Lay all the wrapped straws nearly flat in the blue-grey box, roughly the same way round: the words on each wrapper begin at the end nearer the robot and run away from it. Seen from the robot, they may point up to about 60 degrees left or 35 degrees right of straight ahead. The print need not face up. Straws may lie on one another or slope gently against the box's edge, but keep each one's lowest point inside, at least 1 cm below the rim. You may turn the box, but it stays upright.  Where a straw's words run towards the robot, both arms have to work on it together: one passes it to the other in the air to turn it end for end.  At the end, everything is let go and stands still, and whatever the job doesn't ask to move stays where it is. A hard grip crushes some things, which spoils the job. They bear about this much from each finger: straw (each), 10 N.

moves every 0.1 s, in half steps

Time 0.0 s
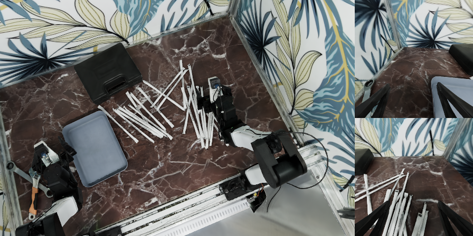C572 R531745360475542587596499528092 L379740304443526578581505558093

R481502488496496499500 L502498489494504497500
R462506476493490499500 L506498479491510495500
R441508461490484496500 L513494466486516492500
R431502457489484498500 L514496456481520491500
R429498455489484498500 L520506453476524488500
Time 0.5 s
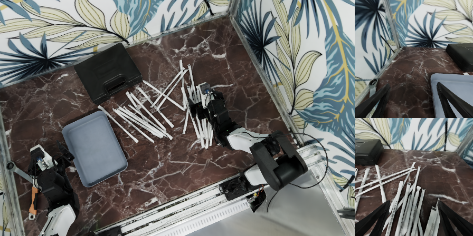C572 R522748354468549581593498538092 L380737299447529580584504554093

R431494457489486498460 L524518451468528487460
R432496458487488496460 L528528450466530484460
R431498457487488496460 L531530450466530484460
R454496473491494497461 L530524465471526487469
R455498472490494496471 L530514468473526488478
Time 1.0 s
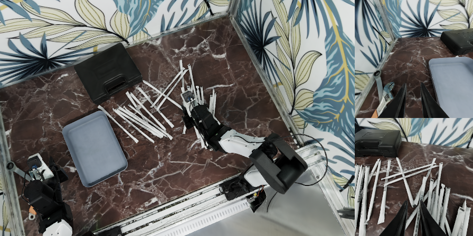C572 R507750344459557571586498551019 L382738289461545580591505541027

R451502468489492495490 L527504468476526488493
R432502458487488493500 L523494458477528489500
R450504469491492495500 L522494468483524492500
R454512467488492492500 L527496468480526492500
R451516465487492490500 L531498464478528491500
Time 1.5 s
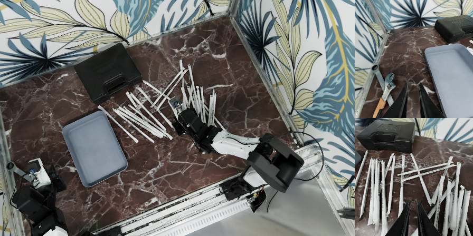C572 R496750337454562564581499559014 L384738282472556578595505531023

R434512457487488490500 L527490457477528489500
R450506469490492493500 L523488467484522493500
R452510469491492492500 L530490465483526492500
R449512466490492490500 L533494459480526489500
R432514455488486489500 L530486454478528491500
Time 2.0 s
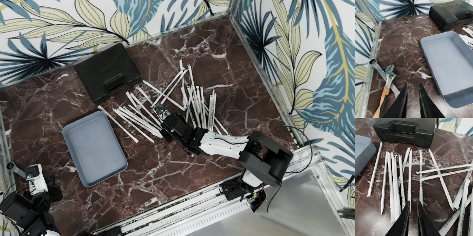C572 R484752329452569554574499567014 L386738275482566573598503521023

R449508466491492492500 L527486465484524493500
R459508470491494492500 L532494467484524491500
R465510473491494492500 L532500469484522491500
R461512471491492492500 L526494470486520492500
R462510473491492492500 L523490475490518493500
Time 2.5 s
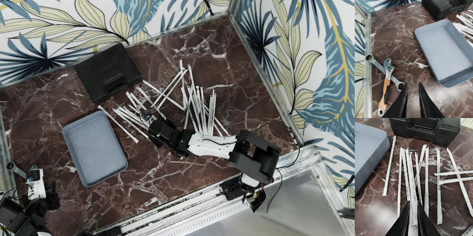C572 R473754322451574546567499574014 L388736268492575566600502509023

R468508475493494493500 L521490478493516493500
R474506481493496496500 L519490482493514493500
R480508484494498497500 L518490487496512493500
R483508486494498497500 L517488491497510494500
R481508485494498497500 L515490490498510496500
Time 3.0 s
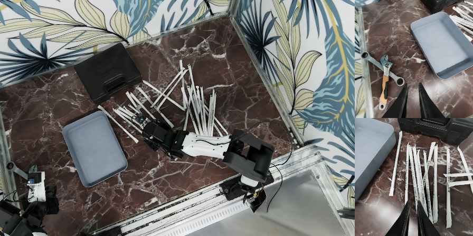C572 R470756319452577542565499576014 L390737264497579562600501504023

R478504485494496497500 L514488491498508496500
R478504485 L511488491498508496500
R481504488 L510488495500506494500
R487504490 L510488498501506496500
R493502493 L510486501501504496500
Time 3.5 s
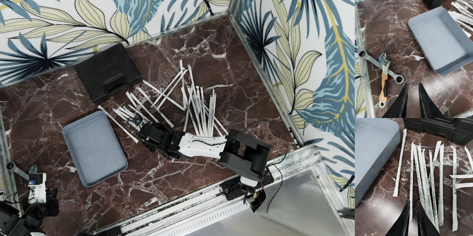C572 R467756318452578540563499578014 L391737263499580560600501501023

R493500496 L510486501503504497500
R493498496 L507484501
R493500496 L507486501504504496500
R497502497 L506486503
L506492503
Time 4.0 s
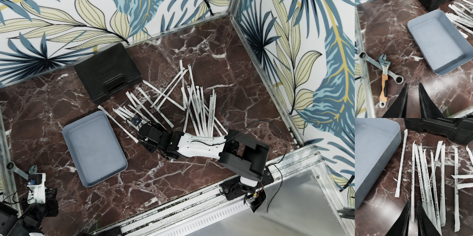C572 R466756317452578540563500577014 L391736263500579561600500500023

L504498501
hold
hold
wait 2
R494506503
R489514506
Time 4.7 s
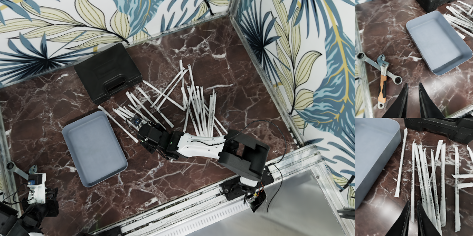C572 R466757317452579539563500577014 L392735263502579561600498499023

R483522509
R480520509
R481510512
R483504509502502507500
R486502509503502508500
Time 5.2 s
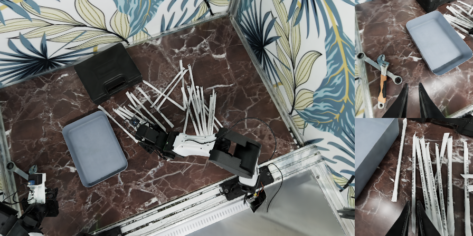C572 R465762318454580539563499577014 L392736263502579561600498499023

R489506509503502508500
R492506506503500506500
R496510504
R499514504
R500512503
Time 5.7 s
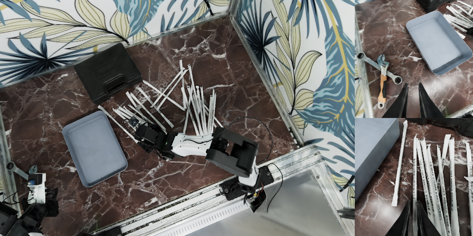C572 R463764318452579539564500577014 L392736263502579561600498499023

R503508503
R503504503
R504504501
R506506503
R504506501
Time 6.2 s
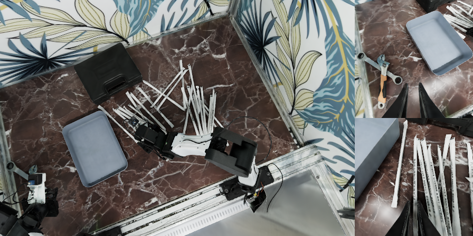C572 R463764318452578540564500577014 L392735263502579561600498499023

R506506503
R504504501
R504502501
hold
hold
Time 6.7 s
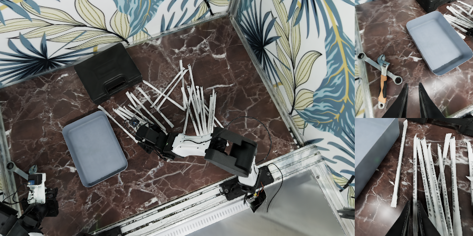C572 R463764318451578540564500577014 L392735263502579561600498499023

hold
R503498500
R501500499500500500493
R501498499500500500493
hold
hold
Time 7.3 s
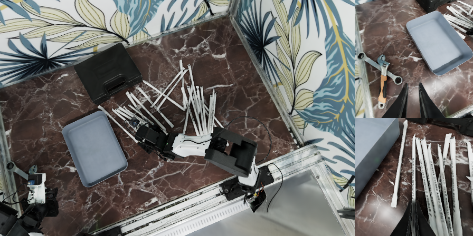C572 R463764318451578540564500577006 L392735263502579561600498499023

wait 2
R503488500
R503478500
R497448494
R493420490
R481402488
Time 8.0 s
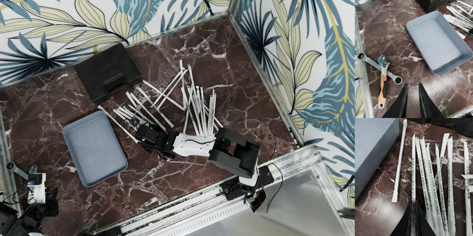C572 R464760317453579539563500577006 L392735263502579561600498499023

R470398483
R478430485
R491460492
R501478499
R496476502
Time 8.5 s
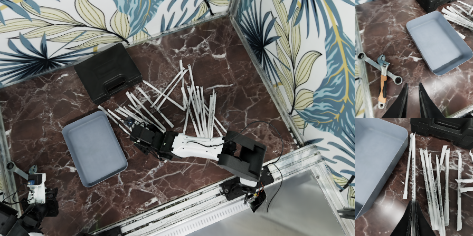C572 R462753315453579538562499578006 L392735263502579561600498499023

R492472503502504504500
R489470503503504506500
R487470505502504507500
R490476502503502506500
R494486503
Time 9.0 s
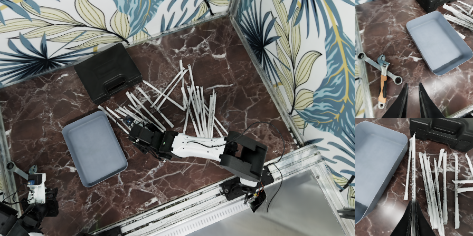C572 R461750315452579539564500577006 L392735263502579561600498499023

R497496500
hold
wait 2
R484500488500506500500
R468500478500512500500
R448502465499522499500
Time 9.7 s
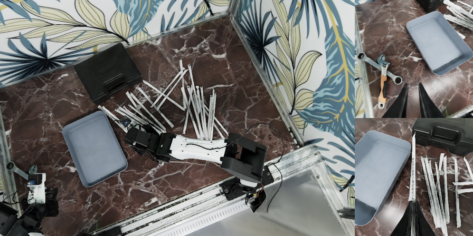C572 R456745313451576542565501576006 L392735263502579561600498499023

R441518458497530494500
R456536462495532490500
R464542463495536487500
R466540466495540487500
R461538466498542487500
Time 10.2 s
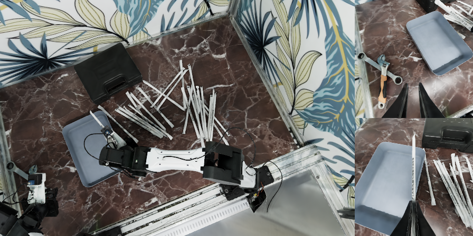C572 R441744303456576548577504564006 L392735263502579561600499499023

R462544462498540487500
R472552465498540484500
R488554478499534483500
R505566489501528482500
R517574497501522482500
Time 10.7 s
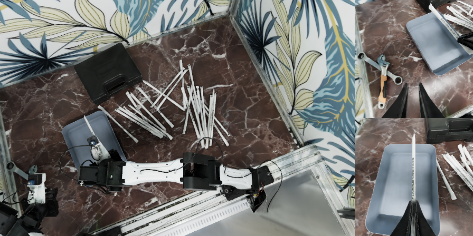C572 R430745295464577553586506550006 L392735263502579561600499499023

R520570502502516483500
R519568504502510483500
R517562505502506486500
R513558507502504489500
R511558505504502490500
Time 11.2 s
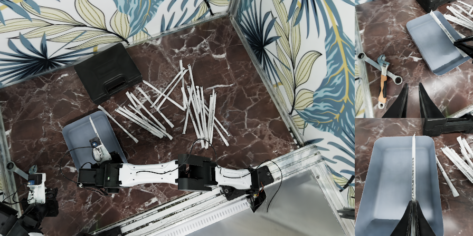C572 R431750295469578554589504545006 L391735263502579561600499499023

R511560505504502490500
R514566505504502487500
R514570505504502487500
R517570505504502487500
R517566505504502487500
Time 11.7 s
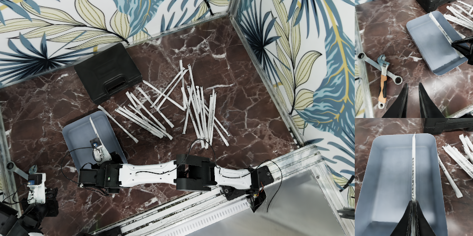C572 R431752295469578554589504545006 L391735263502579561600499499023

R517558505504502487500
R514554505504502487500
R516552504504502487500
R516552504504502487500
R516550504502500489500
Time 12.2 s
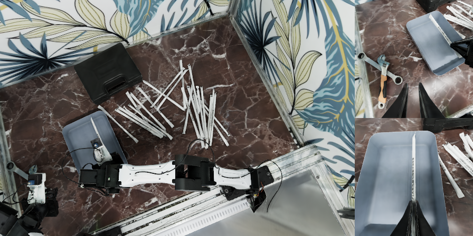C572 R431755295471578555590503544006 L391735263502579561600499499023

R514544502502500489500
R511528502501500493500
R503510503
hold
hold
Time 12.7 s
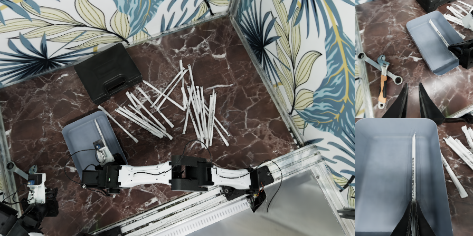C572 R433760295474579556590499544006 L391735263502579561600499499023

hold
hold
R501498501500500500516
R501498501500500500516
R501498501500500500509
hold
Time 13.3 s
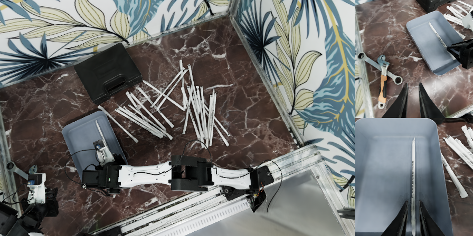C572 R433760295474579556590499544021 L391735263502579561600499499023

R500496500
hold
R500480500
R500466500
R500436500
R497404500
R503392511500496503500
R515394522499490501500
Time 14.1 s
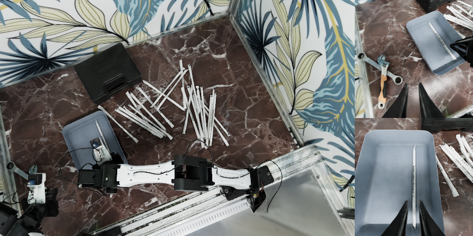C572 R432752295474579556589498545021 L391735263502579561600499499023

R537418543496480499500
R546444559491472497500
R538466555490472496500
R524482553489468500500
R518492545489462503500
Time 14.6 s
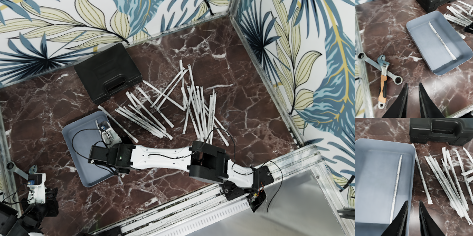C572 R443747308474582550584494554021 L391735263502579561600499499023

R520496538487460505500
R508498532489462509500
R497496530492468512500
R491498519493472513500
R488496513493476513500
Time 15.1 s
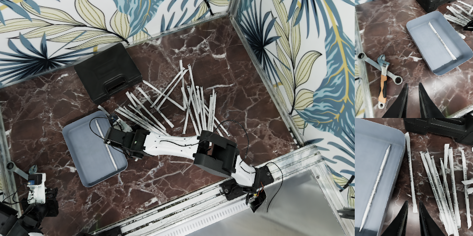C572 R450754316471586542576494565021 L391735263502579561600499499023

R485488508495478514500
R480480503495482514500
R479478499498486514500
R482480502498490514500
R484486502498492511500
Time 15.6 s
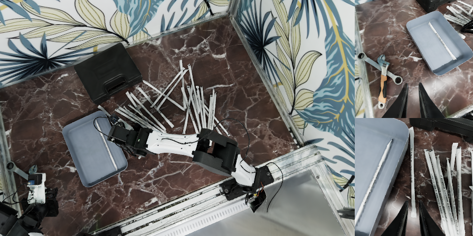C572 R451758317467586538570495571021 L391735263502579561600499499023

R487486502498492511500
R486488503498492511500
R486488500496494510500
R484482499496494510500
R483480498496494510500
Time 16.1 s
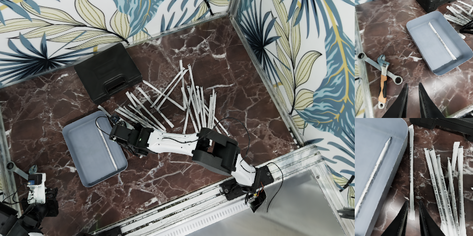C572 R451759318466586538569495572021 L391735263502579561600499499023

R483480498496496510500
R484480499496496510500
R484480499496496510500
R487480499497496509500
R490482499499498507500
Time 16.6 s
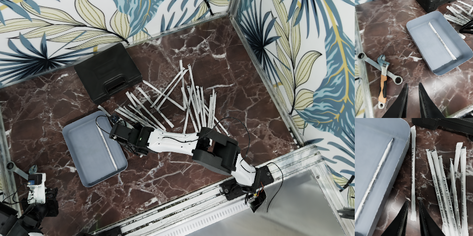C572 R450759318464586536568498573021 L391735263502579561600499499023

R490482499500498506500
R493484499
R496488502
R497494500
R499496501
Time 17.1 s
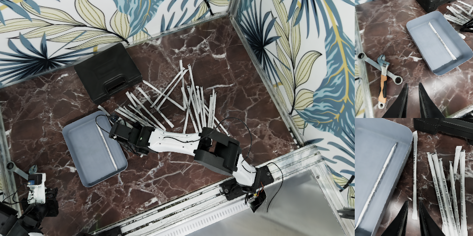C572 R449757317462585535568500574021 L391735263502579561600499499023

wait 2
R495506506
R492514512501502501500
R490528513
R495544514
R499552510
R503562506497502494500
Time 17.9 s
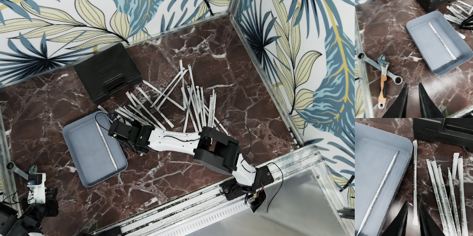C572 R447756319458583537568502573021 L391735263502579561600499499023

R508562500497500492500
R511558497495500490500
R513556495495500490500
R515556495495500487500
R517558494495500487500
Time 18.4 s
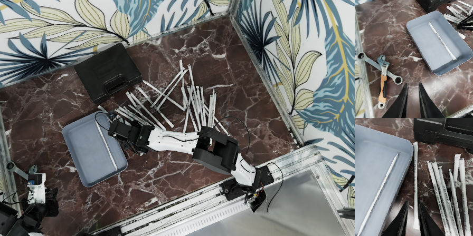C572 R445757320457582538568502573021 L391735263502579561600499499023

R517558494495500487500
R515550495497500489500
R513532498498500493500
R506510500499500499486
R499496501500500500486
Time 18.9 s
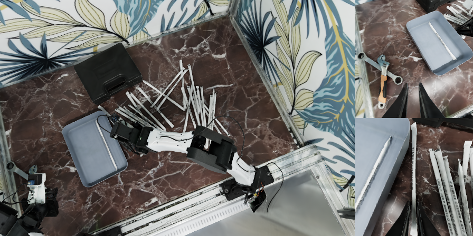C572 R448764319462585536568500573010 L391735263502579561600499499023

R497494500501500501493
R497494500
R499496499
R499496501
R499484501
R501474501
R501446501
R501416501
R504386507
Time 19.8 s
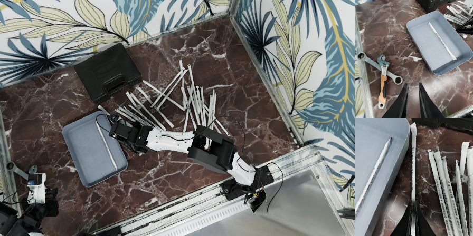C572 R448761319463586535568499573006 L391735263502579561600499499023

R507364513
R515372517
R526392519
R526430513
R519456504
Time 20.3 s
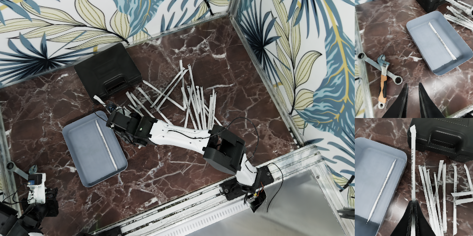C572 R450744323462585537569499573006 L391735263502579561600499499023

R510470495
R504470496
R501468499
R500466497
R499468499
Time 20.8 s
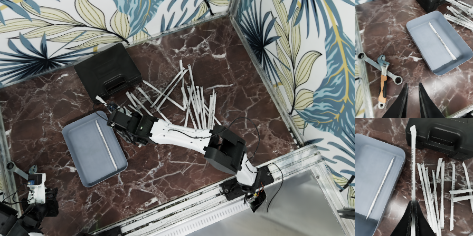C572 R451743323463586536569499573006 L391735263502579561600499499023

R497472500
R499484501
hold
R501506499
R501506499
R501506499
R501506501
R501506501
R501506499
R501506499
R501506499
R501506501
R507494498499494499500 L514498508499506501500
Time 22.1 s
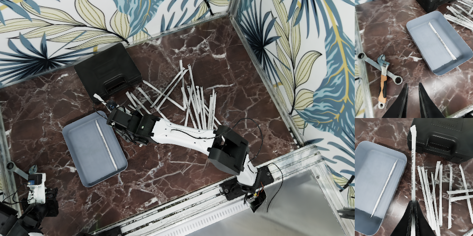C572 R450740323461584537568500573006 L391735263502579561600499499023

R513484498499486499500 L527498518500514503500
R524480495501472499500 L551496534500526503500
R532478495501464499500 L566492543503532503500
R527482495503468500500 L552494535503526503500
R520488494503462503500 L551492537503524503500
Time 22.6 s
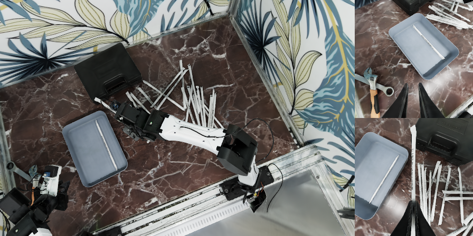C572 R456738323458585531557499582006 L402735269513579560598499481023

R520500491503458503500 L554492542503528506500
R517504491503460503500 L551492540503526506500
R517500494503458506500 L552490544504528504500
R515496492504454507500 L551486548504528504500
R513496493504460507500 L547484547504526504500
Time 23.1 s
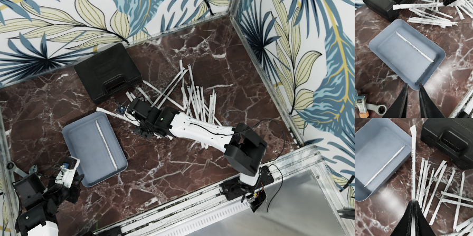C572 R462740322453586520537498593006 L415736276525580555591499459023

R514494491504458507500 L548480551507528504500
R515496490504454507500 L554480554509530505500
R515496490503458506500 L548482548509526505500
R518494490503456508500 L554482551510528504500
R521492487502452507500 L555482555510530504500
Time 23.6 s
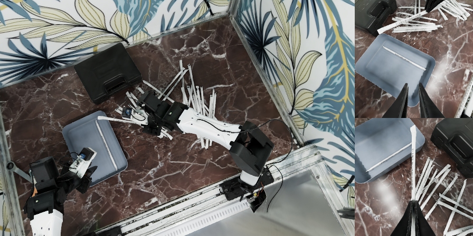C572 R467741322449585510514497599006 L426735283535579550581501442023

R521494484502458507500 L550482552509528503500
R524492484502456504500 L555480555509530503500
R528496477500452503500 L561480555510534504500
R525498477499458501500 L558482549511532502500
R529498478497458503500 L558484546511532502500
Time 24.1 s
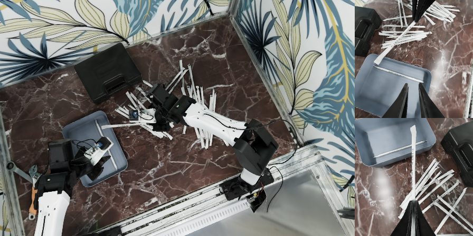C572 R471740323446584500491494599006 L437734292544579543568502427023

R528496477497458503500 L554484542510530501500
R526494478497460503500 L557482545510532501500
R519494480497468503500 L546482535508526500500
R515490478496470504500 L540488527508522497500
R512490481496470504500 L537490522508520497500
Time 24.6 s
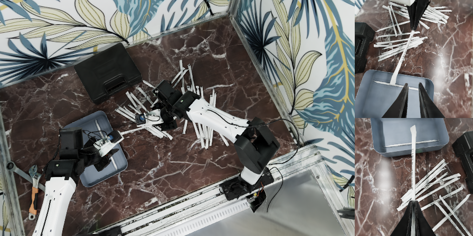C572 R476741321447584490472494596006 L444733298548579538557504418023

R514488485496472504500 L536494520506520497500
R511490486496476504500 L533492520506518497500
R511496486494478503500 L530490520507516496500
R509498484493482502500 L529490516507516496500
R511498486493480502500 L527494512507514496500
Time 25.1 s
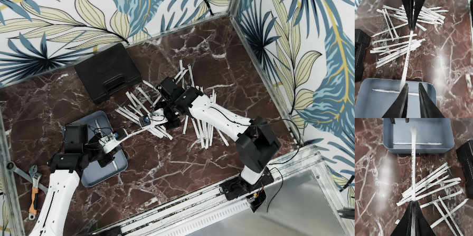C572 R479740321447584486462491592006 L447734301551579535551505414023

R512500484493478502500 L524498512506512497500
R511500486492480500500 L523500511506510497500
R507504484492484500500 L519498509504510496500
R502506486489490500500 L517494508504508496500
R500510486487494499500 L516492507504508496500
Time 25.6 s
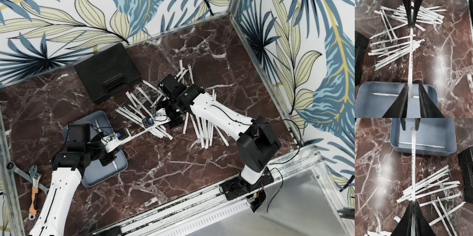C572 R480738321448583483454489588006 L449735302552579533549505413023

R501510487487496499500 L514490505506506497500
R500510489489496498500 L514490505504506496500
R498508490490498499500 L513492507504506496500
R498504493494500500500 L509494505
R498500496 L504498504
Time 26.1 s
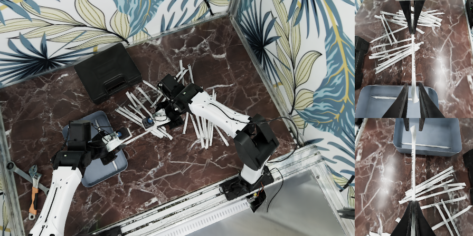C572 R480739319449583478452493587006 L450734302554577534547506412023

L503500500
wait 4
L503504503
L509508505
L516516509
L517520511
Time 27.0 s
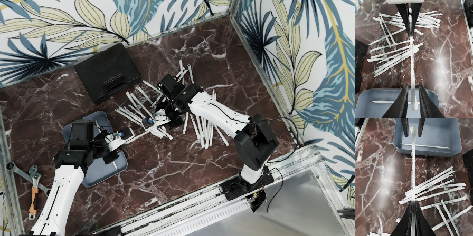C572 R480739319448582477452494588006 L453735303555576533544506411023

L513520510
L507520510
L504522507499494501500
L503526506497494503500
L501526501497494503500
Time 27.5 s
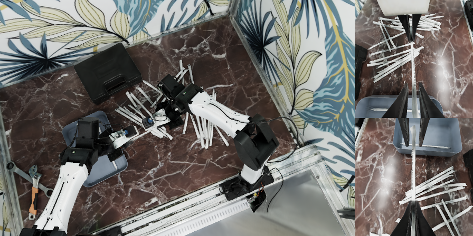C572 R480740319448582477452494588006 L456736306557575534544508410023

L500530500494494503500
L499532499493494504500
L497530497493494504500
L494524495493494504500
L491520495496494504500
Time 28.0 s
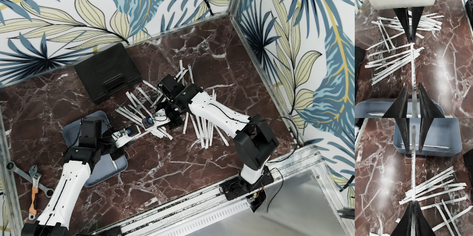C572 R480740319448582477452494588006 L458738307557575534543507410023

L490520493496494504500
L490520493496494504500
L490520490493494504500
L493514493494494503500
L494508497
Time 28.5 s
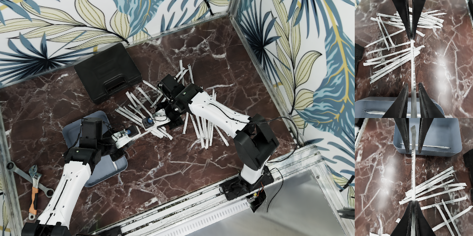C572 R480740319448582477452494588006 L457740306555576534545506411023

L496506496499498501485
L499502499499500501485
L500498500500500500493
hold
hold
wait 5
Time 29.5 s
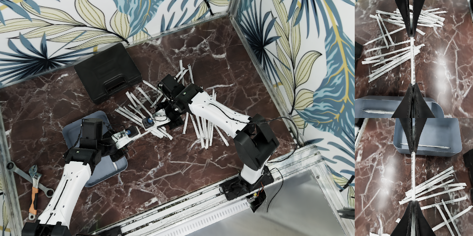C572 R480740319448582477452494588006 L456741306555577533546506411007

R501498501500500500517
R501500501500500500517
R500500500500498500509
hold
L500496503
L500496503
R506490503 L500496503
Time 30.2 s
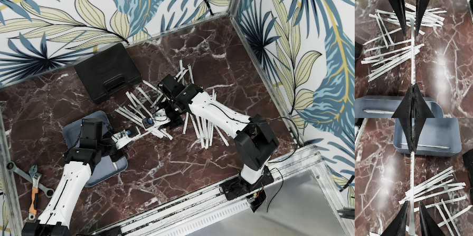C572 R480739319448583478452494588022 L456741305555577533546505411007

R510480504499500499500
R513468512499510499500 L489498495
R513460518499518501500 L476498488
R509466522499532501500 L460500479500496500500
R502474527497544500500 L447500469501492499500
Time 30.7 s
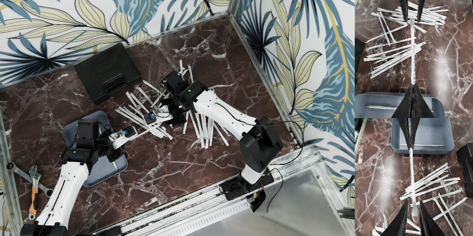C572 R483734321447583482460494591022 L452740305553577534548506412007

R498490528496552499500 L448504465500480497500
R497502530494558497500 L456508465498472496500
R495504534496562499500 L462510473498462496500
R491500538497564500500 L460510484500452497500
R487496540497562503500 L456510491501444499500
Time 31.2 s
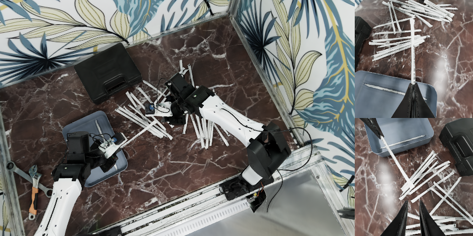C572 R485735326446584498493498600022 L445742298547577543563504423007

R486496539499562504500 L452512496501440499500
R486502539499562504500 L449512499501440499500
R487504537499564504500 L448510500501438499500
R487506540500564506500 L446510499503438500500
R489506541500564506500 L445510497504438498500
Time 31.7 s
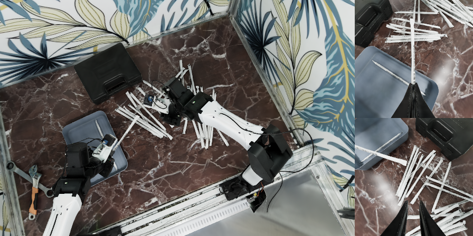C572 R484737331450585514528500596022 L438744296531578555585502448007

R489508541500564506500 L446510496504438498500
R487508543502564507500 L447510495504438498500
R487514543502564507500 L447510495504438498500
R489520541500564506500 L449510493506438500500
R490526543500566506492 L449510493506438500500
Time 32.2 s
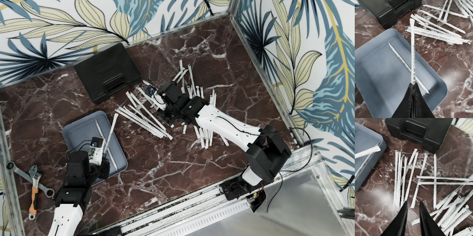C572 R483738336456585530559502580020 L430746293511578562598501480007

R491532541499566504492 L447510492506436500500
R490530543499566504495 L446510490506436500500
R490524543500566506500 L444510489506436500500
R486516547504566507500 L444510486507436501500
R486512547506566508500 L443510485507436501500
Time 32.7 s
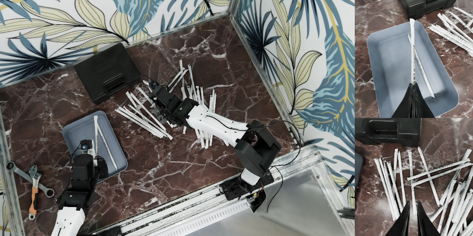C572 R484744341470586541584503554014 L423748291491578562599500514007

R489514544506566508500 L446514485507440501500
R491518541504566507500 L449518485506444503500
R496520540503564506500 L460534484503458503500
R497522538504564504500 L468546487502470504500
R500524535503566503500 L477546489502480504500
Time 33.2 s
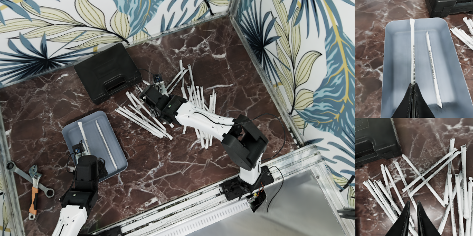C572 R482746347484586549598507520014 L418753289477578557593500538007

R501526534503566503500 L481538496504486504500
R504526531503566503500 L486530503507490504500
R507528531504564501500 L487530502507492504500
R507528528506564500500 L489526500506492505500
R508530527506564500500 L487518499506492505500
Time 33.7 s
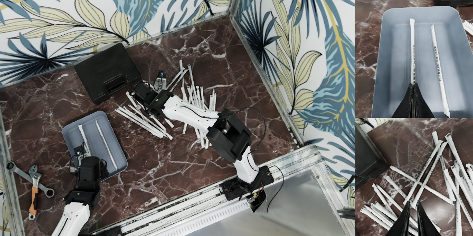C572 R481749352498586551599510487014 L417758289476579557592499540007

R508530524504564498500 L489514500506494505500
R511530521506562497500 L487514499506494505500
R513526515504548496500 L487514496503494506500
R519526509504542493500 L489512495503494506500
R519526509504538493500 L489512495503494506500
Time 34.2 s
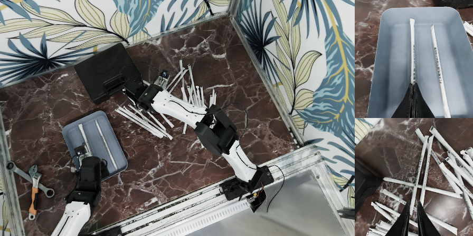C572 R481752356512586549590512457014 L417759290475578558591498541007

R513526515507538493500 L487514493503494506500
R516526512505530491500 L488514492500494506500
R517528511504526490500 L488512492500494506500
R519528509504524490500 L488508492500494506500
R514526511505518491500 L487506493500494506500
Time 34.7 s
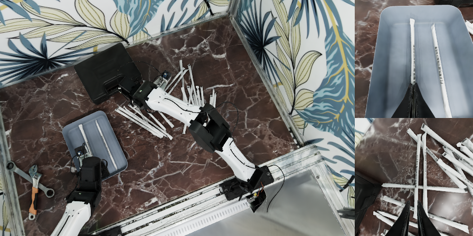C572 R480754357518586547581514443014 L417760290475577558591499541007

R514524508505512489500 L487506493500494506500
R514520505505508489500 L490508493502496504500
R513518507505506489500 L494506495
R512518508504506490500 L497502497
R512518508504504490500
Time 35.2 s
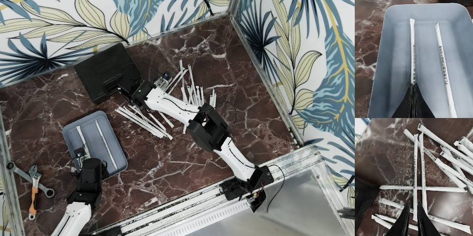C572 R481755358521586547579513440014 L416761289472577558590500543007

R509516505504504490500
R507508504503502494500
R504500504
R500496503
hold
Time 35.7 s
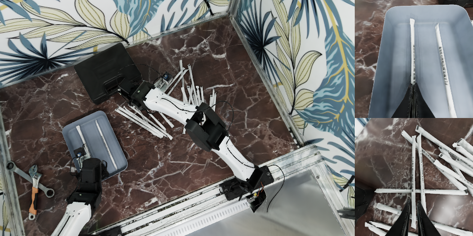C572 R482757358525584548579511439014 L416761289472576558590500543007

hold
hold
R502504504 L500500500500500500516
R502510507 L500500500500500500516
R503516508 L500500500500500500509
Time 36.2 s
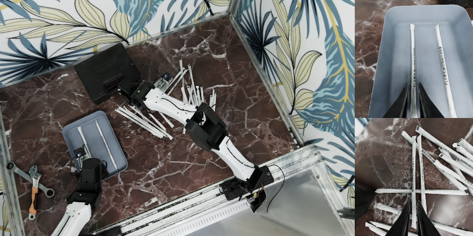C572 R482757358525584548578512439014 L416761289472576558590500543022

R503520508
R502530507 L500484500
R502538504 L500468500
R500540500 L500448500
R501540499 L502432504500502500500
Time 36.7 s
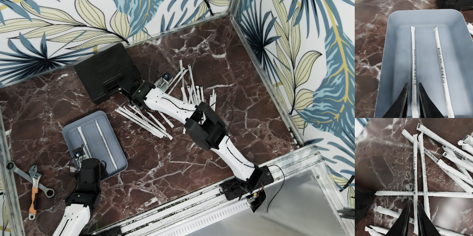C572 R482759360524584549578513439014 L415757289472576559590500543022

R503532497 L503430506500508500500
R501524499 L504436501494512500500
R504520498 L508446497492524500500
R504520498 L510450498492534500500
R504520498 L513456501493544502500
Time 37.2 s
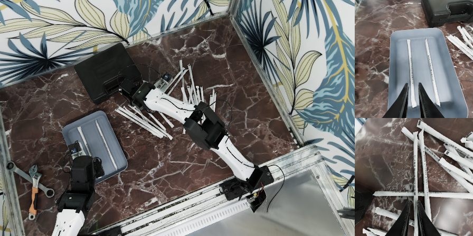C572 R481760360524584549578514439014 L416745290478575562594499534022

R506518497 L517460505493554502500
R506516497 L524460509494558500500
R503512497 L526458511497562500500
R499506499497498500493 L527458512500560500500
R499502499497500503493 L529458510500558500500
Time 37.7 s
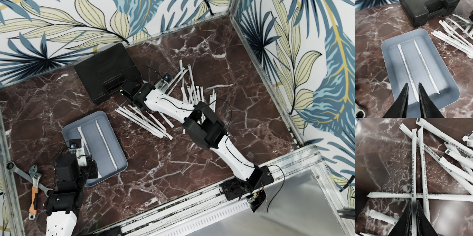C572 R482763360525584548579512439008 L417740292496577563600501506022

L527462509501550499500
L526468508501546499500
L521476506499540499500
L520480505499536499500
R497492497 L517480505500532497500
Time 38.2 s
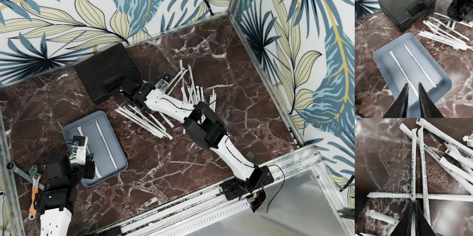C572 R482763360525584548579512439006 L420736293510578562599501484022

R497482497 L514482505501528499500
R493466502 L511484505501520499500
R490452505 L510486504503514497500
R487444507 L507484504503510497500
R492452506 L506484505503508497500
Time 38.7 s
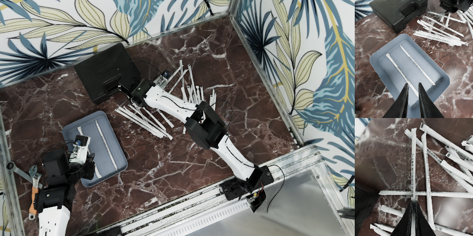C572 R480758361522585548578514439006 L421736293514578561597501476022

R500472500 L504484504503506497500
R501482499498500493500 L503488506
R501486501498500493500 L501494501
R497480503
R497476503
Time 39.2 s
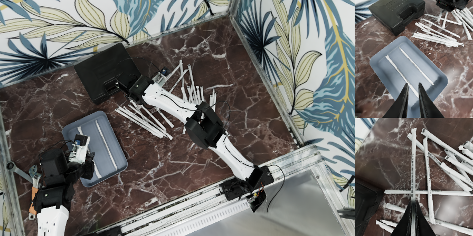C572 R479754362523585547578513439006 L422734293517577561596500473022

R499474504
R499476504
R500484503
R501490501
R504492498
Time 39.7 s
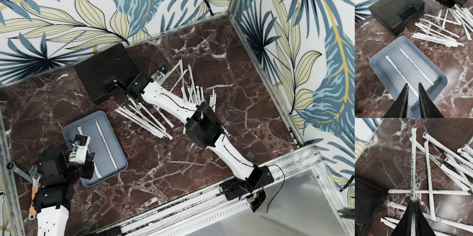C572 R479751363523585547578513439006 L422734293517577561596500473022

R501492499
R500492500
R499492501
R500492500
R500494500
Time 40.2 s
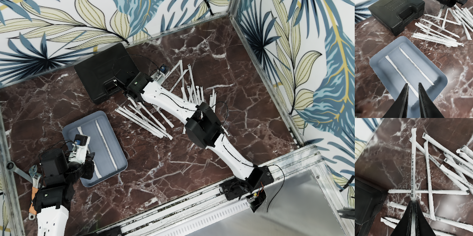C572 R479751363523586546578512439006 L422734293517577561596500473022

hold
R500496503
R502498504
hold
hold
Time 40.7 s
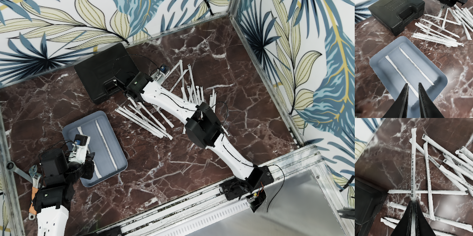C572 R479750363524585547578512439006 L422734293517577561596500473022

hold
hold
hold
hold
R500498494500492500500 L510498504500506500500
R500496492500484500500 L519498507500514500500
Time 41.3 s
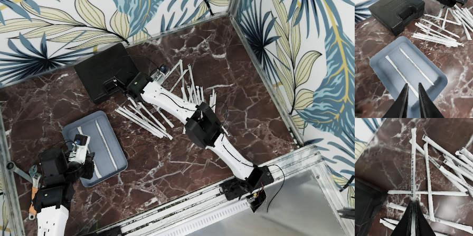C572 R480752363525585546579509440006 L422734294517577561596500473022

R499488483499468499500 L536496512500528503500
R494458483503458506500 L553496514500540503500
R481430485507450513500 L568496515502552504500
R470422485508444518500 L575496513503556503500
R465432481506440517500 L578496510501558501500
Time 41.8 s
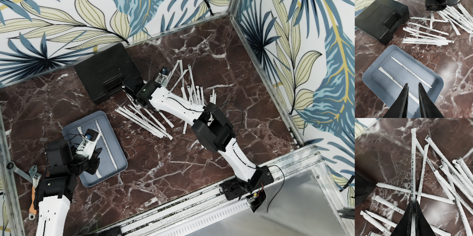C572 R484752359521585549591502458006 L428733298527578557589503455022

R465448476503438514500 L577496509501560501500
R465454473502436513500 L574496506501558501500
R462452473502436513500 L571498504501554501500
R462442473502436513500 L566498499501550501500
R462436473503436514500 L562500498500546500500
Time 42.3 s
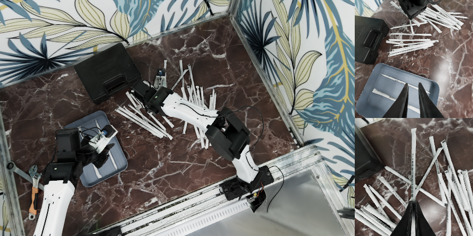C572 R484749354504586551600500491006 L439732302541577548571506430022

R465432470503436514500 L556500495500542500500
R469432468503434514500 L554502496499540499500
R469440468505434513500 L548506493499536499500
R472450468505436513500 L544508492499532499500
R474464467503436511500 L539512488497528497500
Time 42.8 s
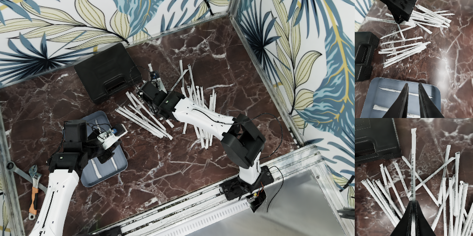C572 R483742347485587547595499531006 L447732305549578540554509416022

R474470467503436511500 L536510488497526497500
R474472470503436514500 L528510488498520496500
R474470470505434515500 L524510487497516494500
R472468468506434517500 L521510487497512494500
R472466468506434517500 L521514487496510496500
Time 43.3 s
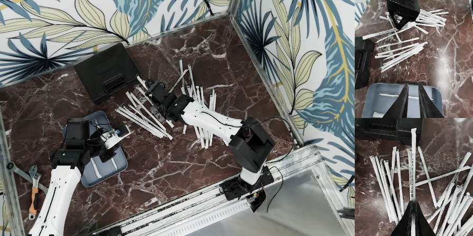C572 R483745341473589537578498563006 L449733305551578537548509413022

R471466467508434518500 L519512488496510496500
R472466465508434518500 L519510488496508496500
R473466464508434518500 L518508487496508496500
R473464464508434518500 L518506487498508496500
R475462463506434520500 L517506488498508496500
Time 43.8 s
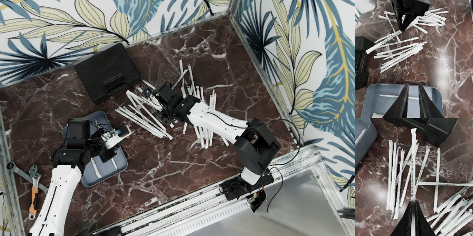C572 R483745337463589527554497584006 L449733305551578536548509413022

R476462461505432518500 L517506488497508494500
R477462457505432518500 L514506488496506496500
R482464452505432518500 L510508490497504497500
R483462451503432517500 L505508491
R486462451503434517500 L503508491
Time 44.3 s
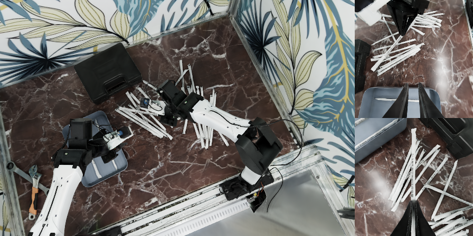C572 R482745332455588513521496598006 L451733304554577534545508411022

R487462449503434517500 L500506497
R483460451502434518500
R482458452502434521500
R482460455501438520500
R485468461498450517500
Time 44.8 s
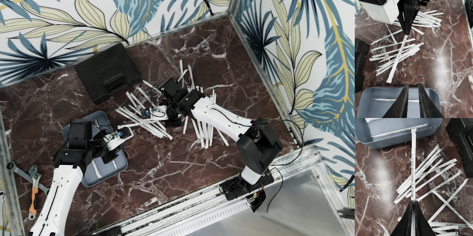C572 R482743326451587497483494598006 L451734303554577533545507411022

R486474462496454516500
R488480464495456514500
R489482462495458514500
R488480464493460516500
R489478465493464516500
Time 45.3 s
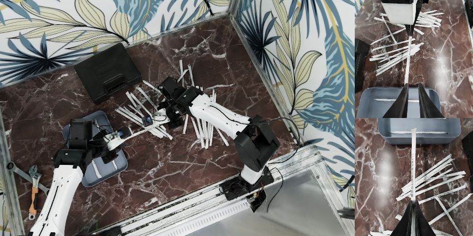C572 R482743322453587487460492592006 L451734303554577533545507411022

R488478472493472516500
R487478476492482514500
R487478479492490514500
R485478483490494513500
R485478483490494513500
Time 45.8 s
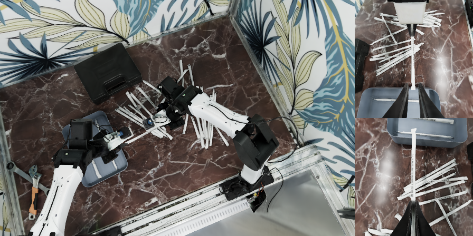C572 R483743321454587483453492588006 L451734303554577533545507411022

R485478483490494513500
R487480485490496513500
R490484488493498510500
R493488493496498507500
R497492497
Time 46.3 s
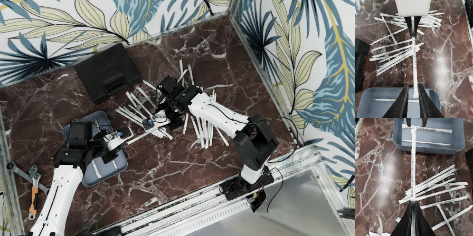C572 R481741319450584479452493587006 L451734303554577533545507411022

R499494499
R500496500
R501496501
R501496501
R501496501
R501496501
hold
R500496503
hold
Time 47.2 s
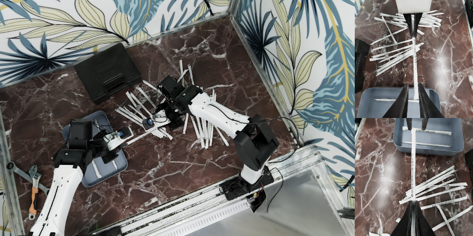C572 R481740319449583478452493587006 L451734303554577533545507411022

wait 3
L504504501
L508510500
L514520502
L516524504
L512520508
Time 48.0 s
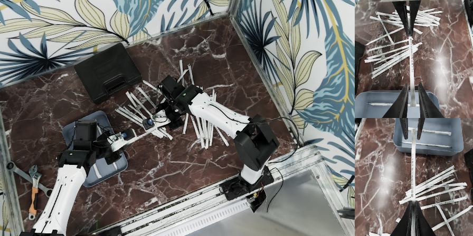C572 R481740319449583478452493587006 L454738303555577532543506410022

L509514511
L508510515503494500500
L509510514503494500500
L506510511
L506510511
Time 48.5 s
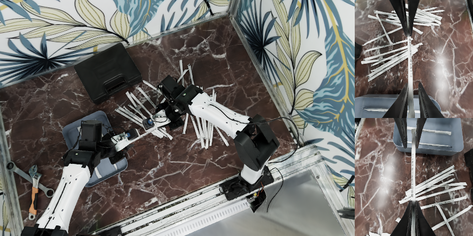C572 R481740319449583479452493587006 L456740304555577533544506411022

L505510513
L503506511
L500502508
L499498507
L497498506
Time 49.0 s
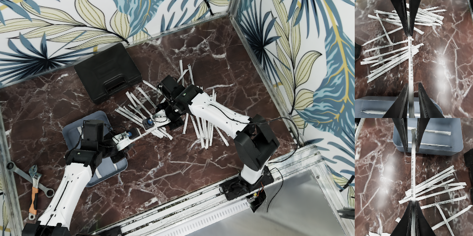C572 R481740319449583479452493587006 L457742305554577533545507411022

L499498504
L499498504
hold
hold
L500498500500500500486
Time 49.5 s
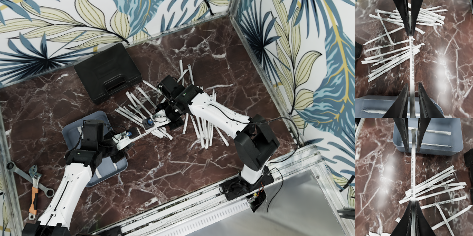C572 R481740319449583479452493587006 L457742305554577534546507411019

L500498500500500500486
L500498500500500500493
hold
hold
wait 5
R500500500500502500516
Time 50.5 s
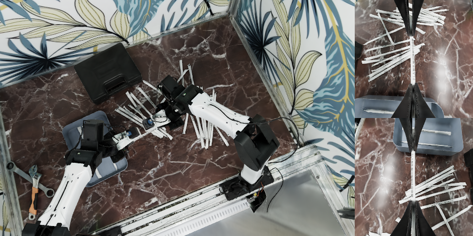C572 R481740319449583479452493587006 L457742305554577534546507412007

R500500500500502500516
R500500500500500500509
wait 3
R507490501
R513480504
R516470509499510499500 L490498496
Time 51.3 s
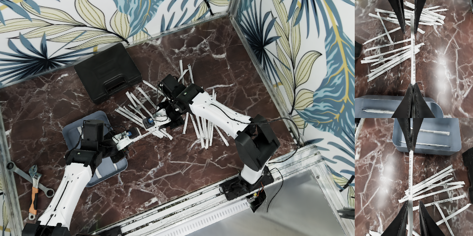C572 R481739320449583479452492588021 L457742305553577534546507412007

R520464514499518499500 L478498491
R516476515496530499500 L460498481501496499500
R512488519494542497500 L445498471501492499500
R509502522493550496500 L445500465500480497500
R509514525493556496500 L455502466500472497500
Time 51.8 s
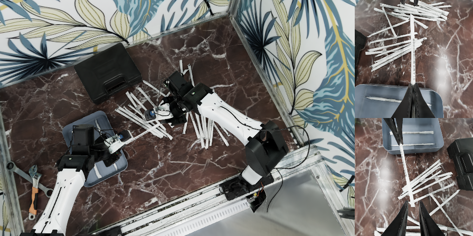C572 R484733324445583491471491595021 L449742301551578537551507414007

R505516530494558497500 L464506474498462496500
R502512532496560499500 L461508486500452497500
R501508537496562502500 L456508494501444499500
R500508535496562502500 L453506497503440500500
R498514534497560500500 L453506500503438500500
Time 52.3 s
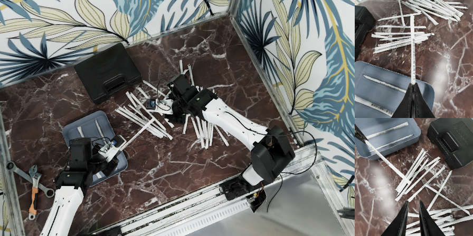C572 R486734330446584509507494600021 L444744296541578547572504431007

R497518533497560500500 L453506500504438498500
R500522533497560500500 L453506500504438498500
R501524534499562501500 L453506497504438498500
R500522535499562501500 L455504499504438498500
R500522535500562503500 L453504497504436498500
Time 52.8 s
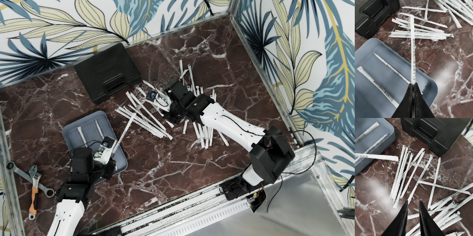C572 R486737335453585525541495591021 L438745294524578557591502459007

R501524537500562503500 L452506496506436500500
R502532535499562501500 L449506493506436500500
R504538534497562500500 L447506495506436500500
R502544535497562497500 L446506493507436498500
R504544537497562497500 L447506492508436500500
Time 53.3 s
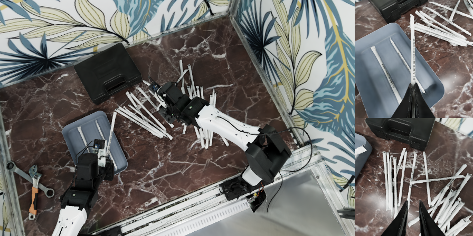C572 R487740340464585539569497572021 L432747291505579561600501491007

R503538538500562500500 L447506489508434500500
R500528541501562501500 L447504489508434500500
R500526541503562503500 L446504487507434501500
R501528540501562501500 L444510483506436503500
R507532534500562500500 L446518479503440503500
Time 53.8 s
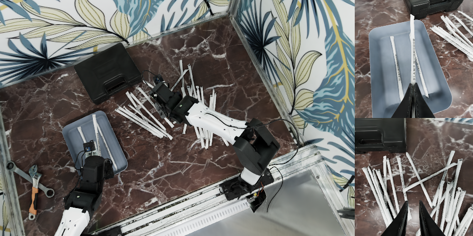C572 R487743347478585548590499543021 L426748290485577562597499524007

R509536531500562497500 L453532480503452503500
R512536528500562497500 L460544481502462504500
R514538526498562496500 L470544485502474504500
R515538525498564496500 L477534495504482504500
R516540526500564494500 L482526502509488505500
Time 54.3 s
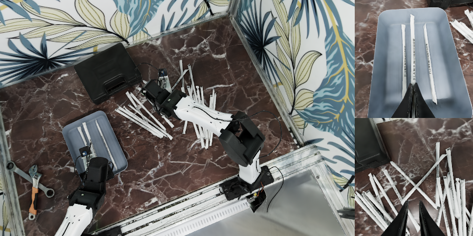C572 R487746353494585552600502509021 L423755287476579556592500539007

R519540523498562493500 L483524503509490505500
R520542519500562492500 L484520502507492507500
R523542519500562492500 L486514503506492505500
R527544518500562492500 L486510503506494505500
R529544516498558490500 L486510500506494505500
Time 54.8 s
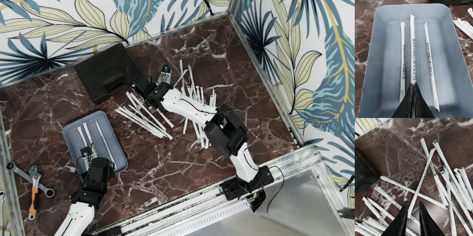C572 R487749358509586550597504477021 L423758288476578557592499540007

R530538509498546487500 L484510496504494507500
R530536506498538487500 L486510495503494506500
R531536505500536486500 L484510496503494506500
R530538509500536486500 L483510495502494507500
R529538508500530486500 L484510493502494507500
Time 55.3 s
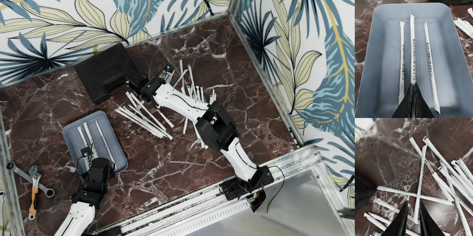C572 R486751360518587546589506455021 L423759288476578558592498540007

R530540503498526484500 L484508493502494507500
R531538502498522484500 L484508493502494507500
R526534502500516486500 L484506493502494507500
R524532501499512483500 L484508493502494507500
R523530499499508483500 L486504495502494507500
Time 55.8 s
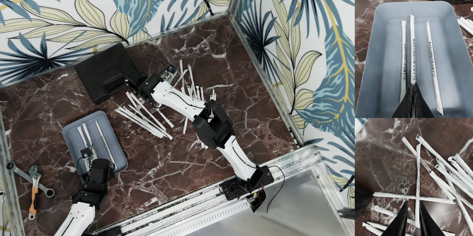C572 R487753361523587543583505445021 L422760288474577558591500541007

R521528501499504483500 L490502499502496504500
R523528499499504483500 L494498500
R523528499499502483500
R517526499500502486500
R511516500500502492500
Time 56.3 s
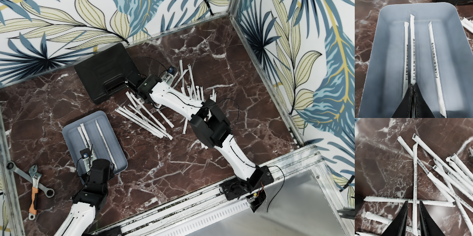C572 R489756361529586542582500443021 L421760288472576558591501542007

R507504501
R503498500
hold
hold
hold
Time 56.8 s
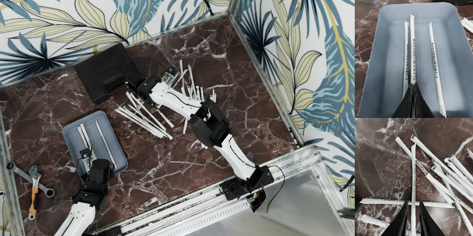C572 R490757361530585543582499443021 L421760288472576558590501543007

R504506507 L501500499500500500516
R509514514 L501500499500500500516
R510526515 L500500500500500500509
R509538514
R502540507 L500484500
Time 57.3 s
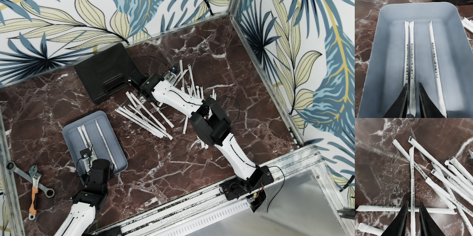C572 R493759363531585542581500441021 L421760288472577558590501543022

R496538504 L500468500
R493528502 L501450501
R496520499 L502436507501502499500
R497516500 L503432508500508500500
R499514499 L502436504497514500500
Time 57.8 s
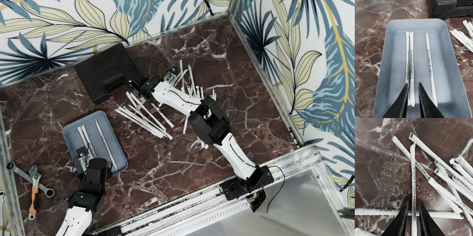C572 R492761364530585543581501441021 L421751288473575560591500542022

R499514499 L503444503494526500500
R500514497 L503450506494536500500
R500512497 L507456510493548502500
R499510499 L513458515494556500500
R499506499497500500486 L518458519496562502500
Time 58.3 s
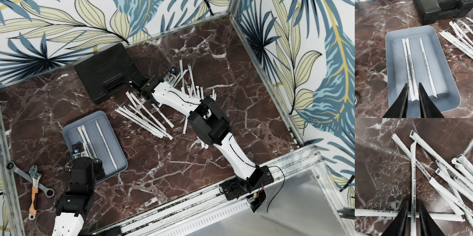C572 R492763364530585543582500442018 L419743289484577562597501525022

R499504499499500501486 L520456519497564500500
R499500499499500501493 L523456519500562500500
L523456519501560499500
L523464516501552499500
L523472513501546499500
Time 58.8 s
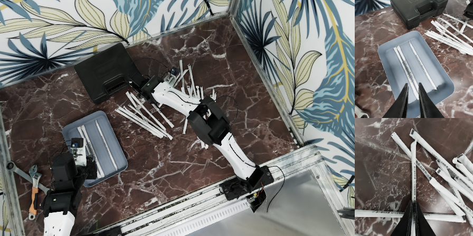C572 R492763364531585543582499443006 L419737292501578563600501496022

R499490499 L523476511501542499500
R497480500 L517476511501538499500
R493464502 L516476512503532497500
R490450505 L513480512503526497500
R487446507 L513482510503522497500
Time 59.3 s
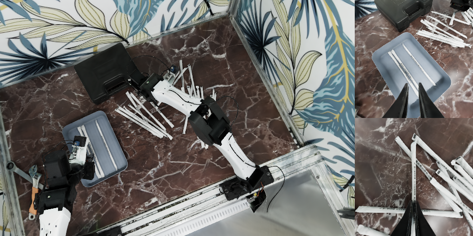C572 R491759365529585543582501443006 L420736292511579561598501481022

R493456504 L512484508503518497500
R500476497 L510482510506514497500
R501486496497502494500 L509482511506512497500
R501488496497502494500 L509482511504510496500
R496484499 L506482511504508496500
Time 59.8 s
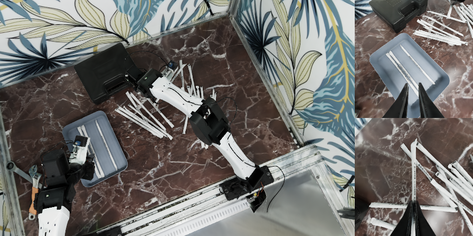C572 R490754366529586543582501443006 L421736292514579560597501476022

R496478499 L506486508504506498500
R494478500 L504492504
R497480500 L504498501
R499486499 L501498501
R501492496
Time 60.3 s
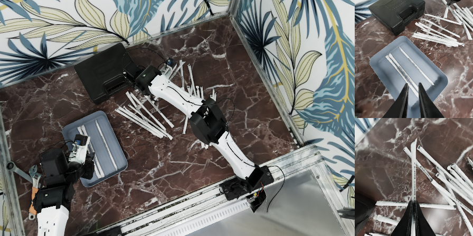C572 R488751367529586543582501443006 L422734293517577561596500473022

R501496496
R501496496
R500496497
R500496497
hold
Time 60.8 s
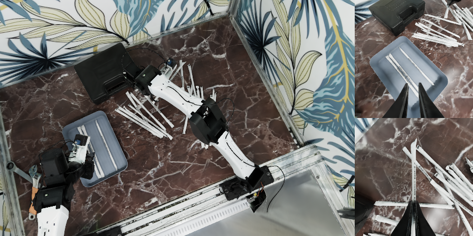C572 R489751367530586542582499442006 L422734293517577561596500473022

hold
hold
hold
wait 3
R500496497501492499500 L509498503500506500500
R500494494501484499500 L519498507500512500500
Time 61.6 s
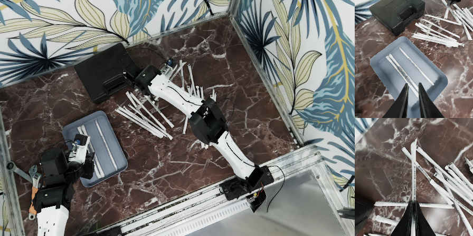C572 R489752366531586541581498442006 L422734294517577561596501473022

R497490486501468499500 L536498512500526503500
R490468482503456503500 L553498514500538503500
R475440482507446510500 L564498514500548503500
R464428486510440515500 L568498512500552503500
R461438483509438514500 L571498512500554503500
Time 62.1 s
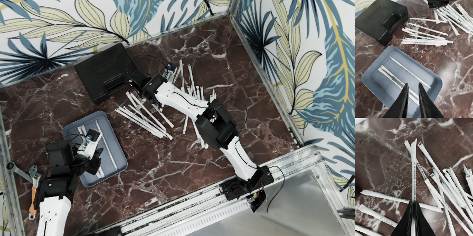C572 R492752361525585546593493463006 L431732298528577557587503452022

R463452478505436513500 L572498511501556501500
R461458477505436513500 L567500508501552501500
R461458477505434513500 L564500505501550501500
R460454476505434513500 L559500501500546500500
R457450476506432514500 L555500500500542500500
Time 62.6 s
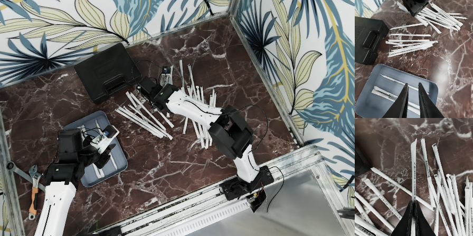C572 R491749355509586550600492497006 L442731302542577548569507428022

R458448474506432514500 L551502498499540499500
R458448472506432514500 L548504496499538499500
R459444470506432514500 L542508496499532499500
R459442470506432514500 L538510492499528499500
R461450469506432514500 L532512492497524497500
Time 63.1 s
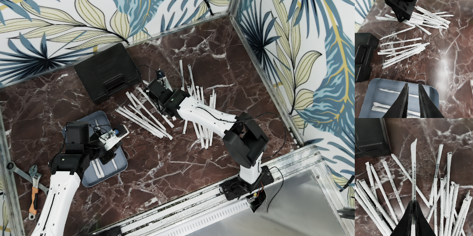C572 R489745350490587548595493532006 L448731304549577540555509417022

R464458469505432513500 L528512493497522497500
R468470467505432513500 L524514492497516497500
R466474466505432513500 L518514490497512497500
R469474466506432514500 L517514488496510496500
R467470468508432515500 L514516491496508496500
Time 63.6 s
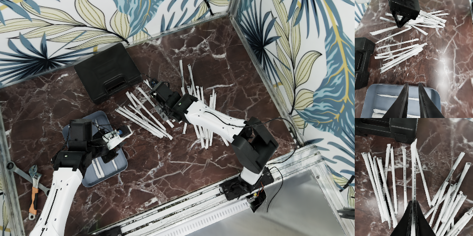C572 R487745343475589539577494563006 L450732305551577537549509413022

R467468468509432517500 L512514490496508496500
R468466467509432517500 L512512490496506496500
R468466464509432517500 L512508490496506496500
R469464463508430518500 L511508491496506496500
R469464463508430518500 L511508491496506496500
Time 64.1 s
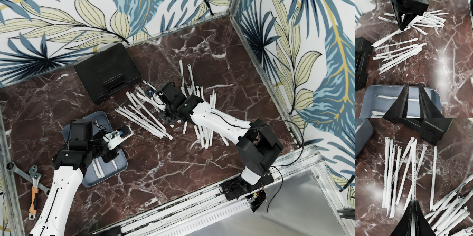C572 R485745338463589528551495586006 L451733304552577536548509413022

R471464461508430518500 L508508491496504496500
R475466457506430517500 L507506493
R477466451506430517500 L504504493
R479466450505430515500 L503506494
R479466450505430515500 L500506494
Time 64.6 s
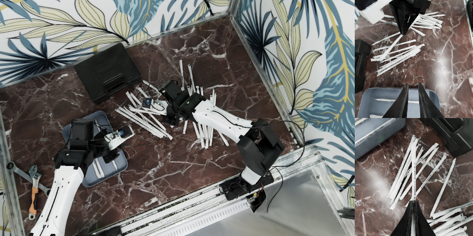C572 R484745332455588512518495598006 L452733304554577535547507412022

R477464451503430517500 L498506496
R477462454505432518500 L498506496
R477466454503432517500 L498506496
R480474454502436516500 L498506496
R482480461499448516500 L499504499
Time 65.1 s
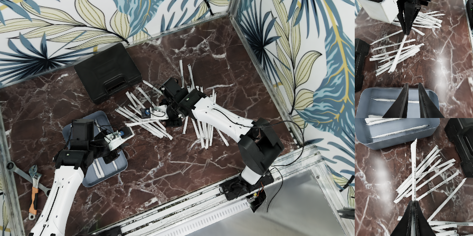C572 R482743326451587498483493598006 L452734303554577534547507412022

R485484464498454514500
R486484465498456514500
R483480465498456514500
R485480469496464516500
R486480471495466514500
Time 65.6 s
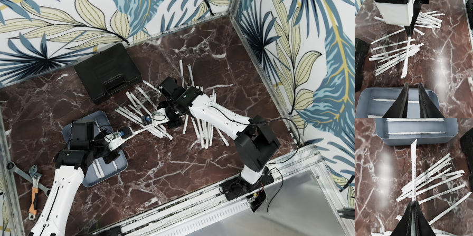C572 R482743323452587489465493593006 L452734303554577534547506412022

R485482469495466514500
R485482475495472514500
R488482478495480514500
R488482481495486514500
R487480482495490514500
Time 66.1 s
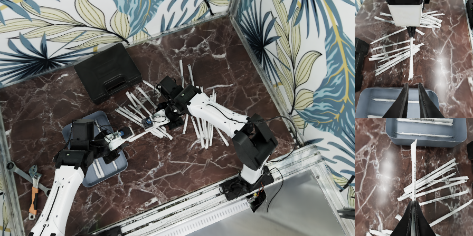C572 R482743321454587483455493589006 L452734303554577534547506412022

R485480483495490514500
R485480483495492514500
R488482486496492513500
R490484490496494510500
R493486493499496507500
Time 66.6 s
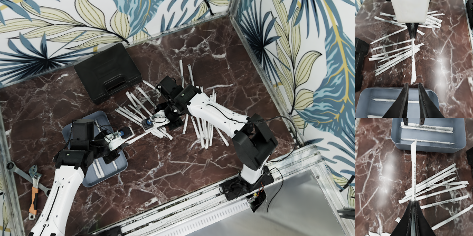C572 R481742319451585479452494588006 L452734303554577534547506412022

R496490499
R499492501
R499492501
R500494503
R500494503
R500494503
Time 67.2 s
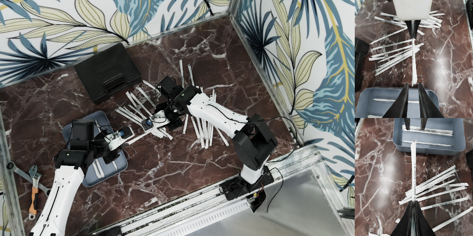C572 R480741319450584478452493587006 L452734303554577534547506412022

R500494503
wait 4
L504504501
L509510503500498500500
L514518505500496500500
L517524508500494500500
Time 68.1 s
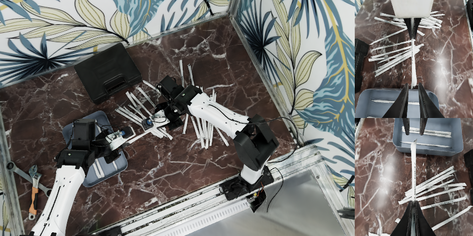C572 R480740319449584479452493587006 L453735304554577534547506412022

L516526507500494500500
L512524508500494500500
L510520510
L510520510
L509520508
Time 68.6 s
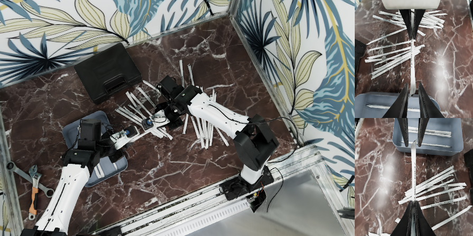C572 R480740319450584479452492587006 L456738305554577535548506413022

L507520507
L507520507
L507516504
L504512501
L503510500
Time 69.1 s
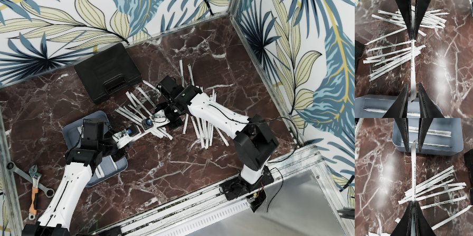C572 R480740319450584479452492587006 L457740306554577535549506413022

L501508499
L501510499
L500508497
L500508497
L500502500
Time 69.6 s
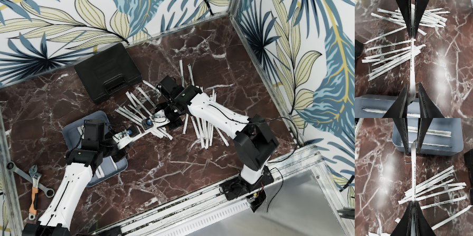C572 R480740319450584479452492587006 L457741306553577535549506413022

L501500501501498501485
L501498501501500501485
L500498500500500500493
hold
hold
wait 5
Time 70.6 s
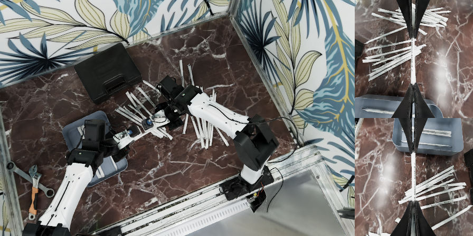C572 R480740319450584479452492587006 L457741306552577536549506413007

R500502500500500500516
R500502500500500500516
R500500500500500500510
hold
hold
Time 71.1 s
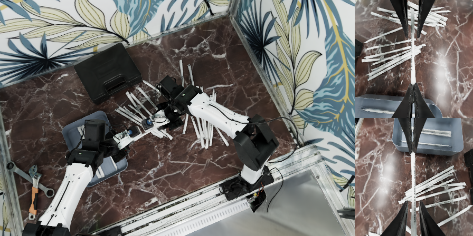C572 R480740319450584479452492587022 L457742306552578535549506413006

hold
R504492501
R509482505
R517472514499508501500 L490498496
R523464522499516501500 L478498488
R525472529497528500500 L461498477503494500500
R519480535496538499500 L448500468501490501500
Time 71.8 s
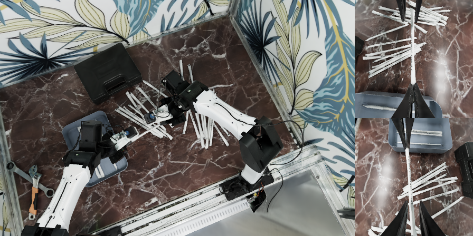C572 R483736323447583483457491590022 L455741305553577535550505414006

R518498542493546496500 L451502465500478500500
R517512549493550496500 L459504470500468500500
R517528552493554496500 L467508474500458500500
R519538553493556496500 L466508484499448501500
R517542555494556497500 L463506493500444503500
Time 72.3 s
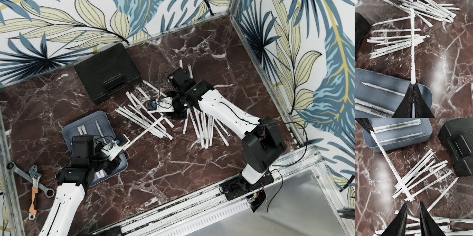C572 R486738332446584497487496599022 L447742296545578544567503426006

R516542559496558499500 L460506496501440501500
R513542562496558502500 L463508493501438501500
R513544562496558502500 L460508493501438501500
R513546562496556502500 L460506496503436503500
R513550559496554502500 L457506496503436503500
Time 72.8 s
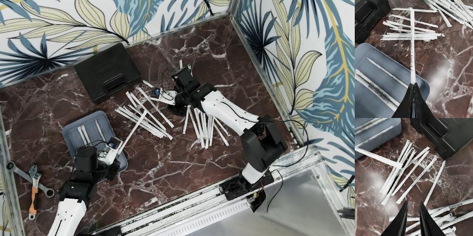C572 R489743342447584513520497598022 L443744292528579554587502451006

R512554555494550500500 L457506493503434503500
R513558551493548499500 L455506493503434503500
R513556545494544497500 L453506492503432503500
R514554541496542499500 L452506490503432503500
R514550538496536499500 L450508486503432503500
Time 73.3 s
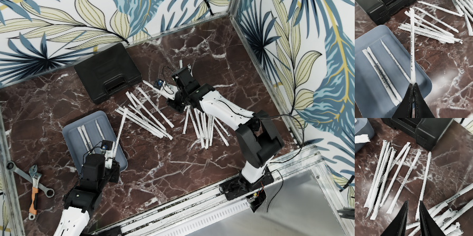C572 R490748349451584524544500590022 L439745290509580559599501484006

R514550535496534499500 L449510482501432501500
R512546531496528499500 L447512478501432501500
R512544525496524499500 L447512475500432503500
R510542518497520497500 L448510473502434504500
R510540515497516497500 L447510472502434504500
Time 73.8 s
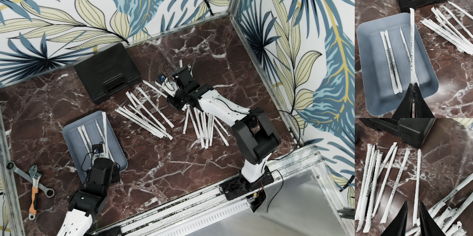C572 R491751354454584529555501583022 L434747286490581558598499518006

R509540511497514497500 L451516476502442504500
R509540511497512497500 L456522480502450507500
R509538508497510497500 L464532486502464507500
R509536505497508497500 L470538488500476508500
R509534503497506497500 L474536492503484508500
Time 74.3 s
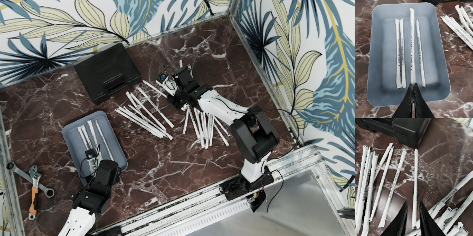C572 R492752355455584531559502581022 L430752283479582553592498538006

R509534503498506496500 L480524501506488508500
R509534503498506496500 L482518505506490508500
R509532503498506496500 L483516506507490510500
R507528501497504497500 L482518505506492508500
R504516501 L482520502505492510500
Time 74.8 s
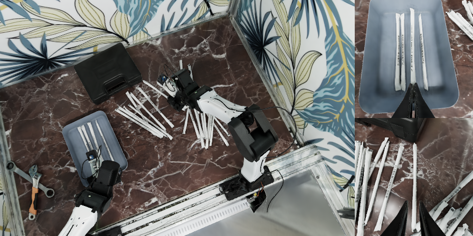C572 R493756355457585531560502580022 L430756283478582553592498540006

R502504504 L483514503506494508500
L483508503506494508500
L483504501505494510500
L483502501505494510500
L482502499505494510500
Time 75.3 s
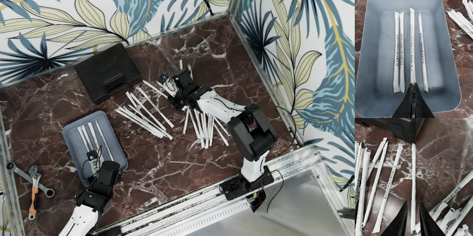C572 R493756355457585532561501579022 L430757283478582554591498540006

L482502499505494510500
L484502499503494508500
L489500500502496507500
L494500500
hold
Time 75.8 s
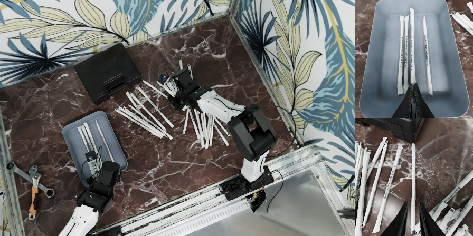C572 R493756355457585532561501579022 L427757283473580554590501543006

hold
hold
hold
R496506502 L501502499499500499516
R490512505500500497500 L501502499499500499516
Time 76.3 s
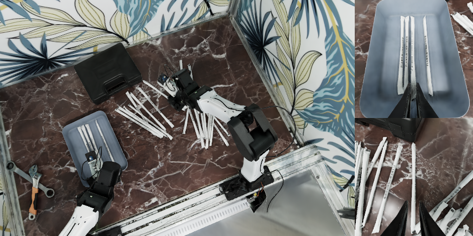C572 R493757355457585531561502579022 L427757283473580554590501543017

R483520509 L501500499499500499510
R476522516504502498500
R478516520506502500500 L501486499
R478512518509502503500 L501472499
R479504513507500504500 L500450503500504500500
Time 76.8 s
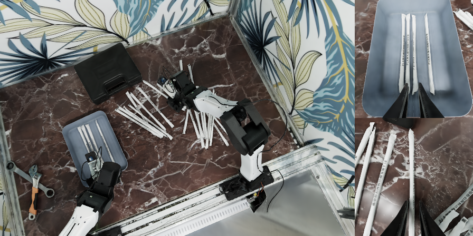C572 R492765356460587530562501578022 L427757282473581553590503543022

R481500512509500505500 L502426510503508497500
R485498508506500503500 L499424516504518498500
R487498505 L496434516501530499500
R489498500 L491450516499540501500
R490498499 L492454520499550501500
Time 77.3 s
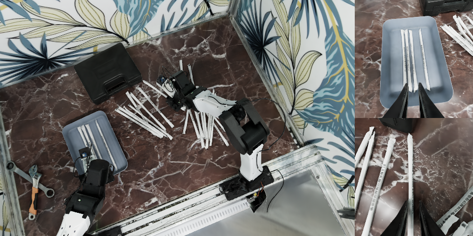C572 R491765358459586532562501578022 L425746285479579557594501534022

R490498499 L498452528501558501500
R492498500 L502450532504564501500
R494498500 L508450532506564500500
L511450532508562500500
R499498501501500501485 L514452529508558500500
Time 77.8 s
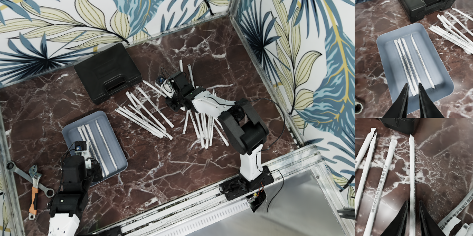C572 R490765357459585532562500578018 L421740289495580560600501506022

R499498501501500501485 L514456526507552498500
R499498501500500500493 L513462524507548498500
L512466519507542498500
L512470517508536497500
L512470517508532497500
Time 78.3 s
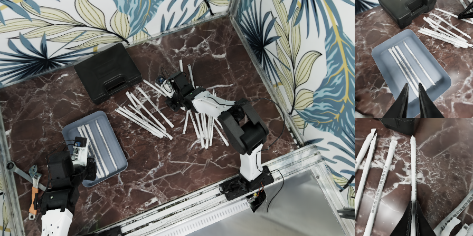C572 R490765358459585533562500578007 L421737291508580560599501485022

R500488500 L509472517508528497500
R500476500 L509472517508524497500
R500448500 L509474514508518497500
R501422499 L509476511508514497500
R501426499 L507476513508510497500
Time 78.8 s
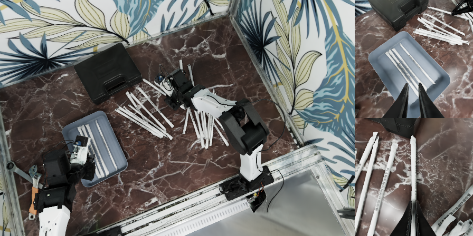C572 R490761358460586531562500578007 L421737292514579559597500477022

R504416501 L505476513507508498500
R507420504 L505476513507506498500
R510422504 L503480511506506497500
R511424505 L503488506
R510438504 L501496501
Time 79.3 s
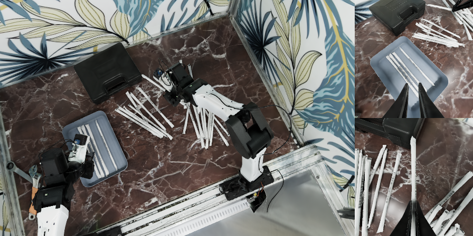C572 R490752359461587531562500578007 L421734294517577561596500474022

R510446504504498504500
R511450505504498504500
R512448508504498504500
R512444511506498505500
R510444510506496505500
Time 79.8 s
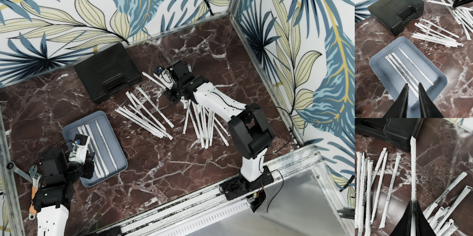C572 R491749359461587531563500578007 L422734294517577561596500473022

R512446508504496504500
R511448505504496504500
R509454503504496504500
R508460500504496504500
R506462500504496504500
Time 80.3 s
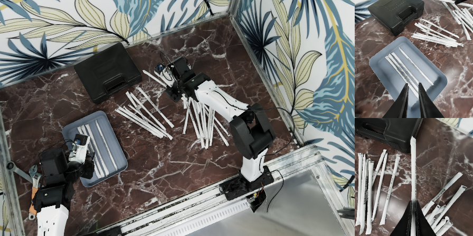C572 R492747360462587531563500578007 L422734294517577561596500473022

R506462500506496505500
R504462501506496505500
R504462501506496505500
R504466501506498505500
R501480501
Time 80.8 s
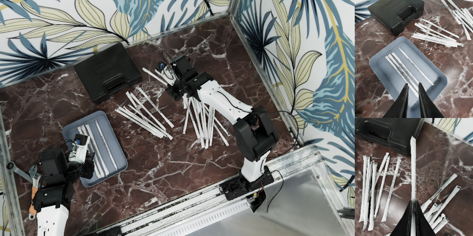C572 R492742361459585533562500578007 L422734294517577561596500473022

R500494500
R500504500
R500506500
R500506500
R500506500
R500506500
R500506500
R500506500
R500506500
R500506500
R497504492499492499500 L509500503501506501500
R497504483499486499500 L517498505501512501500
R490504466500472497500 L536496512500526503500
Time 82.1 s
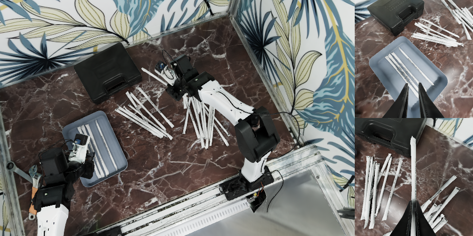C572 R492741360458585532559499581007 L422734294518578561596500472022

R489504451500462497500 L551494515502538504500
R485504437501454496500 L568494515503550503500
R487500430501448496500 L574496512503554503500
R481492424503444497500 L577496512503556503500
R479490420503442500500 L580494512503558503500
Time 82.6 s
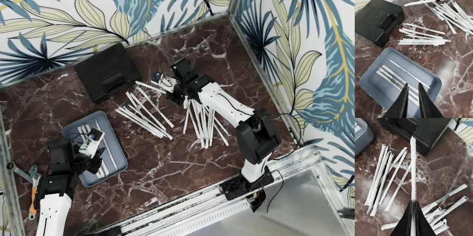C572 R490742353453586523540498592007 L431733298529578556587503450022

R481492419501442499500 L577494509503556503500
R483496416501442499500 L572496505501554501500
R482496417501442499500 L567498502503550500500
R483496416501442499500 L564498500501548499500
R485496414501442499500 L559500498501544499500
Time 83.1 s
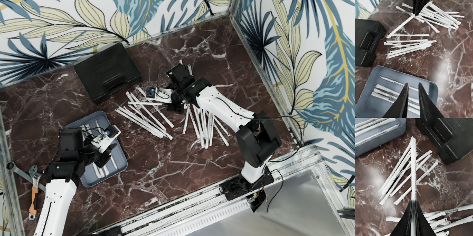C572 R485741341449586507505495600007 L442732303543578546567507426022

R486494416501442499500 L558500497501540499500
R488492417501442501500 L552506494501536499500
R488492423501446501500 L545508493500532497500
R491488437501456501500 L535508492497524497500
R493488444500462503500 L528506491498518496500
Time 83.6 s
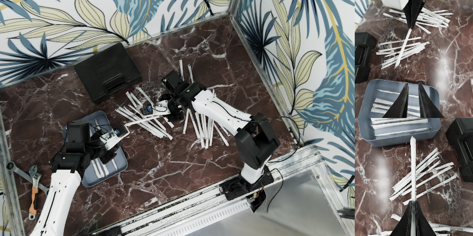C572 R483742330450586494477493597007 L448732304549578539554508417022

R493486452499468501500 L522506488498514496500
R492486456500470503500 L521506487498512496500
R492484459500474503500 L519508488498512496500
R495490462499478501500 L519508488497510494500
R496490463496478502500 L521510489496510496500
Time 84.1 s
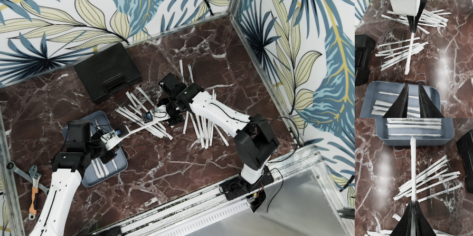C572 R482741325451586488462491592007 L449733304550578538552509415022

R495488465496478502500 L521512489496510496500
R493490463496480502500 L521512489497510494500
R495494468496484502500 L519508488498508496500
R499498472494488500500 L518506490498508496500
R501498479494492500500 L518506490498508496500
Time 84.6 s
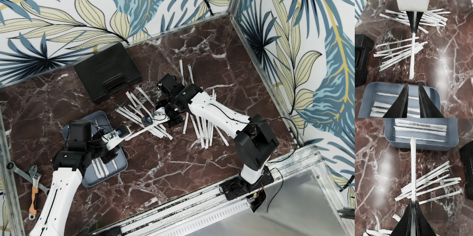C572 R481740323451586485455490589007 L449733304550578537551508414022

R501498479493494499500 L518506490498508496500
R499498480493494499500 L518506490498508496500
R499498480493494499500 L515506490498506496500
R499498483494496500500 L508506491
R500500489 L504508493
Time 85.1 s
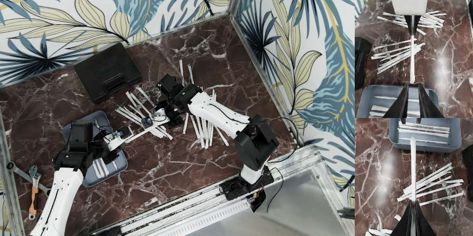C572 R481740321451586482453492588007 L451734303552577536549508413022

R500502494 L501506496
hold
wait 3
L504506504
L509510508500502500500
L515518514
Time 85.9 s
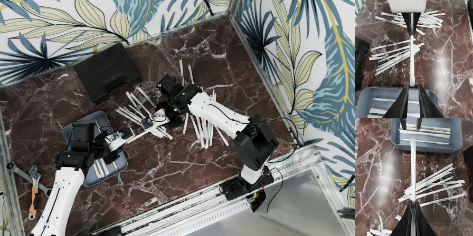C572 R481740320451585481453493588007 L453735303553577535547507412022

L515522517500502500500
L512516517
L509514514
L507512513
L507512513500498500500
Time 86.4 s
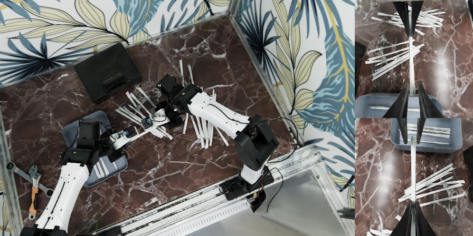C572 R481740320451585481453493588007 L455738305554577534545507411022

L506514511
L506514511
L506512511
L503508508
L499506507
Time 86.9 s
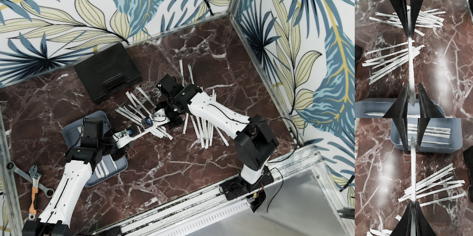C572 R481740320451585481453493588007 L457741306555577533544507411022

L496504507
L496504504
L496504504
L494504503
L494504503
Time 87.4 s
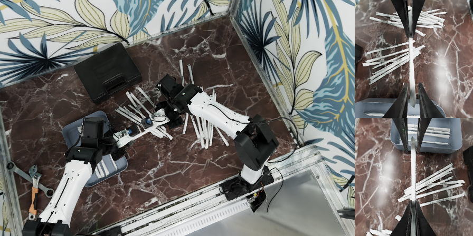C572 R481740320451585481453492588007 L457741307555576534545507411022

L496504502
L496502502500498503486
L497502500500500503486
L499500501501500501493
hold
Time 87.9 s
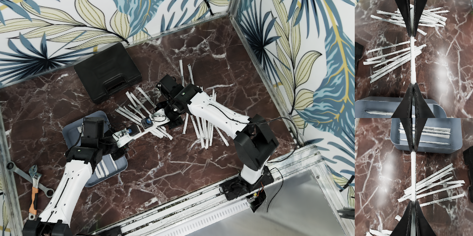C572 R481740320451585481453492588007 L457741307554577534546507412007

hold
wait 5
R501500499501500499516
R501500499501500499516
R501500499501500499509
hold
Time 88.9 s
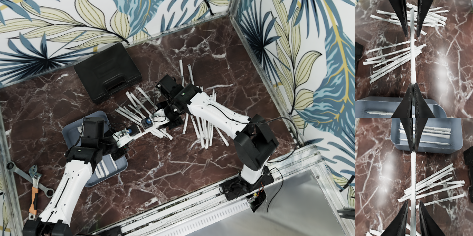C572 R481740320451585481453492588022 L457741307554577534546507412007

hold
hold
R506488503
R511478505
R516466512499510501500 L488498492
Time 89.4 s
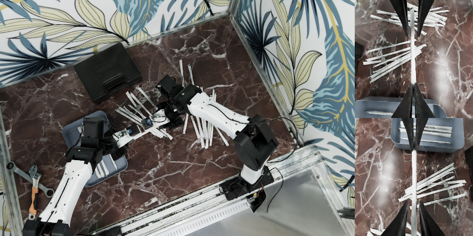C572 R481740320453586481453493588022 L457741307554577534546507412007

R518454519499518504500 L476498485
R509454528500532506500 L457498476500496500500
R504454534500544508500 L443492471501490499500
R497466535499552510500 L444486466501476499500
R497480538499558510500 L452488466500468497500
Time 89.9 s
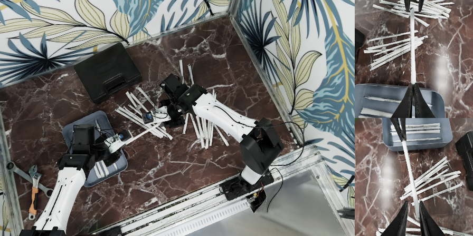C572 R483738322450586488470496595022 L449743302550578537552506415007

R494492544499560510500 L459490470500458497500
R492496547500562511500 L454492482500448497500
R487500551503564514500 L450494486501442499500
R487500554505564515500 L449494490501438499500
R485500554506564517500 L446494490501436499500
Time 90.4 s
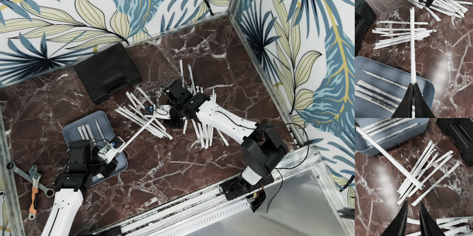C572 R484745327449586503505500600022 L442745294538579547574504433007

R480496556509562517500 L446494490503436497500
R479494554510562518500 L446494490503436497500
R479492557510564518500 L447494489503436497500
R482496557510564518500 L447494489503434497500
R482498557510564518500 L447494486503434497500
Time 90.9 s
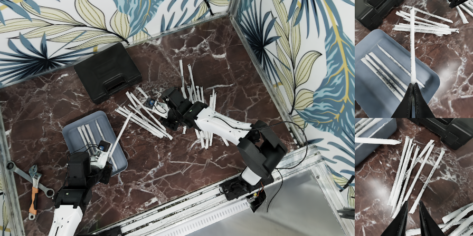C572 R483750332451584522539499592022 L434746290519580557593503464007

R483504556510562518500 L449496485503436497500
R485510554509560517500 L447496483504436498500
R487512551508554515500 L447498480501436499500
R489508547509550514500 L447498478501434499500
R490502543509542514500 L444500475501434499500
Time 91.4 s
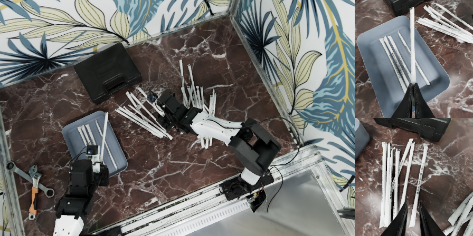C572 R482755337456582536563500578022 L428747286502580560600502495007

R488500539510538512500 L443502471501434499500
R493500534509530511500 L442502468500434497500
R492498529509524508500 L444500466499436499500
R492496526509518508500 L451508470500444500500
R492496523509516508500 L457516473500454500500
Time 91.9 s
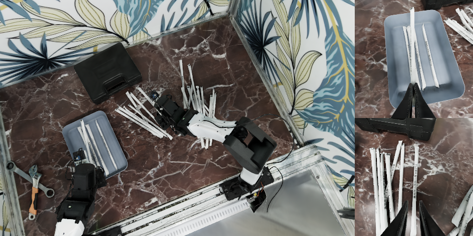C572 R482757340460581544574500567022 L420748281482581556595500532007

R491494522507512507500 L468526481501468501500
R493492519507510507500 L477530487501478501500
R493490519507508507500 L483524498504486504500
R492488517507506507500 L486514506506490503500
R493488516506506505500 L489508509507492504500
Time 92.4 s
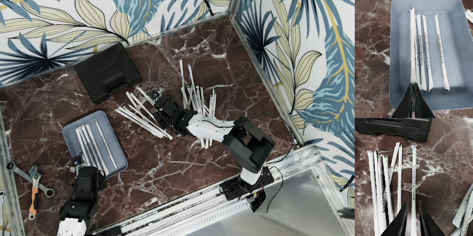C572 R482757341461580546577500564022 L418755278477582552592500540007

R493490513504504504500 L489506509507492504500
R496494510 L489510506507494504500
R496494507 L489510506504494504500
R497494506 L490510507504494504500
R496494504 L489502509504494504500
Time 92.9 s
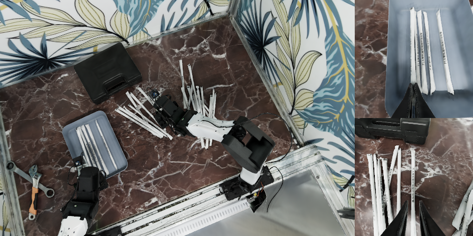C572 R481757342461579548577500563022 L417758278477582552591500541007

R497494503 L490498507506494503500
R497496503 L490492505506494503500
R497496503 L490494505504494504500
R497496503 L490494502504496504500
R499496501 L490494502504496504500
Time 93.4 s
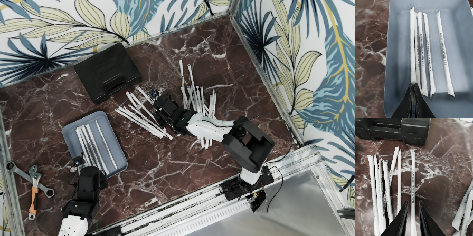C572 R481757342460578548577500563022 L417759279476581553591500541007

L490494502503496503500
L493494502
L496494504
L499494504
L500496503
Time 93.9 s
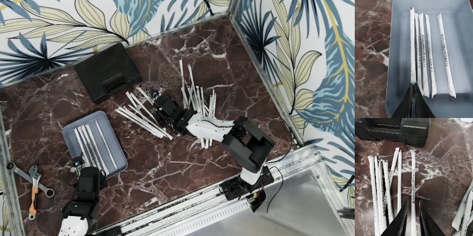C572 R481756342460578548577500563022 L416758279474581553591501542007

hold
hold
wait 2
R497512503 L500498503500500500516
R492522506 L499498501500500500516
R490536507 L499498501500500500509
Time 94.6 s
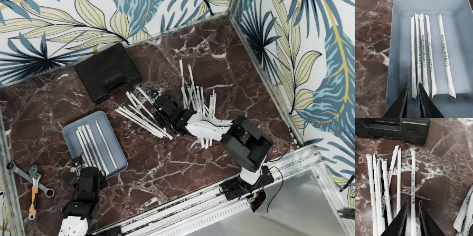C572 R481759342461579547577500563022 L416758279474581554590500543022

R487542507
R489530509 L501484501
R490522507 L501468501
R493510504 L500448503500504500500
R496508502 L500438500499506501500
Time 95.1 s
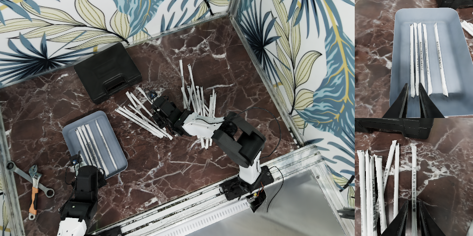C572 R479763343461579548577500563022 L417751281475578557590499543022

R499508499 L504446501496518502500
R503510497 L507458501492528503500
R503510497 L512472508490540502500
R504512496 L519476515490550502500
R504512496 L523476522493558502500
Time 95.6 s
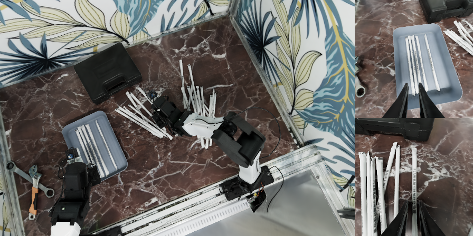C572 R479764344460578548577500563022 L416741284482578561596500528022

R504508496 L529476527496562502500
R501504499501498499485 L529480527496560502500
R500500500501498499485 L530482526497558500500
R500500500501498499494 L530484523499554499500
L527486520499550499500
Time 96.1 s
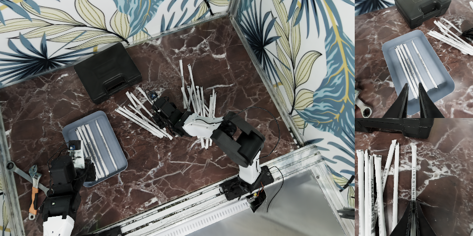C572 R479764343460578548577500563007 L418736289497578563600502503022

L527488518500544497500
L526490516500540497500
R501488499 L524492512500536497500
R501478499 L522496509498532496500
R500448500 L519498507498526496500
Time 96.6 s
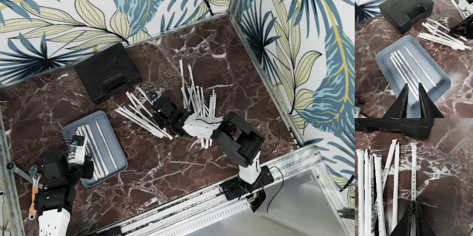C572 R479764343460578548577500564007 L420734293510577563598502482022

R501422501 L517500505498522496500
R501422501 L517500502498518496500
R502412507 L513502501498512496500
R504420507 L511502500500510494500
R509426505 L510502498500508494500
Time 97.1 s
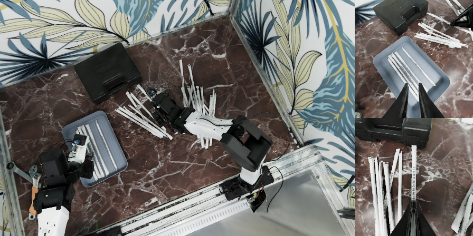C572 R479756343461579548577499564007 L421734294513577562597502477022

R506428505 L508502500498508496500
R506440505 L508502500498506496500
R506446505 L506502500
R506450505
R504446507
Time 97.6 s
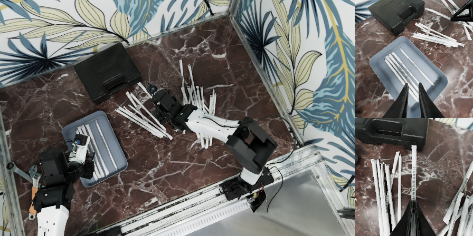C572 R481751344463580547577498564007 L422734294517577561596500473022

R503442508502500507500
R502440510503500508500
R502442510502500507500
R502444507503498506500
R497450506503498506500
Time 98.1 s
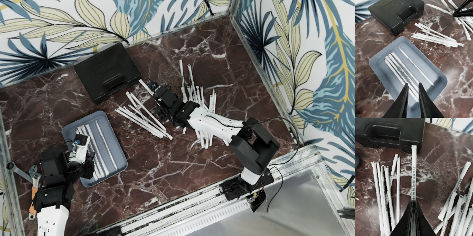C572 R482747345463580547577499563007 L422734294517577561596500473022

R497454503503498506500
R496458502503498508500
R497458503503500508500
R496458504503500508500
R496458504504500507500
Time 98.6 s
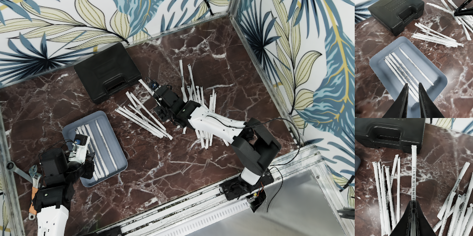C572 R483746345462580547577499564007 L422734294517577561596500473022

R494464503504500507500
R496476502
R499492499
hold
hold
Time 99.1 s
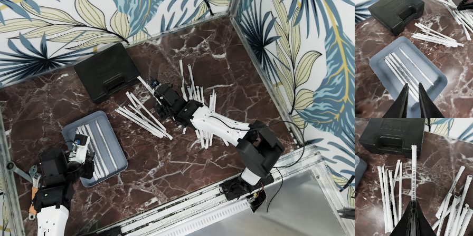C572 R482741346460578548577500564007 L422734294517577561596500473022

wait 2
R498500496499492499500 L509500503500506500500
R498500490499484499500 L517498505500514503500
R498500482500470497500 L536498512500528503500
R499498475503460497500 L553496514500540503500
R499498466503450497500 L568496515500550503500
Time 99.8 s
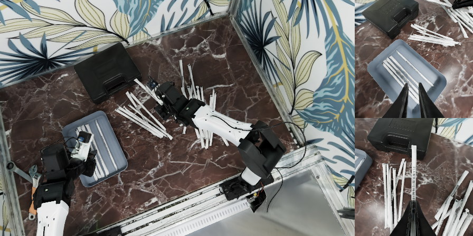C572 R481741345456578544571500571007 L424733296520578560594501466022

R502506458501444496500 L575496513503556503500
R500514453501442493500 L577496512503558503500
R501518449501440493500 L578498510503558503500
R501518446500438494500 L574496509501556501500
R504514446500438494500 L571496506501554501500
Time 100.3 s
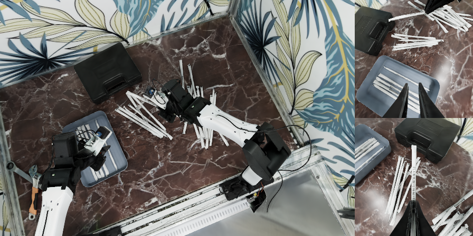C572 R481739339444578528541497591007 L437732301537578551577505436022

R504514446500438494500 L564498502503550500500
R503512445501438496500 L561500500501546499500
R501506446501438499500 L555502497501542499500
R500502448501438499500 L554502498501540499500
R498500449501438499500 L548504496500536497500
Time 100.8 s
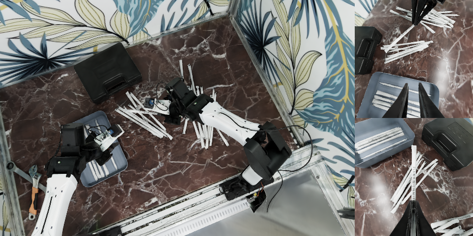C572 R481739331439579510508494599007 L445731304547578542560508420022

R498504449500438500500 L545508493499532499500
R500512448499438499500 L539510490497528497500
R504522449496442496500 L535510489497524497500
R504528455494452495500 L529508489498518496500
R507526457491458495500 L524508489498514496500
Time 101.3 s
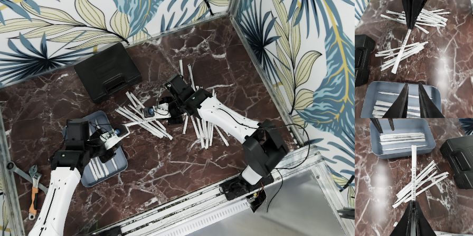C572 R480737326438578495478489597007 L448732305550578537551508414022

R507524460491462495500 L521506489498512496500
R507522460491462497500 L521508489497510494500
R507522466490470496500 L520508491497510494500
R507524466490472496500 L520510491497510494500
R506522467490472496500 L520512491498510496500
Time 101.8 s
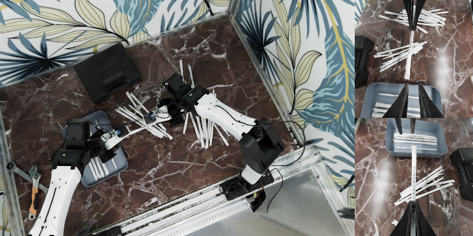C572 R480737322440579484459487590007 L449733304551578536549508413022

R506522470490478496500 L520510491498508496500
R506522473487486496500 L520508491498508496500
R506522476487492496500 L518508490498508496500
R505522480487494496500 L518508490497508494500
R505522480487494496500 L518508490497508494500
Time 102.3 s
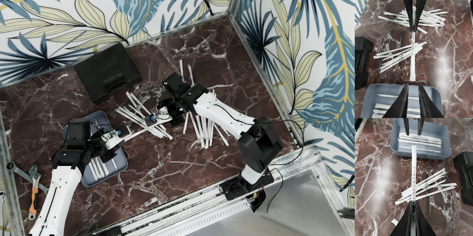C572 R480737321442579481454487588007 L450733304552578536547509412022

R505522480487496496500 L515508490496506496500
R504520484490496496500 L510508493
R502512489491498497500 L504506493
R504508493 L501506496
R504504496 L500506494
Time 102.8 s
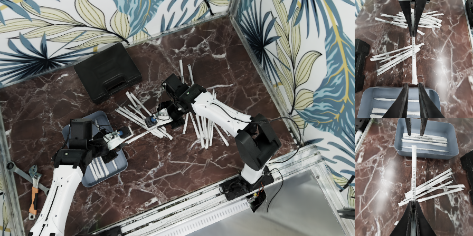C572 R481740319443579476452492587007 L451734304554577534545507411022

L500504497
L500502497
L499500499
hold
L506508503
L513518504
L517524508
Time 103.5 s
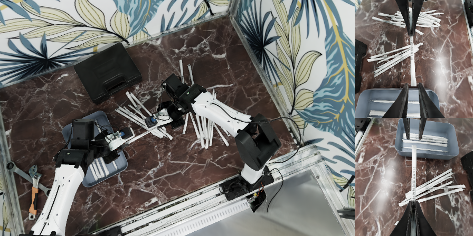C572 R481740319443578475452493587007 L452735303555577533544506411022

L514524511501496501500
L509516517503494500500
L506512517504492501500
L501508517504492501500
L502510516503494503500
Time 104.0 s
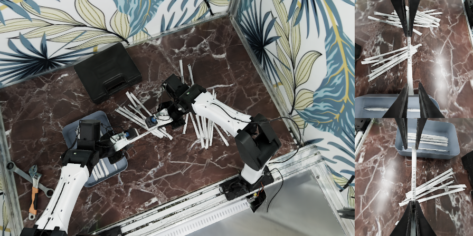C572 R481740319443578475452493587007 L456739303556577532544505410022

L501512517503494503500
L502514518503494503500
L499510516503494503500
L496506513503494503500
L493502510503494503500
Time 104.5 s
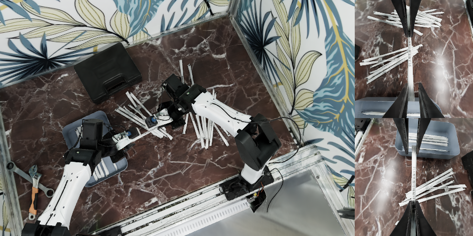C572 R481740319443578475452493587007 L457741305556576532544505410022

L493502510502494504500
L493502507502494504500
L493502507502494504500
L495500509
L496500504
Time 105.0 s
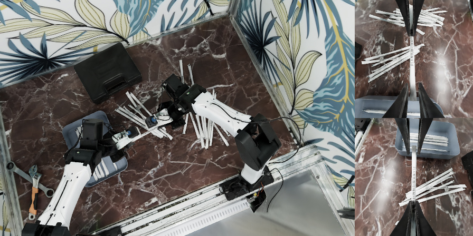C572 R481740319443578475452493587007 L457741305554577533546506411022

L497500503501498501485
L499500501500500500485
L500500500500500500493
hold
hold
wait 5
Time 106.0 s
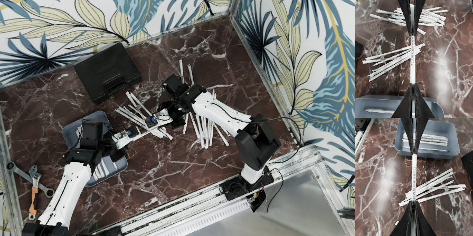C572 R481740319443578475452493587007 L456741306554577534547507412007

R499500501501500499516
R500500500501500499516
R499500501501500499508
hold
hold
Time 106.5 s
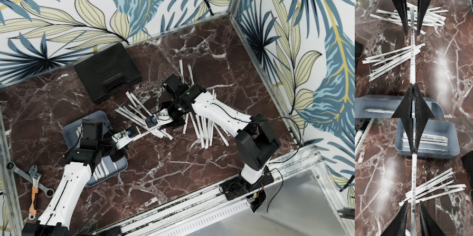C572 R481740319443579475452493587022 L456741306554577534547507412007

hold
R504488504
R510478504
R519466509501508501500 L487498493
R524458515501516501500 L476498488
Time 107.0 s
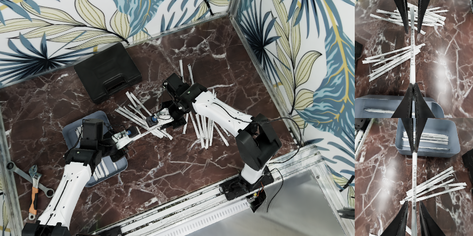C572 R483739320444579476453494588022 L456741306553577534547507412007

R529460516503530503500 L460500476500496500500
R530470512501542501500 L448498468500490500500
R531486508499550499500 L455492466501478499500
R527492518499556499500 L467488471503470497500
R523496525500560500500 L474490478503458497500
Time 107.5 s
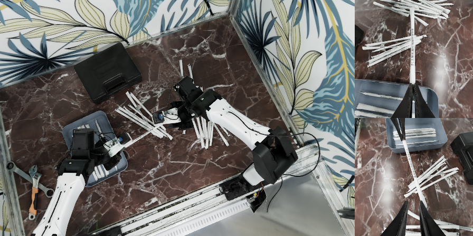C572 R490736320442581489476495597022 L448743299549578538556505417007

R522498529501562501500 L471492490501448499500
R524504530501562501500 L472492495501442499500
R522508532501562501500 L472492498504440498500
R521510533503562503500 L472492498504440498500
R521512533503562503500 L469492498504438498500
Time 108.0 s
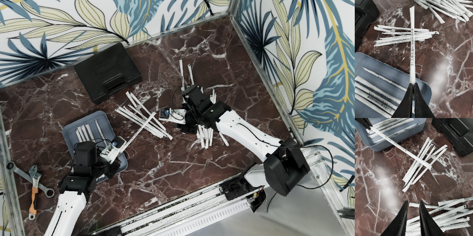C572 R497740322445583508511497599022 L444745294535580549579503439007

R519510532504562504492 L469492501504436498500
R518510531506562505492 L467492500504436498500
R518508531504562507495 L465494497504436498500
R519508532504562507500 L463492495506434500500
R519506532504562507500 L463494495507434498500
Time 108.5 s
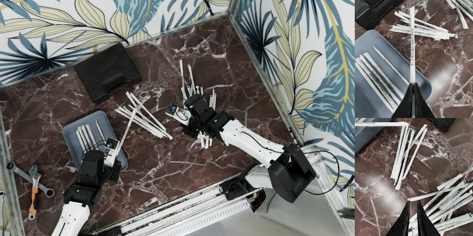C572 R503745324453585523542498591014 L441746292517581556594503467007

R521508531506562508500 L463494493507434498500
R522508529506562508500 L460494493507434498500
R522508529507562507500 L459492491507434498500
R522506532507562507500 L457496487506434500500
R522506532507562510500 L457498481503432500500
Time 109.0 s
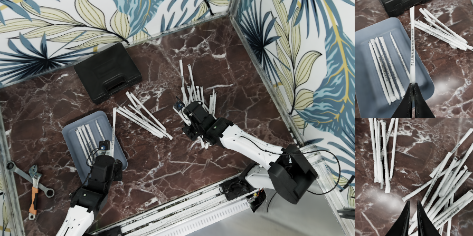C572 R509751326467587537572498569014 L438747289496580560600501505007

R525510529507562510500 L457500479503432500500
R525514526506562508500 L455502477503434500500
R522514526506558508500 L458508483501442501500
R521514525506552505500 L464512488503452503500
R516514521506542505500 L473518494504466504500
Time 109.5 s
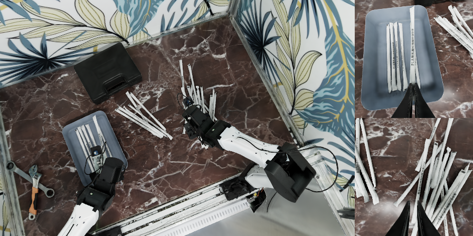C572 R514754328479587546590499543014 L433751285479581554594500535007

R510510518507532504500 L479518499504478504500
R505506515507524504500 L483520501506486505500
R503504514507518504500 L486518503506490505500
R499500513507512504500 L487508505507492504500
R499500513507510504500 L489504506507494504500
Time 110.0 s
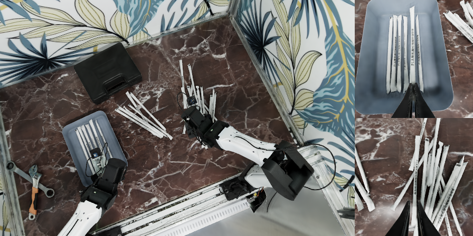C572 R516755329484587547594500533014 L432755285476582553591500541007

R500502511507510504500 L490504505506496505500
R500504511507510501500 L490510505506496505500
R500506511507510501500 L489514503503496506500
R499504513507508501500 L489508503503496506500
R498500511507506501500 L490500505504496504500
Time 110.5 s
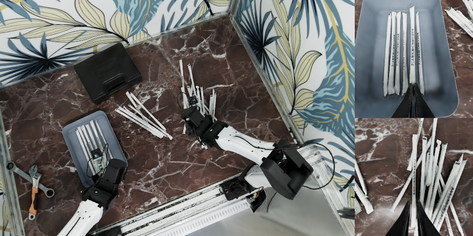C572 R516756329485587548595500530014 L432758285476581553591500541007

R496498510507506501500 L490496505506496505500
R496498510507506501500 L489496503503496506500
R496500510507504501500 L489496500503496506500
R497498509506504503500 L489496500503496506500
R499498507 L489496500503496506500
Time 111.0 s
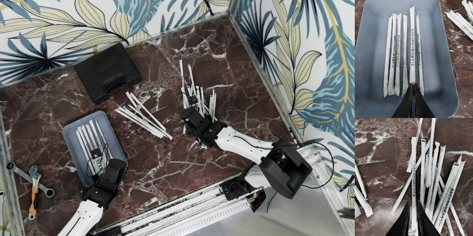C572 R516756330486585550596500528014 L432758285475580554591500542007

L492498500
L494498500
hold
hold
hold
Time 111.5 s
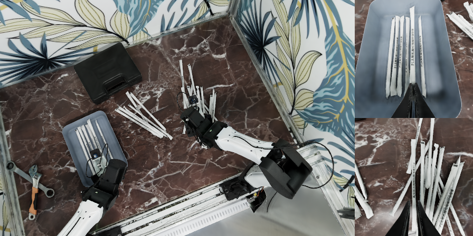C572 R516756331486585551596500527014 L431758285473580554590501543007

hold
hold
R497508506 L501500501500500500516
R496514513 L501500501500500500516
R495522520499498499500 L503500500500500500509
R492524526
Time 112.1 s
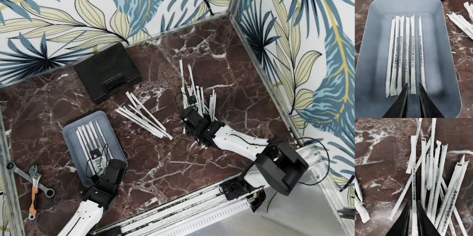C572 R516759332487586550596499527014 L431758285473579554590501543022

R492524520 L501484501
R489526514502494504500 L500470500
R489520509502494504500 L499448501500504500500
R492518506502494504500 L499428507501506499500
R492508506502496504500 L495426511501518499500
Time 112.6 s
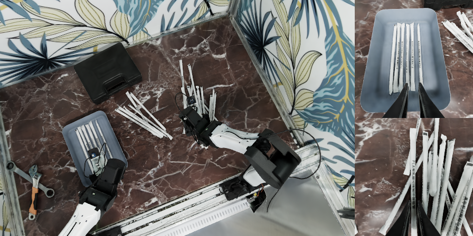C572 R515764333487585550596499527014 L431750286474578557591500542022

R495502506 L489438509497528500500
R495500506 L483454509494542503500
R497502503 L486460512494552503500
L493460519497560503500
L499456524500566500500
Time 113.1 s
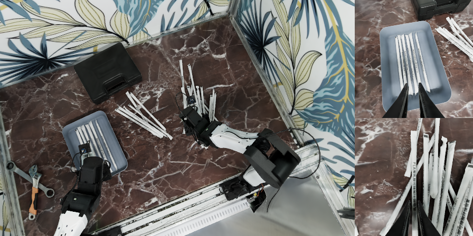C572 R515764334486585551596500527014 L424743288484579559597501525022

R497502500497496500493 L506454525501566499500
R499502499497496500493 L509454525504564498500
L513458521504560498500
L513460518506556497500
L513464518506550497500
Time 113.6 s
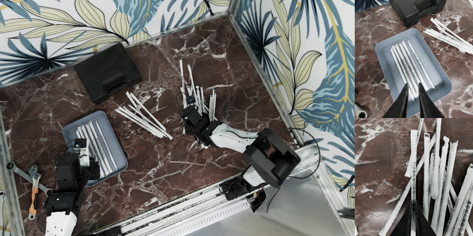C572 R515765334485585550596500529007 L421738291500579562600502497022

L512470517506546497500
R499492499 L515476514504540496500
R499482499 L513478512504534496500
R494466497 L514478511504528496500
R490452496 L514478511506524497500
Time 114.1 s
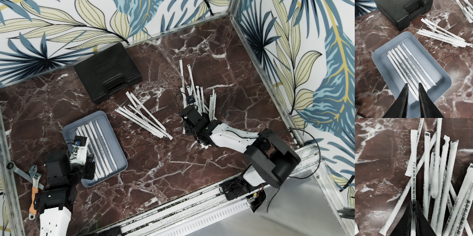C572 R515764334485586549596499529007 L420736292510579560598502481022

R486444498 L513480510506520497500
R486444500 L510480510505516494500
R490460499 L507480510505512494500
R491466497 L509480511505510494500
R493466499503504503500 L510480510505508494500
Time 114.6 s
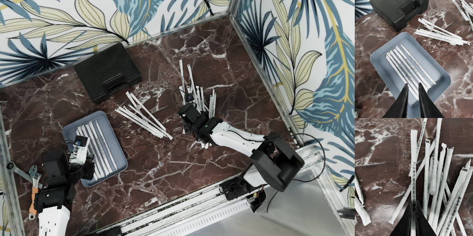C572 R513759333486587547595499531007 L420736292513579560597501477022

R487460502504504504500 L510480510504508496500
R486456503507504504500 L510480510504508496500
R484456502507506504500 L507484507504506496500
R486458503507506504500 L506492503
R492464506507506504500
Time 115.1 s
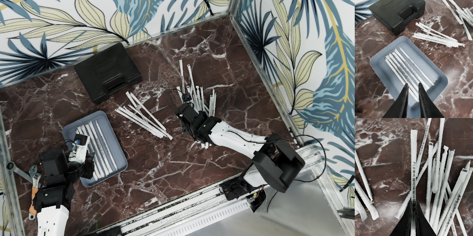C572 R511756332485587547595499531007 L422734294516577561597500474022

R496468507507506504500
R499472507507506504500
R497472509507506504500
R496470510509506505500
R496470510509506505500
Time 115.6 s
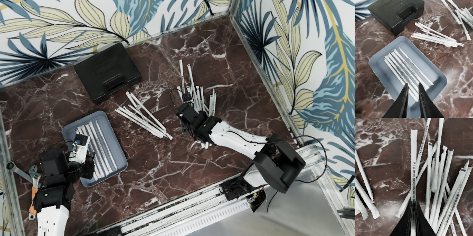C572 R511755332485587547595500531007 L422734293517577561596499473022

R495474509509506503500
R497484506506504503500
R500496503
hold
hold
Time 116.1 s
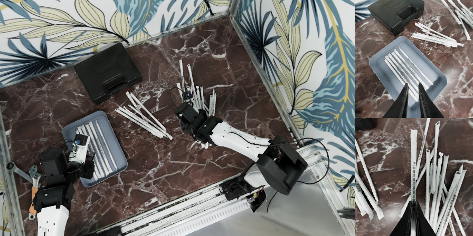C572 R511752333485585550596500529007 L422734293517577561596499473022

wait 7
R496500496499492499500 L507500504501506501500
R491498495500484497500 L516498507501514501500
R483496489500470497500 L536496512502528504500
R474492487497458497500 L551496515502540504500
R467492483497448497500 L567496516500550503500
R461490483497442497500 L571498515500554503500
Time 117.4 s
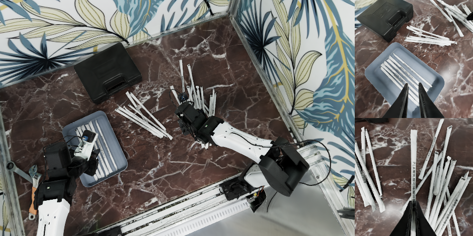C572 R508751331478586546589498545007 L428733297525578558591503458022

R460488484499440499500 L574498512501556501500
R457484484500438500500 L574500509501558501500
R453480486500438500500 L571500506501556501500
R450474489501436501500 L568500506501554501500
R452474487501436501500 L564500502500550500500
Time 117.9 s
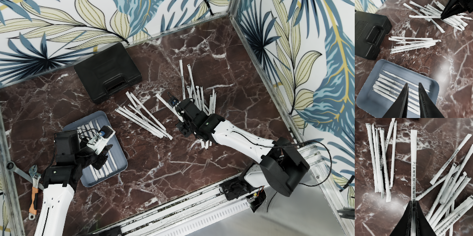C572 R503749329466586537570497572007 L439732302539578549573506432022

R456482483500436500500 L558500500500546500500
R457490479498436496500 L555502497500542497500
R458494477498436496500 L552504494500540497500
R458496477497436494500 L547508494500534497500
R462496476496436496500 L542510493497530497500
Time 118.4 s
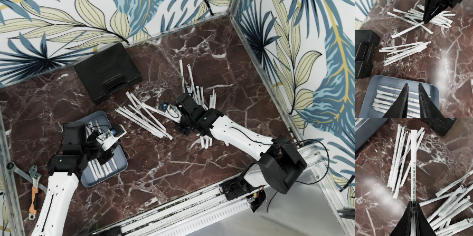C572 R496746327457586526541494591007 L446731304548578541557508418022

R462494476496436496500 L537512493497526497500
R462494473497436497500 L532512492497524497500
R464496471496436499500 L527512489497518497500
R464498471494436497500 L522512488497514494500
R465498470494434497500 L519512488497512494500
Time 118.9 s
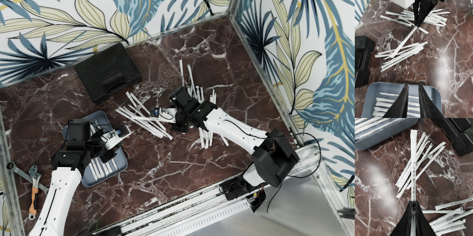C572 R490743325453587512508491599007 L449732304550578537549509414022

R465498470494436497500 L518514490497510494500
R468498467494436497500 L518514490496510496500
R469498466493440499500 L517512491496508496500
R478502468493450499500 L515510490497508494500
R482504469492456500500 L515508490497506494500
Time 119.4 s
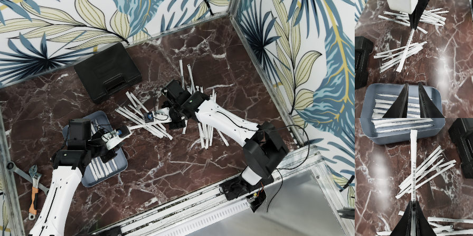C572 R485741324453588499478489597007 L449733304551578536548509413022

R483504468492460500500 L515508490497506494500
R479502469492460500500 L515508490497506494500
R481502471490466499500 L512508490497506494500
R481502471490466499500 L508510491497504497500
R482504469490468499500 L504510493
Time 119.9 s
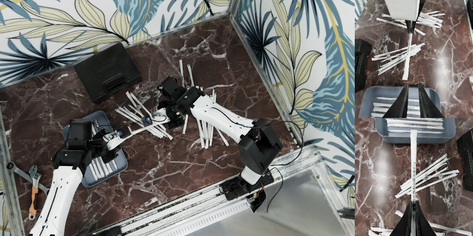C572 R483740323454589493463488592007 L451733304553577535546508412022

R485506469489474500500 L503508494
R489508471489480500500 L500504497
R492508473486486500500
R491508478487488502500
R489508479487490502500
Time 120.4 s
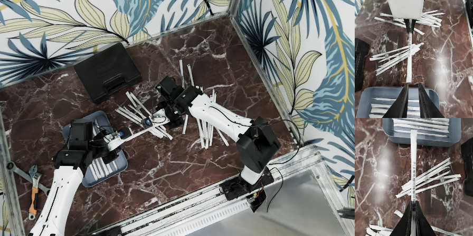C572 R482740322455589489455488589007 L451734303554577534546507411022

R489508479487492502500
R492506482489494500500
R494502486494496500500
R496498493
hold
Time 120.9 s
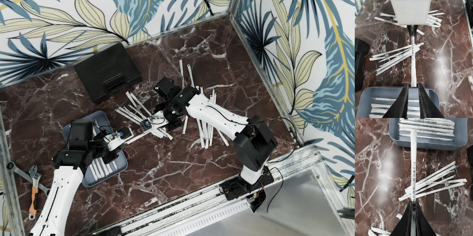C572 R481741319455588484453492588007 L451734303554577534546507411022

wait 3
L503506503
L509512505
L516520509
L519522512
L515518514
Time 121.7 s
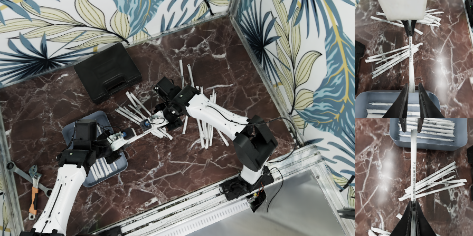C572 R481741319455588483453492588007 L454737303555577532544506411022

L510516515
L508512515
L509514514
L507512513
L507512513
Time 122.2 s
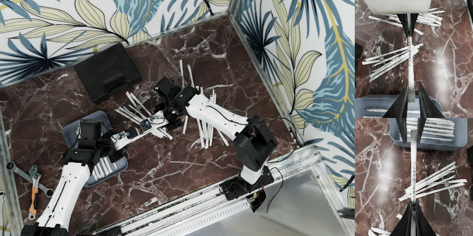C572 R481741319455588483453492588007 L456740305555577533544506410022

L506512514
L505510513
L500506508
L499502507
L497502506
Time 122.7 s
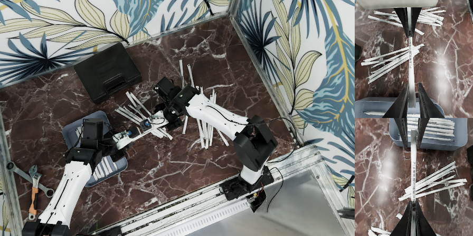C572 R481741319456588484453492588007 L457741306555577533544507411022

L497502506
L497502506
L499500504
hold
L500500503500500500485
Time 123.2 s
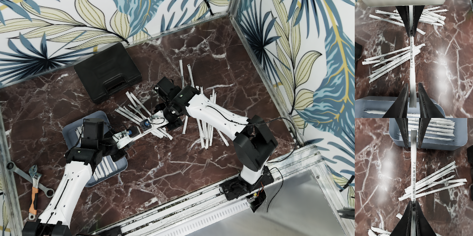C572 R481741319456588484453492588007 L457741306554577534546507411018

L499500501500500500485
L499500501500500500493
L500498500
hold
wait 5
R500500500499500501516
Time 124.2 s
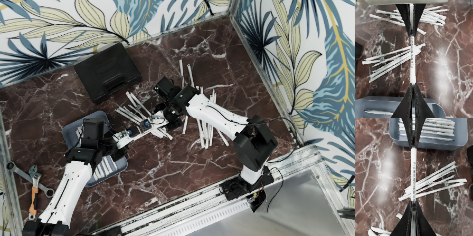C572 R481741320456588484453492588010 L457742306554577534546507411007

R500500500499500501516
R501500499499500501509
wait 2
R503500497 L500496503
R508490500
R513480501
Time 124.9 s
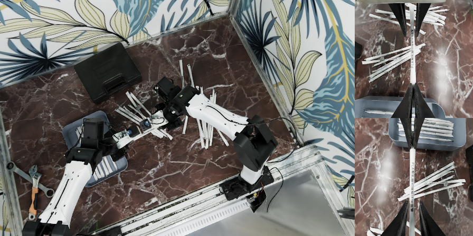C572 R481741320455588484453492588022 L457741306553578534546507411007

R521470506497508500500 L490500493
R527458515497516500500 L477500487
R528460523497532503500 L462502476501496499500
R525462526497544506500 L449502466501490499500
R523472528497552506500 L456502462500480497500
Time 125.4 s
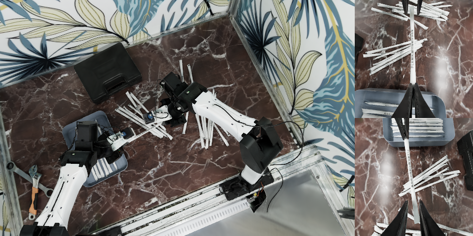C572 R484737323453587487463493593022 L452743305552578535549506413007

R525486532497556506500 L468496467503470497500
R524496539499560504500 L477498475503460497500
R523498543500562506500 L474502484503450497500
R521500547502564507500 L474504492503444497500
R521500550504564507500 L474504495504440498500
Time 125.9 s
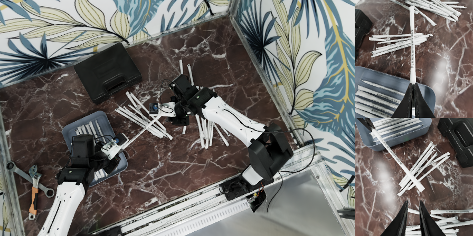C572 R489738327449586501498497600022 L446744298543578545569504428007

R520504552504566507500 L473502497504438498500
R521506553506566508500 L470500497504436498500
R520506555506566508500 L467500497504436498500
R523504557509566508500 L466502495506436500500
R522502559510566510500 L464504494507436498500
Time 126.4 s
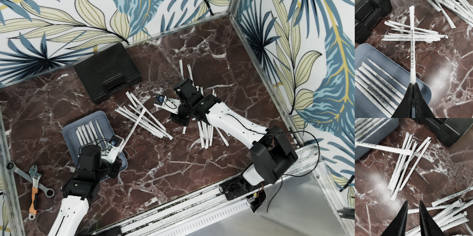C572 R493743333452586516530499595022 L444745295528579555587503451007

R523502557510566510500 L464504494507434498500
R524502559510568510500 L463502493507434498500
R523500560513568510500 L463500493507434498500
R524500559513568510500 L459500491510432498500
R524502559513568510500 L459504489508432500500
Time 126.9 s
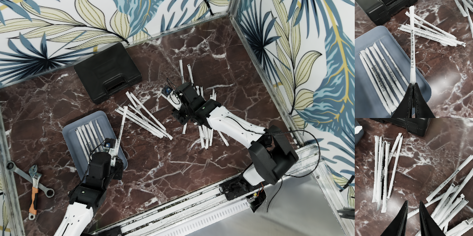C572 R498748340460585535565499576022 L441747292507579561599502487007

R527506559513568510500 L457506484508432500500
R527512556512568508500 L456506483508432500500
R528520551511566505500 L454510479506432500500
R528522549511566505500 L451512476504432501500
R528522549513566504500 L454522476503438503500
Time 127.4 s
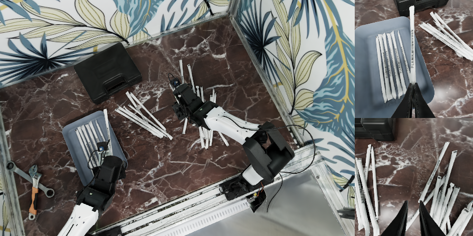C572 R502751348473583549588500548022 L437749290487579560598500521007

R530518547513566504500 L458522480504444504500
R524510539513550504500 L466514487507458504500
R518500536513544504500 L471514492507472504500
R512494536516538504500 L476516494506480505500
R511494535516536504500 L479522494504486507500
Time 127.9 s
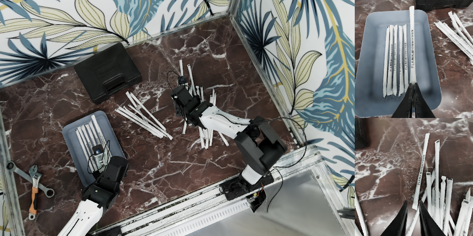C572 R506756351486582555597500526022 L435752288477579557592499538007

R508494532514532502500 L481526493504488507500
R505490530514526502500 L483518495506492505500
R504488528514522502500 L484514496506492505500
R504490525513520501500 L486514498506494505500
R504494525513520501500 L486518498506494505500
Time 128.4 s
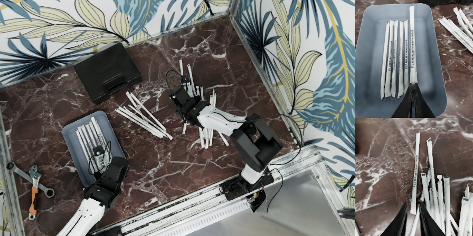C572 R507758354492582557599500513022 L434756288476579556591499540007

R502492524514516500500 L484516496504494507500
R502490521514512500500 L484510496504494507500
R501486520511510500500 L486504498506494505500
R501486517511508500500 L484502496504494507500
R501486517511508500500 L483502495504494507500
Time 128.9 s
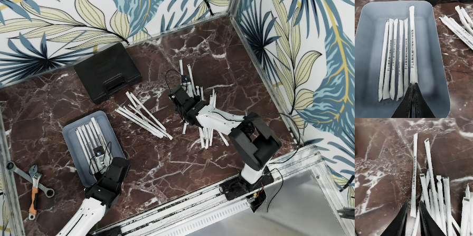C572 R508758354493581558599501510022 L434757288475579557591499541007

R501488517510508498500 L486502495504496507500
R500488514510506498500 L490500496503496506500
R499492510507504498500 L494496500
R500494506 L500494503
L501496501
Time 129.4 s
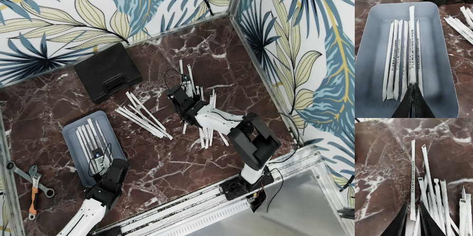C572 R508757356496578562600499507022 L432758287471577557590502543007

L503498503
hold
hold
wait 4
R497508503 L501498501501502499516
R497514509 L501498501501502499516
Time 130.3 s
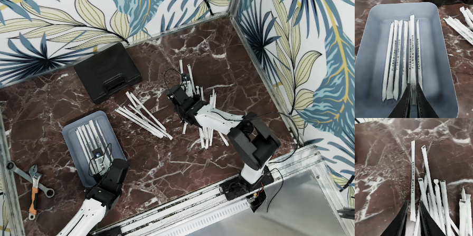C572 R508757357496578562600499507022 L432758287471577557590502543013

R496524513 L501498501501502499510
R495528517499502501500
R496528516 L501484499
R498526511 L501466499
R499520507 L491446492499504499500
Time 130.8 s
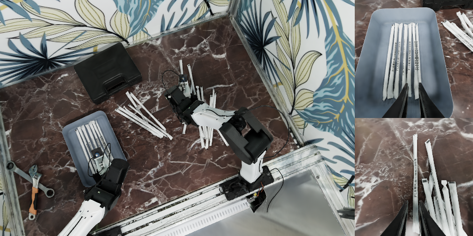C572 R506763358497579562600498507022 L432754288472576559590500543022

R502516504 L481432485496506499500
R504514501 L458446466492514500500
R507510498 L438466452487520505500
R508510497 L446492452485522505500
R510512495 L450508445480528506500
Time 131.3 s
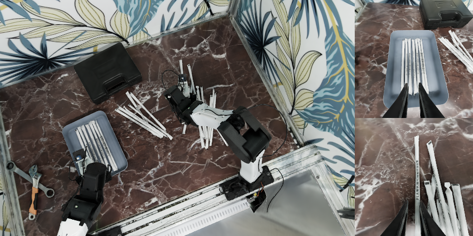C572 R505763359496578563600500507022 L424740286475573564591496541022

R510512495 L452516441479534505500
R511512494 L462516450482530502500
R508510494 L466512452484534502500
R504506496 L466514452483538501500
R500502497500498500485 L455512446484538499500
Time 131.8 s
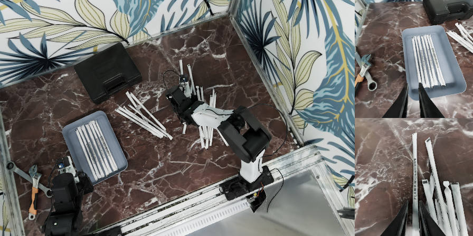C572 R506764359496578562600500506018 L409738276479576562595500532022

R500502497500498500485 L459506447487542499500
R501500499500500500493 L476506455490546496500
L485498466493548496500
L489486476498546496500
L490482482501544496500
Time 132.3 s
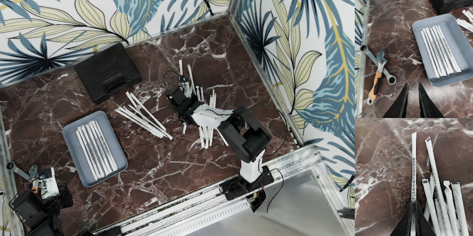C572 R506764359496578562600500506007 L396738267486579559598502520022

R501492499 L492488485501540496500
R500482500 L497490486503536494500
R496466499 L504490493504530496500
R490452499 L508490497506524497500
R487442499 L513490501507520496500
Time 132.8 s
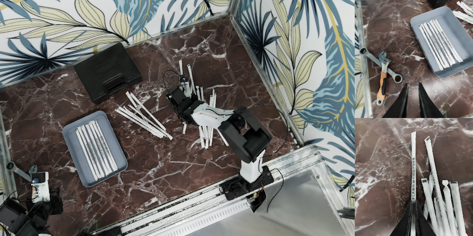C572 R507763358497579561600498506006 L392738263494581559600502507022

R486436503 L511492502505516494500
R486446503 L510492504504512493500
R484452502 L510492504505510494500
R483454501 L509492503505508494500
R480450503504500504500 L507494501505506494500
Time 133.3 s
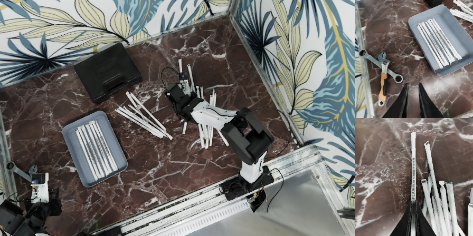C572 R506760358498580559600498506006 L392738263496581559600503503022

R479446505507500504500 L506494503504506493500
R480444506509500505500 L506492503504506493500
R479444505509502505500 L506492503505506491500
R483450506507502504500 L507492504507506493500
R486454506507502504500 L511494505507506493500
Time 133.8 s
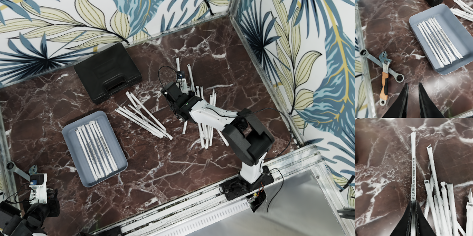C572 R504757358497580559600498507006 L391738262497581559600502502022

R492460506507502504500 L513492507505506494500
R492462506507502504500 L513494507504506493500
R492462506509502505500 L511494505504506493500
R490460507509502505500 L509494505505504494500
R492464509509502505500 L507496504504502496500
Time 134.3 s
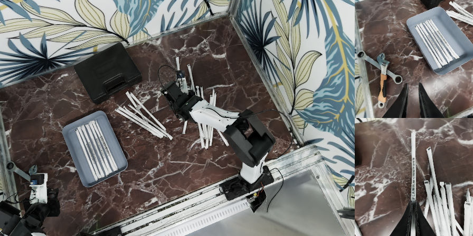C572 R503754358496580560600499507006 L392737263500580560600500500022

R493474507506502503500 L504498501
R500490503
hold
R503504497
R501504499
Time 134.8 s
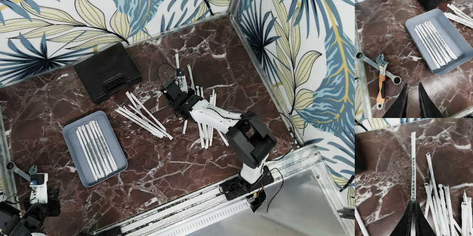C572 R503752359496578562600500506006 L392737263501579561600499499022

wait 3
R484496485500496500500
R468490470500494500500
R450482453500492500500
R442472445500490500500
R440464447501492501500
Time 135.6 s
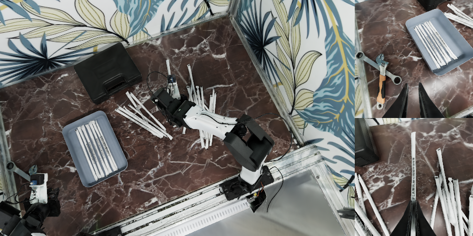C572 R494750351493579561599499513006 L392737263501579561600499500022

R464470466
R468474464500498500500
R465476459499496499500
R450472448500494500500
R458480457
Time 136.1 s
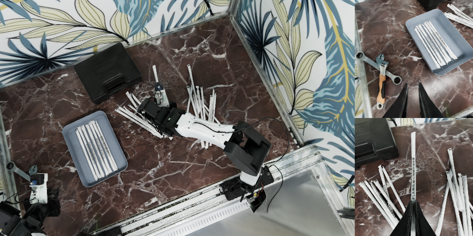C572 R483744341488578561598501519006 L392737263501579561600499500022

R462488459500496497500
R462496456498496496500
R449498446498492496500
R461508457497494494500
R462520459497496492500
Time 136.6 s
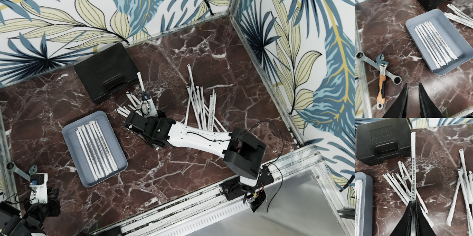C572 R472739331482577561597503526006 L392737263501579561600499500022

R461526457497496489500
R447524445497492492500
R459522456497494492500
R462522459497496492500
R459520459497496492500
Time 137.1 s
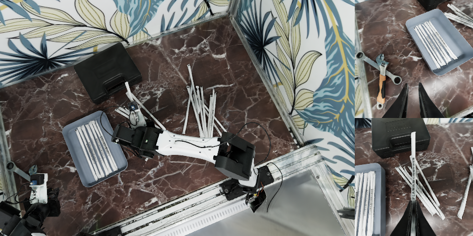C572 R463739323479578559595502531006 L392737263501579561600499500023

R447522448497492492500
R460524455498494490500
R461528457497494489500
R459530459497494489500
R448530451498492490500
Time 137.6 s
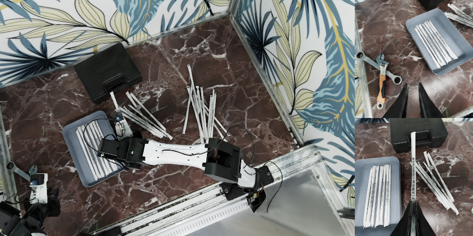C572 R450738312475579557593503537006 L392737263501579561600499500023

R465532459498494490500
R466542457500494489500
R463550460500494489500
R456554459498494490500
R462564459498494490500
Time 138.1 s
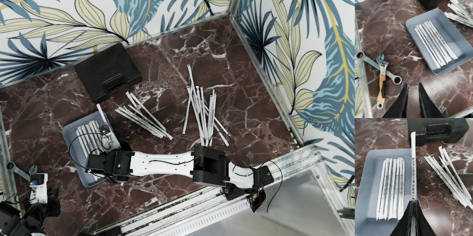C572 R441741303472579555591503542006 L392737263501579561600499500023

R472564468500496489500
R480560478500496492500
R487558488500498492500
R494554495501500493500
R493552499
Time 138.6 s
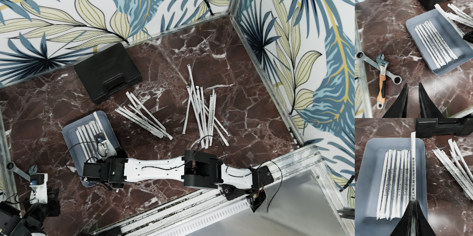C572 R437748298473580553589501545006 L392737263501579561600499500023

R494552500
R497550500
R500550500
R503556500500500494500
R506562500500500492500
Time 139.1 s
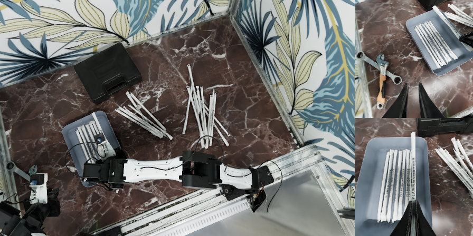C572 R435750298471579553589502545006 L392737263501579561600499500023

R507560501500500492500
R507552501500500492500
R507546501500500492500
R507544501500500492500
R507544501500500492500
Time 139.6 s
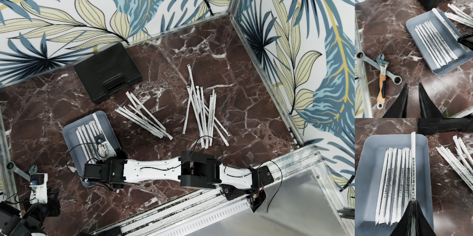C572 R435752298471579553589502545006 L392737263501579561600499500023

R508544500500500492500
R508540500500500492500
R507526501501500493500
R501508501
hold
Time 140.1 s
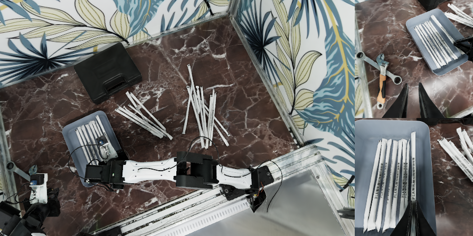C572 R436758297474581553589499545006 L392737263501579561600499500023

R499494501
R499494501
R499494501
R499494501
R499494501
R500496500
R500496500
R500496500
R499496499
R500496500499500501507
R500496500499500501507
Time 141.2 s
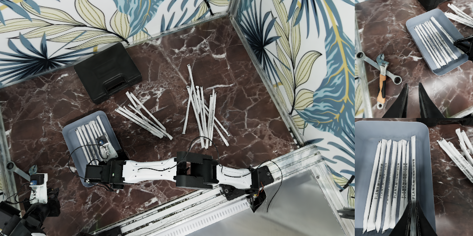C572 R436757298475580554589498545008 L392737263501579561600499500023

R500496500499500501505
hold
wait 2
R499480499
R499462499
R501436501
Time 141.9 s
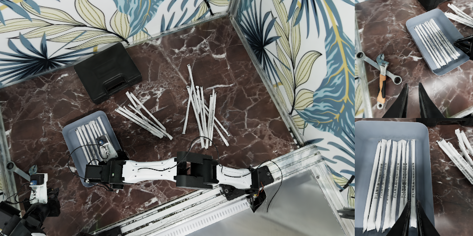C572 R437756298475581554589498545013 L392737263501579561600499500023

R503410506500498503500
R526410525500494503500
R547418544500490503500
R545444537500490500500
R545474548500488500500
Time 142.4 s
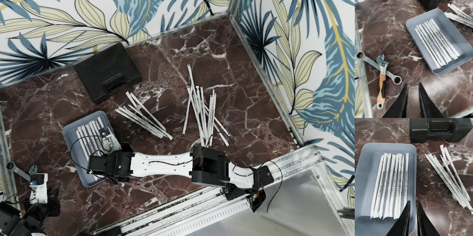C572 R443743303473580554589498546013 L392737263501579561600499500023

R541496547499484501500
R554506551499482501500
R526492533499484507500
R520486540500484511500
R521492545502482513500
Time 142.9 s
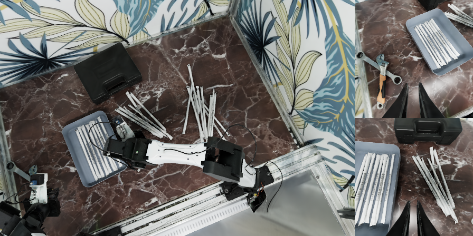C572 R454746313472580553586496551013 L392737263501579561600499500023

R540508548500478508500
R522500538500482508500
R517498541500482511500
R517502541502480513500
R534512546502478510500
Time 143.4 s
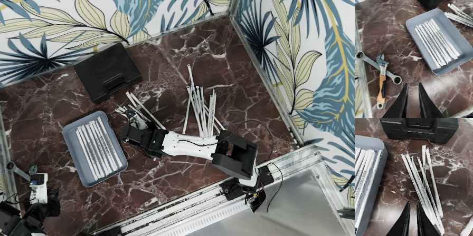C572 R463750321469580551582496557013 L392737263501579561600499500023

R520504538502482510500
R511498538502482513500
R504494531503482514500
R509498525502482513500
R511498527503484511500
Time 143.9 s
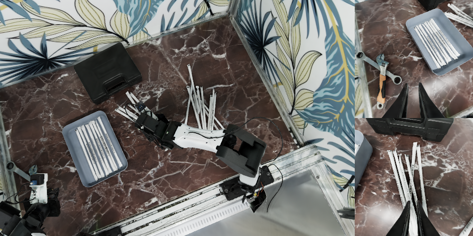C572 R471755329466581548579496562013 L392737263501579561600499500023

R505494524503486511500
R496490516503486511500
R492488512503488511500
R493490510502490510500
R496492510502490510500
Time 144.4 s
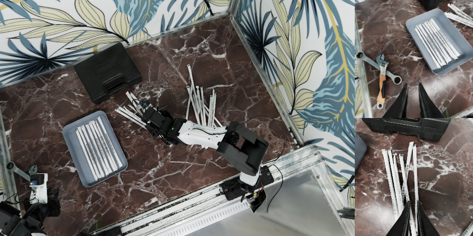C572 R474757333463580548576497565013 L392737263501579561600499500023

R499494510502492510500
R499496510500492508500
R496492507500492508500
R492488506502492510500
R490488502500492508500
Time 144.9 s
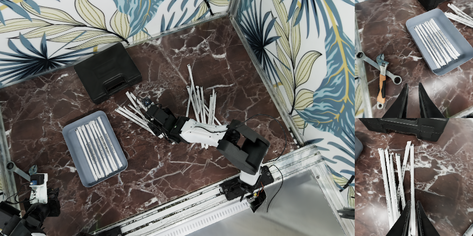C572 R476758335462580547575497566013 L392737263501579561600499500023

R490488499500494508500
R490488499500494508500
R492488500500496508500
R492488500502496507500
R493490502
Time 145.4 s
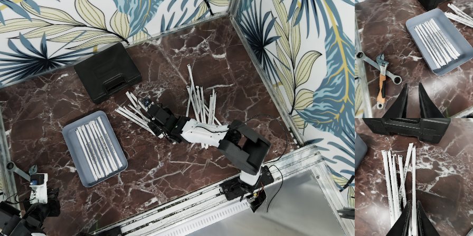C572 R475757335459578546574499567013 L392737263501579561600499500023

R497494500
hold
hold
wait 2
R496508507
R492516514
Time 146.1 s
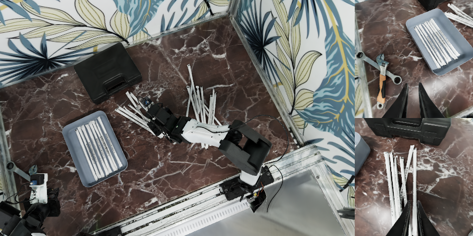C572 R474756335457578546573500568013 L392737263501579561600499500023

R489522517
R485530519
R485538513
R486540509
R487534507
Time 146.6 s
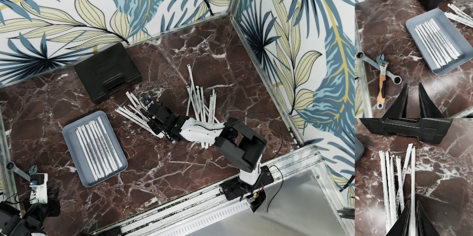C572 R474760337457577547574500568013 L392737263501579561600499500023

R489532506
R493530504
R496528502
R500526500
R501526499
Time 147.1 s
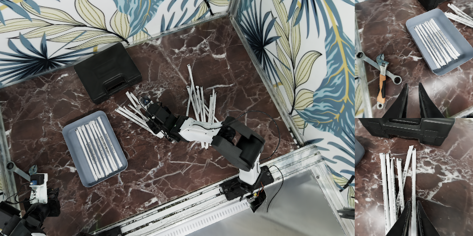C572 R472761338456576547574500568013 L392737263501579561600499500023

R501526499
R501524499
R501514499
hold
R499498501500500503494
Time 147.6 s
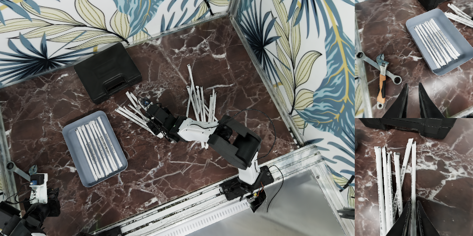C572 R473764337458578546574500568011 L392737263501579561600499500023

R499496501500500503494
R499498501
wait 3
R500488500
R501478499
R501448499
R500420500
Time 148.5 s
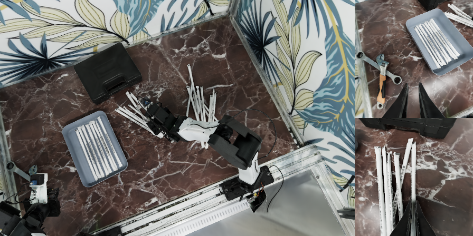C572 R473763337458579545573500568007 L392737263501579561600499500023

R491388497
R486374492
R487392482
R489416473
R498452473496502493500
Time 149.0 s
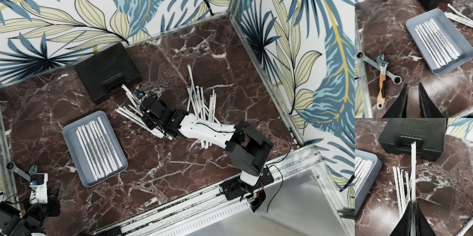C572 R469744337455576546572501569007 L392737263501579561600499500023

R507472481497504494500
R512480490498506496500
R510478495501506499500
R504474496
R503472497
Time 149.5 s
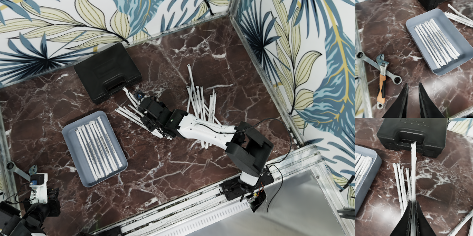C572 R470744335458579545573500568007 L392737263501579561600499500023

R500474497
R499478501
R497488503
hold
hold
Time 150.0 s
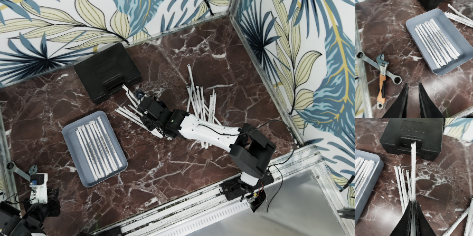C572 R470741335458577547574500567007 L392737263501579561600499500023

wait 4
R481502485499504499500
R465502470500506500500
R446504455499512499500
R442520451498516496500
R445532451496522493500
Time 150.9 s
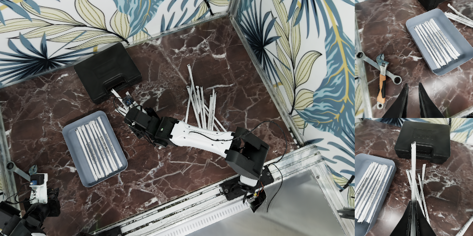C572 R459737327456575549575502566007 L392737263501579561600499500023

R472536471495518490500
R474532472497520492500
R469528471497522492500
R453528459498524493500
R465532461497518492500
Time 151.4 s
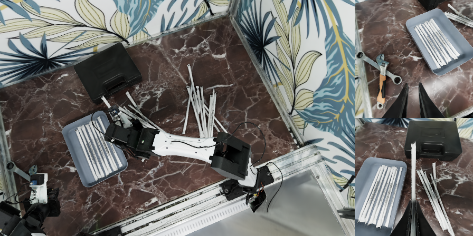C572 R447737318459576551581503559007 L392737263501579561600499500023

R471542464497520489500
R472548468498522487500
R458550463500524489500
R476548467500518489500
R481556468501518487500
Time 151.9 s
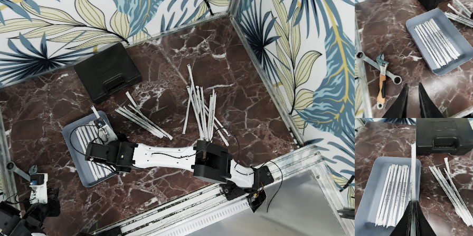C572 R436739309464576553585504552007 L392737263501579561600499500023

R482560475501520487500
R475560480502518489500
R482572475501514487500
R497576480501512484500
R504566493501512487500
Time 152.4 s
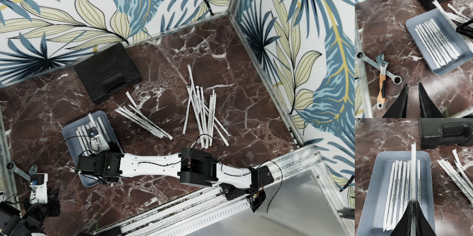C572 R429746303468577555589504546007 L392737263501579561600499500023

R510562501502510489500
R513560507502508489500
R513558507504504490500
R511560505504504490500
R511560505504502490500
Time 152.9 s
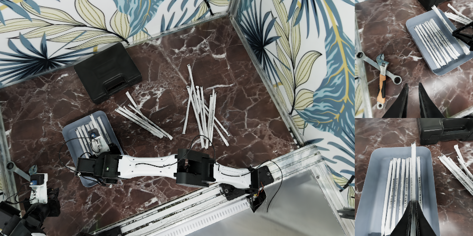C572 R429749302469577556590504544007 L392737263501579561600499500023

R511562505502502489500
R513566504502502489500
R514570505502502489500
R514564505502502489500
R514558505502502489500
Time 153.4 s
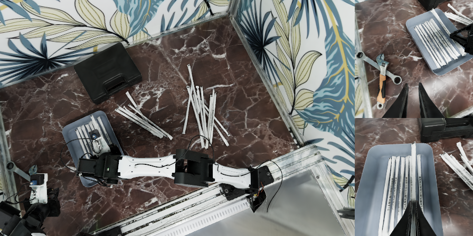C572 R429752302469577556590504543007 L392737263501579561600499500023

R514552505502502489500
R514550505502502489500
R517550505502502489500
R517550505504502487500
R516544504502502489500
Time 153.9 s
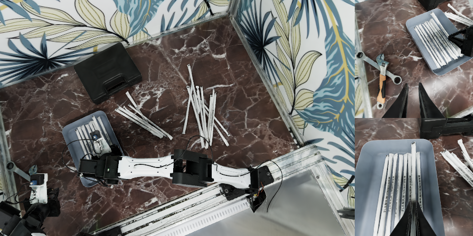C572 R430756303472577557590501543007 L392737263501579561600499500023

R510528504501502493500
R506508503
R502494504
R500492503
R500494503
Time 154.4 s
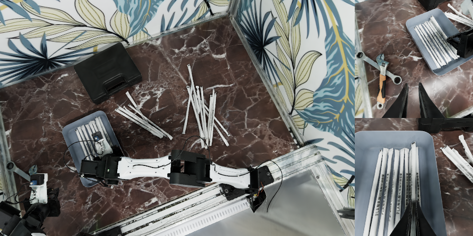C572 R431759303474578557590499543007 L392737263501579561600499500023

R500494503
R499494501
R499494501
R499494501
R499494501
R499494501
R500494500
R500494500500500500507
R499494501500500500507
R499494501500500500505
R497494500
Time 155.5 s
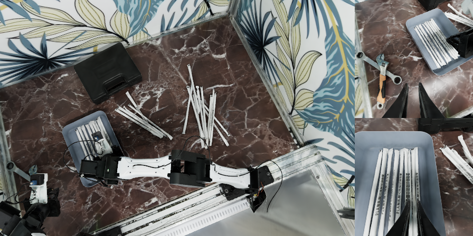C572 R431759303474578557590499543013 L392737263501579561600499500023

hold
hold
R500484500
R500470500
R500442500
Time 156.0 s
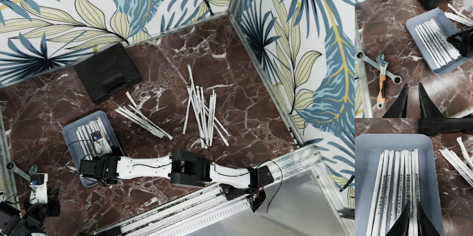C572 R431756303474578557590498543013 L392737263501579561600499500023

R504422501
R526416508
R548418513500502500500
R574436518500504500500
R587458521
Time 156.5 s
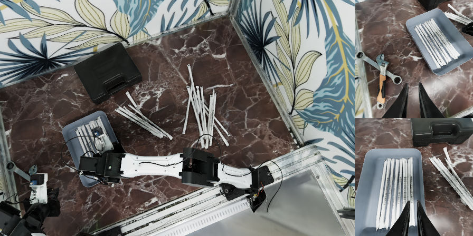C572 R435745303474578557591499542013 L392737263501579561600499500023

R586480526500504500500
R579492527500504503500
R572496526502504507500
R570498525502502507500
R569498526502502510500
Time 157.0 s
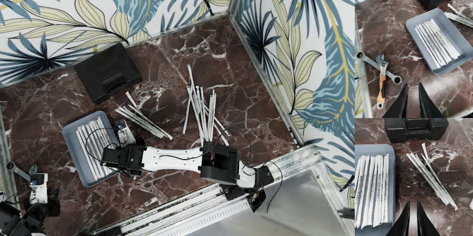C572 R457745309481579558593495536013 L392737263501579561600499500023

R569498526502500510500
R569502526500500508500
R567504525500500508500
R566506523500500508500
R566508521499498507500
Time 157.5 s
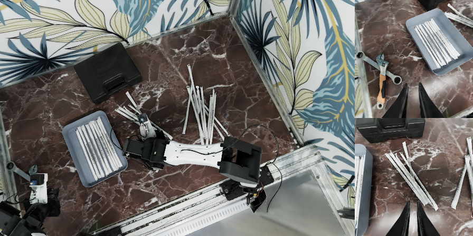C572 R474747316483578560595496532013 L392737263501579561600499500023

R567508519499498507500
R567510519499498507500
R567512519499496507500
R567512519499496507500
R566512521499496507500
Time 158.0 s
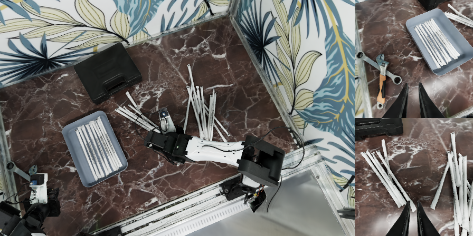C572 R491750321486578561596496527013 L392737263501579561600499500023

R564512519499496507500
R564512519497496506500
R566512521497494506500
R564512519497494506500
R537508510500492506500
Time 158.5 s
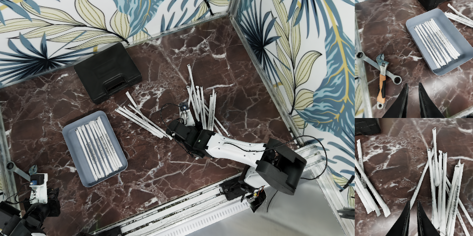C572 R507752327488578561597497523013 L392737263501579561600499500023

R527508506500490506500
R524510506500490506500
R531512505499490504500
R529508508499492504500
R519506504499490504500
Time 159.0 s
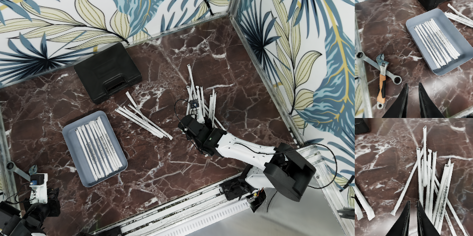C572 R516753329489578561598497522013 L392737263501579561600499500023

R506506500500490506500
R503510497499490504500
R503512497499492504500
R504514498500492506500
R504514498500492506500
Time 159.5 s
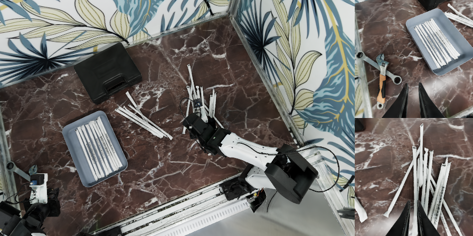C572 R520755330489579561598497522013 L392737263501579561600499500023

R504514498500492506500
R499508501502492507500
R496504499502492507500
R490502496502492507500
R489500495500492506500
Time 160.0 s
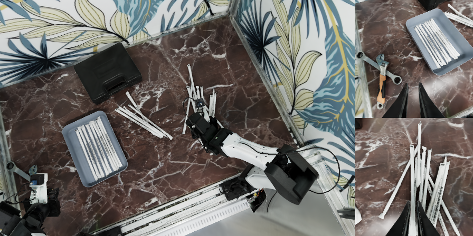C572 R521756331488578561598498522013 L392737263501579561600499500023

R490502496500492506500
R491502495500492506500
R493502496499494504500
R494500497
R496500499
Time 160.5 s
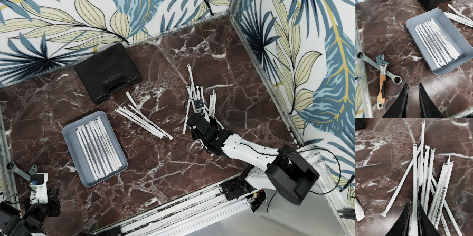C572 R520757330485579560597500525013 L392737263501579561600499500023

hold
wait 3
R503504491
R504508484
R505512474500504500500
R505512472
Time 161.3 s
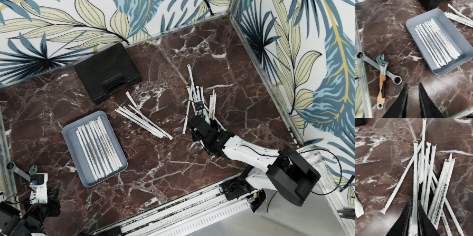C572 R521758329484579559597500526013 L392737263501579561600499500023

R504508476501506501500
R507506487503508503500
R505504494504508501500
R504508498503506500500
R503512500503506500500
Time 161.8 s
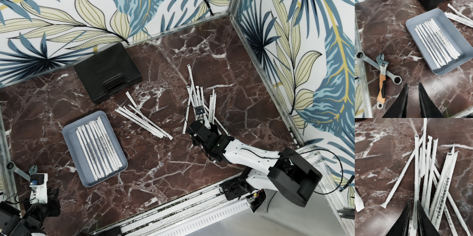C572 R521760325484579559597501525013 L392737263501579561600499500023

R503516503503506500500
R504516501
R503518500
R503516500
R503516500
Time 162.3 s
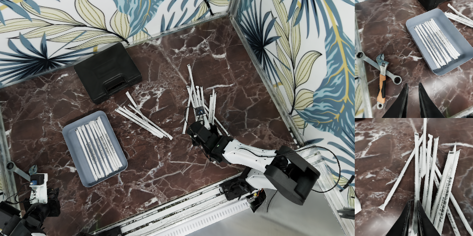C572 R520761325483578560597502525013 L392737263501579561600499500023

R504512498
R506512497
R507512496
R507512496498504496500
R507512496498504496500
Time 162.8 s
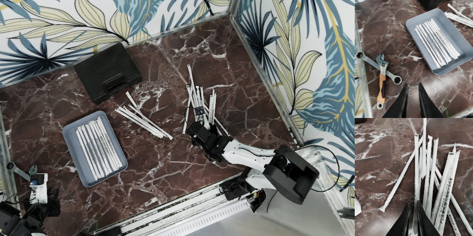C572 R520761326483577561597502524013 L392737263501579561600499500023

R507512496
R508512494
R507512493
R507512493496500496500
R507510493496498496500
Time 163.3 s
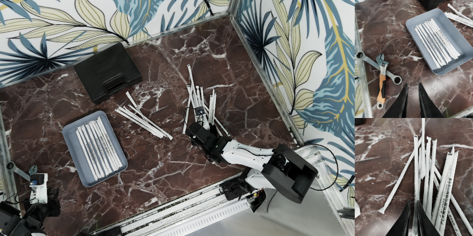C572 R520761326484576563597502522013 L392737263501579561600499500023

R507510493496498496500
R507510493496498496500
R505506494496498496500
R504500496496498496500
R501494499496498496500
R499488499496498496500
R497484500
R496482502
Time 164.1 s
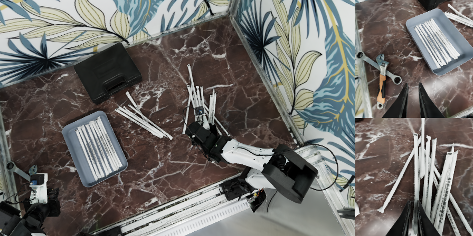C572 R521761326486578561597500522013 L392737263501579561600499500023

R498474496
R498466490
R501464487
R493462490504500507500
R487462496507500510500
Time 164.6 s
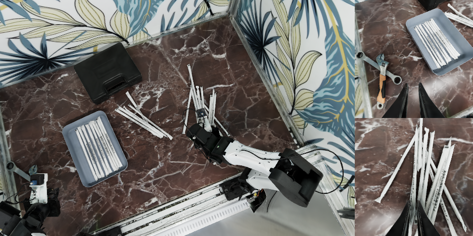C572 R523761322489581557597496524013 L392737263501579561600499500023

R487464499507500510500
R489464506509502511500
R486466512510502510500
R485468513512502511500
R483468515512502511500
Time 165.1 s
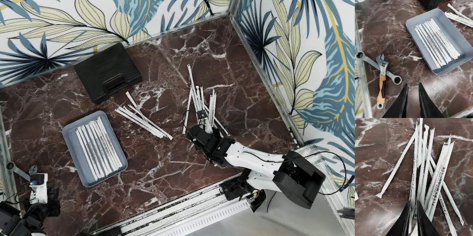C572 R524760320489582556597496524013 L392737263501579561600499500023

R482468516512502511500
R481466518512502511500
R484468517512502511500
R485474516510502510500
R486478515507502507500
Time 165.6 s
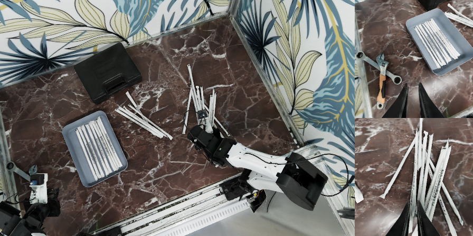C572 R523758321487580559597498523013 L392737263501579561600499500023

R489484512506500505500
R490490507
R494496503
hold
hold
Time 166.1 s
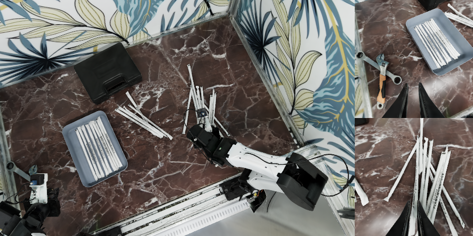C572 R522756322486578561597500523013 L392737263501579561600499500023

hold
R486500503499494499500
R472498504499488499500
R444498507499476499500
R422502507499464499500
R435506505499468499500
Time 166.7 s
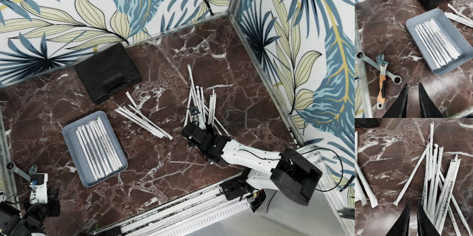C572 R514755324480577560595500531013 L392737263501579561600499500023

R427504505499464499500
R418504505499462499500
R422504504497464500500
R418506502497460500500
R415506503497458500500
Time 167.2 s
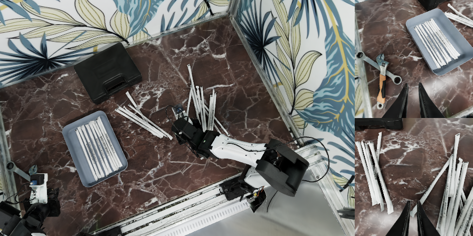C572 R501755327470577556587499549013 L392737263501579561600499500023

R422508501497460500500
R417508501497458500500
R421508500497458500500
R421508500496460499500
R432510496496464499500
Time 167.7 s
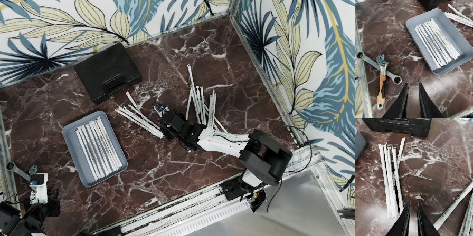C572 R486754330459577549576499566013 L392737263501579561600499500023

R443512493496468499500
R453516492496472499500
R460516490496474499500
R466516490496478499500
R470514491496480499500
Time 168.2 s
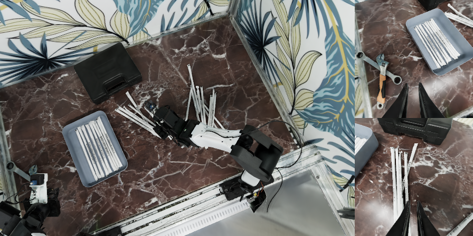C572 R478754330453577544567499574013 L392737263501579561600499500023

R474516492496482499500
R476518491496484499500
R476520491496484499500
R477518492496486499500
R481516491494488500500
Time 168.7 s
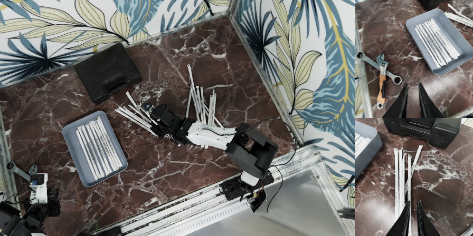C572 R475754331452577542564498577013 L392737263501579561600499500023

R487514490494490500500
R491516489494490500500
R493516490496492499500
R493516490496492499500
R494516492496492499500
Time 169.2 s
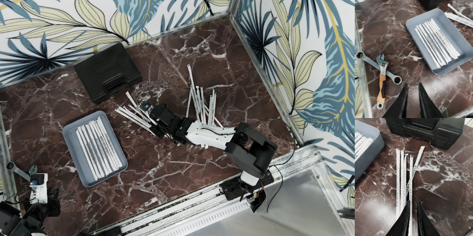C572 R474754331451577541562498578013 L392737263501579561600499500023

R496514493496494499500
R497508494
hold
hold
hold
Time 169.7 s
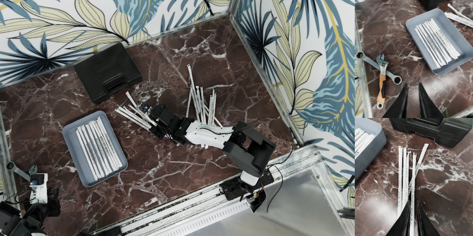C572 R474756330450578538560500580013 L392737263501579561600499500023

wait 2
R504508496
R510518490500504500500
R511524488497506500500
R515532484497506497500
R515538487496506496500
R514544491497506497500
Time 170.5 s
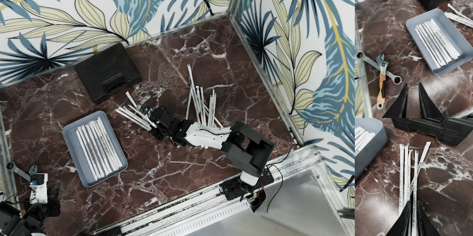C572 R473759328449577538559500580013 L392737263501579561600499500023

R514544494497506497500
R514540494497506497500
R513524495
R517526494497504497500
R520526491497504494500
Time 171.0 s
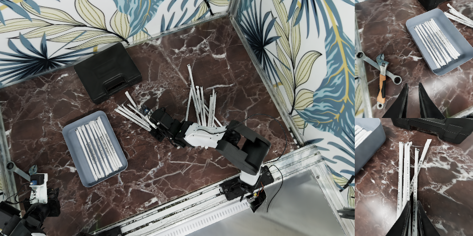C572 R472761329448576538560501580013 L392737263501579561600499500023

R520526491496504493500
R520526491496504493500
R521526489496504493500
R520524491496504493494
R520524491494504492494
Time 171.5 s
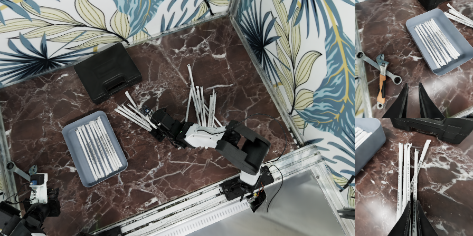C572 R473761329447575539561501580008 L392737263501579561600499500023

R520524491495502490500
R518522490494502492500
R511514491496500493500
R511514491496500493500
R511504491496500493500
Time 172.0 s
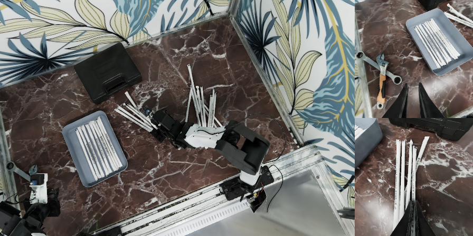C572 R474763329448576540562500579006 L392737263501579561600499500023

R510494493496498493500
R514468500496498496500
R519444507496498496500
R520428514
R509414525
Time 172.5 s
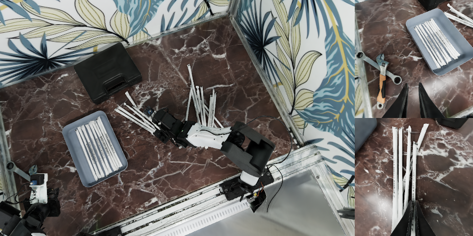C572 R478763327455582536562500579006 L392737263501579561600499500023

R492414531507498513500
R477418530512496517500
R467424526515496519500
R461424529515496522500
R459420532518496525500
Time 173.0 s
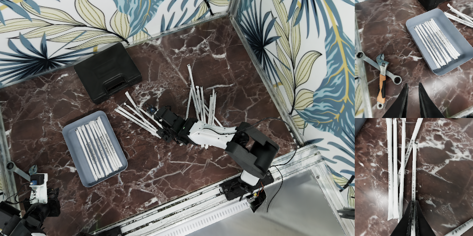C572 R483761326460586532562499578006 L392737263501579561600499500023

R456420535518496525500
R460428531516496524500
R471448525513498518500
R485476513507500510500
R495494506
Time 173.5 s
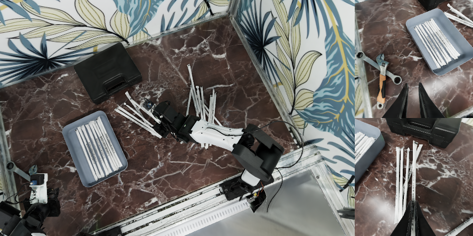C572 R477752330451578538561500579006 L392737263501579561600499500023

R499502501
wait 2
R501504499
R501504499
R501504499
R501504499
R501504499
R501504499
R501504499
R484502488499504499500
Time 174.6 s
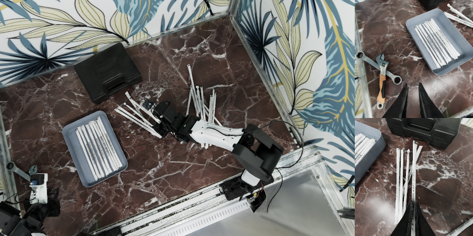C572 R477751331450578538561500579006 L392737263501579561600499500023

R467500480499508499500
R445498468497516497500
R435504458496522496500
R442510459496526493500
R449512463496530493500
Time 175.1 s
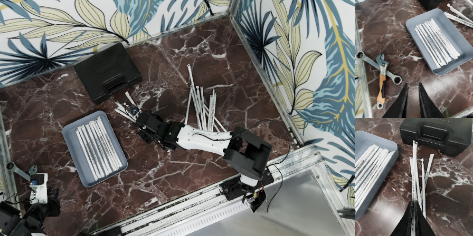C572 R464748324450577540564502577006 L392737263501579561600499500023

R452512466495532490500
R451512465495534490500
R449514463495534490500
R454516462497534489500
R458520463497534489500
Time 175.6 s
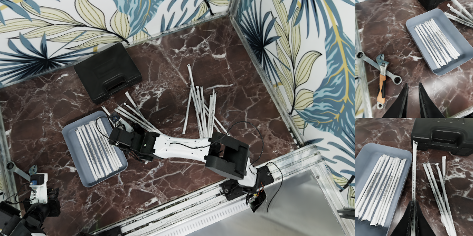C572 R446746315456577546575504566006 L392737263501579561600499500023

R458522463498534487500
R458524460498534487500
R459526462500534486500
R463532460499532483500
R469536463499532483500
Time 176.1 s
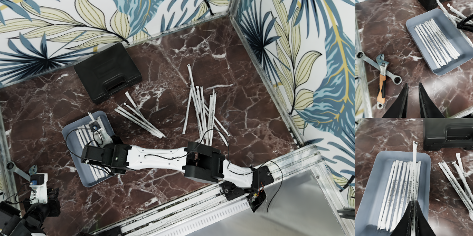C572 R429745306462578550584506554006 L392737263501579561600499500023

R484538471501528482500
R501550479502524480500
R514558488504520481500
R521554495504516481500
R523554499504512484500
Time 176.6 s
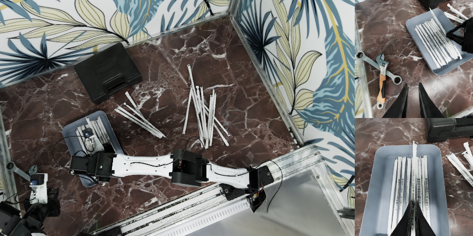C572 R424751302470580551589505545006 L392737263501579561600499500023

R521546501505508486500
R520542499505506489500
R518544501507504490500
R520548499505504489500
R520550499505504489500
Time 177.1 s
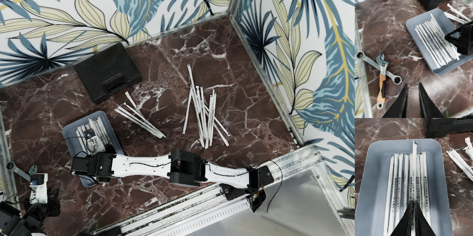C572 R425754302472581552590504544006 L392737263501579561600499500023

R514544500507504490500
R514548500507502490500
R517546499507502490500
R518544498505502489500
R517536499505502489500
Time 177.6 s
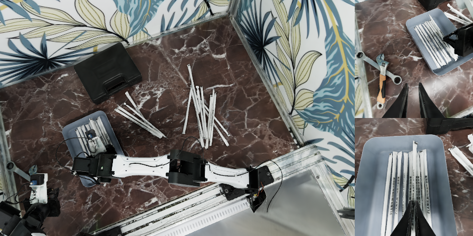C572 R425756302472581552590504543006 L392737263501579561600499500023

R514530500507502490500
R514530500507502490500
R514530500507502490500
R514528500504502490500
R514522500503502491500
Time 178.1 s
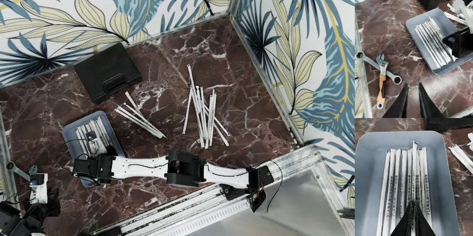C572 R426758302473580553590501543006 L392737263501579561600499500023

R511512502
R510502501
R506500500
R504500498
hold
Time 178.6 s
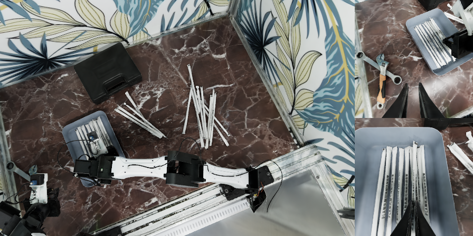C572 R427760302476580554591499542006 L392737263501579561600499500023

hold
hold
hold
hold
hold
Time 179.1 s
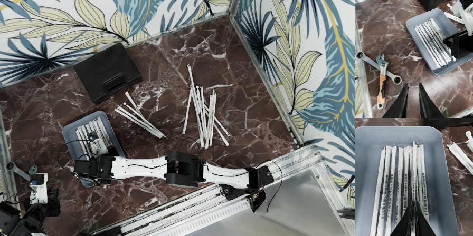C572 R427760302476580554591498542006 L392737263501579561600499500023

R499498499499500501508
R497498500499500501508
R497498500499500501505
hold
hold
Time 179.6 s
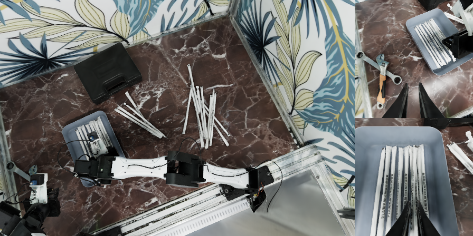C572 R427760302476580554591498542013 L392737263501579561600499500023

hold
R497482500
R499466499
R497432500
R497406500
R511396505500496503500
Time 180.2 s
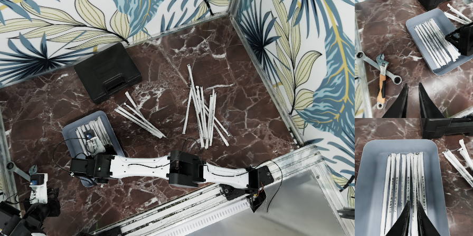C572 R426752302475580554591500542013 L392737263501579561600499500023

R531402510500492500500
R562426522501486496500
R575430535501480501500
R562436536502480507500
R548446545502478516500
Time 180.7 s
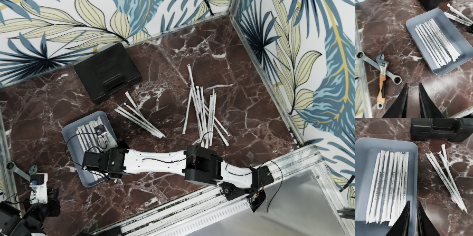C572 R441745305477582552587493548013 L392737263501579561600499500023

R538462544502474518500
R545478537502472516500
R541484538503472517500
R535486539505472521500
R535490539505470521500
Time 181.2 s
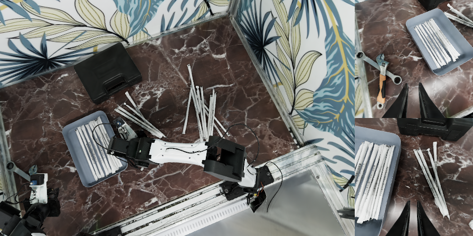C572 R455749312472583549582493557013 L392737263501579561600499500023

R512480528505476521500
R508476529505476521500
R515480531505474521500
R535490533505472518500
R521482528506478517500
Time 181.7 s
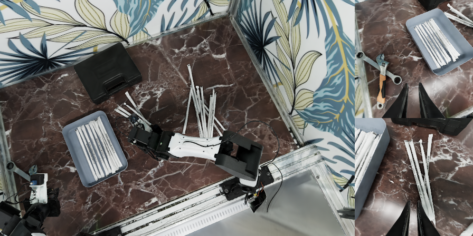C572 R468755318466583544575495566013 L392737263501579561600499500023

R509474528506478520500
R502470524506478520500
R511474521506478517500
R512474522506480517500
R506474520506482517500
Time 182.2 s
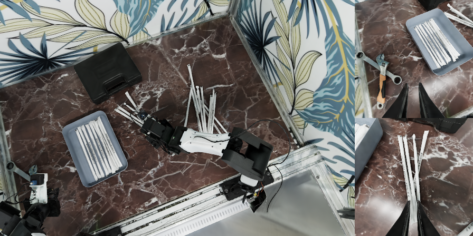C572 R474758322461582541569497572013 L392737263501579561600499500023

R495470511508484515500
R489470509508486515500
R489472509508488515500
R493476510506490514500
R496478513506490514500
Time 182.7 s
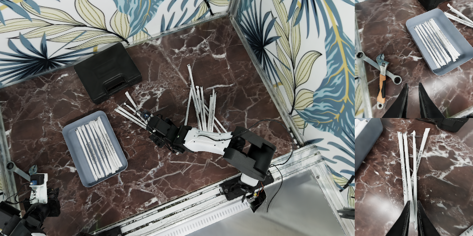C572 R476759322458582539566498575013 L392737263501579561600499500023

R495478514506490514500
R493476513506492514500
R490472510506492514500
R486468509506494514500
R486468509506494514500
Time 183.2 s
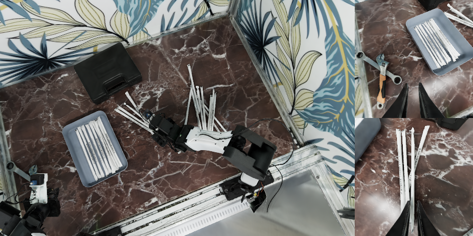C572 R477761323457582538564498576013 L392737263501579561600499500023

R486468509506494514500
R487468507506494514500
R489472506506496511500
R490482505504498507500
R496494502
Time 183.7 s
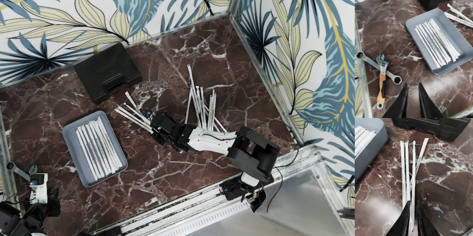C572 R476756324451578540563500578013 L392737263501579561600499500023

hold
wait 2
R490506499499498499500
R479508499499494499500
R460512498499492499500
R445518503499490499500
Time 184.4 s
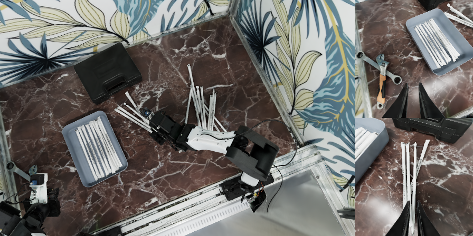C572 R474757325451578539562500579013 L392737263501579561600499500023

R455518501499492499500
R455516496500490497500
R456514494500490497500
R456514497500490500500
R469516495499492499500
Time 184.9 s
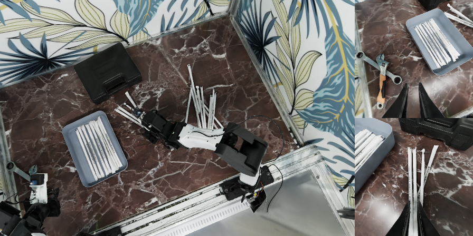C572 R467758326449577537558499581013 L392737263501579561600499500023

R480516495500494497500
R481510496
R484508496
R484514496
R486522498
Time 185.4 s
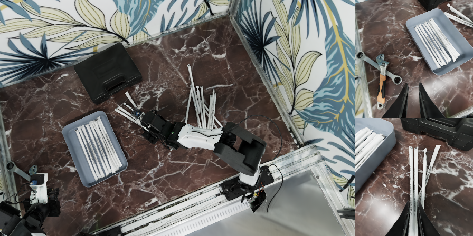C572 R466759326448577537557499582013 L392737263501579561600499500023

R484528496
R487532493
R490532493
R490530490
R491532489
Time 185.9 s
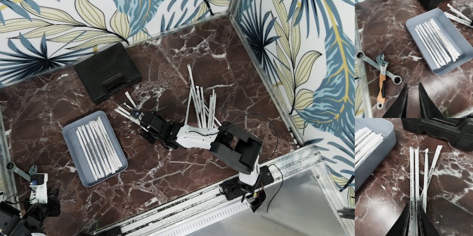C572 R464761326447576537557499582013 L392737263501579561600499500023

R494532489
R497530489496500496500
R500528489496500496500
R500526489496500496500
R500526489494498495500
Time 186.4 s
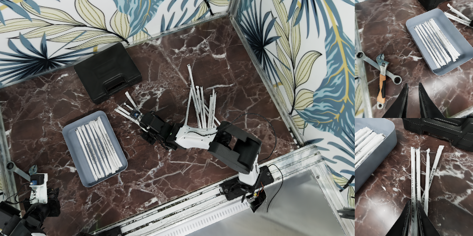C572 R464761326447576537556499583013 L392737263501579561600499500023

R501526490496500493500
R501524490497500494500
R504524493496500493500
R507522493496500493500
R511520494494502492500
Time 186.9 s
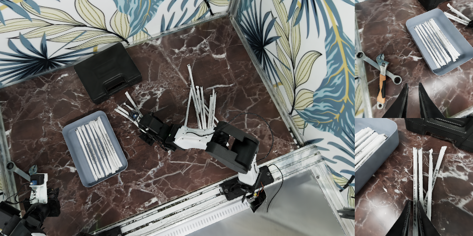C572 R462762325446575537556499583013 L392737263501579561600499500023

R513518495494502492500
R514516494496500493500
R511512494497500494500
R504500498
R504500498
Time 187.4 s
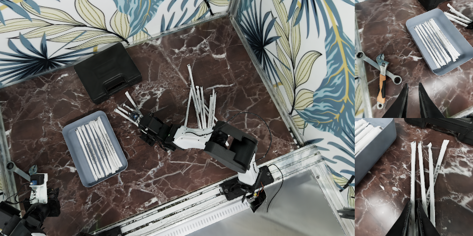C572 R463764325448578536557499582013 L392737263501579561600499500023

R504500498
R504500498
R504500498
R504500498
R504500498
R504500498
R504500498
hold
R504500498499500499494
R504500498499500499494
hold
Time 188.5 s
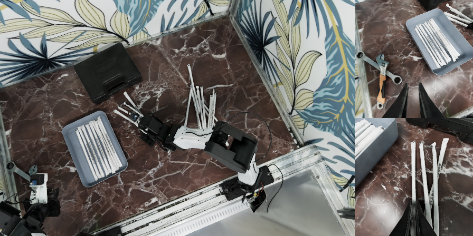C572 R463764324448578535556500583008 L392737263501579561600499500023

R504498501
R503498503
hold
R502486504
R500476503
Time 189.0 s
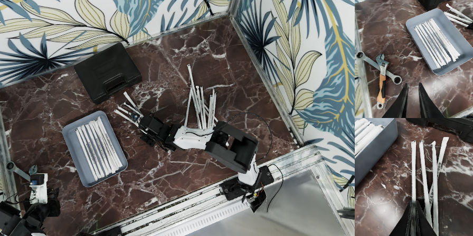C572 R464764324449579535556500583008 L392737263501579561600499500023

R494446497
R486420495
R471402492504500507500
R454388490508500515500
R450402500509502520500
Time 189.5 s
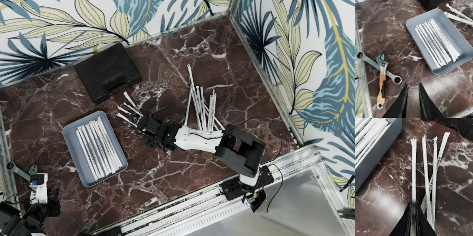C572 R467758319455584531554498584008 L392737263501579561600499500023

R455422510511504521500
R460438520511504521500
R458442521511504521500
R454438523511504524500
R451436523512504525500
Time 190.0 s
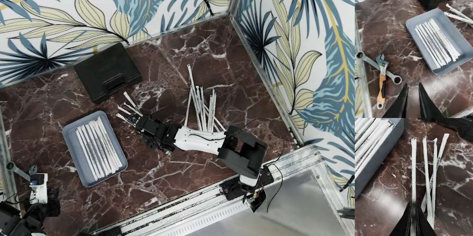C572 R467756318456584531555498583008 L392737263501579561600499500023

R453442521512502525500
R464454515511502521500
R473468511508500515500
R485482508505500510500
R490492505
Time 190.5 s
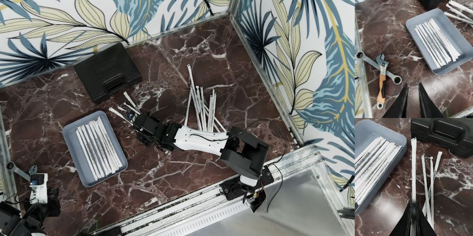C572 R462750321449578535556499583008 L392737263501579561600499500023

R496496502
hold
hold
hold
R484500491499506499500
R468500481500512500500
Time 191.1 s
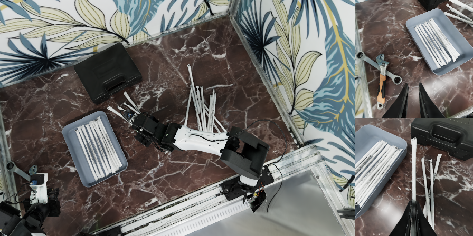C572 R459747320447577537557500582008 L392737263501579561600499500023

R448502468499520499500
R444522458497528494500
R456544465495532487500
R464552466495536485500
R464550471495538485500
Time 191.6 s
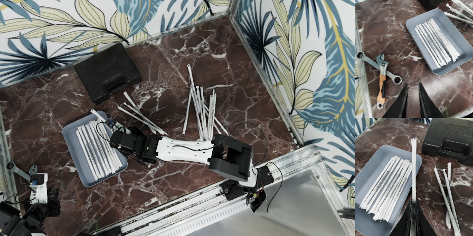C572 R443743312448573543566503575008 L392737263501579561600499500023

R461546471497538486500
R461548466497540486500
R464552466497540483500
R468554467498540482500
R472560468499540480500
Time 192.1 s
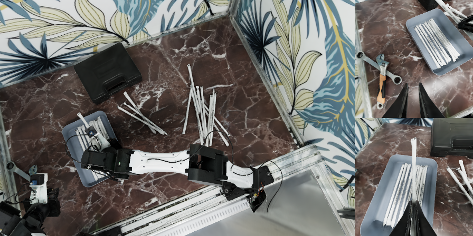C572 R426741303454573551579508560008 L392737263501579561600499500023

R482566472499538477500
R495570479501532476500
R512582487502526474500
R524588495503522473500
R527584501503516473500
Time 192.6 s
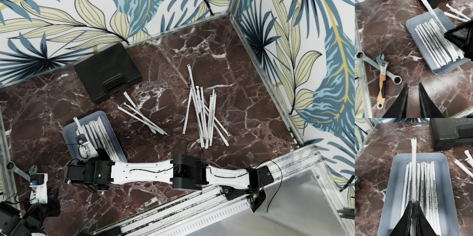C572 R418745297462574556587508548008 L392737263501579561600499500023

R528582505504512476500
R531578505504508479500
R530574506505506480500
R528578505505504480500
R526574505504502481500
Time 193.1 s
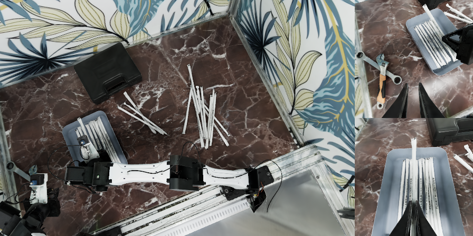C572 R420749297466575557589506545008 L392737263501579561600499500023

R523574505504502481500
R521574504504502481500
R521574504505502483500
R523574505504502481500
R524572504504502481500
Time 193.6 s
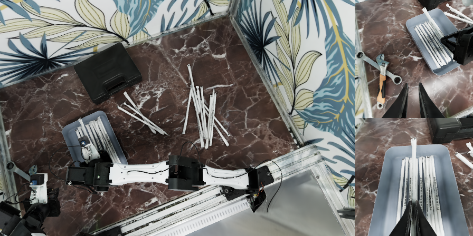C572 R419751297466575557589507545008 L392737263501579561600499500023

R524566504504502481500
R524564504504502481500
R526566505504502481500
R526566505504502481500
R523558502504502481500
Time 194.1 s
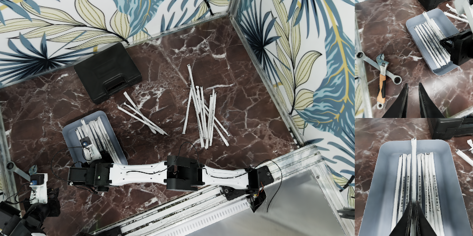C572 R421757298469575558589503545008 L392737263501579561600499500023

R516538504502502489500
R510510501503500494500
R504490501
R501486501
R499484501
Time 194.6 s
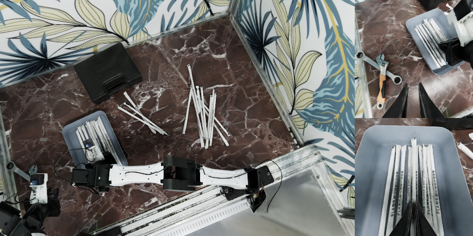C572 R423762298473576559590498544008 L392737263501579561600499500023

R497484500
R497484500
R497484500
R497484500
R497484500
R497484500
R497486500
R499492499
hold
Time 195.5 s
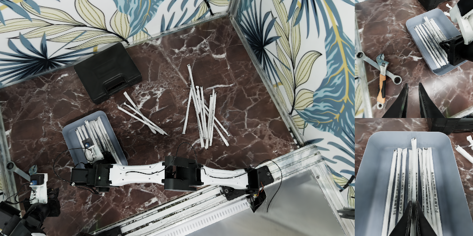C572 R423759298472576559590499544008 L392737263501579561600499500023

hold
hold
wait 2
R499502499499500499506
R499502499499500499506
hold
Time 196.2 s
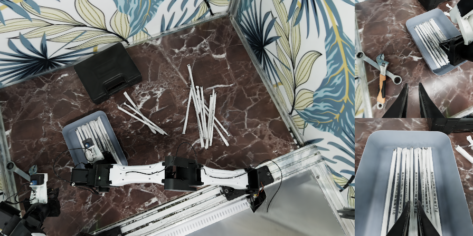C572 R423760298472576559590498544013 L392737263501579561600499500023

hold
hold
R497504500
R500490500
R501476499
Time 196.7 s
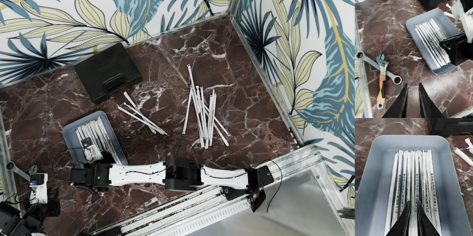C572 R422757298472576559590499544013 L392737263501579561600499500023

R503442500
R506418500
R527416509498496496500
R551430518498492493500
R582466530498486487500
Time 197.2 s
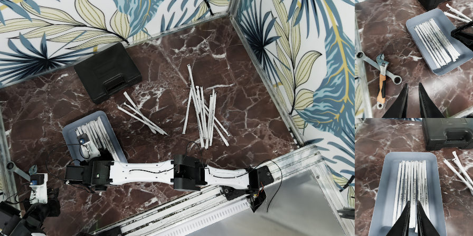C572 R426743298471576558588498547013 L392737263501579561600499500023

R580470540498482496500
R571474550497482506500
R557486551498480511500
R548500545496478513500
R548510540498476511500
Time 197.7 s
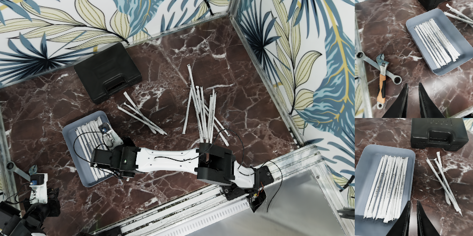C572 R444741306470578555584494554013 L392737263501579561600499500023

R523506528499480513500
R523508528499480513500
R528514532499480513500
R548524534498478511500
R535516530498482511500
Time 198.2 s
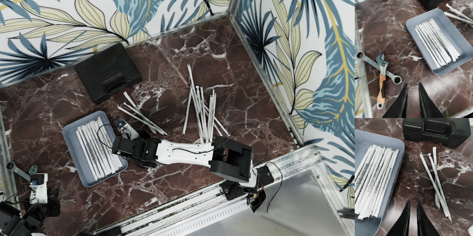C572 R457748313465580549577495563013 L392737263501579561600499500023

R532510533499482513500
R533508532500478514500
R551518534500476511500
R535510527500480511500
R526504528500480511500
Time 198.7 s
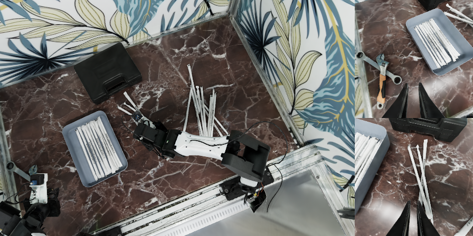C572 R469753320461580546572496569013 L392737263501579561600499500023

R520500522502480513500
R526504519500480511500
R526502519499484510500
R517500516499486510500
R506498508502488510500
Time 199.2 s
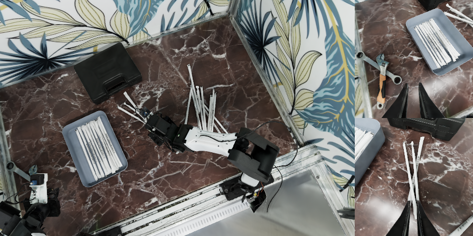C572 R475754324457580542567497574013 L392737263501579561600499500023

R504500504502488510500
R504504504500490508500
R507504507500492508500
R506504508500492508500
R507504507500492508500
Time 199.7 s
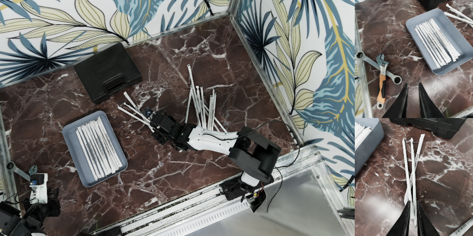C572 R478756325455580540564498577013 L392737263501579561600499500023

R507504507500494508500
R503500506500494508500
R497496503500496508500
R494492500502496510500
R496494502500498508500
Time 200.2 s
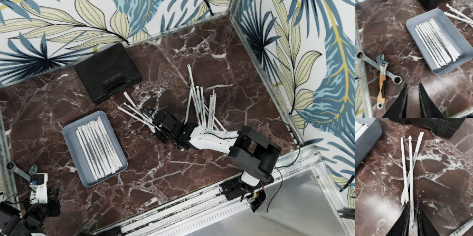C572 R479757326455580540563497578013 L392737263501579561600499500023

R497494500500498508500
R497494500500498508500
R497496500502498507500
R496496502
R496498502
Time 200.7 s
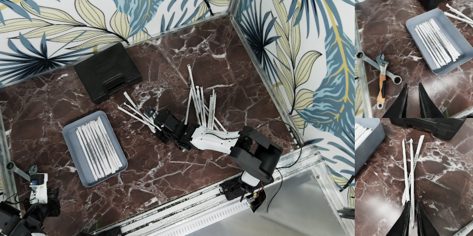C572 R478757326451578540562499578013 L392737263501579561600499500023

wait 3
R503502500
R503502500
hold
R493504502499498499500
R480506503499494499500
R462508508499490499500
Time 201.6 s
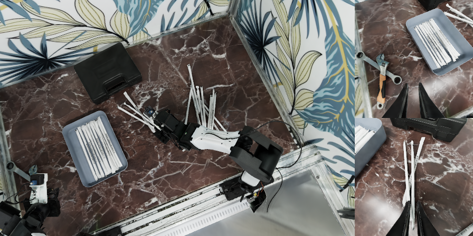C572 R478756326451577539562499579013 L392737263501579561600499500023

R445510514499488499500
R438516516497486497500
R438520513497484497500
R451520509497486497500
R462520503497488494500
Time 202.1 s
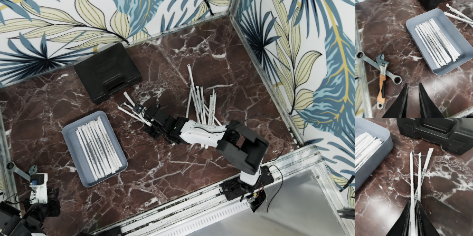C572 R467757330446576536555500583013 L392737263501579561600499500023

R477516498497492494500
R486514498497494494500
R494518497496496496500
R496522496496498496500
R496532496496498496500
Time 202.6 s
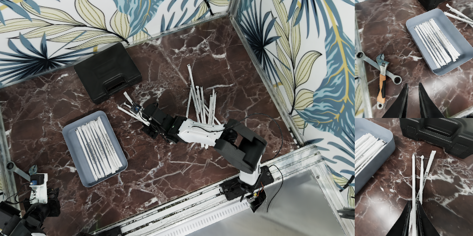C572 R465756330446576535553500585013 L392737263501579561600499500023

R496542496497498494500
R496548496497498494500
R496546496497498494500
R498538496
R498530496
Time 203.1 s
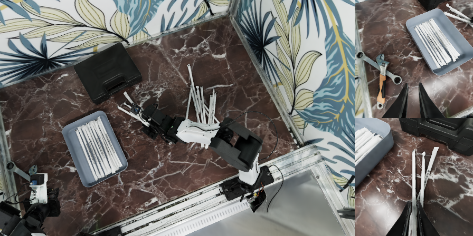C572 R465760330446577534553499585013 L392737263501579561600499500023

R498526496
R498526496
R501526496
R501528496
R501524496
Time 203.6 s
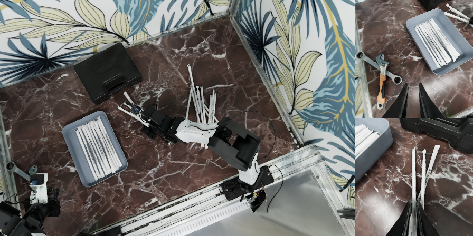C572 R465762330447577534553499585013 L392737263501579561600499500023

R500512497
R499502499500500500494
R500502500500500500494
hold
hold
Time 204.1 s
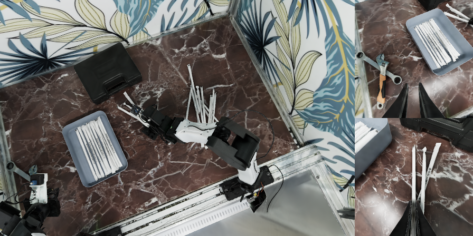C572 R465763330447578534553499585007 L392737263501579561600499500023

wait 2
R501494499
R501484499
R497460492
R492434485
R488420478
R484410474
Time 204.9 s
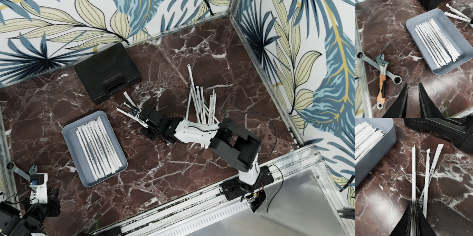C572 R464759327448579532551499586007 L392737263501579561600499500023

R487424485
R494444495502506504500
R501462501500506503500
R499464501502506504500
R494460503503504506500
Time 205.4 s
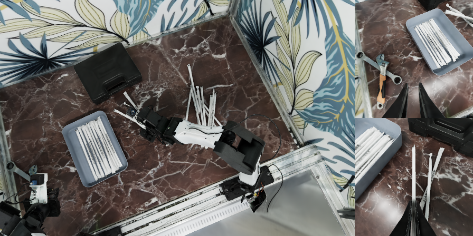C572 R464756325449580531551500586007 L392737263501579561600499500023

R493458504502504507500
R492460506504504507500
R493470504503504506500
R496486502
hold
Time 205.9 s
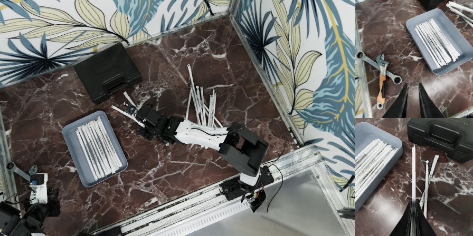C572 R462750326447578533553500585007 L392737263501579561600499500023

R501506499
R501504499
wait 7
R484498491501504501500
R470492480501510501500
R447488466502518504500
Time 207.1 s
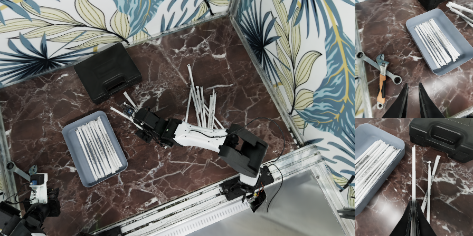C572 R459748323447577535554500584007 L392737263501579561600499500023

R434490462502526504500
R441506466501530501500
R447520469500534497500
R450524472500538497500
R447522472501538499500
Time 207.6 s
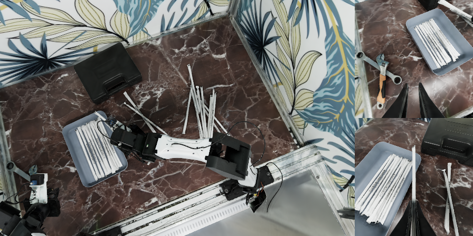C572 R444745313448574543565501576007 L392737263501579561600499500023

R445522468504540498500
R448524468506540497500
R450526469504540496500
R454528470504540496500
R455528472505540494500
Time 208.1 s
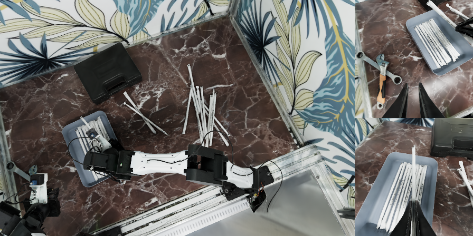C572 R427744303454571553578504563007 L392737263501579561600499500023

R467530477505538491500
R474536478507536490500
R482542481507534487500
R500544492507526484500
R514558500505520483500
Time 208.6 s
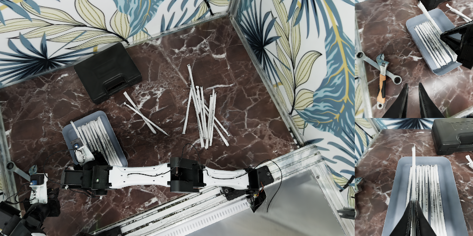C572 R415745296460569561587506550007 L392737263501579561600499500023

R527568506507516481500
R520558511505512486500
R516558509505508489500
R512552508507506490500
R512552508505504491500
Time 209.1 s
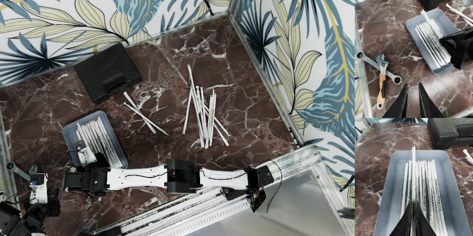C572 R417750296465570563589503546007 L392737263501579561600499500023

R510556507505504491500
R510558507504504490500
R510556507505502491500
R510556507505502491500
R510556507505502491500
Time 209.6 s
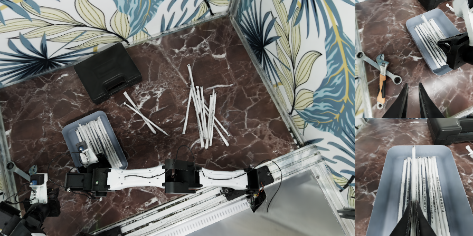C572 R417754296466570563589502545007 L392737263501579561600499500023

R507544507504502493500
R507540507505502491500
R510542507505502491500
R513542507504502490500
R513542507505502491500
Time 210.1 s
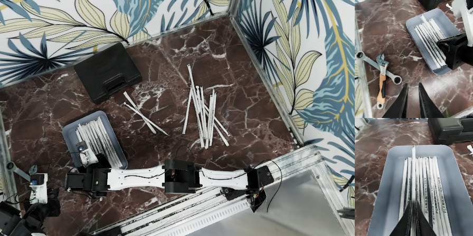C572 R417754296466570563589503545007 L392737263501579561600499500023

R513540507505502489500
R511536505504502490500
R507524504504502493500
R504504504
R502490504
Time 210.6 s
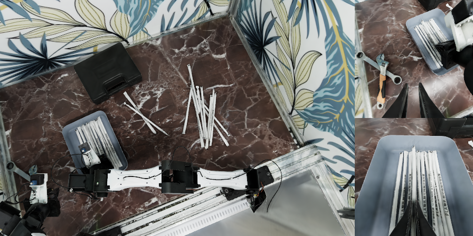C572 R419761297470570565590498544007 L392737263501579561600499500023

R500490503
R499490501
R497490500
R497490500
R499494499
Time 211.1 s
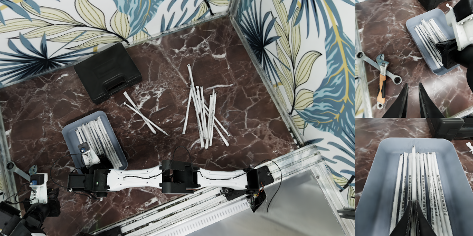C572 R418760297470570565590498544007 L392737263501579561600499500023

hold
hold
R500498500499500501507
R500498500499500501507
R500498500499500501505
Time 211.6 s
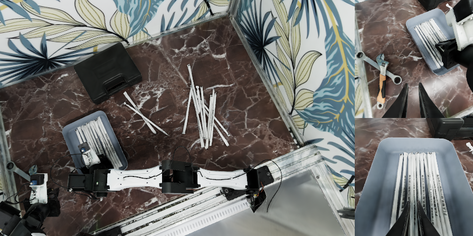C572 R419760297470570565590498544013 L392737263501579561600499500023

hold
hold
hold
R500482500
R499464499
R499430499
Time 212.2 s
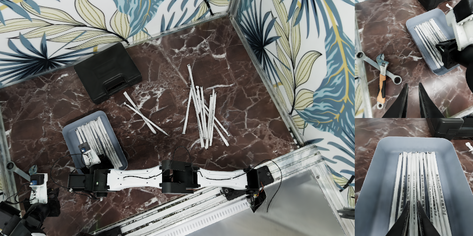C572 R419759297470570565590497544013 L392737263501579561600499500023

R497396500
R513386507499496501500
R534398513497492497500
R566434523497488492500
R576452533496482493500
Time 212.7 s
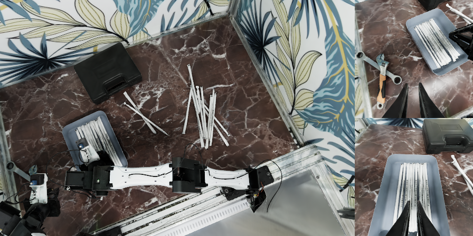C572 R422744297469570564589498546013 L392737263501579561600499500023

R563466535494482500500
R549472541495480506500
R542482537495476509500
R548490531495474509500
R545492531495474509500
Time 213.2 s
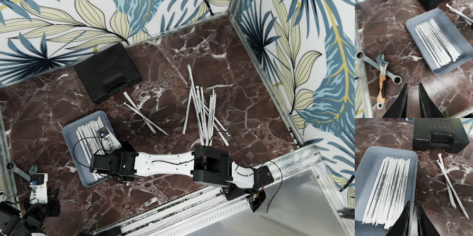C572 R443744306468575558584494554013 L392737263501579561600499500023

R541492533495474511500
R539496531495472511500
R542504531496472510500
R541508530496472510500
R541512530497472509500
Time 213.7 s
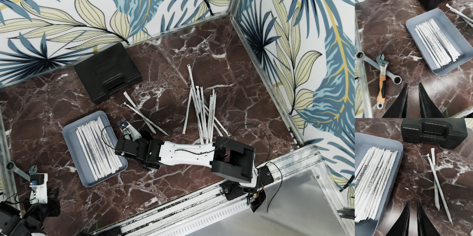C572 R457748313463577553578495562013 L392737263501579561600499500023

R518500519499476510500
R518498519499476510500
R525498523499474510500
R542506526497474509500
R526500522499478507500
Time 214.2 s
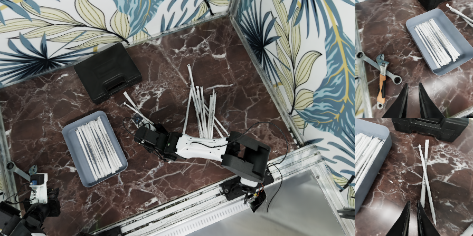C572 R470754319460579546572496569013 L392737263501579561600499500023

R515494519500478508500
R509490514499478510500
R516494512500478508500
R516492515500480508500
R509492511500482508500
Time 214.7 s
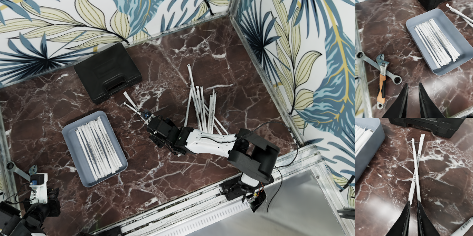C572 R477756323456580542567498574013 L392737263501579561600499500023

R500488506500484508500
R496490504500486508500
R496490504502486507500
R497494506502488507500
R500496506502488507500
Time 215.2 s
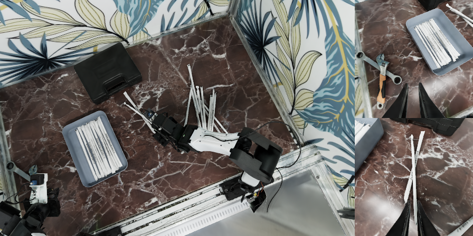C572 R479757324455580540564498577013 L392737263501579561600499500023

R499494507502488507500
R496490504502490507500
R489486503502490510500
R486484500502492510500
R487484502502492510500
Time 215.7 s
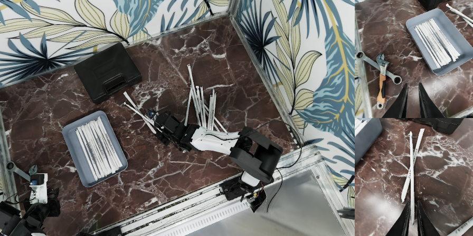C572 R480758324455580539563498578013 L392737263501579561600499500023

R487484502503492508500
R490486502502494507500
R490488502502494507500
R493492502
R497496500
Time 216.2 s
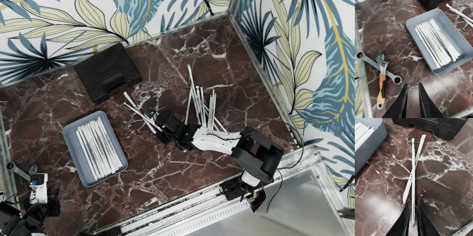C572 R479757325451578538561499579013 L392737263501579561600499500023

hold
hold
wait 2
R496506504
R489510509
R485520510
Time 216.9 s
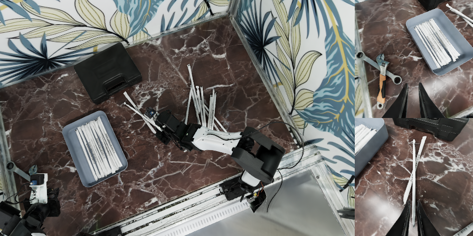C572 R479756325450577538560500580013 L392737263501579561600499500023

R483530512
R485540510
R489542509
R490534507
R493532504
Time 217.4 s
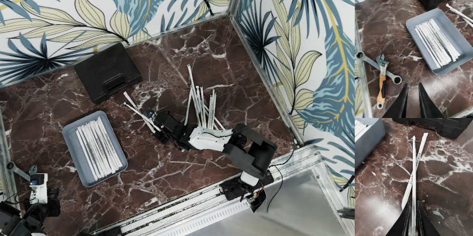C572 R477761326449577539560500580013 L392737263501579561600499500023

R499528501
R500526500
R501524499
R503524497497500494500
R504526498497500494500
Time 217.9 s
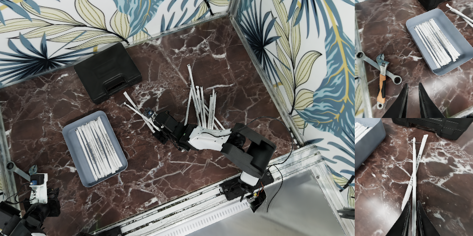C572 R476761326448576539560500580013 L392737263501579561600499500023

R504526498496500493500
R504522498497500494494
R501512499497500497494
hold
hold
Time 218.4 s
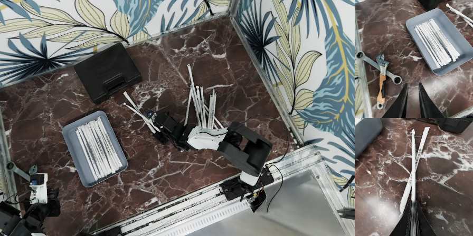C572 R477764326450578538560500580007 L392737263501579561600499500023

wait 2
R500492500
R500482500
R496458493
R490434488
R485420481
R481414479
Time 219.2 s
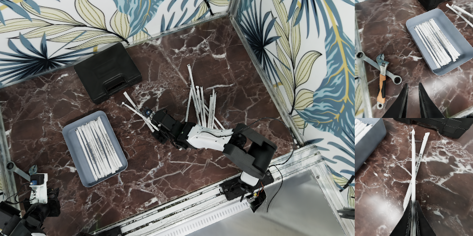C572 R475758325450579537560500580007 L392737263501579561600499500023

R487438479
R498464487
R505478494
R503478500501506501500
R499474501504504504500
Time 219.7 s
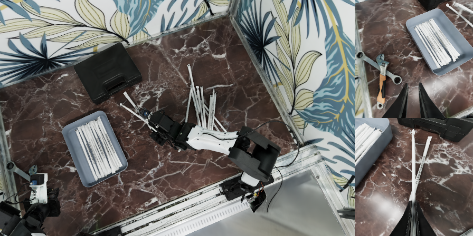C572 R475755323452580536560500580007 L392737263501579561600499500023

R496474502504504504500
R493476502504502504500
R494486503
hold
hold
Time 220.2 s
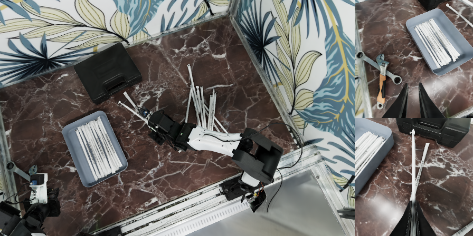C572 R474751323451578538561500579007 L392737263501579561600499500023

hold
R501500499499492501500 L513498507500506503500
R503498497496486502500 L524498515499512507500
R506494497492472503500 L548496528499524513500
R507490493489460503500 L562496536498530520500
R508488491489450503500 L568500542499534521500
R504486484486444503500 L565502542499532524500
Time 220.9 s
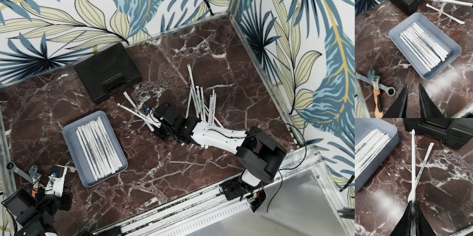C572 R476750324445579527549504587007 L405735270508579560597508476023

R498488479489452503500 L536504529499518518500
R499490475489450503500 L535502530503516520500
R503494473486448503500 L538498536505518521500
R504498476487456502500 L533498532505518518500
R506500479486454500500 L536496537509518520500
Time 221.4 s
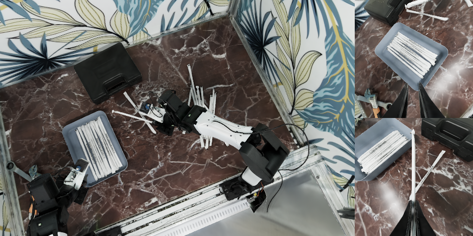C572 R476745324438578510527509596007 L416735275512580559589518458023

R509510473483450498500 L538496541511520521500
R509516473481458496500 L536498537509518517500
R512518473480454495500 L538498541512520517500
R516516468479450494500 L541496547515522519500
R513516471481458496500 L537494540513520515500
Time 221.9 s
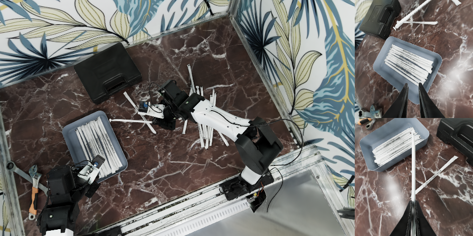C572 R476742324439579492505514599007 L427735282516578560577528443023

R517514470479456496500 L541494544516522515500
R520514464477452495500 L544490550519526518500
R515514470479460496500 L541490544519524515500
R520514467476456496500 L547486550522526515500
R524512462473452494500 L553478555526530516500
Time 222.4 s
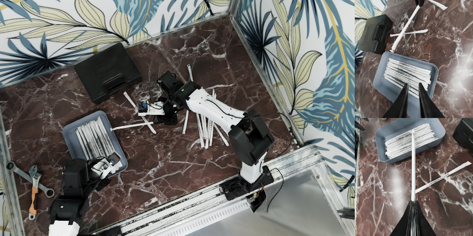C572 R477741323444580477486518597007 L435735287521576562566535434023

R519512468474460495500 L544482547523524513500
R523512464474462495500 L544476550524526512500
R526510458473464494500 L541470553527524509500
R522508465474466495500 L544472552527524509500
R520510470474474495500 L538470544524520506500
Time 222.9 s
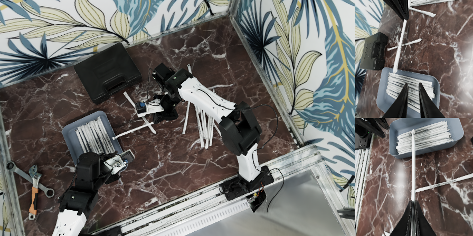C572 R478740323453580462464522591007 L445737293528573563550545426023

R522512468477482495500 L531470540524516504500
R519514468477486495500 L529472539523514502500
R515512473479490496500 L529476536520514502500
R511514477480492498500 L529480530517514502500
R509514478480494498500 L528478529516514501500
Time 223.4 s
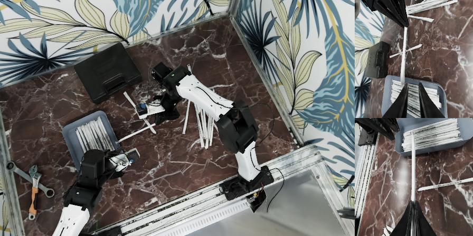C572 R479739322457580458459524588007 L449737296531570565543550425023

R508516480480494498500 L525476526517512499500
R507512484483494498500 L521482525516510498500
R505504489487492499500 L519486523514508500500
R504496493492492500500 L518492519511508500500
R501494496496494502500 L515494514510506498500
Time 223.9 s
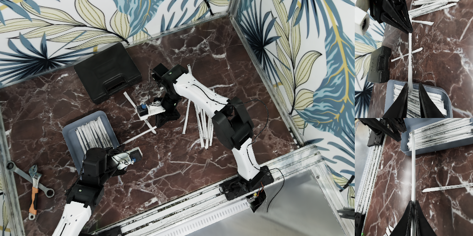C572 R480741320460576449456532584007 L451736299534567566539553425023

R503498497 L512492511508504500500
R503500497 L510492510507504498500
L510496507506504500500
L507496507506502500500
L507496507
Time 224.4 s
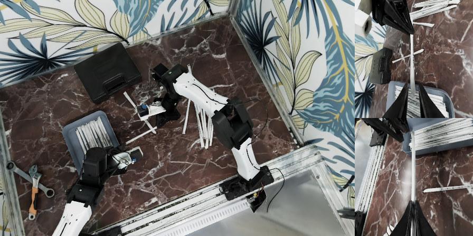C572 R480741319461576448454533582007 L452735300535566567539555426023

L506498505
L503500503
hold
hold
L499504499
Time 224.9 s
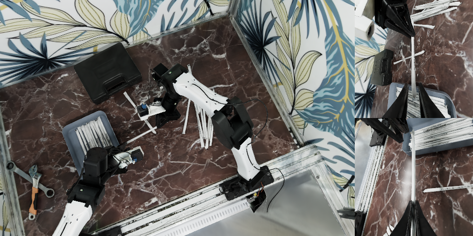C572 R480741319461576448454533582007 L453735300536564568538556427023

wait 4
L503506508
L506512517499502501500
L508516524
L508510527
L509496528507502498500
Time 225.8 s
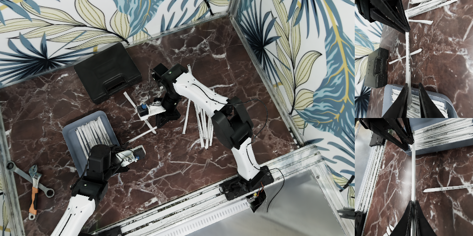C572 R480741319461576448454533582007 L454741302535568565537554424023

L509488528508502497500
L509484522507502498500
L509486522507502498500
L511486524507500498500
L511488527507500498500
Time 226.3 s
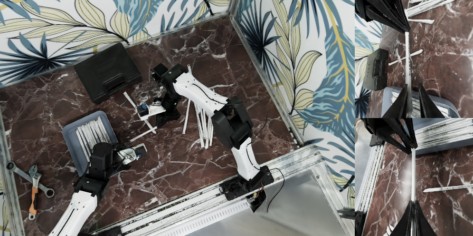C572 R480741319461576448454533582007 L455743304535567565537554424023

L509484522507500498500
L506480520506500497500
L505478515506500497500
L505478515506500497500
L505478515506500497500
L505478515506500497500
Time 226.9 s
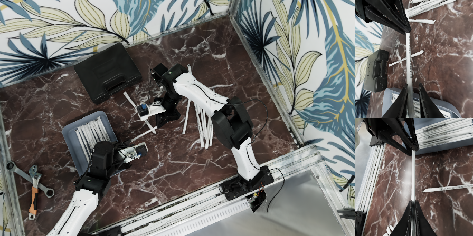C572 R480741319461576448454533582007 L455742305535566566536555425023

L503482511
L502490507
L501496501501500499485
L500498500499500499485
L500498500499500499492
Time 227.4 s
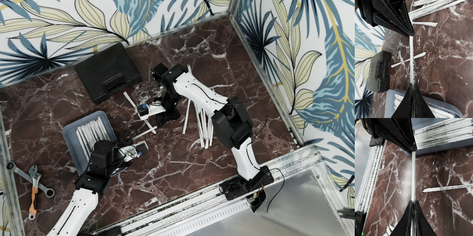C572 R480741319461576448455533583007 L456741307536565567537556426007

hold
hold
hold
hold
hold
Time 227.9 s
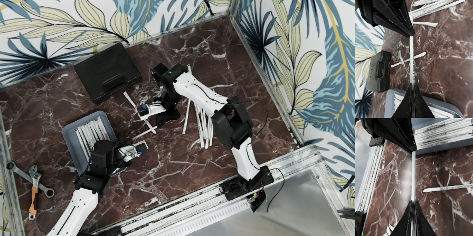C572 R480741319461576448455533583007 L456741307536565567537556426007

hold
hold
R501500499500500500516
R501500499500500500516
R501500499500500500509
L499504499
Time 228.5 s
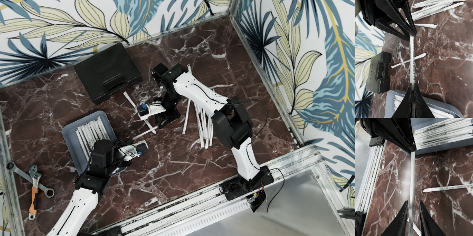C572 R480741319461576448455533583022 L456740307537565567537556426007

L499504499
L499504499
R506490503 L496504499
R509480508 L496504499
R509472511503508500500 L486504492
R508462518506516503500 L474504484
R499466518510530504500 L455504474499494501500
R491468516513540507500 L442504465497490500500
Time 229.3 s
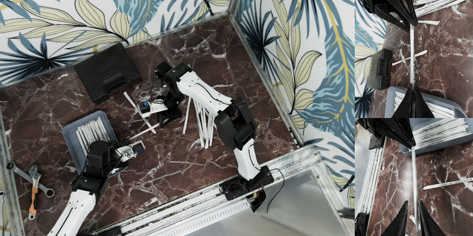C572 R482739320457576451462534586022 L452740306535564568539556427006

R481476518516548507500 L446508461491478497500
R472484523517552508500 L449514463484468496500
R471496528517556508500 L448522468479456494500
R467504529520556505500 L444526472477446492500
R466508531521558504500 L437526474477438492500
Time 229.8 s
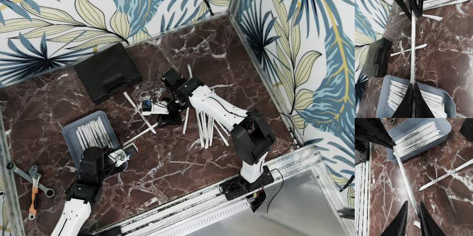C572 R480739321444578472488527596022 L447741300529568567553547429007

R466512534521558504500 L434524477478434491500
R468512533520560505500 L431520477483432489500
R468512533519560504500 L430518478486430489500
R470510532519562504500 L431514479487428488500
R463502542524562506500 L438516475487434485500
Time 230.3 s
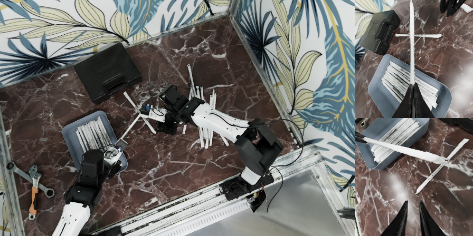C572 R478748320443582493520521596022 L438743298510573567578536449006

R462496549529564508500 L441520469487438485500
R462490552531564510500 L442520468488440483500
R463488553531564510500 L444520466491440483500
R466488553531566510500 L445522465491440483500
R466488553529566510500 L445522465492440482500
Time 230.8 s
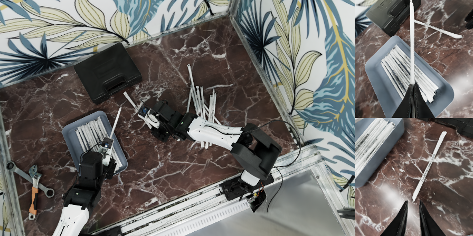C572 R475753321448584517546511588022 L432744295499576565593524474006

R469494550527566509500 L445520465495440482500
R473504546524560506500 L445522465497440483500
R479508543523554505500 L447520463499442483500
R480498542520546508500 L445518465501442484500
R479488540520540511500 L444518463501442484500
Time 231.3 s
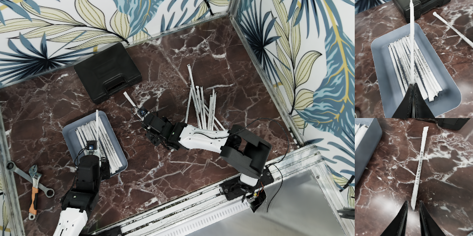C572 R473758323459584536569502572022 L425746291488577563599511506006

R476478540519532512500 L445516465504442484500
R473476538519526512500 L445518465505442486500
R473476532517520514500 L452528466504450490500
R473478529516518512500 L458536472503458494500
R475478526514514511500 L470542480501472499500
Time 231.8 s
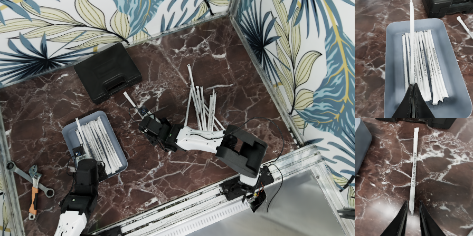C572 R473760325464583543577500564022 L418751287477577559593500536006

R475476526514512511500 L476540488501480501500
R475474526514510511500 L480534492502488504500
R474474525514508511500 L481526493503490506500
R475474523514508511500 L483520495503492506500
R478478520512506511500 L483520495502492504500
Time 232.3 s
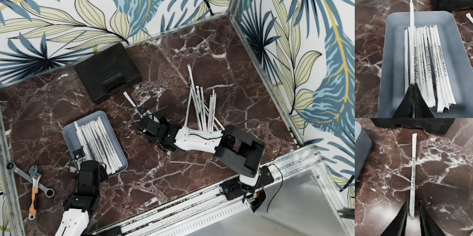C572 R471758327464580547579499562022 L417756287476577559592498540006

R486484515509504508500 L484522493500494506500
R492492509504502504500 L484524491500494506500
R496496504 L486524489499494507500
L486516489497494506500
L484510491499494507500
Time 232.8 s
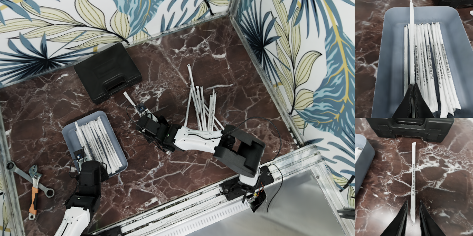C572 R470756328462578551580500560022 L417759287475577559591498540006

R503502497 L486506489499496507500
R503502497 L486508489497496506500
R503502497 L485508486497496506500
R503502497 L485510486497496506500
R503502497 L487508488497496506500
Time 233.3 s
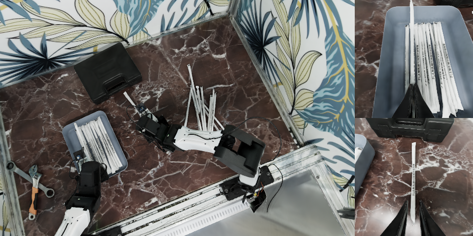C572 R470756328462578551580500560022 L416760286474577559591499541006

R503502497 L490502493
R503502497 L493498499
L496498499
hold
hold
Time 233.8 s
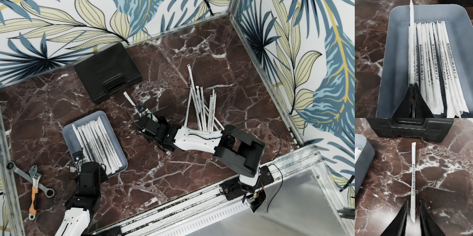C572 R470756328462578551580500560022 L415760286472576558590500543006

hold
hold
hold
hold
hold
R500512500 L501500499500500500517
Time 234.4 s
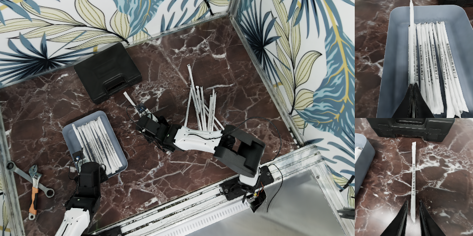C572 R470756328462578550580500560022 L415760286472576559591501542010

R499522501 L503500500500500500517
R497536503 L501500501499500499510
R494548503 L501502501
R494546503 L501484501
R495534506 L500468500
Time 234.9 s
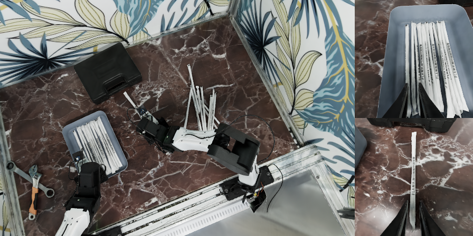C572 R470763328464579549580499561022 L415759285472576558591501542022

R492514506 L497440497500502500500
R492506506 L493416496501504499500
R495504506 L480426478496514499500
R496506504 L469446460490522499500
R496506504 L466474446484530499500
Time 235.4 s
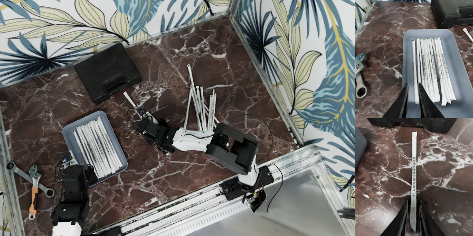C572 R469763328463578550580499561022 L409745283472573562591499542022

R496506504 L476482447483536498500
R499506504 L485484455486542495500
R500504503 L490482461489544495500
R500502503500502500485 L493478466493544496500
R500502503500502500485 L498476470496544496500
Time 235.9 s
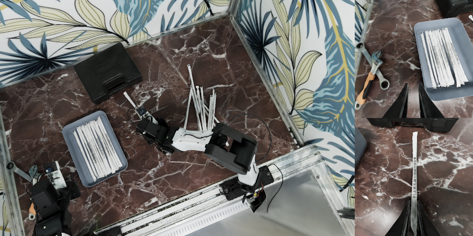C572 R469764328462578550580500561011 L399742272480578559595502530022

R501502501500502500493 L501476476498542496500
L504478481500540494500
L505478486501540496500
L502478486501538496500
R501488501 L501478487503534494500
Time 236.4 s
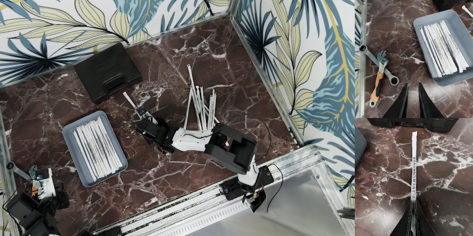C572 R469764328462578550580500561007 L394740267487580559598502518022

R501478501 L502478489503532494500
R501448501 L510480495504528496500
R501422501 L513482498505524494500
R501422501 L516484504505520494500
R494410500 L511484505505516494500
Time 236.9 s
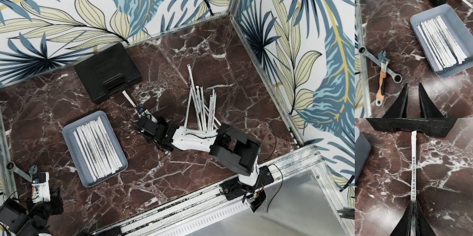C572 R469759328463579549580499560007 L392739263494581558600502507022

R493416496 L510484507507514496500
R493422493 L509484505507512496500
R493424493 L509484505505510494500
R496438493 L510484510507508493500
R496444493 L509484508507508493500
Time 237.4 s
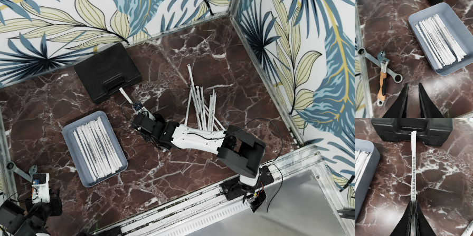C572 R468751328464579549580499560007 L392739262496581558600502504022

R494446492 L509484508507508493500
R490442490 L507484507507508493500
R487440493503502506500 L507482510507508496500
R489440495504502507500 L507482510507506496500
R491440495504502507500 L507482510508506494500
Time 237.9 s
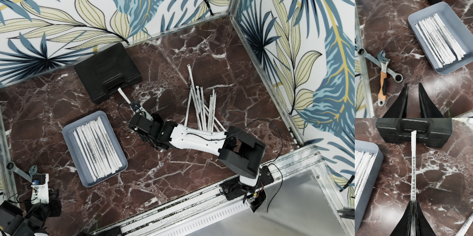C572 R467749327465580548580499560007 L391739262497581558600502502022

R493444493504502507500 L507482507507506493500
R494446495504500507500 L509482508507506493500
R494448497504500507500 L510484510507506493500
R494450500504500507500 L510484510507506493500
R494452500504502507500 L509484511507506493500
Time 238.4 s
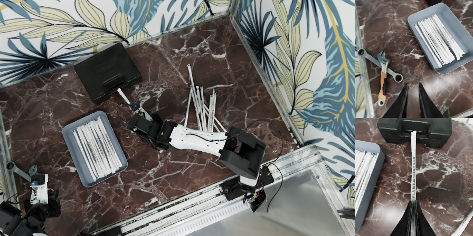C572 R466747326465581548580498560007 L391738262498581559600501501022

R494454500504502507500 L507488510505504494500
R494456500504500507500 L506492505504502496500
R494460500504500507500 L506498503
R497474500504500504500
R499490499
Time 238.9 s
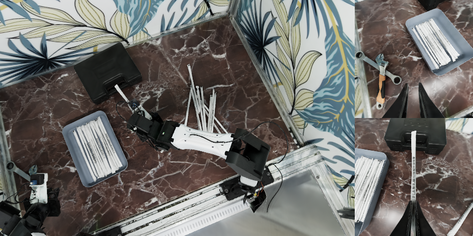C572 R465741326462578550580500560007 L392737263501579561600499500022

hold
R501506499
R500504500
hold
hold
hold
R500504500
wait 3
R487504488500502500500
R475504474499506499500
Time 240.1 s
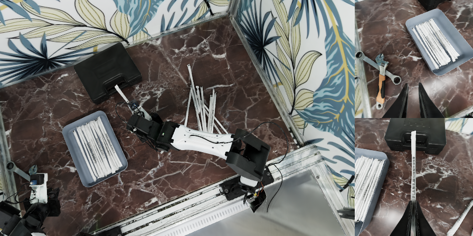C572 R465741325463578551580499560007 L392737263501579561600499500022

R455504455499508499500
R447510445497512497500
R459518450496514496500
R465522450496518493500
R466522452497520492500
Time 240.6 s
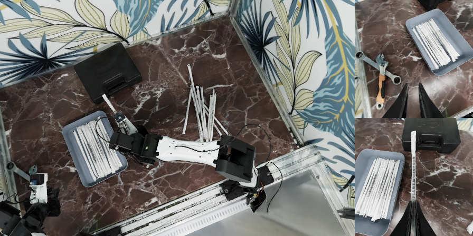C572 R452739314463577551582502557007 L392737263501579561600499500022

R462520450498520493500
R463530446497520492500
R469538449498520490500
R478540460498518490500
R486548468500516489500
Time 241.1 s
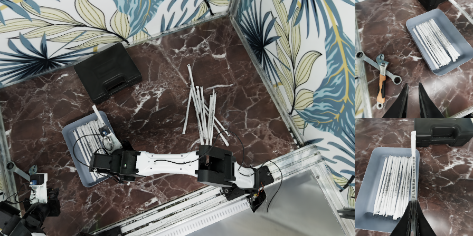C572 R441741302466578553586503551007 L392737263501579561600499500022

R492550476500516489500
R494548483500514492500
R500542489500510492500
R505540494501508493500
R504536498501506493500
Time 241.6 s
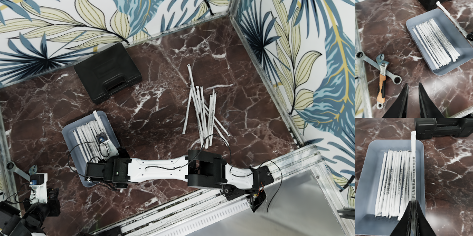C572 R438747298470579554589502546007 L392737263501579561600499500022

R503536497501506493500
R501538496501504493500
R503534497503504494500
R506534500503502494500
R506536503503502494500
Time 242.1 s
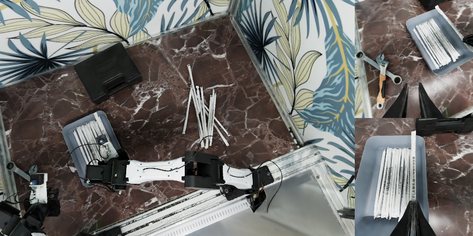C572 R437749297471579554589502545007 L392737263501579561600499500022

R507538504503502494500
R509540503503502491500
R511538502503502491500
R511536502503502491500
R511532502503502491500
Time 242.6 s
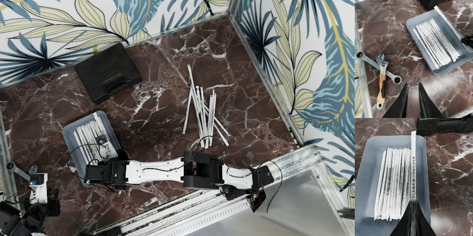C572 R437750297470579554589503545007 L392737263501579561600499500022

R513532504503502491500
R511530502503502491500
R510520501501500493500
R504508501
hold
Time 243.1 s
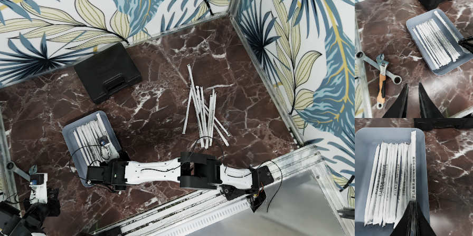C572 R438754297474579555590499544007 L392737263501579561600499500022

hold
hold
R501498499500500500507
R500498500500500500507
R500498500500500500505
hold
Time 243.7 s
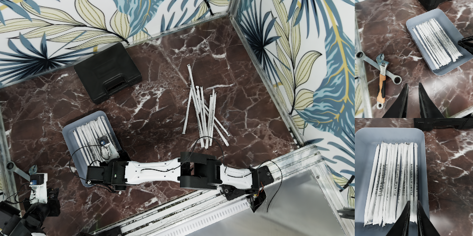C572 R438754297474579555590499544013 L392737263501579561600499500022

hold
hold
R500480500
R500464500
R509442503
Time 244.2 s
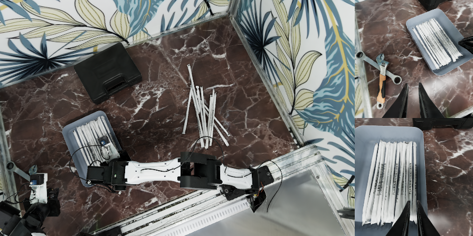C572 R439754297475580555590497544013 L392737263501579561600499500022

R513424507
R540426519499504504500
R560424529499506507500
R560438529497508506500
R565458533497508506500
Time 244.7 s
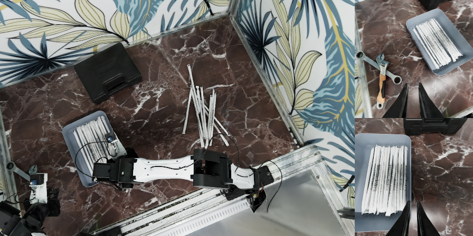C572 R448746299477580555590496543013 L392737263501579561600499500022

R566474538497508506500
R579484539496508504500
R572480540495508509500
R565478539495508514500
R562482536495506514500
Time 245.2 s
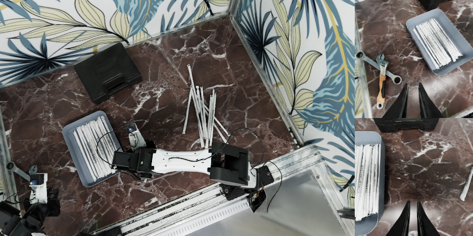C572 R465747306484581556593493536013 L392737263501579561600499500022

R562488534493504513500
R559492534495504511500
R559494534495504511500
R560494532495504511500
R560496532495502511500
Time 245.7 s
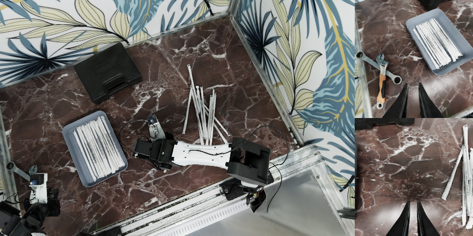C572 R483750313488582555595494530013 L392737263501579561600499500022

R559496534495502511500
R559496534495502511500
R559498534495502511500
R558498532495502511500
R558500532495500511500
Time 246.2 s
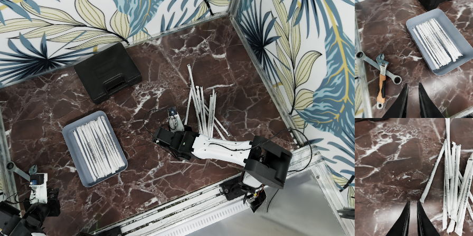C572 R499752320491584554597494524013 L392737263501579561600499500022

R559500534495500511500
R558500532496500510500
R529494522498496511500
R520494519499494510500
R518494519500494511500
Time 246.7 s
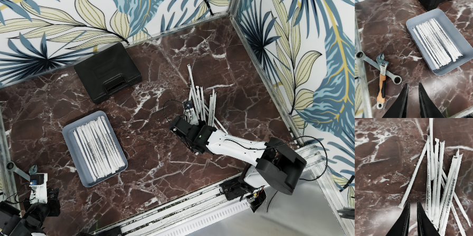C572 R513755325494585552598495520013 L392737263501579561600499500022

R523496519499496510500
R522492521500498511500
R512490517500496511500
R503490511500494511500
R499492510500494511500
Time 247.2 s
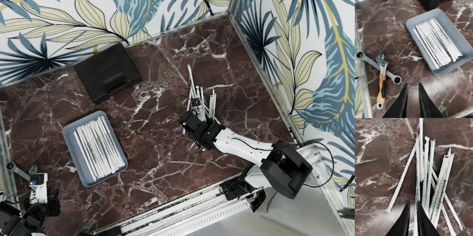C572 R519756328494586551598496518013 L392737263501579561600499500022

R499494510500494511500
R499496510500496511500
R499496510502496510500
R498494511502496510500
R495492511503496511500
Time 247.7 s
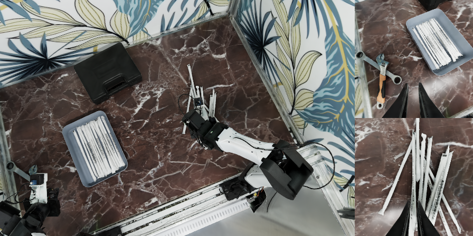C572 R522758329495586550598495518013 L392737263501579561600499500022

R490490510503496511500
R487488507503496511500
R486486506503496511500
R486486506502496510500
R487486505502496510500
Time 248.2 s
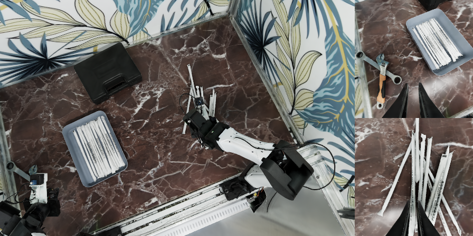C572 R522758329493586551598497518013 L392737263501579561600499500022

R489488506502496510500
R490492505502498507500
R494496503
hold
hold
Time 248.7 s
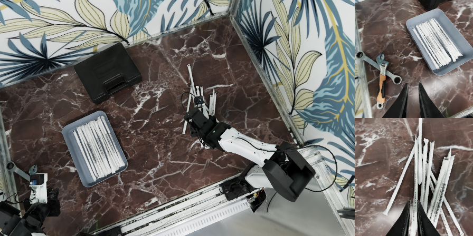C572 R520757330489585551598500519013 L392737263501579561600499500022

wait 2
R502506507
R503510514
R503514517
R503518517
R499518510
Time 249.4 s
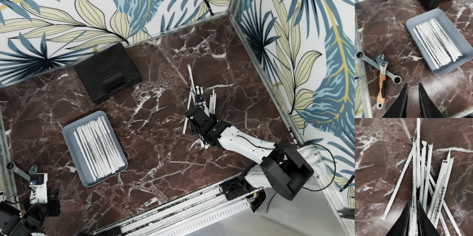C572 R521758333489585552598501519013 L392737263501579561600499500022

R499516504
R499522501
R500530500
R501532499
R501530499
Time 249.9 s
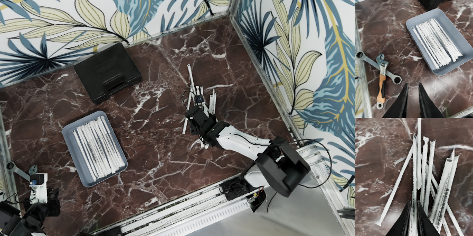C572 R521761333489585552598501519013 L392737263501579561600499500022

R499518501
R499512501
R501510501
R503510500
R503510497
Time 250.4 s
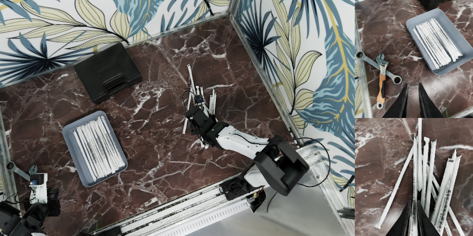C572 R521761333489584552598501519013 L392737263501579561600499500022

R503512497
R503510497497500497494
R503508497497500497494
hold
hold
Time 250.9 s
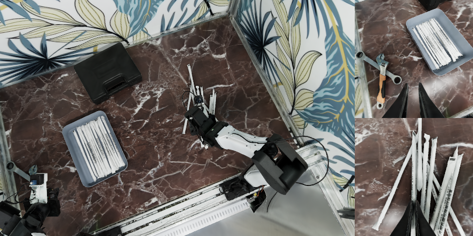C572 R521763333490585551598500519006 L392737263501579561600499500022

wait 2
R501492499
R501484499
R491458497
R484434496
R477420498
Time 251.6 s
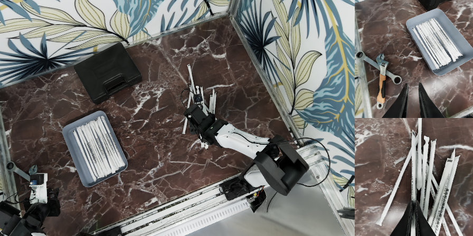C572 R521760333491586550598499520006 L392737263501579561600499500022

R473420497
R487448493
R498470493501506499500
R506480497503506500500
R501478501504506501500
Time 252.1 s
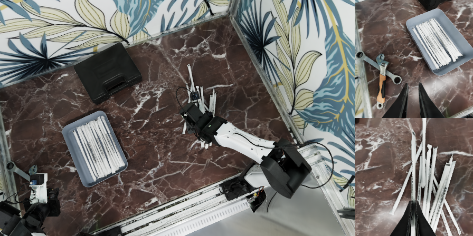C572 R517753332490587549598499521006 L392737263501579561600499500023

R499476504506506503500
R497476506507506504500
R496476507507504504500
R496482507504502504500
R496490504
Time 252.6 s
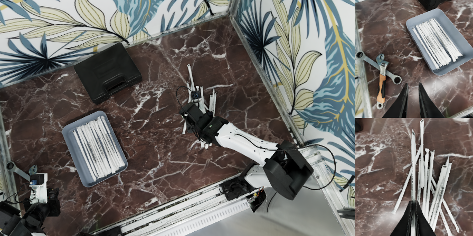C572 R517751332490586551598500519006 L392737263501579561600499500023

hold
hold
hold
R480502492
R460500484500496500500
R436500475500494500500
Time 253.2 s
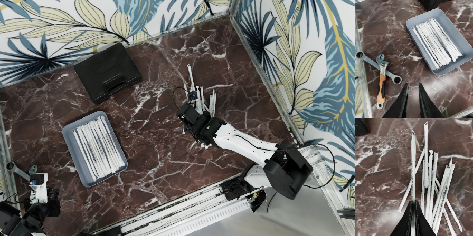C572 R513749331488585552598501521006 L392737263501579561600499500023

R427508472497494497500
R428512471496496496500
R430512472496498496500
R431512471497498494500
R428512471497498494500
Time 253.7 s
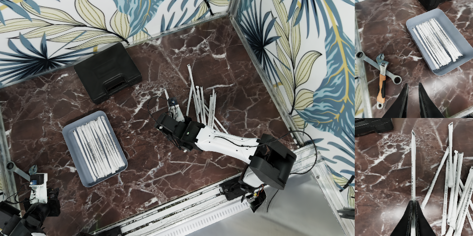C572 R495748325484585550596502527006 L392737263501579561600499500023

R454514479497500494500
R457514479497500494500
R453514477498500493500
R433514472498496493500
R451518479498496493500
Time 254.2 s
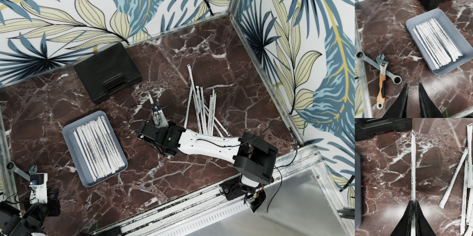C572 R482747320482585549595502530006 L392737263501579561600499500023

R457518479497498492500
R453518477497498492500
R431516471497496492500
R454520476497496492500
R458522477498496490500
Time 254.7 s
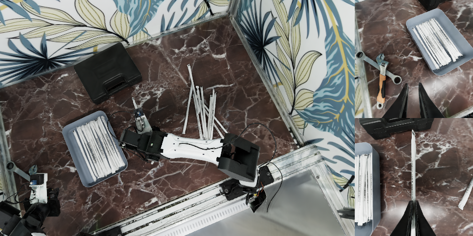C572 R468746315479585548594504534006 L392737263501579561600499500023

R455524477497496489500
R433522472498494490500
R454524476498496490500
R460526476497496489500
R455526477498496487500
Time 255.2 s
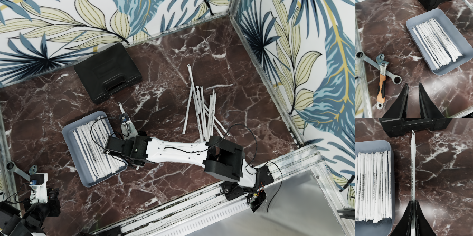C572 R455745310478586547592503538006 L392737263501579561600499500023

R434524474500494489500
R457530476500496489500
R462534476498496487500
R458534477497496486500
R441532478498494487500
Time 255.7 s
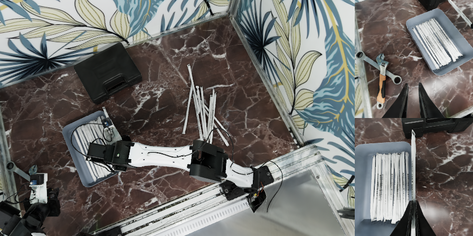C572 R440745306475586545591504541006 L392737263501579561600499500023

R465536478498496487500
R482550481498496484500
R490558485498498484500
R484556491498498487500
R494562492498498487500
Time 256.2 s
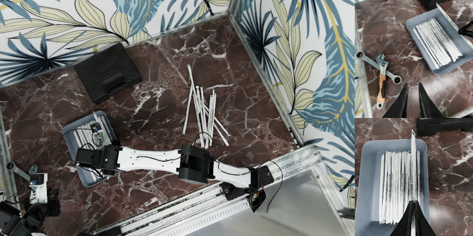C572 R433748303475586544590503544006 L392737263501579561600499500023

R504560493500498489500
R507558496498498490500
R506558497500498492500
R507560498500498492500
R506560497500498492500
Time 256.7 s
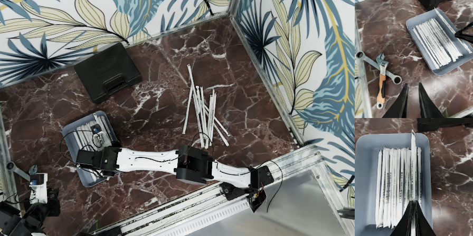C572 R433751302476586544590502544006 L392737263501579561600499500023

R506560497500498492500
R506560497500498492500
R507560498500498492500
R508556497498498490500
R508550497498498490500
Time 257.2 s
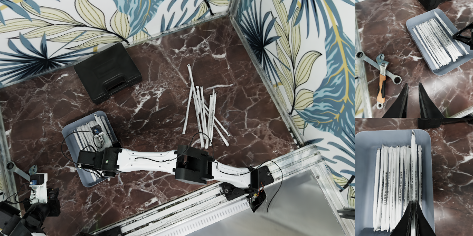C572 R433753302476586544590503544006 L392737263501579561600499500023

R507548498498498490500
R507546498498498490500
R507546498498498490500
R508540497500500492500
R507526498500500494500
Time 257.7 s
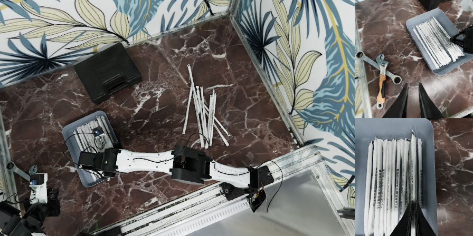C572 R433758302478587544590500544006 L392737263501579561600499500023

R504510498
hold
hold
hold
hold
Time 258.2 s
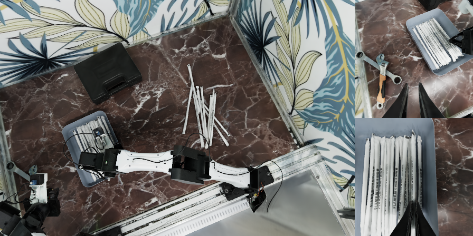C572 R434759302479587544590499544006 L392737263501579561600499500023

R500498500500500500507
R500498500500500500507
R500498500500500500505
hold
hold
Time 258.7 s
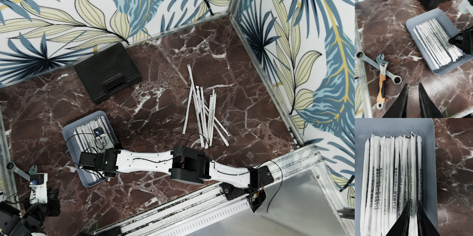C572 R434760302479587544590499544013 L392737263501579561600499500023

hold
R500482500
R500466500
R501436501
R499410501
R517406516
R541416533503502500500
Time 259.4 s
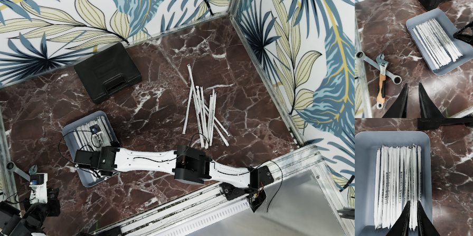C572 R433752302478587544590500544013 L392737263501579561600499500023

R567438549504506498500
R574444564504506501500
R572448578506508508500
R562456580507508513500
R553462575509506514500
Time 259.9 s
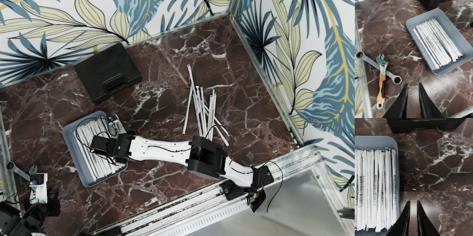C572 R448749312486588545591494540013 L392737263501579561600499500023

R549464571508504515500
R527464553508502515500
R529464554508502515500
R533468558508502515500
R550474566507504513500
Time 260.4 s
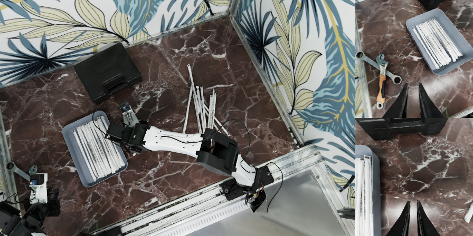C572 R460750323486587548593494536013 L392737263501579561600499500023

R533470553506502514500
R531468557508502515500
R533470556508502515500
R546476562506502514500
R530472550506500514500
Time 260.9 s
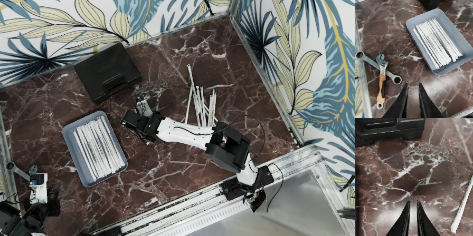C572 R472752333488585551595494532013 L392737263501579561600499500023

R531472554506502514500
R533472556506500514500
R544476561506500514500
R533474550506500514500
R533472553508500515500
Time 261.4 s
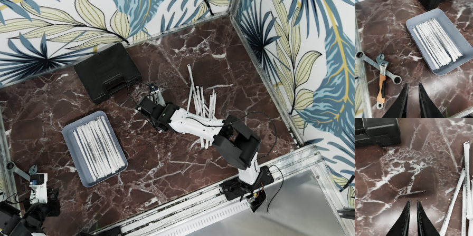C572 R483753344490585552596495527013 L392737263501579561600499500023

R533474556509500514500
R543476562509500514500
R530474553509500514500
R533472556509500514500
R534472557509498514500
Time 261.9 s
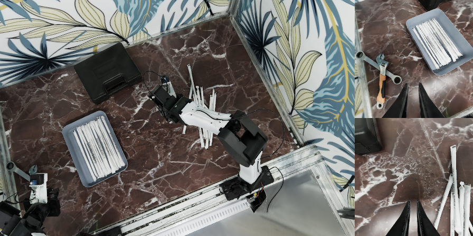C572 R492755353490584554597495524013 L392737263501579561600499500023

R542476564510500512500
R533474553510500512500
R531474554510500512500
R536474558510498512500
R543476565512498514500
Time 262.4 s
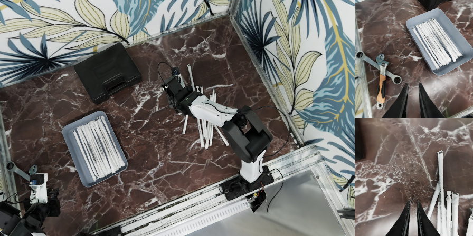C572 R502757362491583556598496521013 L392737263501579561600499500023

R534476554510498512500
R528478549510498510500
R520478546510496510500
R520482543510496510500
R523486543509498508500
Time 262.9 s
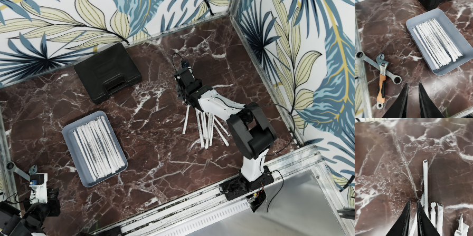C572 R510756370491581558598497519013 L392737263501579561600499500023

R521492536506498508500
R511494529506498508500
R506498525504496507500
R505502521503496506500
R508502521503496506500
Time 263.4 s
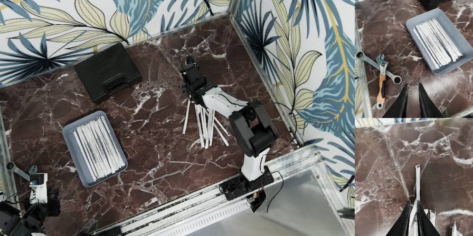C572 R514757374491580559598498518013 L392737263501579561600499500023

R508500521503498506500
R508498524506498505500
R503498520506498505500
R501498517504498507500
R498496511503496506500
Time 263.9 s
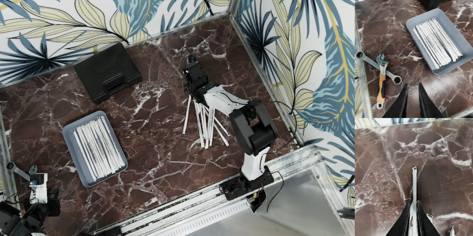C572 R516757376491579560598498517013 L392737263501579561600499500023

R498498511503496506500
R497498509503496506500
R499498510503498506500
R499498507
R497498506
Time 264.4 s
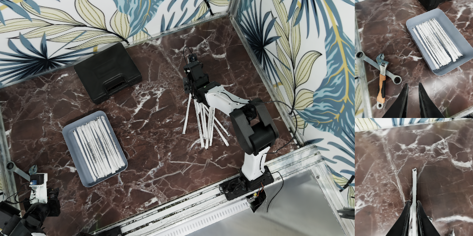C572 R516757377489578561598500518013 L392737263501579561600499500023

R497498503
hold
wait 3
R502506507
R500512514
R499518521500502500500
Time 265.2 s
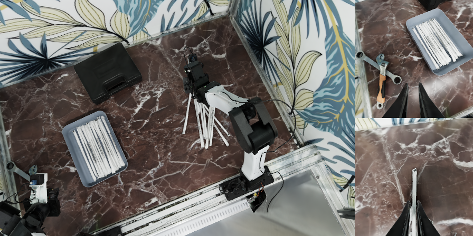C572 R516759377489579560598500518013 L392737263501579561600499500023

R498514526
R492506526
R489502523506502503500
R491500519506502503500
R491500516506502503500
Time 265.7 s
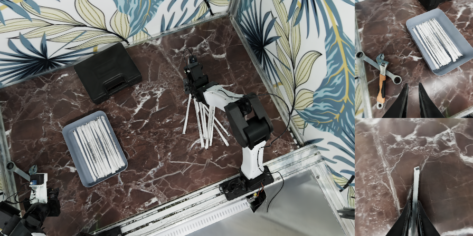C572 R516765379490580559598500518013 L392737263501579561600499500023

R492492514506502503500
R492492512
R495494509
R495494509
R496492507
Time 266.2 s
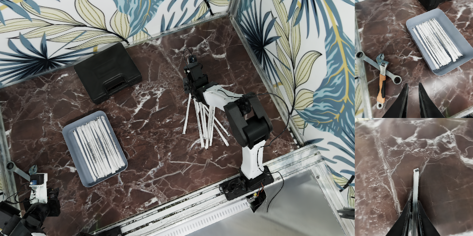C572 R516765380489579560598500518013 L392737263501579561600499500023

R495494506
R496494507
R497494506
R502494504503502500494
R501496501503502500494
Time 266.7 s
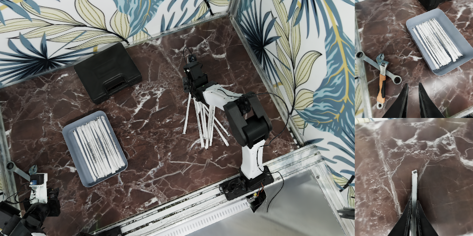C572 R516764381489579561598500517008 L392737263501579561600499500023

R501496501
hold
hold
hold
R500488500
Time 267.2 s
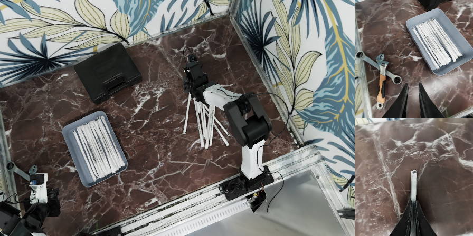C572 R516764381490578561599500516007 L392737263501579561600499500023

R500480500
R491456497
R484432496
R476416496
R469410492
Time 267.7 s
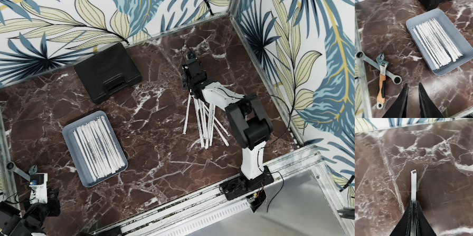C572 R515760382490578561599500516007 L392737263501579561600499500023

R478436491
R491464486
R502484486
R502484489
R498480493
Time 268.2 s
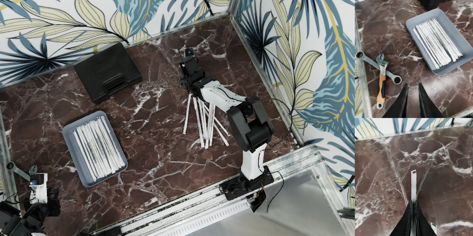C572 R512754381490578561599500516007 L392737263501579561600499500023

R498480493
R496478496
R496480499
R496486502
R499496501
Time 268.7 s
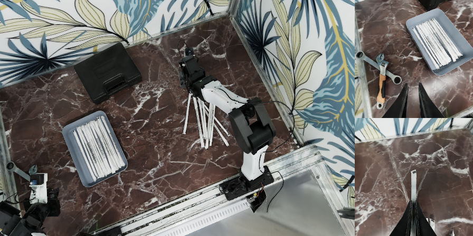C572 R512751380490578562599500516007 L392737263501579561600499500023

hold
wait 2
R481498488500498500500
R462494476500496500500
R441488461500494500500
R432482453501494501500
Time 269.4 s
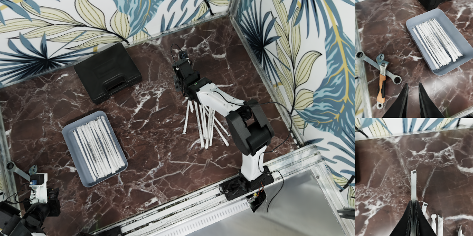C572 R507751377489578561598499519007 L392737263501579561600499500023

R432476453501496501500
R459482470
R461484471501500501500
R458486466
R445484456501500499500
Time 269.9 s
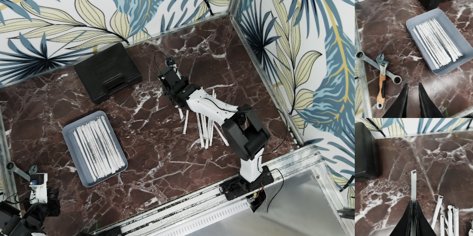C572 R493747368485578561597500524007 L392737263501579561600499500023

R451484462
R455490463501498499500
R458496463
R448494459500500497500
R455498466
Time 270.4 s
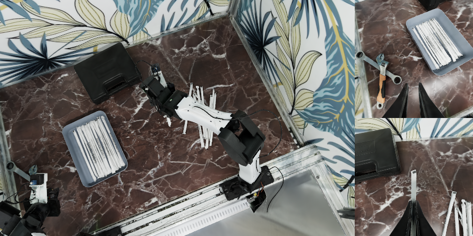C572 R479741359480575562596502529007 L392737263501579561600499500023

R456512465498498496500
R458526463497500492500
R445530456497500492500
R454534462497498492500
R458538463495500490500
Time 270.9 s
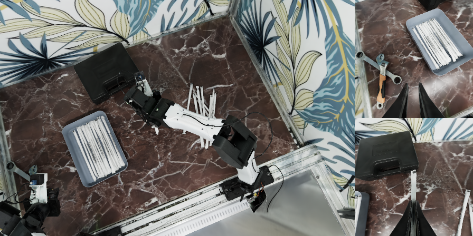C572 R467738350476574562594503533007 L392737263501579561600499500023

R459540464497500489500
R445538462498500490500
R456540462498498490500
R456542462498500490500
R456542465498500490500
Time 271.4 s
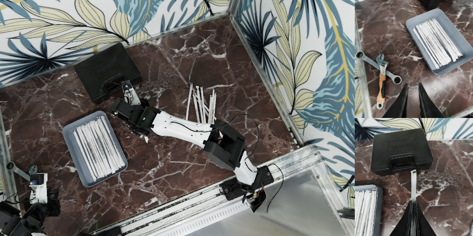C572 R455738343474574562593503536007 L392737263501579561600499500023

R442542459500500492500
R456544465498498490500
R459548464498498490500
R458550466498500487500
R444548461500500489500
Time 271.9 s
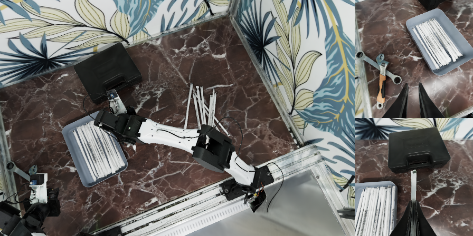C572 R444739336471573562592503539007 L392737263501579561600499500023

R456550465500498489500
R462554462498498487500
R461554466500500486500
R445552462501500490500
R464554466501498487500
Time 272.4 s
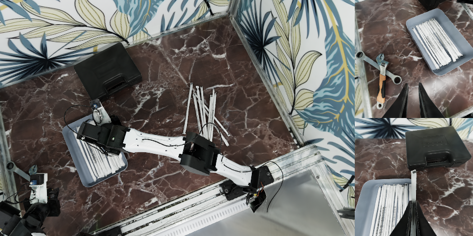C572 R430739327468572561591505542007 L392737263501579561600499500023

R468562464500498486500
R467560468501498484500
R467556477501500487500
R480572478500500486500
R495584482499500483500
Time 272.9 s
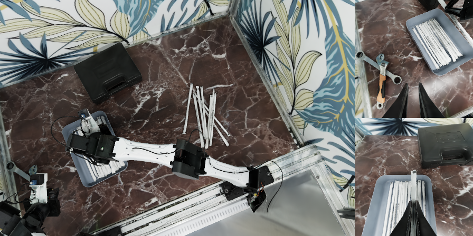C572 R420742319465572560589505546007 L392737263501579561600499500023

R503578494501502484500
R506578500500502486500
R507574501501504487500
R506570503501502490500
R506572503501502490500
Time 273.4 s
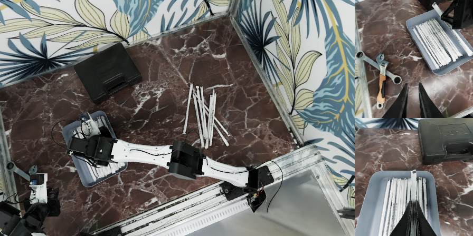C572 R420747319467573560589503545007 L392737263501579561600499500023

R506574503501502490500
R507576501501502490500
R509578503501502490500
R510582501500502489500
R509574503501502490500
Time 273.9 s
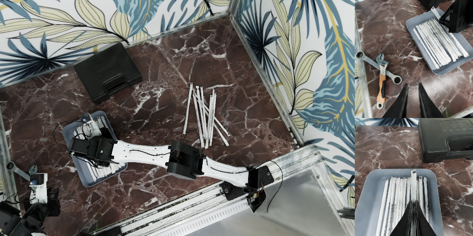C572 R420750319467573560589503545007 L392737263501579561600499500023

R509566503501502490500
R510564501501502490500
R510562501501502490500
R511562502500502489500
R511560502500502489500
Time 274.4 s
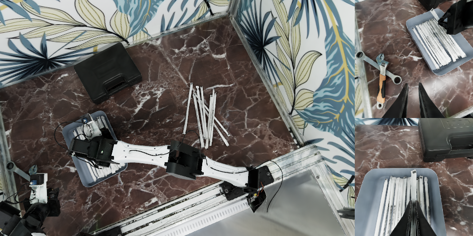C572 R420753319468573560589503545007 L392737263501579561600499500023

R510552501501502490500
R510536501500500492500
R504514501
R499496501
R497492503
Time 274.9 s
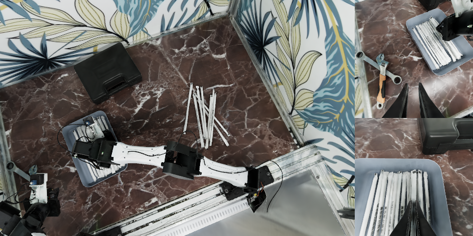C572 R421760319471574560589498545007 L392737263501579561600499500023

R497492503
R499492501
R499492501
R499492501
R499494501
R499494501
R499492501
R499492501
R499494501501500501507
R499494501501500501507
R499496501501500501505
R499496501
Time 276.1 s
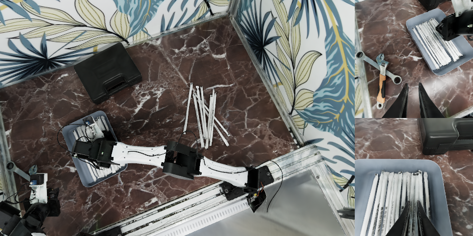C572 R421759319471574560590499545013 L392737263501579561600499500023

R499496501
R499496501
R500482500
R500468500
R503436500
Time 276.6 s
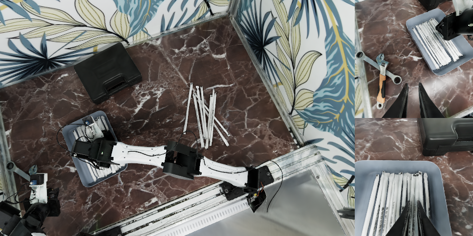C572 R421758319471574561590499545013 L392737263501579561600499500023

R506410500
R533408500499506499500
R561414502498512496500
R586438504497516494500
R601460507497522497500
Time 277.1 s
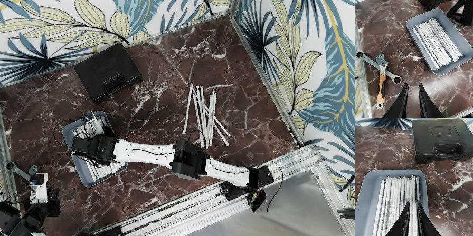C572 R427744319473574562591498542013 L392737263501579561600499500023

R602480508496524499500
R597494511497526503500
R591498514497526506500
R591500514497526509500
R560490512499520510500
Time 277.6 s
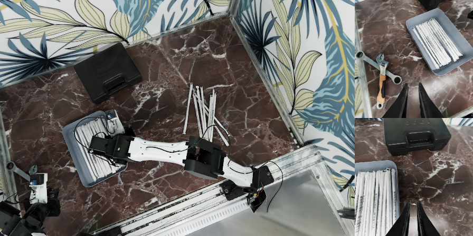C572 R445746320484576563595494531013 L392737263501579561600499500023

R558492511500520511500
R564496511500522511500
R587508510499524507500
R564500511499520507500
R563496512500522508500
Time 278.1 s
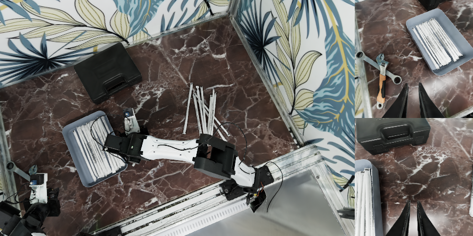C572 R460748322490576564598496520013 L392737263501579561600499500023

R570498511500522508500
R591506509500524506500
R568500509500520506500
R567500511500520506500
R571504509500522506500
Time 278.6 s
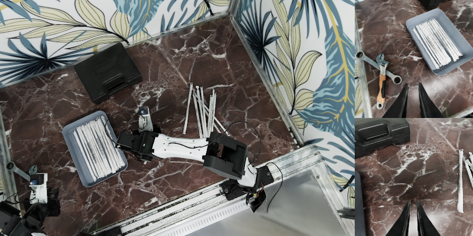C572 R472750323496577564600497510013 L392737263501579561600499500023

R592512507499524504500
R570504508499520504500
R568502509499520504500
R572504508500520506500
R594512506499522501500
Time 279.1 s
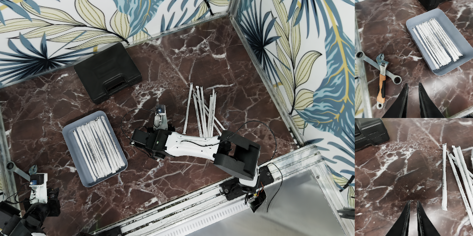C572 R487752325503577563600498498013 L392737263501579561600499500023

R572508505499518501500
R561504505500518503500
R555506503500516503500
R562508501499516501500
R558506502499514501500
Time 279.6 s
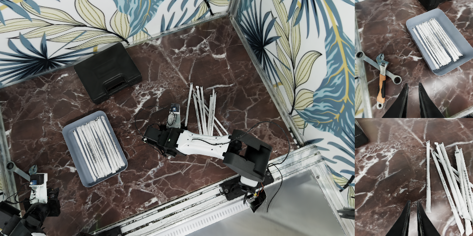C572 R498754326508578563599498489013 L392737263501579561600499500023

R548506501499512501500
R537504499499510501500
R530508498499508501500
R528510496499508501500
R530512495499508499500
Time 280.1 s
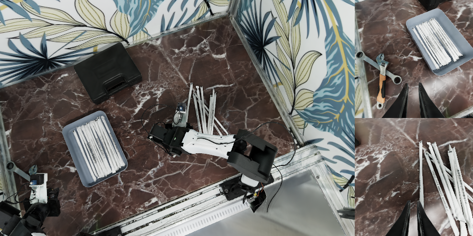C572 R503755327510578562599499486013 L392737263501579561600499500023

R530510495499508499500
R530510498499508501500
R530508498499508501500
R523504496499506501500
R515502495
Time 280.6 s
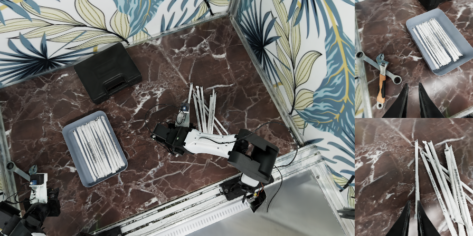C572 R505756328511578562599499484013 L392737263501579561600499500023

R514502494
R515504492
R515504492
R514502494
R510502495
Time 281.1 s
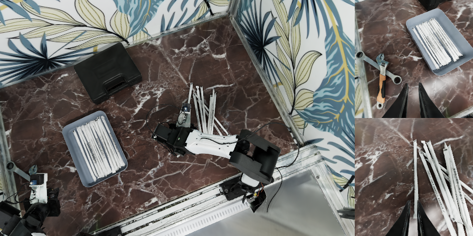C572 R506756327511578562598500482013 L392737263501579561600499500023

R507502496
R506504497
R503504497
R501502499
hold
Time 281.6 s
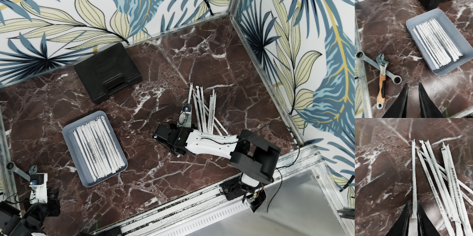C572 R507756327512578562598500482013 L392737263501579561600499500023

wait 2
R502506507
R503512514
R508518524499498499500
R505524532499494499500
R499526530499492499500
R496528524499490499500
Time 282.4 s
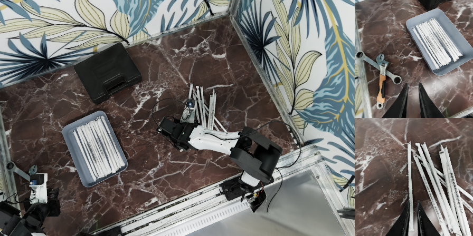C572 R510758332513578561598500480013 L392737263501579561600499500023

R490534513499490499500
R489538506499492499500
R489536503499494499500
R490530502
R490522502
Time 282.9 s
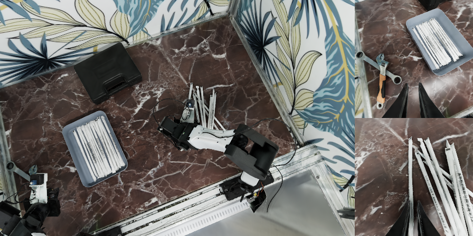C572 R510762333511578561598500481013 L392737263501579561600499500023

R492516503
R493516502
R494514500
R494516500
R496516499498496496500
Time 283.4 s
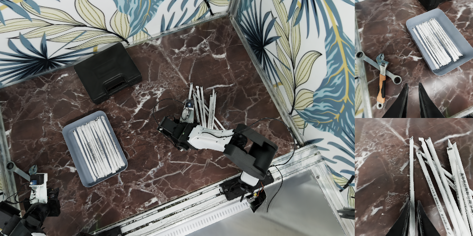C572 R510763333511578561598501482014 L392737263501579561600499500023

R497512500497496497494
R499508499499496499494
hold
hold
hold
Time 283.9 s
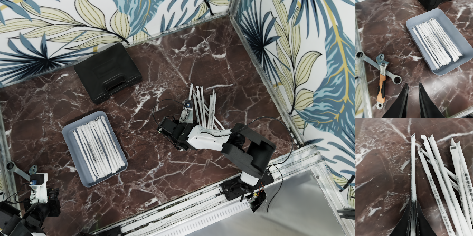C572 R509764333511578561599499484007 L392737263501579561600499500023

hold
R500492500
R500482500
R492458500
R484434502
R473418505
R471414508
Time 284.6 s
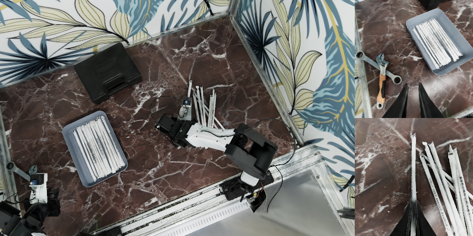C572 R508760334511579560599498484007 L392737263501579561600499500023

R482438502
R496460496
R501472496
R499472499
R494472500504504504500
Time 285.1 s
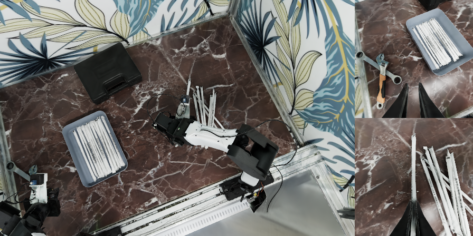C572 R507756334512580559599496484007 L392737263501579561600499500023

R492470503506504505500
R492472503506502505500
R496478504504502504500
R500488503
R500496503
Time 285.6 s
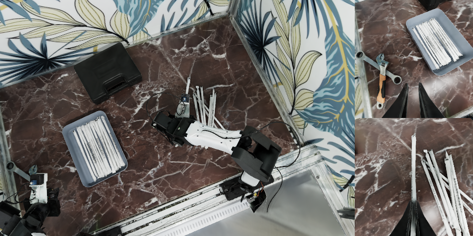C572 R505752334510579560599500483007 L392737263501579561600499500023

hold
hold
hold
hold
hold
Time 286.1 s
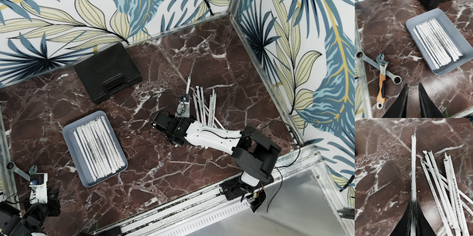C572 R505752334511579561599499483007 L392737263501579561600499500023

hold
R500504500
R500504500
R500504500
R481504491500496500500
R463502481500490500500
R441500469500486500500
R431500462499484499500
R434502462497486497500
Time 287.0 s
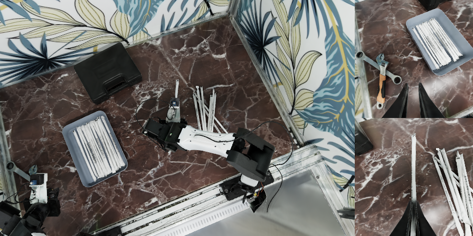C572 R496751330505578562600501491007 L392737263501579561600499500023

R435504461498486496500
R438504461498486496500
R437504459498484496500
R434502460498484496500
R434504460498484496500
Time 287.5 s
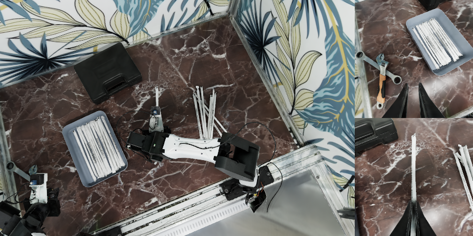C572 R478749321496578562600501505007 L392737263501579561600499500023

R432504458498484496500
R435506458498484493500
R434506460498484493500
R434506460498484493500
R434508460498482493500
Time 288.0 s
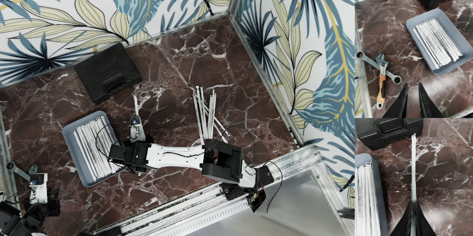C572 R461748312488578561599502516007 L392737263501579561600499500023

R435508458498480493500
R435510458498480490500
R432512458498478490500
R431514457498478490500
R434518457497478489500
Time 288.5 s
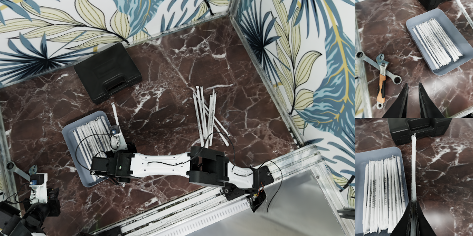C572 R445746304480577560596503528007 L392737263501579561600499500023

R432520455497476489500
R432522455497476489500
R439526457495476487500
R451536462495480487500
R467546468495482487500
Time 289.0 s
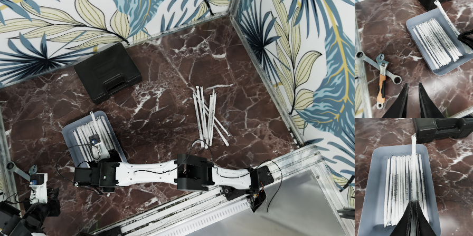C572 R430747297473577559592502539007 L392737263501579561600499500023

R479548475494486489500
R491550483494490489500
R494546489494492492500
R497542492494494495500
R497542492496494496500
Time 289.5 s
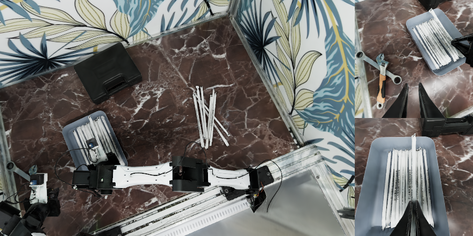C572 R429751295474578558591499542007 L392737263501579561600499500023

R497542492494494497500
R500548492494494495500
R500548492494494495500
R498548493494496495500
R501548493494496495500
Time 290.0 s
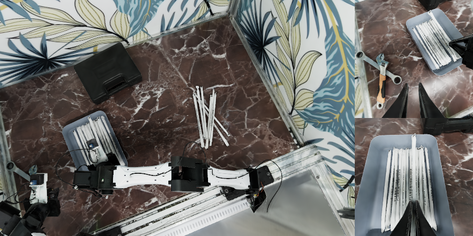C572 R428754295473577558591500542007 L392737263501579561600499500023

R501544493494496495500
R503536491494496495500
R501534493494496495500
R503534494494496495500
R503534494494496495500
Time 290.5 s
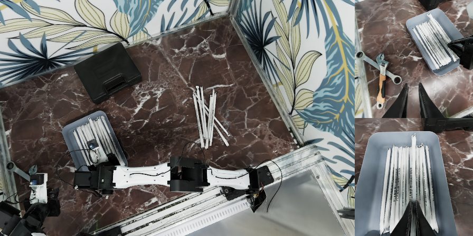C572 R428756295473578557591500542007 L392737263501579561600499500023

R503530494496496493500
R503520497497496494500
R501508499
hold
R500494503
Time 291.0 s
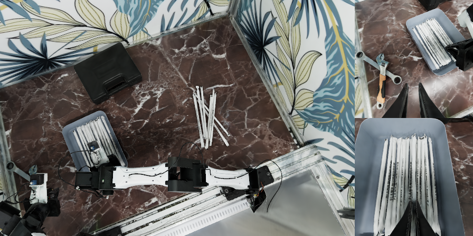C572 R428760294475580555590498544007 L392737263501579561600499500023

R500494503
R500494503
R500494503
R500494503
R500494503
R500494503
R500494503
R500494500
R500494500500500503507
R500494500500500503507
R499492501
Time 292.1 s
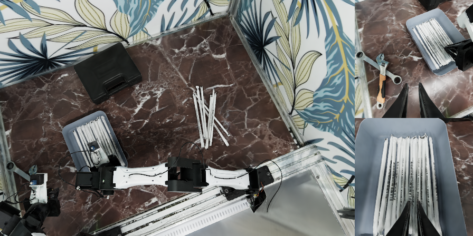C572 R428760294474580555590499544013 L392737263501579561600499500023

R501490501
R501492501
R500492500
R500476500
R500460500
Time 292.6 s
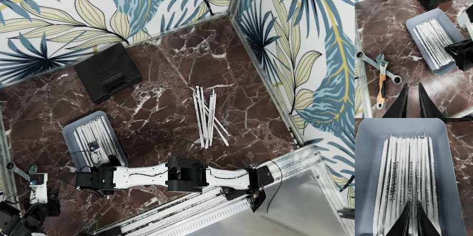C572 R429760294475580555590498544013 L392737263501579561600499500023

R500430500
R497402500
R517394502502504504500
R541402506500506503500
R572438508501508499500
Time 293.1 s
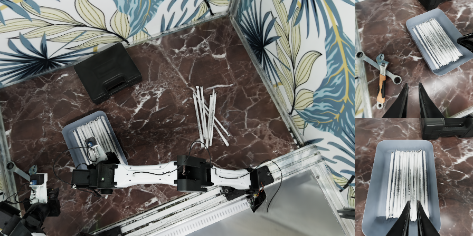C572 R432745294474579555590500544013 L392737263501579561600499500023

R588470511501510499500
R588494511501512499500
R577500515503514506500
R568498515505514510500
R571498515503516511500
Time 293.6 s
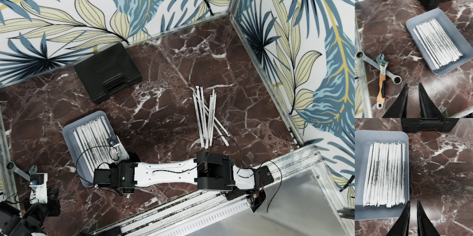C572 R450744294480581555591494541013 L392737263501579561600499500023

R540492516505514513500
R540496516505514513500
R549502518505514513500
R573512519504514507500
R547502517505512510500
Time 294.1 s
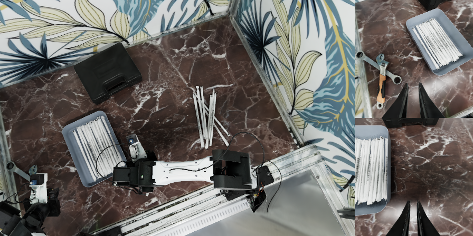C572 R466746296483581556593495536013 L392737263501579561600499500023

R542498517506512511500
R549504516506514511500
R571510518504516507500
R547504517504514507500
R546502518506512508500
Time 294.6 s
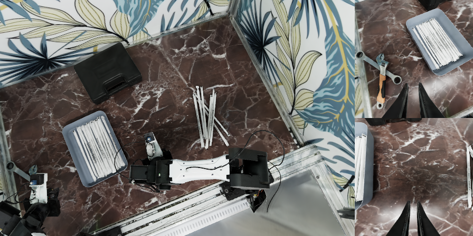C572 R479748298484580558595497531013 L392737263501579561600499500023

R553506517506512508500
R575512516506514505500
R578508519504516507500
R576508519504516507500
R577510520504516507500
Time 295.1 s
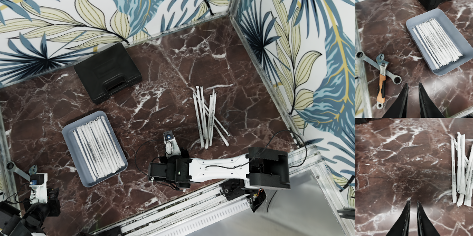C572 R494750299486580559596497526013 L392737263501579561600499500023

R549506516506512505500
R549504516504512504500
R556506517504512504500
R577510517506514503500
R556506514506510503500
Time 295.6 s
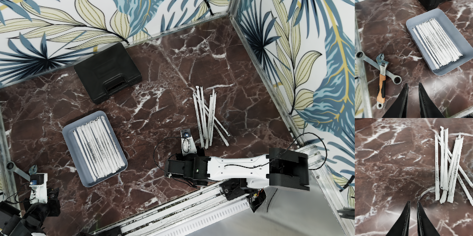C572 R509752302488579560598499520013 L392737263501579561600499500023

R546504513504510501500
R541506514504510501500
R548508513504510498500
R543506510504508498500
R533504509504506498500
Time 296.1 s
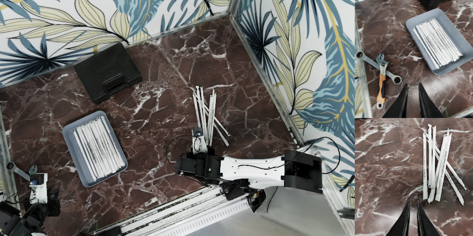C572 R518754303489579561599501516013 L392737263501579561600499500023

R527504509503506497500
R523508508504504496500
R520510508504504496500
R520512508504504496500
R517508508504504496500
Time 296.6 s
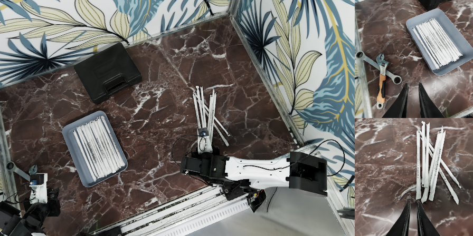C572 R522755303491579561599501514013 L392737263501579561600499500023

R513506510
R512506508
R509504508
R504500507
R499498507
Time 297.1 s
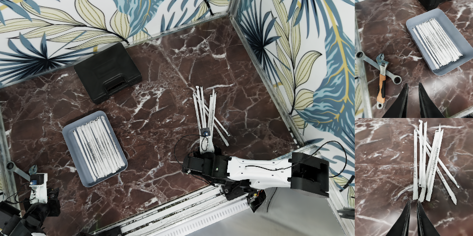C572 R524756304491579561599501513013 L392737263501579561600499500023

R500500506
R500500506
R500500506
R500500506
R502500504
hold
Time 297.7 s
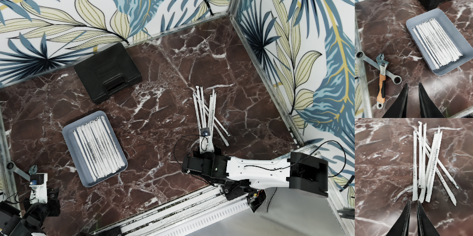C572 R524756304492578562599499513013 L392737263501579561600499500023

hold
hold
hold
R498502511
R495504520
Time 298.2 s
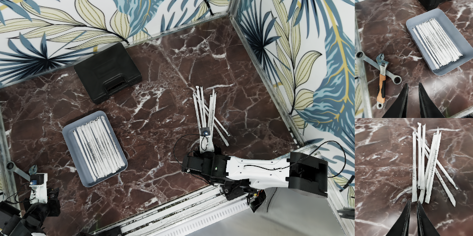C572 R524756305493578562599499512013 L392737263501579561600499500023

R493508534
R489514541
R486518544497494503500
R483520539494492503500
R479516522496490504500
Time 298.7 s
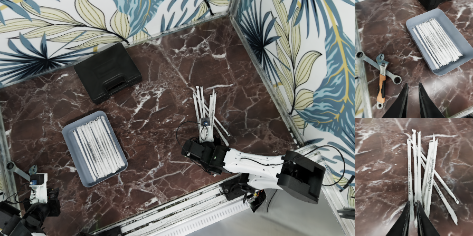C572 R525758315497577564600497508013 L392737263501579561600499500023

R477514519496490504500
R478514518495490506500
R481516518495492506500
R482516510495492506500
R480518501496492507500
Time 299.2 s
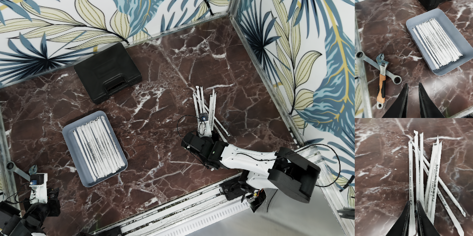C572 R524760320496577564600497509013 L392737263501579561600499500023

R484522496495492506500
R489520495495494506500
R489520495495494506500
R489520495496496507500
R490518493496496504500
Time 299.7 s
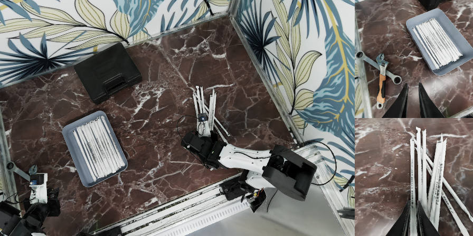C572 R523763320495577564599497510013 L392737263501579561600499500023

R491514492496496504500
R490508493496496504500
R491508492496496504500
R491508492496496504500
R493508493496496504500
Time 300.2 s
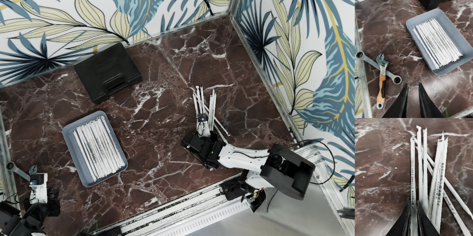C572 R523764320495577564599498511013 L392737263501579561600499500023

R494508492496496504500
R496506493
R496502496
hold
hold
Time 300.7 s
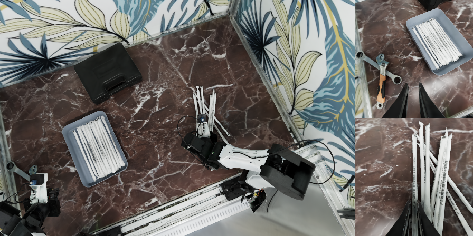C572 R522764319493578562599499512013 L392737263501579561600499500023

hold
hold
R500500500500500500494
R500500500500500500494
hold
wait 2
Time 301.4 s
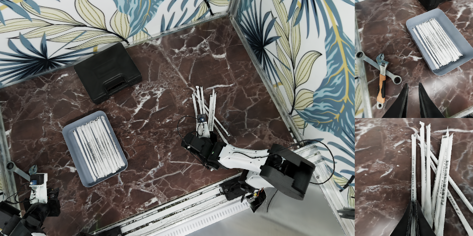C572 R522764319492578562599500512006 L392737263501579561600499500023

hold
R503490500
R503482500
R493456499
R483434501
R472426501
R473432499
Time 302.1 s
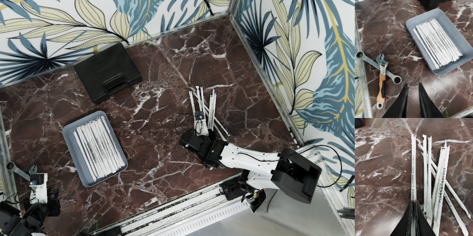C572 R518756319490578562599501514006 L392737263501579561600499500023

R490462496
R504480498498506496500
R508490500501506496500
R503488503503506500500
R500484506504506501500
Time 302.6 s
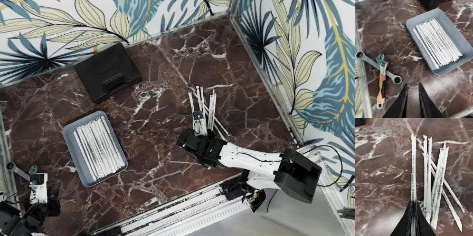C572 R519754318493580560599498514006 L392737263501579561600499500023

R497484506506506503500
R496484507506504503500
R497488506
R499492504
R499496501
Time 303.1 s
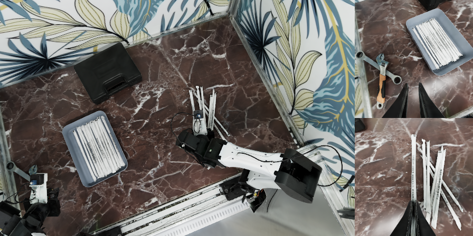C572 R518752319494578562599499512006 L392737263501579561600499500023

hold
hold
hold
R479498494
R460498487499496501500
R436498484499494499500
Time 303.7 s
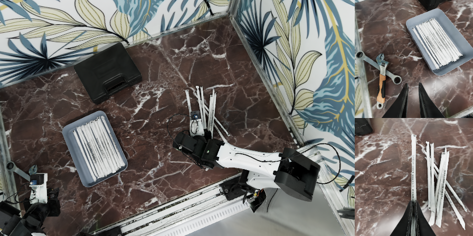C572 R513750318491577563599501514006 L392737263501579561600499500023

R429506480497494497500
R430508478498494496500
R431508477498494496500
R431508477498496496500
R429508477498496496500
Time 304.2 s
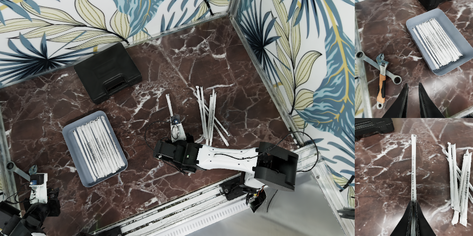C572 R496749313486577562598502521006 L392737263501579561600499500023

R429510477498496493500
R431510477498494493500
R431512477498494493500
R431514477498494493500
R429514477500494492500
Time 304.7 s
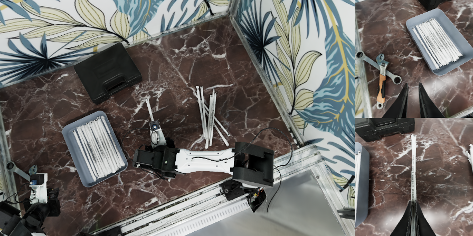C572 R478747308481577561596503526006 L392737263501579561600499500023

R430516475498492490500
R431516477498492490500
R433518475500492489500
R433520475500492489500
R431522474500492489500
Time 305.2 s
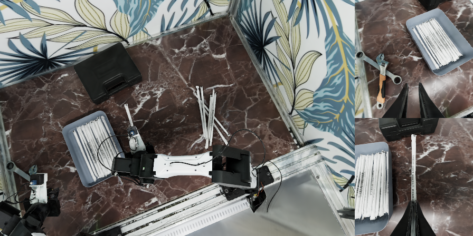C572 R460746303477577559595503532006 L392737263501579561600499500023

R431524477500492489500
R433524478500492489500
R433528478498492487500
R434530477500490486500
R433532475500490486500
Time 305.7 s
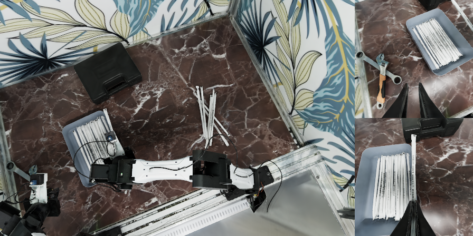C572 R444745299473577558593505536006 L392737263501579561600499500023

R434536474498488484500
R434540474499488483500
R443542476499488483500
R457554479499488480500
R473562482499488480500
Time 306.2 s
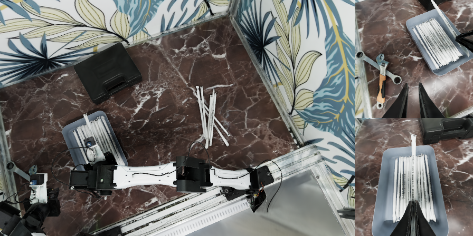C572 R426745294469576557591506541006 L392737263501579561600499500023

R485564486499490480500
R498568490498492482500
R504568493498494484500
R505564494497494486500
R505566494498494487500
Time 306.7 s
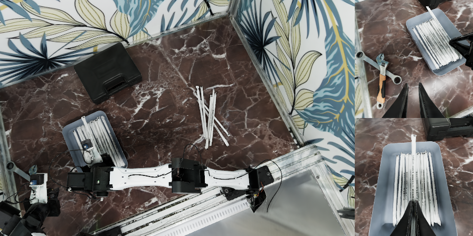C572 R424748293471577557591503542006 L392737263501579561600499500023

R505568494498494487500
R505572494498494487500
R505570494497494489500
R504570493497494489500
R505566494497494489500
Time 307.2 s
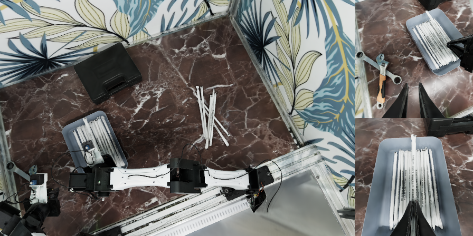C572 R425752293471577557591502542006 L392737263501579561600499500023

R503558494497496489500
R505556494497496489500
R505552494497496489500
R505548494497496489500
R504546496497496489500
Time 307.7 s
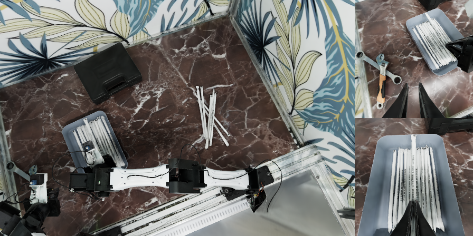C572 R425754293472577557591502542006 L392737263501579561600499500023

R503542494497496492500
R501528496497496494500
R500506497
hold
hold
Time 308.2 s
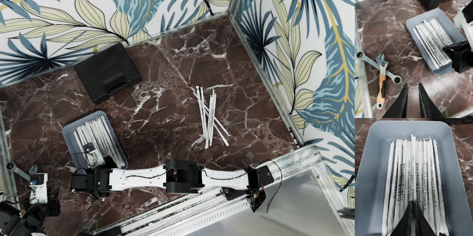C572 R425759292474579555590499544006 L392737263501579561600499500023

hold
R501496501
R500494503
R500492503
R499492501
R499492501
R499492501
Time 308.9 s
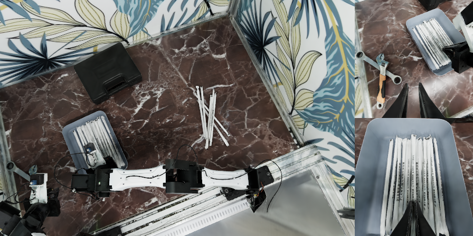C572 R425760292474579555590498544006 L392737263501579561600499500023

R499492501501500501508
R499492501501500501508
R499492501501500501505
R499492501
R499492501
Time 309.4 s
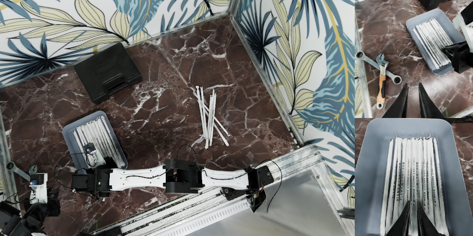C572 R425760292474579555590498544013 L392737263501579561600499500023

R499494501
R499478501
R499462501
R501430501
R501404501
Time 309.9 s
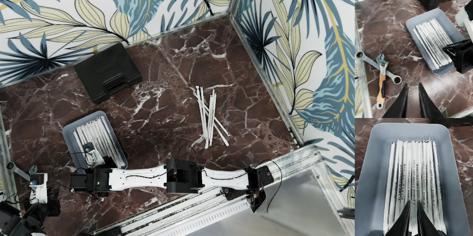C572 R425756292474579555590499544013 L392737263501579561600499500023

R524400512500502500500
R549408521499504499500
R577438532498508496500
R587468536497508494500
R586492543497510494500
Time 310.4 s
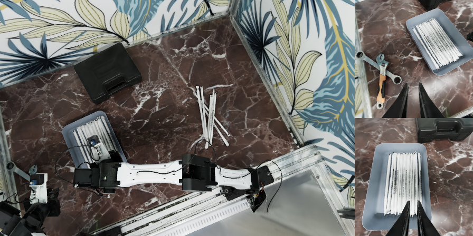C572 R436742296476579556591497542013 L392737263501579561600499500023

R575504543497510500500
R569508540496510504500
R568506536495510506500
R539500526496506507500
R536500526496506507500
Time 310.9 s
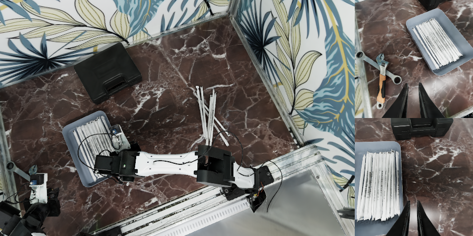C572 R452743304482580557593496536013 L392737263501579561600499500023

R546508527496506507500
R568518533494506503500
R547510525496504504500
R542504528496506507500
R545508528496506507500
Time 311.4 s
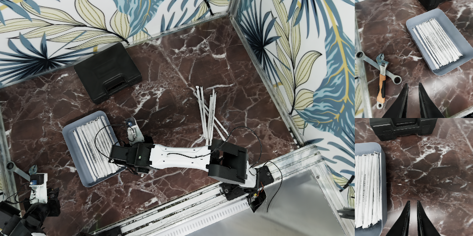C572 R464746310484581557595497532013 L392737263501579561600499500023

R566516532494506503500
R546510524496504504500
R545508528496506504500
R548508528496504504500
R566514532494506503500
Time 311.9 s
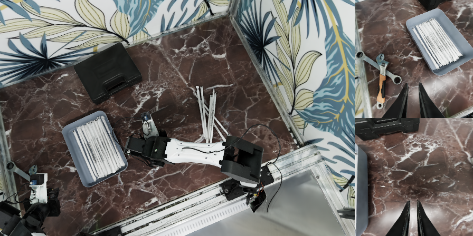C572 R477748316486582556596497527013 L392737263501579561600499500023

R546510524494504503500
R545508526496504504500
R549512527496502504500
R567518531496504502500
R547512525
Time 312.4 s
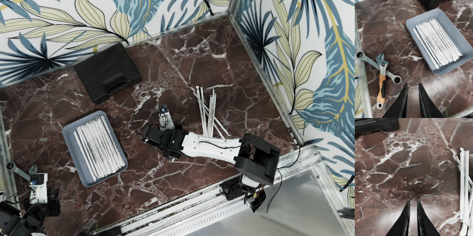C572 R491750322490583555598498522013 L392737263501579561600499500023

R542510526497502503500
R547514525494502503500
R565518531493504502500
R547512525496504502500
R543512524497502503500
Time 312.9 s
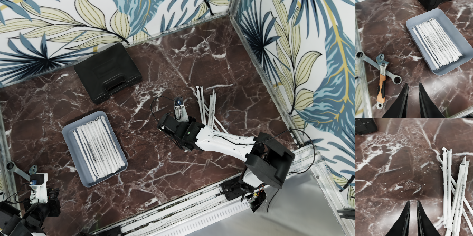C572 R503752328493583555599498516013 L392737263501579561600499500023

R547514525496500504500
R563516529494502503500
R546510524
R533510520496498504500
R527512518496498504500
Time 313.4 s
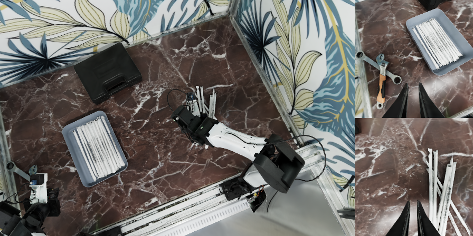C572 R513753333494584554599498513013 L392737263501579561600499500023

R533514517
R530512517
R520508514497498503500
R510506510
R507508507
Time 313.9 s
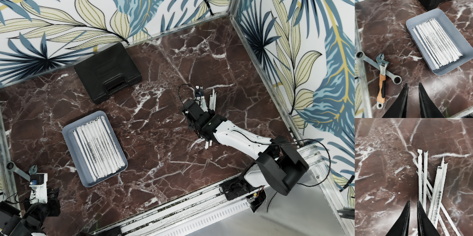C572 R520754336495585553599498511013 L392737263501579561600499500023

R509512505
R509512505
R509512508497500503500
R506510508
R503510506
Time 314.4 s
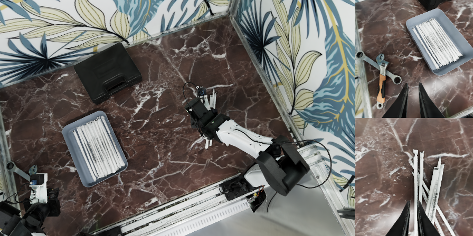C572 R523756338496585553599498511013 L392737263501579561600499500023

R500510503
R497510500
R497508500
R496508499
R497508500
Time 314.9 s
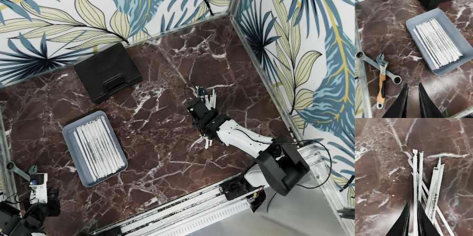C572 R524756338495585553599499511013 L392737263501579561600499500023

R497506500
R497506500
R499506499
R500506497
R501506499
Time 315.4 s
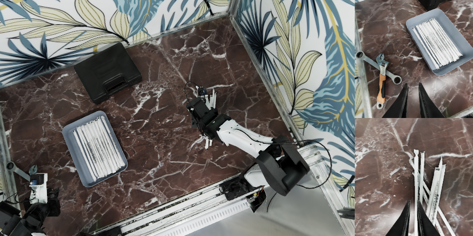C572 R523756338494585552599500511013 L392737263501579561600499500023

R501506499
R501504499
hold
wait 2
R502504510
R502510521
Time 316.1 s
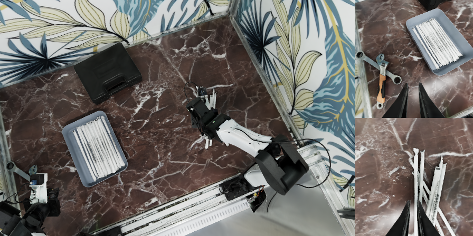C572 R523757338494585552599500511013 L392737263501579561600499500023

R501512531
R497508538501496501500
R490496531503496503500
R485486527506496505500
R484484520506496505500
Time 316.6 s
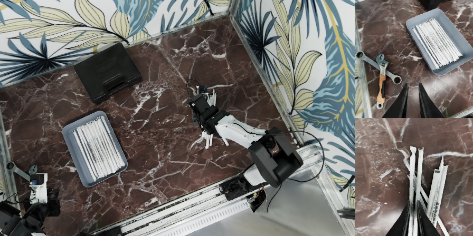C572 R525761342496587550599498511013 L392737263501579561600499500023

R486494517504498504500
R489502514
R489504514
R492508512
R493514507
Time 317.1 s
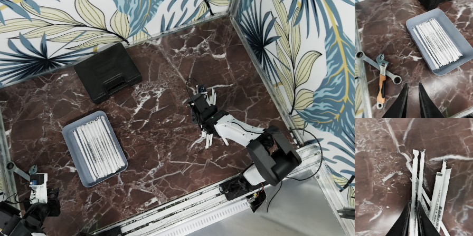C572 R524762344494585552599500512013 L392737263501579561600499500023

R496518504
R499522499
R497518497
R494506500
R496502502
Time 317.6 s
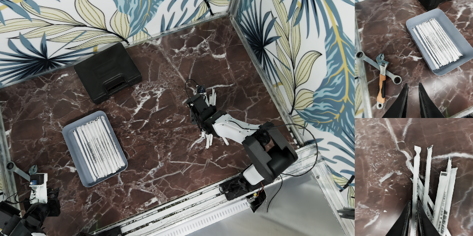C572 R523765344494586551599499512013 L392737263501579561600499500023

hold
hold
R500502500500500500494
R499502499500500500494
hold
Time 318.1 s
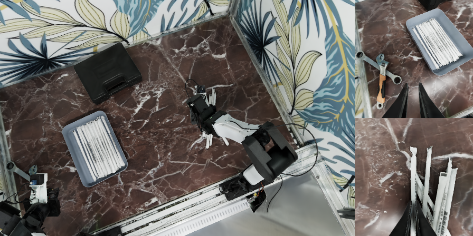C572 R523765344494586551599500512008 L392737263501579561600499500023

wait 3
R501492499
R501484499
R493458499
R486434498
R476420499
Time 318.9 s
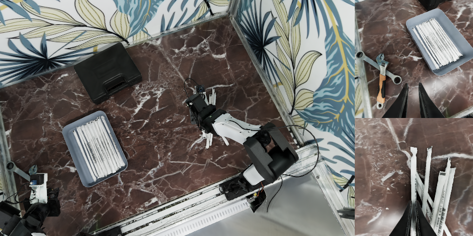C572 R522762343495587550599499513008 L392737263501579561600499500023

R469414501
R482438499
R496462496
R506474497
R501472501504504501500
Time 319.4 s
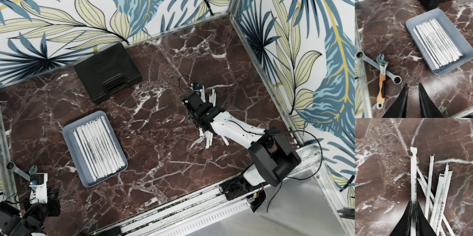C572 R520756343495587549599499513008 L392737263501579561600499500023

R497470506506504503500
R496470507507504504500
R495470509507502504500
R496478507506502503500
R499490504
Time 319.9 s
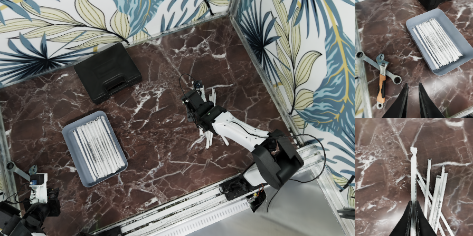C572 R519752343494586551599500512008 L392737263501579561600499500023

hold
hold
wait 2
R493500496500492500500 L514498508500508503500
R487500493500484500500 L529496519500516506500
R478496488500470500500 L552494532500526511500
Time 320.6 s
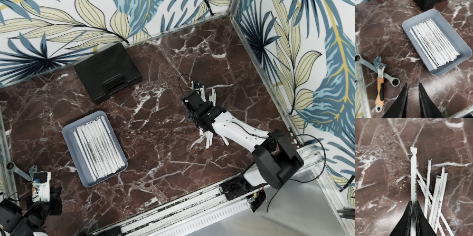C572 R519752343494586551599499514008 L395736265504579561600500494023

R470494483500460500500 L562494539500530514500
R470496483500462500500 L549498532500522514500
R467500480499458499500 L548502531500520514500
R467504477497454500500 L549504535500522514500
R470502480497458500500 L545502534500520514500
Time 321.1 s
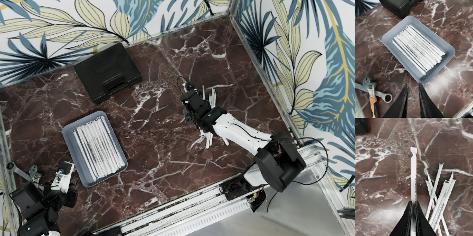C572 R515750341486586549595498531008 L408735272511579560596507472023

R467500477499454501500 L546498538505522515500
R464498474500450500500 L548498542506522517500
R465500476499456501500 L538498538506518514500
R462498476499452501500 L539498543506520514500
R460498473499448501500 L542496548508522515500
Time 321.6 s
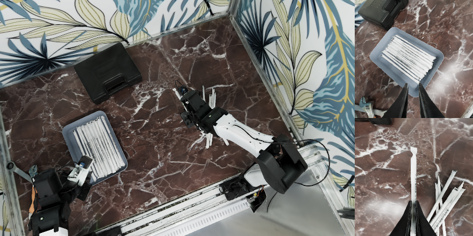C572 R509749338475586543584497555008 L421736278519580558586515452023

R465498478499456501500 L535492541509518514500
R461494477500454503500 L535484547515518514500
R457490476500448503500 L537476554517520514500
R451486473500440503500 L551474562520526514500
R448486470499436501500 L556474563520528514500
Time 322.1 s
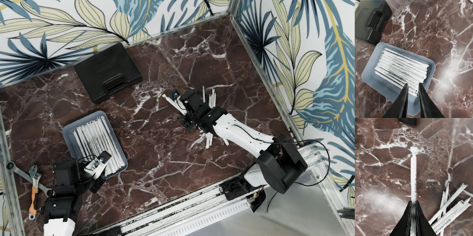C572 R504747335464586536567496574008 L433737285525579555574521436023

R449492466500436500500 L551472562522526512500
R451500462497434497500 L549472562522526512500
R453506459496434496500 L546472559523526511500
R455506460494434497500 L544474555522524509500
R455504460496434499500 L541474553522524509500
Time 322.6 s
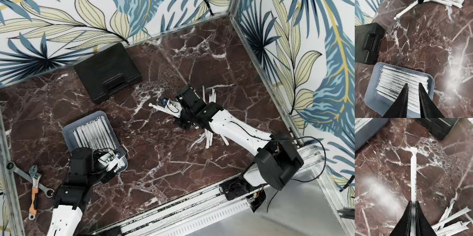C572 R496745332456586526541494591008 L443736292532577555562527426023

R455504457494434500500 L543474551521522506500
R455506455494432500500 L538476547521520506500
R456506453493432499500 L537480543520520505500
R459506453493434499500 L534482540519518504500
R460504452493434499500 L532482539517516502500
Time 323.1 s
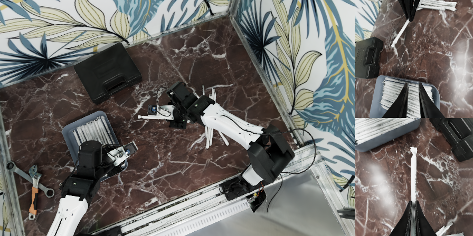C572 R487742327451587508503492600008 L450736298537575555550534420023

R463506452493434499500 L531482537516516501500
R467506453493438499500 L528482532516514501500
R476510458492450500500 L523482528514512500500
R482512458492456500500 L518484522511508500500
R485512461489462500500 L513486521510506498500
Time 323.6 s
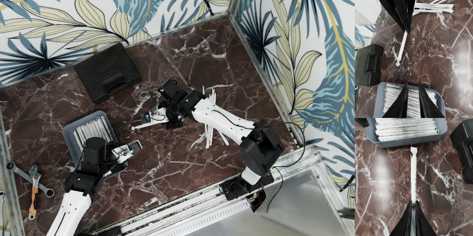C572 R482741323452588496475490596008 L454736300539574555545537419023

R482510464489464500500 L512486519510504498500
R482510467489464500500 L510486518510504498500
R489512471489472500500 L512486517508504500500
R491512469489474500500 L510492515508504500500
R489512468489472500500 L513494515507506498500
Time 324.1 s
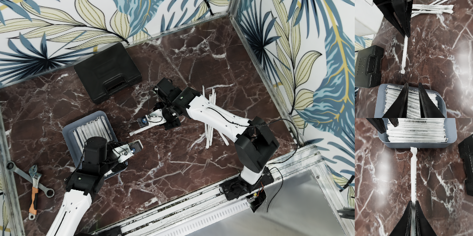C572 R479740322454588490461490591008 L454736301540573556544538419023

R488512469487476502500 L510494515508504500500
R491514472487482502500 L509494514507504498500
R496514475486486500500 L507492513507504498500
R499514477487490502500 L506494511506504500500
R498514479487490502500 L507494510
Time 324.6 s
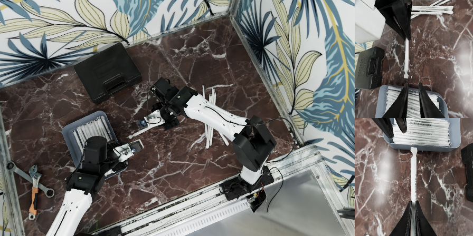C572 R478740320454588487455490589008 L455736302540572556543539419023

R498514479487492502500 L506494511
R498514482489494500500 L506494508
R500510486492496500500 L504492507
R501506493 L503492506
R501502496 L503494503
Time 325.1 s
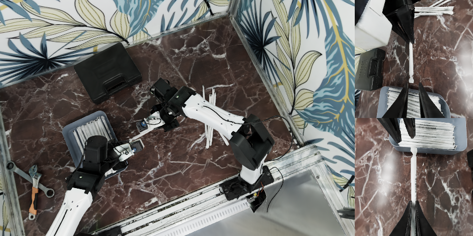C572 R477741318454587481452494588008 L455735302541571557542540419023

R503504497 L503496503
R503504500
R503504500
R503504500
R503504500
R503502500
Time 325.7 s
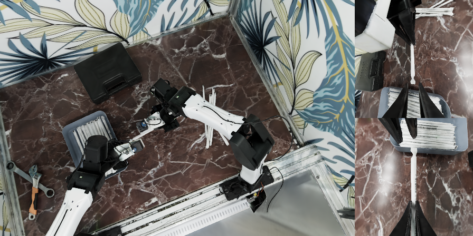C572 R478742318454587481452494588008 L456735303541571557542541419023

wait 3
L502504504
L506510508
L510516515
L512518519
L509512520
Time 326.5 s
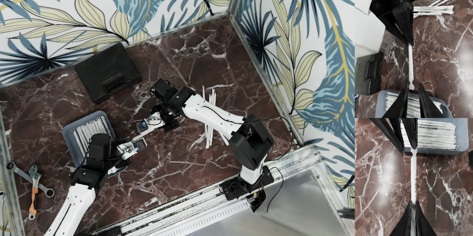C572 R478742318454587481452494588008 L458738304542572555540540418023

L506508520
L505506518
L505508518
L502508516
L500508514
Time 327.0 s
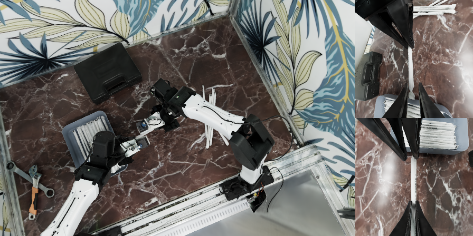C572 R478742318454587481452494588008 L460740307543571555540540418023

L500508514
L500506511
L497502509
L496500507
L495498506
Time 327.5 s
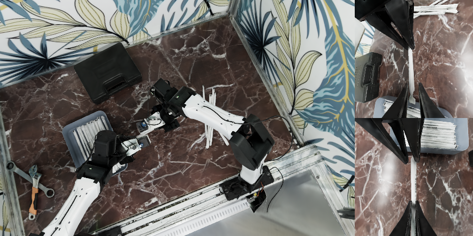C572 R478742318454587481452494588008 L460741308543571556540541418023

L495500506
L494500503
L494502503
L496502502
L497502500500498500485
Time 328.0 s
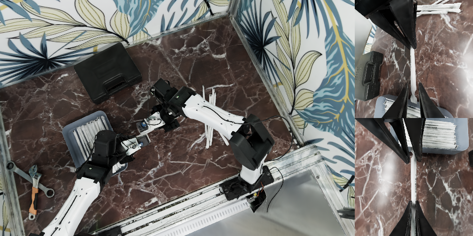C572 R478742318454587481452494588008 L460741308541571557542541419019

L500502500500500500485
L499502499500500500493
hold
hold
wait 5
R500500500500500500515
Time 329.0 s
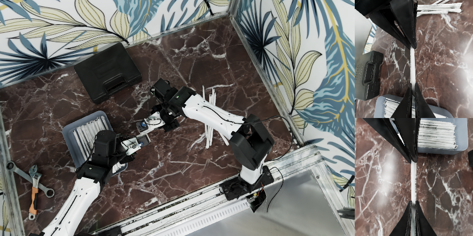C572 R478742318454587481452494588011 L460741308541571557542541419008

R500500500500500500515
R500500500500500500509 L500502497
L501504496
L500506494
L500506494
R504490504 L498504496
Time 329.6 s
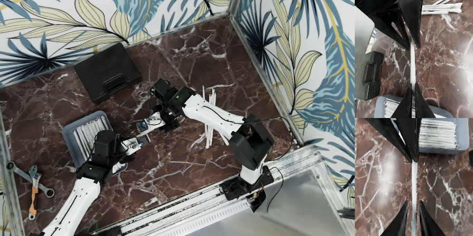C572 R478742318454587481452495588022 L460741309541571558542541419008

R510478507
R520468511499508501500 L488500492
R526456513500514503500 L476500485
R532456519502530507500 L460500473497496500500
R533464517502540507500 L445494468497490497500
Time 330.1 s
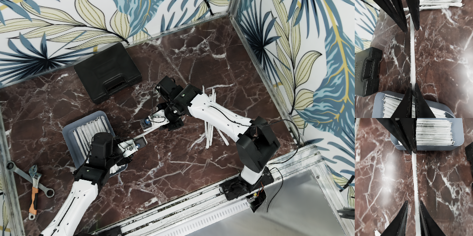C572 R483738318453587483459496591022 L455743306539572557543541420008

R536482514499550507500 L448492465496480496500
R530488523500554506500 L454498465493470493500
R529490530502558507500 L459504464488460492500
R527488536505558510500 L454508467486450489500
R525492537505560510500 L448506470486444489500
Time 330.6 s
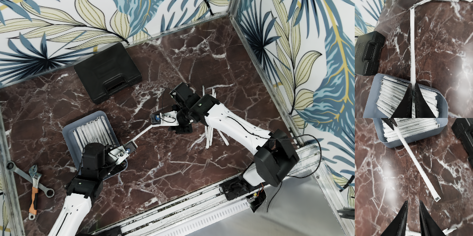C572 R492738318450587496489499599022 L448743300531573561559536428008

R525496537505560510500 L447506472487442488500
R524500539506560511500 L445508471487440488500
R525502540506562511500 L447510469488440486500
R527502542507562513500 L445510468490438488500
R525500546509562511500 L445510468491438486500
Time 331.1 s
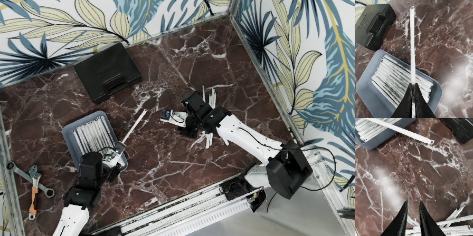C572 R499742320451586512523500597022 L439745294515575564582527449008

R525500546510562512492 L445508468492438485500
R527500547510562512492 L445508468492440485500
R530500544510562512495 L445508468495440485500
R530498544512562511500 L444510469495438485500
R530498544513562512500 L444510466497438486500
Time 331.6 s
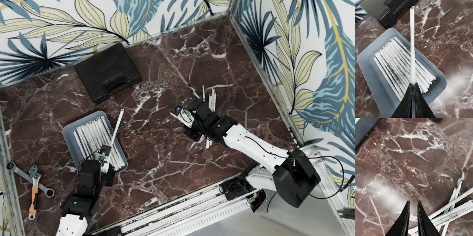C572 R506747322457586527552499585014 L433746288503577564595518475008

R530498544513562512500 L442510468498438484500
R532498544513564512500 L441508466500438486500
R531498546514564511500 L440508465502438486500
R531496543516562512500 L442508465502438486500
R531498540516562512500 L442508462504438487500
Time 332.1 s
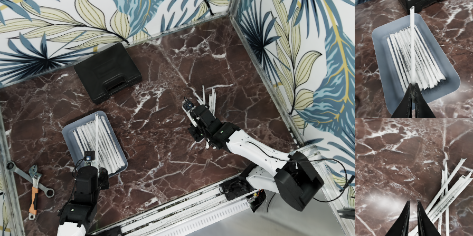C572 R516752326470585543581499559014 L423748282487577562599507511008

R532496539517562511500 L444510463502440489500
R531496540517562511500 L445512465504442490500
R532496539517562511500 L455520472504454493500
R531498537517558511500 L465524478503466497500
R525498532516548507500 L474520487503476500500
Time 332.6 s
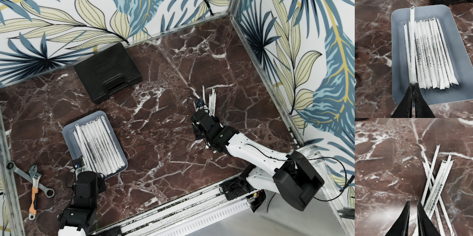C572 R523754329484583554596499529014 L418753277477578558593501536008

R519500529514540505500 L480508498504482501500
R516498526514534505500 L483504503506486503500
R515500525513532504500 L483504503504488501500
R516500524513530504500 L484506502504490501500
R509496522513524504500 L486502500503492503500
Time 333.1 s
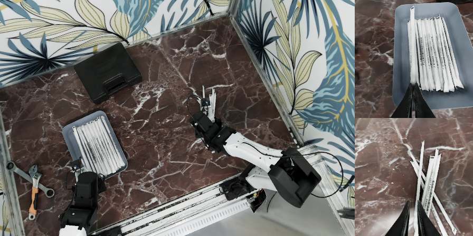C572 R526756330494582557599499512014 L416755277475578557592500540008

R508498521513522504500 L489506500503494503500
R508500521511520502500 L489510500503494503500
R508500518510516501500 L489510500503494503500
R505496518510512501500 L489504503503494503500
R501492517511510502500 L490496505503494503500
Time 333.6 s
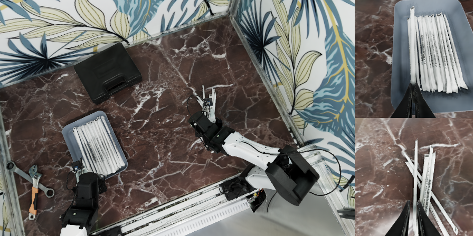C572 R528758331498581558600500505014 L416757276475578557592500540008

R501492517510508501500 L489494503503494503500
R501492517510506501500 L489494503503494503500
R499494516510506501500 L489494503503494503500
R499494513508504500500 L490494502503494503500
R499496510506504500500 L493496502
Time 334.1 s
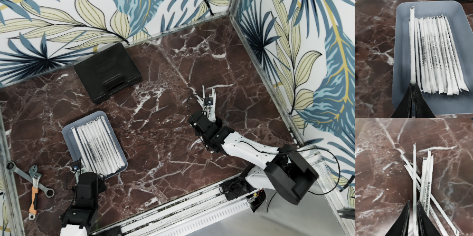C572 R528757332499579561600500502014 L416756277474577558591500541008

R499496504 L494496500
R499498501
R499498501
hold
hold
hold
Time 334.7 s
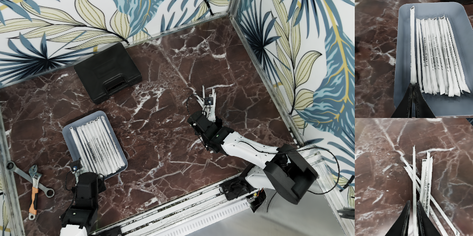C572 R528757333499578562600500501014 L415756277472577558591501543008

R500502508 L501498501500500500515
R501504517 L501498501500500500515
R501506525 L501498501500500500509
R498504531
R492506526 L501484501
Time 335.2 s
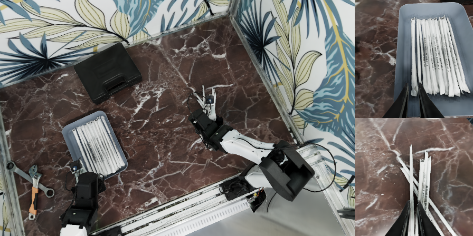C572 R529759335502579562600498499014 L415756277472577558590501543022

R488506519502494504500 L501470501
R485512513502492504500 L493448496500506500500
R489522509502494504500 L484436488497510500500
R493526504500494503500 L471448473493520499500
R497524500 L466468463487532499500
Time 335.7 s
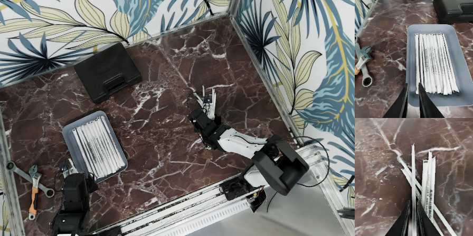C572 R528762337501578563600499501014 L411745277471574561590498544022

R496512502 L472488457484540499500
R494506503 L483492462483548498500
R497506500 L495488473487552496500
R499506499 L497482480493554496500
R500508497 L501484484496552496500
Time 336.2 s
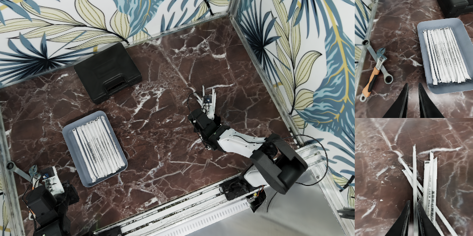C572 R528763337499577564600500501014 L399741269477577559594502534022

R500508497494496500500 L504486487497550494500
R500506497496496499493 L508488491498546496500
R500504497497498500493 L510488493500544494500
L508486494501540496500
L504484493503538494500
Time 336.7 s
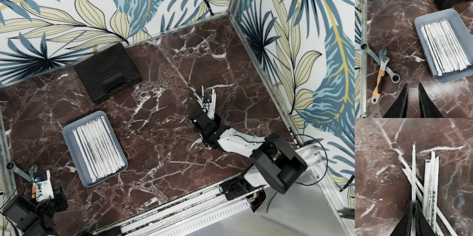C572 R527763337498578563600500502007 L393739264489581558599502517022

L507484496504534496500
L511488500504530496500
R501494499 L517490502505526494500
R501484499 L514492502505522494500
R496468499 L513492504505518494500
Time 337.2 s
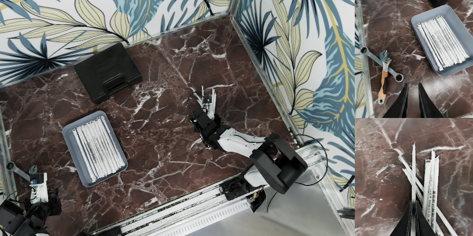C572 R528763337498578562600500503006 L391738262494581558600502507022

R491454497 L513492504505516494500
R486444503 L514492505505514494500
R485446505 L513490507507512493500
R487462502 L514492508507512493500
R489468500 L514492508507510493500
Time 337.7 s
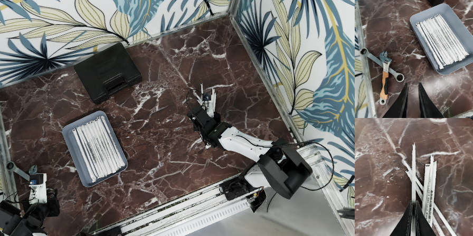C572 R527758337499579561600499503006 L390738262496581558600502504022

R490466502 L516492507507510493500
R486460506506504503500 L516492507507508493500
R485456508507504504500 L513492507505506494500
R485456508507504504500 L510496507504504496500
R487458507507506504500 L506498503
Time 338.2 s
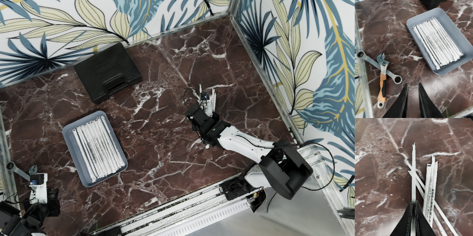C572 R525756336499580560600498504006 L392737263500580560600500500022

R490462507507506504500
R495468509507506504500
R496470510509506503500
R496470510509504503500
R495470511509504503500
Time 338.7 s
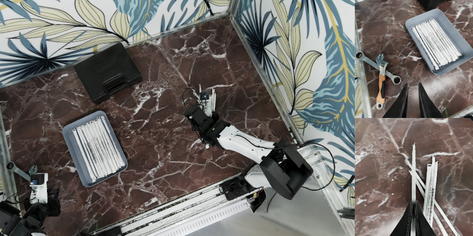C572 R525755336499581559600498504006 L392737263501579561600499500022

R495470511510506504500
R493474510507504504500
R497484506506504503500
R500494503
hold
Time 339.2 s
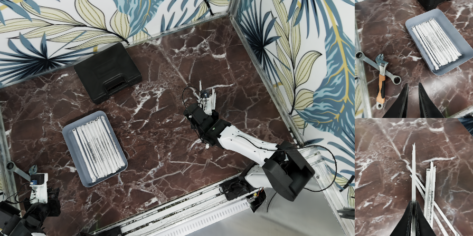C572 R524751337499578562600500502006 L392737263501579561600499500022

hold
hold
R480500492500496500500
R460500484499494499500
R436498478497490500500
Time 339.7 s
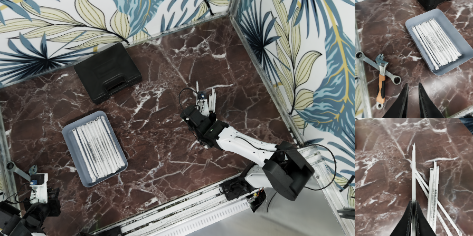C572 R519750336497578563600501505006 L392737263501579561600499500022

R427504475496492499500
R431510474496494496500
R431514471496494496500
R431512471497494494500
R430512470497494494500
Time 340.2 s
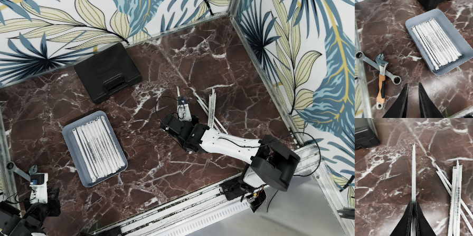C572 R502749330490578562599501513006 L392737263501579561600499500022

R428512471497494494500
R430512472497494494500
R431514471497494494500
R431514471497492494500
R430516470497492492500
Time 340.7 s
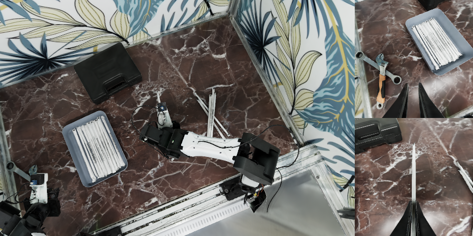C572 R484747324485578561598503521006 L392737263501580561600499500022

R428516471497492492500
R428516471497492492500
R431518471497492492500
R434520471498492490500
R431522471497490489500
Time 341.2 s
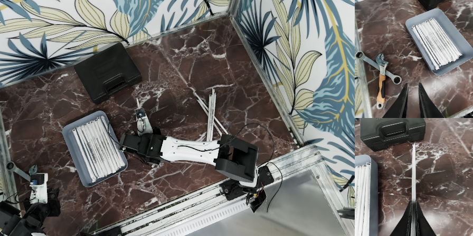C572 R466746318480578559596503528006 L392737263501580561600499500022

R431522471497490489500
R431524471497490489500
R433526469497490489500
R433528469498490487500
R434530468498488487500
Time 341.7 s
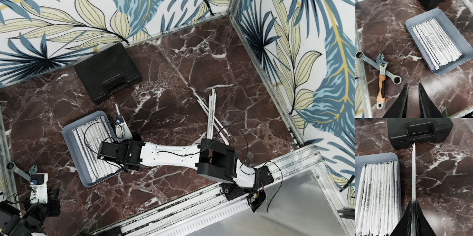C572 R448745312475578557594504535006 L392737263501580561600499500022

R433532469497488486500
R433534469497488486500
R437538471497488486500
R468540478497490486500
R480552481497492483500
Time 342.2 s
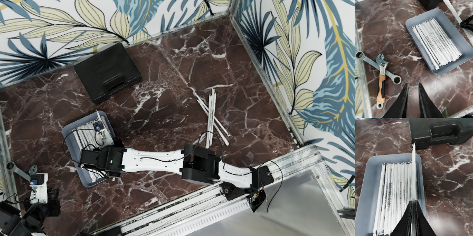C572 R434745307472578556592504540006 L392737263501580561600499500022

R483556484497492483500
R473556485497492486500
R487564485497492486500
R500566489497492486500
R504562493497494486500
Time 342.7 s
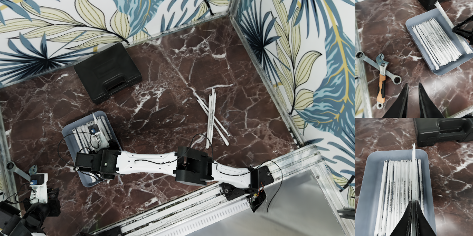C572 R430748305472579555591503541006 L392737263501580561600499500022

R504564496497494489500
R503566494497494489500
R504568496497494489500
R503566494497494489500
R505570494497494489500
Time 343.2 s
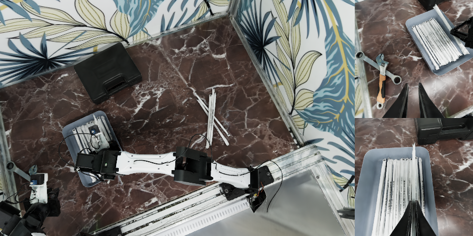C572 R429751305472579555591503541006 L392737263501580561600499500022

R505564494497494489500
R507560496497494489500
R505552494497494489500
R505552494497494489500
R507552496497494489500
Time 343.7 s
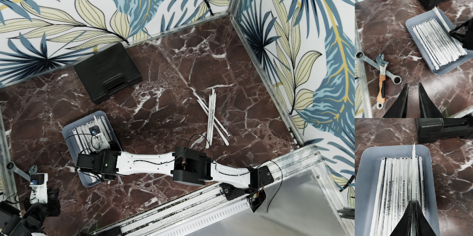C572 R429752305472579555591503542006 L392737263501580561600499500022

R507552496497494489500
R507546496497496489500
R504530496497498494500
R501510499
R500496500
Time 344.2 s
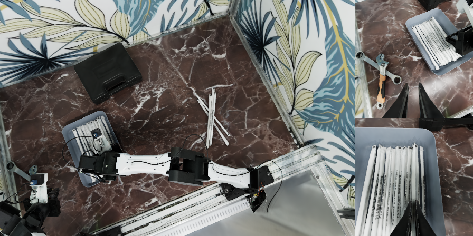C572 R430760304476581554590498544006 L392737263501580561600499500022

R499490501
R499488501
R499490501
R499490501
R499490501
R499490501
R499490501
R499490501
R499490501500500500507
R499490501500500500507
R499490501500500500505
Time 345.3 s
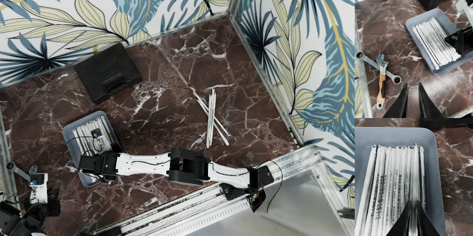C572 R430760304475581553590498544013 L392737263501580561600499500022

R499490501
R499492501
R499494501
R500480503
R501464501
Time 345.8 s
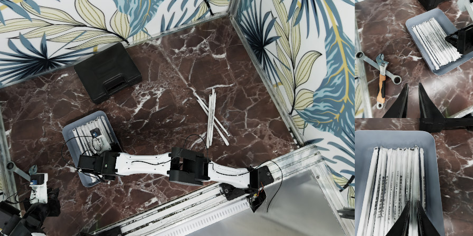C572 R430758304475581553590499544013 L392737263501580561600499500022

R504436501
R510416501
R537414505501506501500
R562424507501510501500
R562456507501510499500
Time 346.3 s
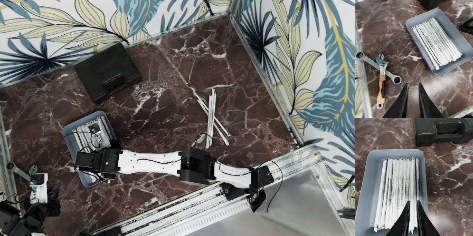C572 R434743304474580554590501543013 L392737263501580561600499500022

R574486509501512496500
R580510512501516496500
R597520514503518494500
R566506518506516503500
R560498521506518508500
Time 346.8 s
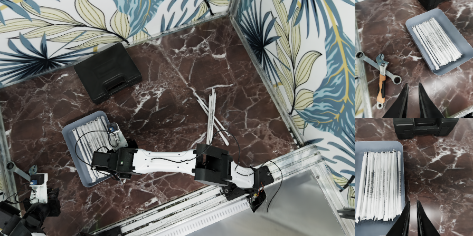C572 R450743305481582554593496537013 L392737263501580561600499500022

R563502521507518510500
R583512520506520505500
R564510519506518505500
R560510521507518507500
R566514521507518507500
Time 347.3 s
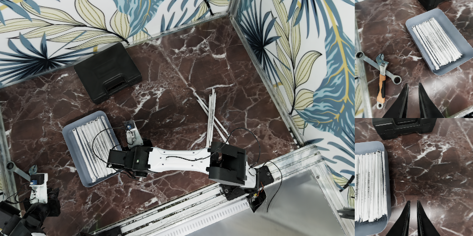C572 R463744306485581556596498529013 L392737263501580561600499500022

R585520520507520504500
R566512518507516504500
R564510519506516505500
R568512518506518505500
R588518520506520503500
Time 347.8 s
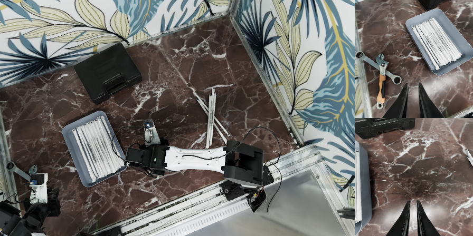C572 R478747308489581557598498521013 L392737263501580561600499500022

R568514518506516503500
R568514518509516503500
R571516518509518503500
R590520519507520501500
R571514518506516500500
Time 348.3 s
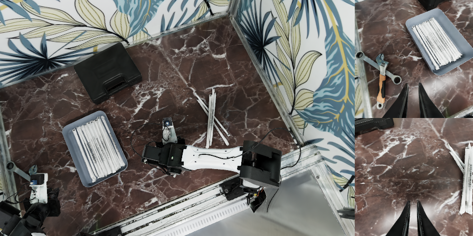C572 R492749310493581559599499513013 L392737263501580561600499500022

R571512518507516501500
R575516516506516500500
R594522517507518498500
R574516515506516497500
R573514513507516498500
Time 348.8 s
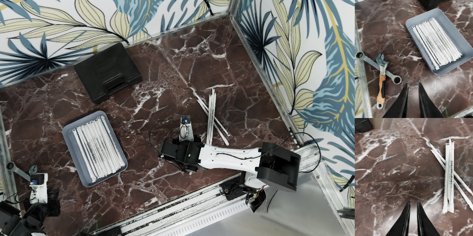C572 R507750313498580560600500504013 L392737263501580561600499500022

R577516515507516498500
R598520515506518497500
R578516513504514496500
R568514512504512496500
R563518509503510494500
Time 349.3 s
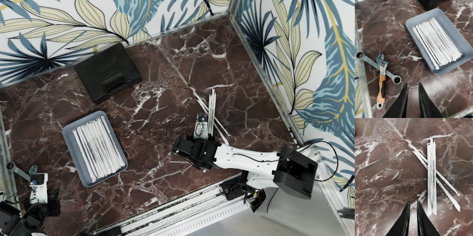C572 R521751315502579561600503493013 L392737263501580561600499500022

R567522508504508493500
R560520507504506493500
R548516504503504494500
R534514505501502493500
R528518502501502493500
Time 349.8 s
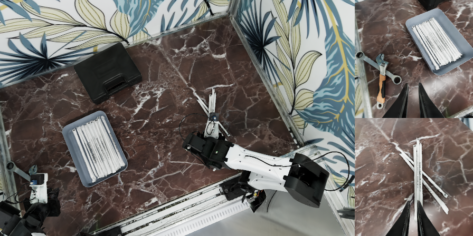C572 R529752316505579562599503488013 L392737263501580561600499500022

R527522501500502492500
R528526499500502492500
R527522501501502493500
R526522502
R526522502
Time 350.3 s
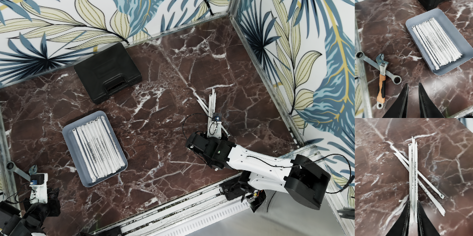C572 R533754317507578562599502487013 L392737263501580561600499500022

R520518502
R514516500
R510514498
R508514497
R511514497
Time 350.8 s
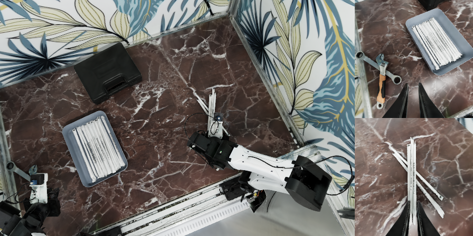C572 R534755317507578562599502487013 L392737263501580561600499500022

R511516497
R508512497
R506508500
R503504500
R504504501
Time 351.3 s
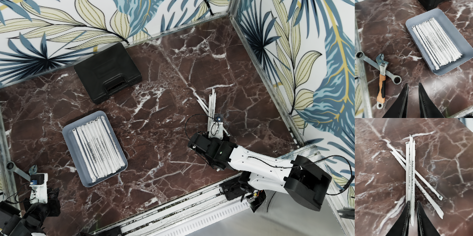C572 R535756317508578562599500487013 L392737263501580561600499500022

R504502501
hold
hold
hold
R503506503
R506514505
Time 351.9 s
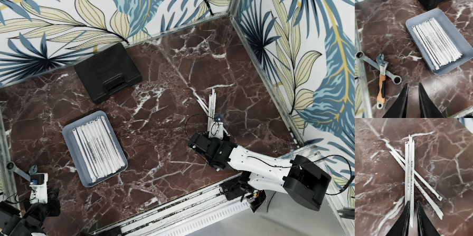C572 R535757317509578562599499487013 L392737263501580561600499500022

R506518505
R503514506
R496510504
R492510503
R493516502
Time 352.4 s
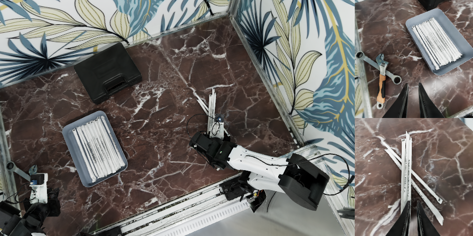C572 R537760318510578562599498487013 L392737263501580561600499500022

R494518500
R494518500
R496516502
R497518500
R498518496
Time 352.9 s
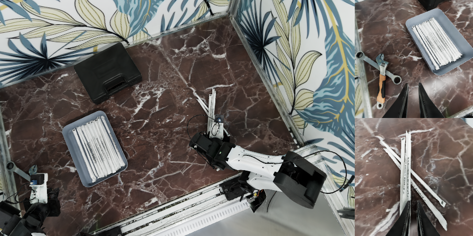C572 R537762319510576564599499486013 L392737263501580561600499500022

R503518491493498502500
R505520489492498500500
R507520487489498500500
R505520486489498500500
R507520484487498499500
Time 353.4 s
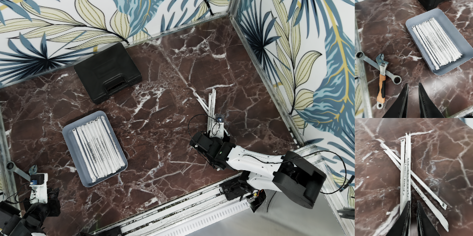C572 R537762320509575565599501485013 L392737263501580561600499500022

R505520483489496498500
R505520483489496498500
R505520483489496498500
R505520483489498498500
R505518483489498498500
R505518483489498498500
R505518483489498498500
R505518483489498498500
R505516486490498499500
R505516486490498499500
R505516486490498499500
R505516486490498499500
R505516486490498499500
R505516486490498499500
R505516486490498499500
R505516486490498499500
R505516486490498499500
R505516486490498499500
R504514490490498499500
R503510494490498499500
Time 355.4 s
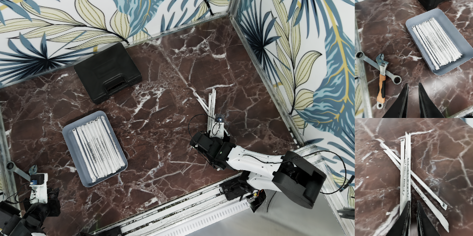C572 R537762320509575565599501485013 L392737263501580561600499500022

R500508497491498497500
R499508499491496497500
R503508497491496497500
R504506496491498497500
R511508491491498497500
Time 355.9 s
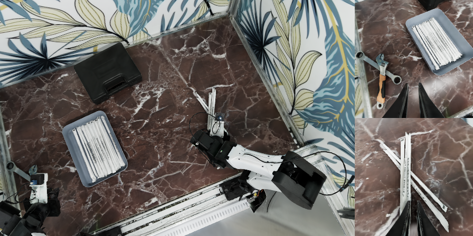C572 R537762321509576565599501485013 L392737263501580561600499500022

R517508491491498497500
R521508489493498496500
R524510487493498496500
R524510487496498493500
R522510488494498492500
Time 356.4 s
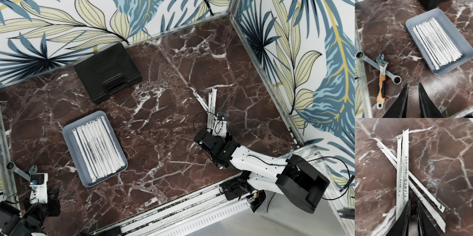C572 R539764319508578562599501486013 L392737263501580561600499500022

R512498490496498493500
R497476503
R486464495
R473452488
R467450491506500505500
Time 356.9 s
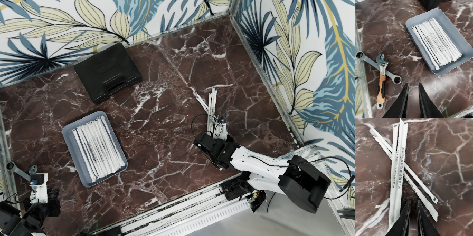C572 R540763316510581558599496489013 L392737263501580561600499500022

R472454498509504508500
R480460503510508507500
R479462505511508505500
R478460509513506507500
R482464513513506507500
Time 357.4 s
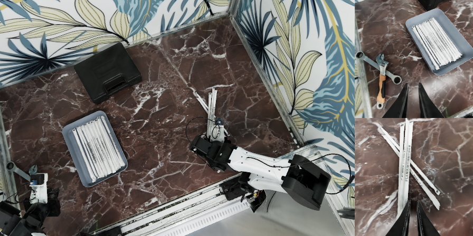C572 R537761313510582557599496489013 L392737263501580561600499500022

R488468516513506507500
R485468519516506507500
R482466519516506507500
R482466519514506508500
R486472517513504507500
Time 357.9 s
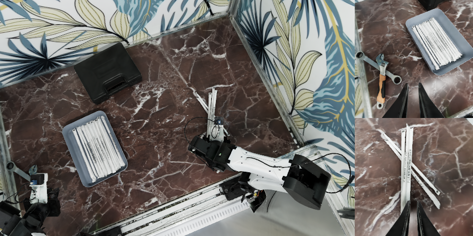C572 R536758314510580559599497487013 L392737263501580561600499500022

R495484511509502505500
R497492506
R497496503
hold
hold
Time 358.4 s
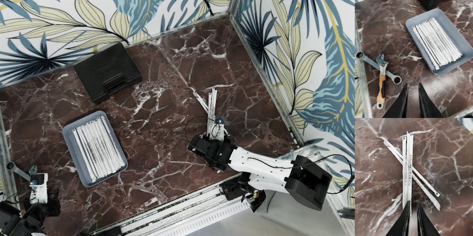C572 R536757315509578561599499486013 L392737263501580561600499500022

hold
hold
hold
R501504499
R503504497
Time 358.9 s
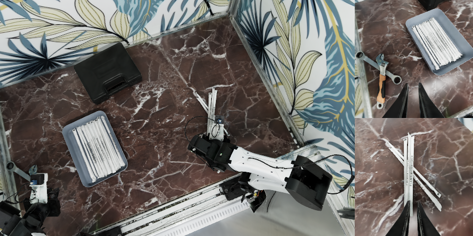C572 R535757315508578562599500486013 L392737263501580561600499500022

R503504497
R503504497
R503504497
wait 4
R496500507
R493500516
R489500523
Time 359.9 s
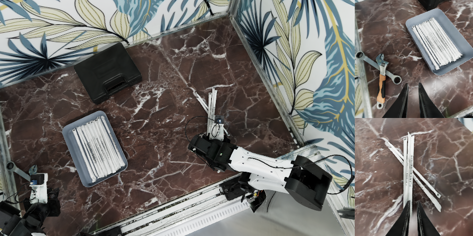C572 R536757315508578562599500487013 L392737263501580561600499500022

R485500527
R480496527
R477492528
R477490525
R478492523
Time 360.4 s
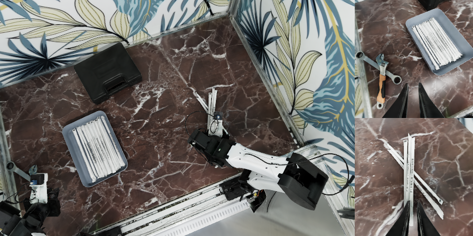C572 R535758319510578561599498487013 L392737263501580561600499500022

R480492525
R478492526
R479492522
R481492515
R485492510
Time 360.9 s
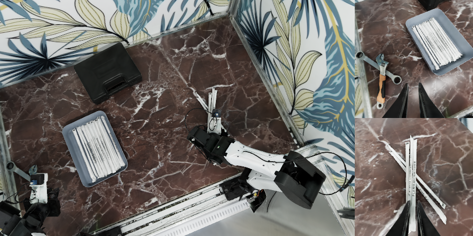C572 R534758321510578561599498487013 L392737263501580561600499500022

R485492510
R485492510
R485492510
R489494509
R495498506
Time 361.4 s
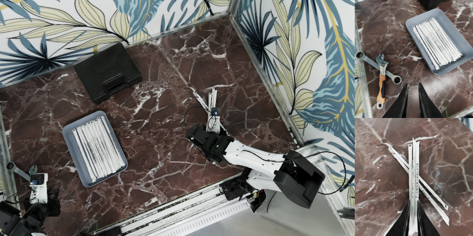C572 R533757322508578562599500487013 L392737263501580561600499500022

R499500501
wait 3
R496502496
R493506493501504501500
R494506495
R496504496
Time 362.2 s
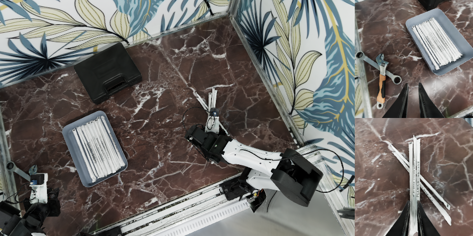C572 R532758322508579561599499487013 L392737263501580561600499500022

R499504499503504503500
R499508501
R500514500
R501520499
R506524497
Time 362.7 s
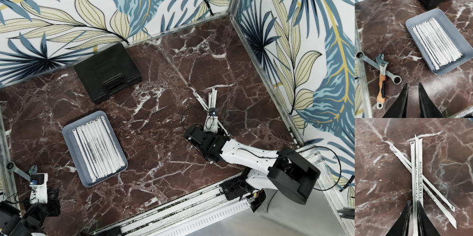C572 R530759323507579561599501487013 L392737263501580561600499500022

R510522493
R511516494
R511510494
R511510494
R513510493
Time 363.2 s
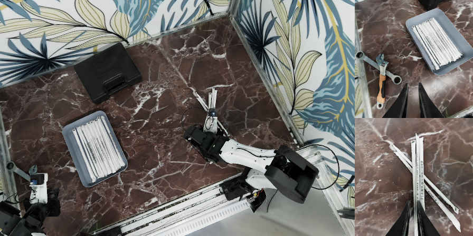C572 R530760323507578562599502487013 L392737263501580561600499500022

R514510491
R513508493
R507504496
hold
hold
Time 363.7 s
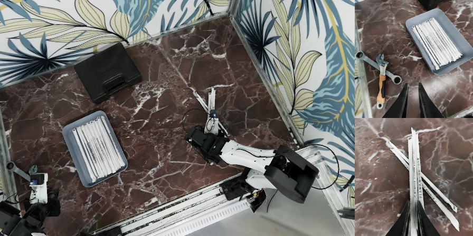C572 R531762322508579561599501486013 L392737263501580561600499500022

hold
hold
hold
hold
hold
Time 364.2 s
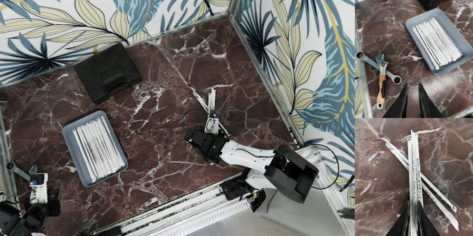C572 R532762322508578562599501485013 L392737263501580561600499500022

R500500500500500500493
R500500500500500500493
hold
hold
hold
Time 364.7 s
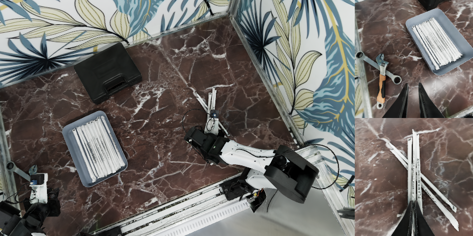C572 R532762322508578562599501485004 L392737263501580561600499500022

hold
R500492500
R500482500
R492458500
R480432503
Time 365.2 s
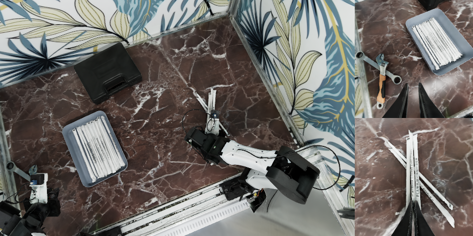C572 R532760321509579561599500486004 L392737263501580561600499500022

R469422509
R473428508
R490458502
R501476499
R504488498
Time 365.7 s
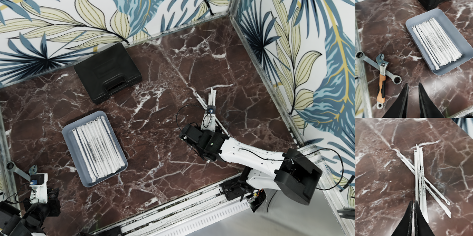C572 R528751322509578561599500486004 L392737263501580561600499500022

R501488501
R496486504
R495484506
R495486506
R496488504
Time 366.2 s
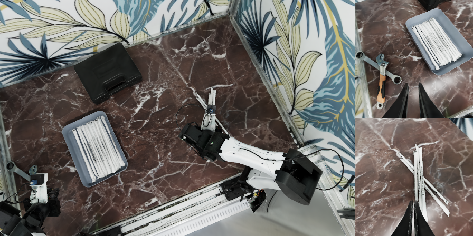C572 R528750322509579561599500485004 L392737263501580561600499500022

R499494501
R499496501
hold
hold
hold
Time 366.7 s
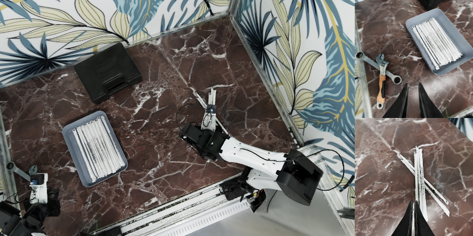C572 R528749323509578562599501485004 L392737263501580561600499500022

hold
R500510494500500500510
R502518489499498499510
R502526483499498499505
R506534479
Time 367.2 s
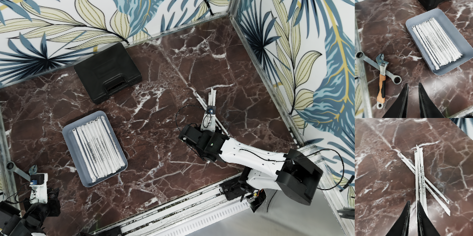C572 R527750321508578562599501486013 L392737263501580561600499500022

R508534480500498497500
R508532483
R505524489
R505524489
R504526487500498497500
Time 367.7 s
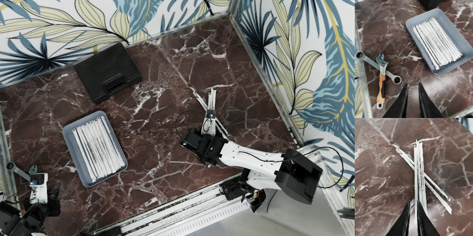C572 R528753319508578562599501487013 L392737263501580561600499500022

R507530484
R507528487
R508524491
R508518494
R508518494
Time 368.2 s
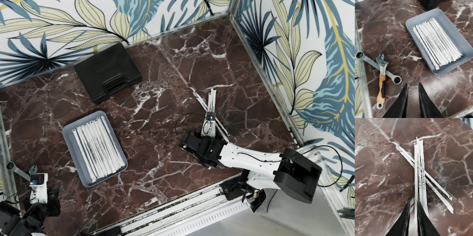C572 R528755318507578563599501487013 L392737263501580561600499500022

R508518494
R508518494
R505514494
R503508497
hold
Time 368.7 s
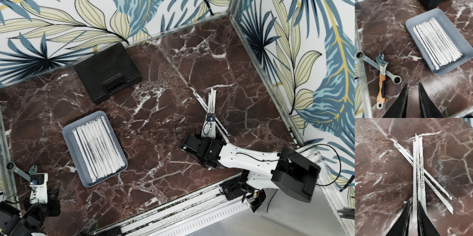C572 R528757317508578562599500487013 L392737263501580561600499500022

hold
hold
hold
R500508503
R500514506
R499518507
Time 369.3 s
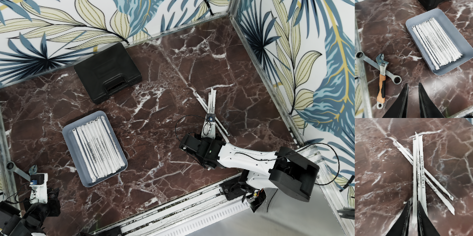C572 R528758317508578562599499487013 L392737263501580561600499500022

R497518509
R496518507
R497518506
R497516506
R497514506
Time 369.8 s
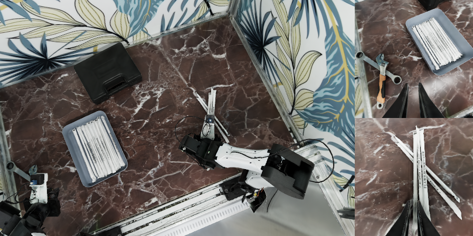C572 R528762318508578562599499487013 L392737263501580561600499500022

R495514506
R496512504
R494512503
R494512500
R494510500494498503500
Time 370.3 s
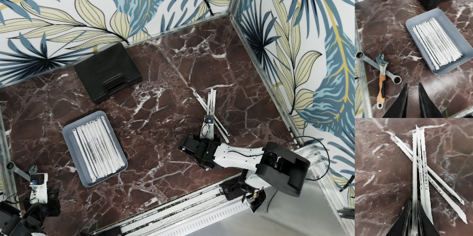C572 R528764318509577563599499487013 L392737263501580561600499500022

R494506500494498503500
R496504499494498503500
R497506497496496502500
R497506497496496502500
R497504497
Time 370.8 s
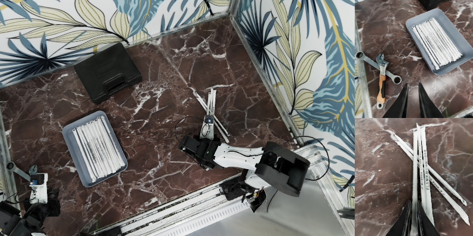C572 R528764318508577563599500487013 L392737263501580561600499500022

hold
hold
hold
R499502499497500500494
R499502499497500500494
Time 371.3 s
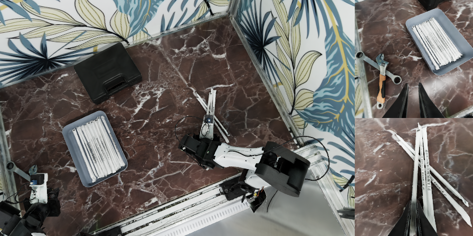C572 R527764319507578563599501488008 L392737263501580561600499500022

hold
R503500497
R503500497
hold
R501492499
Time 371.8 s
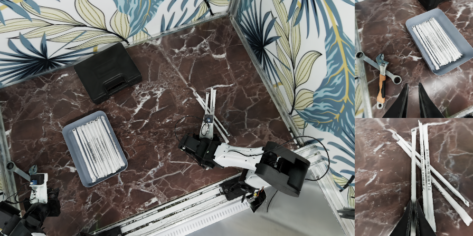C572 R527764318507578562599500488007 L392737263501580561600499500022

R501482499
R493458502
R482434505
R472424509504502504500
R475430509506502503500
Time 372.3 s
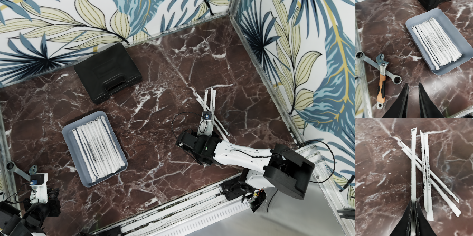C572 R524756319507579560599499488007 L392737263501580561600499500022

R487456502
R497476500
R500484500506504503500
R496484504507504504500
R492484506507502507500
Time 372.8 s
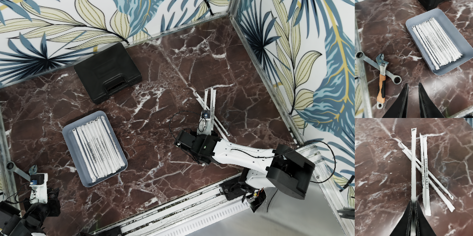C572 R525754318510580559599496488007 L392737263501580561600499500022

R489482506509502508500
R489482509509502508500
R492486509509502505500
R495490509506502503500
R496494507
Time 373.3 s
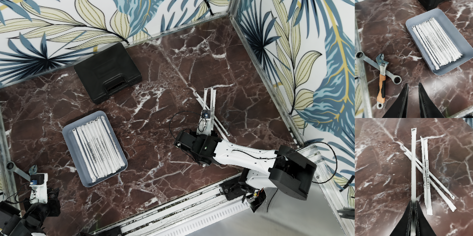C572 R524753319508579560599499488007 L392737263501580561600499500022

R497496506
hold
hold
hold
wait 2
R481500493500496497500
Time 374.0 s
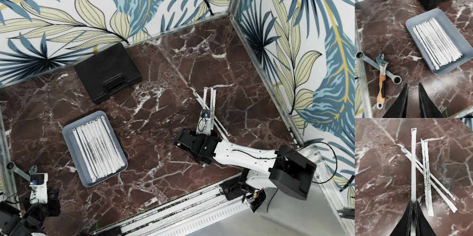C572 R523752319507578562599500488007 L392737263501580561600499500022

R461500488499492499500
R436500481499488499500
R427502475497488497500
R428504474498488496500
R431504474497490494500
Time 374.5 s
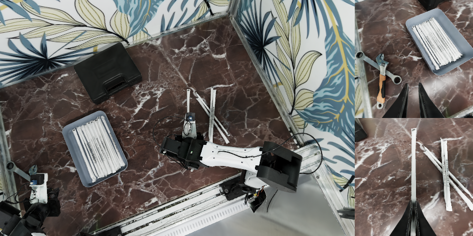C572 R508750316500578562600502498007 L392737263501580561600499500022

R433504475497490494500
R430504472496488493500
R430506472496488493500
R428508471497486492500
R428510471497486492500
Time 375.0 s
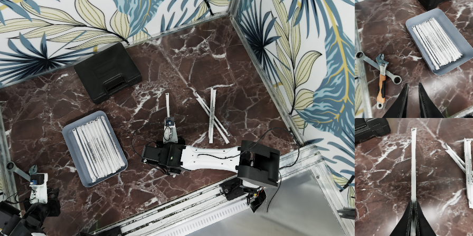C572 R490749311493578562600503507007 L392737263501580561600499500022

R428510471497486492500
R428510471495486490500
R428510471495484490500
R430512470497484489500
R431514468495482487500
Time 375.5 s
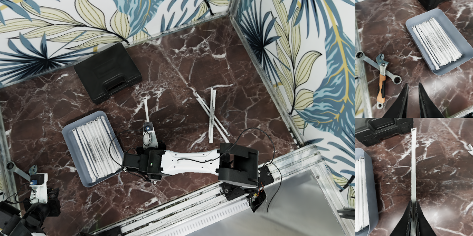C572 R472747307487578561599505515007 L392737263501580561600499500022

R430516467494480486500
R430518467494480486500
R430520467494480486500
R430522464492478485500
R428526463492478485500
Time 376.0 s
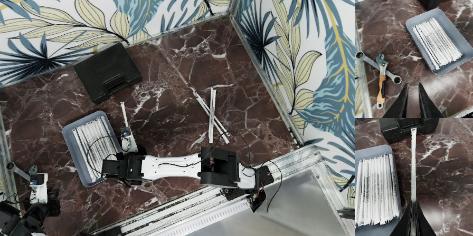C572 R454746302481578560597505525007 L392737263501580561600499500022

R428526463494478483500
R428528463494478483500
R431532462494476483500
R431534462492476482500
R437536465492478482500
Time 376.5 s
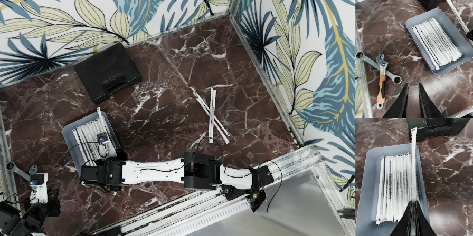C572 R437745298475578558594505534007 L392737263501580561600499500022

R464536471492482482500
R477548472492484482500
R482552475494486480500
R474554475494486486500
R487562476494488486500
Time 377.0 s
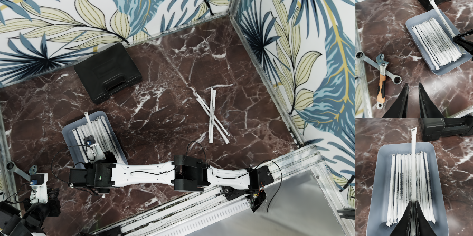C572 R427747295473578556591503540007 L392737263501580561600499500022

R499564480494490483500
R501558484495492487500
R502556486494492489500
R502552486494492492500
R502554486494494492500
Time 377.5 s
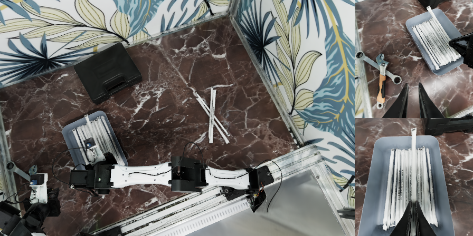C572 R427752294474579555591501542007 L392737263501580561600499500022

R504554487494494492500
R502552486494494492500
R505554486494494489500
R505548486494494489500
R505548486494494489500
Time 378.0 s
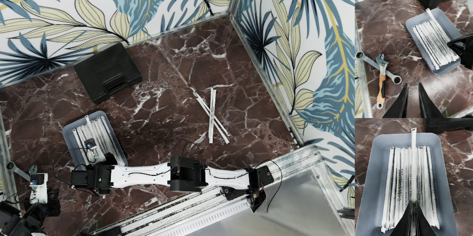C572 R426753294473579555591501542007 L392737263501580561600499500022

R505544486494494492500
R504542487494494492500
R507542487494494492500
R505536489495494490500
R505528491497496492500
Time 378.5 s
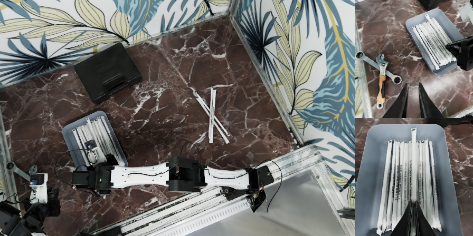C572 R427758293475581553590500543007 L392737263501580561600499500022

R503516494
hold
R500492500
R500490503
R500492503
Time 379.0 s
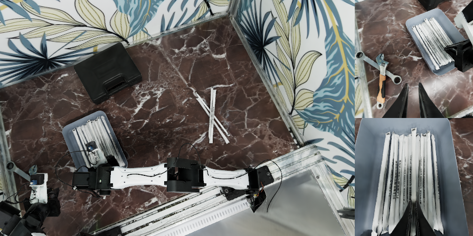C572 R427760292476582552590498544007 L392737263501580561600499500022

R499490501
R499490501
R499492501
R499494501
R499494501
R499494501
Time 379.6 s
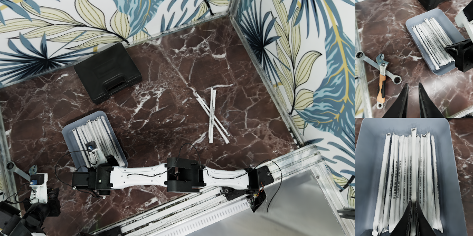C572 R427759292476582552590498544007 L392737263501580561600499500022

R499496501
hold
hold
R499498501500500503507
R499498501500500503507
R499498501500500503505
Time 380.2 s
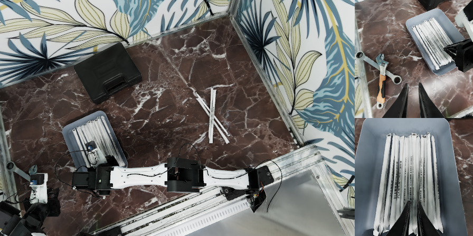C572 R427759292475582552590498544013 L392737263501580561600499500022

R501498501
hold
R501494501
R499472501
R497454500
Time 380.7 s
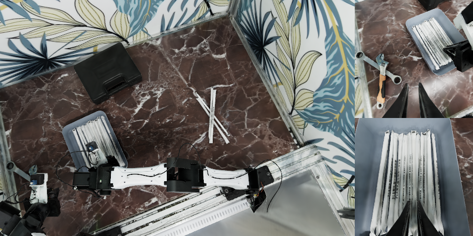C572 R428760292476582552590498544013 L392737263501580561600499500022

R500426503
R500400503
R526396513501504501500
R553406522501508499500
R582440533501512496500
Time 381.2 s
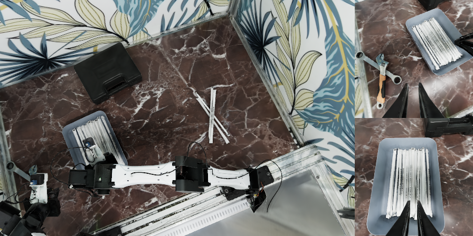C572 R428746293473581552590501544013 L392737263501580561600499500022

R593472541501514496500
R592494548503516497500
R581502551503518503500
R571500550504518507500
R568498547505518510500
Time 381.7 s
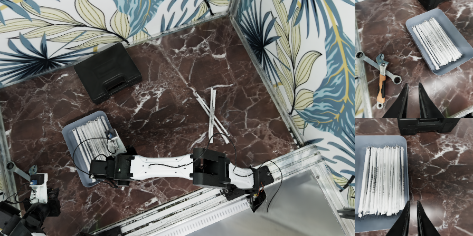C572 R448745299482582554592495538013 L392737263501580561600499500022

R544492535505514510500
R545494537505514510500
R551500540503514508500
R571508545503516506500
R549500538503514506500
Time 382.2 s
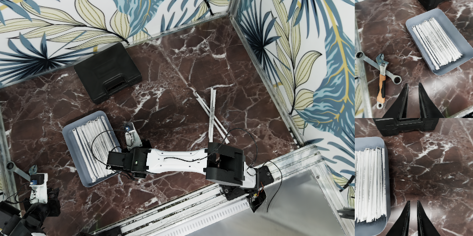C572 R463746306485582556595496531013 L392737263501580561600499500022

R548498537503514508500
R553500537504514507500
R573508542504516504500
R552502535504514504500
R551500540504514504500
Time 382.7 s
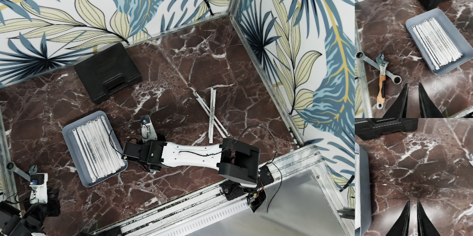C572 R475747313488581557597498523013 L392737263501580561600499500022

R556502539504512504500
R576508542503514503500
R555504535503510503500
R551502534503510503500
R553506534503508503500
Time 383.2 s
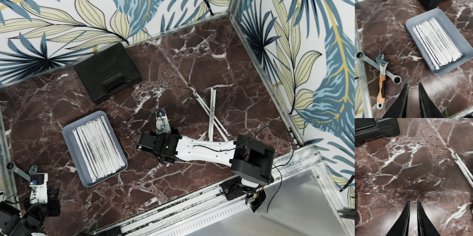C572 R487748319491580559599499515013 L392737263501580561600499500022

R572512537503510500500
R553508531503508500500
R549506532501508501500
R553510534501508501500
R572514537500508500500
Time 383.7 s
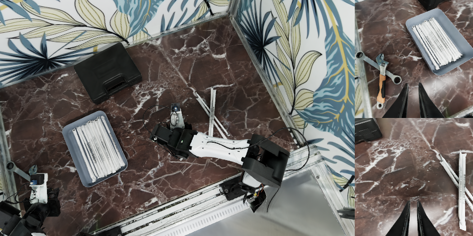C572 R501750325496579561600499508013 L392737263501580561600499500022

R553510528500506500500
R547510525500504503500
R550512528500504503500
R566516532499508501500
R548510528499506501500
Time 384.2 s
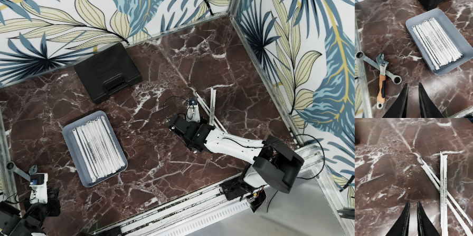C572 R515752332502579562600498500013 L392737263501580561600499500022

R543508527500504503500
R549512530500504503500
R565514533499506501500
R546510527
R535508524500500503500
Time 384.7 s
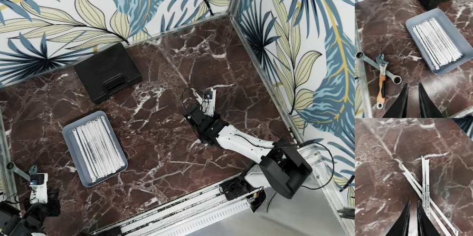C572 R527753337506578562600498493013 L392737263501580561600499500022

R530510523499498504500
R533512520499500504500
R532510522
R520508516500498503500
R512506514
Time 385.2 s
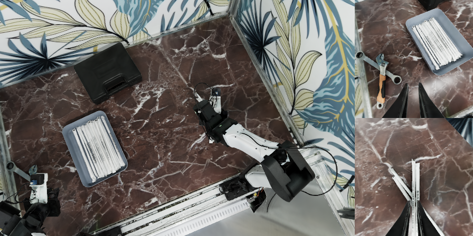C572 R535755341507578562599498490013 L392737263501580561600499500022

R507506513
R507508510499498504500
R507510510
R509512508499500504500
R507512510
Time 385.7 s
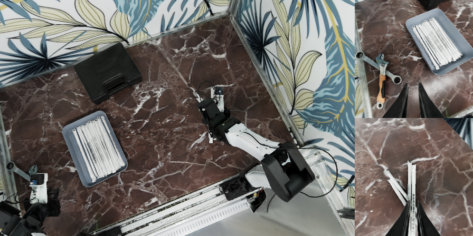C572 R538756342508578562599499489013 L392737263501580561600499500022

R506510508
R500508506
R497508503
R496508502
R496508502
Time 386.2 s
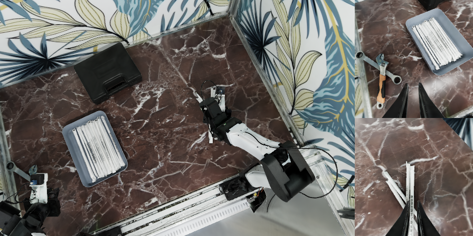C572 R538756343507578562599499489013 L392737263501580561600499500022

R497508503
R499508501
R500508500
R499508499
R499506499
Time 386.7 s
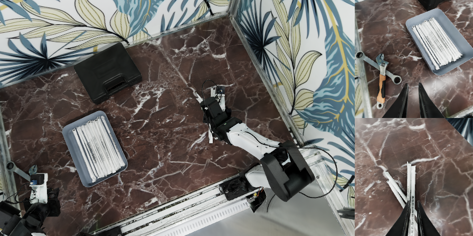C572 R538756343506578562599501490013 L392737263501580561600499500022

R500504500
hold
hold
hold
R502504507501502499500
R502512516
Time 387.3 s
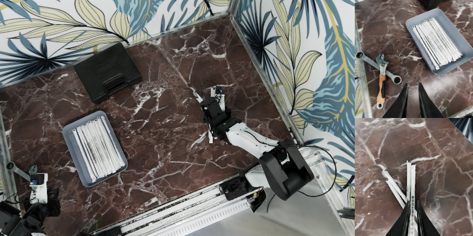C572 R538757343506579561600500490013 L392737263501580561600499500022

R505516521500504497500
R505514524
R501510520
R495506517506500503500
R493506513
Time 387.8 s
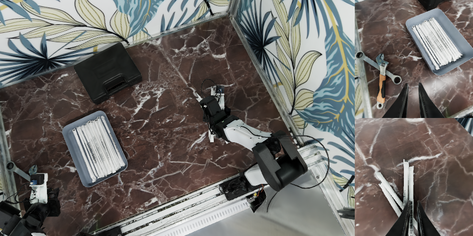C572 R539762346508579561599499488013 L392737263501580561600499500022

R499512507
R503514503
R504512501
R504510501
R504508501
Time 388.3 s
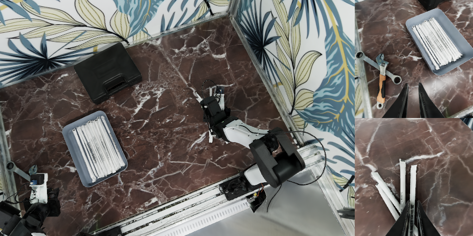C572 R540764346508579561599499488013 L392737263501580561600499500022

R504506501
R503504500
hold
hold
hold
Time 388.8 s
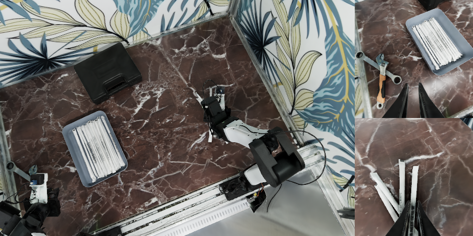C572 R540764346507578562599500489013 L392737263501580561600499500022

hold
R501502499500500500494
R501502499500500500494
hold
hold
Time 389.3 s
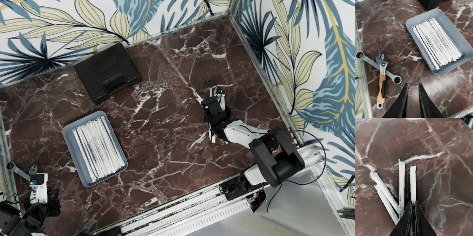C572 R540765346507578562599500489008 L392737263501580561600499500022

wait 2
R501492499
R501484499
R508458497
R517434497
R521420501
R520420505
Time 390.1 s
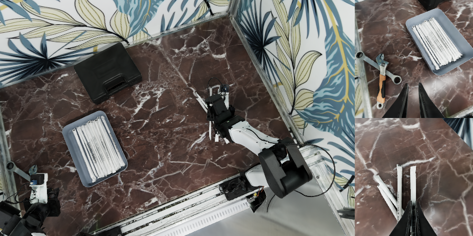C572 R543757346508578562599500488008 L392737263501580561600499500022

R513450498
R504474496
R497484497
R496482504
R493478507
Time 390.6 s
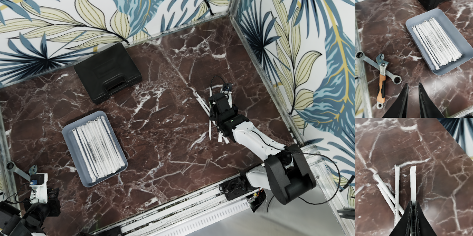C572 R545755344508580560599498488007 L392737263501580561600499500022

R493478510
R493478510
R496484507
R497490503
hold
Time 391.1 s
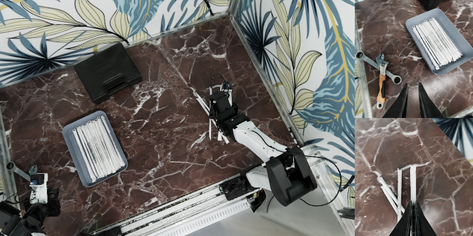C572 R544752346507579561599500489007 L392737263501580561600499500022

hold
hold
hold
R477498495500498500500
R454498490500494500500
R432498485500492500500
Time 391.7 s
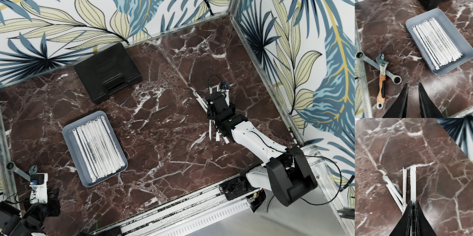C572 R539751345504578562600500493007 L392737263501580561600499500022

R424502481501494499500
R426510477500496497500
R456512483
R459510486500504497500
R450508486501502496500
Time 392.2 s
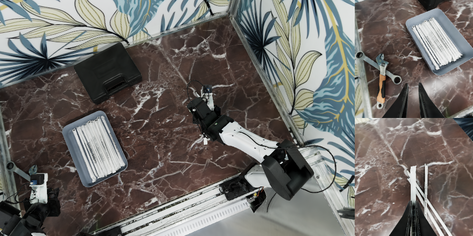C572 R524750342498578563600501501007 L392737263501580561600499500022

R430508481501498496500
R447510483
R453510486501502496500
R450510483503502494500
R431510479503498494500
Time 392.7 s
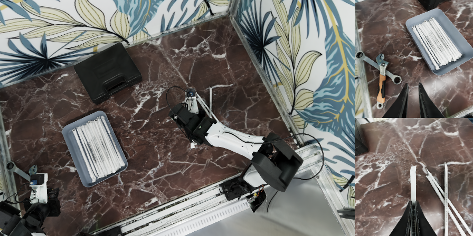C572 R509749338493577563600502508007 L392737263501580561600499500022

R450512483
R453512486503500494500
R450512486501500493500
R433510481501496493500
R449512485503498494500
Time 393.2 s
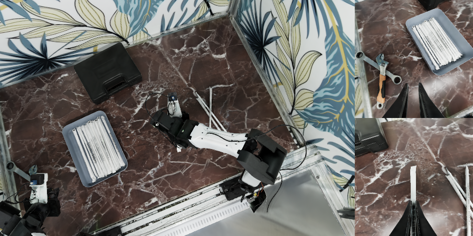C572 R495749335489577563599502514007 L392737263501580561600499500022

R453514483503500494500
R451516484503500491500
R433516481503496491500
R449516485504498493500
R453516483503498491500
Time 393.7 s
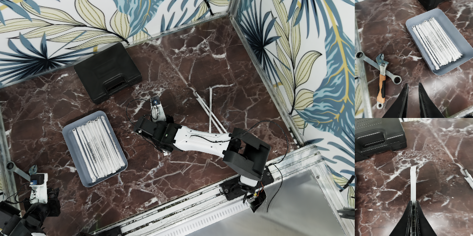C572 R479748331484576563598503521007 L392737263501580561600499500022

R449518485503498491500
R433516481504496493500
R451520484503498491500
R453522483503498491500
R449520485503496491500
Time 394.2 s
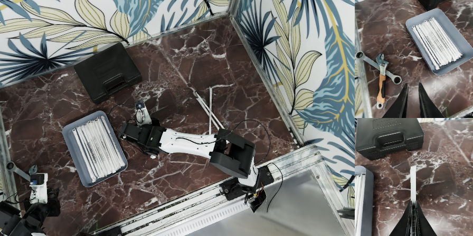C572 R465747328480576562596503527007 L392737263501580561600499500022

R433520481504494493500
R451522482503496491500
R451524482504496490500
R447526483502496489500
R433526481504494490500
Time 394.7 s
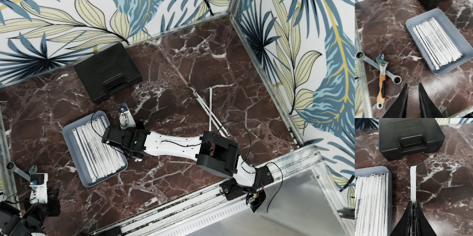C572 R450745325475575562594504533007 L392737263501580561600499500022

R451528482504494490500
R456530480504494487500
R449530482504494487500
R430530481505490489500
R451534482505492486500
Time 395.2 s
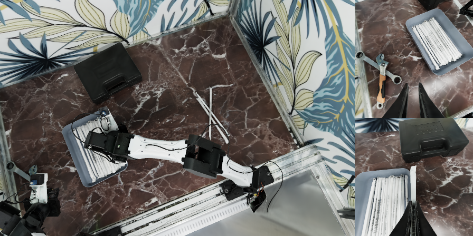C572 R436744322470574561592506538007 L392737263501580561600499500022

R454538479504492484500
R450538480504492484500
R444536480505492486500
R453548477504490484500
R467558480504492481500
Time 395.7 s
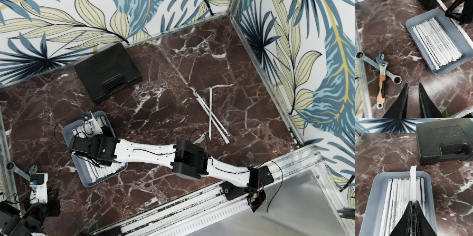C572 R422744318466572560590506544007 L392737263501580561600499500022

R483560486502494483500
R497566492502498483500
R507566493502498486500
R505564494502500489500
R504564493502500489500
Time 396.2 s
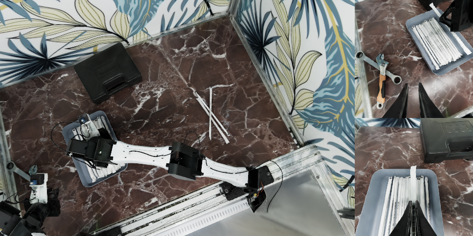C572 R419748317467573559589503546007 L392737263501580561600499500022

R503562494503500491500
R503566494503500491500
R504568493503500491500
R504566493503500491500
R503562494503500491500
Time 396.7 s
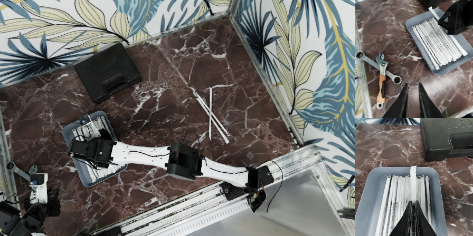C572 R419751317467573559589503546007 L392737263501580561600499500022

R503558494503500491500
R504554493503500491500
R505552494501500490500
R507552493502500489500
R507552493502500489500
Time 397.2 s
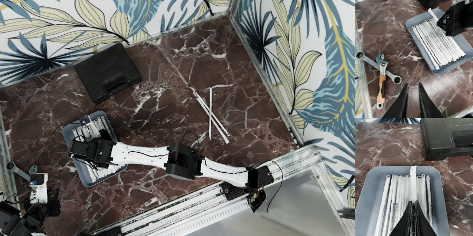C572 R419753317467574559589502546007 L392737263501580561600499500022

R507546496503500491500
R506526497503500494500
R503506503
R497492506
R499492504
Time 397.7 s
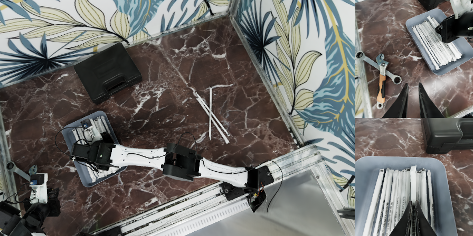C572 R420759316470574560589499546007 L392737263501580561600499500022

R499494501
R499494501
R499496501
hold
hold
hold
R500496500
R500496500
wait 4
R500496500500500500515
R500496500500500500515
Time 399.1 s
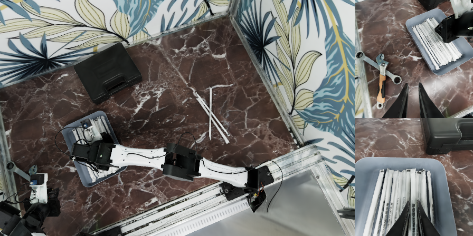C572 R420758316470574560589499546017 L392737263501580561600499500022

R500496500500500500509
hold
hold
hold
R500482500
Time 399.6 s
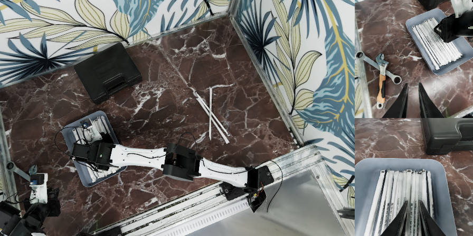C572 R419758316470574560589499546022 L392737263501580561600499500022

R500466500
R506438500
R513424498
R544426500498504496500
R569424502498508496500
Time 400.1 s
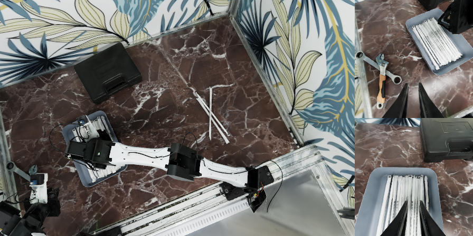C572 R419749316469574560589500546022 L392737263501580561600499500022

R595444504497512497500
R598454510500516503500
R595470513499518507500
R557480512500516511500
R556488517500516511500
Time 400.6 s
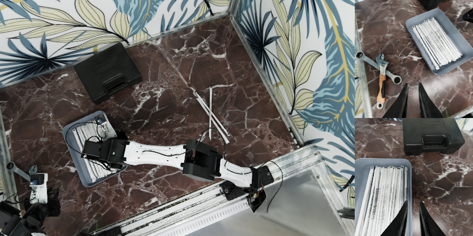C572 R439744315477577560591494542022 L392737263501580561600499500022

R563494518502518513500
R584498516502518510500
R561486517502516513500
R557482518502516516500
R564488516502518516500
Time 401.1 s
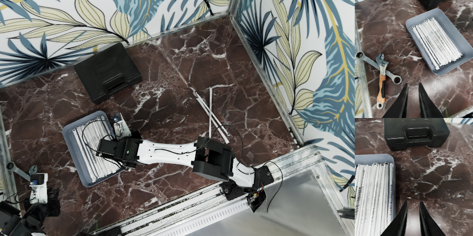C572 R451746316481577561593495536022 L392737263501580561600499500022

R585500514502518510500
R563494515502516510500
R560492515503516511500
R567494514503518511500
R590500513500518508500
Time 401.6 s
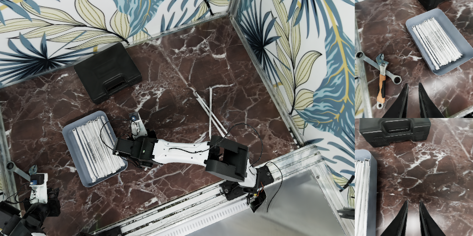C572 R467749318486577562596495528022 L392737263501580561600499500022

R567494514502516510500
R566492515502516510500
R568498512502516510500
R589506510502518507500
R570502511502516507500
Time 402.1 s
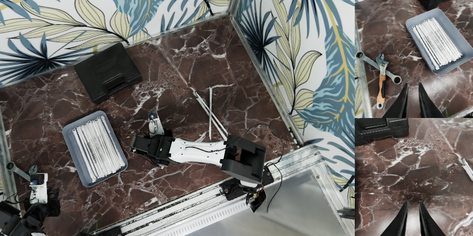C572 R480750319489577562598496522022 L392737263501580561600499500022

R567500511502516507500
R571502512502516507500
R592508513500518506500
R571502509500514506500
R567502508502514507500
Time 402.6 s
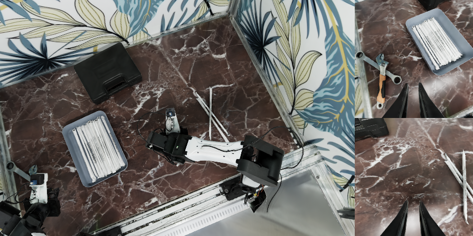C572 R495751321494577563599497513022 L392737263501580561600499500022

R571506506502514507500
R592512507499516504500
R571508506499514504500
R567506505500512506500
R571510504499510504500
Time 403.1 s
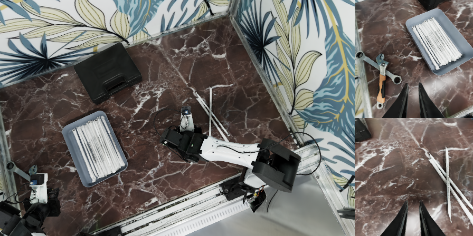C572 R508751323498577564600498505022 L392737263501580561600499500022

R589516502497512503500
R567510502497510503500
R557512498497506503500
R551516496496504502500
R558520494496504502500
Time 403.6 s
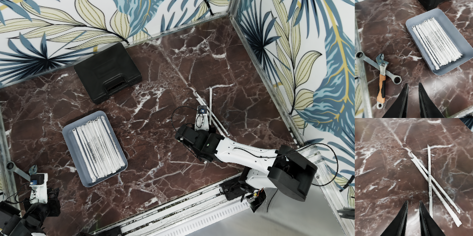C572 R521752324502577564600499498022 L392737263501580561600499500022

R551516496496504502500
R539514496496502502500
R524512495
R520516494496500502500
R518520492
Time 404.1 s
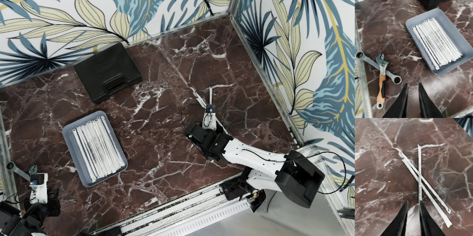C572 R528753325504577563600499495022 L392737263501580561600499500022

R521522492
R520522494497502503500
R518520495
R515518495
R513514495
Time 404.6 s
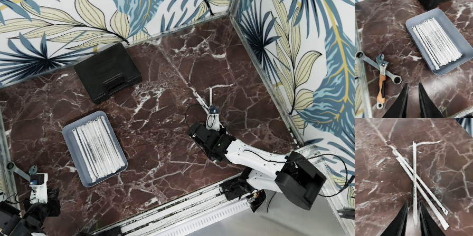C572 R532756324506578563600498493022 L392737263501580561600499500022

R507510496
R503510494
R504510493
R504510493
R503508494
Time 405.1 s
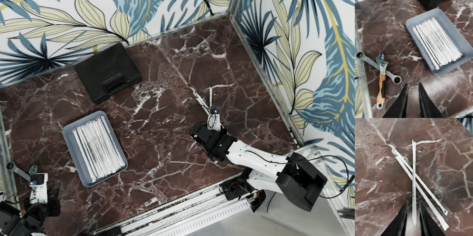C572 R533756324505578563600499493022 L392737263501580561600499500022

R500504497
R501502499
R501502499
hold
hold
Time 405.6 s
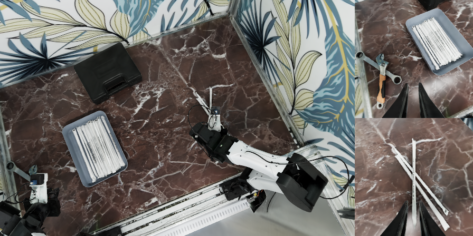C572 R533757324504578562600500494022 L392737263501580561600499500022

hold
R500508506
R502518510
R503530511
R500538508
R496532507
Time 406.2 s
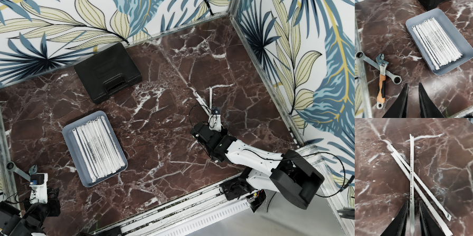C572 R534761325505579562600499493022 L392737263501580561600499500022

R493524507
R493512507
R495506506
R497504503
R499504501
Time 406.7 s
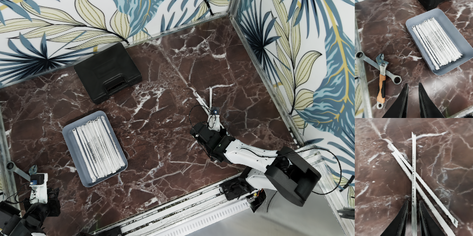C572 R533763326504578563600501493022 L392737263501580561600499500022

R500506500
R501504499
R501502499497500500485
R500500500499500501485
R500500500499500501493
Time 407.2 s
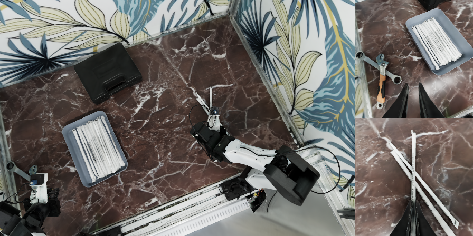C572 R533763326504578562600500493007 L392737263501580561600499500022

hold
hold
hold
R499490499
R499482499
R492456500
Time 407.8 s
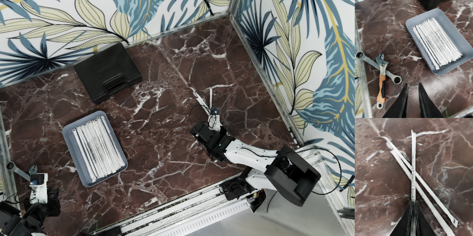C572 R533763325504579561600500494007 L392737263501580561600499500022

R482434505
R472424507
R475434501
R491464492
R504482493500504494500
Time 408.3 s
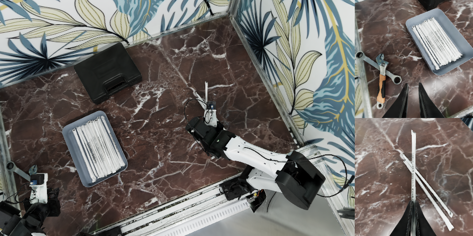C572 R528752326502579561600502495007 L392737263501580561600499500022

R510490495501506496500
R506488500503506497500
R503486503504504498500
R500484506506504500500
R499484507507504501500
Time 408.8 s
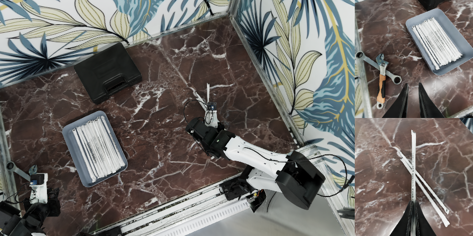C572 R529752326504580560600500494007 L392737263501580561600499500022

R497486506504502501500
R499492504
R500496503
hold
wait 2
R481500493500498500500
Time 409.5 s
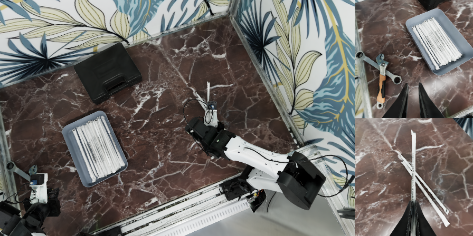C572 R529751326504579562600500493007 L392737263501580561600499500022

R461500486500494500500
R434500479500492500500
R424504475500492497500
R427506475500492497500
R428506474500494497500
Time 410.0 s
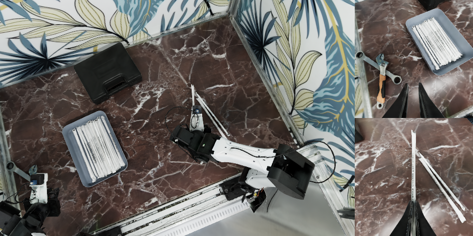C572 R514750322498578562600501502007 L392737263501580561600499500022

R430504472500494497500
R426506471500494497500
R426506471500492497500
R427508472500492494500
R427510472500492494500
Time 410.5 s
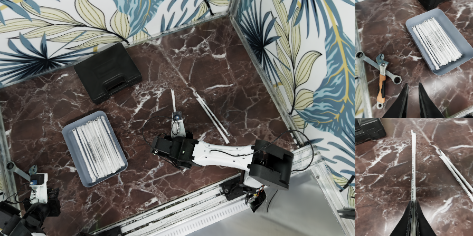C572 R497748316492578563599502510007 L392737263501580561600499500022

R456512480500496494500
R456512480500496494500
R450512477500494492500
R427510472501490493500
R451514479500492494500
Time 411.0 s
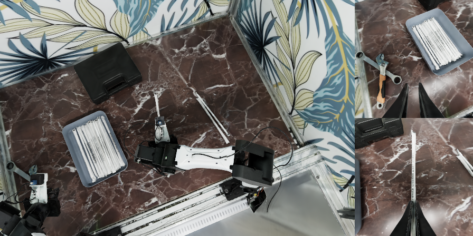C572 R483747312488577562599503516007 L392737263501580561600499500022

R457516479500494492500
R450516477500492492500
R426514471500490492500
R424516467500488492500
R427518470500488492500
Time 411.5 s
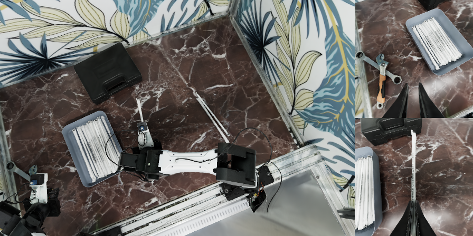C572 R469747307484577562598503522007 L392737263501580561600499500022

R430520470501488490500
R457522479501492490500
R455522477501490487500
R451522476501490487500
R430522472502486489500
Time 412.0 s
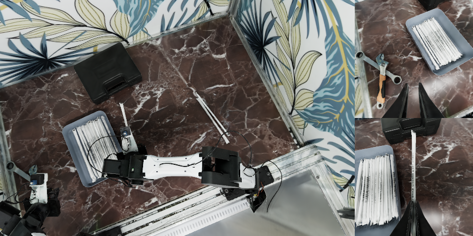C572 R455746303480577561596504527007 L392737263501580561600499500022

R455526477501488487500
R458528477502488486500
R451528476501488484500
R428526471501484487500
R425532465502482486500
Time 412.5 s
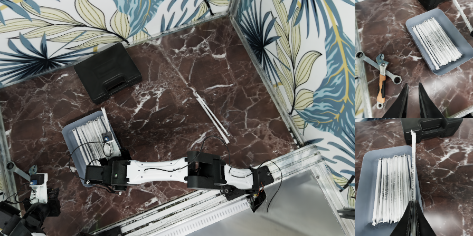C572 R441745299475576560594506532007 L392737263501580561600499500022

R431536465501482484500
R435538467501482484500
R464540477499486483500
R474548478501488482500
R478554479501488482500
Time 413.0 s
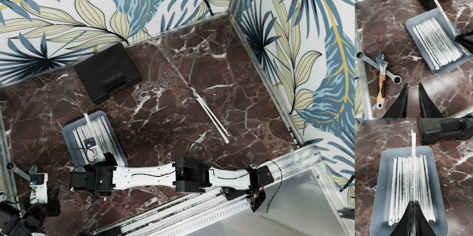C572 R426745294471575559592505539007 L392737263501580561600499500022

R471558478498488484500
R485566481499490483500
R495566485498492484500
R504564487500494486500
R502560489498494487500
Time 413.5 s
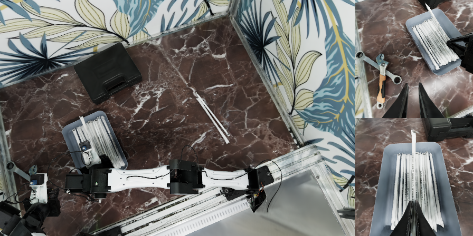C572 R423749293471575559591503541007 L392737263501580561600499500022

R502558489498494490500
R502564489498494490500
R502568489498494490500
R500562489498494490500
R500556489498494490500
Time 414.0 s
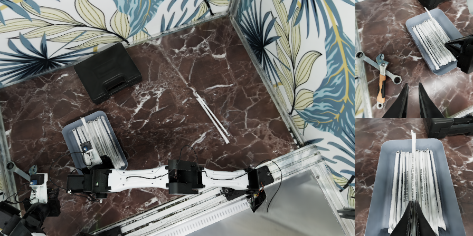C572 R423752293471575559591502541007 L392737263501580561600499500022

R500552489498494490500
R501552490498494490500
R501548490498494490500
R502548489498494490500
R502548489498494490500
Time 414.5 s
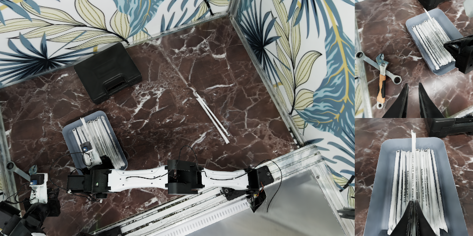C572 R423753293471576559591502542007 L392737263501580561600499500022

R504544490498494490500
R503532491498496493500
R501514496
hold
R499496499
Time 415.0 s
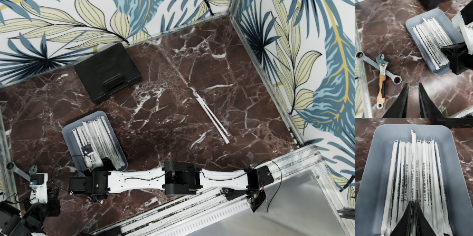C572 R423759292473577558590498544007 L392737263501580561600499500022

R500496500
R500496500
R501496501
R500494500
R500494500
R500494500
R500494500
R500494500
R500494500499500501507
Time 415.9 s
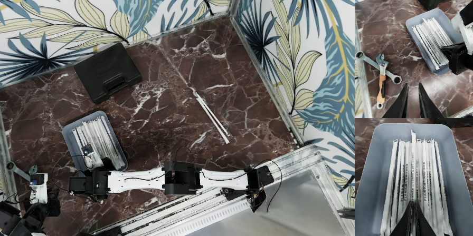C572 R423759292473577558590498544007 L392737263501580561600499500022

R500494500499500501507
R500494500499500501505
R499492501
R499492501
R499490501
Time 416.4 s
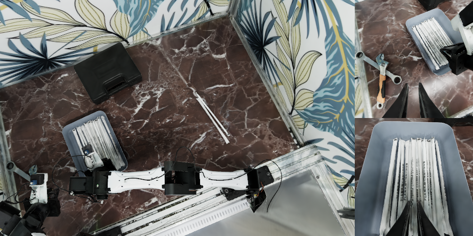C572 R423760291474577557590498544013 L392737263501580561600499500022

R499472501
R499452501
R500418503
R503386503
R531386510
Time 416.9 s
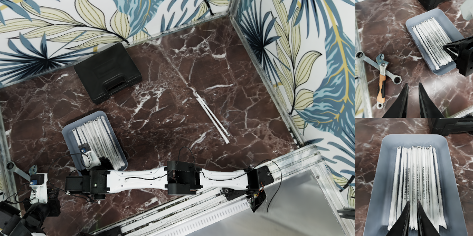C572 R422753291473577557590499544013 L392737263501580561600499500022

R566402518500498497500
R593438524500498494500
R587466530499498499500
R579488530499496501500
R545498528
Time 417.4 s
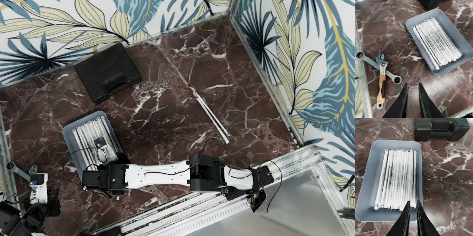C572 R442741294475579556589495546013 L392737263501580561600499500022

R540500527497498506500
R542502526497498509500
R565508528497496506500
R546498524499498507500
R542496526499498510500
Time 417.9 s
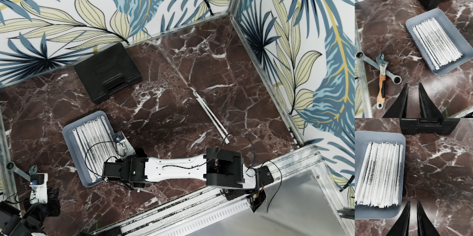C572 R455744298475580554588496546013 L392737263501580561600499500022

R545502526497496509500
R565512528499496504500
R546504527
R542502526499496507500
R547504525499496507500
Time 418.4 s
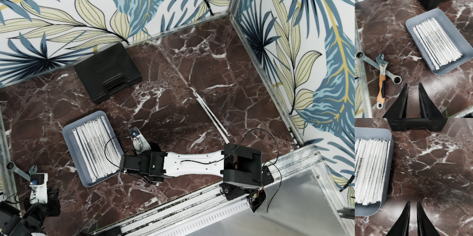C572 R468746302474581553588498548013 L392737263501580561600499500022

R566510526497494503500
R547504523
R545500523499496504500
R549504524499494504500
R569508526499494501500
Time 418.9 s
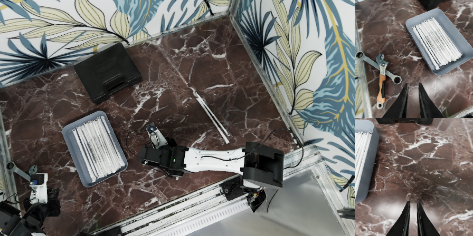C572 R481748305473582551587498549013 L392737263501580561600499500022

R550504523
R546502521500494503500
R550504523497494503500
R570510525497494500500
R550504523
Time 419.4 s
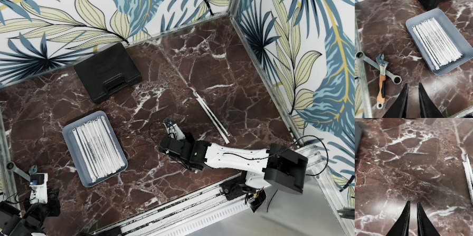C572 R496750310473582550587499549013 L392737263501580561600499500022

R546504518499492501500
R552508521499492501500
R570512522497492500500
R550508520499492501500
R544506517499490501500
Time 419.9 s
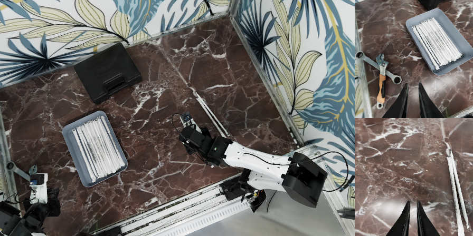C572 R511751315473583549587500549013 L392737263501580561600499500022

R551510518497488500500
R569512521497488500500
R550506517499490499500
R546508513497486497500
R553514511496484496500
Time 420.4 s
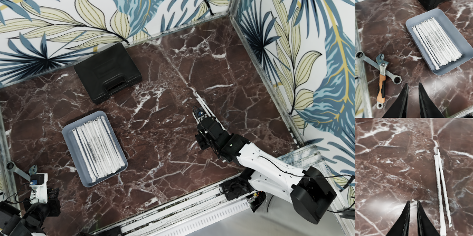C572 R523752320471583548587501550013 L392737263501580561600499500022

R574520515494488497500
R554514507494486497500
R541512503494482497500
R534514502496482499500
R540514504496484499500
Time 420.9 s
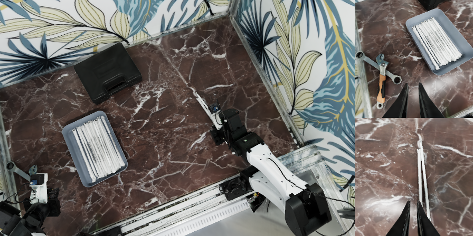C572 R537754323473584547587500550013 L392737263501580561600499500022

R534512502496486499500
R521510501496484502500
R513508498496486502500
R510510498496488502500
R508512497496490502500
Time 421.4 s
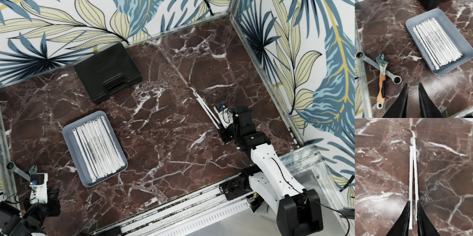C572 R543755325472584547585499552013 L392737263501580561600499500022

R510514498493492502500
R510514498493492502500
R510514498494492503500
R504510498496492502500
R500508497497494503500
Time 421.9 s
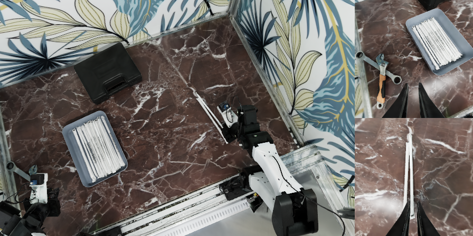C572 R546756326472585545585499553013 L392737263501580561600499500022

R496508496494494503500
R496506496496496504500
R494506497496496504500
R494506497496496504500
R496504499
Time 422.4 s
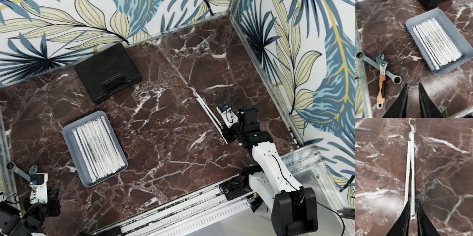C572 R546757325470585543583501555013 L392737263501580561600499500022

hold
hold
hold
hold
hold
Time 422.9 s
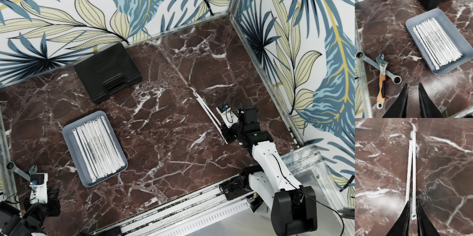C572 R545757325469585542583502556013 L392737263501580561600499500022

hold
R499504507
R495510511501500499500
R492520517
R489524520506500497500
R492528517506500497500
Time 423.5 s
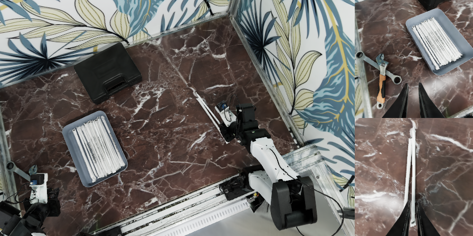C572 R545761326469586541582502557013 L392737263501580561600499500022

R495530511506502497500
R499524510504504498500
R500518508504504498500
R502508507504504498500
R502506504
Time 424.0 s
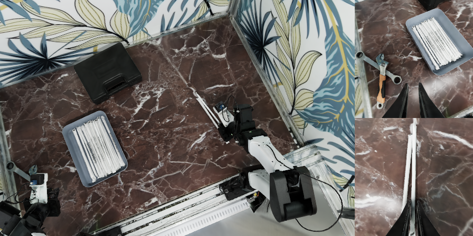C572 R544764328469585542582501557013 L392737263501580561600499500022

R503504500
R503506497
R503508497
R503508497
R503504497501502499494
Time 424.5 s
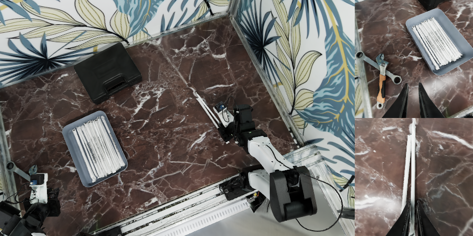C572 R544764328470585543582501557011 L392737263501580561600499500022

R501502499500502500494
hold
hold
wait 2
R500490500
R500482500
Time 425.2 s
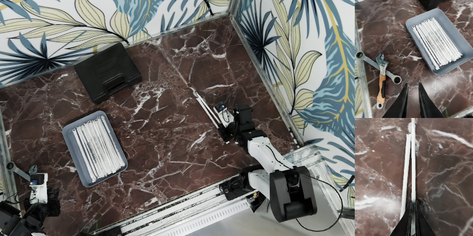C572 R544764328470585543583500556006 L392737263501580561600499500022

R507458504
R513436510
R519426518
R520434514
R513464498494494500500
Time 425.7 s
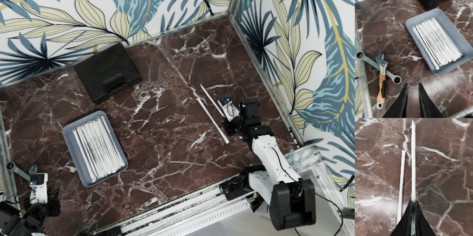C572 R547754331472584546584499554006 L392737263501580561600499500022

R502484489492492500500
R498492487494492500500
R497488494499494501500
R496486502
R496484504503496503500
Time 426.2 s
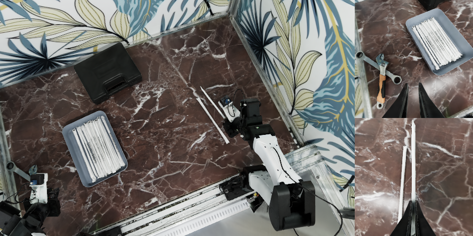C572 R548754329471586543583500555006 L392737263501580561600499500022

R496486504
R499490504
R499496501
hold
hold
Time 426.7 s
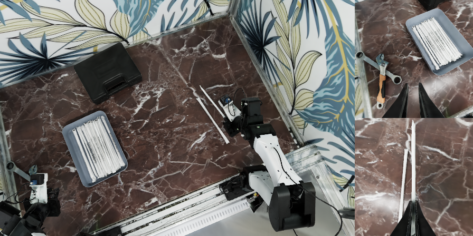C572 R547752330470585543583501556006 L392737263501580561600499500022

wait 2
R490498499500492500500 L513498510501508501500
R477496498500486500500 L526498519501514501500
R459492494501474499500 L551494534501526501500
R442492489500464497500 L565492545502532504500
R450498489497468497500 L551492537502526504500
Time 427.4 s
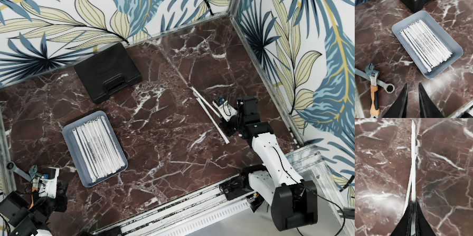C572 R541750330465584541575499566006 L401737268511579560599499483022

R450500489497468497500 L545492537503524506500
R449500487497466497500 L547490541503524506500
R450500486499468499500 L544490541503524506500
R447498486499464499500 L548488545503526506500
R443496485500462497500 L548484551504526507500
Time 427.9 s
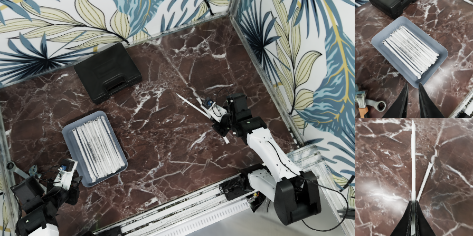C572 R532748328458585533560498580006 L413737274522579556593499464022

R450498486500466497500 L541482547506524505500
R446498485500464497500 L544482550507526507500
R444500483497462497500 L548482554507526507500
R451500484497466497500 L542484548507524507500
R449500485499464499500 L545482551507524504500
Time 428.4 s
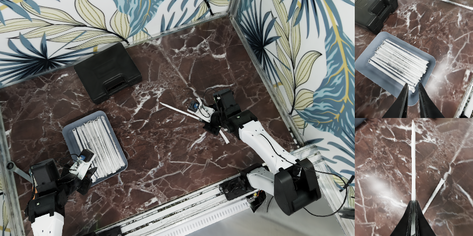C572 R521746327452584524540496592006 L425735282533579551583501445022

R443498482500460497500 L548482554509526505500
R450502483497466497500 L540484545507522504500
R446500482499462499500 L544484547510524504500
R443500479497458497500 L548484551510528504500
R429498477497450497500 L563482559510534504500
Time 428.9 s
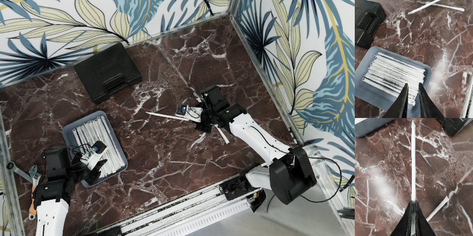C572 R511744326449584515520494598006 L433734288540579546574501433022

R424498475499448499500 L567482560510538504500
R427500472499448499500 L564482555511536502500
R430500470498446496500 L562482550510536501500
R430500470498446496500 L556488542508532500500
R437502471497450497500 L546492535508526500500
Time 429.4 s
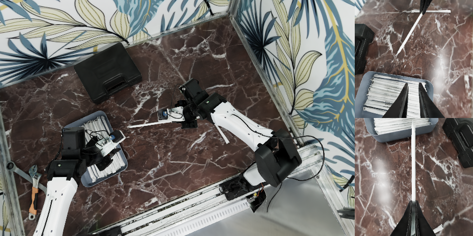C572 R493740325446584499484491598006 L446733299549579538557505418022

R457508470496460496500 L533496523507520498500
R468512470494466495500 L526496516507514498500
R472512471494470495500 L523494516507512498500
R472512474493472496500 L520494516506512497500
R477514475493476496500 L520494516506510497500
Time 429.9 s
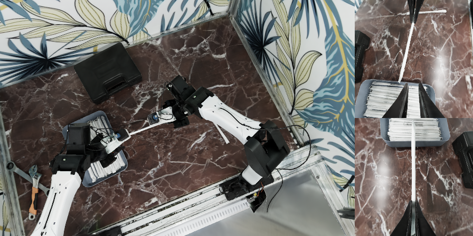C572 R485739323447584490465489593006 L449734301551579535551505414022

R482514475491480495500 L516496515506510497500
R485516475491482495500 L516496512506508497500
R485514478491484495500 L516496512506508497500
R485516478491484495500 L516498512504508498500
R485516478491484495500 L516498512504508498500
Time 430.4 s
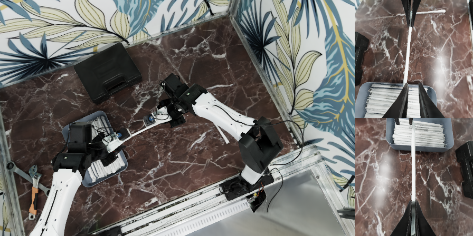C572 R482738322448584486457489589006 L450735302552578534550505413022

R491516478491488495500 L514496511504506498500
R498518479491492495500 L513494510506506497500
R502518480491494495500 L510494510506506497500
R501518482491496495500 L510494510504506498500
R501518482491496495500 L510494507504504498500
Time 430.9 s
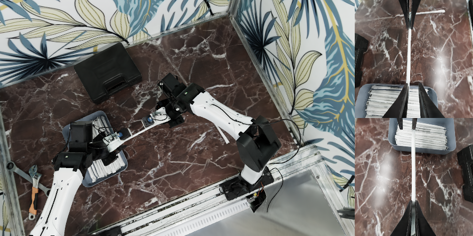C572 R481738322449584484454489588006 L450735302552578534548506413022

R501518482491496495500 L510494507
R501516484493498496500 L507496504
R501510490 L503496503
R501506496
R503504497
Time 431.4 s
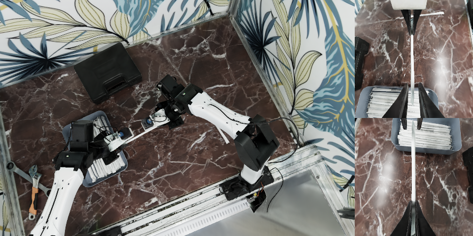C572 R481740320450585481452492588006 L452734303553577535547507412022

R503504497
R503504497
R501504499
R501504499
R501504499
R501504499
R501504499
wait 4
L503506503
L509512505
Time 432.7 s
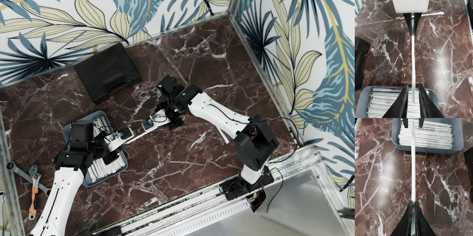C572 R481740319451585480452493588006 L452734303553577535547507412022

L514520511
L516524512
L512524511
L509524508
L506524505
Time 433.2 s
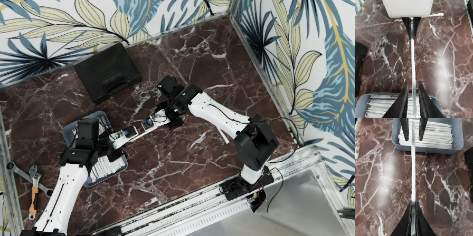C572 R481740319451585480452493588006 L455736305555576535546508411022

L504528504
L501532501497496503500
L501532501496496504500
L503532500496496504500
L500526500496496504500
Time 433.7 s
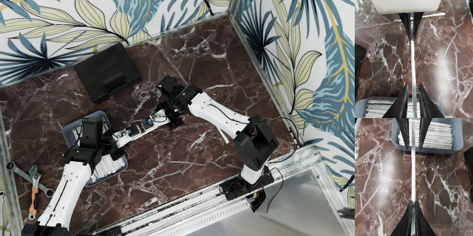C572 R481740319451585480453493588006 L458739307555576535545508411022

L497522497497494503500
L493520496497494503500
L493520493497494503500
L493518493496496504500
L493516493496496504500
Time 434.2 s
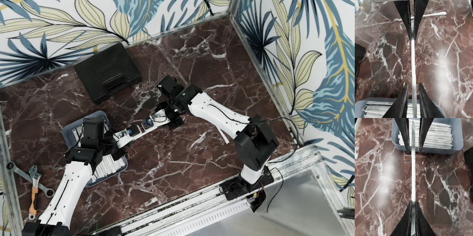C572 R481740320451585480453493588006 L457740307554576535546508412022

L494512495
L497510494
L498506496499498501485
L499502499500500500485
L500498500500500500493
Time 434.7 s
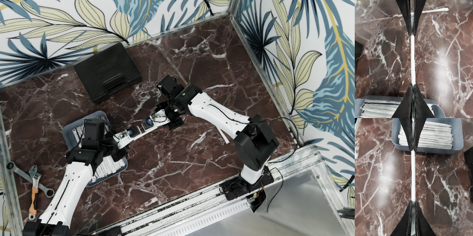C572 R481740319451585480452493588006 L457742306553578535547507412007

hold
hold
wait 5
R501500501500500500516
R501500501500500500516
R501500501500500500509
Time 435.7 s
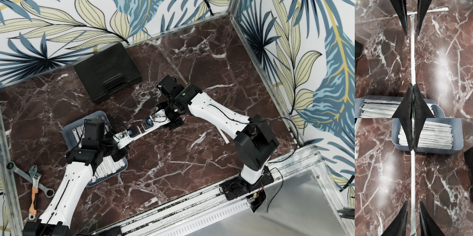C572 R481740319451585480452493588021 L457742306553578535547507412007

hold
L500496503
L500496503
R507490504 L500496503
R511478505 L500496503
R526468508500508500500 L489498495
R539456512501516501500 L476498488
R551456515501530501500 L461500477501496499500
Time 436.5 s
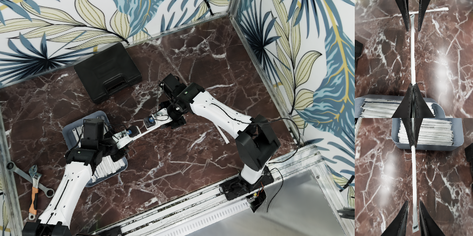C572 R484739320451585481456495590021 L455742306552578535548507412007

R561460511500542503500 L447500466500490497500
R565474509499550501500 L448506462500480497500
R563482515501556501500 L456510465497470497500
R559492522503558503500 L464514471497460497500
R556496528506560503500 L460514481497450497500
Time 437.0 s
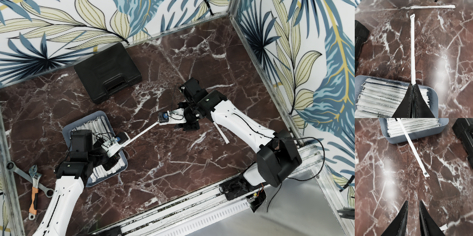C572 R498738320448585493484499599021 L447742299548577541560505420007

R556502531506560503500 L454512490500444497500
R556506534506560503500 L450512494501440499500
R556510534506560503500 L449512496501438499500
R558510535507560504500 L449512496501436499500
R556510537507562504500 L449512496501436499500
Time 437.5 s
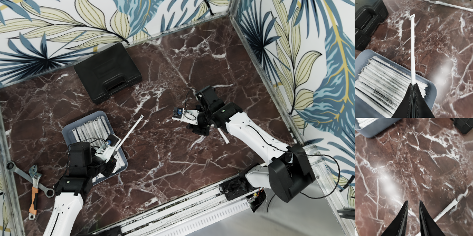C572 R510744322451587509520501598021 L440744296533578554583503445007

R556508537509562505500 L449512493501436499500
R556508537510562504500 L450512492503436500500
R558508538510560504500 L452512490503438500500
R558506538510558504500 L450512492503438500500
R555506538511556505500 L449512490504436498500
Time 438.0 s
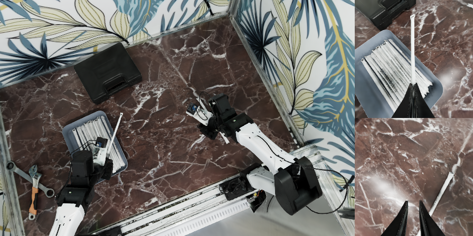C572 R522751324458587524552502585021 L433746293513579561597502476007

R551504534511552505500 L447512489506436500500
R548502534511550505500 L447514486506436500500
R544498535511546505500 L446512487506434500500
R542498534513544504500 L444512486506434500500
R536496531513538504500 L444512483506434500500
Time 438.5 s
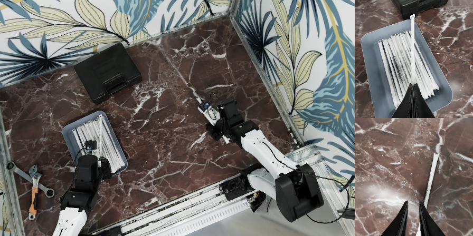C572 R530755325465588533572503570021 L427747291495578562600500507007

R535496530511536502500 L443514479504436501500
R529492530513530504500 L450522477503442503500
R525492529514526502500 L454530476502450504500
R519488526514520502500 L463542478499462504500
R514486526513516501500 L470544483499474504500
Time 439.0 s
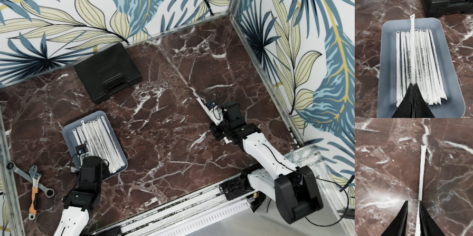C572 R535758326470588537582503558021 L421750289478578559593499536007

R509482525513512501500 L478538491502482504500
R509484522513510501500 L483528495503488506500
R508484521513510501500 L484520499504490507500
R509486520513510501500 L486520498504492507500
R509486520513510501500 L486522498503494506500
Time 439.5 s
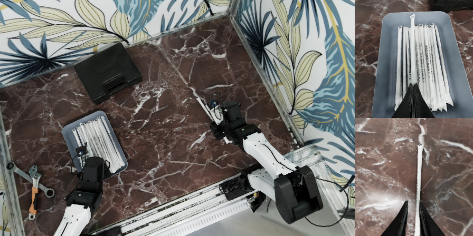C572 R536759327471588539584503554021 L420755288476578557591499541007

R509486520513510501500 L486526495503494506500
R509486522513508501500 L487522496503494506500
R508484524513508501500 L489518495502494507500
R506482522513506501500 L487512496502494507500
R505482521513506501500 L486510495502494507500
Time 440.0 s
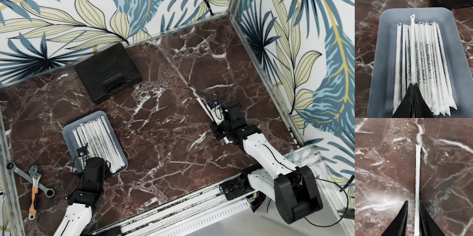C572 R537759327472587540585503553021 L420757288476578557591498541007

R505484518511506500500 L487508493502494507500
R505484518511506500500 L486510492500494506500
R503486517510504501500 L487510490500494506500
R502488513507504501500 L488508492500496506500
R502494507 L493504496
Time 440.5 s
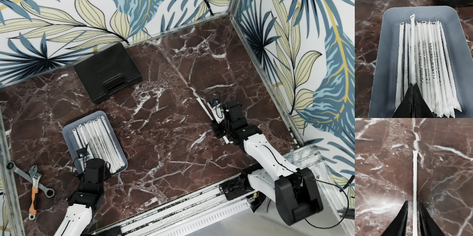C572 R537757329472585544586502552021 L419758287473578557591500542007

L496502499
L499500501
hold
hold
hold
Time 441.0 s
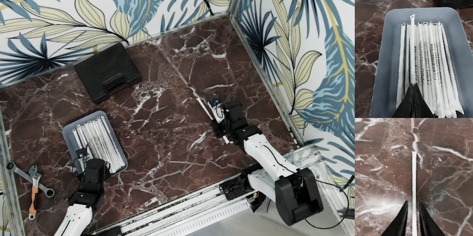C572 R537757330472585545586501551021 L418758288472577558590501543007

R497506503 L501500499499500499516
R496512507501498499500 L501500499499500499516
R493524513 L501500499499500499510
R493534516500500497500
R495536514 L501486499
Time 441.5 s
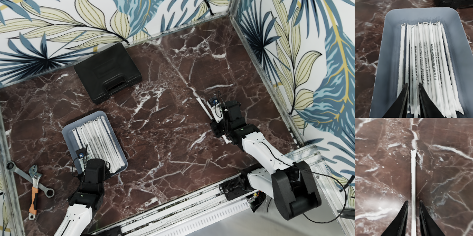C572 R537760331473585545586501551021 L418758288472577558590501543022

R496532513 L501468499
R496522510 L494440495500504500500
R496516507 L487414493504508498500
R496510507 L471422475501516499500
R496508504 L456444456494524500500
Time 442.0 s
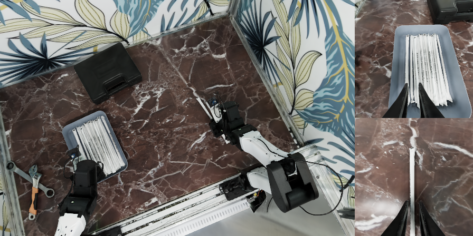C572 R537764332473585546587500550021 L416748287473575560591499542022

R497508500 L453468442489532500500
R499508499 L461478442487540499500
R500508497 L471484446487544499500
R498508496 L479486450490548499500
R498508496497498497486 L486482459494548497500
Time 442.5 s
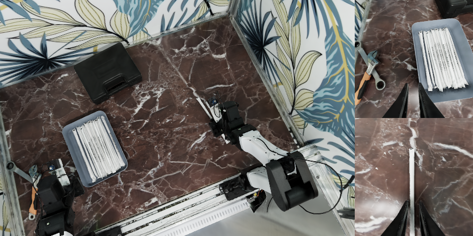C572 R537764333473585546587500550021 L402743275478578558594501534022

R500504497499498499486 L489474468497548497500
R499502499499498499493 L495468476501546499500
L497468480504544498500
L497472480504540498500
L494474480504538498500
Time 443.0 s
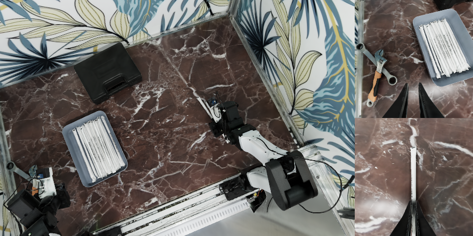C572 R537764333474585546587500550007 L394740266489581557598500518022

R499492499 L498474487506534500500
R499482499 L504476493508532500500
R494466495 L508478500508528500500
R491454495 L507480501508522500500
R489446498 L507478504508518500500
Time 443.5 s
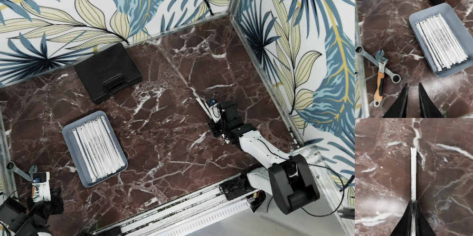C572 R536762332473586545586500552007 L392740263496582558600500507022

R491452497 L506478505508514500500
R498470496 L507478507508510500500
R498474496 L504478507508508500500
R497474497 L503480506508508497500
R493466502 L502478504508508497500
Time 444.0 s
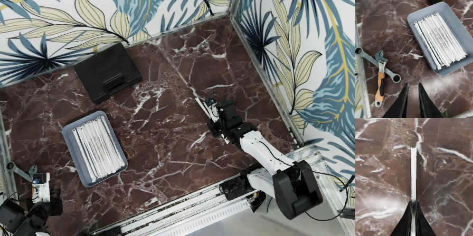C572 R534758330474586543585500552007 L392740262498582558600500504022

R492464503503504503500 L500478506508508497500
R493464502503504503500 L503478506508508500500
R494468500503504503500 L503480506508508500500
R497472503503504503500 L504480507508508500500
R499476504504504501500 L504480507510506498500
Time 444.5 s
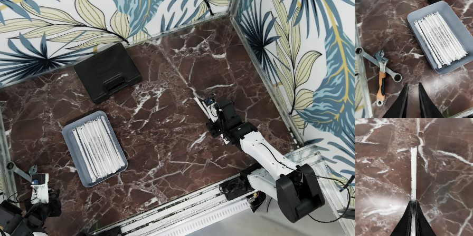C572 R533755329474586543585500552007 L392739262499582557600500502022

R499478507504504501500 L505480510510506498500
R499480507504504501500 L505480510510506498500
R499478510504504504500 L506482508507506498500
R499478510504504504500 L504490504
R497480509504502504500 L503496503
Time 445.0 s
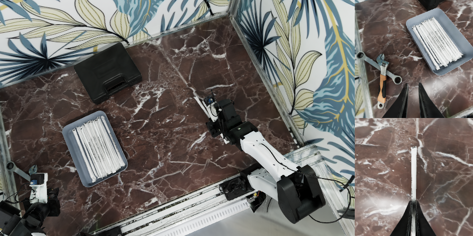C572 R533753330474586545586499551007 L392737263501580561600500499022

R500488506
hold
hold
hold
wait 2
R479498496
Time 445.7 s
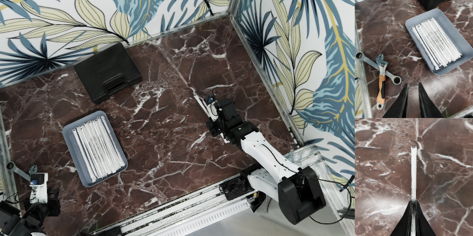C572 R533752330474585545586500551007 L392737263501579561600499499022

R459498491
R434498485501502501500
R425500484
R425500487503510500500
R423496494504514501500
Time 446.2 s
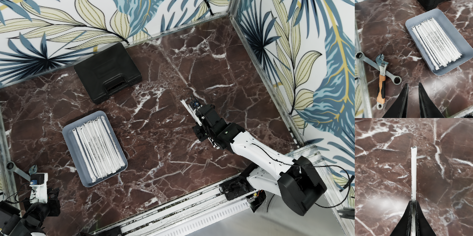C572 R518751325472586543584500555007 L392737263501579561600499499022

R421496497507514501500
R421496497507514501500
R446498502507514501500
R446496502506514503500
R441498499506512503500
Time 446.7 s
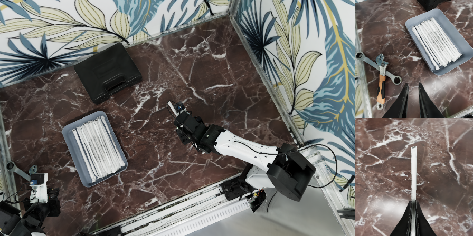C572 R504750323472585545586500552007 L392737263501579561600499499022

R420498491506510500500
R445502495504508498500
R447502495504510498500
R447506492504510498500
R429506485504508496500
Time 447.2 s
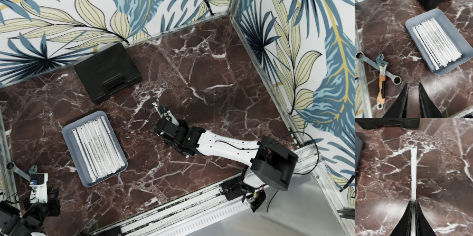C572 R488748320471583547586502551007 L392737263501579561600499499022

R452510487504506496500
R454508490504508496500
R452510490503510494500
R429510485503508494500
R452512487504506493500
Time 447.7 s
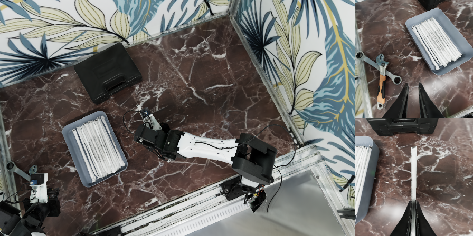C572 R475747318470582548587503549007 L392737263501580561600499499022

R457514487504506493500
R454514487505508491500
R432514485505506491500
R454516487504506493500
R460518487504506490500
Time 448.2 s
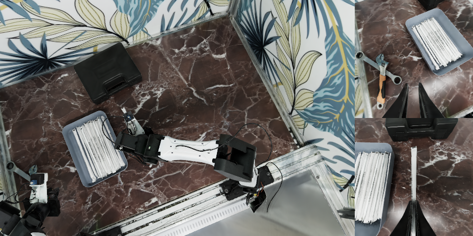C572 R460746314469582549587504548007 L392737263501580561600499499022

R457518487504506490500
R433516484505506491500
R456522486504504490500
R461524486505506489500
R457524487505506489500
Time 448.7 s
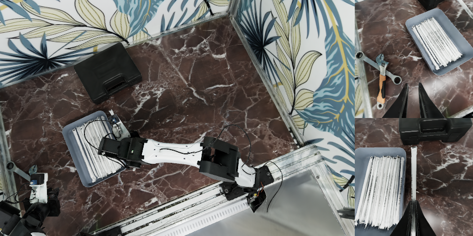C572 R448745311469581550588504547007 L392737263501580561600499499022

R436522484507506490500
R457526484505504489500
R463530484505504486500
R460532487505506486500
R444530486507506487500
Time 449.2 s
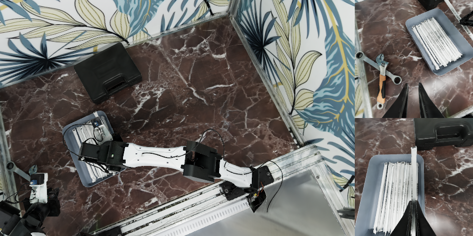C572 R431743309468580551589506546007 L392737263501580561600499499022

R471536487505504486500
R488550486505502483500
R495556490505504483500
R487552496507504487500
R497560494505502486500
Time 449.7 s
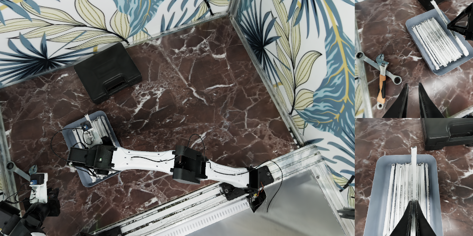C572 R423747307469580552589505545007 L392737263501580561600499499022

R510562495505502486500
R513556498505502489500
R510556498505502489500
R510556498505502489500
R507552498505502491500
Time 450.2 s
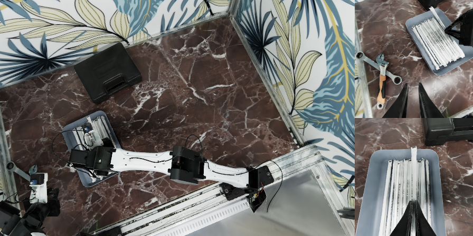C572 R424750306471581551589503545007 L392737263501580561600499499022

R507556498505502491500
R508560500505500491500
R508554500505500491500
R508548500505500491500
R506536500507500493500
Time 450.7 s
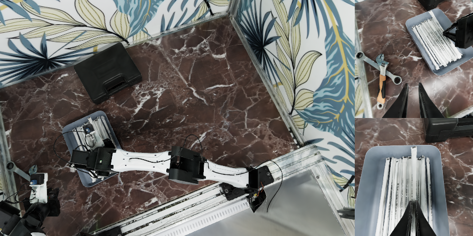C572 R424753306472581551589503545007 L392737263501580561600499499022

R507536498505500491500
R508536500505500491500
R510536498505500491500
R507528498504500493500
R504514498
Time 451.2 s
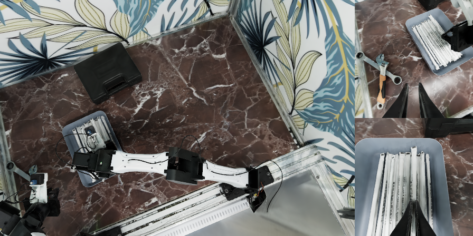C572 R425758306474581553590500544007 L392737263501580561600499499022

hold
R499494501
R499494501
R499494501
R499494501
R500494500
R500494500
R500496500
R500494500
R500496500
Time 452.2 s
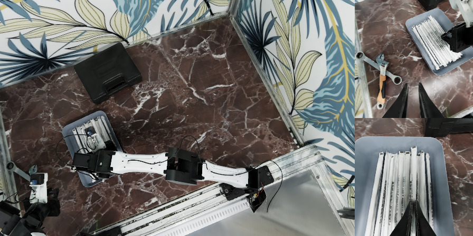C572 R425759306475580554590499544007 L392737263501580561600499499022

R500496500500500500507
R500496500500500500507
R500496500500500500505
R500496500
R500496500
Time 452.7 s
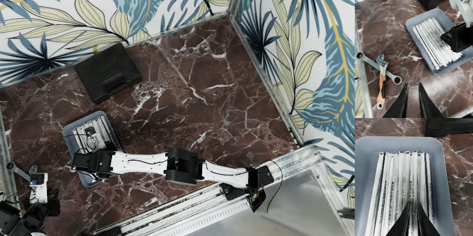C572 R425759306475580554590499544013 L392737263501580561600499499022

R500496500
R500478500
R500460500
R503430500
R508410500
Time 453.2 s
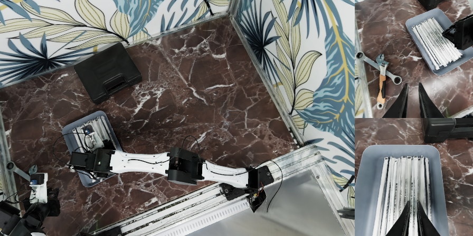C572 R424752306474580554590500544013 L392737263501580561600499499022

R542412499
R574416501
R598438501
R592446504
R582462509500500508500
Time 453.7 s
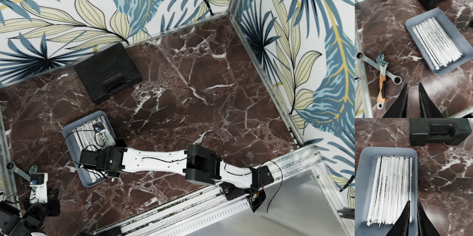C572 R438742305478582553589495545013 L392737263501580561600499499022

R550476508502500510500
R547478508502500510500
R553478508502500510500
R577476509500500508500
R553470511502500510500
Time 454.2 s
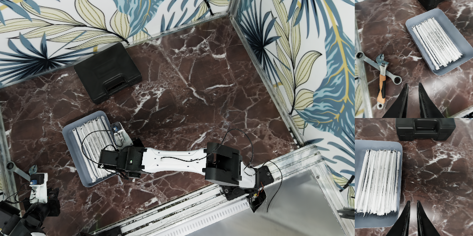C572 R453741305478582554589494545013 L392737263501580561600499499022

R550466511502500513500
R555472508502500510500
R581480507
R560478510500500506500
R550476508500500508500
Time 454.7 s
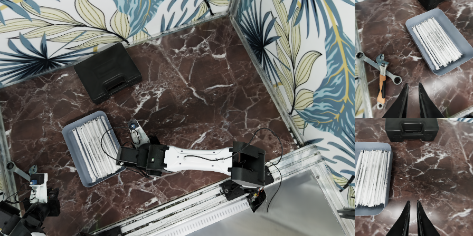C572 R468735306476580555590497544013 L392737263501580561600499499022

R544482506499498507500
R550490503
R543490504
R533490503
R527496501
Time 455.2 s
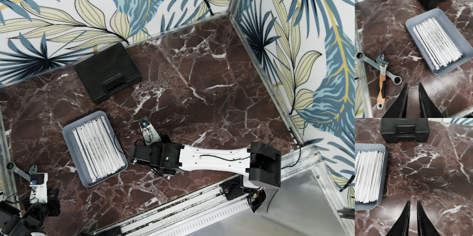C572 R476733307475579555590497544013 L392737263501580561600499499022

R523498499
R520500499
R517500499
R517500499
R518500501
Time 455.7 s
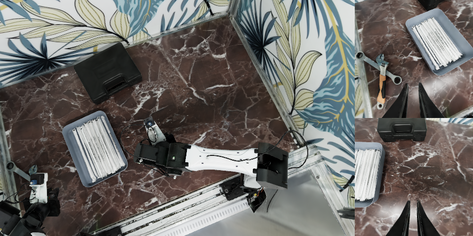C572 R480733307475580555589497545013 L392737263501580561600499499022

R513500501
R508500500
hold
hold
hold
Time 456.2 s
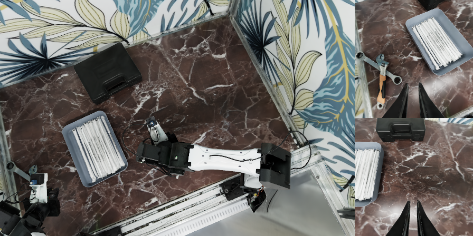C572 R482732307475580555589497545013 L392737263501580561600499499022

hold
hold
hold
hold
hold
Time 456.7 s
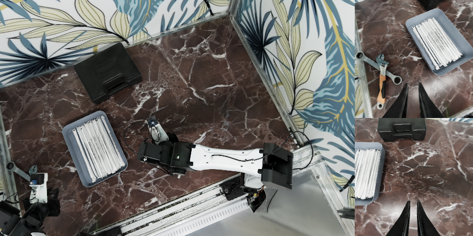C572 R482732307473580554589499545013 L392737263501580561600499499022

hold
hold
hold
hold
hold
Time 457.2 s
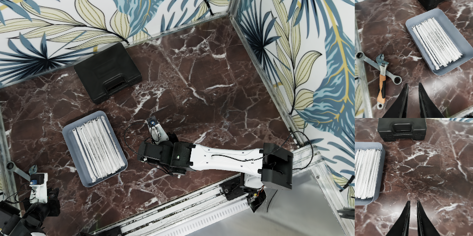C572 R482733307473580554589500545013 L392737263501580561600499499022

hold
hold
hold
hold
hold
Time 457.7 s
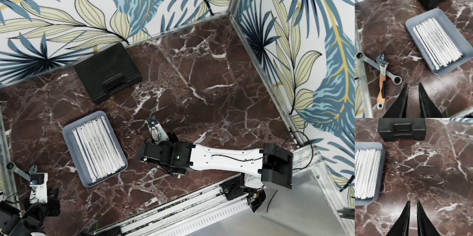C572 R482733307473580554589500545013 L392737263501580561600499499022

hold
hold
hold
hold
hold
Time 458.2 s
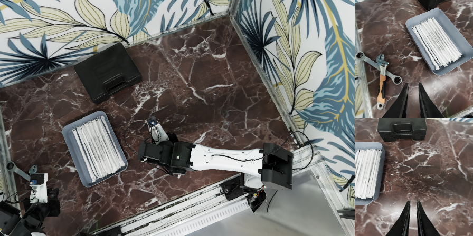C572 R482733307473580554589500545013 L392737263501580561600499499022

done
